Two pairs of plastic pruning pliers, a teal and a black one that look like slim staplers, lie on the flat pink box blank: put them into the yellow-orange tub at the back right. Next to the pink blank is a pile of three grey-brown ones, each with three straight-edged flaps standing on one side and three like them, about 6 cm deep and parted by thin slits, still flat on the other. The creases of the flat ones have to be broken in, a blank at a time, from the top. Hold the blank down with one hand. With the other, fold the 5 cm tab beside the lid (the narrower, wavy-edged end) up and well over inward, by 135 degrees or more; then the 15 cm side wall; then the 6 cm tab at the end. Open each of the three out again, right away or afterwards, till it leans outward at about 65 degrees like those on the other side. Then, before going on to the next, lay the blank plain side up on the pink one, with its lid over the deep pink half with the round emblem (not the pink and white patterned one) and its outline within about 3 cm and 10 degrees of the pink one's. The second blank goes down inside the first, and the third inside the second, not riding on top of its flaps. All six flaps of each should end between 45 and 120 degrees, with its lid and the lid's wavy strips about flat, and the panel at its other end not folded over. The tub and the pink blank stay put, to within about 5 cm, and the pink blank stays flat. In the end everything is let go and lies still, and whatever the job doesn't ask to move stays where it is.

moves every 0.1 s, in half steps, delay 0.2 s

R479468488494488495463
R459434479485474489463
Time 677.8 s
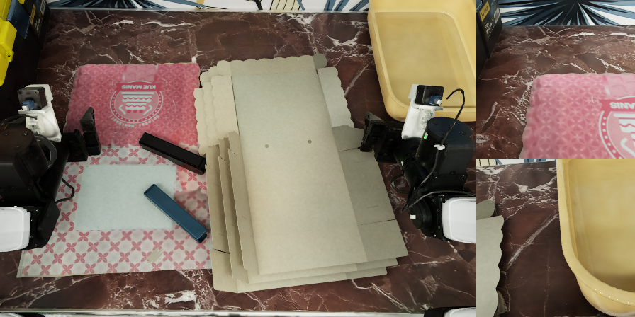C563 R578656352498540591600507499092 L424654353492531595600504507093

R437418475484466486481
R419420480483462485500
R428470475476468485500
R427510471468470483500
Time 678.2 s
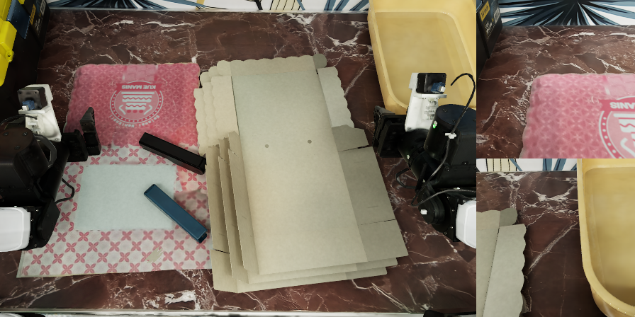C563 R573645350491542590600503508056 L424654353492531595600504507093

R425512472471470482500
R421496481479472484500
R418486487483472484500
R418490487483472484500
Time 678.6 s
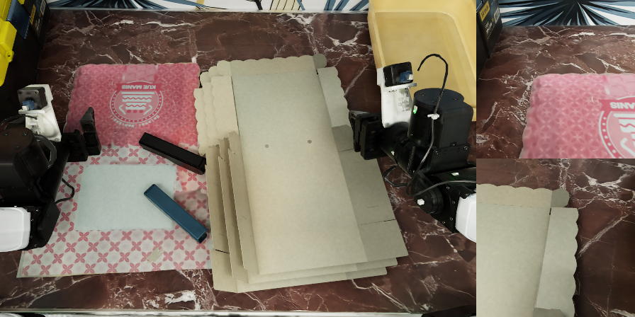C563 R560644347479554581597500525056 L424654353492531595600504507093

R424494487483474484500
R424494487483476484500
R422492488483476484500
R424492489483476484500
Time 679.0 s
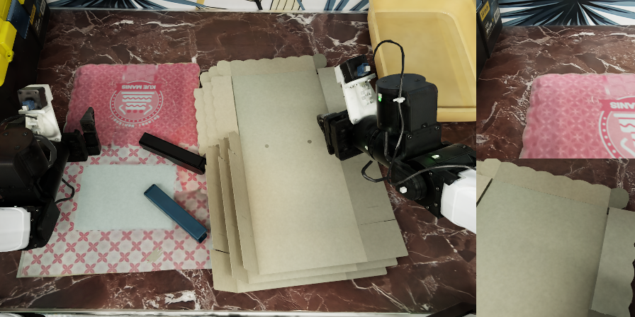C563 R545642345470562572591497541056 L424654353492531595600504507093

R423490486485474484500
R423492485484474482500
R423492485486474483500
R421492486484474482500
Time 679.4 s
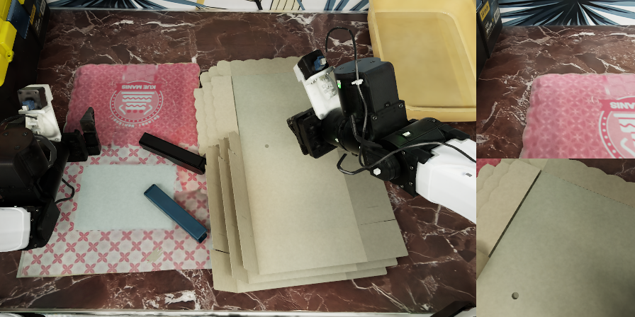C563 R532641343464569562584496554056 L424654353492531595600504507093

R423494485484474482500
R426494484483474484500
R425494481483472484500
R422494477483470484500
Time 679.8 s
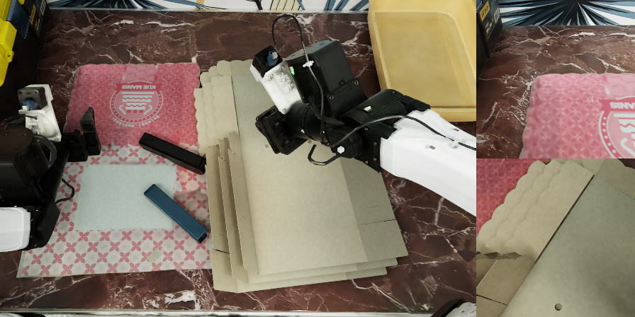C563 R518640342461576552576495565056 L424654353492531595600504507093

R422496477483470484500
R420496474481468485500
R422498473481470485500
R429498472481470485500
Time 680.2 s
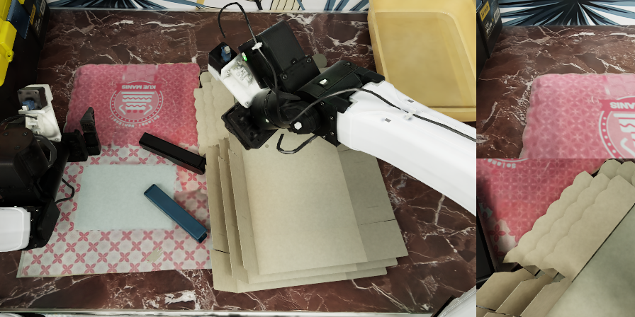C563 R504639341460582541566495575056 L424654353492531595600504507093

R453502472484478486500
R464504473486480487500
R470504475485482489500
R465500480489482491500
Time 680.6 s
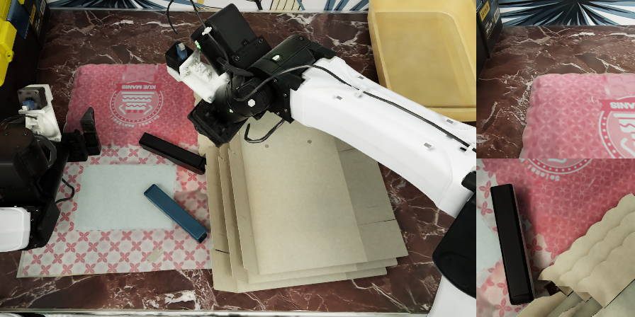C563 R493638339459586531556497583056 L424654353492531595600504507093

R468502479489482491500
R475502478491484491500
R480502482490486493500
R482502483492488494500
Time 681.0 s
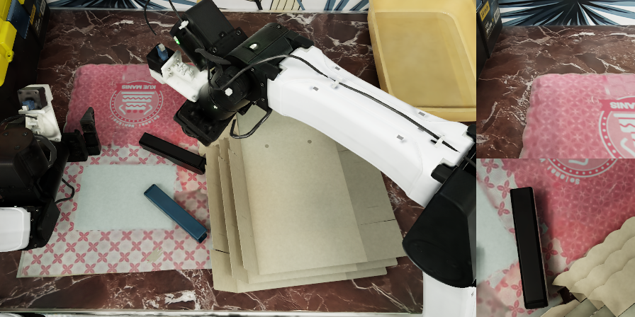C563 R487638338461589525551499586056 L424654353492531595600504507093

R482502483492488494500
R482502483492488494500
R482502483494488495500
R490502484494492495500
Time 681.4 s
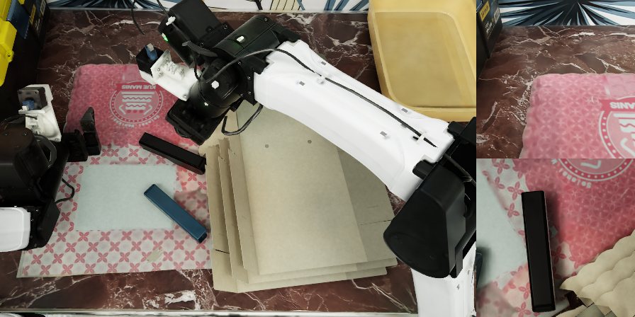C563 R485638338461590521548500588056 L424654353492531595600504507093

R494504484495492496500
R495502487495494497500
R494502489496494498500
R494502489496494498500
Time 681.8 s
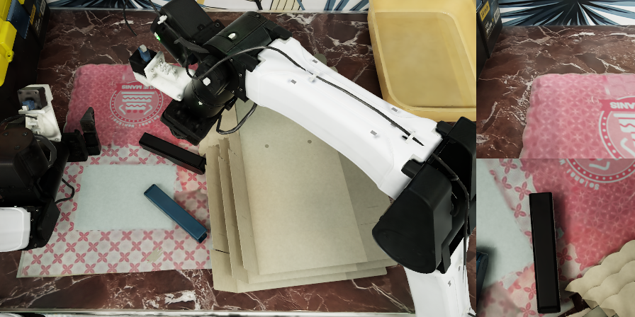C563 R483638337462591519546501589056 L424654353492531595600504507093

R495502491496494498500
R495502491
R496502494
R500502496
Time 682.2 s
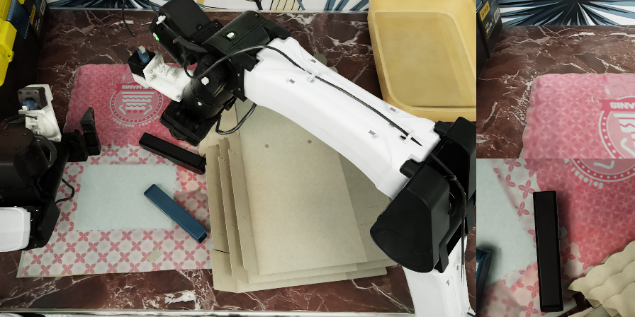C563 R483638337462591517545502589056 L424654353492531595600504507093

hold
hold
hold
hold
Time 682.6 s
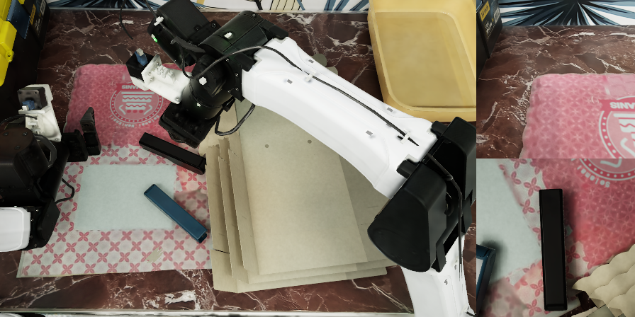C563 R483638336462591516544502590056 L424654353492531595600504507093

R491528505
R481556507502498501500
R479566508
R474584508500496500500
R468586512
R473570512503496503500
R470572513
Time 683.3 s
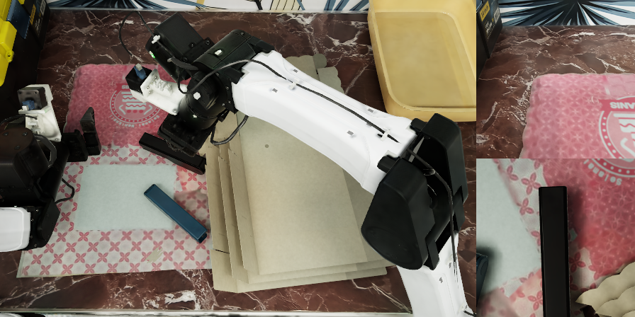C563 R480647336463592515543503590056 L424654353492531595600504507093

R470568513
R470566513503496503500
R479550508
R481544507
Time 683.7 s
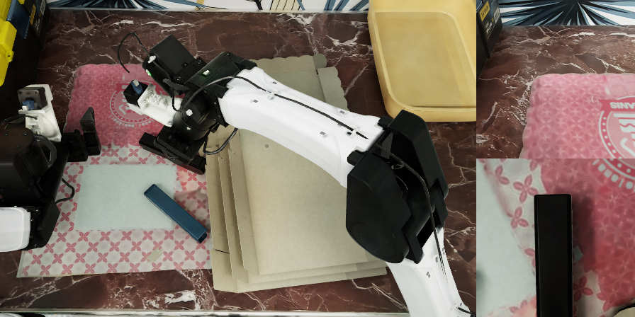C563 R477658338462592514541502591056 L424654353492531595600504507093

R484534506
R483534508
R484534506
R487530505
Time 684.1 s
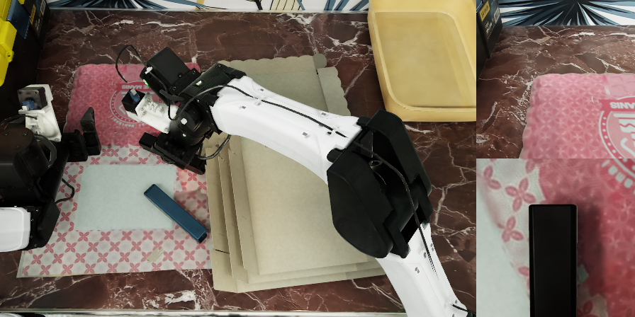C563 R474664339462592514540502592056 L424654353492531595600504507093

R487524505
R486518507
R486518507
R486518507
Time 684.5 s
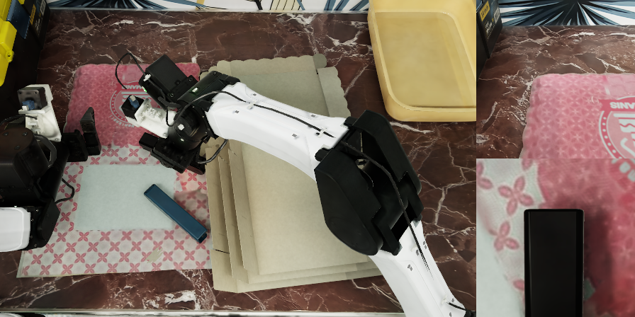C563 R473669339463592514540503592056 L424654353492531595600504507093

R488510508503502503494
R490502507503502503494
R490498507503502503488
R490496507503502503488
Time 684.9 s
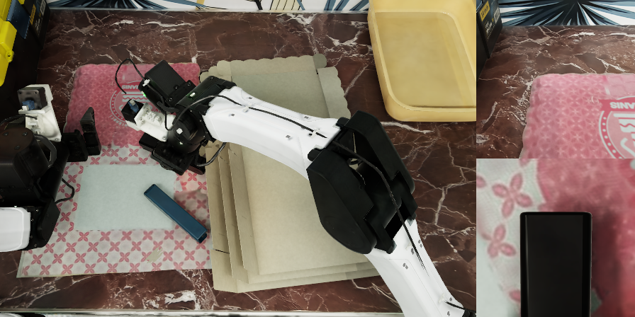C563 R472672339463592513540503592052 L424654353492531595600504507093

R492496507503502503488
R493498506503502503488
R494500504504502502488
R497502503502502501488
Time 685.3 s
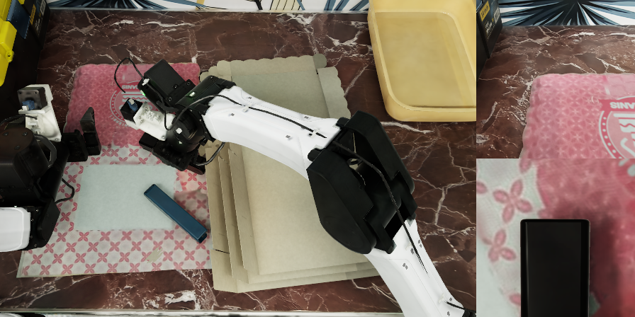C563 R472671340462592514540503592035 L424654353492531595600504507093

R500502500500502500488
R504504502501502498488
R504504502501502498494
R504504502501502498494
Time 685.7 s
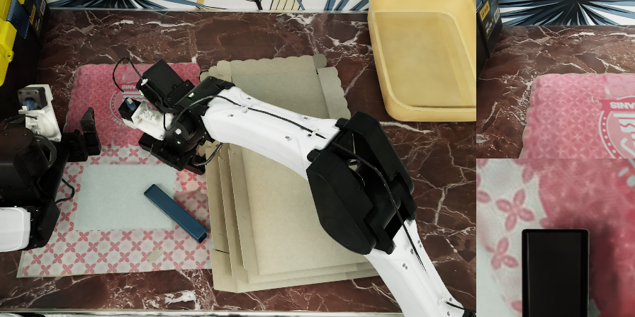C563 R471671340461591515539502592025 L424654353492531595600504507093

R504504502501500498494
R502504501500500500504
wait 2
R503504499
R503504497
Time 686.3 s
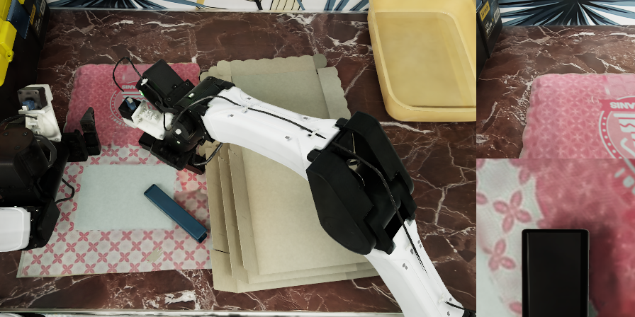C563 R471671340461591515540502592025 L424654353492531595600504507093

R503504497
R503504497
R503504497
R503502497
R503502497
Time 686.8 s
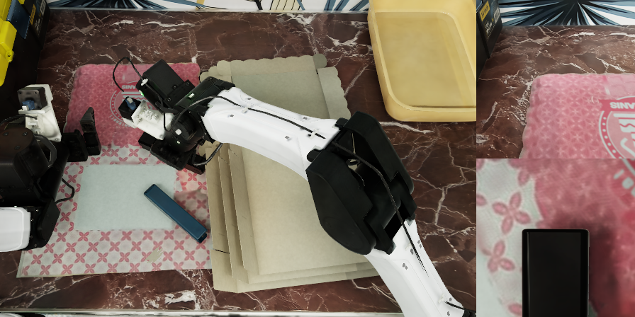C563 R471671340461591515540502592025 L424654353492531595600504507093

R503502497
R503502497
R503456497
R503412495
R504368495
R502332501
R539344507502508501500
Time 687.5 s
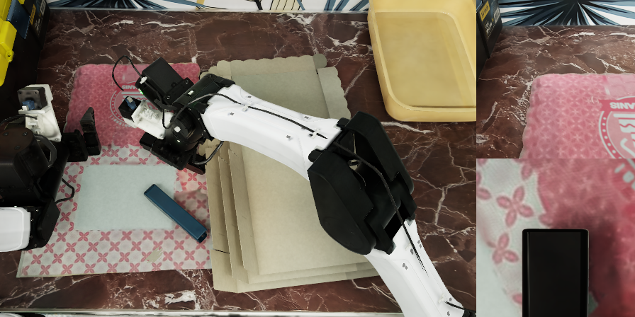C563 R471668340462592514540502592025 L424654353492531595600504507093

R579376510497516497500
R610428511494522493500
R617442523497526497500
R610444529502526501500
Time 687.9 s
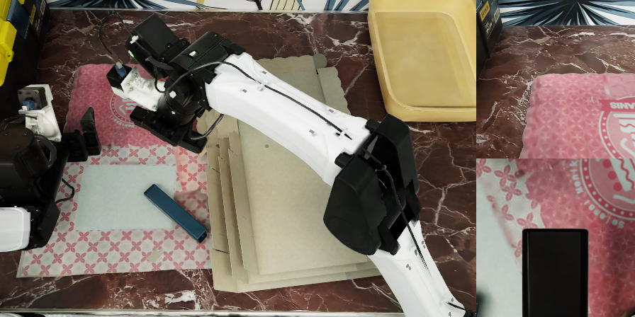C563 R474650341462591516542502591025 L424654353492531595600504507093

R564440523507518508500
R554438527510516511500
R555440528512518512500
R572442531511520509500
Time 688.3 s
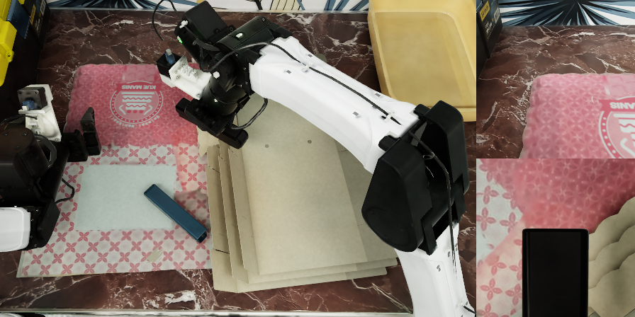C563 R491650345469594516554503584025 L424654353492531595600504507093

R555438530513518510500
R557436535513518510500
R561440535513518510500
R575446532511520509500
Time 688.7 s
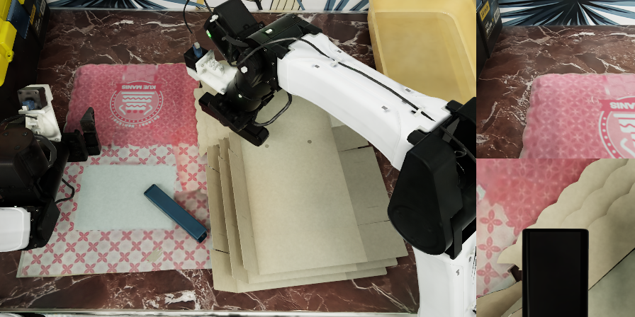C563 R501650348471594519561503579025 L424654353492531595600504507093

R556446526511516509500
R559444529513516510500
R558444531513518510500
R572446531512520508500
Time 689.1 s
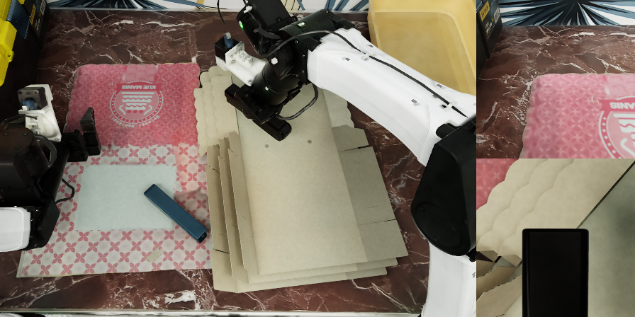C563 R513650352473594522568503573025 L424654353492531595600504507093

R554444527512514508500
R559444529512516508500
R562448528512516508500
R575450528512518508500
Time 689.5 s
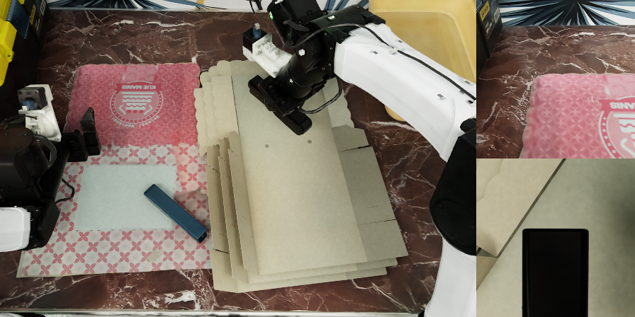C563 R523649356475594525574503567025 L424654353492531595600504507093

R555448523512514508500
R559446525512514508500
R558446527514514509500
R571448528512516508500
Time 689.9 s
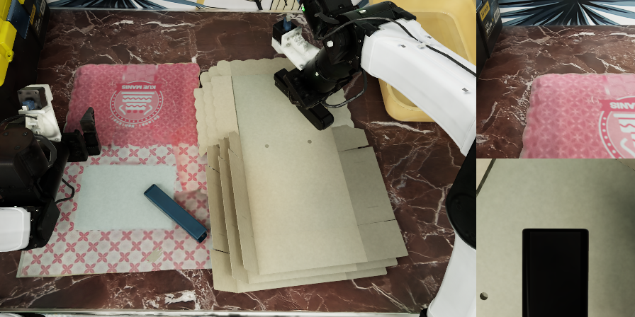C563 R534649359478594527581502559025 L424654353492531595600504507093

R554450522513512506500
R559450525513512506500
R561450526513512506500
R573450529513514506500
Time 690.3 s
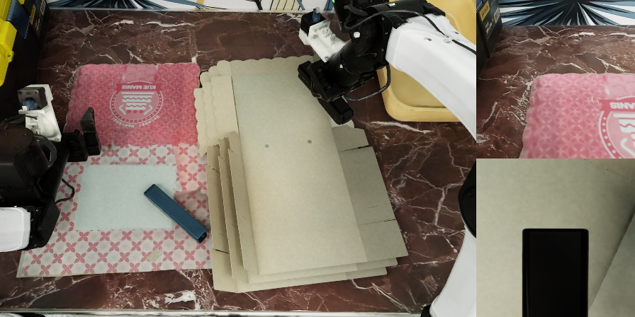C563 R545649363480593529586503551025 L424654353492531595600504507093

R555448523514512504500
R559448525514512504500
R560448528514512504500
R571448533514514504500
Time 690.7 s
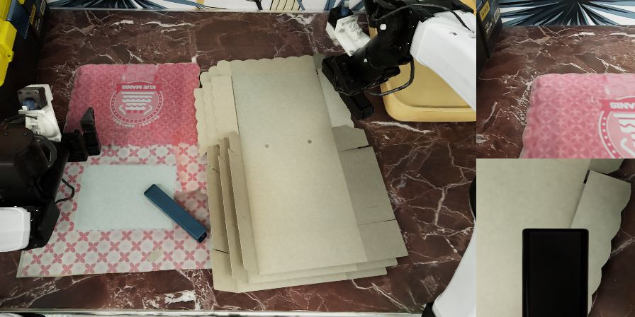C563 R555649366482593531590503543025 L424654353492531595600504507093

R556448530514512504500
R559450534513512501500
R561456535512512503500
R571462537510514502500
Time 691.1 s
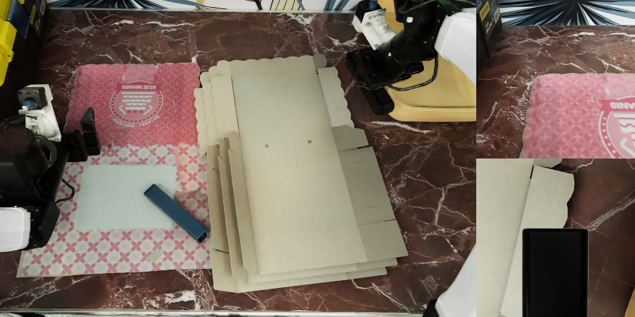C563 R566648368485593534594503535025 L424654353492531595600504507093

R555472528506510501500
R560476528504512500500
R563476527504512502500
R575472532504514500500
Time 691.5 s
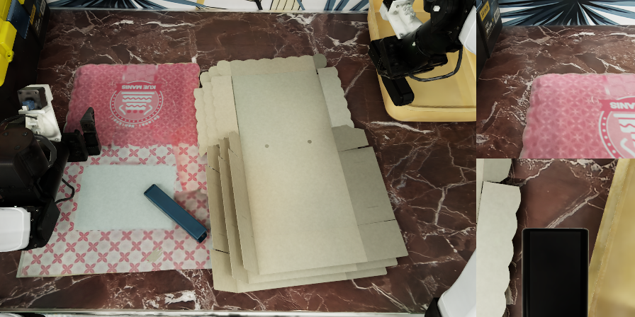C563 R576646373488592537596502527025 L424654353492531595600504507093

R559474525504512500500
R563474525504512500500
R563476525504512502500
R575474532504516500500
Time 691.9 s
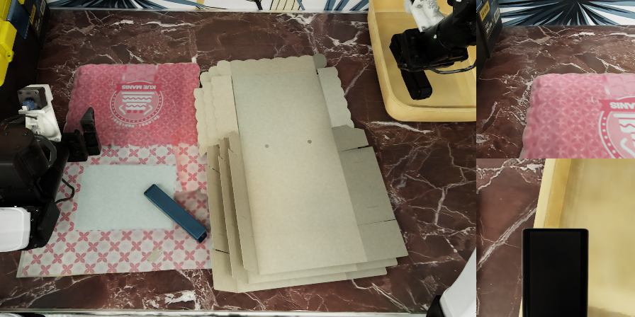C563 R587647376491592538598502518025 L424654353492531595600504507093

R560476523504512500500
R563476520504514502500
R565476521504514502500
R576474531504518500500
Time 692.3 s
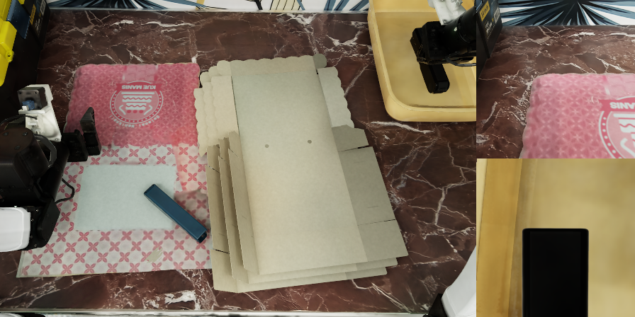C563 R597647380494592539599502511025 L424654353492531595600504507093

R559478520504514502500
R561492517502516501500
R561502517502518501500
R569510527502520501500
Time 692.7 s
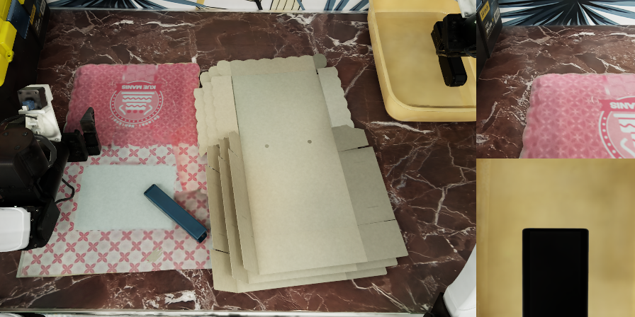C563 R608647384497591540600501503025 L424654353492531595600504507093

R557532524502516501500
R543548517503510499500
R523554513503506499500
R513538515505502498500
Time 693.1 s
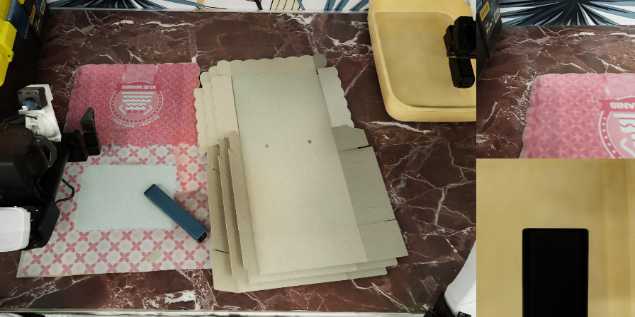C563 R616653387500592539600502496025 L424654353492531595600504507093

R512530521508502497500
R510524522510502498500
R508522521510502498500
R508522517507502499500
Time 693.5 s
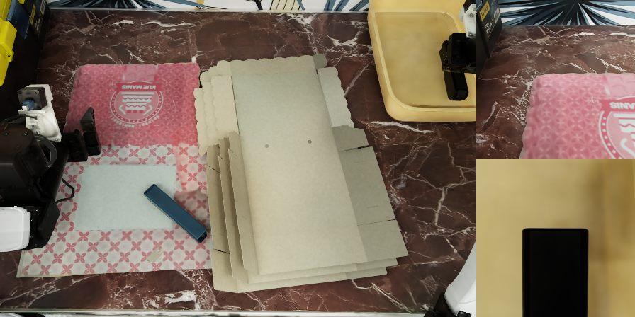C563 R618663387500593538600502494025 L424654353492531595600504507093

R506516516507502499500
R506510516507502499500
R504506515507502499500
R507506514505502498500
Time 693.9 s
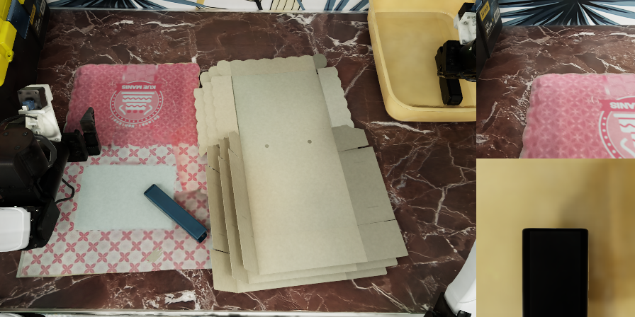C563 R618668388500592539600502494025 L424654353492531595600504507093

R506508511
R506510511
R505504509
R505498509
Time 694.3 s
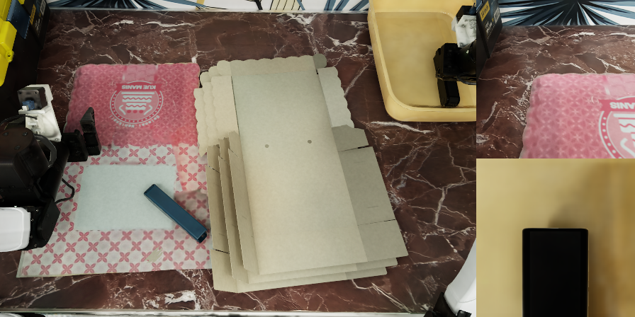C563 R618670388501592540600502494025 L424654353492531595600504507093

R504498506
R505498504
R505498504
R503498503
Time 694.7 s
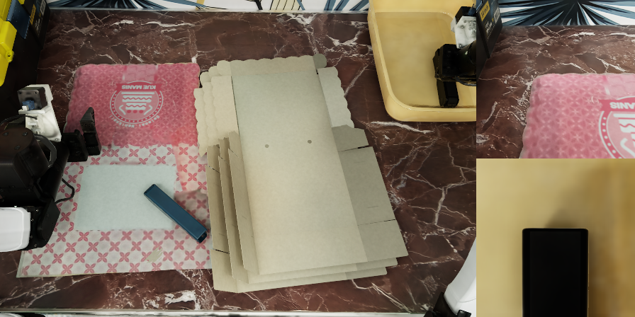C563 R618671389501592540600502494025 L424654353492531595600504507093

R503498503
R503496503
R503496503
R500496504
R500496504
R501496503
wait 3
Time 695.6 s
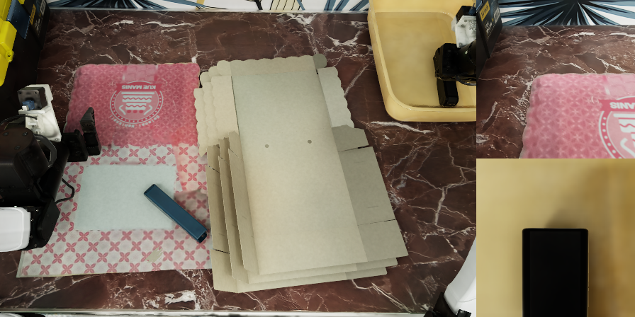C563 R619671390501591541600502493025 L424654353492531595600504507093

R500496500500500500519
R500496500500500500519
R500488500500500500513
R499484497
R500442487
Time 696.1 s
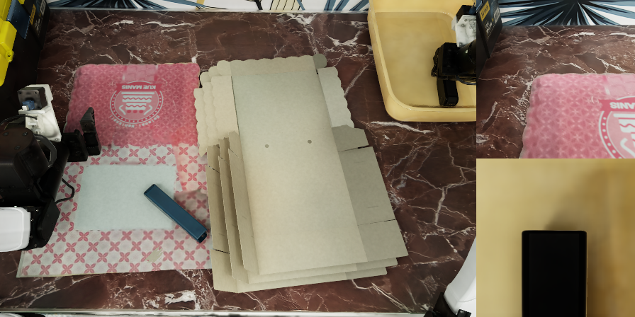C563 R619671390501591541600502493043 L424654353492531595600504507093

R498402475
R494366464
R489336457
R491360463504498500513
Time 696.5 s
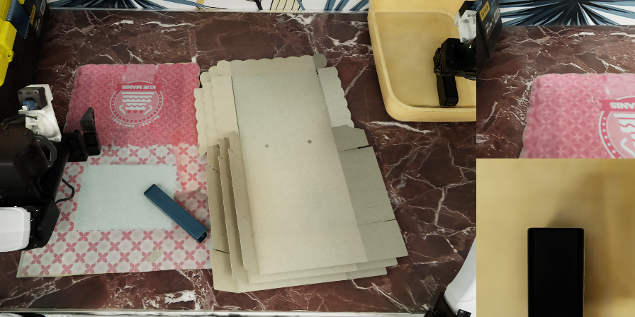C563 R618666389501592539600502493043 L424654353492531595600504507093

R465374447505492498513
R439400428501486498507
R419432419497482501500
R409446430500478500500
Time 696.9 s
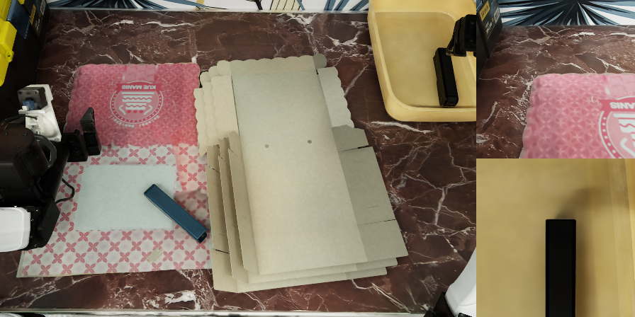C563 R617649385501591541600502494055 L424654353492531595600504507093

R408462438504478500500
R439472461505482498500
R443472465509484500500
R441468466512484499500
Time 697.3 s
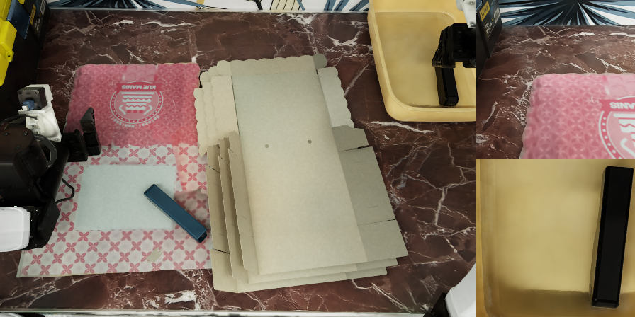C563 R604644374497593537600503502055 L424654353492531595600504507093

R426470450509482500500
R439464465511484501500
R438462467512484499500
R438470463511484501500
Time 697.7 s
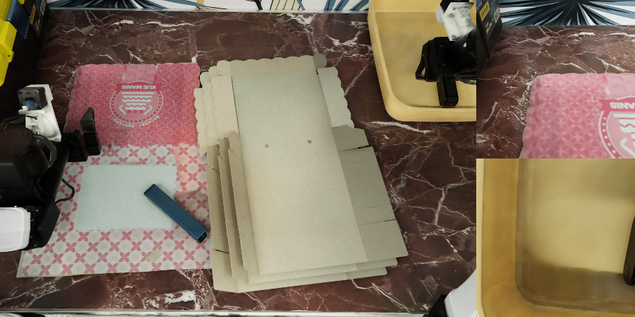C563 R594644367494593536600503509055 L424654353492531595600504507093

R427478449507482499500
R443474461509486500500
R442472462509486500500
R444474459509488500500
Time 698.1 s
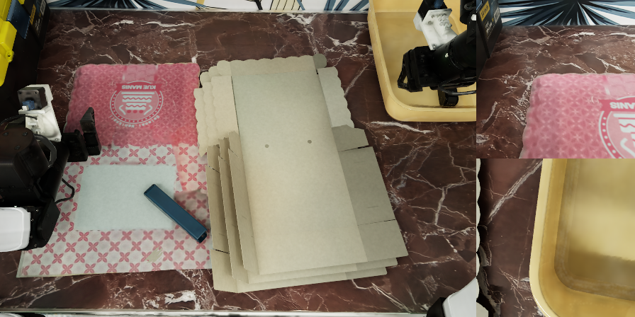C563 R584643362491593536598503518055 L424654353492531595600504507093

R431478449506486501500
R446478460506490501500
R446478460508490502500
R446482455508490502500
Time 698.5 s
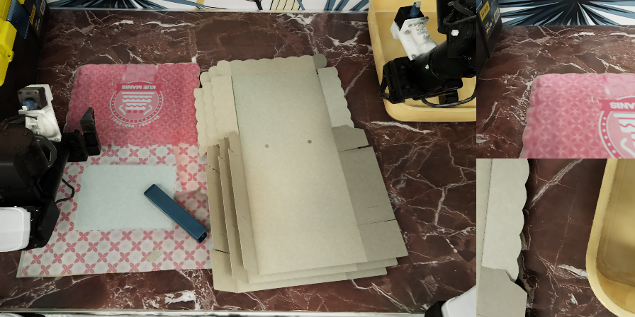C563 R574642356488593536597502526055 L424654353492531595600504507093

R434484443506488501500
R447480458506490501500
R448478461508490502500
R448484456506492501500
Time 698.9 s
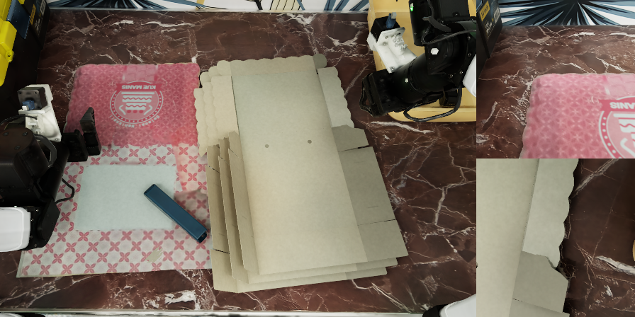C563 R564642350485592535594502533055 L424654353492531595600504507093

R437488445504490500500
R449484457506492501500
R453484459505492503500
R453486454505492503500
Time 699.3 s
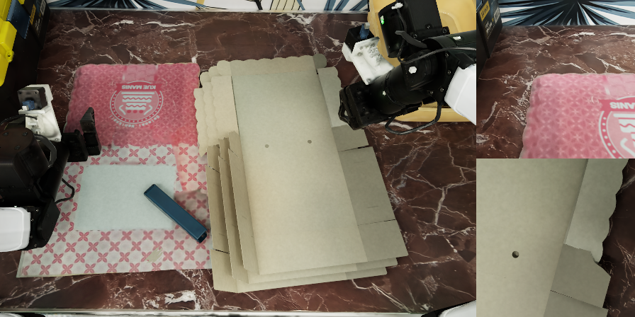C563 R554641344483592535592502540055 L424654353492531595600504507093

R441488446504490500500
R452486456505490503500
R454486457505492503500
R455490455504494502500
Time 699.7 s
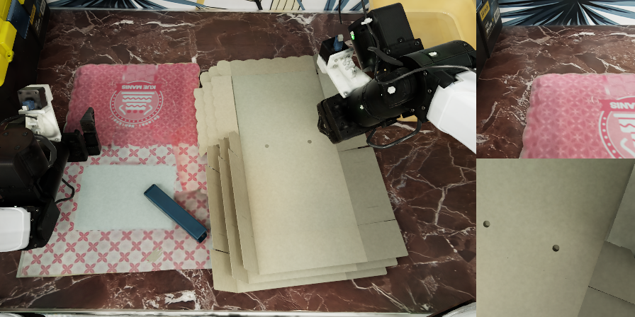C563 R544640338480592534589502546055 L424654353492531595600504507093

R439490446504490500500
R454488457504492502500
R460488457504494502500
R459488455505494503500
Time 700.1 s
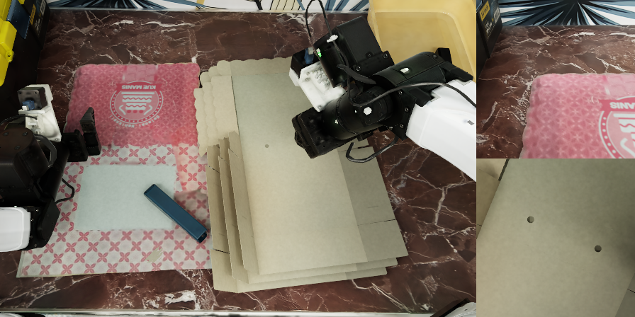C563 R534640332478592532585502553055 L424654353492531595600504507093

R444488445504490500500
R457488454504492502500
R461488460504494502500
R458488461504494502500
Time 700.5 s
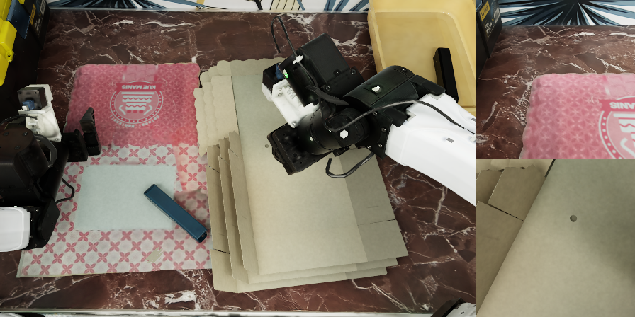C563 R525640326476592531581502558055 L424654353492531595600504507093

R443488452504490502500
R456488462504492502500
R455488468504494502500
R451490468504494500500
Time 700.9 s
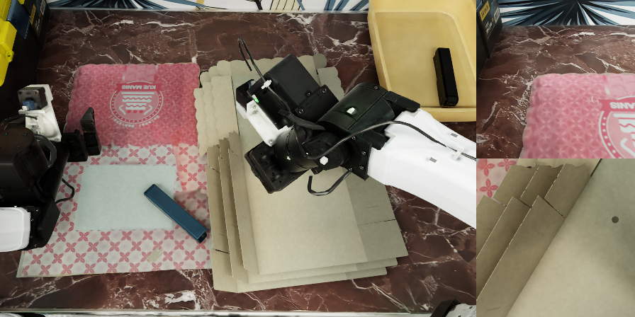C563 R516640319473592530577502564055 L424654353492531595600504507093

R437490460504490500500
R454492466502492501500
R458492467502494501500
R453492468502494501500
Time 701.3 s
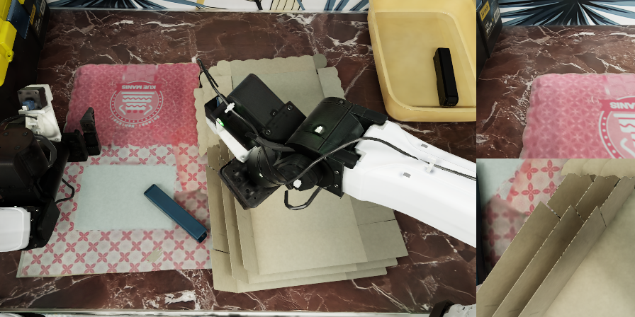C563 R506639313471591528573502569056 L424654353492531595600504507093

R442490462503492499500
R452492465502492501500
R466494473503494499500
R474492479503496499500
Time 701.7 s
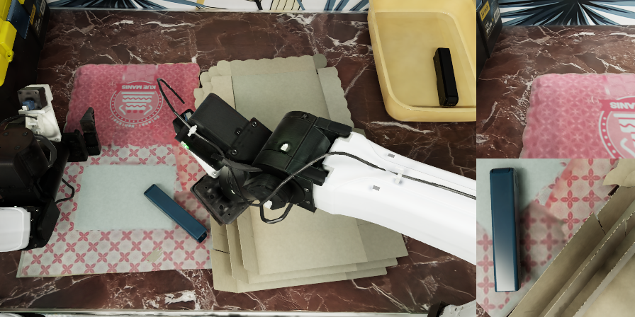C563 R497639307469591527568502573056 L424654353492531595600504507093

R473490481
R474492479502496501500
R483494484
R488494488503498499500
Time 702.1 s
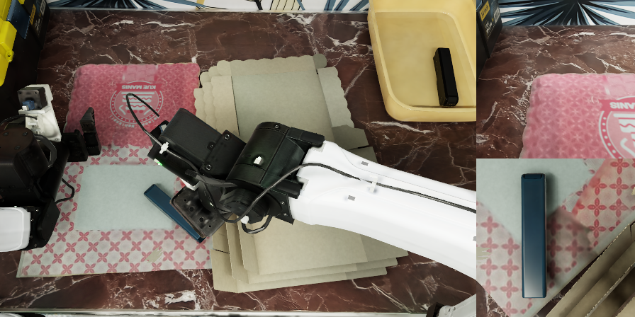C563 R491639303468591526566502575056 L424654353492531595600504507093

R490492489
R490492489503498499500
R490492489
R492494490503498499500
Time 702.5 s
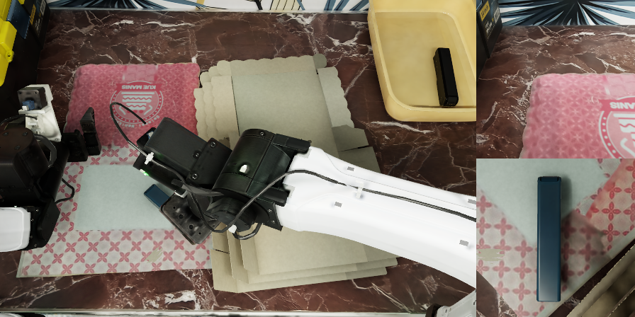C563 R488639301468591525564502577056 L424654353492531595600504507093

R495494491
R500494496
R503492499
R504492500
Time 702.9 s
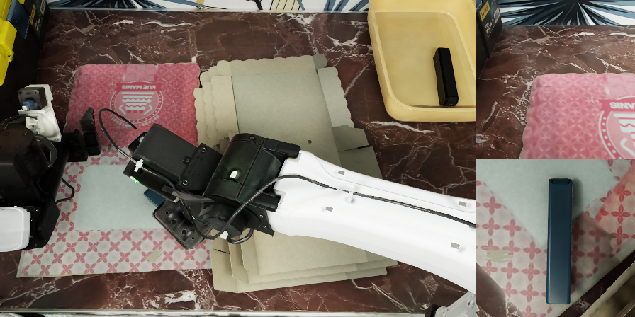C563 R486639300467591525563502577056 L424654353492531595600504507093

R504494500
R504494500
R504494500
R503494499
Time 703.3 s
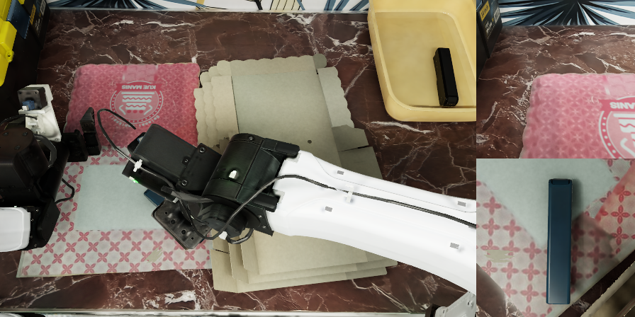C563 R486639300468591525563501577056 L424654353492531595600504507093

R503494499
R503494499
R501494498
R501494498
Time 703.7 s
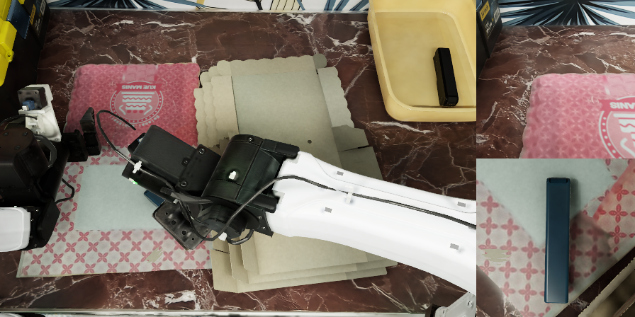C563 R486639300468591525563500577056 L424654353492531595600504507093

R501494498
R503494499
R502494501
R502494501
R502496501
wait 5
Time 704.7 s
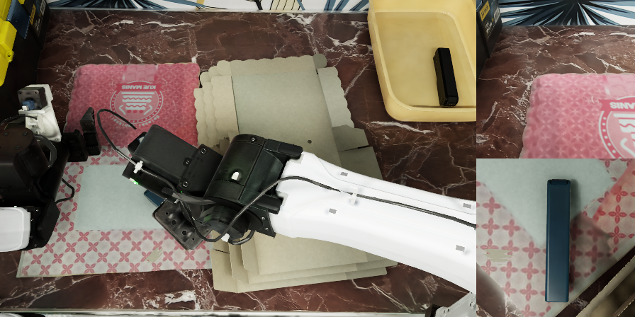C563 R486638300468591526563501577056 L424654353492531595600504507093

R491530509
R482556516
R478566519
R470586522498502499500
R466600526
R469594525
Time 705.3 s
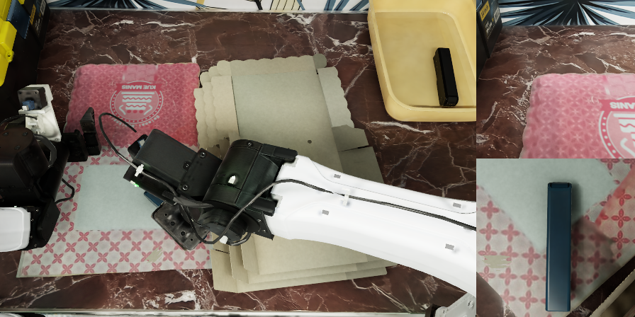C563 R485641301467591526564501577056 L424654353492531595600504507093

R467596524498502499500
R465588524
R468586523
R477570516
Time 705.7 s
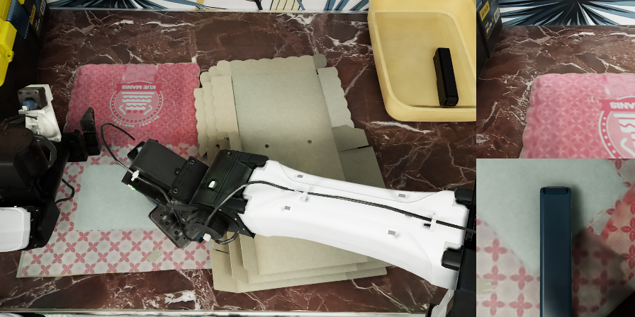C563 R481653304468591527565501576056 L424654353492531595600504507093

R483562514
R484558510
R484562510
R490564508496498494500
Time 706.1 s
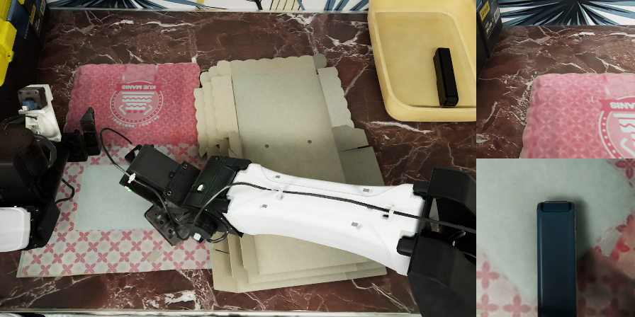C563 R478659307467590528566501575056 L424654353492531595600504507093

R493560506496498494500
R493554506496498494500
R491548505
R490548507
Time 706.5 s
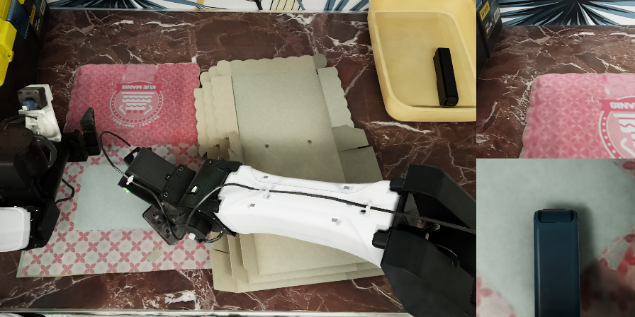C563 R476664308467590528566501575056 L424654353492531595600504507093

R490548507
R492540507496496498494
R493534506498496499494
R494528504498496499488
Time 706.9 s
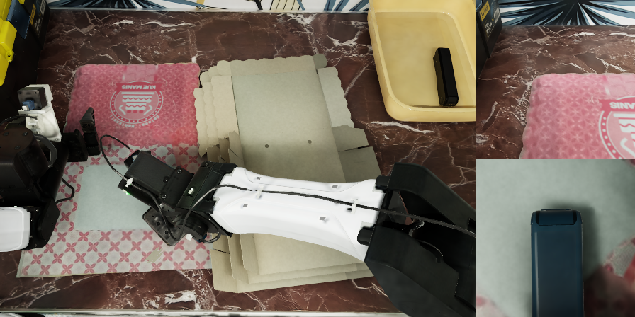C563 R476667308468591527566501575055 L424654353492531595600504507093

R496530500497496497488
R498532499497496497488
R499532497497496497488
R499528497497498497488
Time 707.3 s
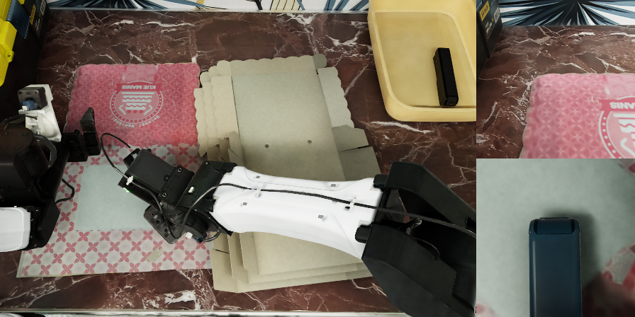C563 R475667309467590528566501575039 L424654353492531595600504507093

R501520498497498497488
R503512499499500497488
R503506499498500499488
R503506499498500499494
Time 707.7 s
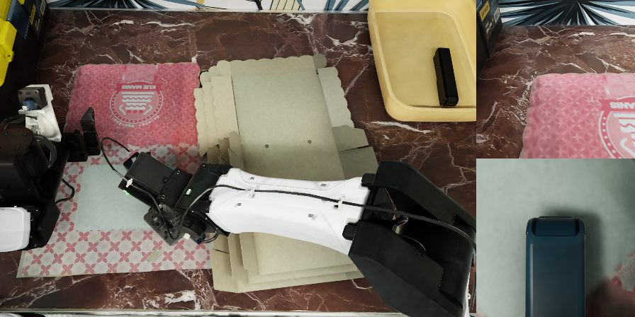C563 R475670309468591527565501576025 L424654353492531595600504507093

R503506499498500499494
R503506499499500497494
R503506499499500497504
R503506499
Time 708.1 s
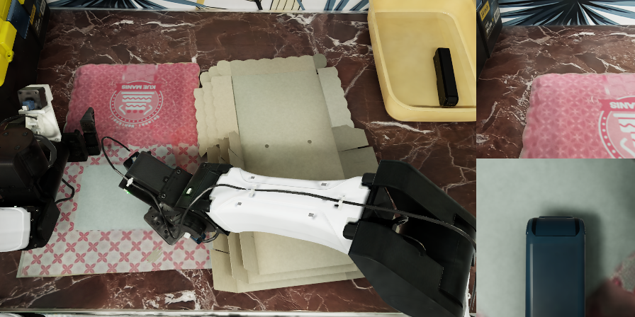C563 R475670309467591526565502576025 L424654353492531595600504507093

R503506499
R503506499
R503506499
R503506499
R503506499
R502458496
R502412496
R503368497
R504332502
R542338519502508505500
R581352535504516506500
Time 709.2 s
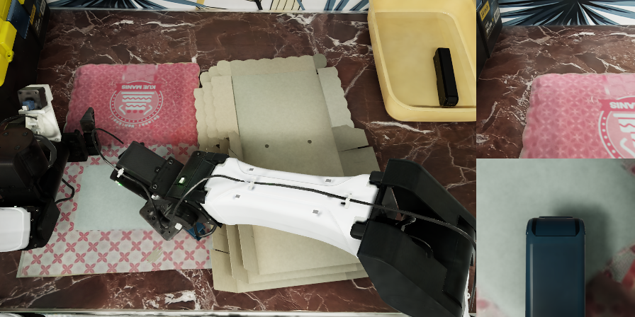C563 R474663310470592525565501576025 L424654353492531595600504507093

R603392545503520503500
R601422549505520504500
R593454541503516503500
R565466521503510503500
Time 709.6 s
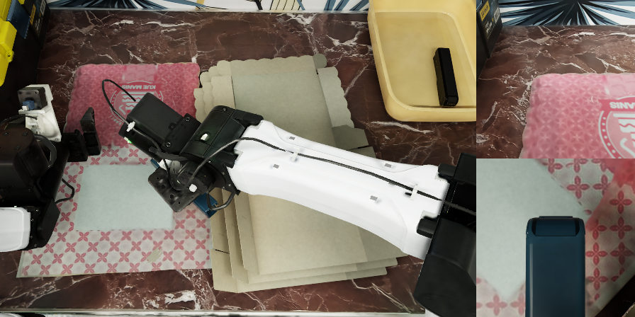C563 R483647317471592527571501570025 L424654353492531595600504507093

R556460521504508506500
R557452529507510510500
R571448537508512510500
R556446532508510510500
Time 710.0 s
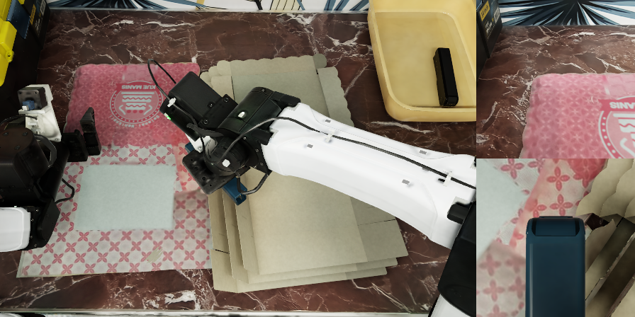C563 R495649322477593527576500565025 L424654353492531595600504507093

R552446535510510511500
R553450533510510511500
R567454537510512511500
R551452532510510511500
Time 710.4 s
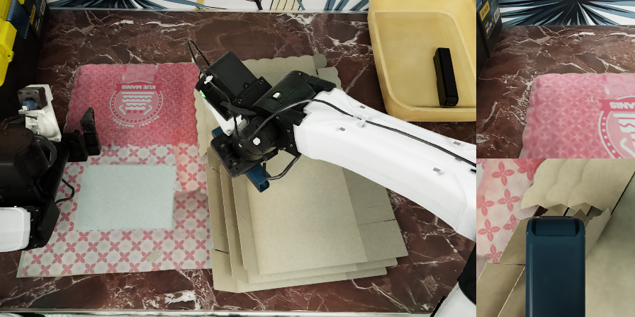C563 R506648328480594529581500559025 L424654353492531595600504507093

R549450536512510512500
R551450537513510510500
R563452540511510509500
R550450534513508510500
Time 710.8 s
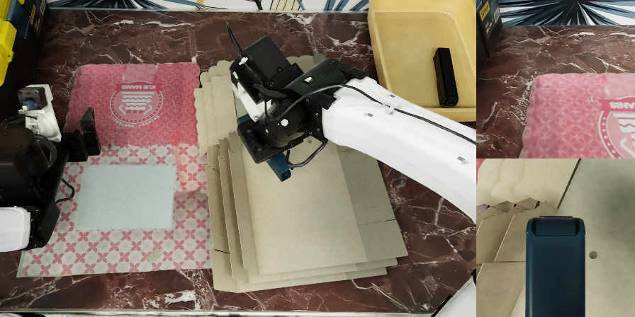C563 R516648334482594530585500552025 L424654353492531595600504507093

R552452535513508510500
R555454534514510509500
R563454540512512508500
R549452532512510508500
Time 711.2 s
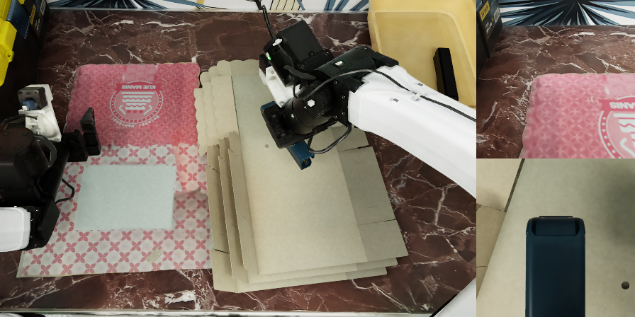C563 R526648340483594531589500546025 L424654353492531595600504507093

R550452534514508509500
R553452538514508509500
R561452544514510509500
R549452538515508507500
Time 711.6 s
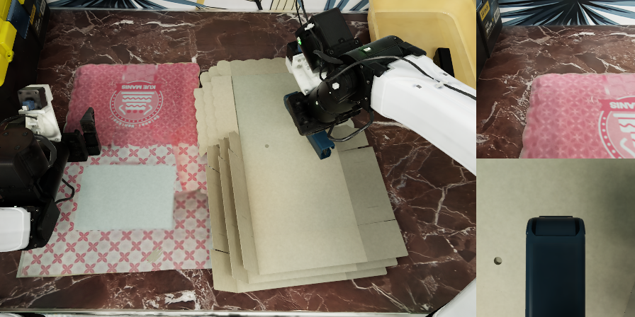C563 R536649345486594532592501540025 L424654353492531595600504507093

R545452541515508507500
R545452545515508507500
R556452555515510507500
R546458548513510506500
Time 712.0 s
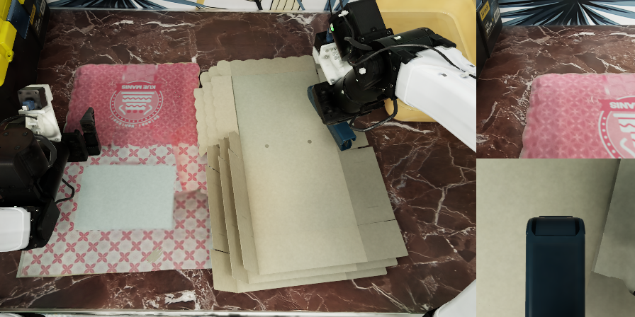C563 R547648350488594533594501533025 L424654353492531595600504507093

R546464543512510503500
R548466544510508502500
R557464553509510504500
R548464544509508504500
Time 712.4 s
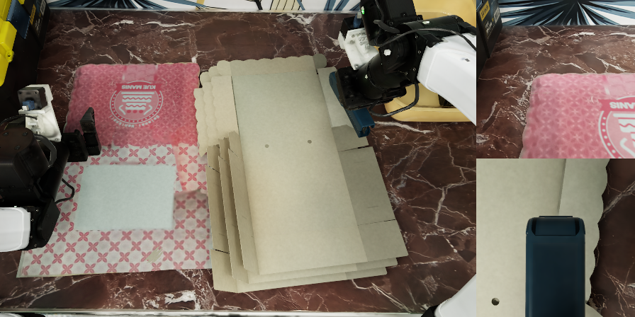C563 R556647357490593535596501526025 L424654353492531595600504507093

R552466539510510502500
R551466537508510502500
R560466547508512502500
R548466540508508502500
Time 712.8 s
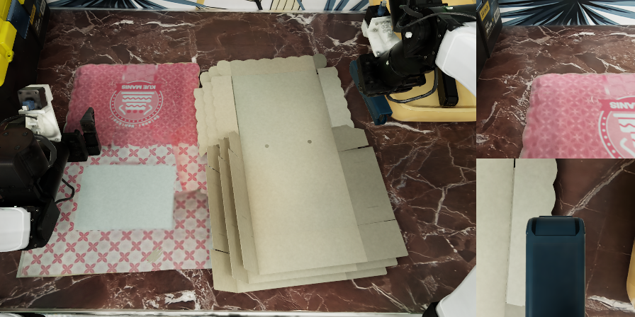C563 R566647364492593537598501519025 L424654353492531595600504507093

R551468537508510502500
R551466537507510503500
R560464547507512503500
R547466537508508502500
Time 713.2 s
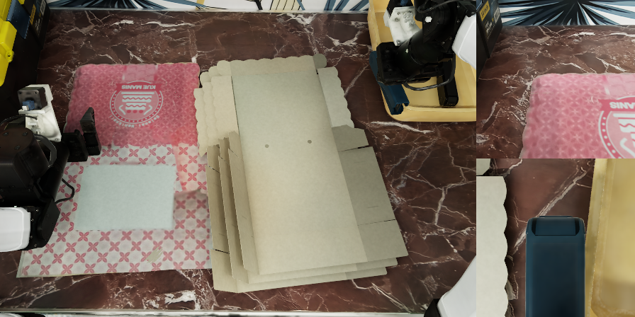C563 R576648370495593537599501513025 L424654353492531595600504507093

R552468535506510501500
R552468535506510501500
R562466546506512501500
R549468533506510501500
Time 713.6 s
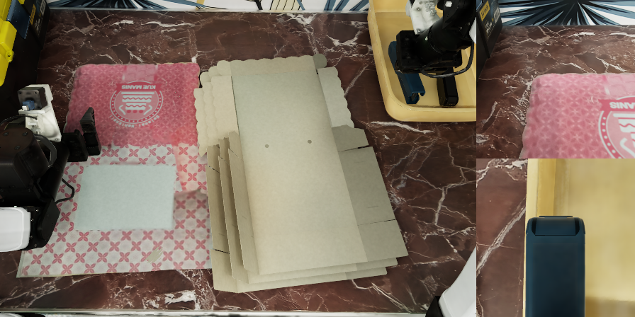C563 R586648376497592538600501506025 L424654353492531595600504507093

R550480530505510503500
R549490532504512502500
R559496545506514501500
R544518538506510501500
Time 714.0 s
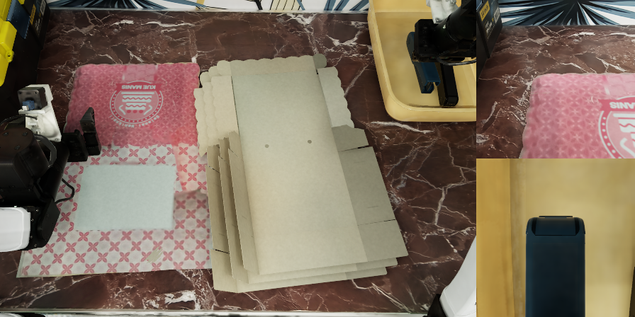C563 R596648382500592539600501499025 L424654353492531595600504507093

R530538525506506501500
R515544520506504501500
R505530522509502500500
R501526522511500501500
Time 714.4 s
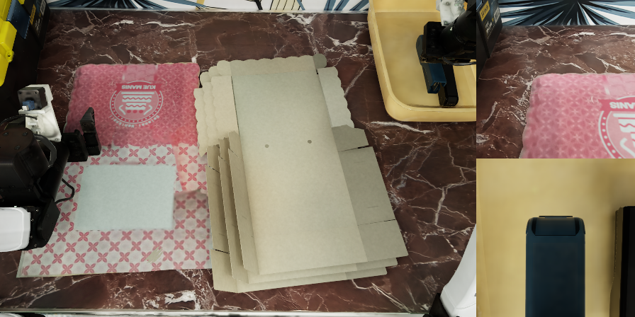C563 R603656386501593537600501494025 L424654353492531595600504507093

R497518521511500501500
R495514520511500501500
R497510521511500501500
R496506518511500501500
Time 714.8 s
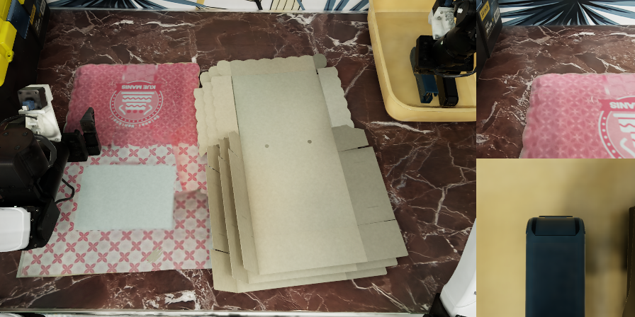C563 R604665387501593537600501493025 L424654353492531595600504507093

R495502515509500500500
R495498515509500500500
R495496515509500500500
R495502511506500501500
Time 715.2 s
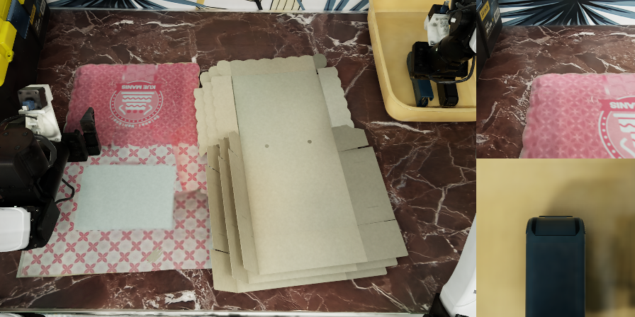C563 R604669388501593538600501493025 L424654353492531595600504507093

R496506509
R495506506
R494506504
R491504500
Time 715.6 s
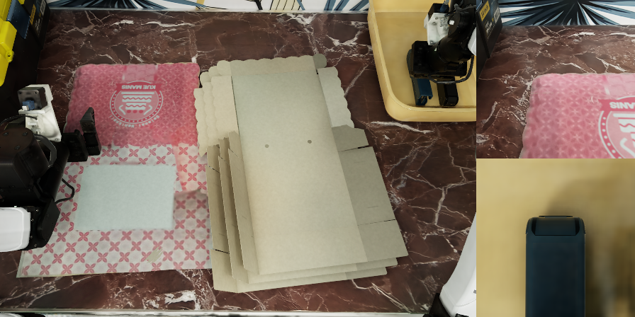C563 R604670390502591540600501494025 L424654353492531595600504507093

R492504498
R493504497
R495504496
R495504496
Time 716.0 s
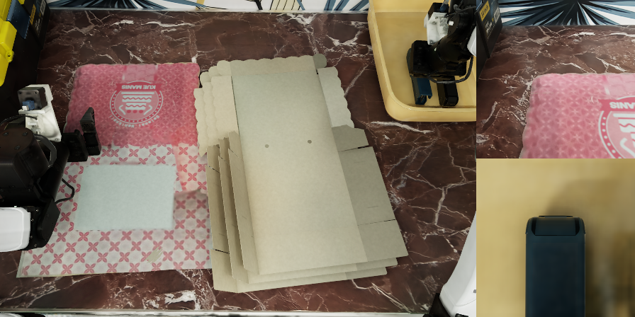C563 R604670390502591541600501494025 L424654353492531595600504507093

R496504494
R496502494
R496502494
R497502492497500501519 L526498486487500494460
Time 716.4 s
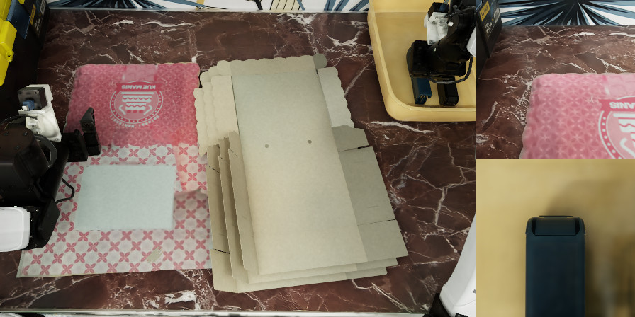C563 R604670391502591542600501494025 L424654353492531595600504507093

R496500494497500501519 L554494474475500486460
R497496497499500502513 L554492474475498486460
R501478507 L555492470470494484460
R501468512507500499500 L554514463457490483460
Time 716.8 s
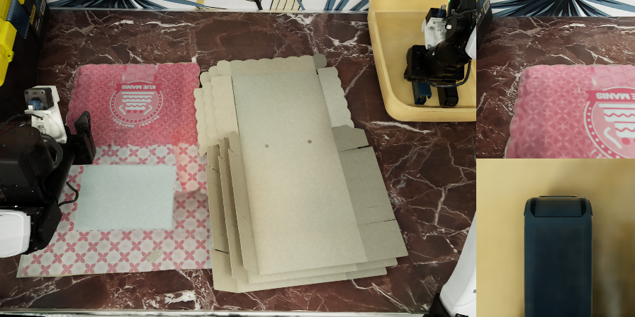C563 R604672389501592539600501494043 L430652350495535594600501504049

R503466512507502499500 L543520465460490486475
R504436506507502499500 L539516463463492485493
R504406502508500497500 L534518460462490487500
R504378500510500498500 L543512460462490487500
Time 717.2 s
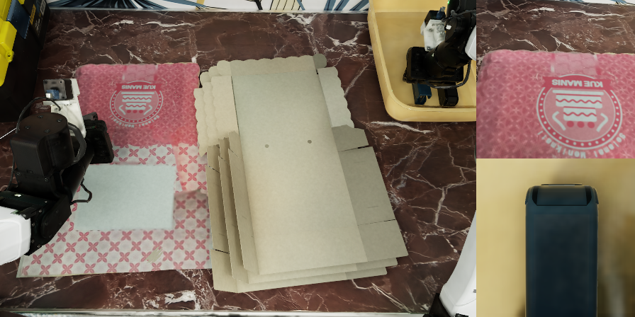C563 R603673388500593537600502494043 L441650347500547588600494503000

R505384504512500497500 L531502470474492490500
R503368499515500496500 L529500470474490490500
R502358492515500496500 L532502464470490488500
R500348487515500496500 L545496464469492486500
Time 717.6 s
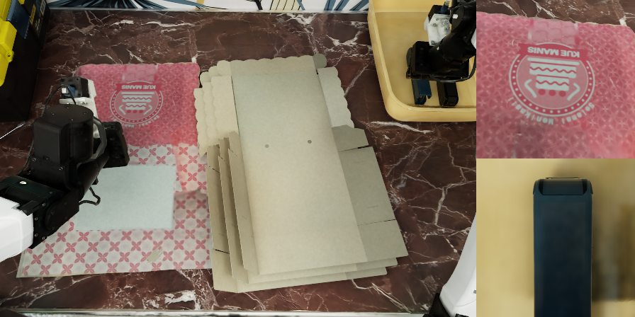C563 R603667386500594534600503493043 L449651342503560580599488506000

R487354470519498498523 L552492463467492485500
R473368453520496500523 L550498459465490486500
R463390441518494504512 L549506456462490487500
R451422440519494507500 L547512456459492488500
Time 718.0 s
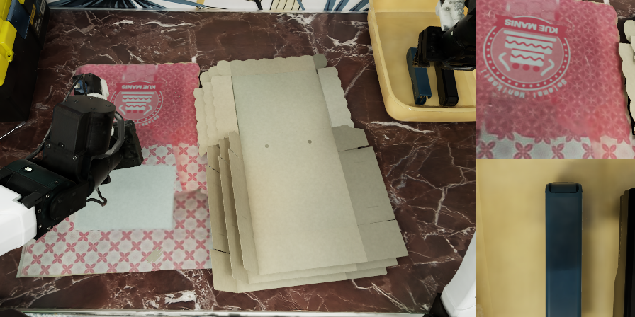C563 R602654382500593536600503493060 L458649338507569572598481508000

R444448444519492507500 L546512453459492488500
R440464444521492507500 L550508453460494486500
R461456475524496505500 L534508460469494490500
R462450482529496504500 L534508460469494490500
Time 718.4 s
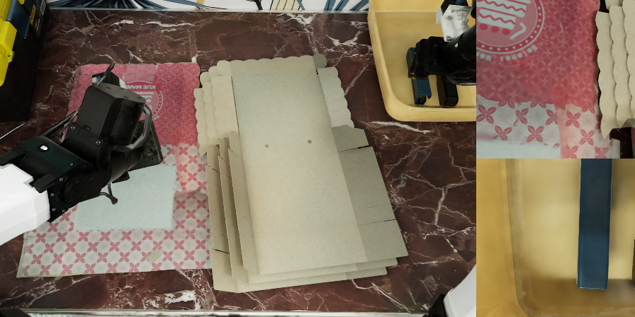C563 R595649369495593536600507497066 L467648332511579561596476513000

R461450480531496505500 L538506460467494491500
R449458459528494506500 L552502458466496489500
R462452478526496505500 L537500467473496492500
R462456482528496506500 L535504461471496491500
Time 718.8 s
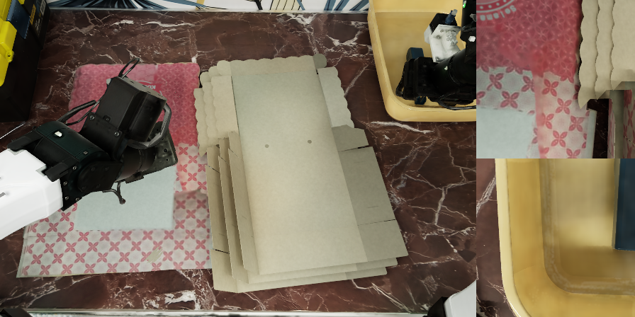C563 R588651360491592538599510499066 L474648328516585550594472518000

R461466480528496506500 L539504458467496491500
R451480458525494507500 L553500456464498488500
R462470478524496505500 L538500465473498492500
R465470486528496506500 L535502461471496491500
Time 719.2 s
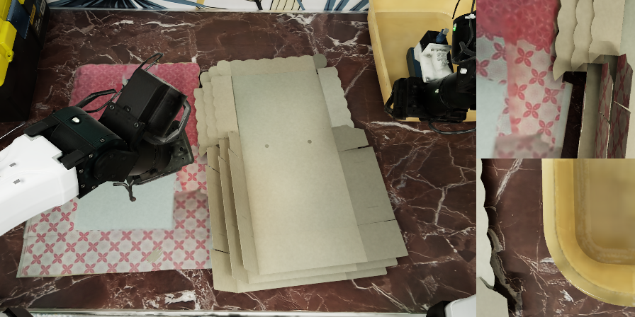C563 R581652351486590541599514502066 L482647324521589540592468522000

R464480483530496507500 L539502458468496492500
R455494464527494508500 L553498456465498490500
R464482481523496506500 L540500466473498492500
R467480491527496508500 L538502465470498493500
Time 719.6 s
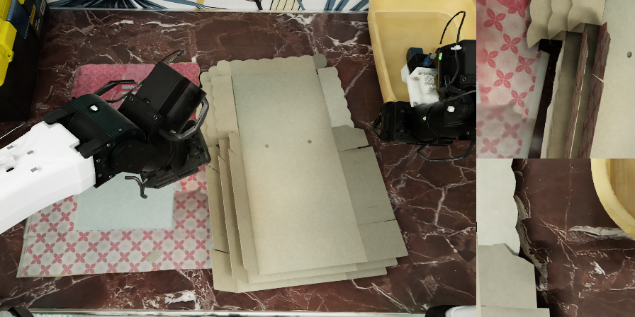C563 R575656343483588543598517505066 L490646320527592530590465526000

R465486490529498509500 L541504464468496492500
R457502469526496510500 L556500464465498490500
R466488487525496507500 L541502468472498494500
R483468514526498505500 L548504472481498498500
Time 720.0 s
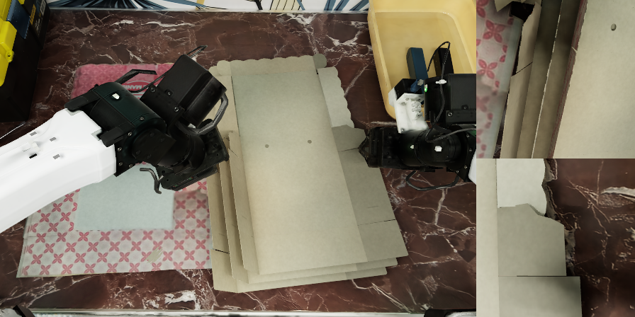C563 R569661334478587545598520508066 L498645317532593520588463531000

R494456532524502505500 L560506475486498502500
R497458531522502504500 L580506480489498504500
R497460525519500502500 L585510488491496505500
R498462523519500502500 L578514494493494506500
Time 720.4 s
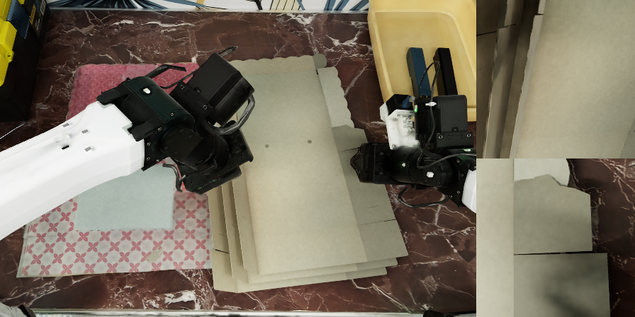C563 R566663332476585547597522510066 L508644314536592512586462533000

R498468519515500500500 L572516498495494506500
R498478514511500501500 L561536497496494509500
R498490508 L550556497496494509500
R500496504 L538568498496494509500
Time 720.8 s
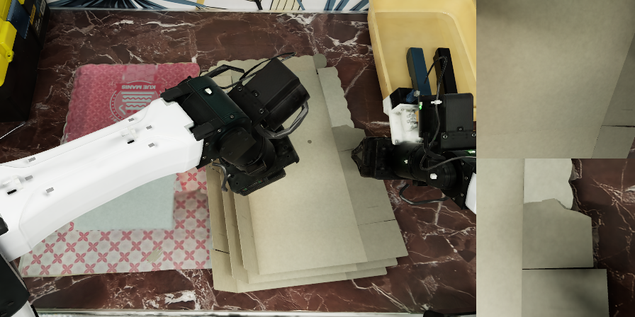C563 R566660334476581553597522511066 L524646313538592511586461533000

R499496502 L525550503498494508500
L514544504500496504500
L507536503
L503540503
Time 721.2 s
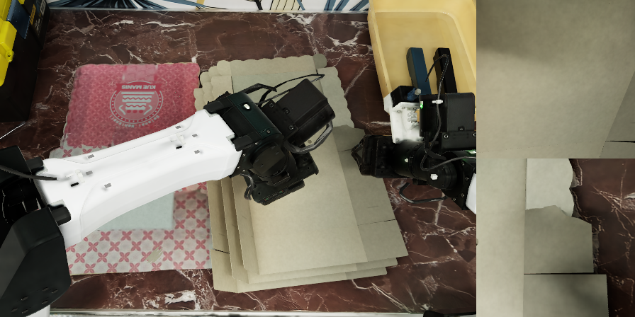C563 R566659334475581554597522511066 L530655312535593509587464534000

L495552497499498506500
L491552496498498508500
L491548496498498508500
L493544497498498508500
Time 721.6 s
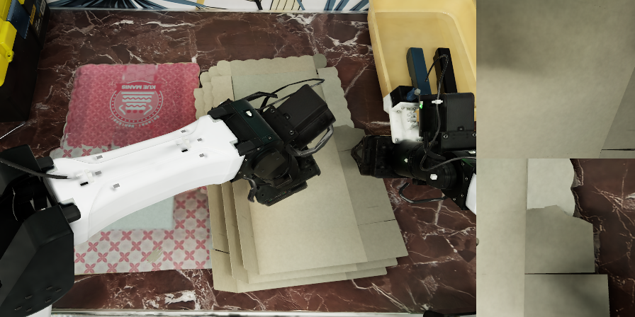C563 R566659334475581554597522511066 L532657313537592510586461534000

L493542497498498508500
L492544494498498508500
L488544492498498510500
L488538492496498509500
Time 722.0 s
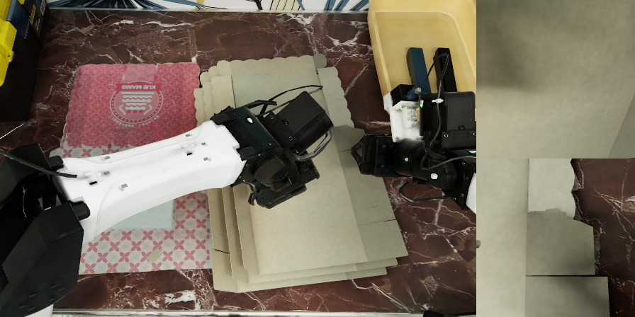C563 R566658335475580554597522512066 L532661314538592511585461534000

L490530493496498509500
L488526492496498509500
L488526492496498509500
L488526492496498509500
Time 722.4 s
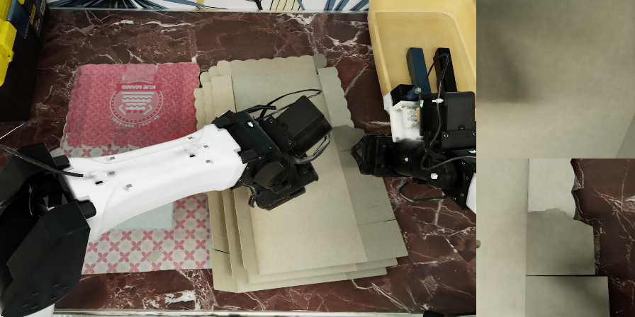C563 R566658335475580554597522512066 L532663314538592511585461534000

L486526491496498509500
L488524492496498509500
L490518493498498508500
L494508495
L494502495
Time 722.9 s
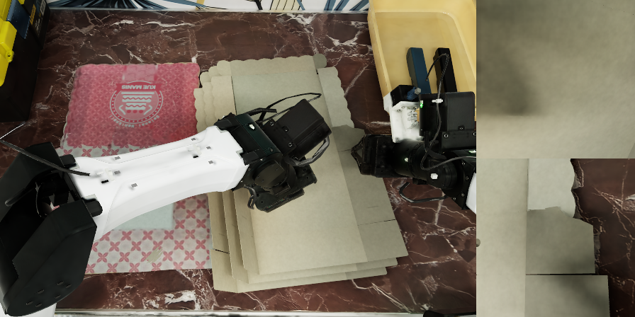C563 R566659335475581554597522511066 L531665314536593511586463535000

L495500496
L496500498
hold
hold
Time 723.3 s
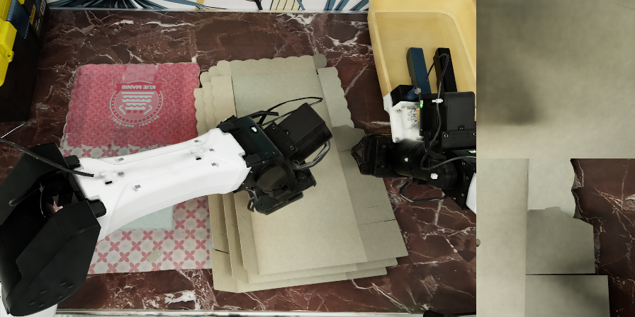C563 R566659335475581554597522511066 L531666313534594511587465535000

hold
R496512527 L497518501
R493524554 L496540505
R494528557 L496540505
R494532557 L502530510
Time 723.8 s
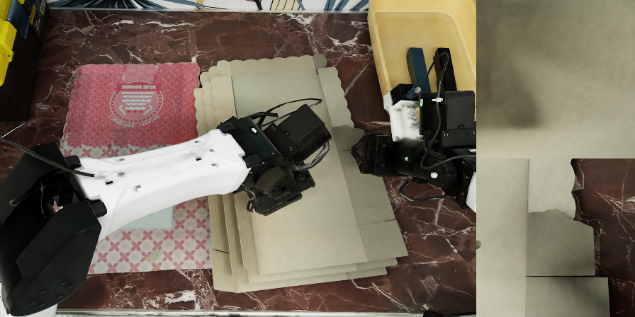C563 R565659336475581554597522512066 L530668312533594510587466536000

R494526552 L506516511503502495500
R493524554 L506510511503502493500
R493524548 L504510511503502495500
R496520533 L503508508
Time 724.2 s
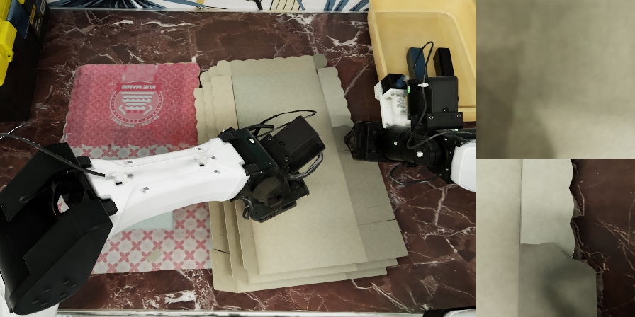C563 R564663344475581553597522512066 L528673311532594509587467536000

R498522523 L504504511
R499526517 L502504510
R500530513 L500506509
R499532513 L498506508
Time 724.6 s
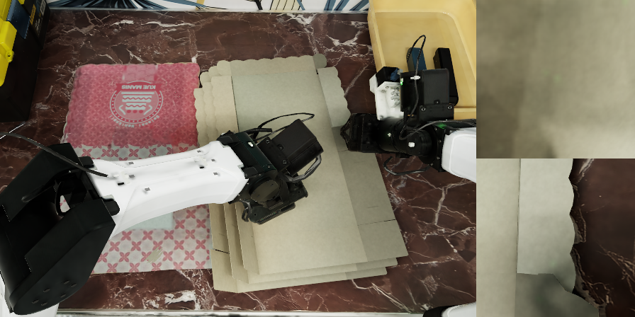C563 R564665349475581554597522512066 L528674311532594509587467536000

R499530511 L495508506
R499532511 L491512505
R501528507 L492510503
R500524504 L490510502
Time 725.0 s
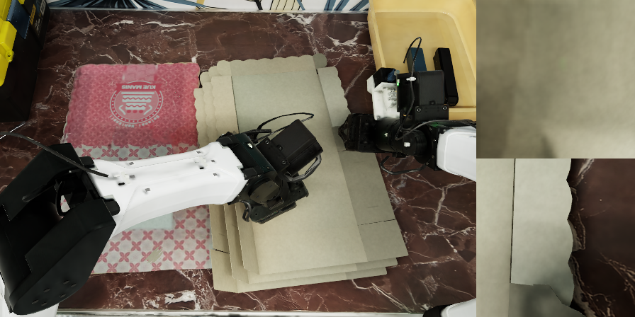C563 R563667350475580554597522512066 L529674312534594511587465536000

R502520501 L490510502
R500518500 L490510502
R501520498 L490510502
R501520498 L490510502
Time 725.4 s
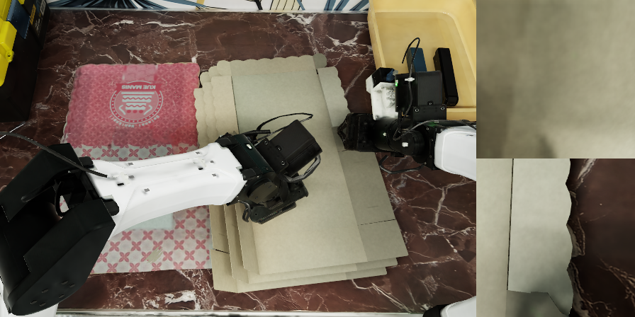C563 R563668351475580555597522512066 L529674312534593511586464536000

R502518496 L490510502
R502514496 L490510502
R500508496 L490510502
R501508494 L490510502
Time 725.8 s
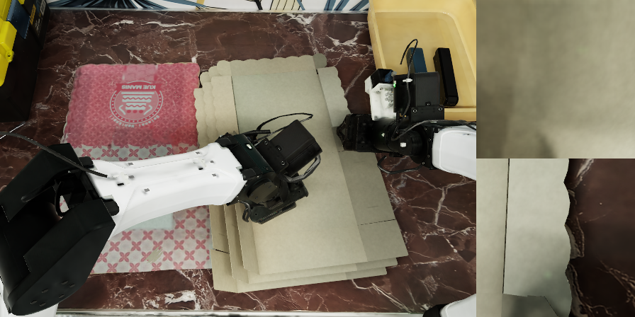C563 R563669352475580554597522512066 L529674312534593511586464536000

R501508494 L490510502
R501508494 L490510502
R500504496 L490510502
L490510502
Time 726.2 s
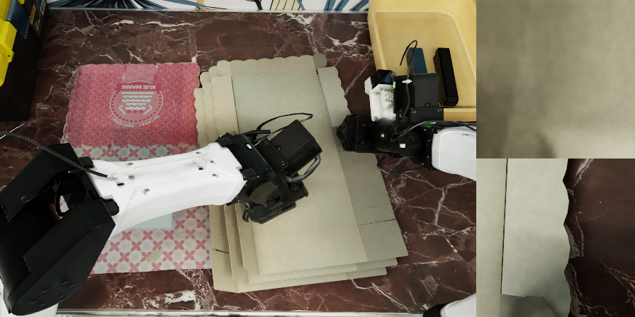C563 R563670351475580554597522512066 L529674312534593511586464536000

L490510502
L490510502
R501504498 L490510502
R501506498 L490510502
R500508500 L490510502
R499508502 L490510502
R499508502 L490510502
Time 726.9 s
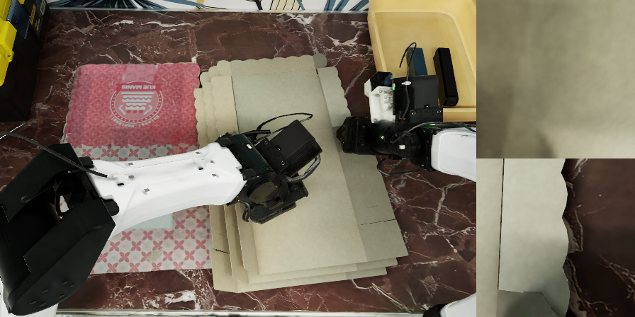C563 R563671351475581554597522511066 L529674312534593511586464536000

R501506503 L490510502
R501506503 L490510502
R500506504 L490510502
R500508504 L490510502
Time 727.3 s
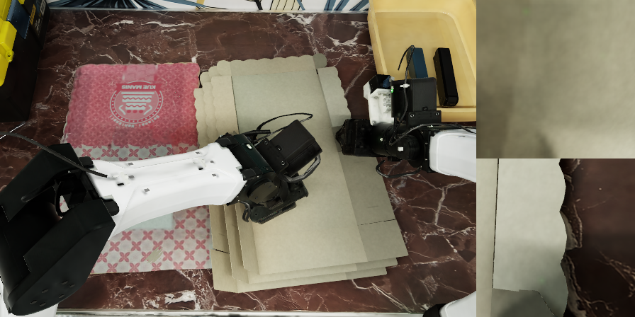C563 R563672350475581553597522511066 L529674312534593511586464536000

R501508503 L490510502
R500510500 L490510502
R501512498 L490510502
R502516496 L490510502
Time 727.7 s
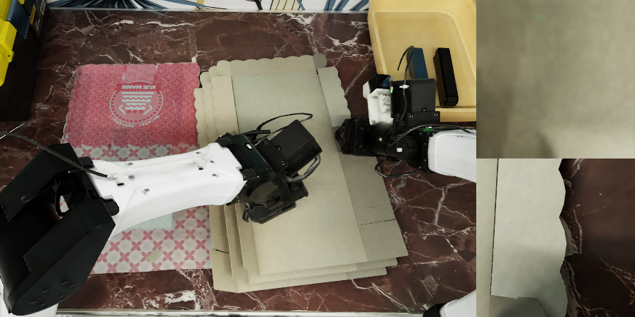C563 R563672351475580555597522512066 L529674312534593511586464536000

R501518494 L490510502
R502520492 L490510502
R500500500500500500500 L490510502
R500500500 L490510502
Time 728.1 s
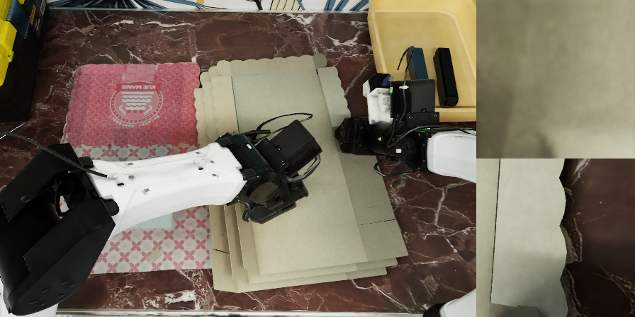C563 R563672352475579556597522512066 L529674312534593511586464536000

L490510502
L490510502
R492498490494500499500 L487518500
R481494480489502499500 L480526500
R478494481491500500500 L480526500
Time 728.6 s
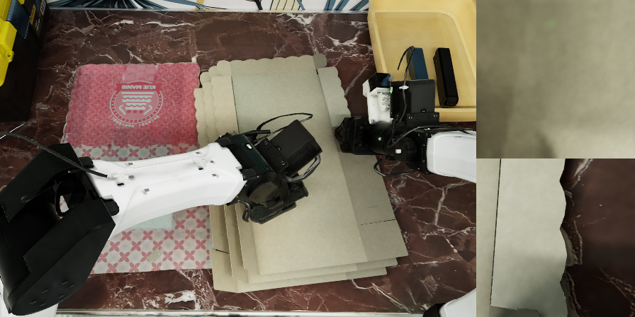C563 R563672353475578557597522512066 L529674312534593511586464535000

R479492484491500500500 L481524498
R491492487493502501500 L482524501496502505500
R494492489493502501500 L481524498495502506500
R497486488493502501500 L481524498497502507500
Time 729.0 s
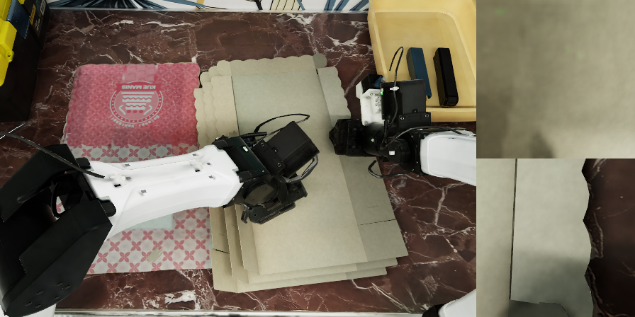C563 R560673351476580555597521512066 L529674312536592512585462535000

R497480488493502501500 L480524500497502507500
R494468484491502500500 L481524498497502507500
R491456485491502500500 L481524498497502507500
R480440491491500500500 L480524500497502507500
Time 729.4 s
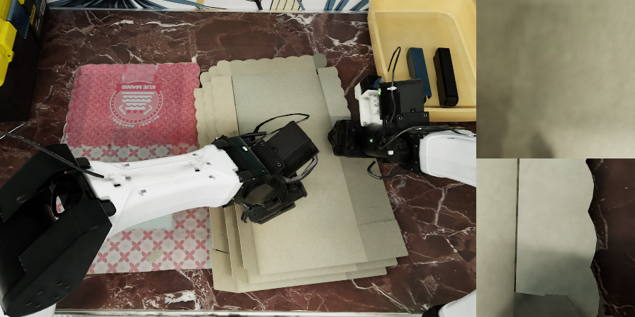C563 R559673350476581553597521511066 L529674312537592512585462535000

R472428498493500501500 L481524498497502507500
R459428503495500502500 L481524498497502507500
R451432502493502506500 L480524500497502507500
R437446498493502506500 L481524498497502507500
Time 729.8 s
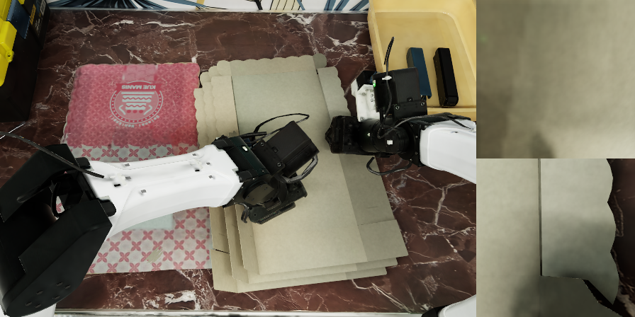C563 R556667348476584548597522510066 L529674312537592512585462535000

R427454497493502506500 L481524498497502507500
R444466498496502505500 L481524498497502507500
R448488498491500505500 L481524498497502507500
R451512497489500506500 L480524500497502507500
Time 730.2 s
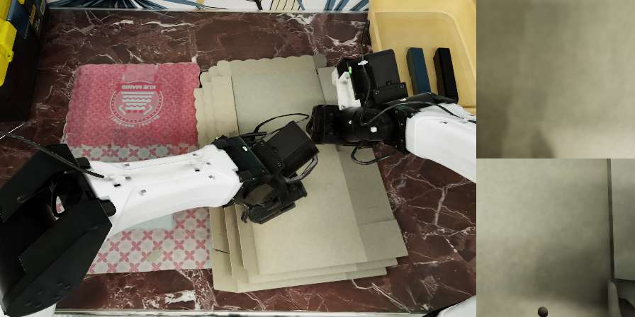C563 R545661348473585545596524512066 L529674312537592512585462535000

R458518500487498505500 L481524498497502507500
R465512499487496505500 L481524498497502507500
R488498508493500501500 L481524498497502507500
R504490511499502497500 L481524498497502507500
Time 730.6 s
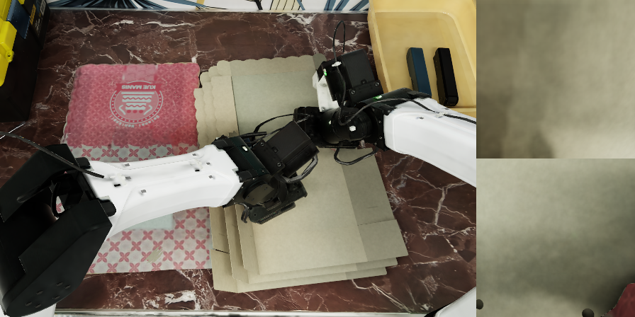C563 R538664347471587539596526511066 L529674312537592512585462535000

R513492510504500482515 L481524498497502507500
R521494512507500470515 L481524498497502507500
R534502518510498465515 L481524498497502507500
R547508522510498465508 L481524498497502507500
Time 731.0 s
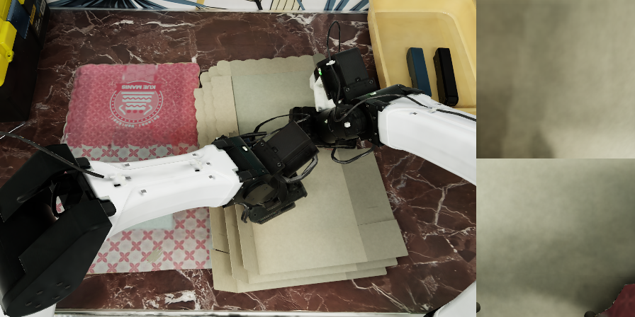C563 R538664347474589538597523510076 L529674312537592512585462535000

R553522518505498469505 L481524498497502507500
R548534511503498475500 L481524498497502507500
R541528506500498480500 L480524500497502507500
R539518502501498483500 L481524498497502507500
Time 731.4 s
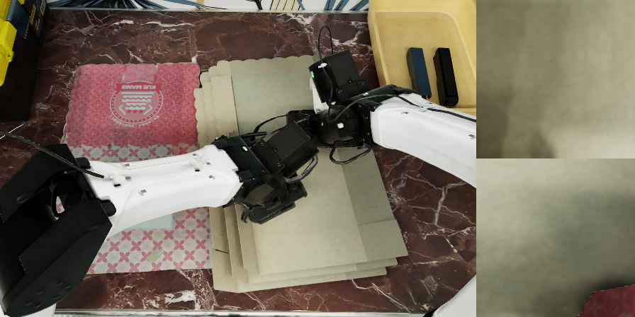C563 R542667348487591540599509512088 L529674312537592512585462535000

R532500506501498489500 L481524498497502507500
R530490507501498494500 L481524498497502507500
R531484505 L481524498497502507500
R530478503500498500500 L481524498497502507500
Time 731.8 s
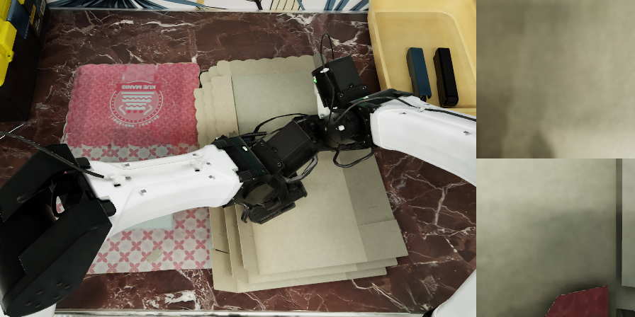C563 R546670348492592539599503512088 L529674312537592512585462535000

R528470502 L481524498497502507500
R523462502 L481524498497502507500
R521450507505494504500 L481524498497502507500
R520440514507492508500 L481524498497502507500
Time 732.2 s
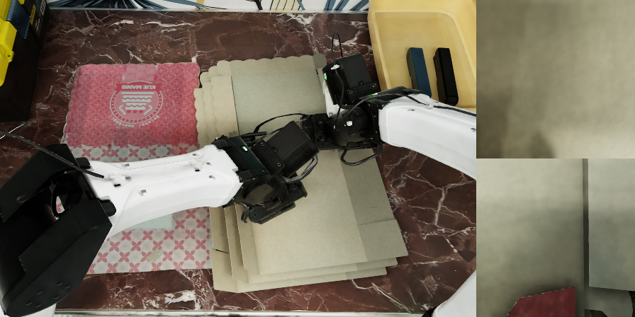C563 R551670348494592538599502511088 L529674312537592512585462535000

R532434521517492510500 L481524498497502507500
R543430526525494512500 L481524498497502507500
R555436525531496510500 L481524498497502507500
R560450523532496506500 L481524498497502507500
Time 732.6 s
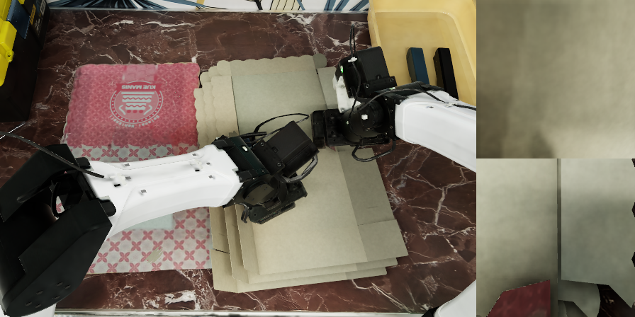C563 R555666349491591540599505512088 L529674312537592512585462535000

R552470515529496504500 L481524498497502507500
R543482511525496503500 L481524498497502507500
R523490497514494502500 L481524498497502507500
R510490492505494503500 L481524498497502507500
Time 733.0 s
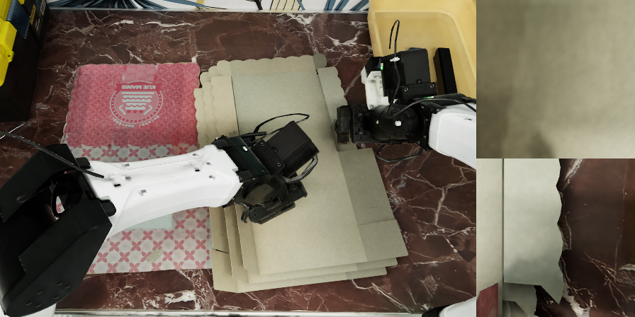C563 R565663350490587549599506510088 L529674312537592512585462535000

R501484465489494506500 L481524498497502507500
R498482437476494509500 L481524498497502507500
R500480438474494508500 L481524498497502507500
R498476433473492510500 L481524498497502507500
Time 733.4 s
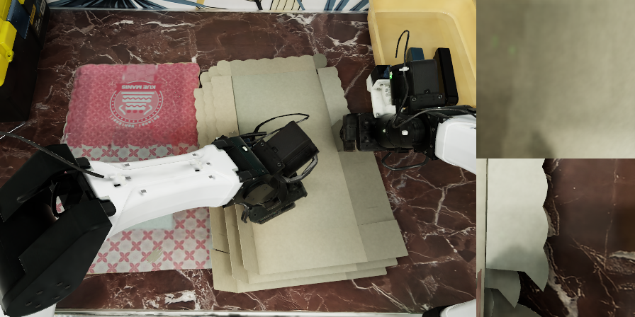C563 R567665347488588547599507511088 L529674312537592512585462535000

R497472430471492511500 L481524498497502507500
R497470450481492509500 L481524498497502507500
R498482466480492510500 L481524498497502507500
R500500480476492513500 L481524498497502507500
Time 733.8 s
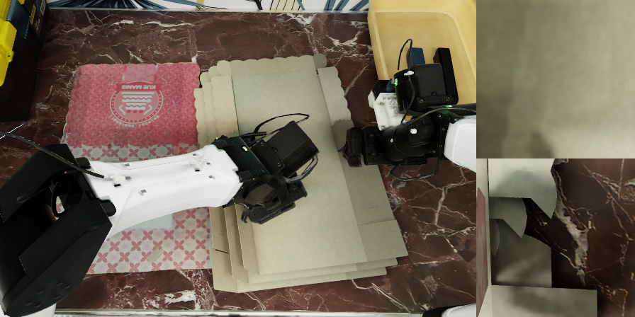C563 R567665337485593532599512511088 L529674312537592512585462535000

R502514490477494511500 L481524498497502507500
R503524495480494510500 L481524498497502507500
R498524495483494508500 L481524498497502507500
R499514502490494508500 L480524500497502507500
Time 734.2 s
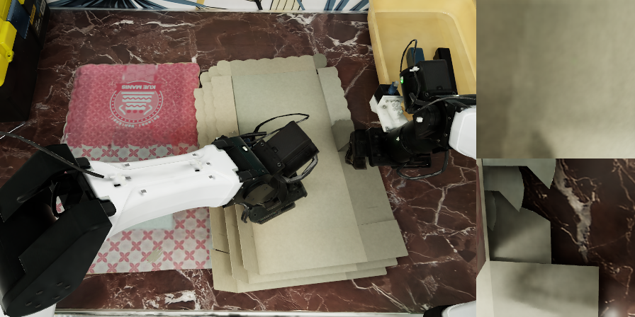C563 R568667334481596522598518510088 L529674312537592512585462535000

R499500506495496506500 L481524498497502507500
R497498505497496505500 L481524498497502507500
R497498505 L481524498497502507500
R496504505 L481524498497502507500
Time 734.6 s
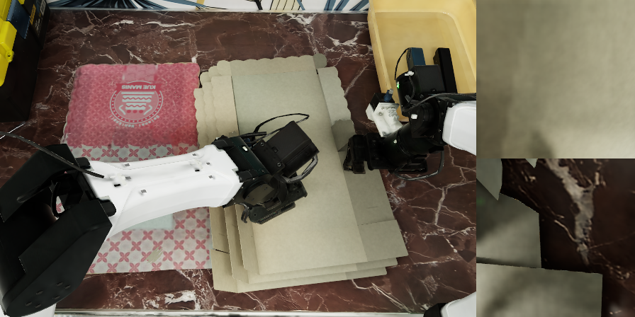C563 R568672333479596515597520510088 L529674312537592512585462535000

R495508506 L481524498497502507500
R495508506 L481524498497502507500
R495506502 L481524498497502507500
R496506498 L481524498497502507500
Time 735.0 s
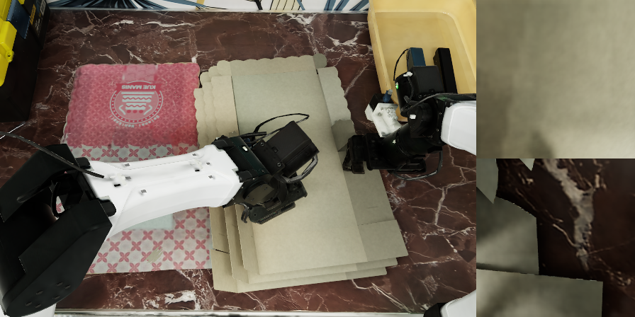C563 R568672333479596515597520510088 L529674312537592512585462535000

R496506494 L481524498497502507500
R497506492 L481524498497502507500
R497506492496498505500 L481524498497502507500
R497506492496498505500 L481524498497502507500
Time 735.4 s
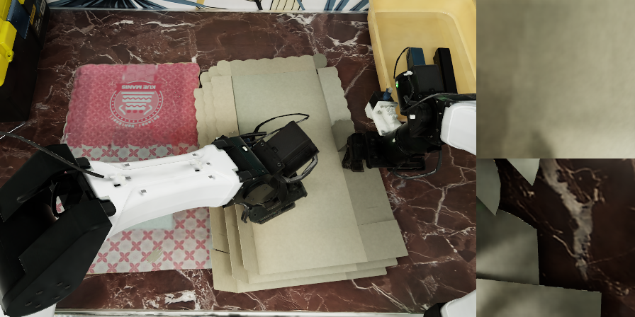C563 R568672334478596517597520510088 L529674312537592512585462535000

R495506491496496505500 L481524498497502507500
R495506491496498505500 L481524498497502507500
R484498491496500505484 L481524498497502507500
R473492487497500503484 L481524498497502507500
R472492489497500503491 L481524498497502507500
R476490491 L481524498497502507500
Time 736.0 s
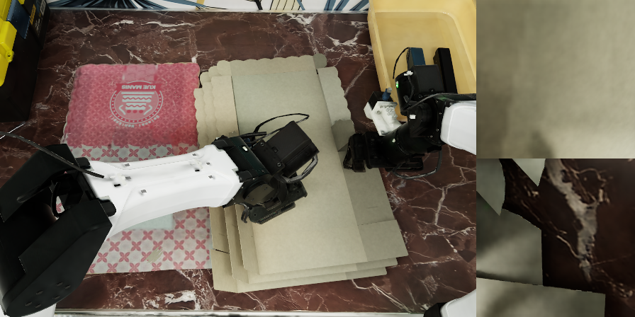C563 R567673334477596517597521511077 L529674312537592512585462535000

R486490491 L481524498497502507500
R495488491498504499500 L481524498497502507500
R496480489496504498500 L481524498497502507500
R495472487496504500500 L481524498497502507500
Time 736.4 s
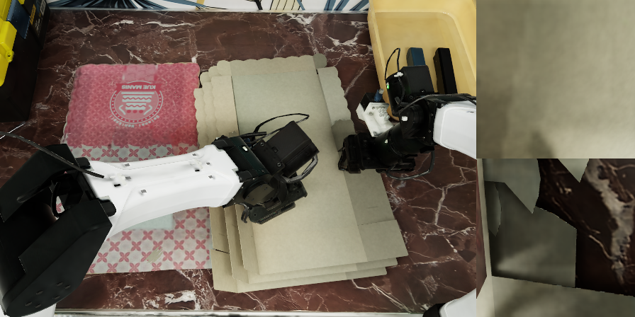C563 R564673334476596516597522513073 L529674312537592512585462535000

R491456487494504499500 L481524498497502507500
R487438490496506498500 L481524498497502507500
R474422499503506499500 L481524498497502507500
R463412505506506501500 L481524498497502507500
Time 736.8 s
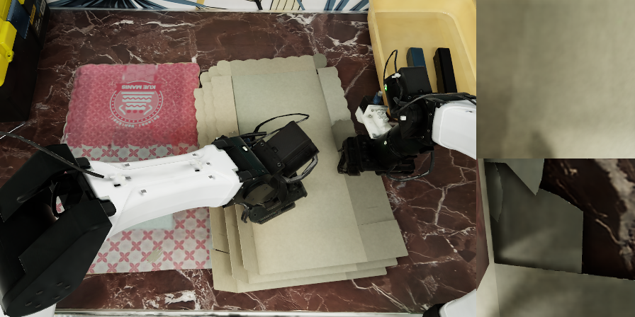C563 R563672331477597512597522511073 L529674312537592512585462535000

R446414508509506504500 L481524498497502507500
R438420511510508507500 L481524498497502507500
R426442508510508511500 L481524498497502507500
R418458506510508516500 L481524498497502507500
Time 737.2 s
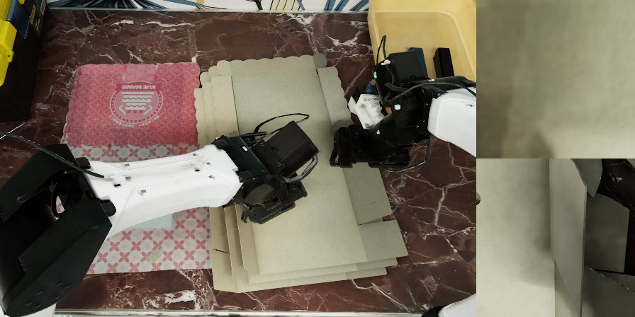C563 R557664332476596512597523511073 L529674312537592512585462535000

R432466508510506516500 L481524498497502507500
R439486509509506515494 L481524498497502507500
R444504507508506517494 L481524498497502507500
R455512501505504513500 L481524498497502507500
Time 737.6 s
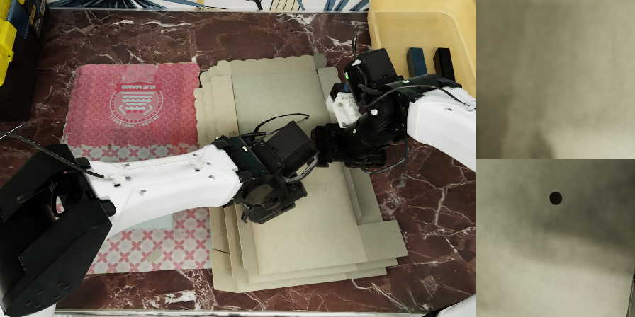C563 R545662331471595512596527512072 L529674312537592512585462535000

R467516496500504509500 L481524498497502507500
R490508502502506501500 L481524498497502507500
R506502505503508495500 L481524498497502507500
R518496508506504478513 L481524498497502507500
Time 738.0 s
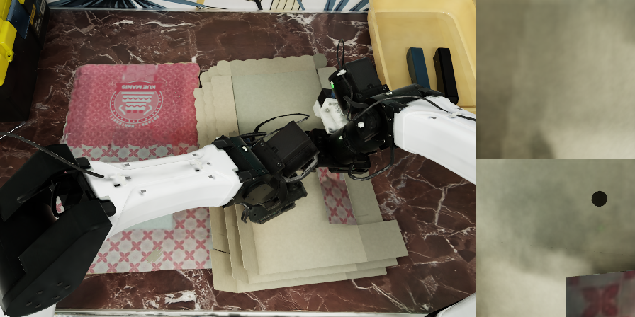C563 R540665329467594512594532511068 L529674312537592512585462535000

R525492514510502463513 L481524498497502507500
R538498518510502459516 L481524498497502507500
R549500527513504462509 L481524498497502507500
R541514521511504467505 L481524498497502507500
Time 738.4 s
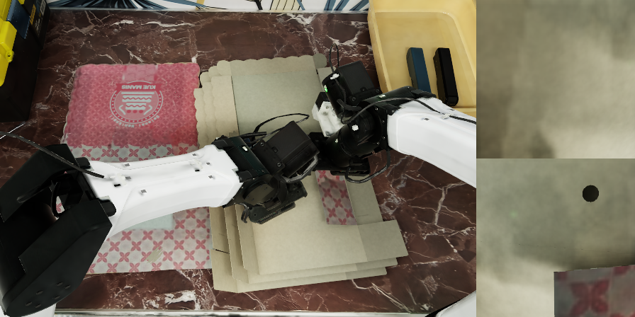C563 R541666329475596513596524512081 L529674312537592512585462535000

R525528512508502473500 L481524498497502507500
R525520507506500477500 L481524498497500507500
R527508504506500478500 L481524498495500506500
R531488510508500484500 L481524498495500506500
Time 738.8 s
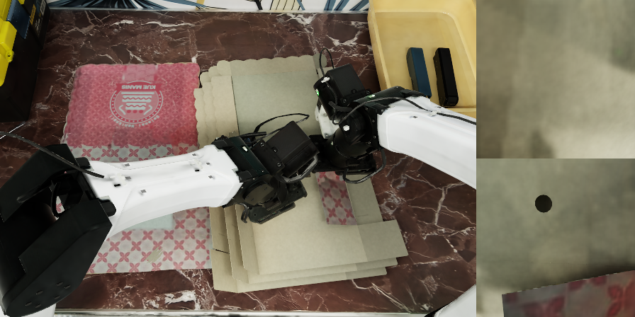C563 R545670330488598514599510512088 L529674312537592512586462535000

R531478510506498487500 L481524498495500506500
R532472508504498491500 L481524498497500507500
R532466508504500495500 L481524498497500507500
R533456511506500496500 L481524498497500507500
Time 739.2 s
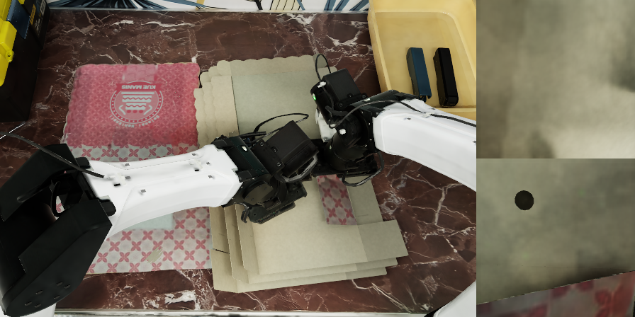C563 R547672330493599514599505513088 L529674312537592512585461535000

R530446512507500499500 L481524498497500507500
R529436513508498502500 L481524498497500507500
R528430515509496504500 L481524498497500507500
R542428519511496505500 L481524498497500507500
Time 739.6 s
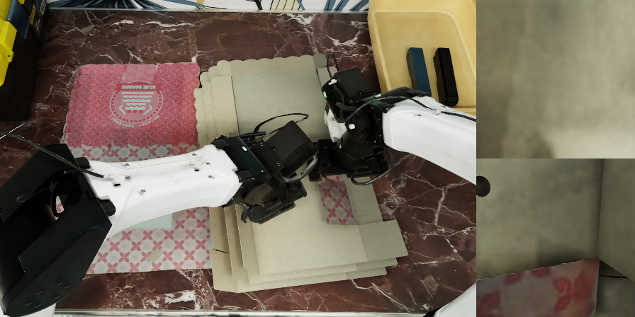C563 R552671329495599512599504513088 L529674312537592512585461535000

R554430521511496505500 L481524498497500507500
R567438522512498503500 L481524498497500507500
R572444525513498501500 L481524498497500507500
R565460521511498501500 L479524497497500507500
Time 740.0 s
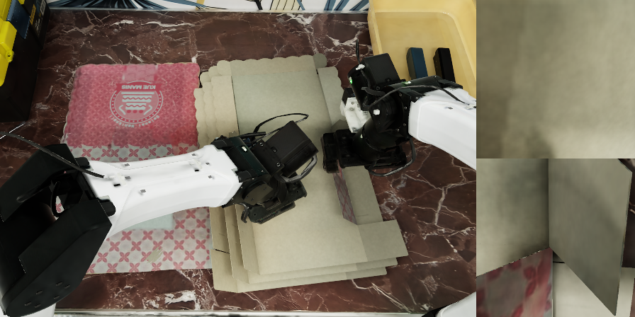C563 R559665331492599513599507512088 L529674312537592512585461535000

R558470518511498501500 L481524498497500507500
R537472515509498500500 L481524498496500509500
R521472512509498500500 L481524498496500509500
R503474479506498501492 L481524498496500509500
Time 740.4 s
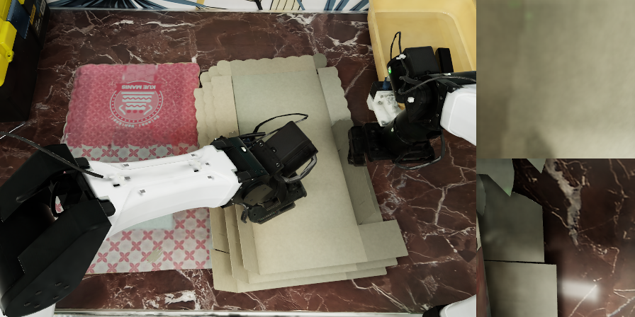C563 R569664333491599514599507510088 L529674312538592512585461535000

R494478451504498500492 L483522499497500507500
R490480425504498502500 L483522499497500507500
R494480418501498503500 L483522499497500507500
R499480416498498504500 L483522499497500507500
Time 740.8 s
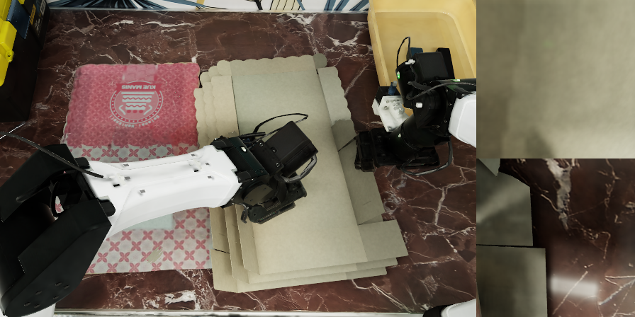C563 R571664329490599513599508511081 L529674312538592512585461535000

R504482416496500505500 L483524499497500507500
R506484410495500506500 L483522499497500507500
R505484408495498506500 L481524498497500507500
R505486417495498506500 L481524498496500509500
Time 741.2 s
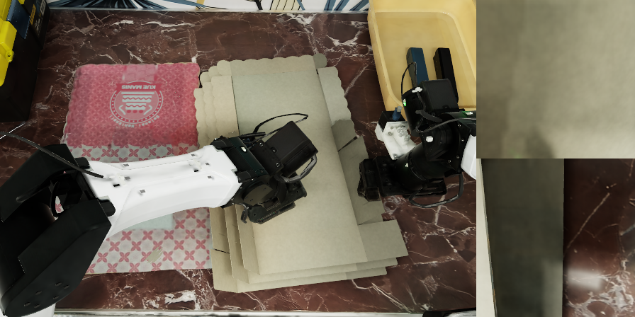C563 R570663315488599511599511513081 L529674312538592512585461535000

R506498421496498509500 L481524498496500509500
R506508430497498512500 L481524498496500509500
R505508445498498510500 L483522499497500507500
R502512468497498507500 L483522499497500507500
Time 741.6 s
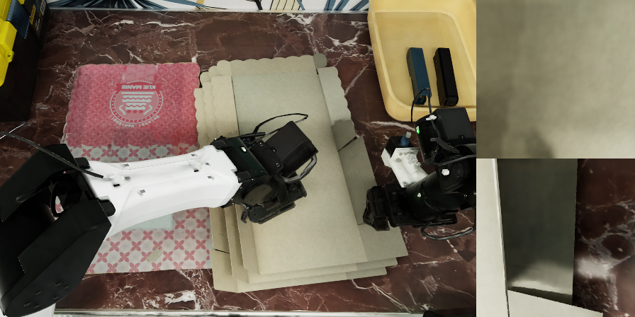C563 R570663302484598508598515513081 L529674312538592512585461535000

R499518484495498506500 L483522499497500507500
R501524489495500506500 L483524499497500507500
R501522494496502505500 L483524499497500507500
R500514500 L481524498497500507500
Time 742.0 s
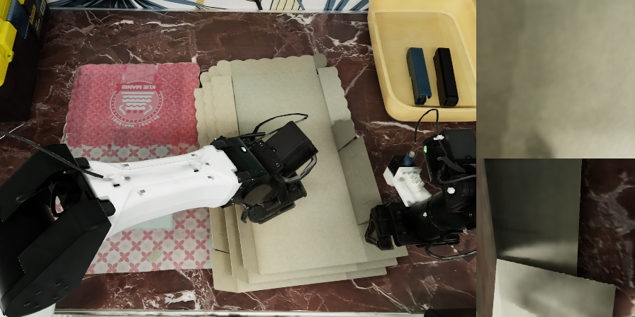C563 R571667296479598503597520512081 L529674312538592512585461535000

R498510504 L481524498496500509500
R500510504 L479524497496500509500
R498512504 L481524498496500509500
R498512504 L481524498497500507500
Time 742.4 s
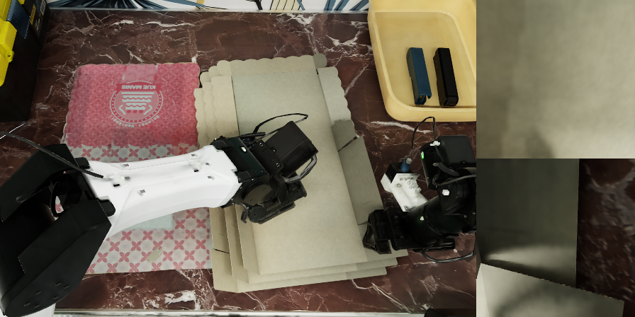C563 R571671295478597501597522511081 L529674312538592512585461535000

R497510505 L483524499497500507500
R499504506 L483522499497500507500
L481524498497500507500
L481524498496500509500
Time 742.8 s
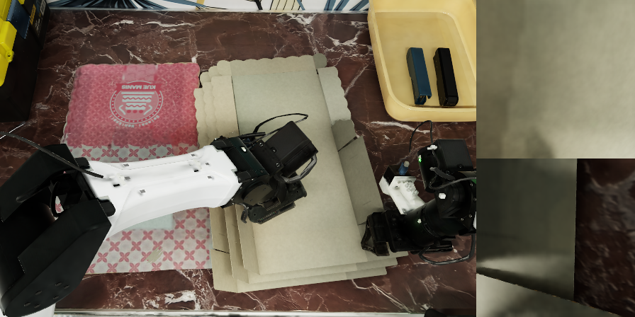C563 R571673295478597501597522511081 L529674312538592512585461535000

L481524498496500509500
L481524498496500509500
L483524499497500507500
L483522499497500507500
L483524499497500507500
R488496501 L481524498497500507500
R476488500500504500500 L481524498497500507500
R474488499 L481524498496500509500
R480488500502504501500 L479524497496500509500
R489488499 L481524498496500509500
R495488497500504500500 L481524498497500507500
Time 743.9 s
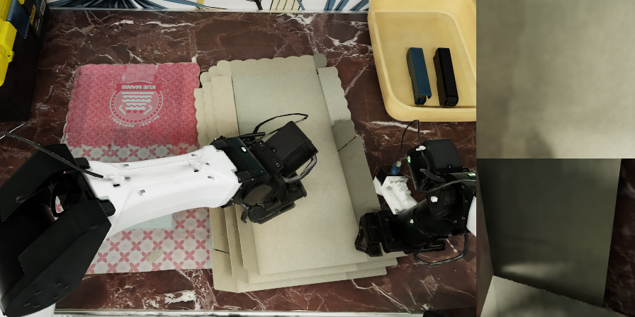C563 R568673295478597500597522512081 L529674312538592512585461535000

R495478496 L483522499497500507500
R496470494498504499500 L483522499497500507500
R491454496500506500500 L481524498497500507500
R487438500503508499500 L481524498497500507500
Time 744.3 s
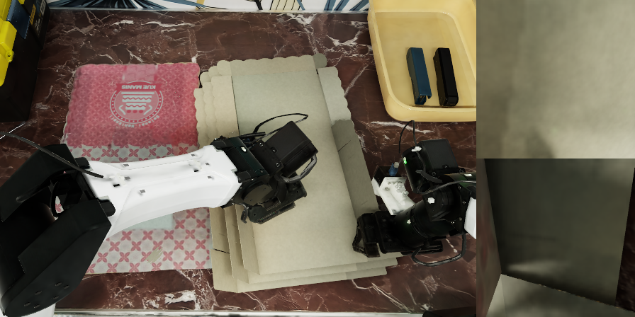C563 R567672294478597499597522511081 L529674312538592512585461535000

R476428504504508500500 L481524498496500509500
R468426503504508500500 L479524497496500509500
R454432505505510503500 L481524498496500509500
R444438507506512505500 L483522499497500507500
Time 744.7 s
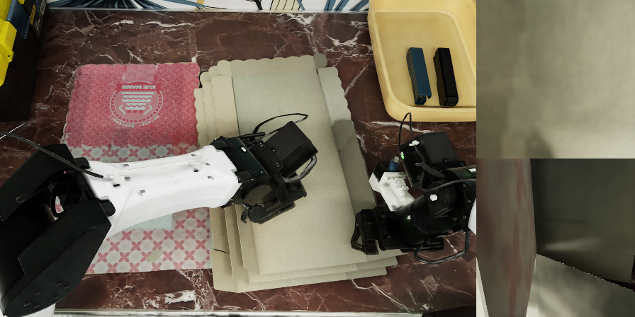C563 R564666294477597500597522511081 L529674312538592512585461535000

R431460506508512506493 L483522499497500507500
R422478506507512508493 L483522499497500507500
R437488508507512508500 L483522499497500507500
R445506510507510508492 L483522499497500507500
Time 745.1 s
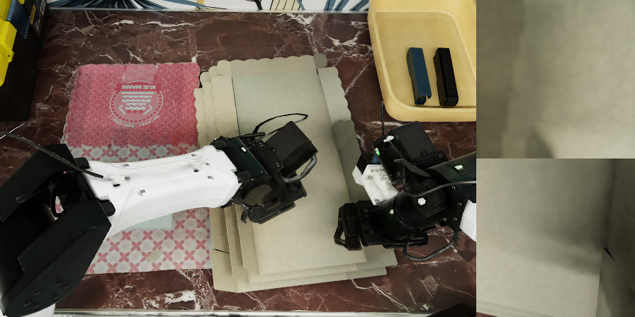C563 R554660293476597500596524512076 L529674312538592512585461535000

R448524507506508507492 L481522498497500507500
R460528501504504506500 L481522498497500507500
R472522498502504505500 L481524498497500507500
R492506507504508502500 L481524498496500509500
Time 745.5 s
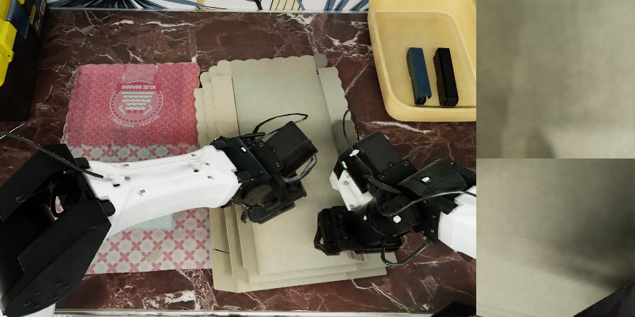C563 R545663292474597500596526512067 L529674312538592512585460535000

R505500509504508495500 L481524498496500509500
R516494509508506482514 L481524498496500509500
R525490512512502470514 L483522499497500507500
R538496518514502465516 L483522499497500507500
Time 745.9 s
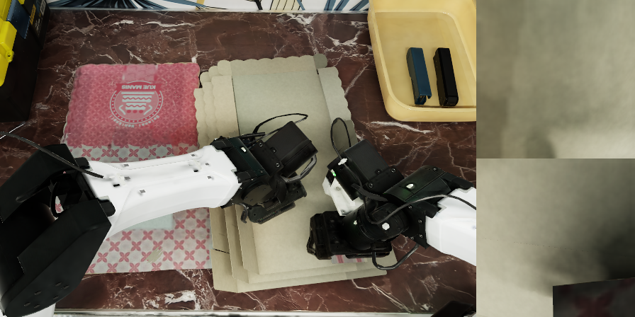C563 R544666291474596499596526511070 L529674312538592512585460535000

R549500527515506467508 L483522499497500507500
R542512524513506471500 L483522499497500507500
R526522514510504474500 L481522498497500507500
R527518508506500478500 L481522498497500507500
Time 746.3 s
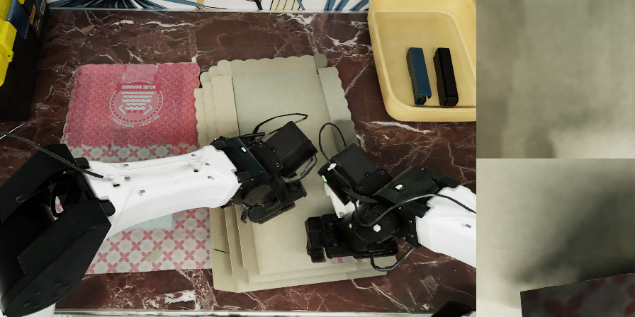C563 R547668292487599501598513513088 L529674312538592512585460535000

R531508503506500483500 L481522498496500509500
R534490507508500488500 L481524498496500509500
R534482507506500492500 L481522498496500509500
R536474508504500495500 L483522499497500507500
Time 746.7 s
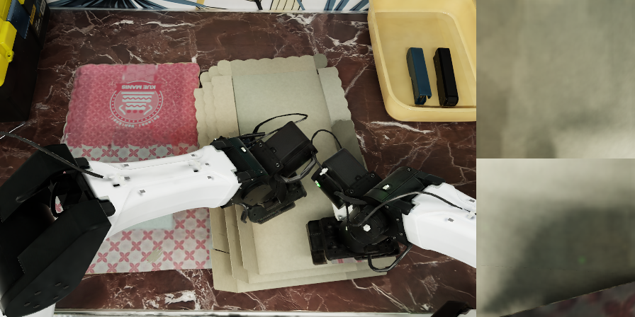C563 R550671292495600501599504513088 L529674312538592512585460535000

R537468506 L483522499497500507500
R534464502 L483522499497500507500
R530458503505496498500 L481522498497500507500
R531454505504494502500 L481522498497500507500
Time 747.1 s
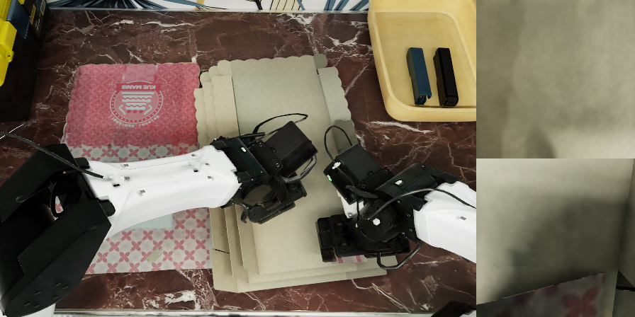C563 R554670292497600501599503512088 L529674312538592512585460534000

R532450506503492503500 L481524498496500509500
R547448508505492504500 L481522498496500509500
R556446508505490504500 L481522498496500509500
R567452513507492503500 L481522498496500509500
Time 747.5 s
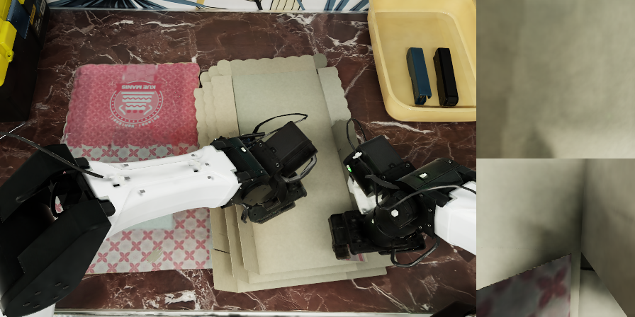C563 R559666293494600500599506513088 L529674312538592512585460534000

R571458517509492500500 L481522498496500509500
R564474514507494499500 L481522498496500509500
R557486511505494498500 L481522498496500509500
R533486515508498502500 L481522498496500509500
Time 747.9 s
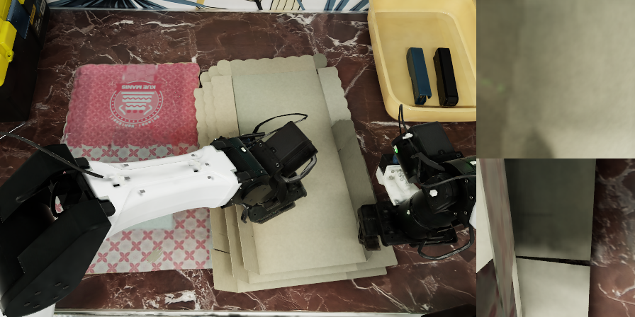C563 R569662295493600502599507510088 L529674312538592512585460534000

R513486519512500503500 L481522498496500509500
R475486535518500513500 L481510493493500510500
R449488549524500520500 L483500490491500514500
R435488556526502525500 L482490487490500517500
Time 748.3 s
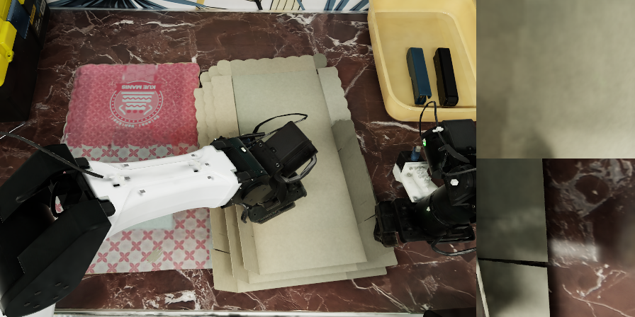C563 R574662297491600503599509509088 L529674312538592512585460534000

R443488566525504527468 L482462487491500516500
R456488577524506529468 L488432492493500510500
R466488579523506526483 L494412499
R473482587527506528500 L502392510504502495500
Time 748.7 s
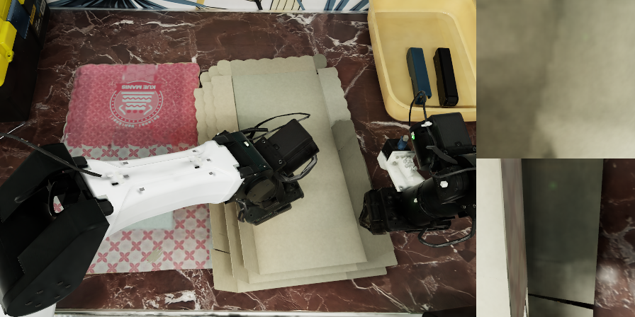C563 R566662303480597512597519513065 L526673310530595508588469536000

R479474594530508527500 L505380518510502492500
R482470602530508527500 L507366523515504487500
R483468585528506521500 L510384522515504487500
R488468578525506518500 L498406528521506488540
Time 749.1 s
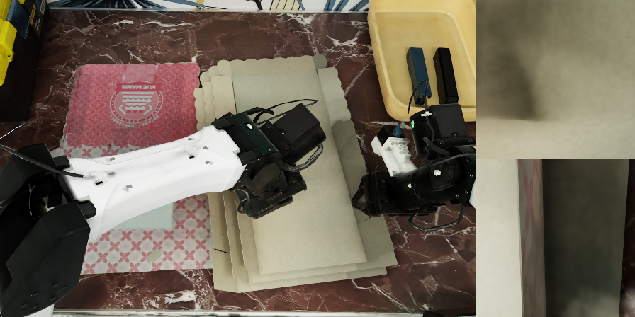C563 R563664312469593518595530511057 L525664310528596506589472536000

R491470573523506517500 L484430535524508491540
R494474574520508518500 L476438542530510492528
R494474576518508517500 L475438546533510491500
R493472578516506512500 L459448547535510492500
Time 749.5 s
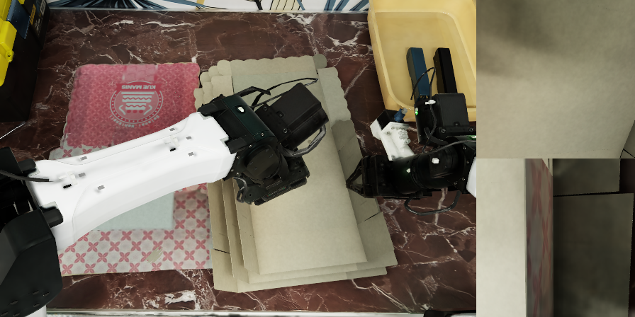C563 R561664321461589524592537511057 L524655313530595512589468532039

R494472581515504507500 L445454547536508493500
R495472573512504503500 L445460543532506493500
R497474554510504502495 L449458554538508493500
R498474534510504502495 L459454560542512491500
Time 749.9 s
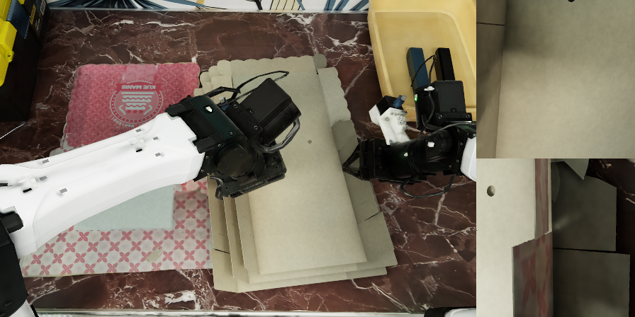C563 R560665330458586527591541510057 L514655317528594520591467526042

R500474524510504502500 L462456559544514491500
R498474523510502502500 L481452551537512491500
R499474522508502502500 L501450540529510489500
R499476522508502502500 L516450532523506489500
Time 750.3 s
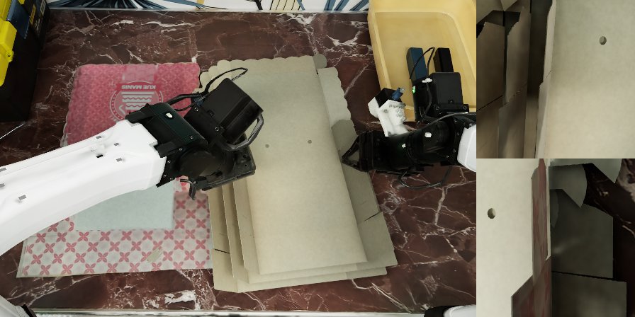C563 R560665333458586528590542510052 L504656322527591530592466519042

R500478520508502502500 L516454523517504488500
R499486511 L513456519516504490500
R500490504504502500460 L512458517514502489500
R500492504503500499460 L512458517514502489500
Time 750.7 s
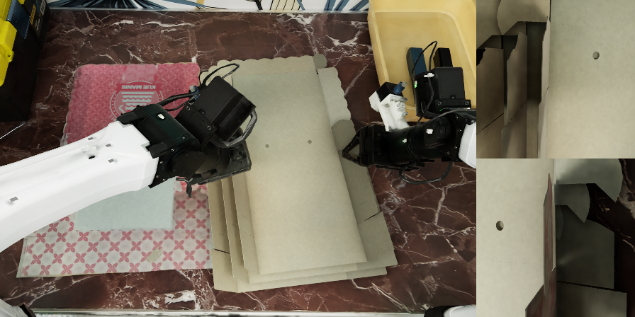C563 R560663335457585530590542510052 L504655325529590534592465515042

R501492503503500499468 L509462515511502490500
R501492503503500499488 L506474511508500493500
R502496501 L503488508
L503496503
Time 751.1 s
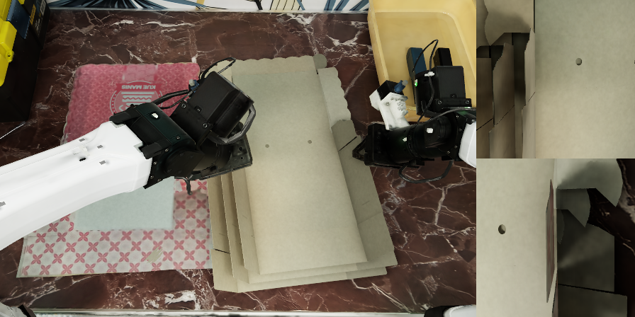C563 R560662335457585531590542510002 L505651326533587538591461512042

hold
hold
R514498502
R524498505
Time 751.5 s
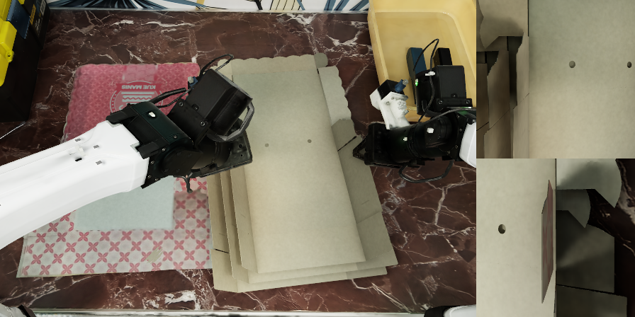C563 R560662335457585531590542510002 L505650327534586539591459512042

R532498506
R522500504
R515504500
R512506499497494501500
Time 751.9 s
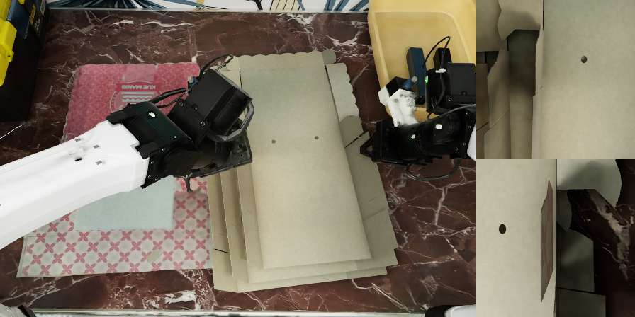C563 R564661337458585533591541509002 L505650327534586539591459512042

R513508500497496503500
R515510500497496503500
R513512500497496503500
R512514499495494502500
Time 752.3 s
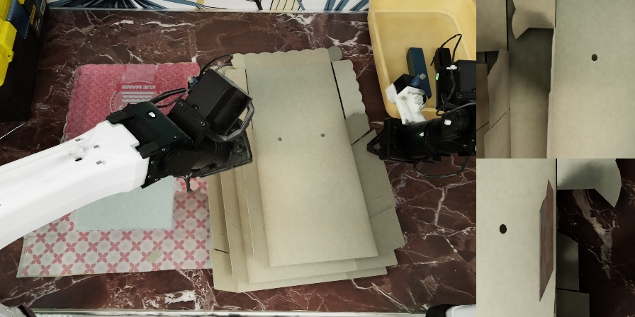C563 R567660337459584534591541509002 L505650327534586539591459512042

R507514499495494502500
R501516498495494502500
R497516497495496502500
R498516495494496504500
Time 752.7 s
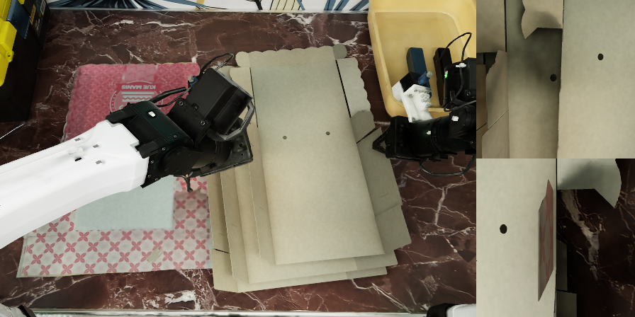C563 R569659338459584535591541510002 L506649327534586539591459511042

R498518495494496504500
R496518494494496504500
R497514497495498502500
R497508497
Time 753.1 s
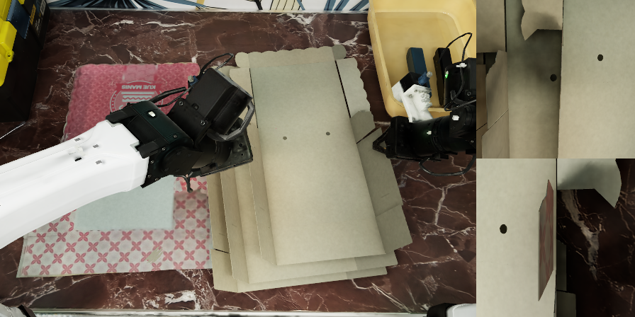C563 R569660338458584534591541510002 L506649327534586539590459511042

R499504497
R498502499
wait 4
L519524502503498499500
L534542502
L540550505503496497500
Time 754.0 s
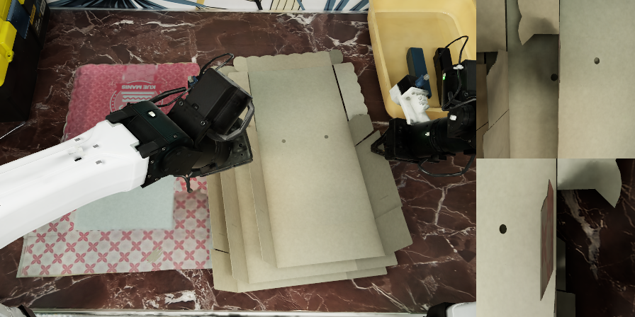C563 R569661337457585532590542510002 L505649327534586539590459512042

L534556507
L524550509503500499500
L514540509
L510540507
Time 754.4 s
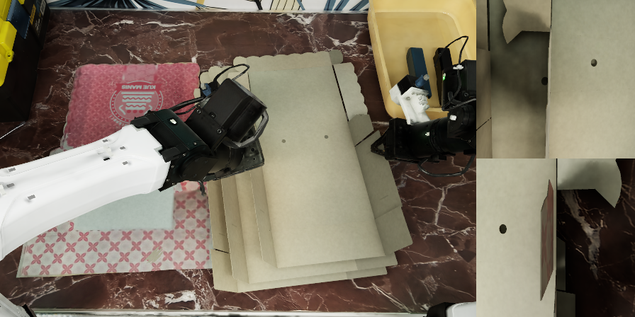C563 R569661337457585532590542510002 L510655328534585540590458513042

L506538505
L505538504
L503540503
L502536501498500504500
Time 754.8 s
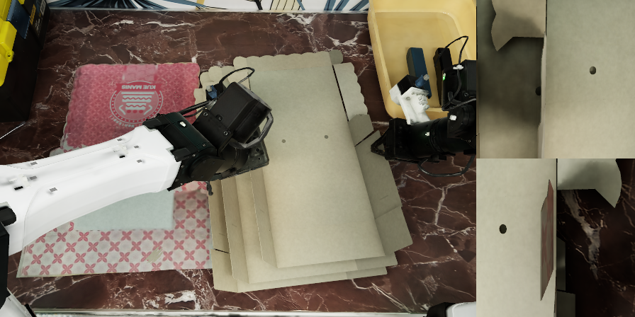C563 R569661337457585532590542510002 L513658330535585540590457513042

L500538500
L500538500
L500532500
L500526500
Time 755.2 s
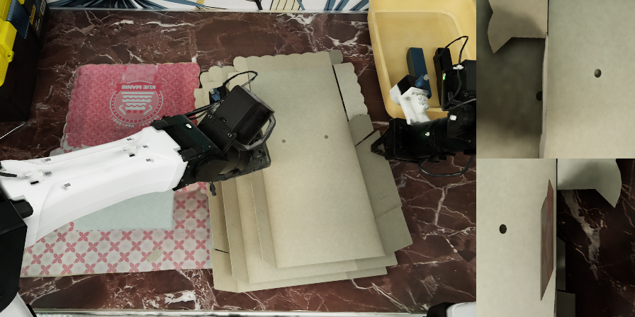C563 R569661337457585532590542510002 L513661331534585540590458513042

L499522497498500504500
L497522497
L497522497
L497518497498500504460
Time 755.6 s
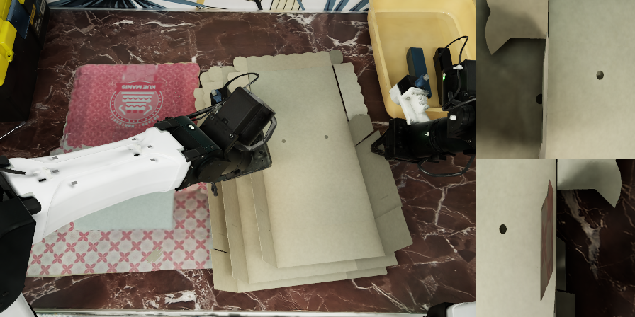C563 R569661337457585532590542510002 L514663331534585540590458513042

L497514497499500502460
L497510497499500502480
L496508498
L498508499
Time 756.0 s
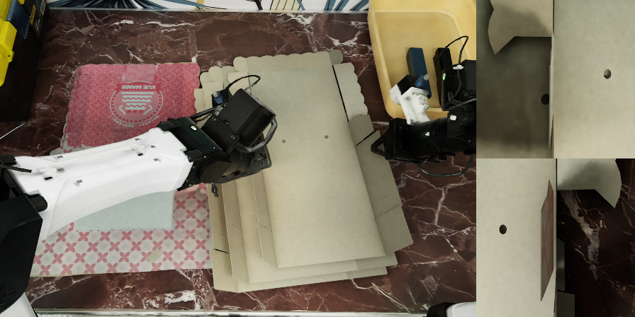C563 R569661338457585532590542510002 L513664331533586539591460512002

L499506497
L499506497
L498506499
L496506498
L496506498
L499506497
L499506497
L496506498
L496506498
R493460490493500501507 L484466492494498504507
R487420481486502502500 L472426485489500510500
R480382491490506502500 L466380489492502507500
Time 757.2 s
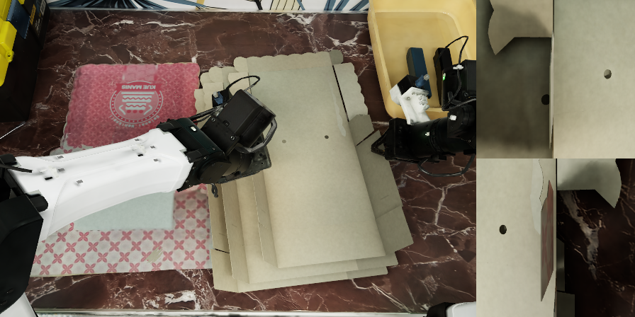C563 R569661337457585532590542510002 L513664331533586539591460511002

R478362499496512498500 L464342497499504502500
R449376501503514497500 L436344499503508497500
R425400501504516495500 L414364496504512495500
R411444492502518496500 L402410488502514496500
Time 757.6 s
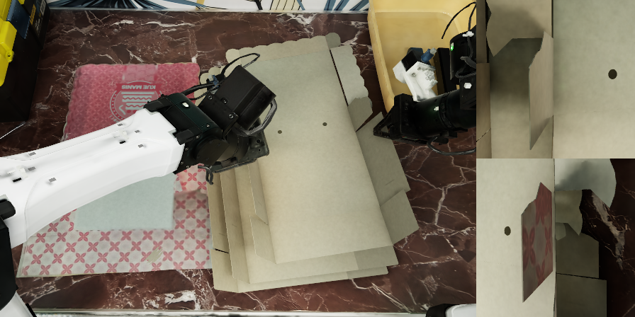C563 R565645339456585530590543510002 L510652332530588537592463513002

R414470491499518497500 L408442484502514496500
R423482491501518498500 L417466484502514496500
R426484494503518499500 L421474486503516497500
R426482499505516498500 L421468490506516496500
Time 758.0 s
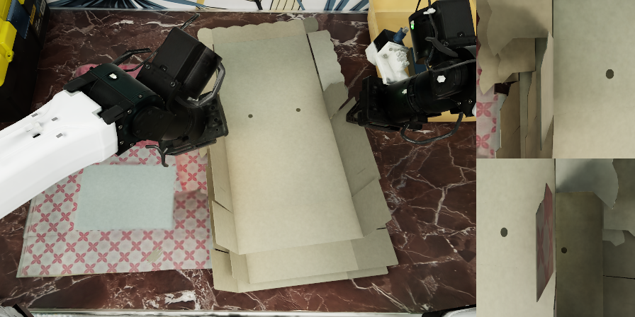C563 R549637338458586531591541509002 L494641331531588536592463513002

R424482502507516499500 L419466489509514495500
R423482504507514499500 L419464489509514495500
R420486507507512499500 L417468488508514497500
R420490507505512498500 L419470489508514497500
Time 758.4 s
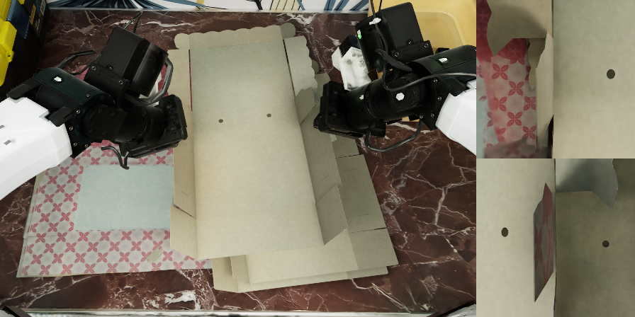C563 R535636335460586531591541505002 L480641330532588534592463510002

R418492506505512498500 L417472488507514499500
R419490504506512496500 L418472487507514499500
R421490505506510496500 L420472487508516497500
R420490503505510498500 L420474487508516497500
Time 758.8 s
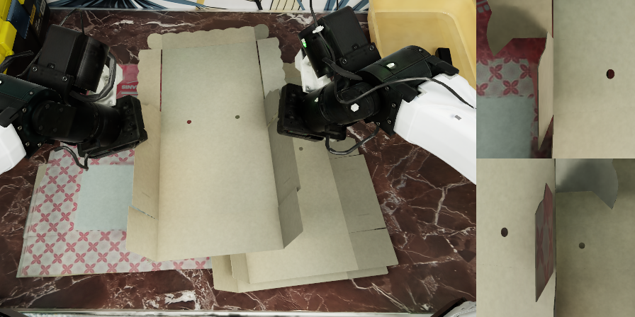C563 R521636334461586531592540504002 L466641329532588534592463509002

R420492503505510498500 L422474488508516497500
R420494501506510496500 L423474486509516500500
R418494502508508497500 L424476489511514501500
R420494503507508499500 L425476492513514501500
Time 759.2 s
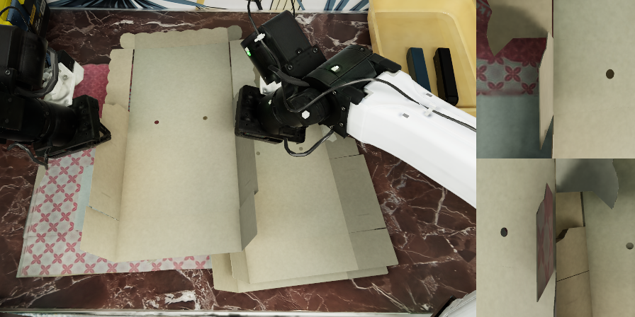C563 R506636333461587532592540503002 L451640329533588533592462508002

R420496503507508499500 L425478496513512500500
R444496503507508499500 L451478497513512500500
R450512499506506496500 L455494497510510498500
R451528497504504495500 L453510498506506496500
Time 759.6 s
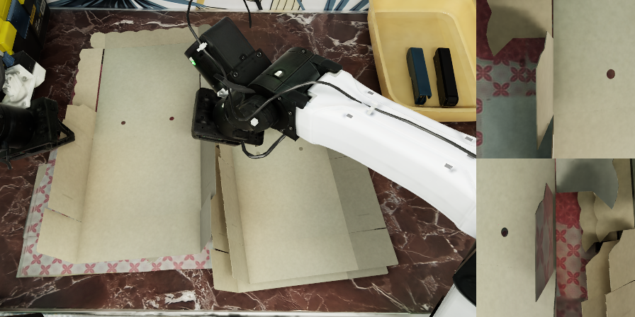C563 R491636332461586533591540504002 L436641329532588535593464508002

R442536497503502495500 L444522498503502497500
R450534499504502495500 L453518501
R464532501506504496500 L467518505507504499500
R475524506507504499500 L477516511510504498500
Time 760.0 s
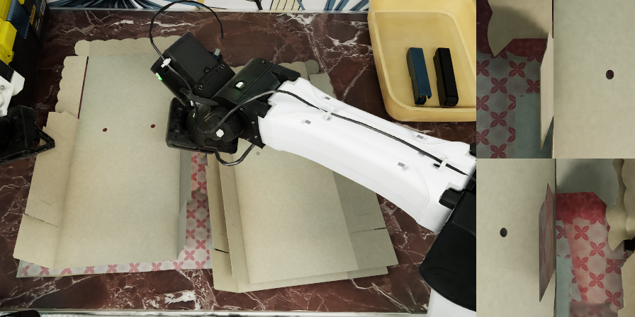C563 R483641331462587532592539503002 L428645327532589533592463509002

R479524508509504500500 L481516513512504499500
R481526509509504500500 L483512514512504499500
R484526506508504497500 L485506513512504499500
R489528506508502497500 L490502513512504499500
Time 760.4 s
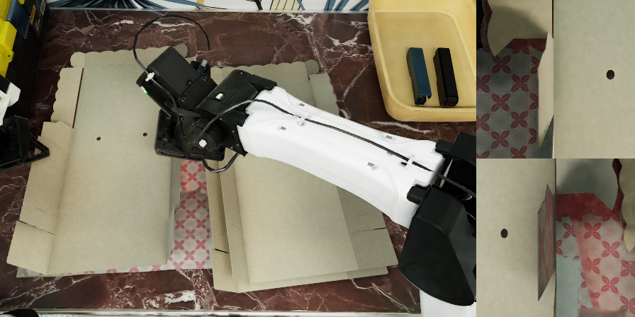C563 R479645330462587532592539503002 L424650326533589532592463509002

R491528505506502496500 L492500512510504498500
R491528505506502496500 L493498510510504498500
R492528503506504496500 L493498510510504498500
R492528503506504496500 L494498508510506498500
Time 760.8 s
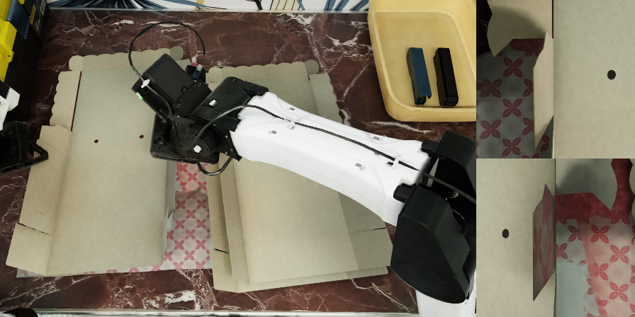C563 R477648330462586533592540503002 L422654327532589533593463509002

R497522503506504496500 L498494510510506498500
R498518504506504496500 L499488511510504498500
R500514504507502494500 L502484510510504498500
R503514503507502494500 L503484508510504498500
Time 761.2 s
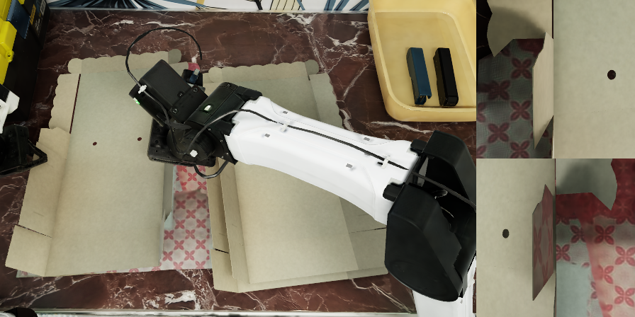C563 R475650330461586533592540503002 L420656327532589533593464509002

R503512503505502494500 L503482508508504497500
R503512503504502495500 L503482508508504497500
R501512503504502495500 L503482508508504497500
R501508503 L504484506508504497500
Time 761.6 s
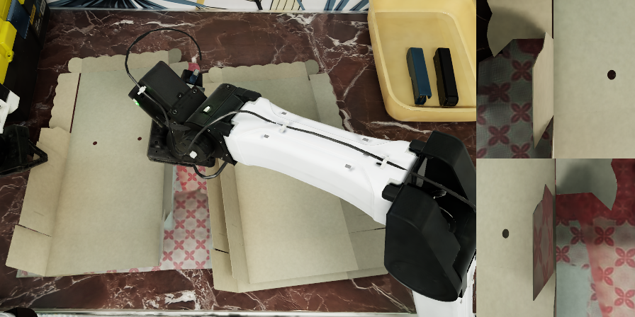C563 R475650330462586534592539503002 L420656327532589534593464508002

R503504503 L504484506507504499500
L502486505
L502486505
R498496504 L500488504
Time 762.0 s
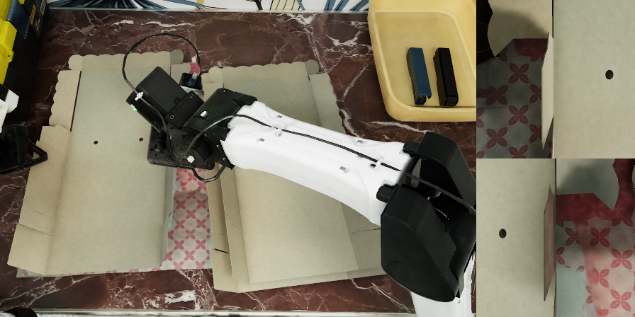C563 R476652330464587535593537503002 L421656327533588535592462507002

R498496504 L501490503
L502494501
hold
hold
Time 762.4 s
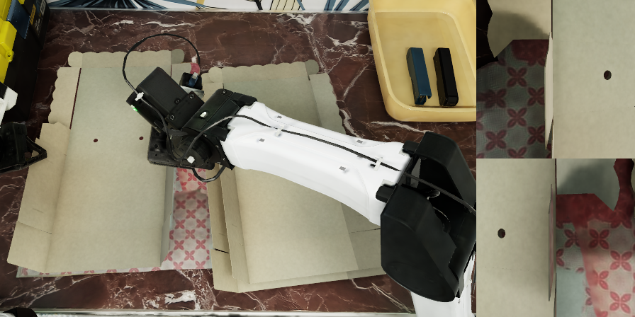C563 R476652331464586535593537503002 L421654328533587536592462506002

hold
R496512505501500503500 L498516504
R493524506 L497530507502500501500
R490532507502500505500 L494538508
R491530505 L496542505502500501500
R496528500 L498546499
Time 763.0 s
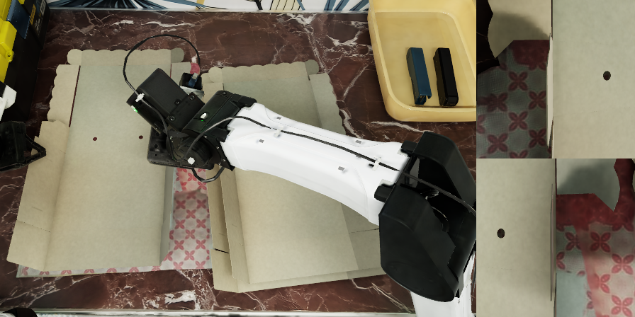C563 R475653331464586537593538503002 L420654329533587538593463505002

R496524498 L499546497
R499524497497500501500 L502546496495500497500
R499524497 L503546495493500497500
R499520497 L503542495493500497500
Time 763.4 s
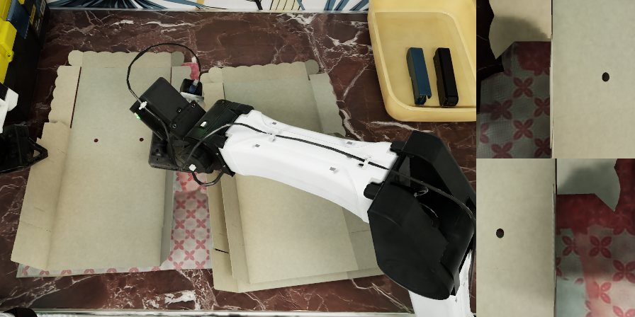C563 R475657332463585537592538503002 L420657330532586539593463504002

R503522495 L504544491493500497500
R503524493496498498500 L504544486493500497500
R503520495 L504542486492500498500
R503516495 L503536488492500498500
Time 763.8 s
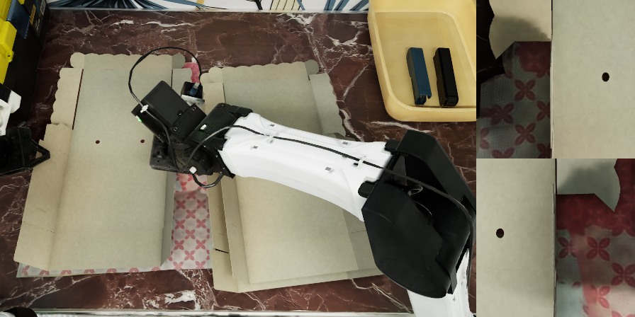C563 R475659332463585537592538503002 L420659330532586539593463504002

R503512495 L503534488490500498500
R503512495 L503532488490500498500
R503510495 L503532488490500498500
R503510495496498498514 L503532488492500498514
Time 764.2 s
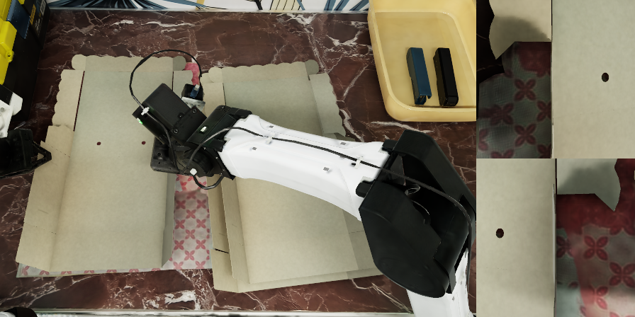C563 R475660332464585537592538503002 L420660330533586539593463504002

R500508496498498499510 L501528487492500498509
R500506496498498499505 L501520487494500499500
R501504498 L501510494
L500504496
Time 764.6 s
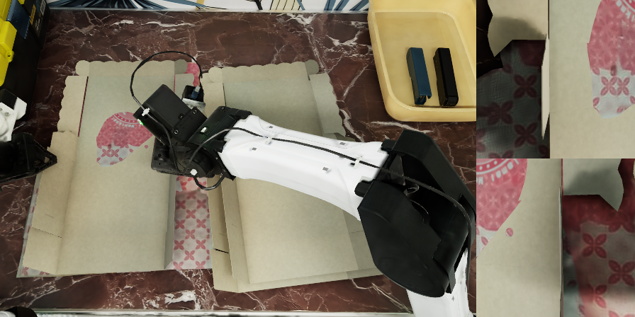C563 R475661331464586536592538503013 L420663329534586537592462505012

L499504497
L499504497
L499502497
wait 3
R516464483 L485464480
R532426469 L470426464
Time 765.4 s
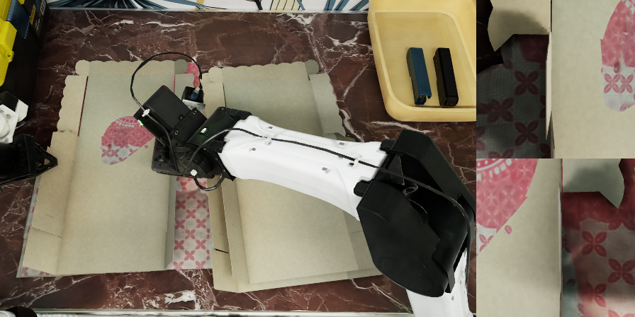C563 R475661331463586535592538503012 L420664328534587536592462505011

R567406465503500499540 L492400455496498500495
R589382470508500502540 L525384456498498499495
R600394484511500501536 L569418459493500497495
R600424498512500499516 L591458460485496493500
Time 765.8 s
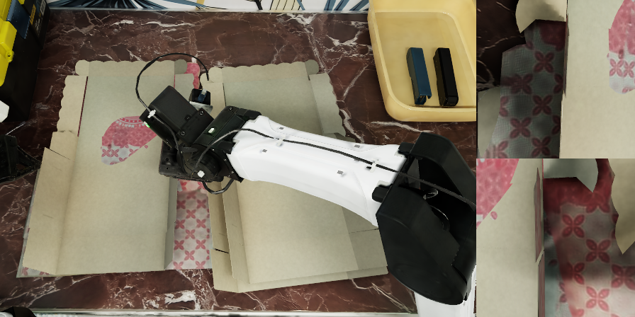C563 R481657327466588534593535503041 L417656324532588536593463508006

R599456506509500495508 L593484470481490493500
R597474505510500493500 L587494474483484494500
R593470503511498494500 L583494477482480496500
R589462503512498497500 L580492480486480496500
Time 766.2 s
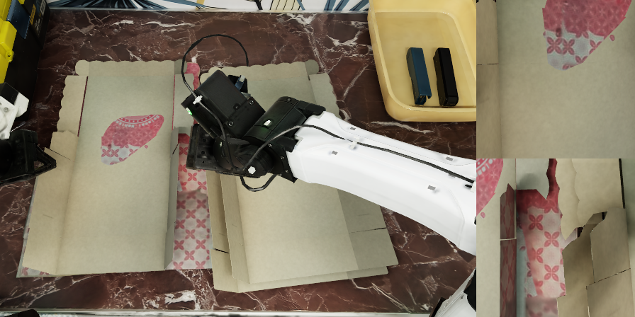C563 R496648326467587537594534504066 L431649320534589531592462505000

R584462508515496500500 L580490484486480496500
R584470510515496500500 L577492485488478497500
R583480507515496500500 L578490489488478497500
R579486510515496500500 L577488491490478498500
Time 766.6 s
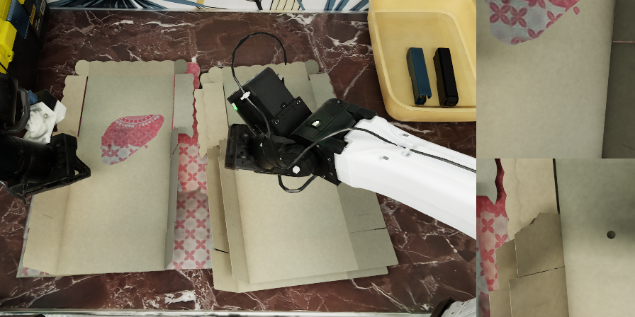C563 R511647327471587540595530504066 L446649316535591524592462510000

R575490510517494501500 L578486494490476498500
R572490511517494501500 L578484498493476497500
R571494513516494503500 L582482505493476497500
R568494514518492504500 L584478510495476497500
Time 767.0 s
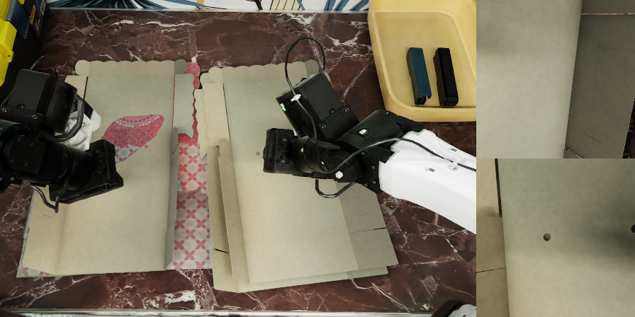C563 R526650328474587542596526505066 L460650311534592517592463516000

R568496516519492502500 L584478510495478496500
R566496515519492502500 L584478508495478496500
R565496517519492502500 L585480506494478495500
R565496517519492502500 L587480507494478495500
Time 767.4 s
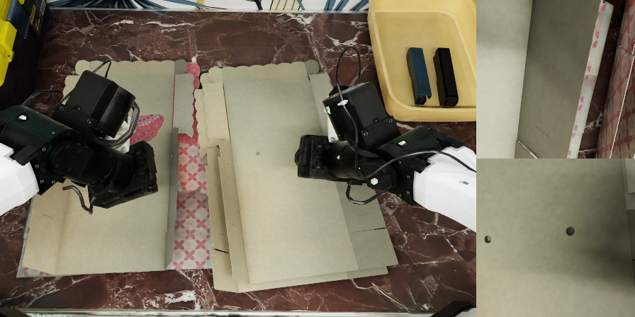C563 R540655328476586545597524505066 L474650309533593513591464522000

R568498516520492500500 L589480508494480495500
R567498518522490501500 L590482506494480495500
R565498517522490501500 L590482506494482495500
R536488517519490502500 L591484509497484497500
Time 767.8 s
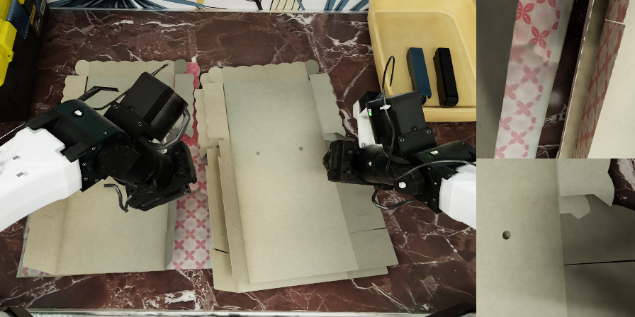C563 R554659329478585547597522505066 L488649308533594509590466528000

R509476515517488501500 L590486511500486496500
R489470515516490503500 L589486512502486496500
R488470512514492504500 L591490513503488497500
R489472510511496505500 L592490516503488497500
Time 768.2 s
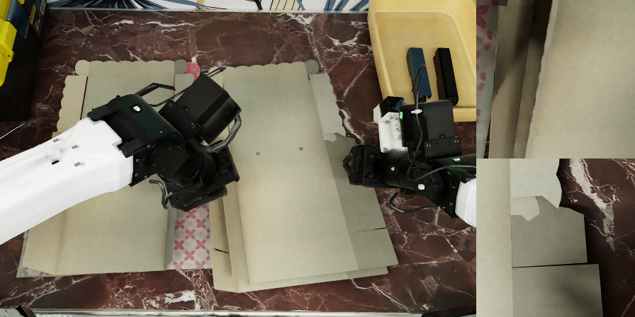C563 R562662330479584550598520508066 L502649307533594507589466531000

R490474508511496505500 L592492516503490497500
R492476507509498504500 L579514514503490497500
R495484506507498503500 L567534513503490497500
R497494503 L555546510503490497500
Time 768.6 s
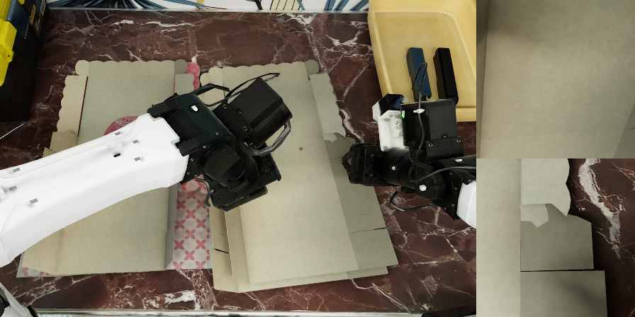C563 R561660331477582552597521510066 L517651308534594507588466532000

L541530512505492498500
L527526513506492496500
L516522512506494496500
L511528509503494497500
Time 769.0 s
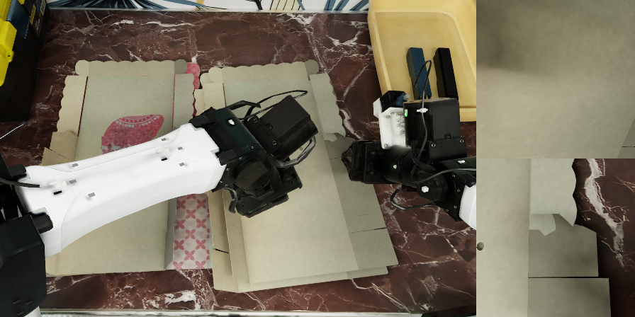C563 R561658332475580554597522512066 L524658308533594507588467534000

L506536505
L505534504
L505528504
L505522504503494499500
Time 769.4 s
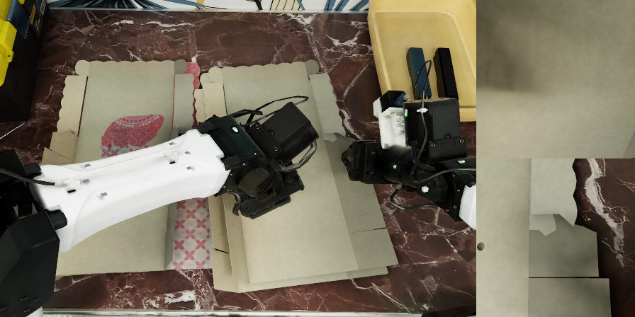C563 R561658332475580554597522512066 L525662309534594508588465534000

L505520504503494499500
L503522503
L503522503
L503516503
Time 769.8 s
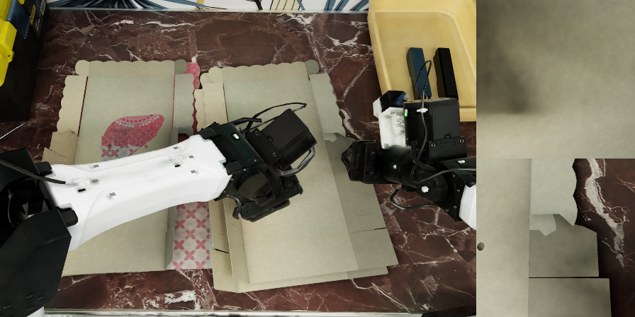C563 R561658332475580554597522512066 L525666309534594509587465534000

L503510503
L501506503
L501504503
L500506500
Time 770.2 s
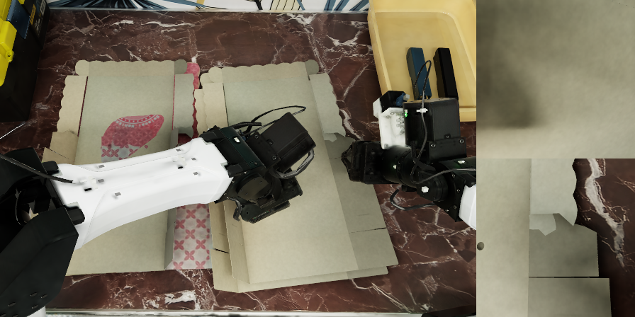C563 R561659332475581554597522512066 L525667309535593509587464534000

L500506500
L500506500
L500504500
hold
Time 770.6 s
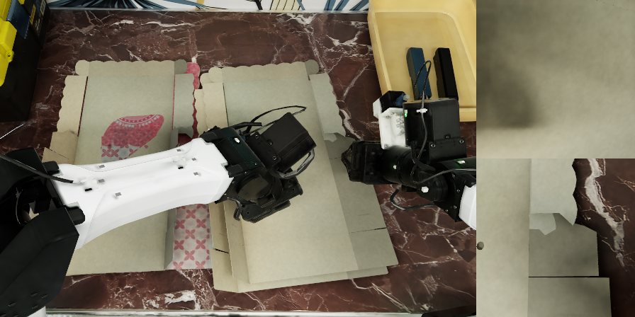C563 R561659332475581554597522512066 L526668310534593510587464535000

hold
hold
hold
R496512527 L499518497
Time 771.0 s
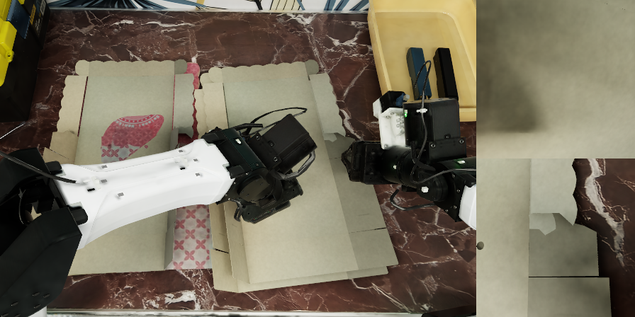C563 R561659332475581554597522512066 L526668310534594510587465536000

R493524554 L499536497
R493530567 L497546497
R492522575 L496538498
R492508575511500501500 L499520502
R492504569511500501500 L502506505
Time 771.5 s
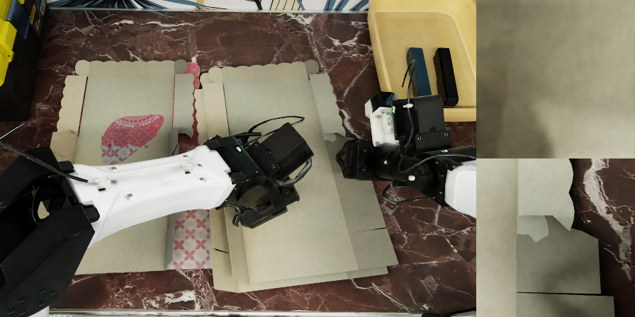C563 R560665336476583550597522511066 L524674309532594509587467536000

R495506559508500502500 L497508503
R498500547508500502500 L494508499
R499502535508500502500 L490512498
R499504526506498501500 L486514496
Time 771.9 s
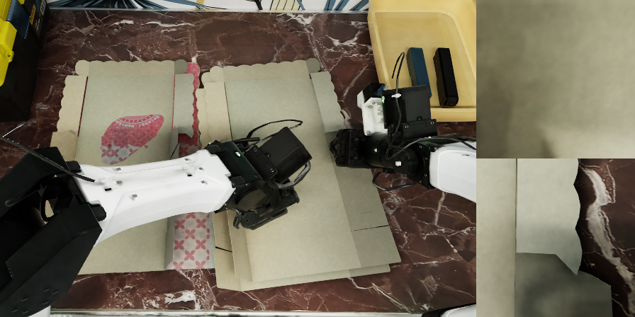C563 R559669343476582551597522511066 L525675309535593511586464535000

R501508522 L483516494
R501514518 L481516493
R501516516 L479518493496500505500
R502518514 L477520492496500505500
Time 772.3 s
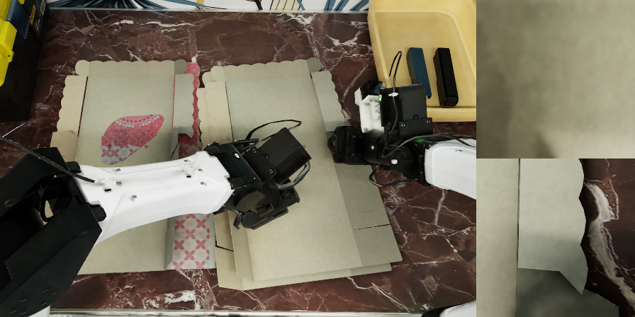C563 R558670345475581553597522512066 L526675310536592512586462535000

R504516511 L478522490495500506500
R504514506 L478522490495500506500
R505510504 L478522490494500508500
R505510503 L478522490494500508500
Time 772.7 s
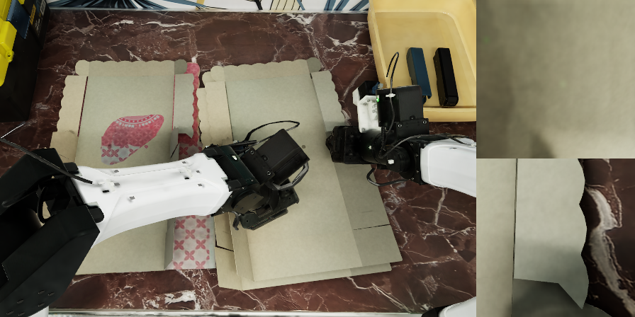C563 R558672347475581554597522513066 L526675310537592513585461535000

R504512500 L478522490494500508500
R504512500 L478522490494500508500
R504510500 L478522490494500508500
R503506499 L476522489494500508500
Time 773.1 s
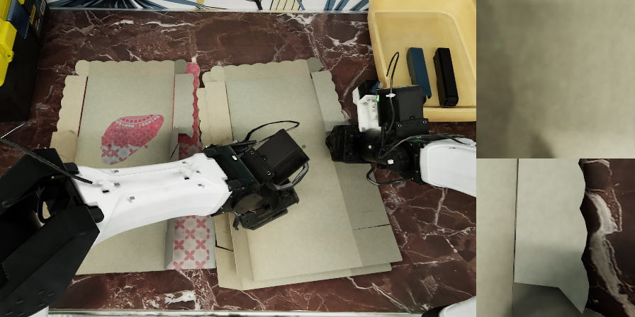C563 R558672347475580554597522513066 L526675310537592513585461535000

R503502499 L478522490494500508500
L478522490494500508500
L478522490494500508500
L478522490494500508500
L478522490494500508500
R504502502 L478522490494500508500
R506502505 L477522492494500508500
R500502504498502499500 L476522491494500508500
R492500503 L478522490494500508500
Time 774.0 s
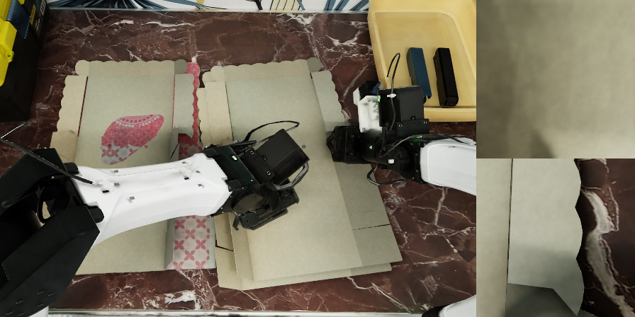C563 R559672348475580554597522513066 L526675310537592513585460535000

R487500500 L478522490494500508500
R487500500 L478522490494500508500
R486500498 L476522491494500508500
R489500495 L478522490494500508500
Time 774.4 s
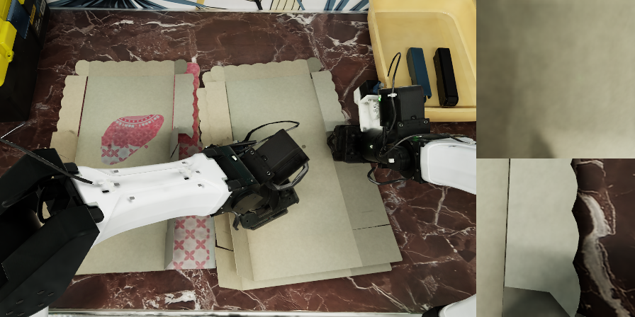C563 R559673348475580554597521513066 L526675310537592513585460535000

R492494494494504499500 L478522490494500508500
R494488493494504499500 L476522489494500508500
R490474489491504500500 L478522490494500508500
R487462485491504500500 L478522490494500508500
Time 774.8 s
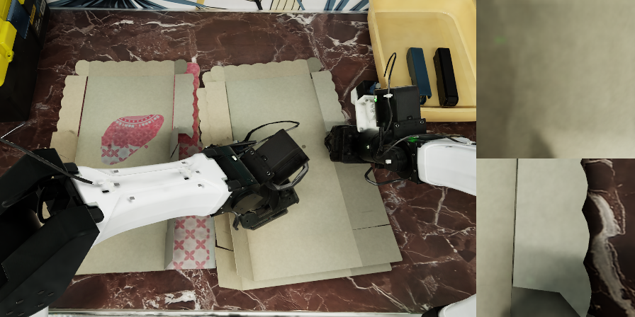C563 R558673348475580554597521513066 L526675310537592513585460535000

R477448487489504499500 L476522489494500508500
R468432494491504500500 L478522490494500508500
R453424502494504504500 L476522489494500508500
R443428500495504506500 L476522489494500508500
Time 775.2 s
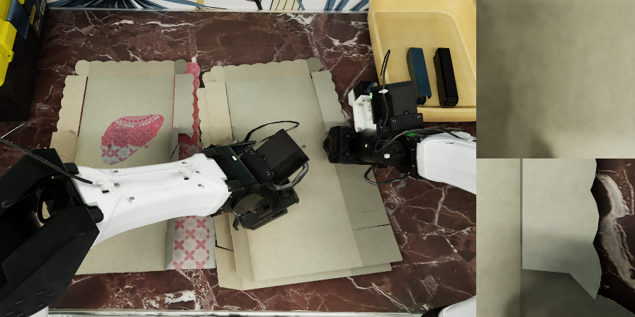C563 R556671345477584548597521511066 L526675310538592513585460535000

R431442497493504506500 L476522489494500508500
R421454494494504508500 L476522489493500510500
R437464498496504505500 L476522491493500510500
R443490496493502506500 L476522491493500510500
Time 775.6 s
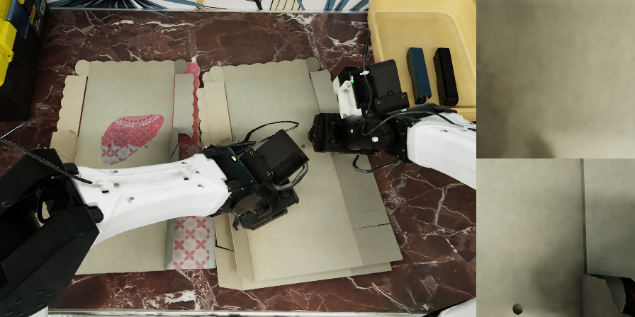C563 R546663346473585545596524512066 L526675310538592513585460535000

R445512495489502504500 L476522489493500510500
R453516498488500503500 L476522489493500510500
R462508500489500504500 L476520489493500510500
R486494507496504500500 L476522489493500510500
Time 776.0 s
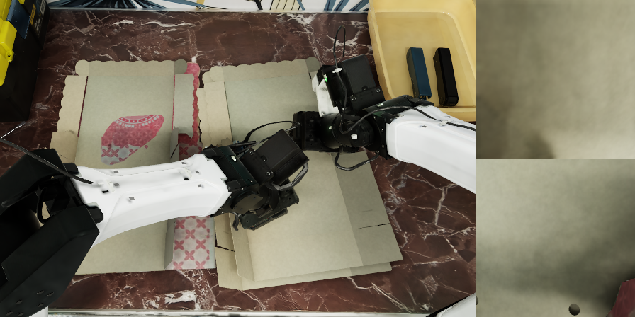C563 R537663344471587540596526513066 L526675310538592513585460535000

R500488509500506496500 L476520489493500510500
R510490511504504482514 L476522491493500510500
R516492512507502470514 L476522491493500510500
R532500517510500465516 L476522491493500510500
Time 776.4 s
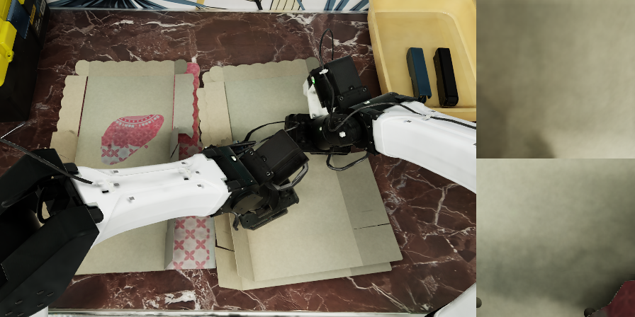C563 R535666344471589537596526512069 L526675310538592513585460535000

R544506518511500466509 L476522489493500510500
R548520515510500469505 L476522489493500510500
R542530508505500474500 L476522489493500510500
R540528505504500478500 L476522489493500510500
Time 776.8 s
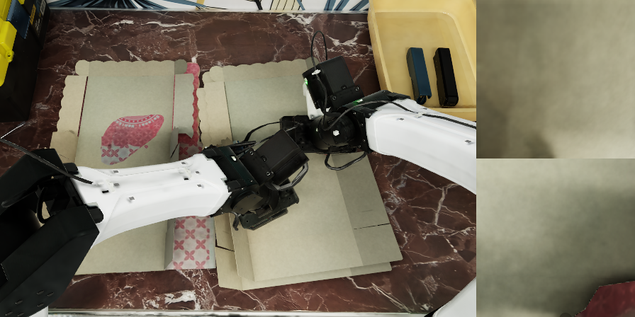C563 R538667345483591539598513513088 L526675310538592513585460535000

R536516503502500481500 L476522489493500510500
R531496505503500488500 L476520489493500510500
R528486506503500493500 L476522491493500510500
R527480504 L476522491493500510500
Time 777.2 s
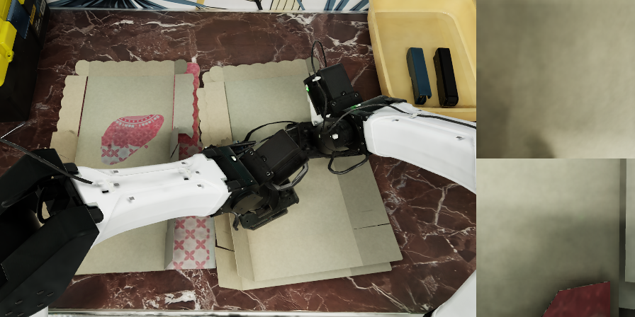C563 R543672345491592538599504514088 L526675310538592513585460535000

R526476501503502499500 L476520489493500510500
R522468499 L476522489493500510500
R521458498 L476522489493500510500
R521448503505498504500 L476522491493500510500
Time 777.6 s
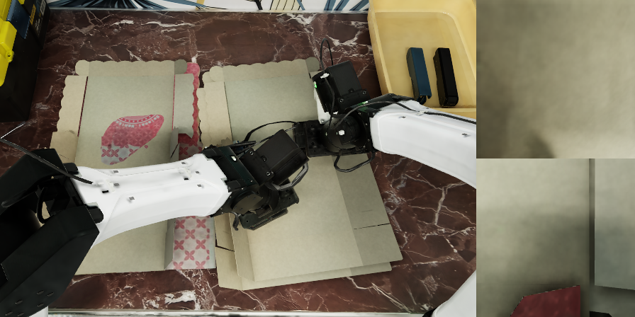C563 R547672346492592538599503514088 L526675310538592513585460535000

R520442509508496506500 L476522489493500510500
R532438517516496508500 L476520489493500510500
R539434520524496509500 L476522489493500510500
R551440519530498507500 L476522491493500510500
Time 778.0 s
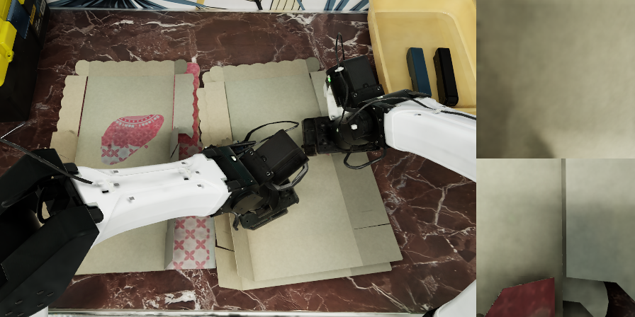C563 R551669346491592538599504513088 L526675310538592513585460535000

R557450520532498506500 L476522489493500510500
R550468516531498505500 L476520489493500510500
R541478512527500504500 L476522489493500510500
R521486498516498503500 L476522491493500510500
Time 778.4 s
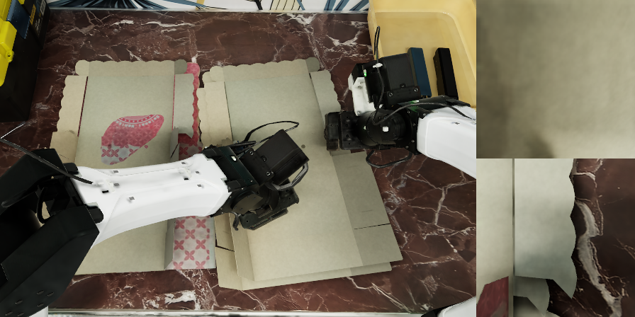C563 R560664348489588547599506512088 L526675310538592513585460535000

R506488492505496503500 L476522491493500510500
R498482466491496505500 L476522489493500510500
R496480437477496507500 L476522489493500510500
R498480437477496507500 L476522489493500510500
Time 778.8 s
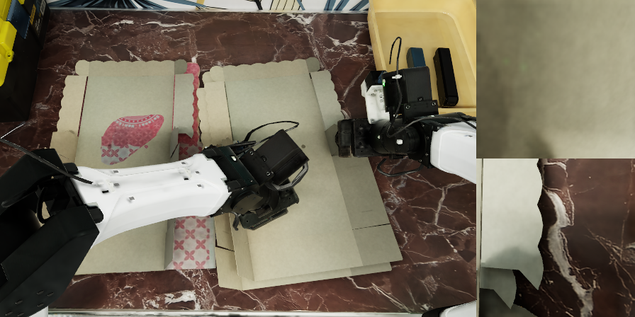C563 R565666346488587549599507513088 L526675310538592513585460535000

R496476432472496507500 L476522489493500510500
R494476431472494509500 L476522489493500510500
R494472447479496508500 L476522489493500510500
R494480464479496508500 L476522491493500510500
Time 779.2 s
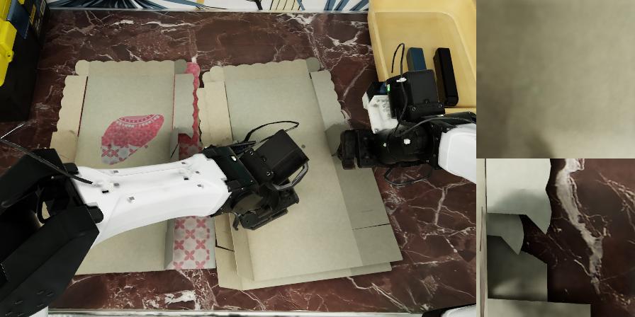C563 R564667337484592536598512513088 L526675310538592513585460535000

R497490479477494511500 L476522491493500510500
R498504490478496510500 L476522491493500510500
R499518493479496508500 L476522489493500510500
R497520492484496506500 L476520489493500510500
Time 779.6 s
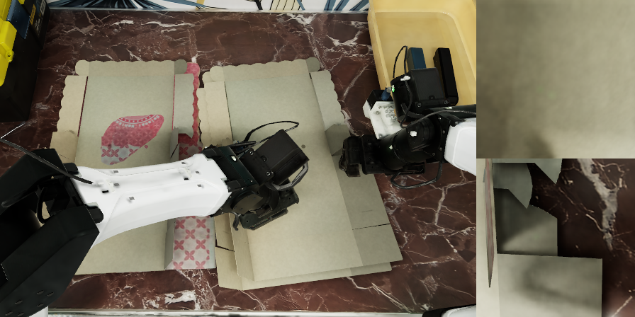C563 R564666331480595525598517512088 L526675310538592513585460535000

R496510498489496506500 L476522489493500510500
R496502505496498505500 L476522489493500510500
R495500506 L476520489493500510500
R493502506 L476522489493500510500
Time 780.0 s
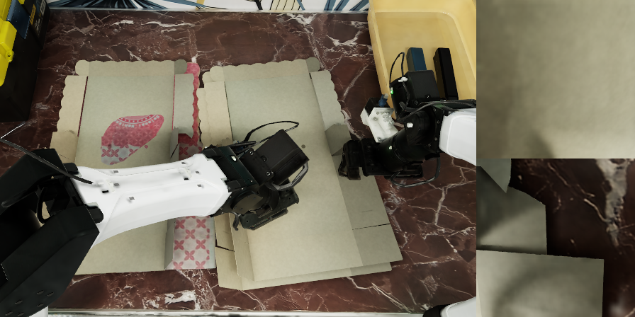C563 R565671330478596515597521511088 L526675310538592513585460535000

R493506506 L476522491493500510500
R494508504 L476522491493500510500
R495504502 L476520489493500510500
R495504497 L476522489493500510500
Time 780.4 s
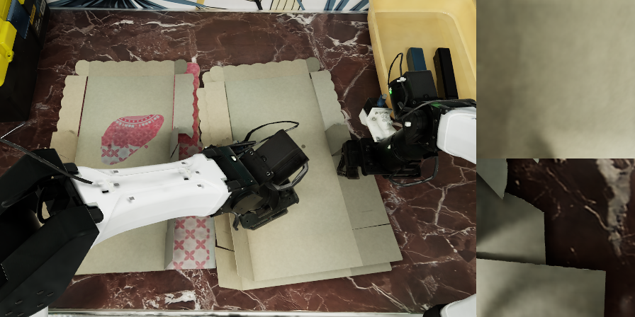C563 R565672331477596515597522511088 L526675310538592513585460535000

R494504493 L476522489493500510500
R495504491 L476520491493500510500
R495504491 L476522489493500510500
R497504492 L476522489493500510500
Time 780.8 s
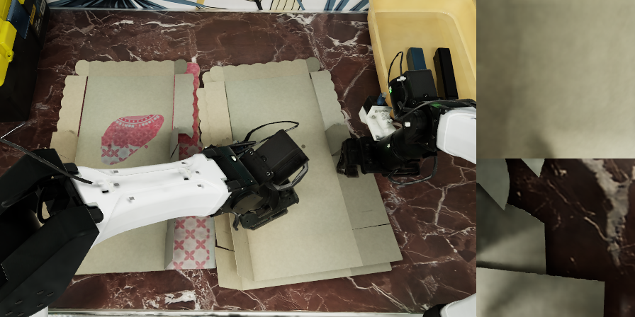C563 R565672332477596517597522512088 L526675310538592513585460535000

R497504492 L478522490493500510500
R497504492 L476522491493500510500
R499504493 L476522491493500510500
R499504493 L476520491493500510500
R484502492497500501484 L476522489493500510500
R471498491497500501484 L476522489493500510500
R468496494497500501491 L478520490493500510500
R475496497 L476522489493500510500
R487494499 L476520491493500510500
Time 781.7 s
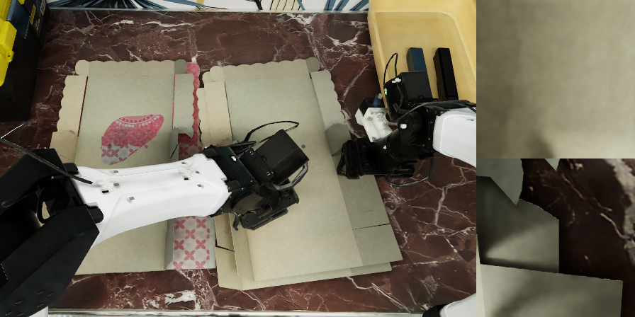C563 R562673331476596515597522513073 L526675310538592513585460535000

R494494499498502499500 L477520492494500508500
R495486496 L476522491493500510500
R494478493496502498500 L476522489493500510500
R488460492 L476522489493500510500
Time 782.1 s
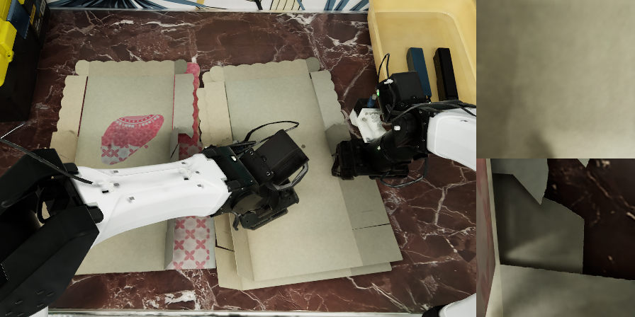C563 R560673330476596515597522513073 L526675310538592513585460535000

R484444492496504498500 L476522489493500510500
R471428500 L476522489493500510500
R463414514508506502500 L476522489493500510500
R449410520513506506500 L476522491493500510500
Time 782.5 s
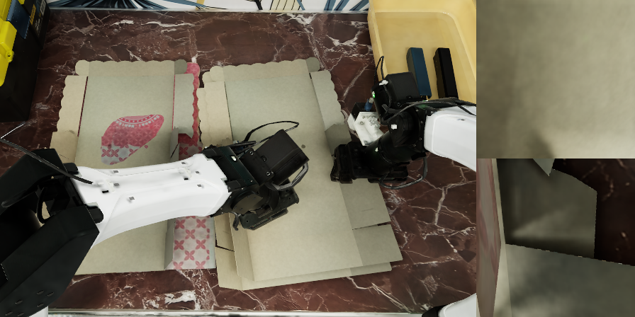C563 R559672327477597509597522512073 L526675310538592513585460535000

R438412524516508508500 L476522491493500510500
R426434523516508512500 L476522489493500510500
R416450521517506516500 L476522489493500510500
R431460521515506516500 L476520489493500510500
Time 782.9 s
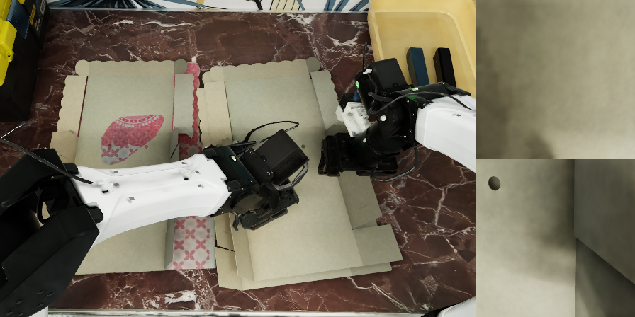C563 R550664327475596510596523512073 L526675310538592513585460535000

R436478524515506516494 L476522489493500510500
R440498521512506517494 L476522489493500510500
R452506518511504514500 L476522491493500510500
R466510511506502511500 L476522491493500510500
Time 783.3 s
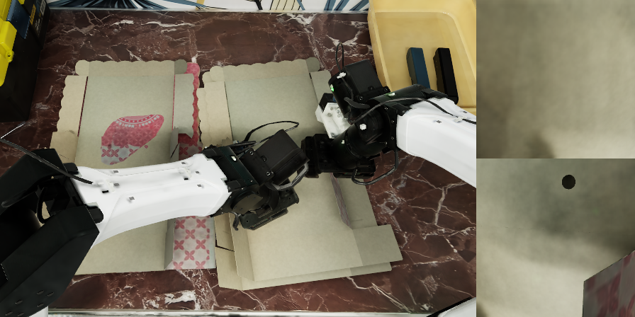C563 R540663326470595510595528512069 L526675310538592513585460535000

R489502515505506503500 L476522491493500510500
R504494520509508495500 L476522489493500510500
R513486524512504479513 L476522489493500510500
R519484526518500462513 L476522489493500510500
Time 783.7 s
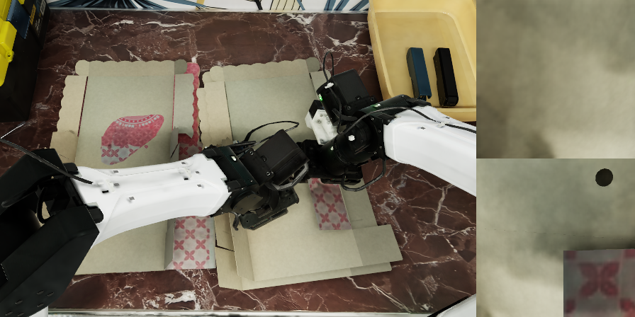C563 R536667325467594509594532511067 L526675310538592513585460535000

R532490530518500460516 L476522489493500510500
R545492541521502464509 L476522489493500510500
R534510531515502472505 L476522489493500510500
R522524523512500475500 L476522491493500510500
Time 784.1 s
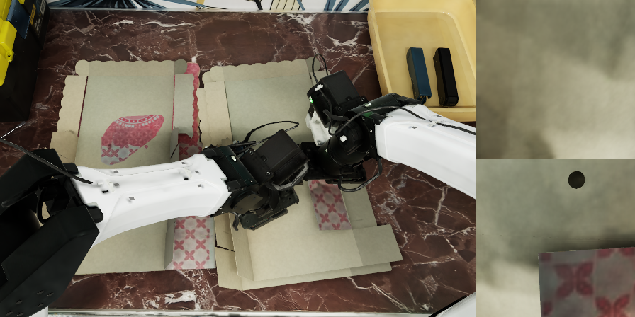C563 R540668325480597512598518512086 L526675310538592513585460535000

R522516519511498476500 L476522491493500510500
R525502518512498479500 L476522491493500510500
R527482523514498484500 L476522489493500510500
R527472523512498488500 L476522489493500510500
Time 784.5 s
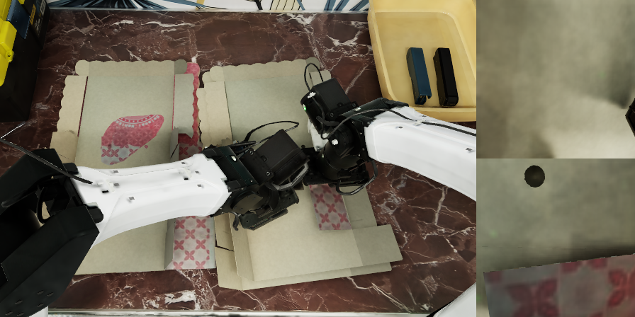C563 R543673325491599511599508512088 L526675310538592513585460535000

R528466521510498493500 L476522489493500510500
R528460521510498498500 L476522489493500510500
R531450523512500499500 L476522489493500510500
R527440523513498500500 L476522489493500510500
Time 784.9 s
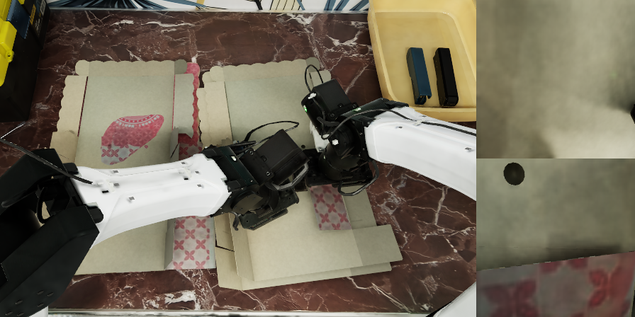C563 R546673326494599511599504514088 L526675310538592513585460535000

R525434522512496503500 L476522491493500510500
R527432523513494506500 L476522491493500510500
R541428530513496506500 L476522489493500510500
R553426533514496504500 L476522489493500510500
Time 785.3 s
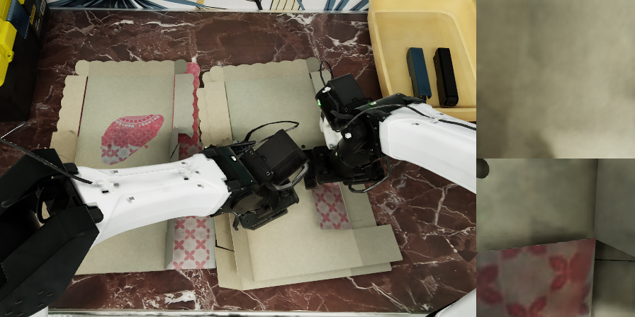C563 R550670326494599510599505514088 L526675310538592513585460535000

R565432536516496503500 L480520491494500508500
R570438539517496501500 L481520489494500508500
R566454535516496499500 L481520489494500508500
R558466531516498499500 L481520489494500508500
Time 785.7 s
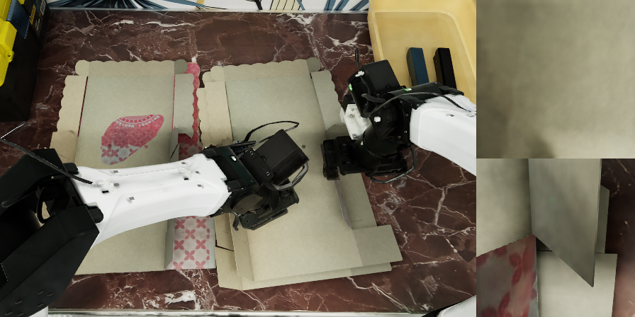C563 R559666328491599511599507513088 L526675310538592513585460535000

R536468527516498499500 L481518489494500508500
R520468523513500500500 L481520489494500508500
R505472489511498501493 L481520489494500508500
R497474459508498502493 L481520489494500508500
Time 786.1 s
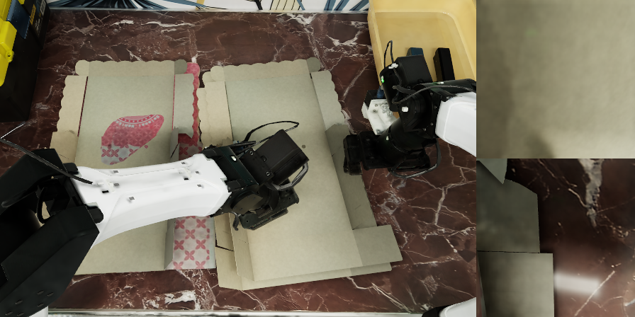C563 R567665329491599511599508512088 L526675310538592513585460535000

R494474440508498502495 L481520489494500508500
R498472433505498503500 L481520489494500508500
R501474430503498503500 L481520489494500508500
R506476430501500503500 L481518489494500508500
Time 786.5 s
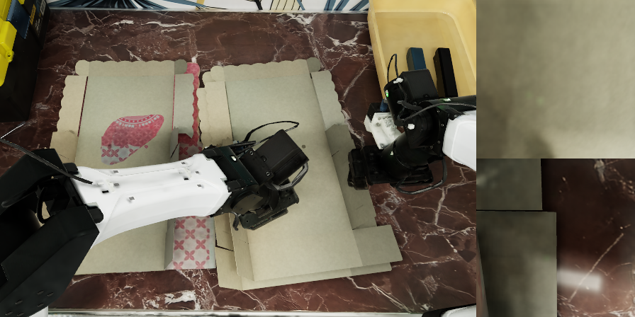C563 R567665321490599510599509513081 L526675310538592513585460535000

R507478426500500504500 L481520489494500508500
R508478425499500506500 L481520489494500508500
R508480431 L481520489494500508500
R507488433500498509500 L481520489494500508500
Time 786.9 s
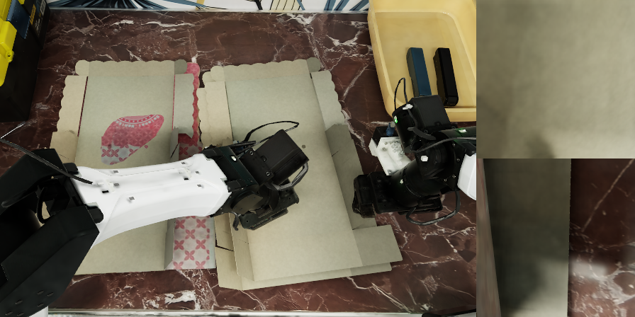C563 R567664308487599507598512513081 L526675310538592513585460535000

R506496439502496510500 L481520489494500508500
R506498454503496508500 L481520489494500508500
R503506475501498507500 L481520489494500508500
R503512495499500506500 L481518489494500508500
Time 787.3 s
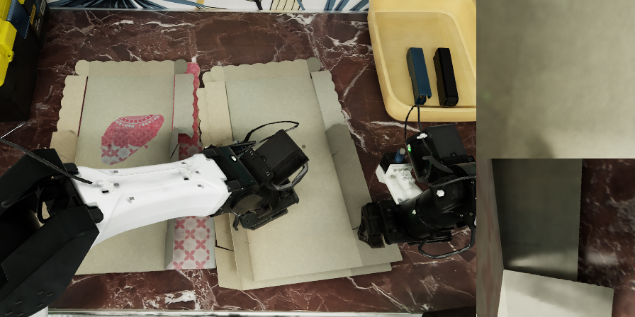C563 R568665296482598505598517513081 L526675310538592513585460535000

R504518502 L481520489494502508500
R503516508502500505500 L481520489494500508500
R500508513505498503500 L481520489494500508500
R501504518508498502500 L481520489494500508500
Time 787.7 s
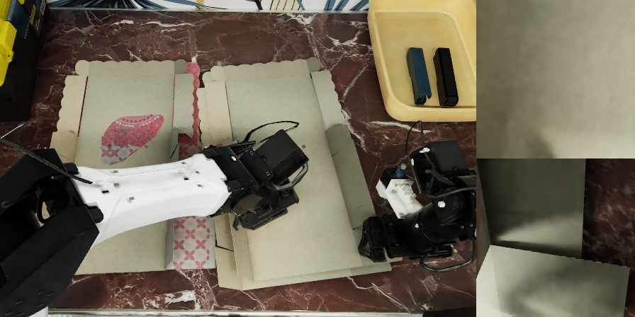C563 R568669291479598499597521511081 L526675310538592513585460535000

R500504520509498500500 L481520489494500508500
R499506517509498500500 L481520489494500508500
R499508517509498500500 L481520489494500508500
R500504520511500501500 L481520489494500508500
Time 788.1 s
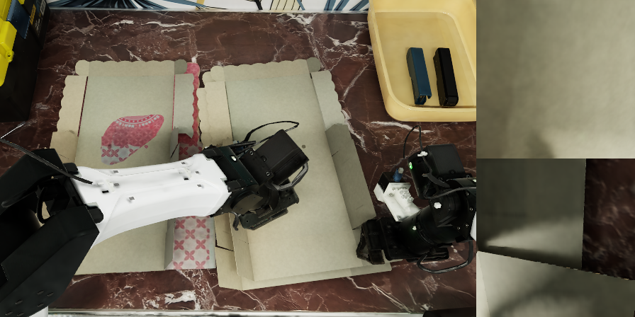C563 R568672291478597498597523511081 L526675310538592513585460535000

R501500518511500501500 L481520489494500508500
R501500516509500500500 L481520489494500508500
R500500515509498500500 L481520489494500508500
R500500515509498500500 L481520489494500508500
R500500515509500500500 L481520489494500508500
R500500515509500500500 L481520489494500508500
R500500515509500500500 L481520489494500508500
R500500515509500500500 L481520489494502508500
R489498515509500500500 L479522488494500508500
R479494512509502500500 L477526487494500508500
R477494511509502500500 L477526487494500508500
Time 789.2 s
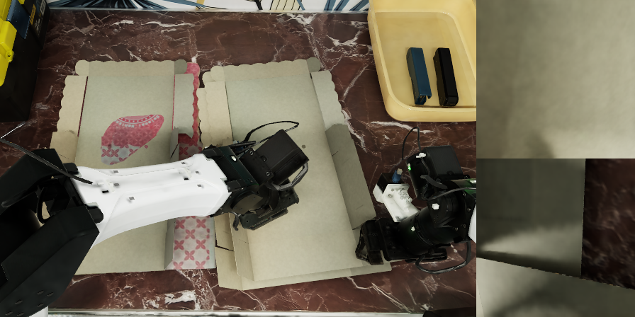C563 R568673291478597498597523511081 L526675310538592513585460535000

R481494509506502501500 L477524487494500508500
R488494508506504501500 L477524487494500508500
R491492505504502500500 L477524487493502510500
R494484504502504501500 L477524487493500510500
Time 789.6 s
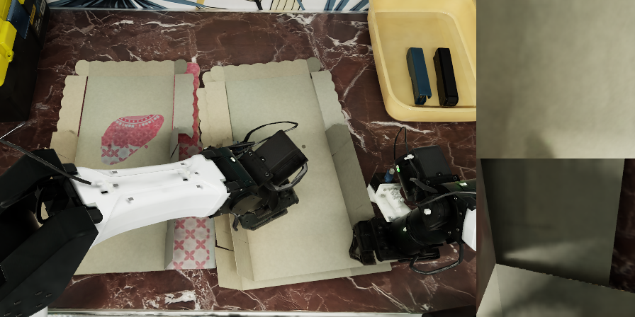C563 R565673291478598499597522513081 L526675310538591514585459534000

R496474500 L477524487493502510500
R491458500503506499500 L477524487493502510500
R487442505503506499500 L477524487493500510500
R475426515509506500500 L477524487491500509500
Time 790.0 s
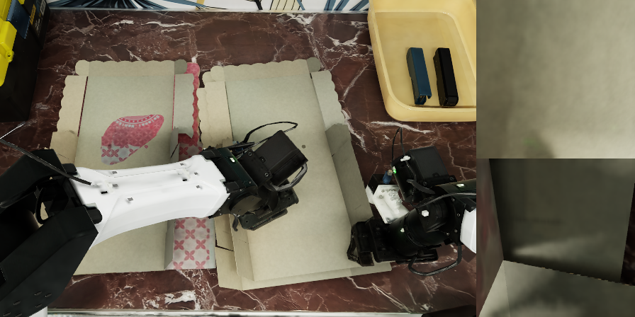C563 R564672290478598497597522511081 L526675310539591514584459534000

R467422520511508501500 L477524487493502510500
R451426519512510503500 L477526487493502510500
R442432522513512506500 L477526487493502510500
R429454520514512509493 L477524487493502510500
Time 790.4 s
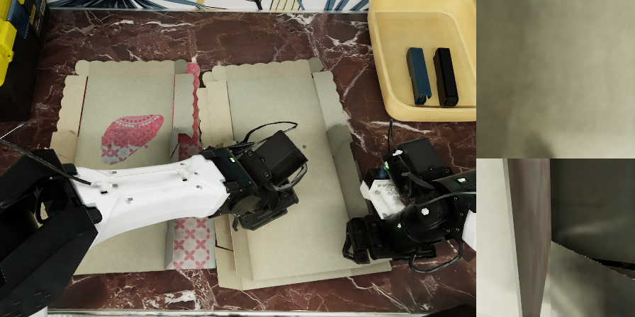C563 R559665290478597497597522512081 L526675310539591514584459534000

R418472520514510509493 L477526487493502510500
R431484521514510509500 L477524487493500510500
R439502523512508508492 L477526487493502510500
R443514522513508510492 L477526487493502510500
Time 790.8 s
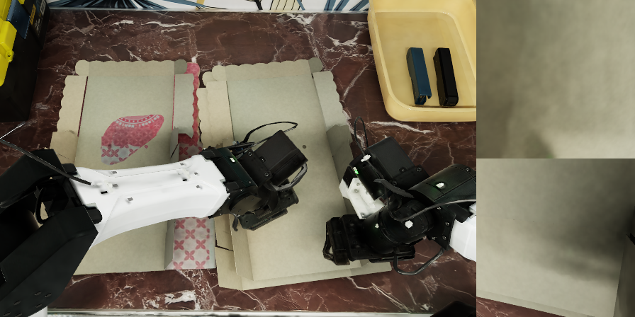C563 R549662288476597497596524513075 L526675310539591514584459534000

R455518517511504509500 L477524487493500510500
R467514514509504509500 L477524487493502510500
R486500520509506504500 L477524487493502510500
R499494522510508498500 L477524487493500510500
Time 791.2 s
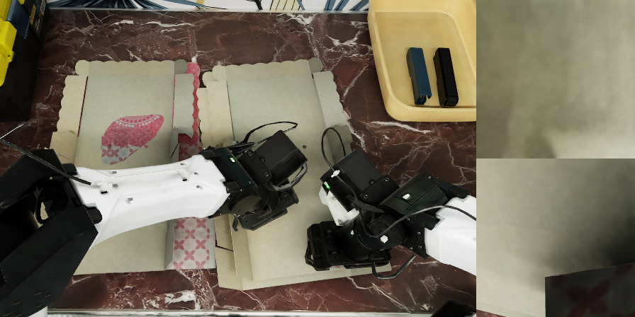C563 R542666287475597496596526513067 L526675310539591514584459534000

R510488522514504484513 L477524487493502510500
R518484524518502471513 L477526487493502510500
R530490531520502467516 L477524487493500510500
R541494541521504470509 L477526487493500510500
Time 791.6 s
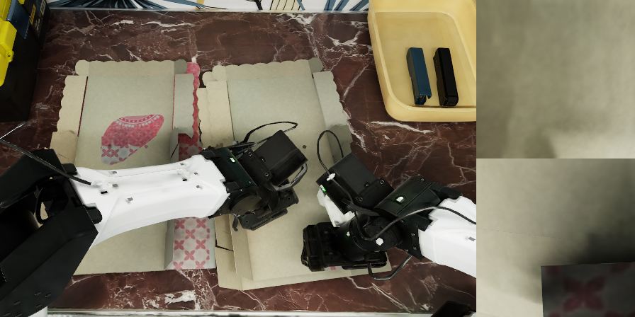C563 R542668287477597497597523512076 L526675310539591514584459534000

R533506537518504475505 L477524487493502510500
R521516527515502476500 L477524487493502510500
R519510520511500481500 L477526487493500510500
R525502518511498485500 L477524487493502510500
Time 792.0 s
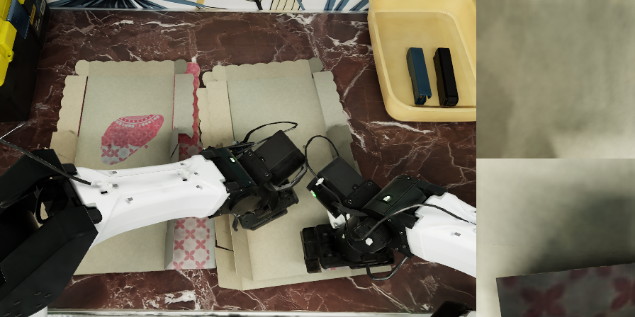C563 R546670288491600499599509513088 L526675310539591514584459534000

R528486521513500491500 L477524487493500510500
R528478520511498494500 L477524487493502510500
R530470521510500498500 L477524487493500510500
R529464518511498501500 L477526487493500510500
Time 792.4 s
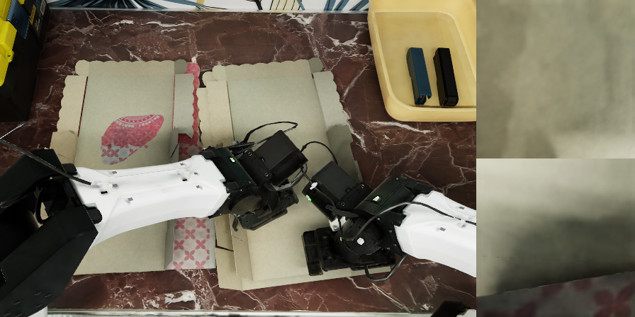C563 R549673288497600499599503514088 L526675310539591514584459534000

R528460515509496500500 L477524487493502510500
R527456513507494499500 L477524487493502510500
R530454512506492501500 L477524487493500510500
R534448513505492503500 L477526487493500510500
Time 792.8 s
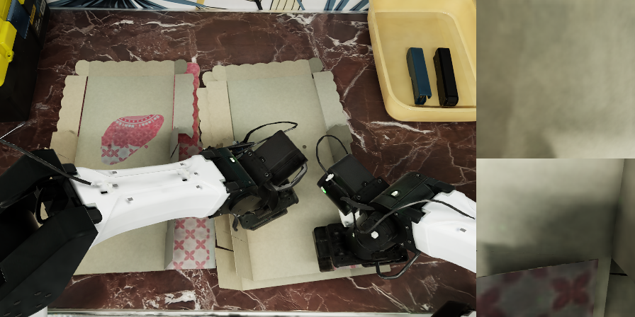C563 R553670289496600499599504513088 L526675310539591514584459534000

R548444515507492503500 L477526487493500510500
R558442518507490503500 L476526489493500510500
R566450524510492502500 L476526489493500510500
R569456527513490501500 L477526487493500510500
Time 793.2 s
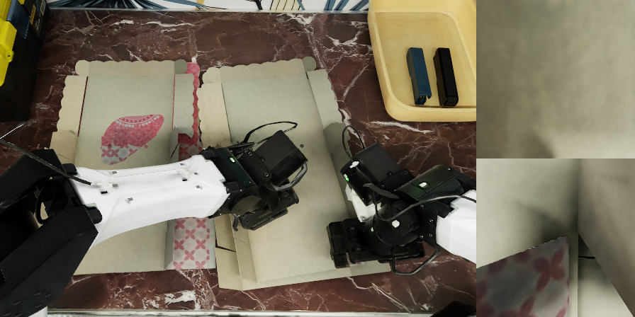C563 R558666289493600499599507513088 L526675310539591514584459534000

R563470527513492500500 L477526487493500510500
R557480524512494499500 L476526489493500510500
R531482528515496500500 L476524489493500510500
R513482530516500503500 L477526487493500510500
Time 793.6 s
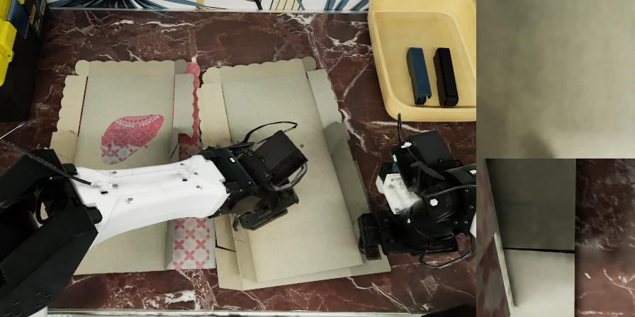C563 R569663292492600500599508511088 L526675310539591514584459534000

R475484544523498513500 L477512487490500513500
R448484560528500521500 L479498488488500516500
R437484566530500525500 L480488486486500520500
R444486578530502527468 L481460489488500516500
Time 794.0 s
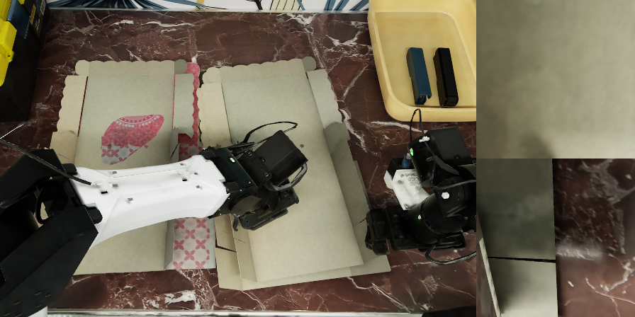C563 R570663294489599503599511511088 L526675310538591513585459535000

R457484588530506527468 L484430491493502510500
R466482592530506527482 L491408496
R474476600532506526500 L504384511504502495500
R478470605534506527500 L509364524512502488500
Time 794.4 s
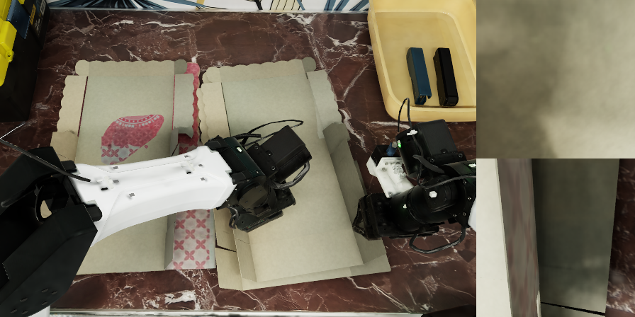C563 R562664302477597510597522513057 L522674307528596506589472537000

R479466612536506527500 L514354533516504483500
R483462595532504521500 L510378527516504485500
R486460593532504517500 L497404531521506488540
R490460588530504516500 L487428534527508490540
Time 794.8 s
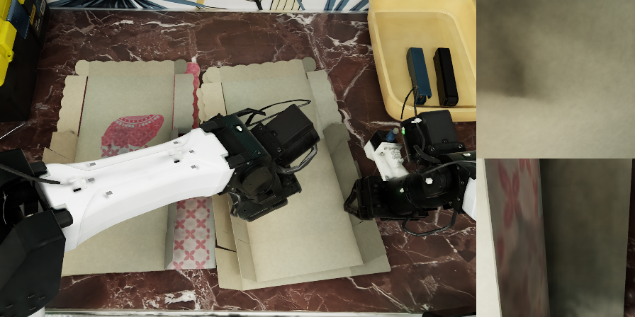C563 R559666311466592517594533510056 L523661308529595507588471536000

R494464590527506517500 L482432540531508490525
R496466591526506516500 L479432545536510488500
R494466594524504511500 L464440549540510490500
R492466598520504505500 L447450553541508492500
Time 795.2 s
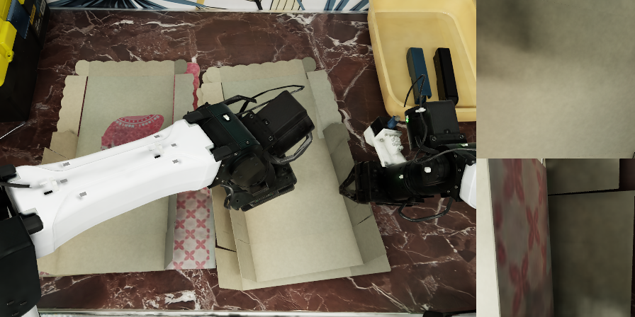C563 R558666319459589523591540509056 L519657311528595513590469532040

R495464583519502502500 L457454546535506492500
R499464565517502501495 L461450557540510490500
R501466547517502501495 L470448561543512489500
R499468539515502500500 L468448560544514490500
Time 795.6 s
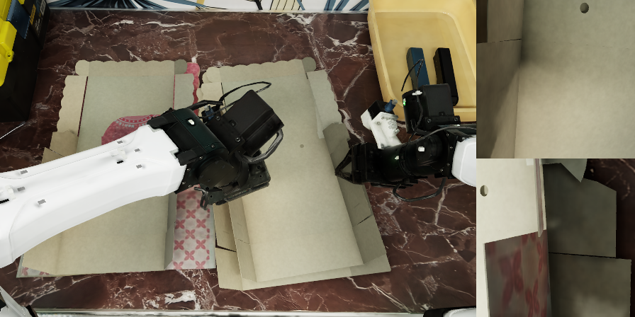C563 R557666327457587525590542509055 L509657315527594522591468526041

R500468538515502500500 L486444551538510489500
R501468536515502500500 L506442540530508487500
R501466536515502500500 L517442530524506487500
R501466536515502500500 L517448525519506487500
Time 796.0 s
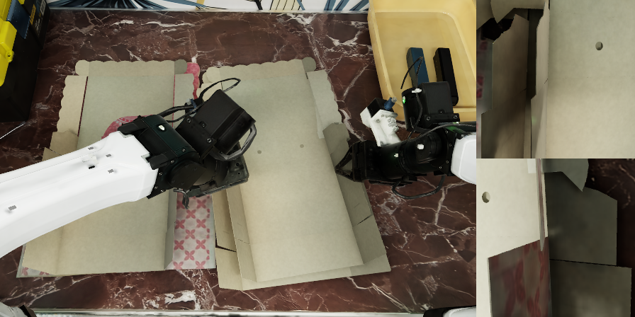C563 R557666328457587525590542510052 L502657320527591531592467519041

R500470533513502500460 L514448522517504486500
R502480521509502500460 L513450519517504488500
R502490510504502500468 L511456518514502489500
R504496502503502499488 L507470514510500492500
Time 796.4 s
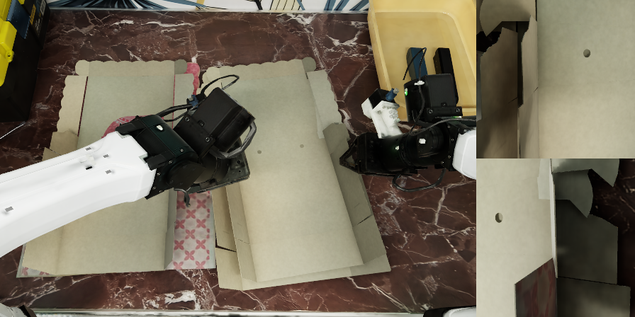C563 R557663332456585529590542511023 L503655322529589535592464515041

R502496501 L505486509504500495500
R502496501 L502494505
R502496501
R503496499
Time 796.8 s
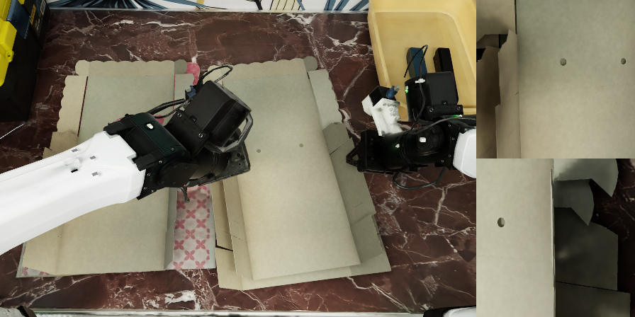C563 R557663333456585530590542512002 L504651324533586539591460512041

R516498503
R526498505
R532500506
R521500503
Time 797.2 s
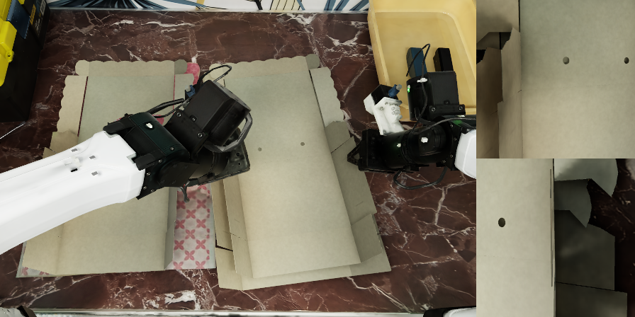C563 R558662333457585532590542511002 L504651324533586539591460512041

R511500501499492502500
R507502499499492502500
R511504501497492503500
R510504502497492503500
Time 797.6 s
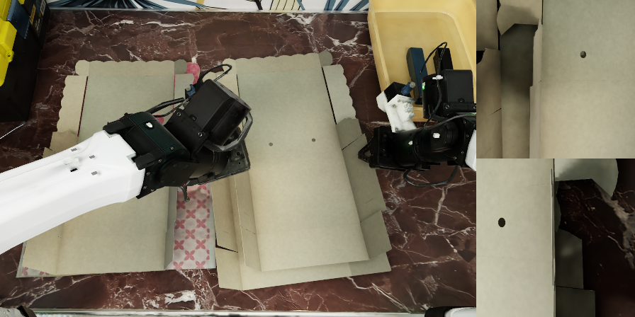C563 R563662334459585533591541509002 L504651325533586539591459512041

R510504502497492503500
R507508499497492503500
R502510496495492502500
R497512497495492502500
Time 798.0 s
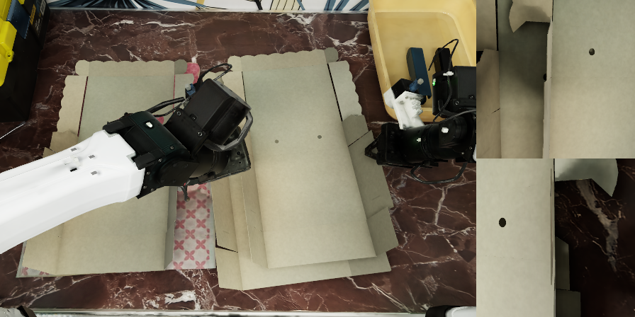C563 R566661335459585534591540509002 L505650325533586539590459512041

R494512495494492504500
R494512495496492505500
R494512495496494505500
R494512495494494504500
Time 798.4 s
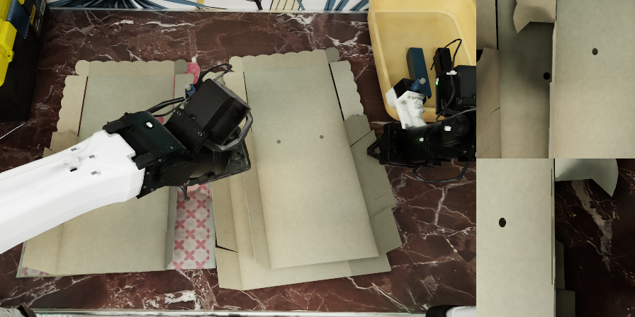C563 R566661335459585534591540510002 L505651324533586539590459512041

R494510495495494502500
R495504497
R496500498
R497500497
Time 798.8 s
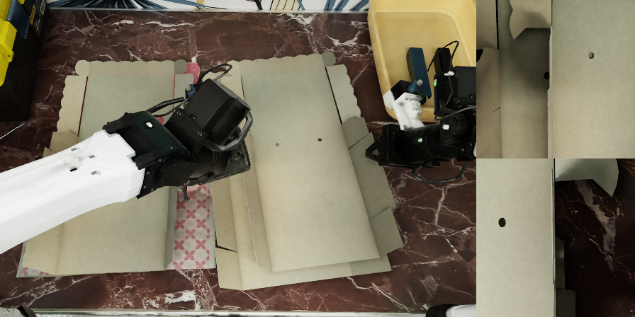C563 R566662335458585532591541511002 L505651324533586539591459512041

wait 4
L513526501503494499500
L522544504503492497500
L523552506503490497500
L519566507502494501500
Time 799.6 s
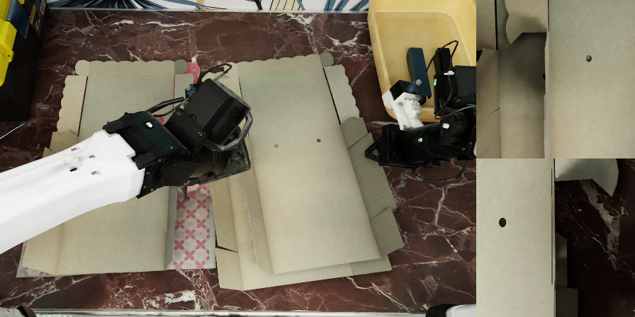C563 R566662335457585531590542512002 L505650325534585540590458513041

L514564509
L509550509501498503500
L507546508
L506542507
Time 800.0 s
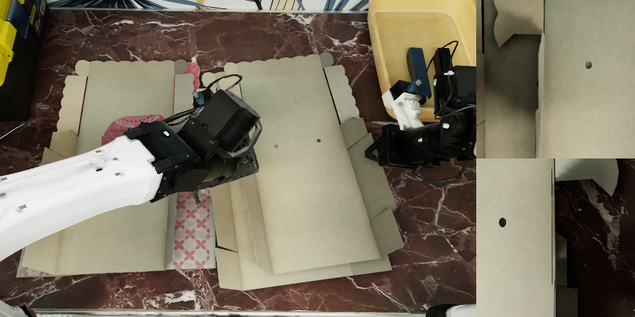C563 R566662335457585531590542512002 L508657326534585541589457514041

L504542506
L502544505
L501538503
L499540502497498505500
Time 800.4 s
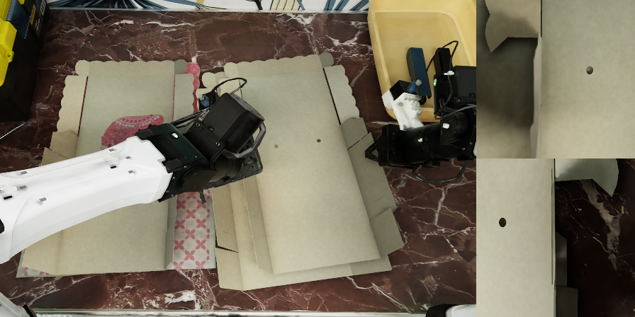C563 R566662335457585531590542512002 L510660328534584541589457514041

L498540499497498507500
L498540499497498507500
L498532499
L497522501
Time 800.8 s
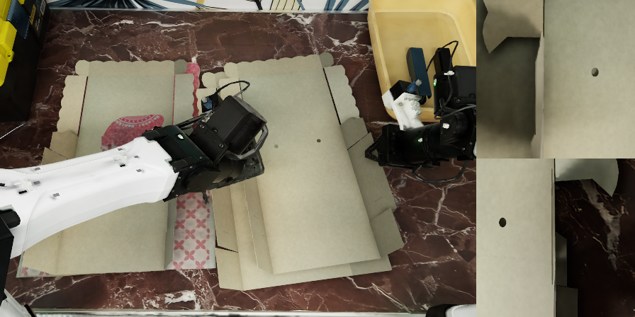C563 R566662335457585531590542512002 L510663328534585540589458515041

L499518502
L499518502
L499518502501498503460
L497518501501498503460
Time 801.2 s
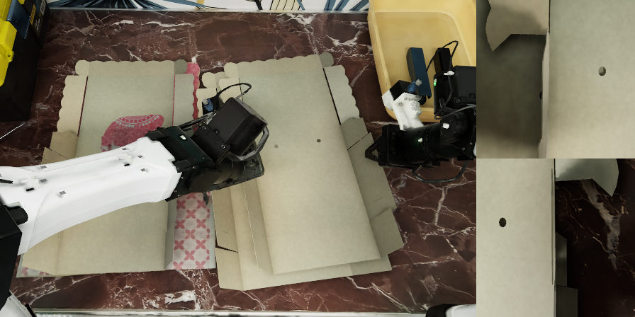C563 R566662335457585531590542512002 L510664328533586540590459515041

L498516499501498503481
L500510500
L497510501
L497510501
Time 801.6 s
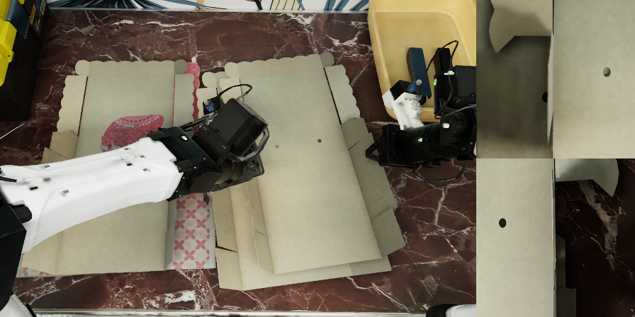C563 R566662335457585531590541512002 L510665328532586540590460514002

L497510501
L496510500
L496508500
L496510500
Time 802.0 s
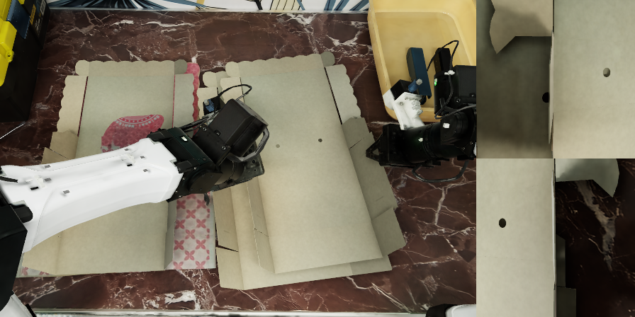C563 R566662335458585531591540512002 L510665328533586540590459514002

L496508500
L496508500
L496508500
L496508500
R492460488492502503507 L482466492495498506507
R489418477485504504500 L469424486490498513500
R484378488490508502500 L467380489491502511500
R484358497496512498500 L469340495496506505500
R457374502503516495500 L443340500503508499500
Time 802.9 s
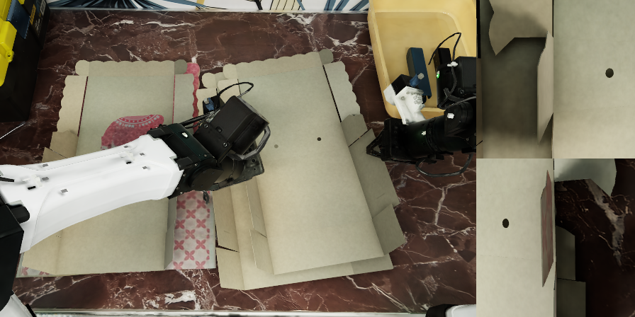C563 R565656335456585528590543510002 L509663328530588538591462515002

R430398503504518491500 L417356499504512495500
R417444495500518491500 L406402490502514496500
R419472494500518491500 L411434488500516496500
R428486493501518494500 L420458487500516496500
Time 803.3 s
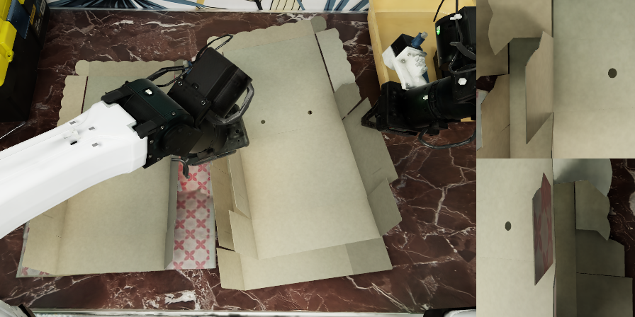C563 R555636337457584532590542510002 L500644330528588539592465515002

R456488500503516495500 L449470487502514496500
R454488503505516494500 L448470489504514495500
R446488508506514492500 L440468492504512495500
R426488508508512493500 L423466491506514496500
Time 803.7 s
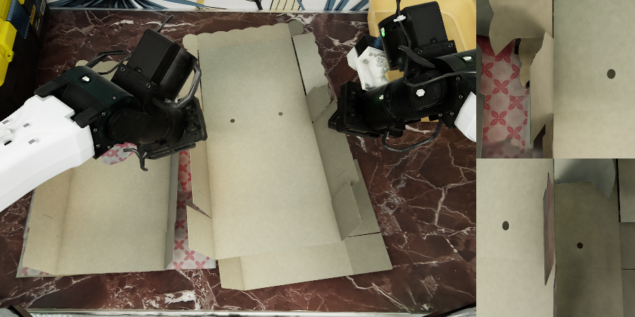C563 R542635335460586531591541506002 L487641330528589536593466513002

R449490514510510493500 L443464494507512494500
R448492512510510493500 L444466492507512494500
R443492509508510493500 L440470492506512496500
R423492509508510493500 L423472491505512498500
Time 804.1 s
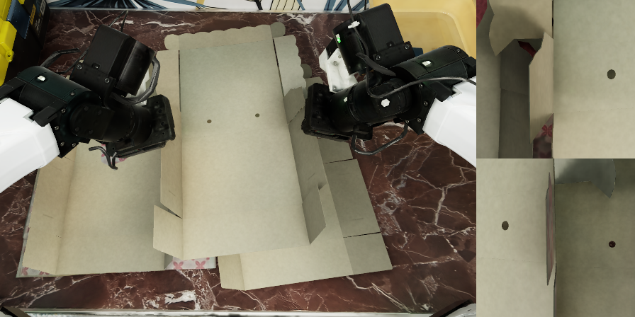C563 R531635333462587531592539504002 L476641330528589535594466511002

R447492511508508493500 L443470489505512498500
R447492509508508493500 L443470489506512496500
R442492506508508493500 L439472489506514496500
R423492504508508493500 L422474488505514498500
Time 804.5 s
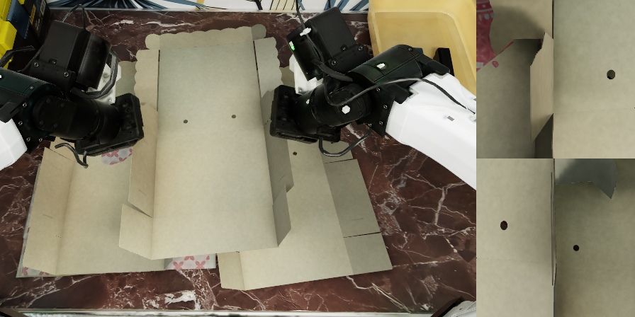C563 R520635333464588532593537503002 L465640330528590534594467509002

R447496504508508493500 L445474486505512498500
R450496503509508491500 L448476485505512498500
R445494501507506490500 L442476487505514498500
R424494502507506490500 L424474489507514499500
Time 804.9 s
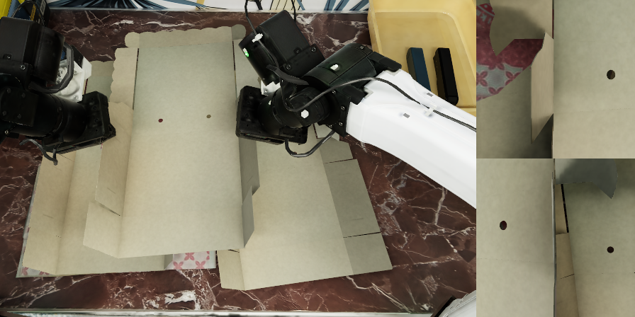C563 R508635332465588532593537501002 L454640330528590533594468508002

R448498503507506490500 L449474487507512499500
R457498502509504491500 L457474489508510497500
R458496500509502491500 L456472495508506497500
R439492503510500493500 L439474498508502497500
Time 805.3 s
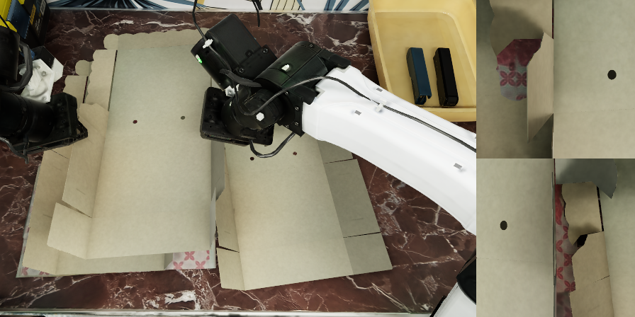C563 R497635331466588532593536500002 L442641330527590533595469507002

R433498502510498493500 L437474502507500499500
R457500502510500493500 L460474501505500498500
R464500501509500491500 L465476504506502496500
R467498500509502491500 L469474505508504497500
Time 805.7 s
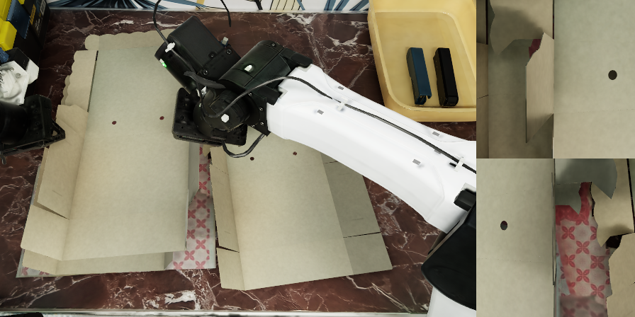C563 R487635331466588533593536502002 L432641330526591533595470508002

R462498502509502491500 L464472507508504497500
R470502499509502491500 L471472506508504497500
R478504499509502491500 L477470507509504495500
R483502499509502491500 L484470506509504495500
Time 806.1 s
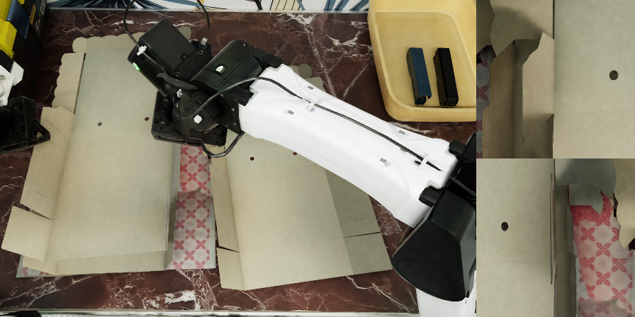C563 R480636331466588533594535501002 L426642330525591533595471508002

R485500500508502493500 L486470507509504495500
R486500502509502491500 L488470508509504495500
R486500502509500491500 L488470508509504495500
R486500502509500491500 L486470507509504495500
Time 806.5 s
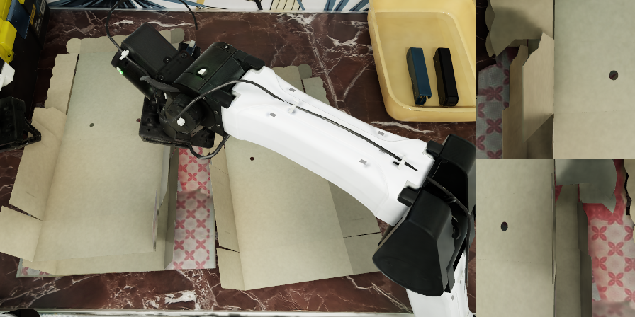C563 R476636331467588533594535501002 L422643330525591532595471508002

R493500501508500493500 L493468506509504495500
R497500501508500493500 L499468506509504495500
R502500501509500491500 L504466506509504495500
R504500502509500491500 L504466506509502495500
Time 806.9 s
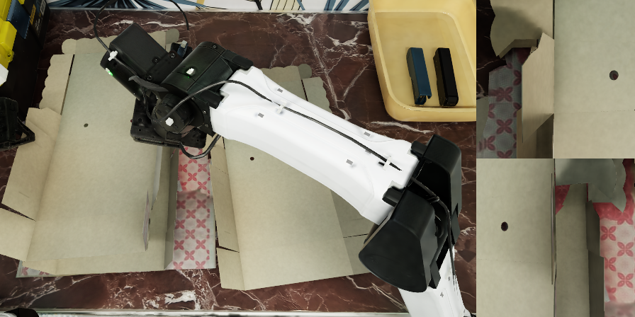C563 R474636331467589533594535500002 L420643330526591532595471508002

R504500502510500492500 L504466506509502495500
R504502502510500493500 L504468506509502495500
R503500503508500493500 L505472504508502497500
R502502501504500495500 L504480502505502498500
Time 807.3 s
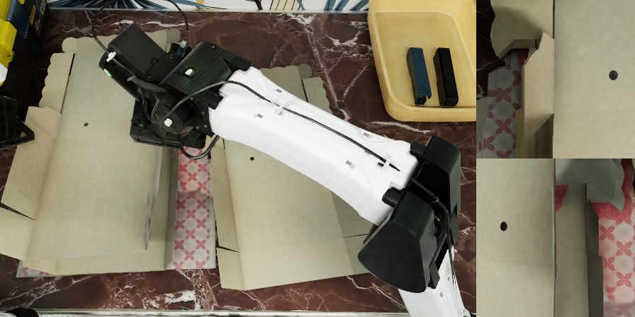C563 R474636331468589534594534500002 L420642330526591533595470507002

L503488499
L501490498
L502494496
L501494498
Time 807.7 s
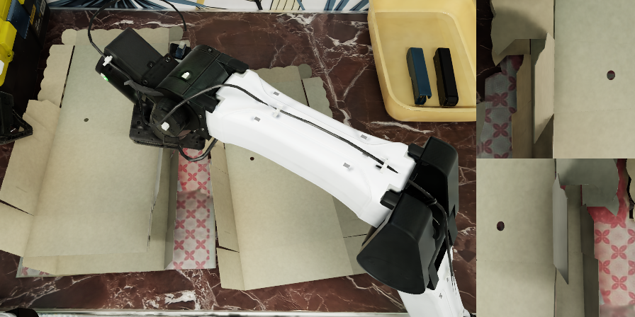C563 R474636331471588536595531500002 L420640331528590535595469505002

L503496499
hold
hold
hold
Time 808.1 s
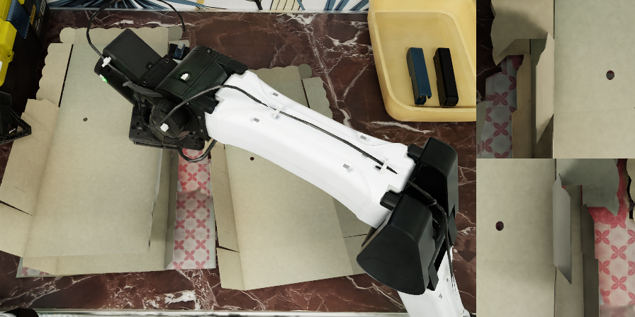C563 R474636331471588536595531501002 L420639331528589535595469505002

R499520506502500492500 L498516508502498510500
R499538511502500486500 L495532515504496520500
R491556511504500482500 L500554515506496525500
R486564507504502482500 L505572513504498524500
R487562505505502489500 L503580508503498517500
R489552506 L500574509501498512500
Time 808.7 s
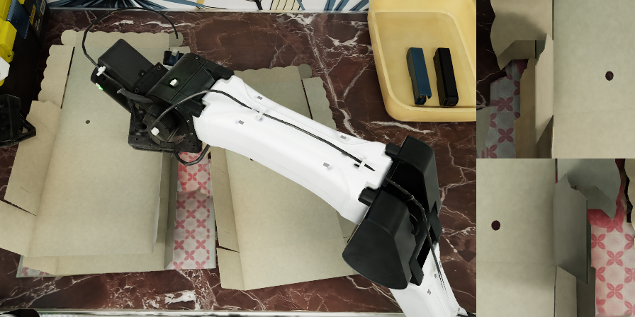C563 R474643332477590536597524502002 L421643332521591536597475505002

R490532508505502504500 L498554508503498508500
R490528507505502504500 L497548505
R493524506504504506500 L498546504501500503500
R495524502503504503500 L499544502
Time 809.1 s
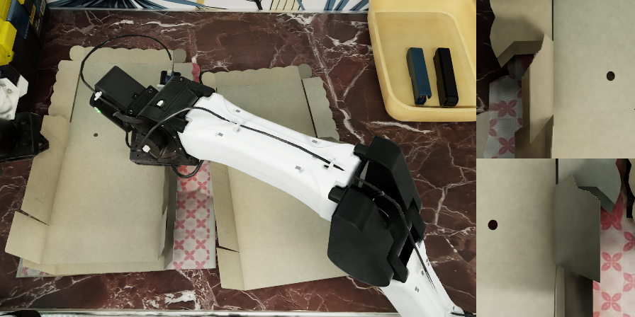C563 R473653331482591536598519503002 L421652331517592536598480505002

R496520498 L502540496
R497512497 L503540495
R499514493 L504538491496500500500
R502508492 L503534488
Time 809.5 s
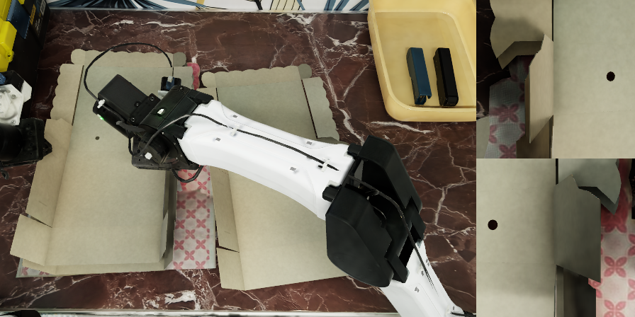C563 R473657331482591537598518503002 L421656331516591537598480505002

R502504490501504503500 L504530486
R502494492 L502530486
R502492492 L503528488
R502494492 L503526488
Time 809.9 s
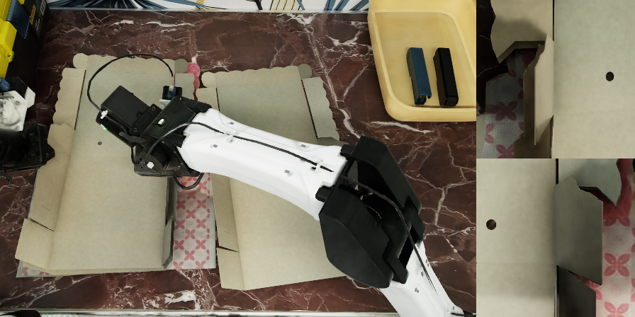C563 R473661330483592536598518503002 L421658330517592536598480505002

R501492494 L502524490
R500490496 L502520490
R500486496 L502518490
R500488496 L502518490
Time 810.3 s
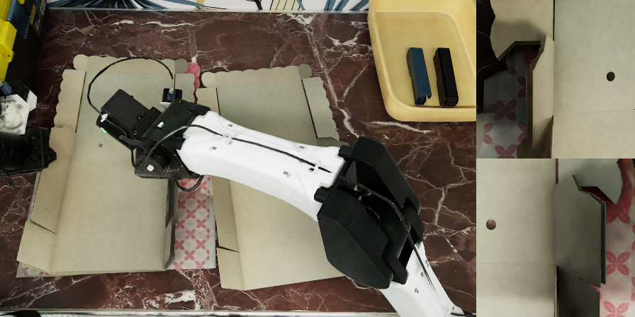C563 R473662330483592536598517503002 L422660330517592536598480505002

R501488494 L502518490
R503488495 L502518490
R502486496 L502516492
R500486496 L502512492
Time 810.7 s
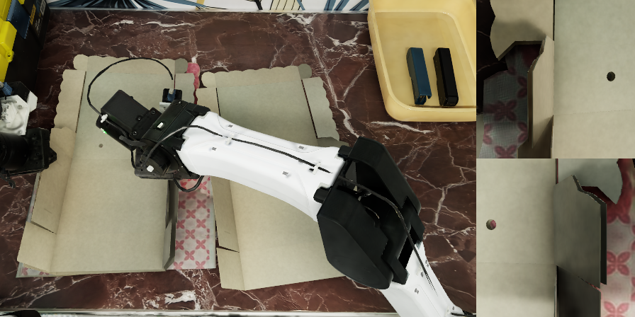C563 R473662330483592536598517503002 L422660330517591537598480505002

R501486498 L501508494
R500488500 L500506496
R499488502 L499504497
R499490502 L499504497
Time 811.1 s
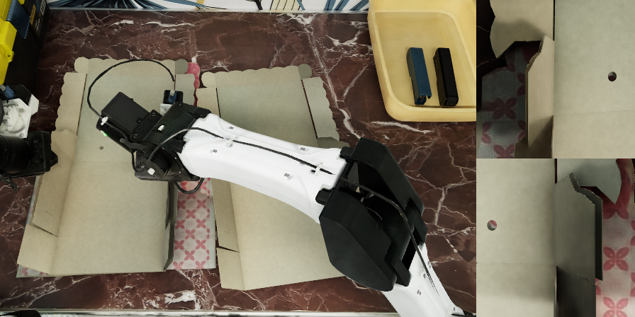C563 R473661329483591537598518502002 L422661329517592536598480505002

R498492504 L499502497
R498492504
R498494504
R498496504
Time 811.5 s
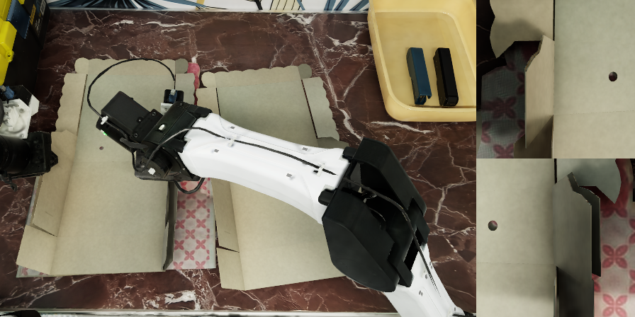C563 R473661329482591537598518502002 L422662329517592536598480505002

R498496504
R498496504
R498496504
R498496504
R498496504
R498496504
R498496504
R498496504
R498496504
R499498506 L499504502
R498500510 L500506504
R498500510 L500506504
R498500510 L500502504
R498502508 L499500506
R498504508 L499498506
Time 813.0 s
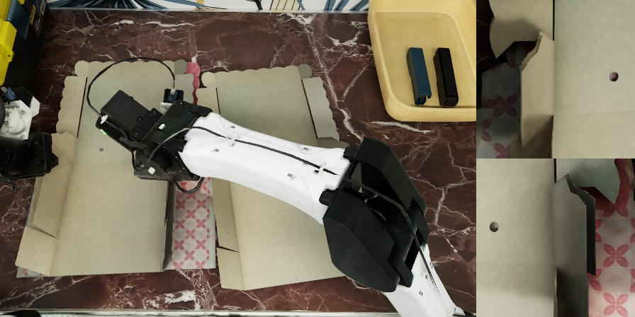C563 R473660329482591536598519502002 L421662328516592535598481506002

R497504505502498501514 L499498506502500501514
R497504505500498500510 L500498504502500501509
R498506504500498500505 L500496504
R502508501 L502496505504506502500
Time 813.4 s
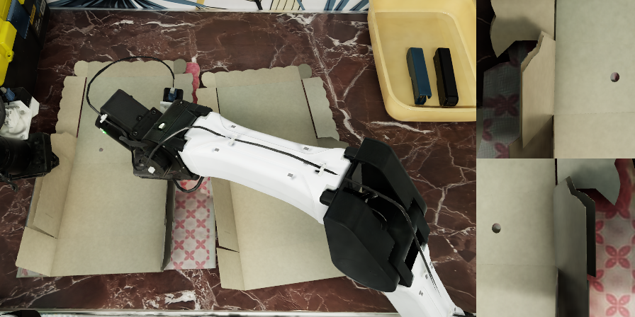C563 R473660329481591537598520502010 L421663328516593534598480508009

R505512498 L502496505504506502500
R506512496 L502496505504506502500
R506512496 L500496504
R514472480 L492454488
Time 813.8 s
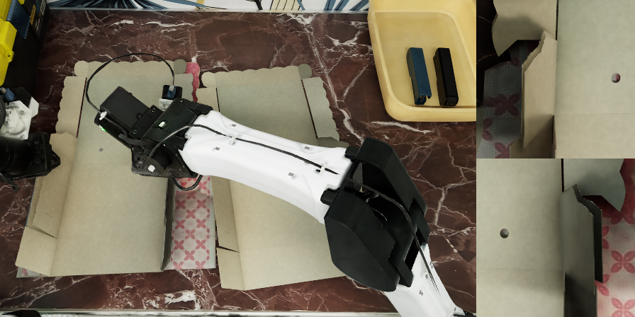C563 R472659330480590538598521502012 L421663328516593534598480508011

R524432463 L486414469
R549418461500498496540 L507402457499500497495
R566410467504498500540 L531410448494498493495
R572426472506498501536 L551444442487496490495
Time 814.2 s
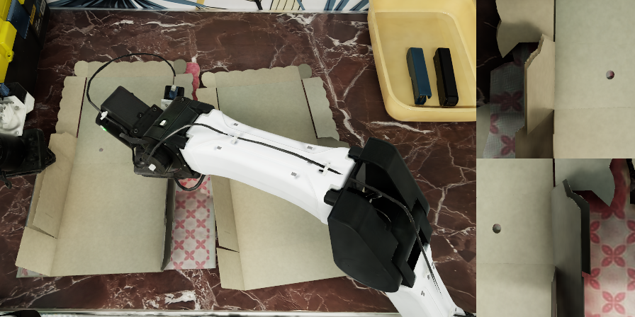C563 R474657328482591536598519502021 L420656328515592536598482506009

R584462479506498496515 L571480442480494486500
R587488492505496494508 L581496449478488485500
R594498501507498494500 L585500458480484486500
R563494507507498499500 L554502468484482491500
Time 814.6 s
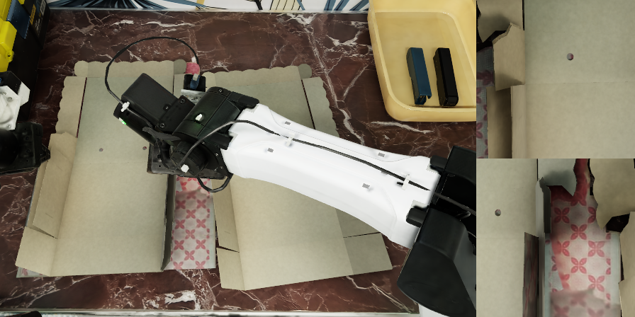C563 R485645323479590538598521503066 L428647323518592535598479504000

R557486506510496502500 L550502468484480492500
R558486507510494502500 L554504468484478492500
R577492500511494501500 L573504465482480492500
R556490504508494502500 L550502472488482492500
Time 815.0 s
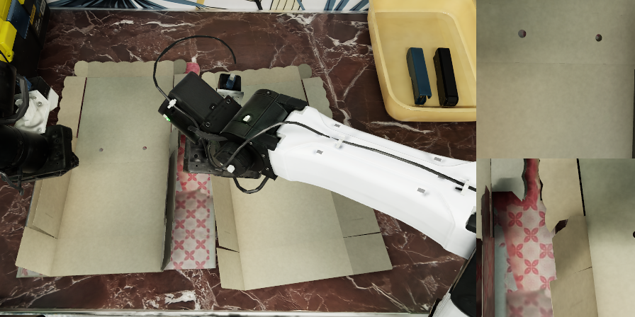C563 R497645324481590540598520503066 L440647320522593529596475508000

R555494505507494503500 L547502473487478494500
R557502506507492503500 L554502474485478493500
R574514501506492501500 L572504472484480492500
R554506503506494501500 L549502481487482494500
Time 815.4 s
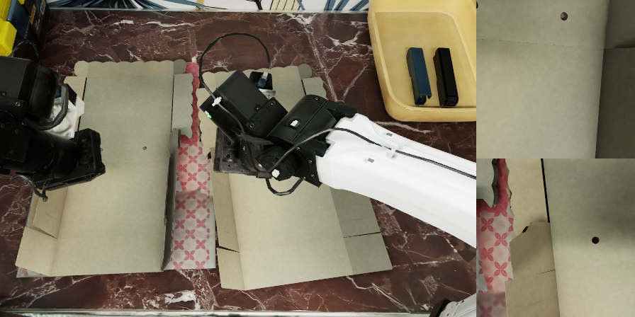C563 R508644325480588543598520504066 L452647316525594524595472513000

R548506505509492504500 L547502484487478494500
R550512506509492504500 L555502486487478494500
R567524502508492502500 L574500483486480491500
R549514507508494502500 L553500491490482493500
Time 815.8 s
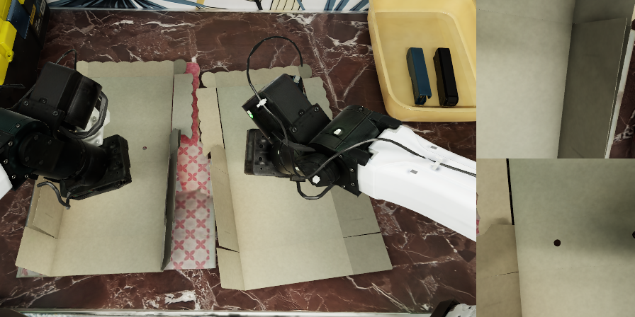C563 R520646325480587545598520506066 L463647312527594519593469518000

R544514509508492502500 L550500492492480494500
R549518509509490504500 L558500489490480493500
R566526506507490503500 L577500487488480492500
R548518505507492503500 L554500492490482493500
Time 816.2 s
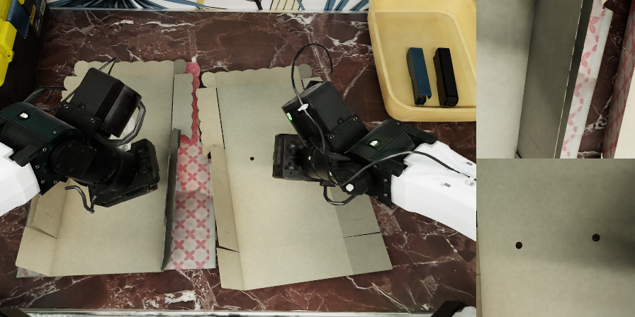C563 R530649326479586547598520506066 L474648309530594515592467523000

R539514507510488502500 L553500496490480493500
R542518508510488502500 L560500494490480493500
R563526507510488502500 L578500492488482492500
R546518506508490502500 L558502494490484493500
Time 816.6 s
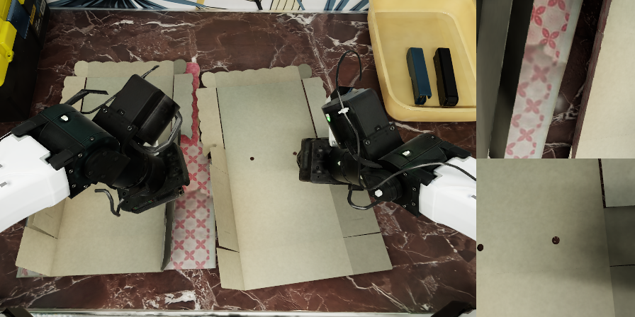C563 R541653327479584549598520507066 L485648307532594512589466529000

R541514508509488504500 L555502499493484497500
R542516508509486504500 L561502502496488498500
R562526509510488502500 L580502504498490499500
R542518504508488502500 L558504503500492500500
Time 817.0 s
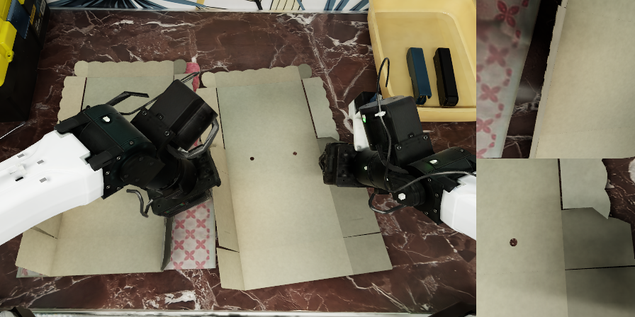C563 R551656328478583551597521508066 L496648305535593509587464533000

R508506502507486503500 L554506507499488502500
R486496502507486503500 L557506511499488502500
R486496502505490503500 L573508514501490503500
R489500499504494502500 L552510506500492504500
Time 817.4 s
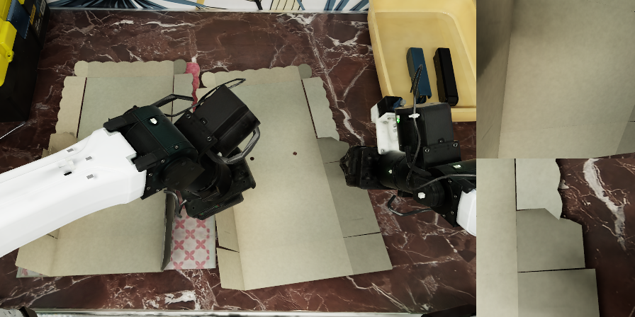C563 R560659329478582553597520509066 L508649305536593509587463533000

R490502498503494503500 L540530505500492504500
R493502497 L534548507500490504500
R493502497 L540560509500490504500
L533546509499492502500
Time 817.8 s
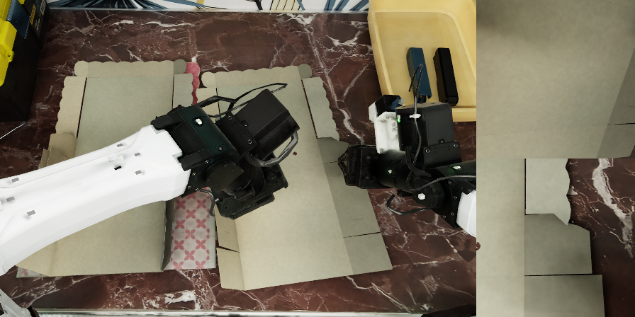C563 R559659329476581553597521512066 L518651306536593509587463534000

L519540511502492501500
L507532514503492499500
L499538511503494499500
L492550503500494504500
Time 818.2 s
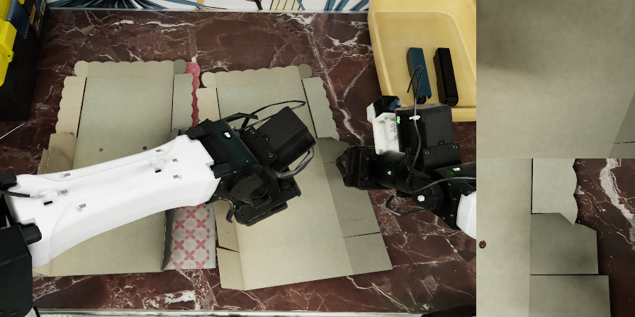C563 R558659329474580554597522514066 L524658306535593509587464535000

L487554500497494505500
L487546500497494505500
L487540500499494506500
L487538500499494506500
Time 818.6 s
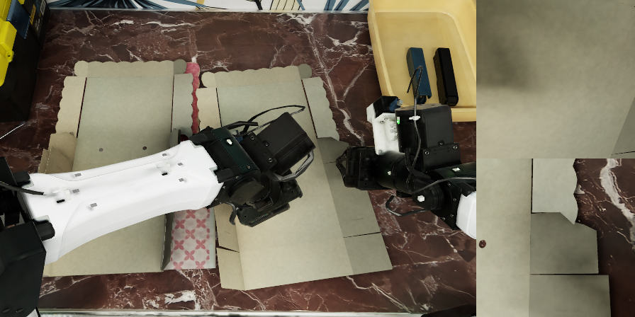C563 R558659329474580554597522514066 L525662307537592510586462534000

L487540500497494507500
L486542498497494507500
L484536497497494507500
L482530496497494507500
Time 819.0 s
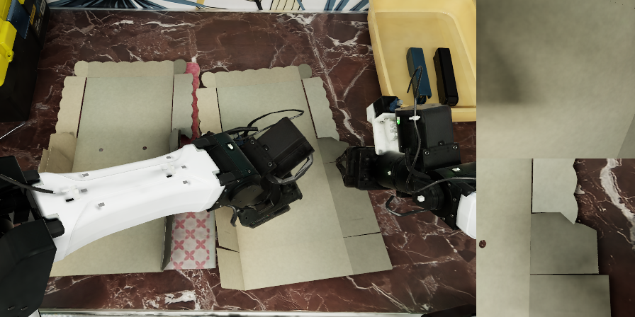C563 R558659329474580554597522514066 L526665307537592511586461534000

L482524496497496507500
L482524496497496507500
L482524496497496507500
L484522497497496507500
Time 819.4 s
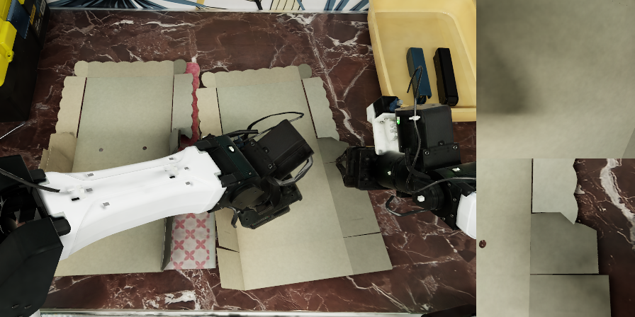C563 R558659329474580554597522514066 L526666307537592511585461535000

L488514501497496505500
L493506501
L496502500
L496500498
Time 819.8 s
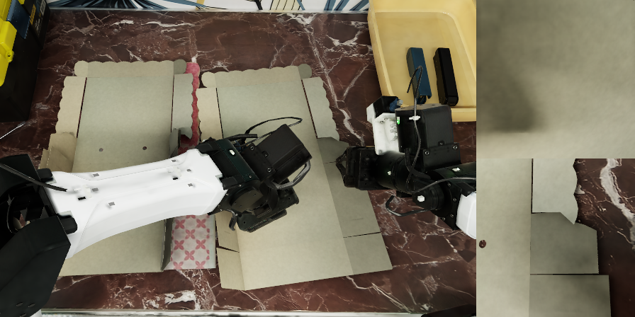C563 R558659329474580554597522514066 L524669306535593510586464536000

L496500498
L496500498
hold
hold
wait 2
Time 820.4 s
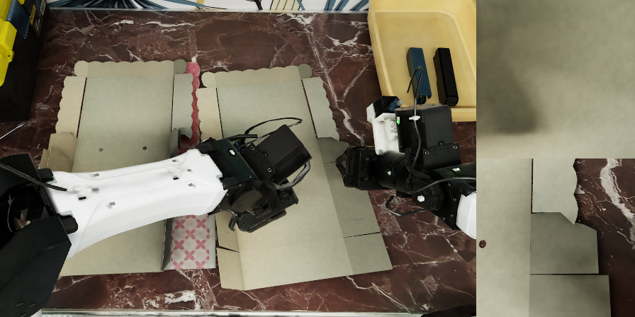C563 R558659329474580554597522514066 L524669306534593510586465537000

hold
R497512525 L499516502
R494526552 L497534501
R490532570 L497544503
R489524581 L497540505
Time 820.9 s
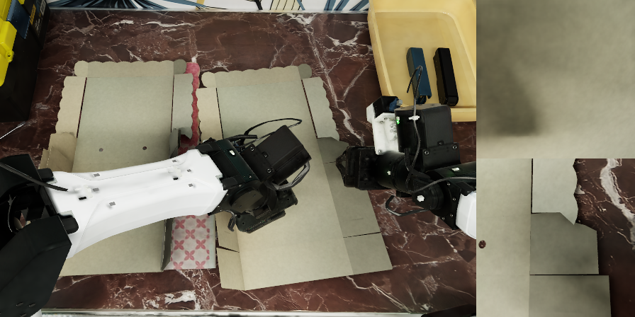C563 R558660330474581553597522513066 L523670306534594509586465537000

R489508581511500501500 L502524510
R490504575513500501500 L507510510505500494500
R492506565511500501500 L503508508504500495500
R496504551508500502500 L500510504
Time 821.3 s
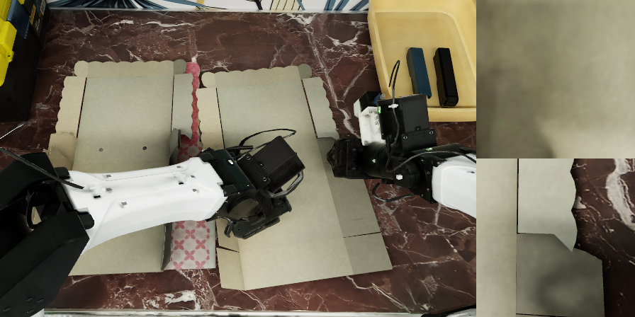C563 R556667337475583550597522513066 L522676305533594509587467537000

R499504541508500502500 L495512502
R500506533508500502500 L491514500
R501510527506500501500 L490516498
R503514523 L486518496
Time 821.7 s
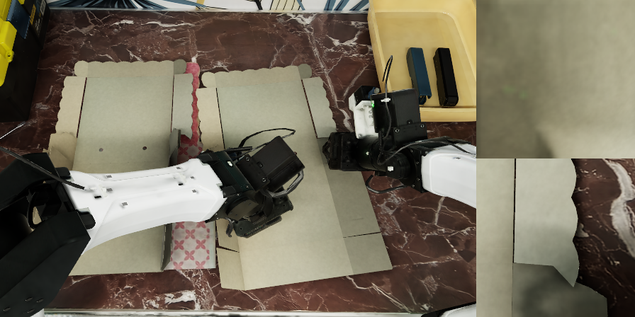C563 R555670342475582551597522513066 L523676306535593510586464537000

R502518519 L484520497
R503522517 L482522496
R503520512 L482522496
R505516509 L483522494497500505500
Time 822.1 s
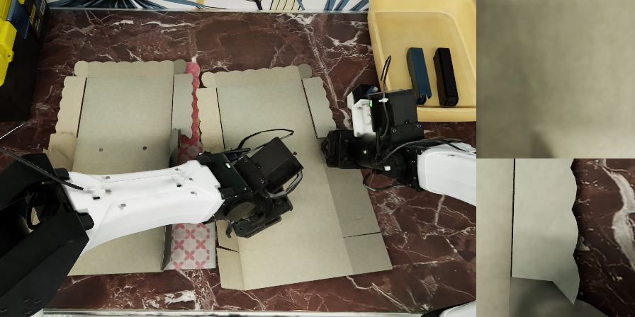C563 R555671344474581553597522513066 L523676306536593511585462537000

R506514507 L483522494497500505500
R506512505 L483522494497500507500
R507514503 L482522496497500507500
R505514503 L483522494497500507500
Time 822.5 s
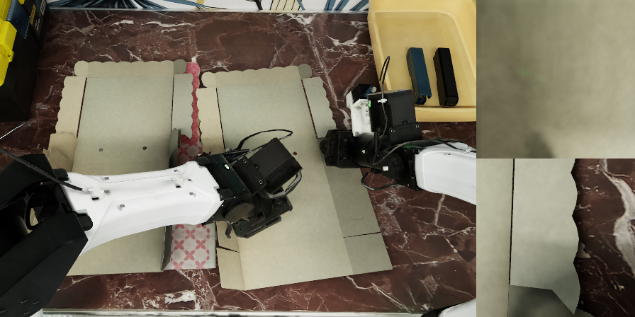C563 R555671345474580554597522514066 L523676306537592512585461536000

R504512502 L483522494497500507500
R502508501 L483522494497500507500
R501506498 L483522494497500507500
R502506496 L483522494497500507500
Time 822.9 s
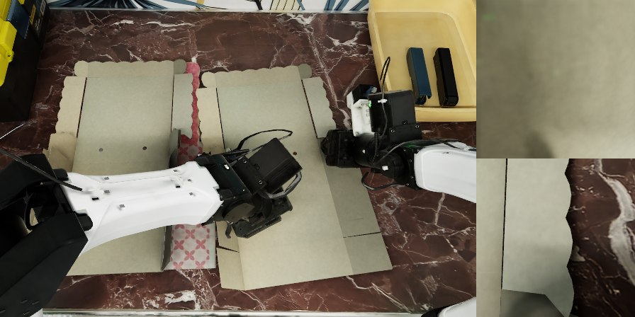C563 R555673345475580554597522513066 L523676306537592512585461536000

R500506496 L483522494497500507500
R500506496 L483522494497500507500
R500506496 L483522494497500507500
R500506496 L482522496497500507500
R501506494 L483522494497500507500
R500504496 L483522494497500507500
R500504496 L483522494497500507500
R500504496 L483522494497500507500
R500504496 L483522494497500507500
R500504496 L483522494497500507500
R500504496 L483522494497500507500
R500504496 L482522496497500507500
R500504496 L483522494497500507500
R500504496 L483522494497500507500
R492502494 L483522494497500507500
R482498492 L483522494497500507500
R481498493 L483522494497500507500
R479498493 L483522494497500507500
R485498493 L481524493497500507500
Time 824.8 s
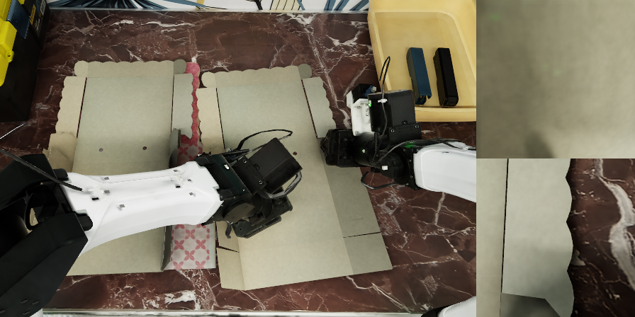C563 R555673346474580554597521514066 L523676306537592512585461536000

R492498494 L483522494497500507500
R495492491496502498500 L483522494497500507500
R494486489 L481522493497500507500
R491474487494504499500 L481522493497500507500
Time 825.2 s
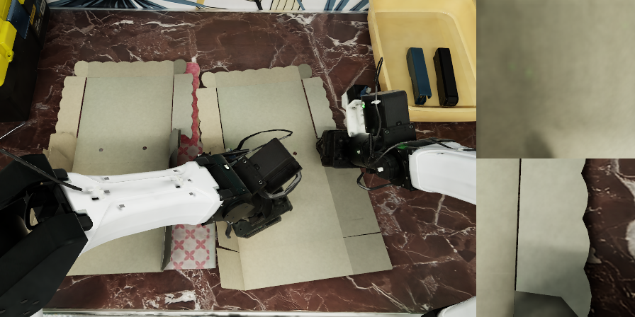C563 R553673345474580554597521514066 L523676306537592512585461536000

R490462484494504499500 L481522493497500507500
R479446488494504499500 L483522494497500507500
R469432495496502500500 L481524493497500507500
R451418511500502504500 L481522493497500507500
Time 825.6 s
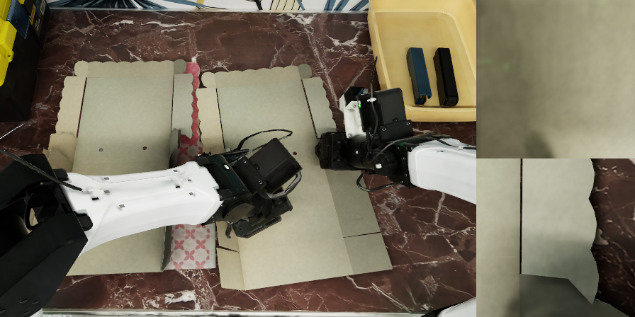C563 R552673342476585547597521512066 L523676306537592512585461536000

R438408520507502510500 L481522493497500507500
R424418522510502511500 L481522493495500506500
R416434521510502511500 L481522493495500506500
R431448521511502509500 L481524493497500507500
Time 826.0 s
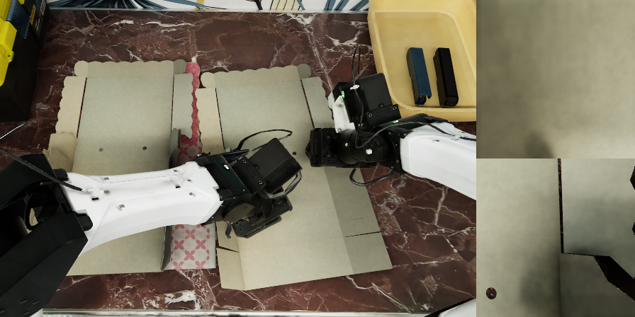C563 R545667340476589539597522511066 L523676306537592512585461536000

R435470521509502509500 L481524493497500507500
R436486519506502507500 L481522493497500507500
R443488522506500507500 L481522493496500509500
R454484527507500510500 L481524493494500508500
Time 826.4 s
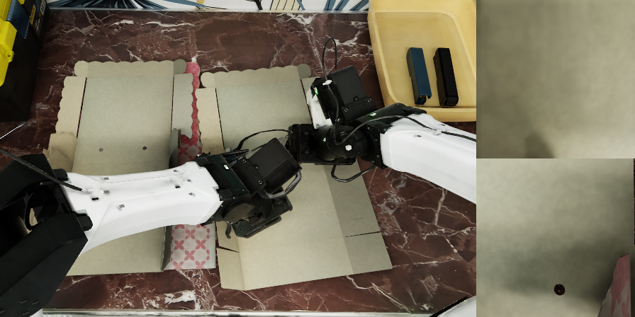C563 R535665338472589535596525512066 L523676306537592512584461536000

R480474533511502505500 L481522493497500507500
R493468534514504502500 L483522494497500507500
R503466537521502488515 L481522493497500507500
R508470539524500476515 L481522493494500508500
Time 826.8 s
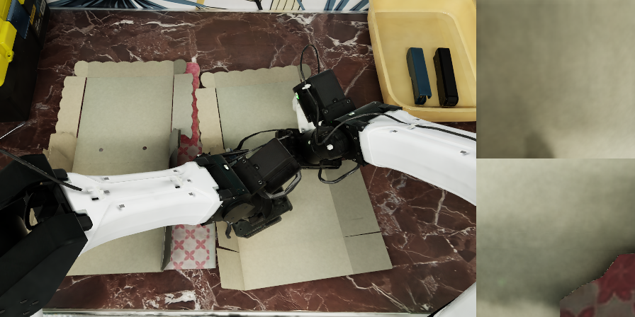C563 R531669337473591530596525512066 L523676306537592512584461536000

R523476546527500470516 L481522493496500509500
R535484549527498470508 L481522493496500509500
R538498542524498476500 L483522494497500507500
R535508538523498480500 L483522494497500507500
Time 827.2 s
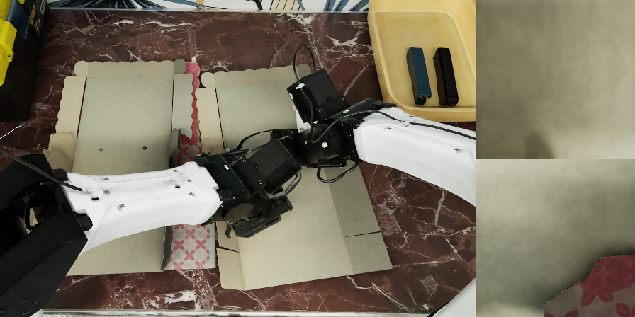C563 R533670338482593532598515513086 L523676306537592512584461536000

R529502533518498484500 L483522494497500507500
R528494530517498486500 L481522493496500509500
R520476533519498493500 L481522493496500509500
R520468533519498498500 L481522493496500509500
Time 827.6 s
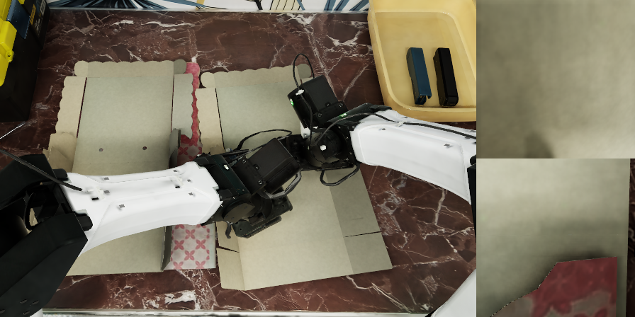C563 R539674338491594532599504515088 L523676306537592512584461536000

R522462530518500499500 L483522494497500507500
R524458529517500501500 L483522494497500507500
R522450523516500503500 L483522494497500507500
R520442523516498503500 L481522493496500509500
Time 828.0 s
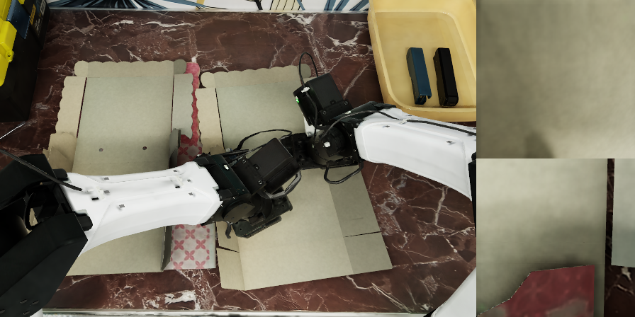C563 R541674340493594533599503515088 L523676306537592512584461536000

R516432527519496507500 L481522493496500509500
R517426534523496508500 L481522493494500508500
R527422541530496512500 L483522494497500507500
R537420544538496513500 L485520495497500507500
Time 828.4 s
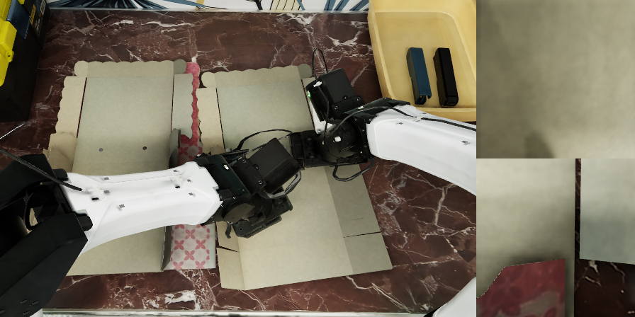C563 R545672340492595532599503515088 L523676307538592512584461536000

R548426544543498511500 L485520495497500507500
R553432547547498508500 L483520494497500507500
R543446544546498506500 L483520494497500507500
R537456539544498505500 L483520494497500507500
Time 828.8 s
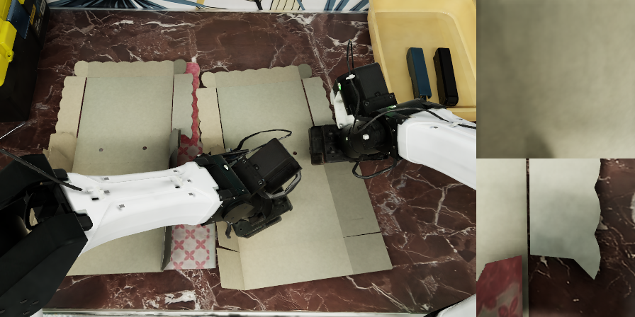C563 R553667341489592538599506513088 L523676307538592512584461536000

R519464526533496504500 L485520495497500507500
R507468519522496504500 L483520494497500507500
R499462493506496505500 L483520494497500507500
R496458465492496507500 L483520494497500507500
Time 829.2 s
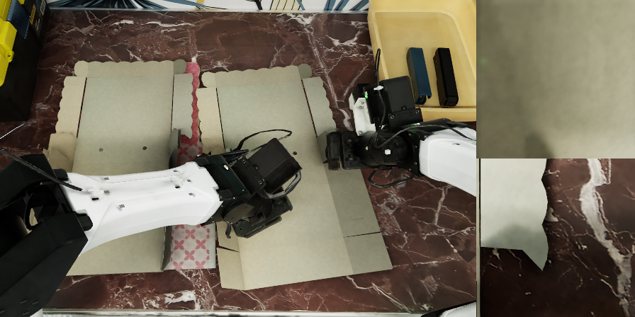C563 R560669340488590543599507513088 L523676307538592512584461536000

R498458466492496507500 L483520494497500507500
R496454461490496508500 L483520494497500507500
R494454464489494510500 L483520494497500507500
R492452479496496509500 L483520494497500507500
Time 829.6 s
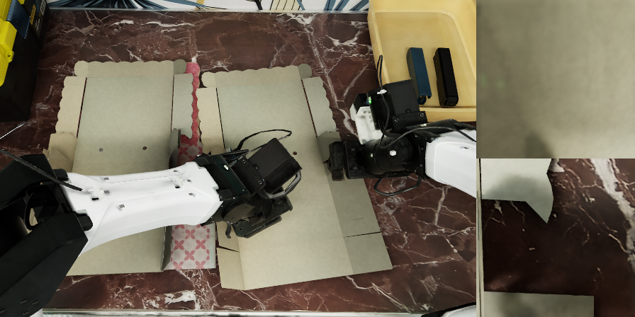C563 R560669332486594532599510514088 L523676307538592512584461536000

R494462495497494512500 L483520494497500507500
R495474506494494513500 L483520494497500507500
R498486519494496513500 L483520494497500507500
R497498525498496510500 L483522494497500507500
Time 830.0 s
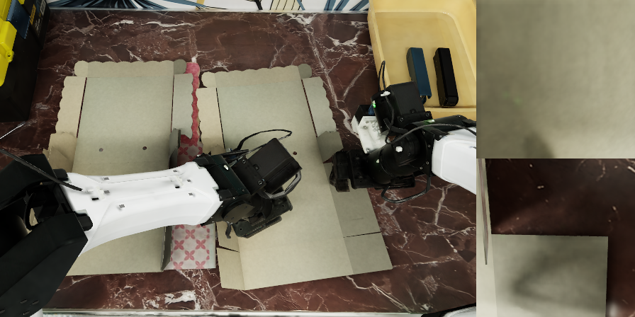C563 R560668324482596520598516513088 L523676307538592512584461536000

R497504525501494507500 L483520494497500507500
R496496529506494505500 L483520494497500507500
R493490534512496503500 L483520494497500507500
R492488536516496503500 L483520494497500507500
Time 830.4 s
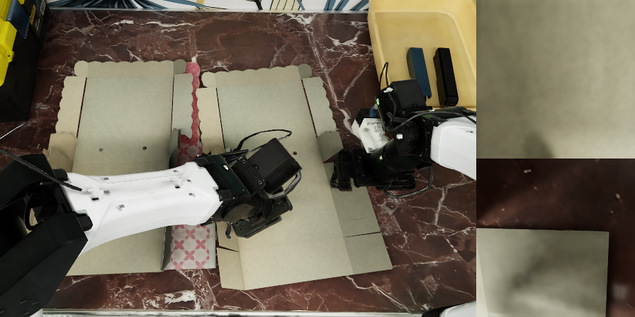C563 R561672323478597510597521511088 L523676307538592512584460536000

R493494534516496503500 L483520494497500507500
R492500532516496503500 L483520494497500507500
R492504532516496503500 L483520494497500507500
R493502530514496502500 L483520494497500507500
R493502525514496502500 L483520494497500507500
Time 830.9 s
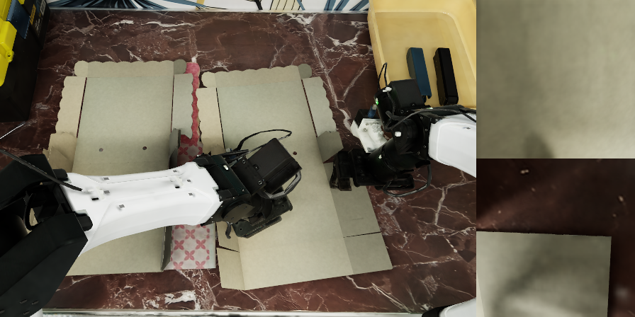C563 R560672324477597509597522511088 L523676307538592512584460536000

R494504522513496501500 L483520494497500507500
R494504522513496501500 L483520494497500507500
R494504522511498501500 L483520494497500507500
R495504520511498501500 L483520494497500507500
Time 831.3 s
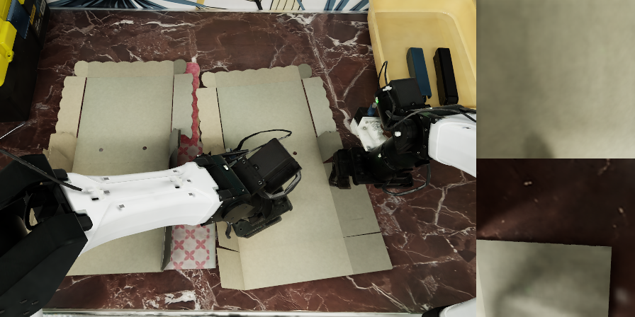C563 R560672325477597510597522511088 L523676307538592512584460536000

R495504520511498501500 L483520494497500507500
R497504521511498501500 L483520494497500507500
R485502519511498501485 L483520494497500507500
R471500520511498501485 L483520494497500507500
R468500516511498501491 L483520494497500507500
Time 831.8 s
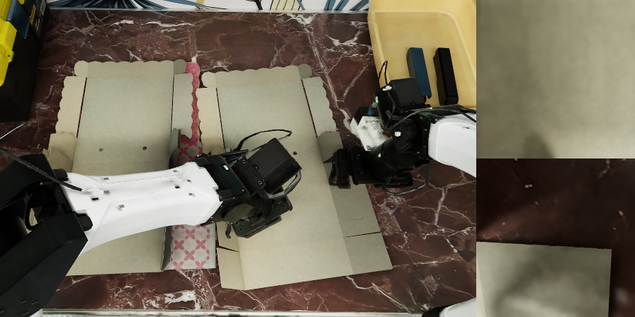C563 R560672325477597511597522511085 L523676307538592512584460536000

R471498515510498502500 L483520494497500507500
R481498513508500502500 L483520494497500507500
R488496512506500501500 L483520494497500507500
R488488508 L483520494497500507500
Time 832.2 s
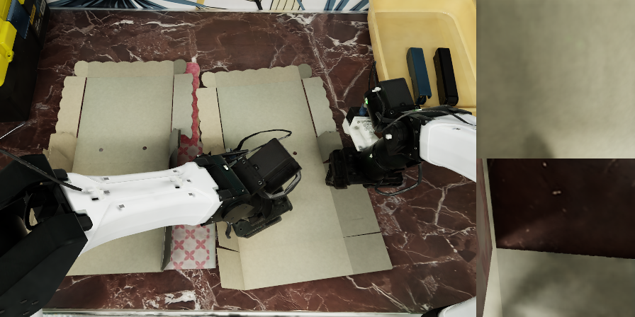C563 R557673326477597511597521513073 L523676307538592512584460536000

R489480506504500502500 L483520494497500507500
R484464506 L483520494497500507500
R480448506504502502500 L483520494497500507500
R465430515507502503500 L483520494497500507500
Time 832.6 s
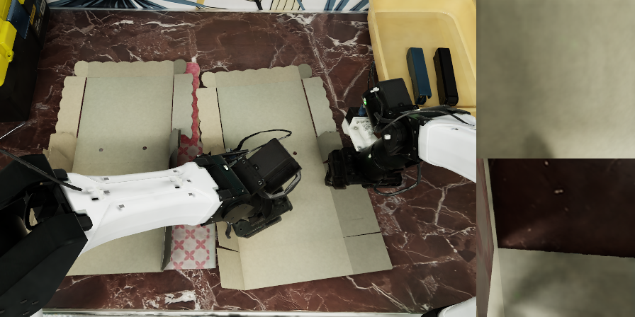C563 R557673325478597510597521512073 L523676307538592512584460536000

R452418518511502505500 L483520494497500507500
R429416520515500511500 L483520494497500507500
R419416522519502515500 L483520494497500507500
R410434524519504522500 L483520494497500507500
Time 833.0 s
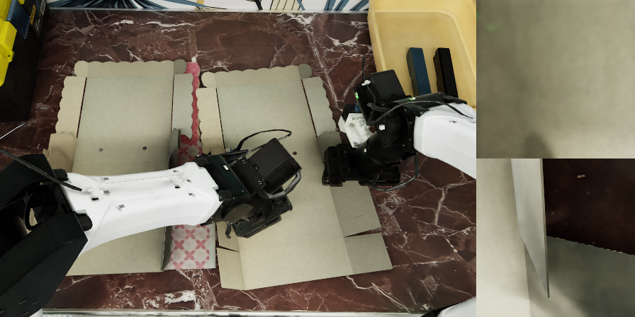C563 R553668324479598506597520511073 L523676307538592512584460536000

R405450525518504528500 L483520494497500507500
R418462526519502526500 L483520494497500507500
R427482526516502527494 L483520494497500507500
R432500524513502528494 L483520494497500507500
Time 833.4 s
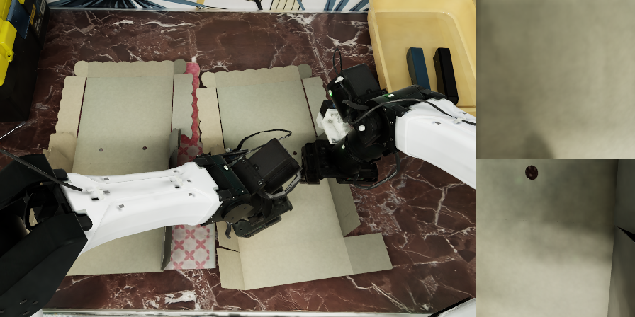C563 R541663322473596505596526512073 L523676307538592512584460536000

R445510519511500523500 L483520494497500507500
R458512514508500517500 L483520494497500507500
R478502519510502507500 L483520494497500507500
R496494522513504500500 L483520494497500507500
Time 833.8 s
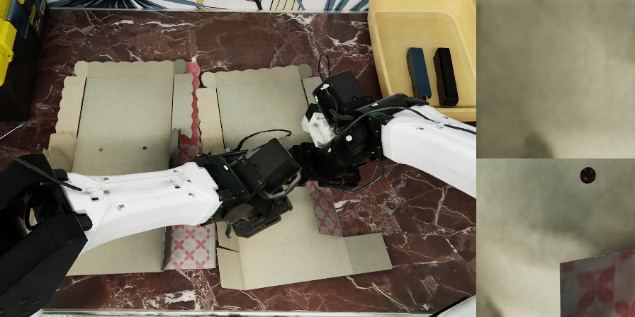C563 R534666321465594504593534510068 L523676307538592512584460536000

R503488523516502490513 L483520494497500507500
R504486524518500480513 L483520494497500507500
R504484526521498474507 L483520494497500507500
R503478532522498471500 L483520494497500507500
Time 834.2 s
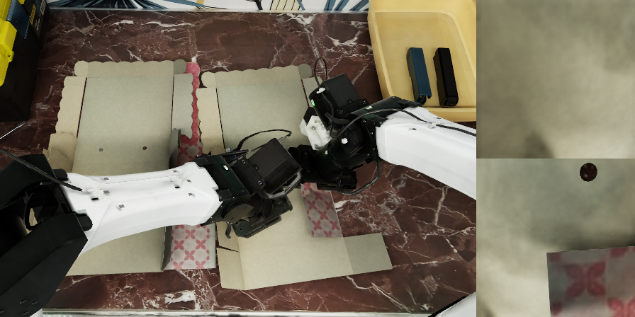C563 R534668321467594504594532509076 L523676307538592512584460536000

R518484541525498474509 L483520494497500507500
R529492546524500476509 L483520494497500507500
R523512537521500479505 L483522494497500507500
R513528530518498480500 L483520494497500507500
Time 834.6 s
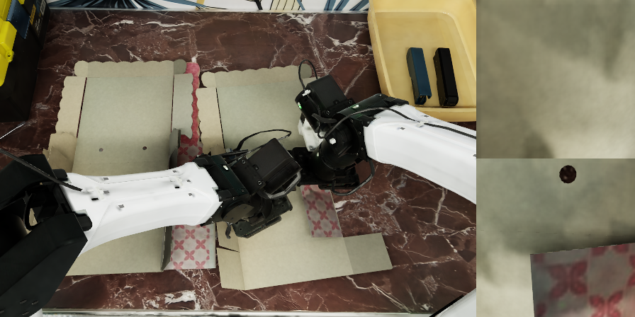C563 R536669322481598506598518512086 L523676307538592512584460536000

R515518525518496480500 L483520494497500507500
R516502523520496481500 L483520494497500507500
R516482527522496486500 L483520494496500509500
R515472529522496490500 L483520494497500507500
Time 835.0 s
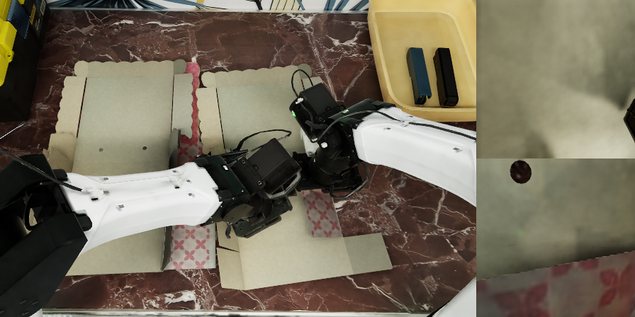C563 R540674322492599506599507513088 L523676307538592512584460536000

R516464527521496497500 L483520494497500507500
R517458525519496502500 L483520494497500507500
R520450524518496504500 L483520494497500507500
R521444525520496505500 L483520494497500507500
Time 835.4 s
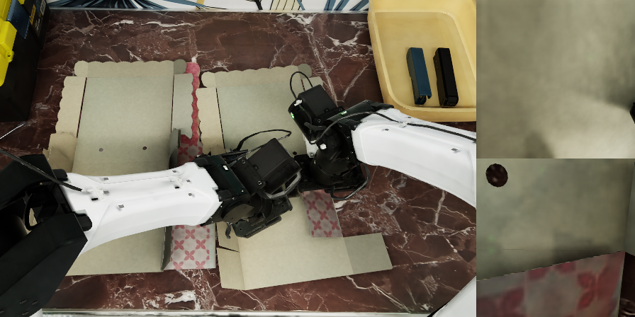C563 R542674322497600508599502514088 L523676307538592512584460536000

R520442523517494506500 L483520494497500507500
R521442521516492508500 L483520494496500509500
R536440523516492509500 L483520494494500508500
R548436529516494509500 L483520494496500509500
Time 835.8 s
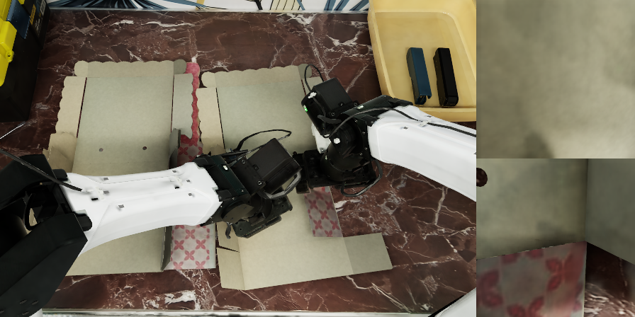C563 R546670323495599510599503514088 L523676307538592512584460536000

R559440534518494508500 L483520494496500509500
R563448536520494505500 L483520494496500509500
R556462537521494503500 L483520494494500508500
R549472532519494502500 L483520494496500509500
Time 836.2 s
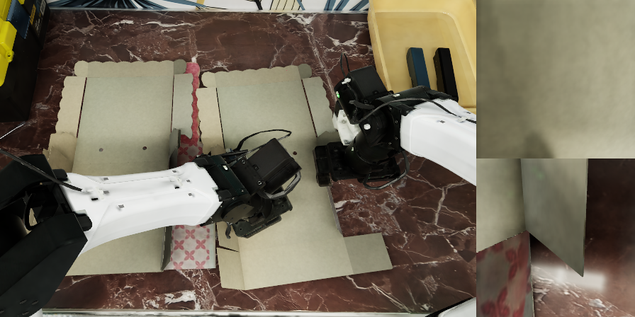C563 R555665325493599509599506513088 L523676307538592513584460536000

R530478527519496502500 L483520494496500509500
R517478521517496501500 L483520494496500509500
R500478491516496503492 L483520494496500509500
R492476465515496505492 L483520494496500509500
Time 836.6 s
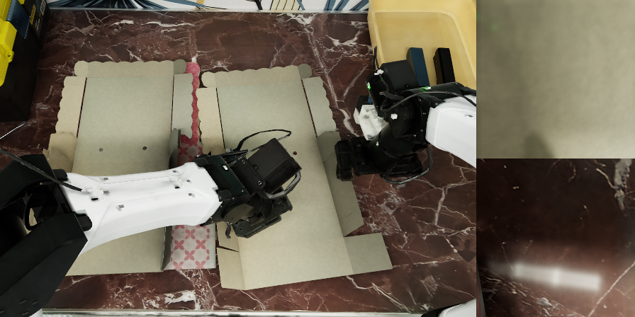C563 R563665326492599509599506511088 L523676307538592513584460536000

R488478446514496504495 L483522494494500508500
R489474442513496506500 L483520494494500508500
R495476438509496509500 L483520494496500509500
R502480439507498508500 L483520494496500509500
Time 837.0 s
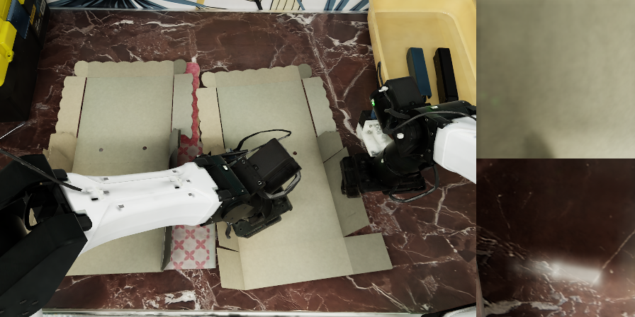C563 R563666317491599508599507513081 L523676307538592512584460536000

R501482435505498509500 L483520494496500509500
R503484431505498509500 L483520494496500509500
R501484436505498509500 L483520494496500509500
R500490438506498511500 L483520494496500509500
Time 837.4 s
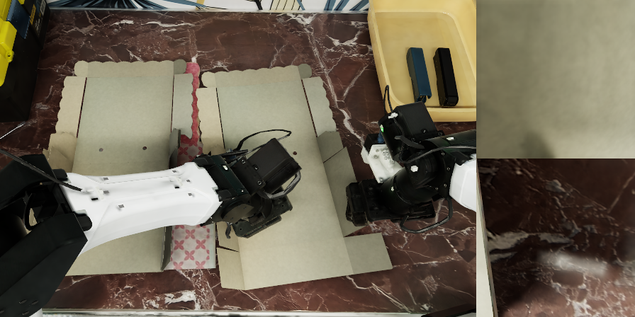C563 R564665305488599505598511514081 L523676307538592512584460536000

R496494446509496513500 L483520494496500509500
R495498458509496513500 L483520494496500509500
R496508480506498511500 L483520494496500509500
R496516500505498509500 L483520494496500509500
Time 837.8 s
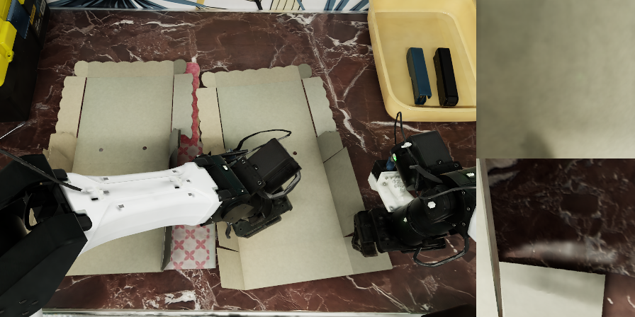C563 R565665292484599502598516514081 L523676307538592512584460536000

R498522508503498508500 L483520494496500509500
R498520514507498508500 L483520494496500509500
R496512522512498508500 L483520494496500509500
R493508525515496505500 L483520494496500509500
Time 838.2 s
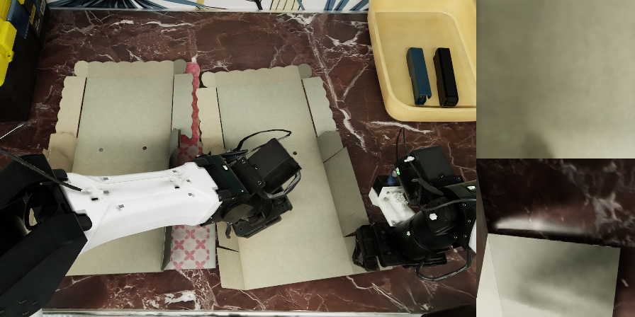C563 R565669287481598496597520512081 L523676307538592512584460536000

R492508527517496506500 L483520494496500509500
R493512525516496503500 L483520494496500509500
R493512525516496503500 L483520494496500509500
R493510525516496503500 L483520494496500509500
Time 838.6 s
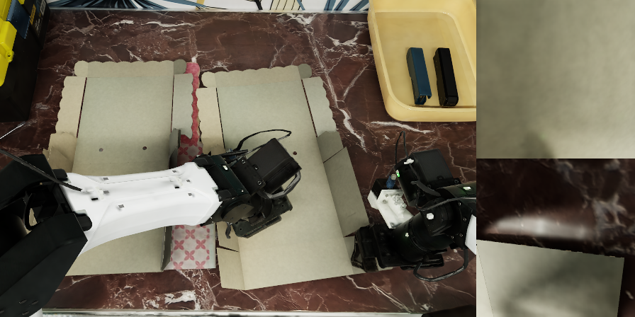C563 R565671287479598495597521511081 L523676307538592512584460536000

R494502528518496504500 L483520494496500509500
R493500525516496503500 L483520494496500509500
R493500525516496503500 L483520494496500509500
R494500523516498503500 L483522494496500509500
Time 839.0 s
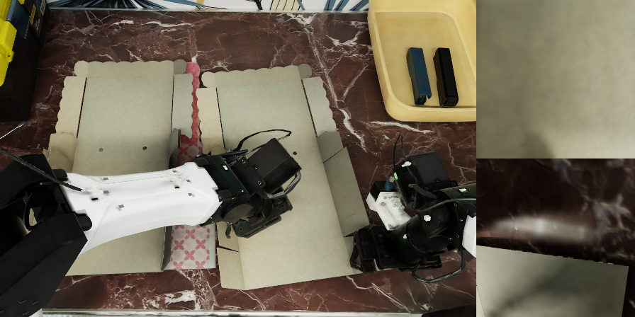C563 R565673287479598495597522511081 L523676307538592512584460536000

R494500523516498503500 L483520494496500509500
R494500523516496503500 L483520494496500509500
R494500523516496503500 L483520494496500509500
R493500525516498503500 L483520494496500509500
R483500523516498503500 L483520494496500509500
R470498522516500503500 L483520494496500509500
R468498521516500503500 L483520494496500509500
R473498521514500504500 L483520494496500509500
R483496518514502504500 L483520494496500509500
R486496516512500503500 L483520494496500509500
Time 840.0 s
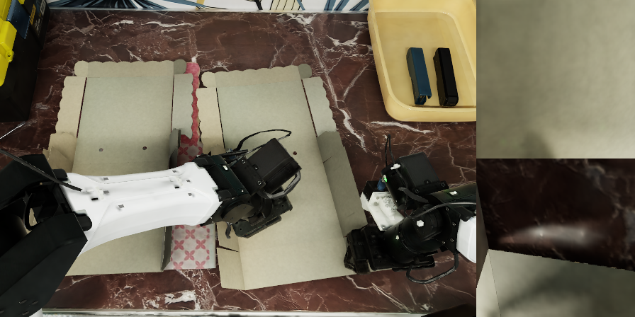C563 R562673287480598496597521513081 L523676307538592512584460536000

R488486512510502502500 L483520494496500509500
R489478510510502502500 L483522494496500509500
R486462511510504502500 L483520494496500509500
R484444517512504503500 L483520494496500509500
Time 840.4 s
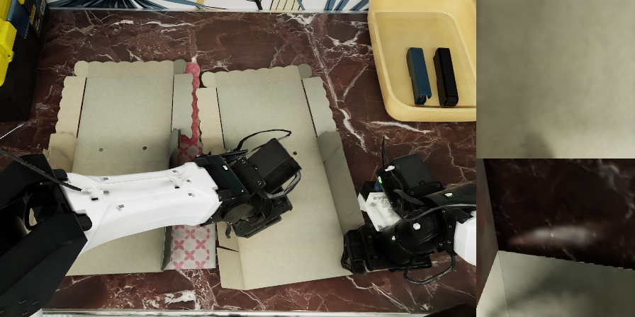C563 R561673286480598495597521512081 L523676307538592512584460536000

R469430525515504505500 L483520494496500509500
R457426526517506506500 L483522494496500509500
R439432527520506509500 L483520494496500509500
R429436529521510512500 L483520494496500509500
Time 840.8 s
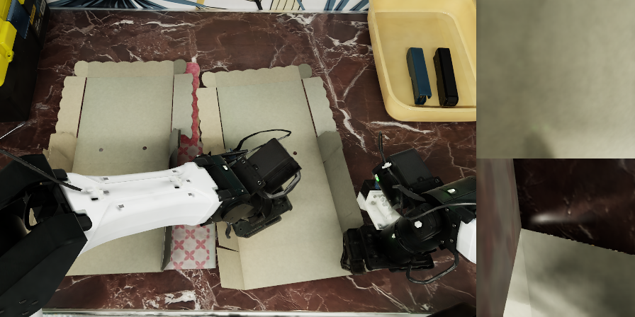C563 R559667286481598494597520511081 L523676307538592512584460536000

R418460526520510514493 L483520494496502509500
R410478527519508515493 L483520494496500509500
R421492528517508515500 L483520494496500509500
R428506528517506515492 L483520494496500509500
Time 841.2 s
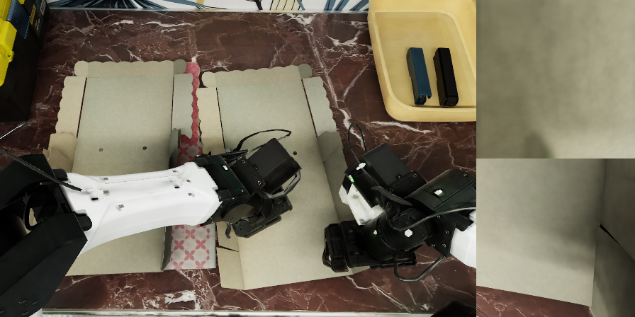C563 R549661285478598496597522513076 L523676307538592512584460536000

R428518526518504517492 L483520494496500509500
R442520522517502516500 L483522494496502509500
R457518518513502515500 L483520494496500509500
R477502522515504511500 L483520494496500509500
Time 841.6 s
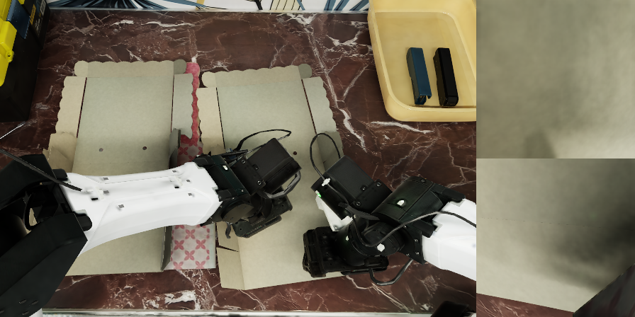C563 R540665284478597495596523513067 L523676307538592512584460536000

R487496523515506505500 L483520494496500509500
R500488524518502490514 L483520494496500509500
R507484528521498479514 L483520494496502509500
R520492533522498475516 L483520494496500509500
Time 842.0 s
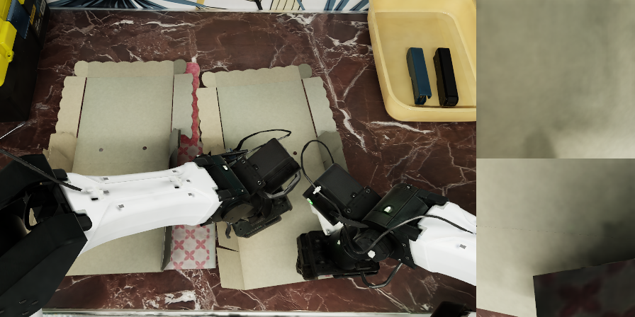C563 R539668283478597495597523511070 L523676307538592512584460536000

R528498544525500479508 L483520494496500509500
R523510537522502481500 L483520494496500509500
R510522527519498482500 L483520494496500509500
R512516521516498485500 L483520494496500509500
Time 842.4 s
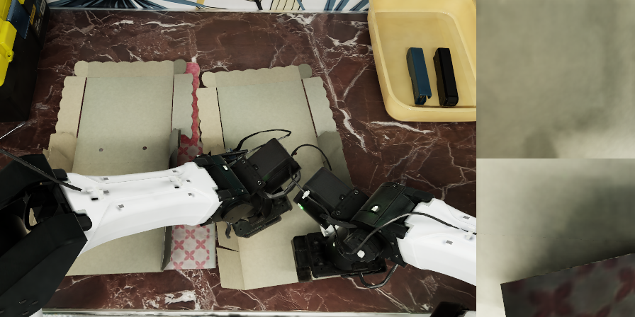C563 R542670284490599498599510513088 L523676307538592512584460536000

R515506520515496491500 L483520494496500509500
R515488525516498499500 L483520494496502509500
R518482524514498502500 L483520494496500509500
R520474523514496504500 L483520494496500509500
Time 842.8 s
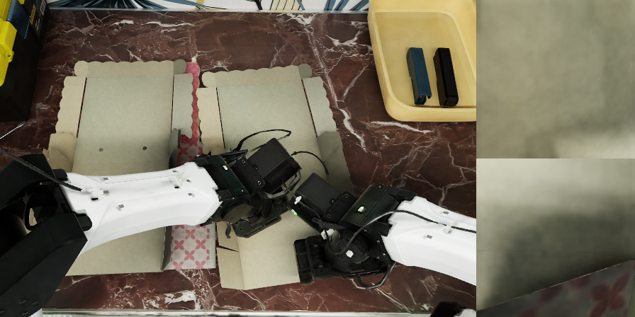C563 R546673284500600497599501515088 L523676307538592512584460536000

R522470519513496506500 L483522494496500509500
R521466516513494506500 L483520494496500509500
R520464514511494505500 L483520494496502509500
R522460515510490507500 L483520494496502509500
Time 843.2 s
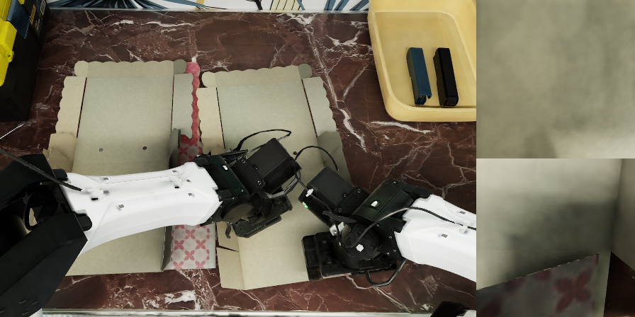C563 R549671285499600498599501513088 L523676307538592512584460536000

R526458514509490509500 L483522494496500509500
R535452520511488509500 L483520494496500509500
R541448526512488512500 L483520494496500509500
R551452532515488511500 L483520494496502509500
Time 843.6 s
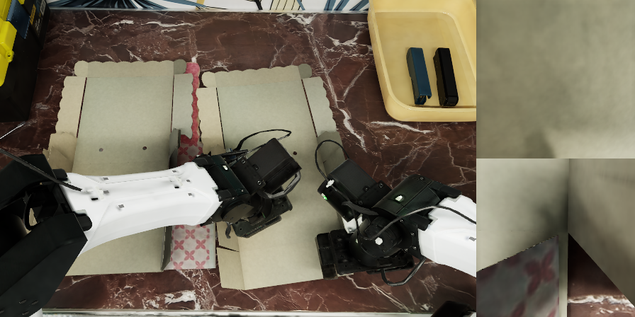C563 R554667285498600497599502514088 L523676307538592513584460536000

R557460535517488510500 L483520494496500509500
R553476533517490506500 L483520494496500509500
R546488530516492503500 L483520494496502509500
R523492532517494506500 L483522494496500509500
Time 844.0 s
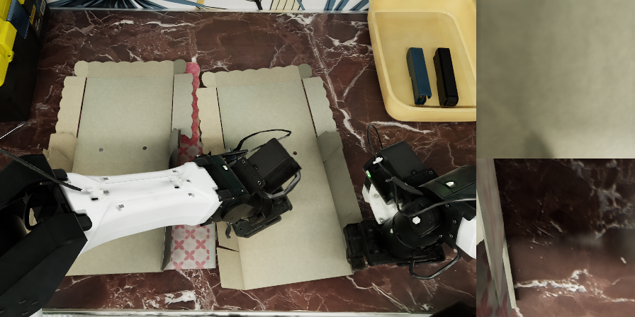C563 R564663288495600498599506511088 L523676307538592513584460536000

R504492535521496507500 L483520494496500509500
R468492549527496517500 L482508492492500512500
R443492566533496524500 L481496489491500514500
R430492576537498530500 L480488486490500517500
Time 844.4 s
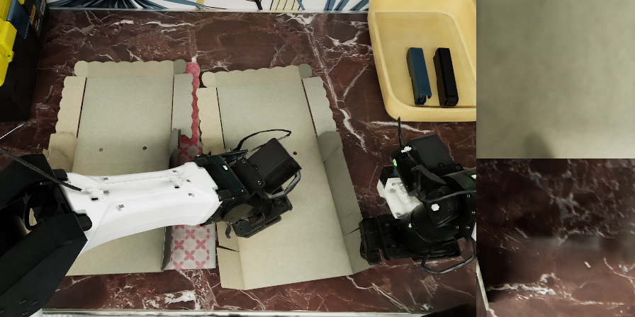C563 R568663290493600499599507511088 L523676307538592513584460536000

R436490587536500532468 L484458488491502514500
R445486596536502532468 L491428491494502508500
R454484600536502532483 L499406497
R461478608539504531500 L510384511505502494500
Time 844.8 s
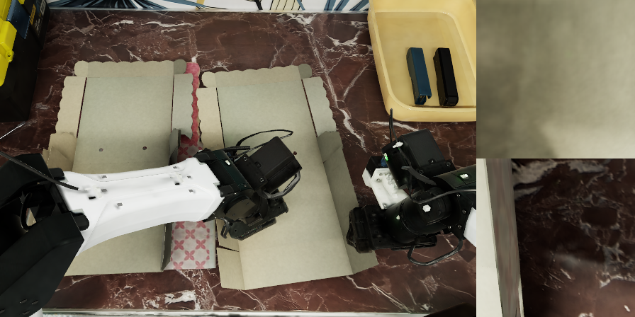C563 R561664296481598506598518513065 L519675304529595507587470538000

R467472615540504532500 L513368519512504488500
R470468618540502532500 L516360527516504483500
R473464602539500525500 L512386526516504485500
R475460597538498522500 L500410529521506488540
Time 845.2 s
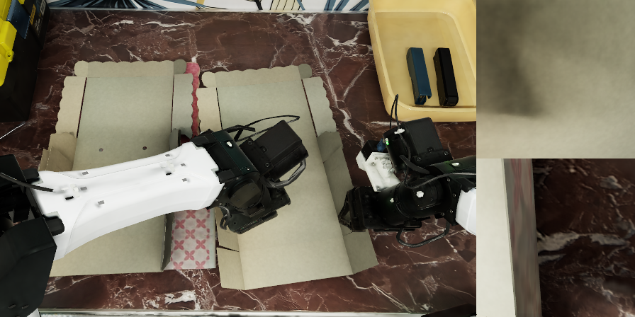C563 R557666306470595513595529509057 L519665304527596506588473538000

R479460594537500519500 L488432530527508490540
R484464596536502519500 L481436536531510490525
R486466597536502519500 L480436539535512490500
R485464599531500514500 L467444544537512491500
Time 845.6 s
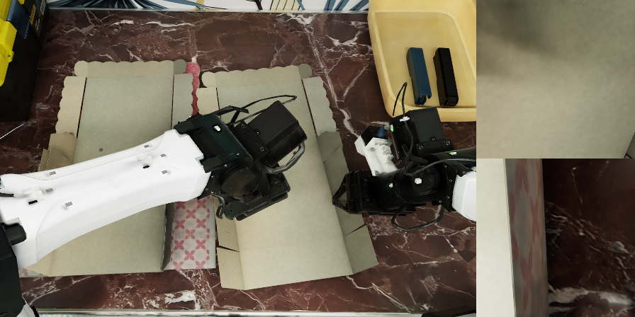C563 R555667314462591519592537508057 L517657307529595511588469535039

R484464601529500509500 L451454544539510492500
R486462593526498505500 L454460538535508492500
R489462572527498504495 L457456546537510491500
R493462554525498503495 L469452552541512488500
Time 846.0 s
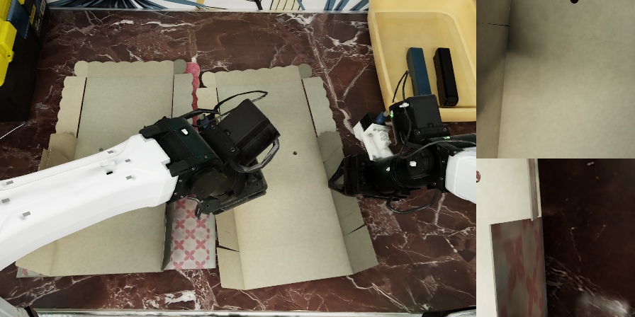C563 R554668322458588521591541507057 L507657311527594521590468529041

R494464546523498502500 L471452553543512489500
R493464543523498502500 L483450547538512489500
R493464543523498502500 L504448539532510488500
R494466541522498504500 L516448532526508488500
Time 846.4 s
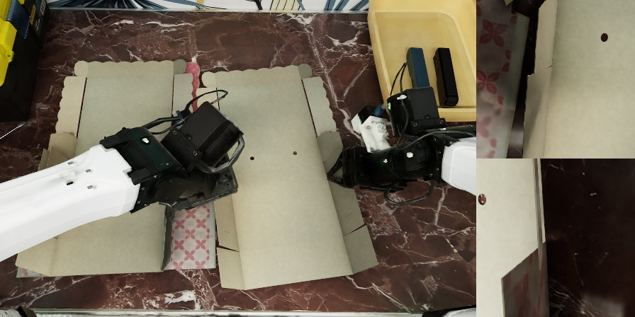C563 R553668325458588522591541508052 L497658315526592530592467522041

R494466541522498504500 L521452525519506487500
R494468537521498503500 L519454520517506488500
R496474527517498501460 L518456517517504488500
R500482515511498501460 L517456516515504487500
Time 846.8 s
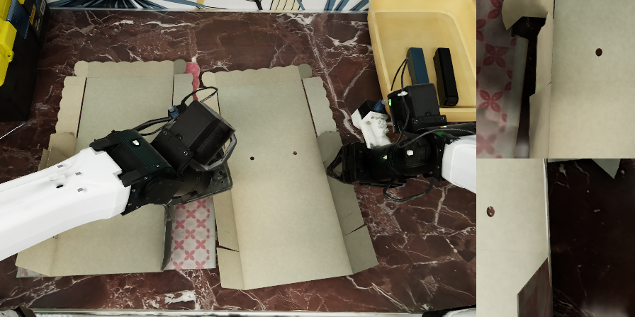C563 R553666328457587526590542510052 L496657318527590534592465518041

R499488506506500501467 L515460516514502489500
R501492503504500500488 L510472511508502493500
R502496501 L507486508
L505494504
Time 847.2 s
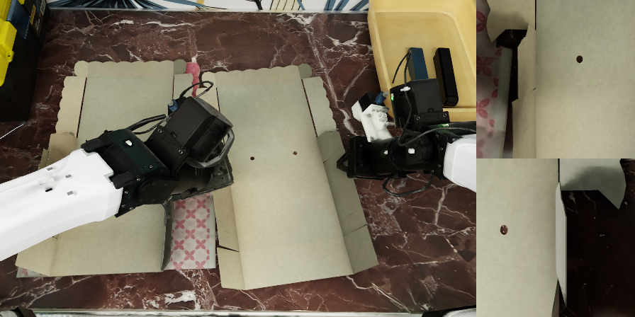C563 R552664330456585530590542513002 L498653319531587538591461514041

L505494504
L505494504
R513500501 L503496503
R521500503
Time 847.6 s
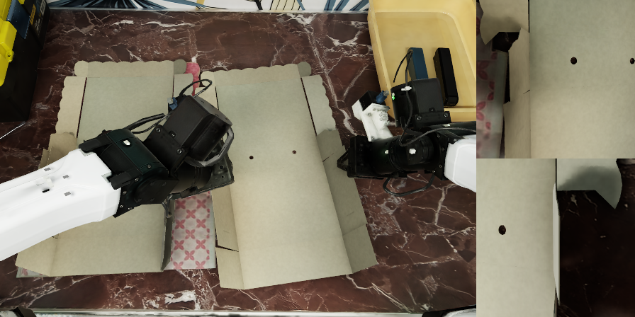C563 R552663330456585530590542513002 L498652320532586539591460514041

R525500503
R514500498 L501504498
R511498496 L501504498
R509498495 L501504498
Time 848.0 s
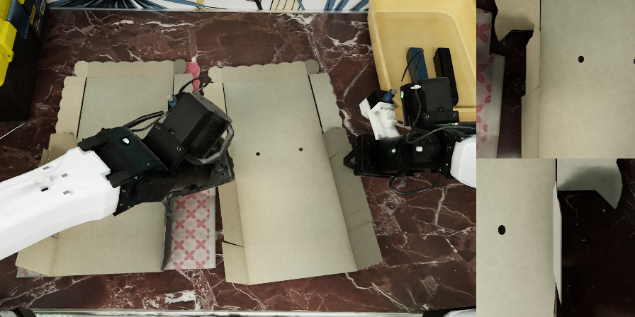C563 R556663332457585532590541512002 L498651320533586540590459514041

R512498497 L502504496
R514498498 L501504498
R512498497 L501504498
R506500496 L501504498
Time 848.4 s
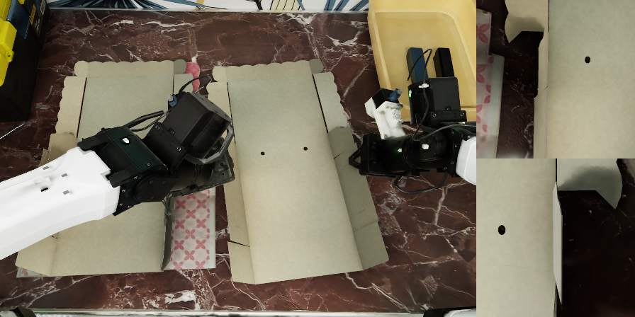C563 R558663332457584532590541512002 L499651320533586540590459514041

R499502493495496502500 L499504497
R496502494495496502500 L499504497
R496504494495498502500
R496504494495498502500
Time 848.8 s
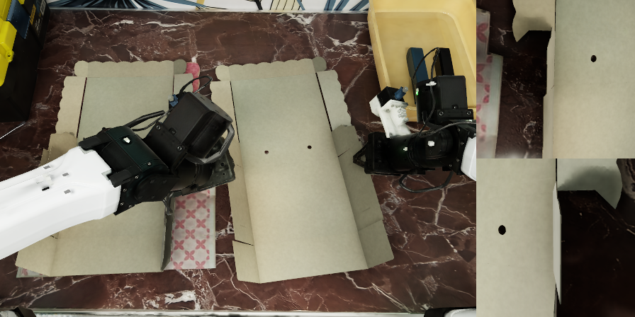C563 R560662332457584533590541513002 L499651320533586540590459514041

R496506494
R498506495
R498506495
R499506497
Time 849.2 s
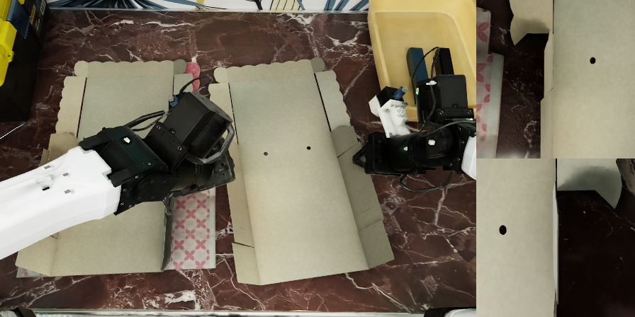C563 R560662332457584532590541513002 L499651320533586539590459514041

R501506498
R500504500
hold
hold
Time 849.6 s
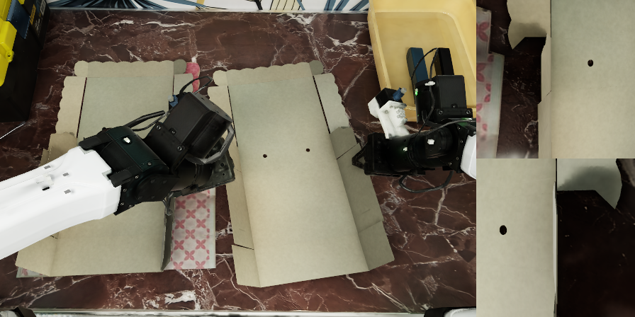C563 R559663331456585530590542513002 L499651320533586539590459514041

hold
L512524497503496497505
L524544496504494495505
L524550496504494495500
L520550505503494497500
L517536516505494498500
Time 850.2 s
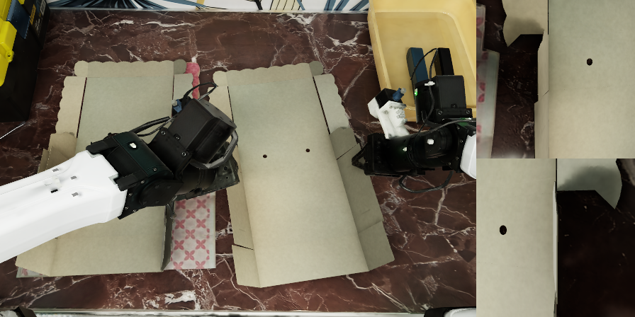C563 R559663331456585530590542513002 L500655319533586539590459514045

L511522518506496496500
L509524515505496498500
L507520514
L503524512
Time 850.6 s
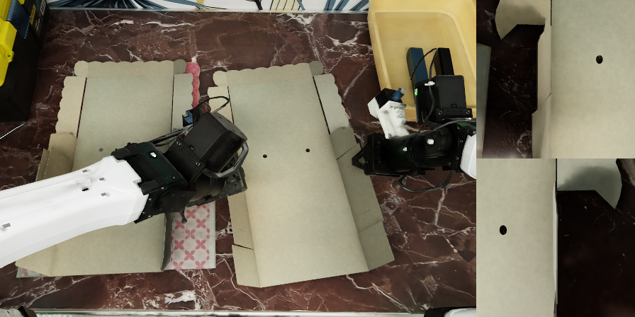C563 R559663331456585530590542513002 L503661320533586539590459515045

L501524512
L498520508
L498520508502496501500
L497522507
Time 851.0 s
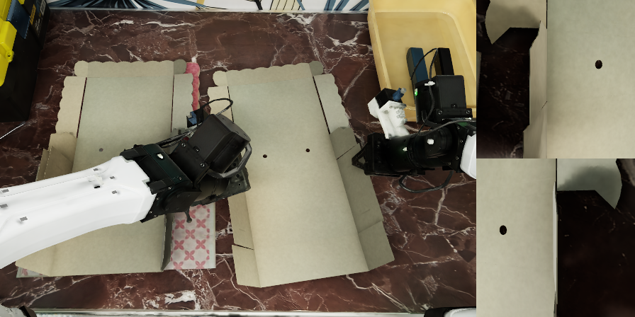C563 R559663331456585530590542513002 L505663321533586540590458514045

L497522507
L496516505501496503500
L494510504
L494506504
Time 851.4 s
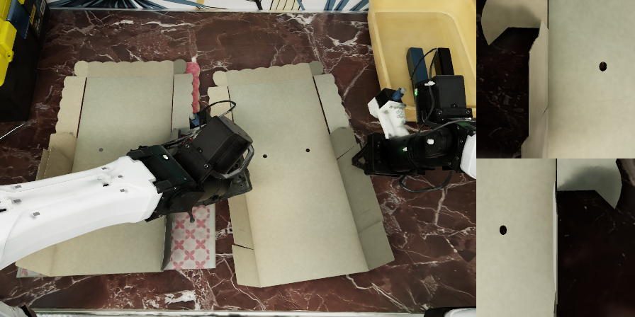C563 R559663331456585530590542513002 L505666322533586539590459515045

L494506504
L494506504502498501460
L495506502502498501460
L495506502502498501475
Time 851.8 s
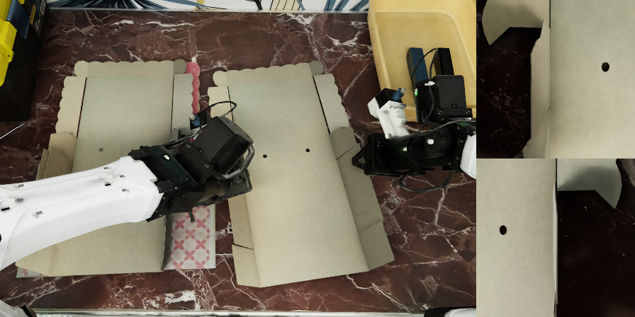C563 R559663331456585530590542513002 L505666322533586539590459515035

L496504500
hold
hold
hold
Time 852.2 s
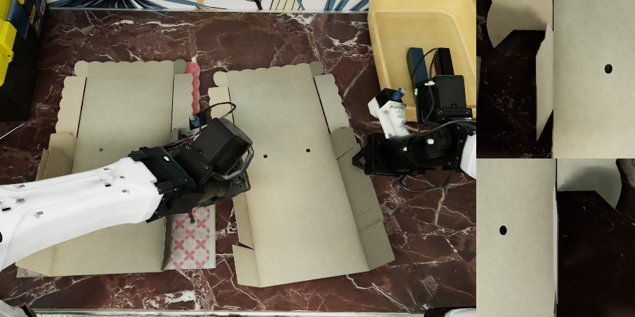C563 R560663331457585530590542513002 L505667322532586540590460514002

hold
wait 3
R500462487493500501507 L490464493495498506507
R500422476485502500500 L481426485491498511500
R498384486489506499500 L483382490491502509500
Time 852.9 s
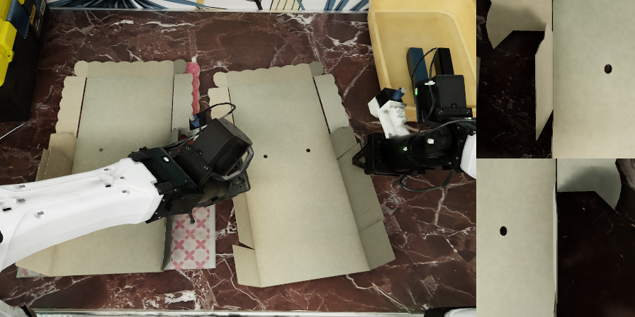C563 R560663332457585530590542513002 L505667322532586540590460514002

R503364495495510497500 L485348495496506505500
R472382498498516495500 L455358497499510502500
R440406501499518493500 L428382498499514502500
R420450492494518493500 L408428489497516503500
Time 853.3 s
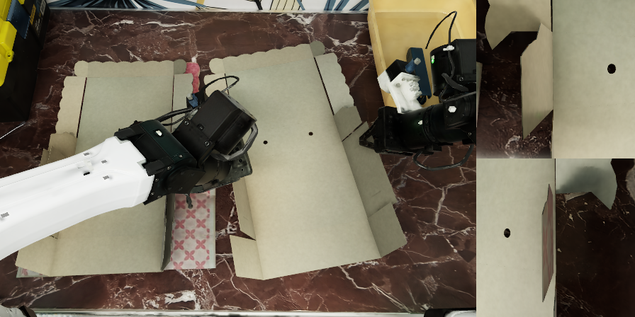C563 R558645334456584531590543513002 L504652324530587540591461516002

R424478489494520493500 L413452489497518503500
R434494491494520493500 L424466489498518499500
R432500495494518493500 L424478489499518502500
R428500500496516494500 L422478493502516501500
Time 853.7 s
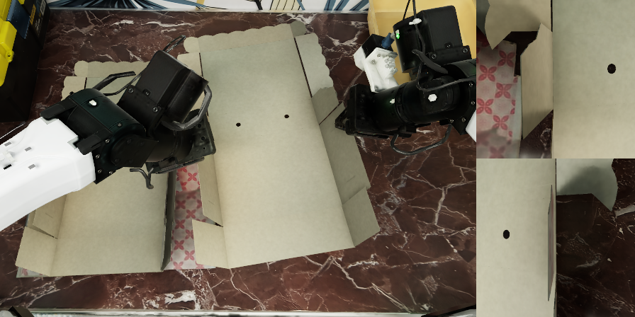C563 R544635334458584533591541512002 L490642325529588538592463514002

R428500502499516493500 L423476495502516501500
R428500502499516493500 L423476495503518499500
R428500502500514491500 L422476497503518499500
R428500502500514491500 L425476496504516500500
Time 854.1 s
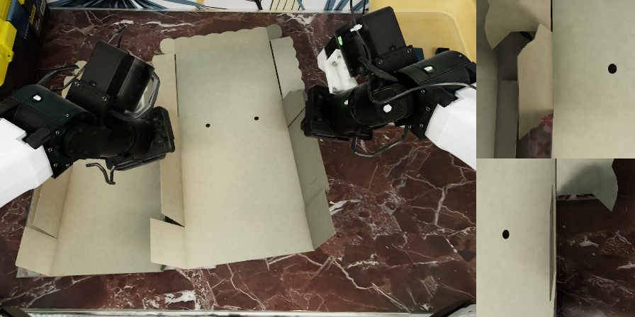C563 R530635333460586533592539509002 L476641326529589536593465512002

R428500500500512491500 L425476496504516500500
R428500498500512491500 L426476494504518500500
R431502497498512490500 L427478495504518500500
R430504494498512490500 L427478495504518500500
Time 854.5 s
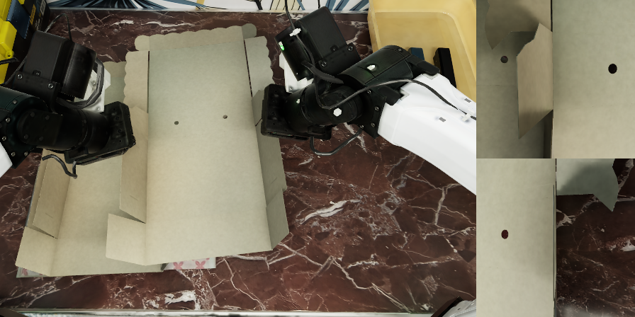C563 R515634334462586534592538507002 L461640327528589535594466510002

R430506494499512488500 L427478495504518500500
R434506494499510488500 L431474497504516500500
R434506494499508488500 L433472502507512499500
R435506497501506489500 L435472507507508499500
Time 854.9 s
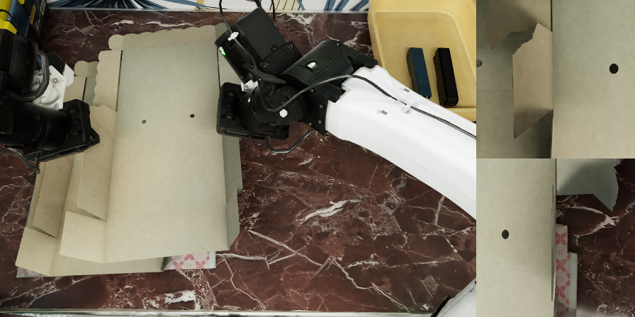C563 R500633333463587534593537505002 L446641328527590534594468509002

R438506496502506490500 L437474513507506499500
R452510495502506490500 L449474514506506496500
R461512493501506489500 L459476512506506496500
R469512490499506488500 L466476513508506497500
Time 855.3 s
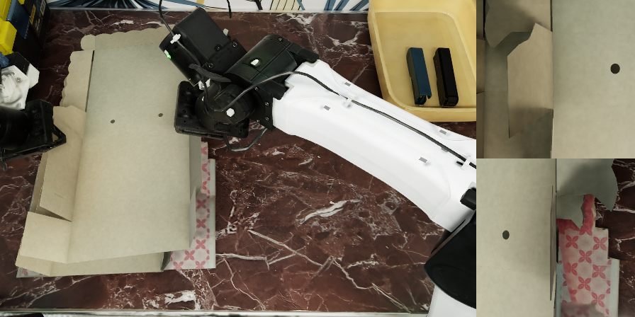C563 R487633334464586535593537506002 L433641328525591534595470509002

R472514489499506488500 L471476511508508497500
R479516488499506488500 L477474511509508495500
R487518490499506488500 L483474512509508495500
R491516491499504488500 L490472513509506495500
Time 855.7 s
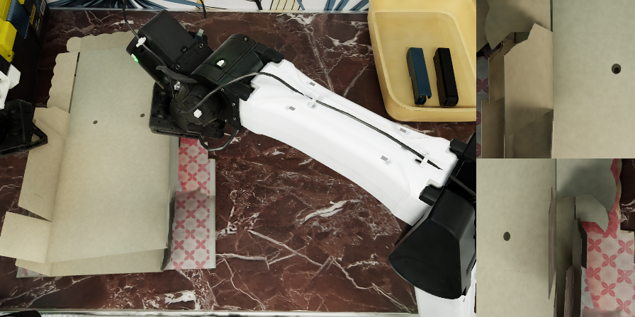C563 R479633334464586536593536505002 L426642328525591533595471509002

R493516492499504488500 L491472514509506495500
R494516493501504489500 L491472514509506495500
R493516490501504489500 L492472512509506495500
R495516491501504489500 L494472513509506495500
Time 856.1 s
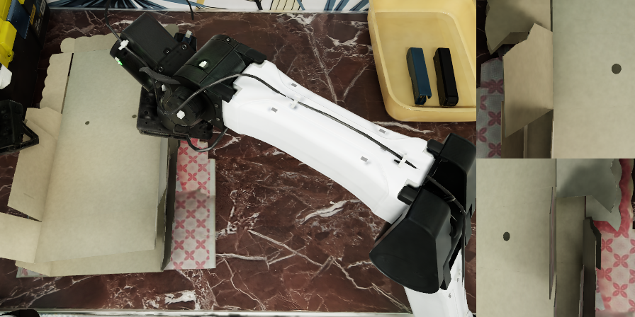C563 R475634333465587536593536504002 L422642328525591532595471509002

R499514493501504489500 L499472513509506495500
R505514494501504489500 L503472512510506493500
R510514493501504489500 L508472510510506493500
R510514493501502489500 L508470510510504493500
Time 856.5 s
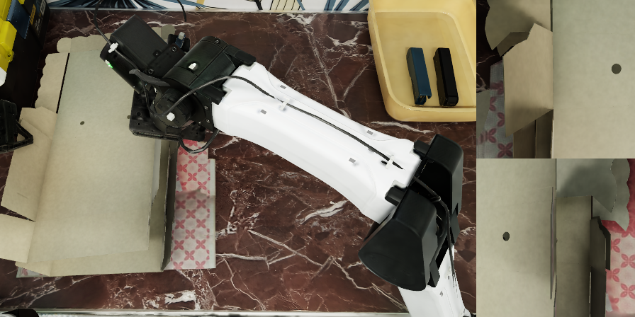C563 R473634333466587536593535504002 L420642328524591532596472508002

R510514493501502489500 L508470510509504495500
R510514493501502489500 L508470510509504495500
R509512495500502491500 L507474510509504495500
R507510494498502495500 L505482509506504496500
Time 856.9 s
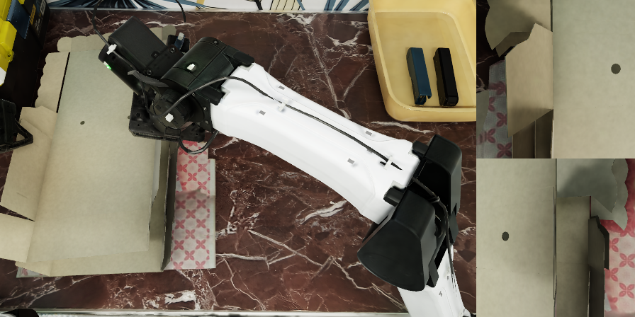C563 R473634333467587536594534503002 L420641328525591533595471507002

R503506495 L504488506505502498500
R502504496 L502492505
R500502496 L501496503
hold
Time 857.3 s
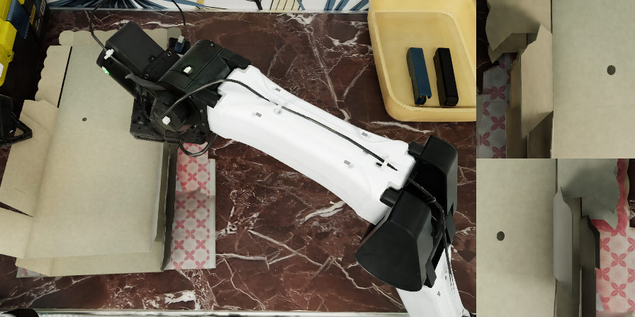C563 R474635333470588537595531502002 L421639329528590534595469505002

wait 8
R498510504501500494500 L495506506503498512500
R495516506501500489500 L491514511503494523500
R493524510501500483500 L484524515503490532500
R496530509502500481500 L483534514499488535500
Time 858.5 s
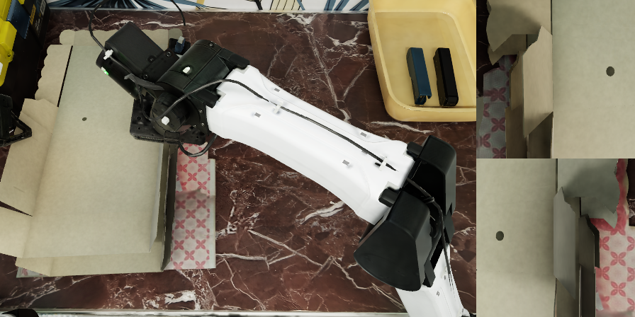C563 R474636333471588537595531502002 L421638330526590536595471505002

R500544504502500481500 L496554509498490539500
R506556501502500481500 L510568507497492540500
R498562499503498479500 L511580501497494531500
R488566501505498480500 L503576497497494521500
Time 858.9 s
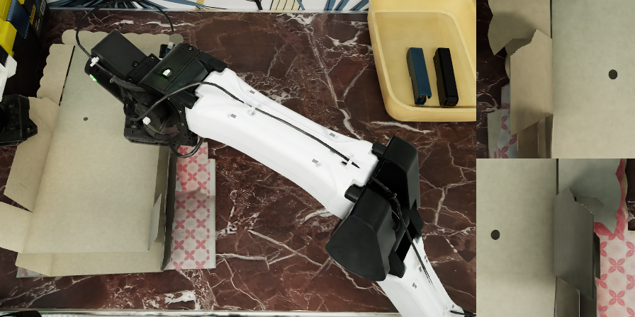C563 R473641334478590536597523501002 L421642332511592538599487503002

R481552502505498485500 L495558497498492510500
R490538502504498491500 L495550496497494505500
R501520503504500495500 L496544498497494503500
R505512503 L499544497497494501500
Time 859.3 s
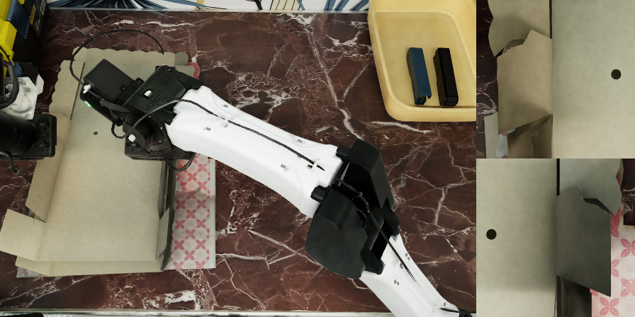C563 R472653333488593535599512502002 L423652331502593536600497502002

R501512498504500495500 L498542490496494500500
R497506497505500494500 L498542486494494499500
R494500495506500492500 L498538486493494501500
R494504495505498494500 L498536481493494501500
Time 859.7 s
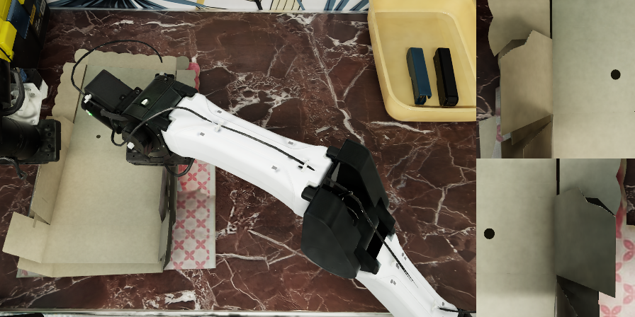C563 R472657333490593535599510502002 L423655331502593537600497502002

R495508491504498495500 L497534479493494501500
R495506491 L497532477491494500500
R495510491 L498528479491494500500
R496508494 L498528481493494501500
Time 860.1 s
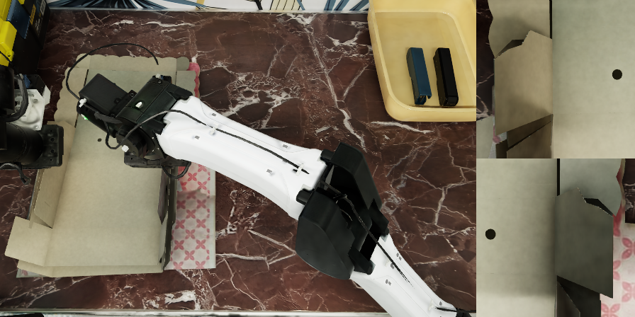C563 R472657332492593536600508502002 L423658331501593537600498502002

R495508496 L498526481493494501500
R495502496 L497524483493494501500
R497496497 L499520484494494499500
R497496497 L498518486494494499500
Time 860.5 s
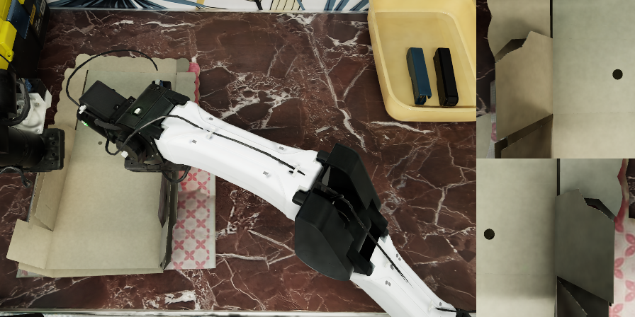C563 R472659331493593536600507502002 L423659330501593537600498502002

R497494497 L498518486494494499500
R497494497 L498518486493494501500
R499492497 L498518486494494499500
R498490499 L499512488494496499500
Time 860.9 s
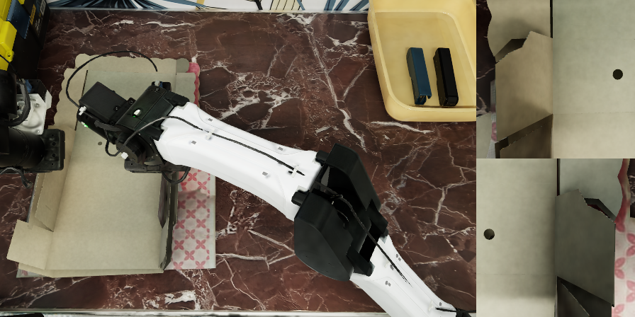C563 R472660331493593536600507502002 L423659330501593536600498503002

R499488502 L500508491
R499486502 L501506494
R499488502 L500506496
R499488502 L500504496
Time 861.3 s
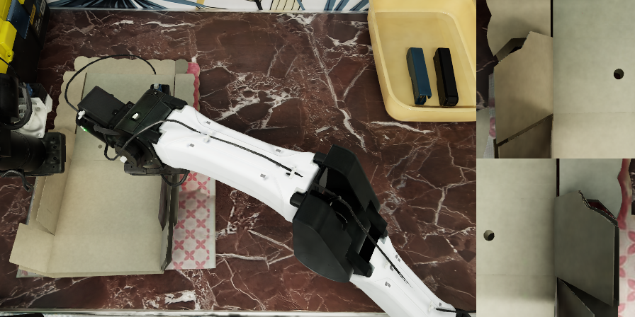C563 R472660331494593536600506503002 L423661329501594535600498504002

R499488502 L500504496
R498488504 L500504496
R498490504 L499504497
R498490504 L499504497
R498490504
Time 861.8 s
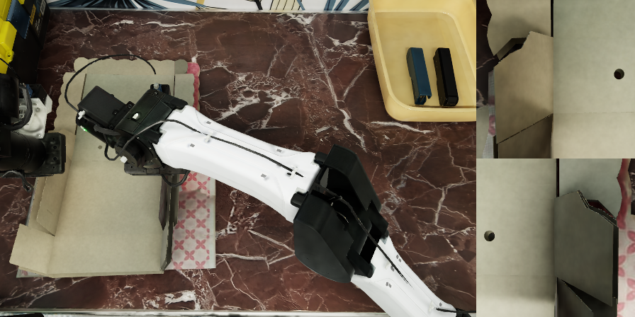C563 R472660331493593537600506503002 L423661328501594535600497504002

R498492504
R498494504
R498496504
R498496504
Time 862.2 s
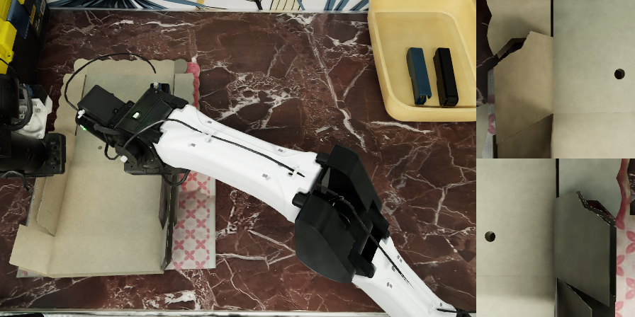C563 R472659331493593537600506503002 L423661328501594534600497505002

R498496504
R498496504
R498496504
R498496504
R504498500498502499514 L502504490496500500514
R511500496497502497510 L503506479491502500509
R507464479496500500505 L508468458490508498500
R505430465497500503500 L514428440489518495500
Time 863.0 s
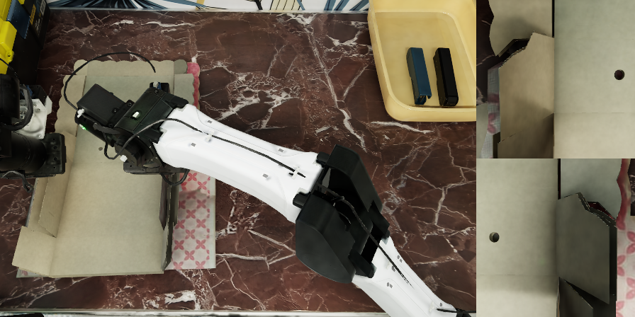C563 R471659331492593537600507503010 L423661328501594533600497506009

R528412449490496513535 L492398432492520483534
R555410437482494520535 L468382435497522472534
R578438446480496515518 L451412440496516474519
R567466465483498512500 L461442447495516478500
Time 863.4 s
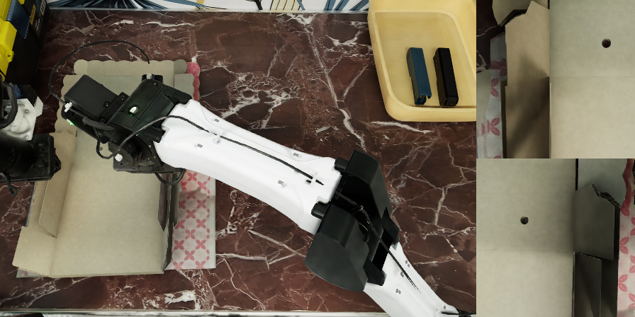C563 R471647325486592536599513506037 L422652321505595530600492506035

R557498482486502507500 L471456458498516481500
R556522484485500500500 L470456471500514485500
R543528489486500496500 L478466481502512490500
R553502476485498504500 L471454467499516482500
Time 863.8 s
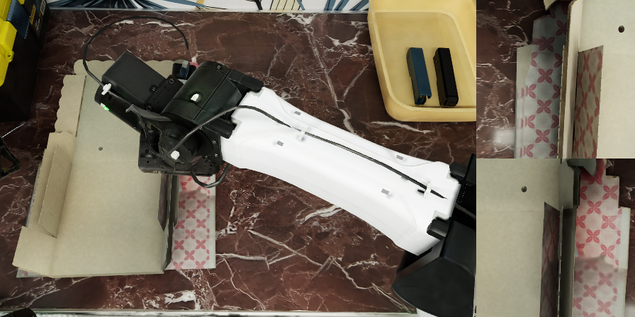C563 R482633317475592531597524506046 L411642315514595529598483511045

R570478464481496513500 L458440448497518472500
R563486469482496510500 L465446457500518476500
R535496485489496506500 L499466469501522483500
R511526496491496496500 L538488480501526487500
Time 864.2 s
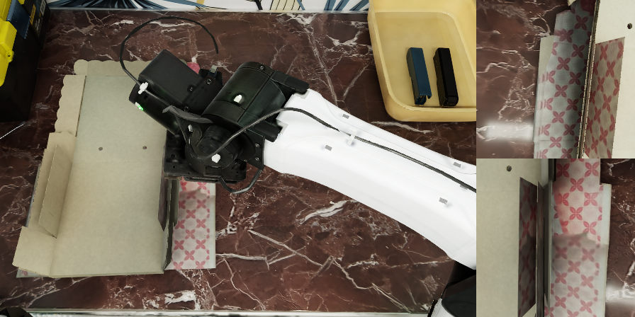C563 R490629313470592525595530504046 L401635311519594529596476515045

R503552497490496489500 L534492487502522490500
R504554500491496487500 L524490496505518494500
R505554503491498487500 L519490498506516496500
R503548503492498488500 L514492498505512498500
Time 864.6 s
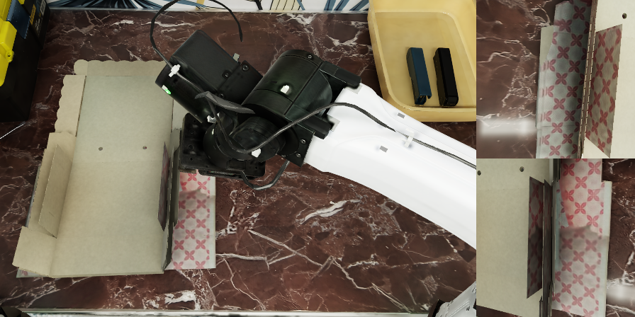C563 R493624312465590525593535504046 L401633308525593527595471512045

R501536503493498490500 L509492500504508500500
R503518503 L504494500
R503502503 L502494501
R504498502 L499496502
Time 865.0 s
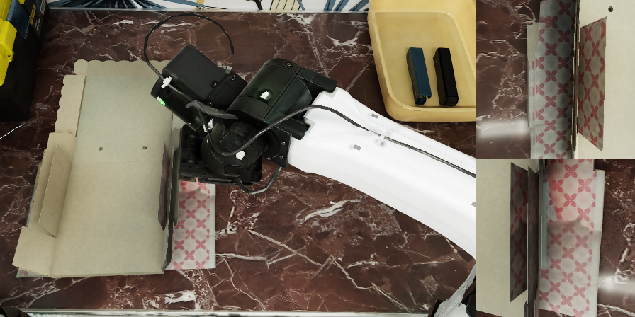C563 R492630311469593520595531505046 L403633308529592527595469506045

R503496499 L499496502
L497496501
L497496501
hold
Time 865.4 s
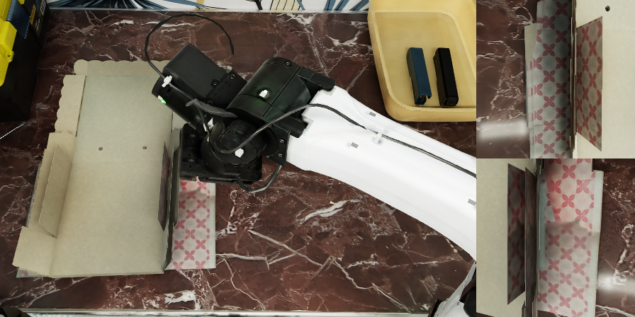C563 R493631312469593520595530505046 L403632308529592527595469505045

hold
hold
R499496502
R499496502
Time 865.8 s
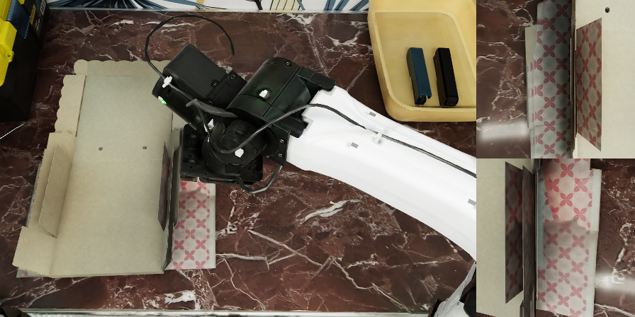C563 R493631311470593520595530505046 L403632308528592528595469505045

R499496502
R499496502
R499496502
R499496502
R499496502
R499496502
R497496501
R497496501
R499496502
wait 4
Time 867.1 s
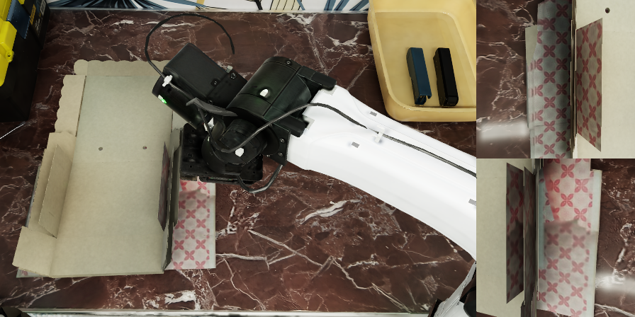C563 R493630312470593520595530504046 L403632308528592528595469505045

hold
hold
hold
hold
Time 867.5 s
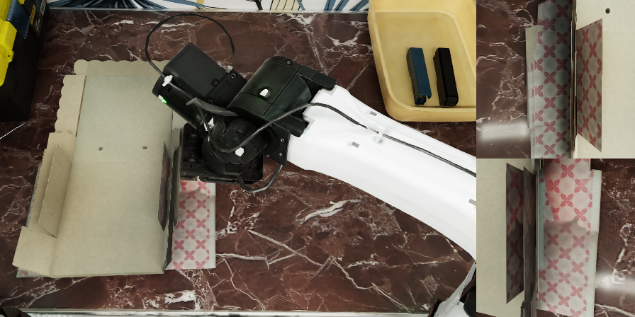C563 R493630312470593520595530504046 L403632308528592528595469505045

done
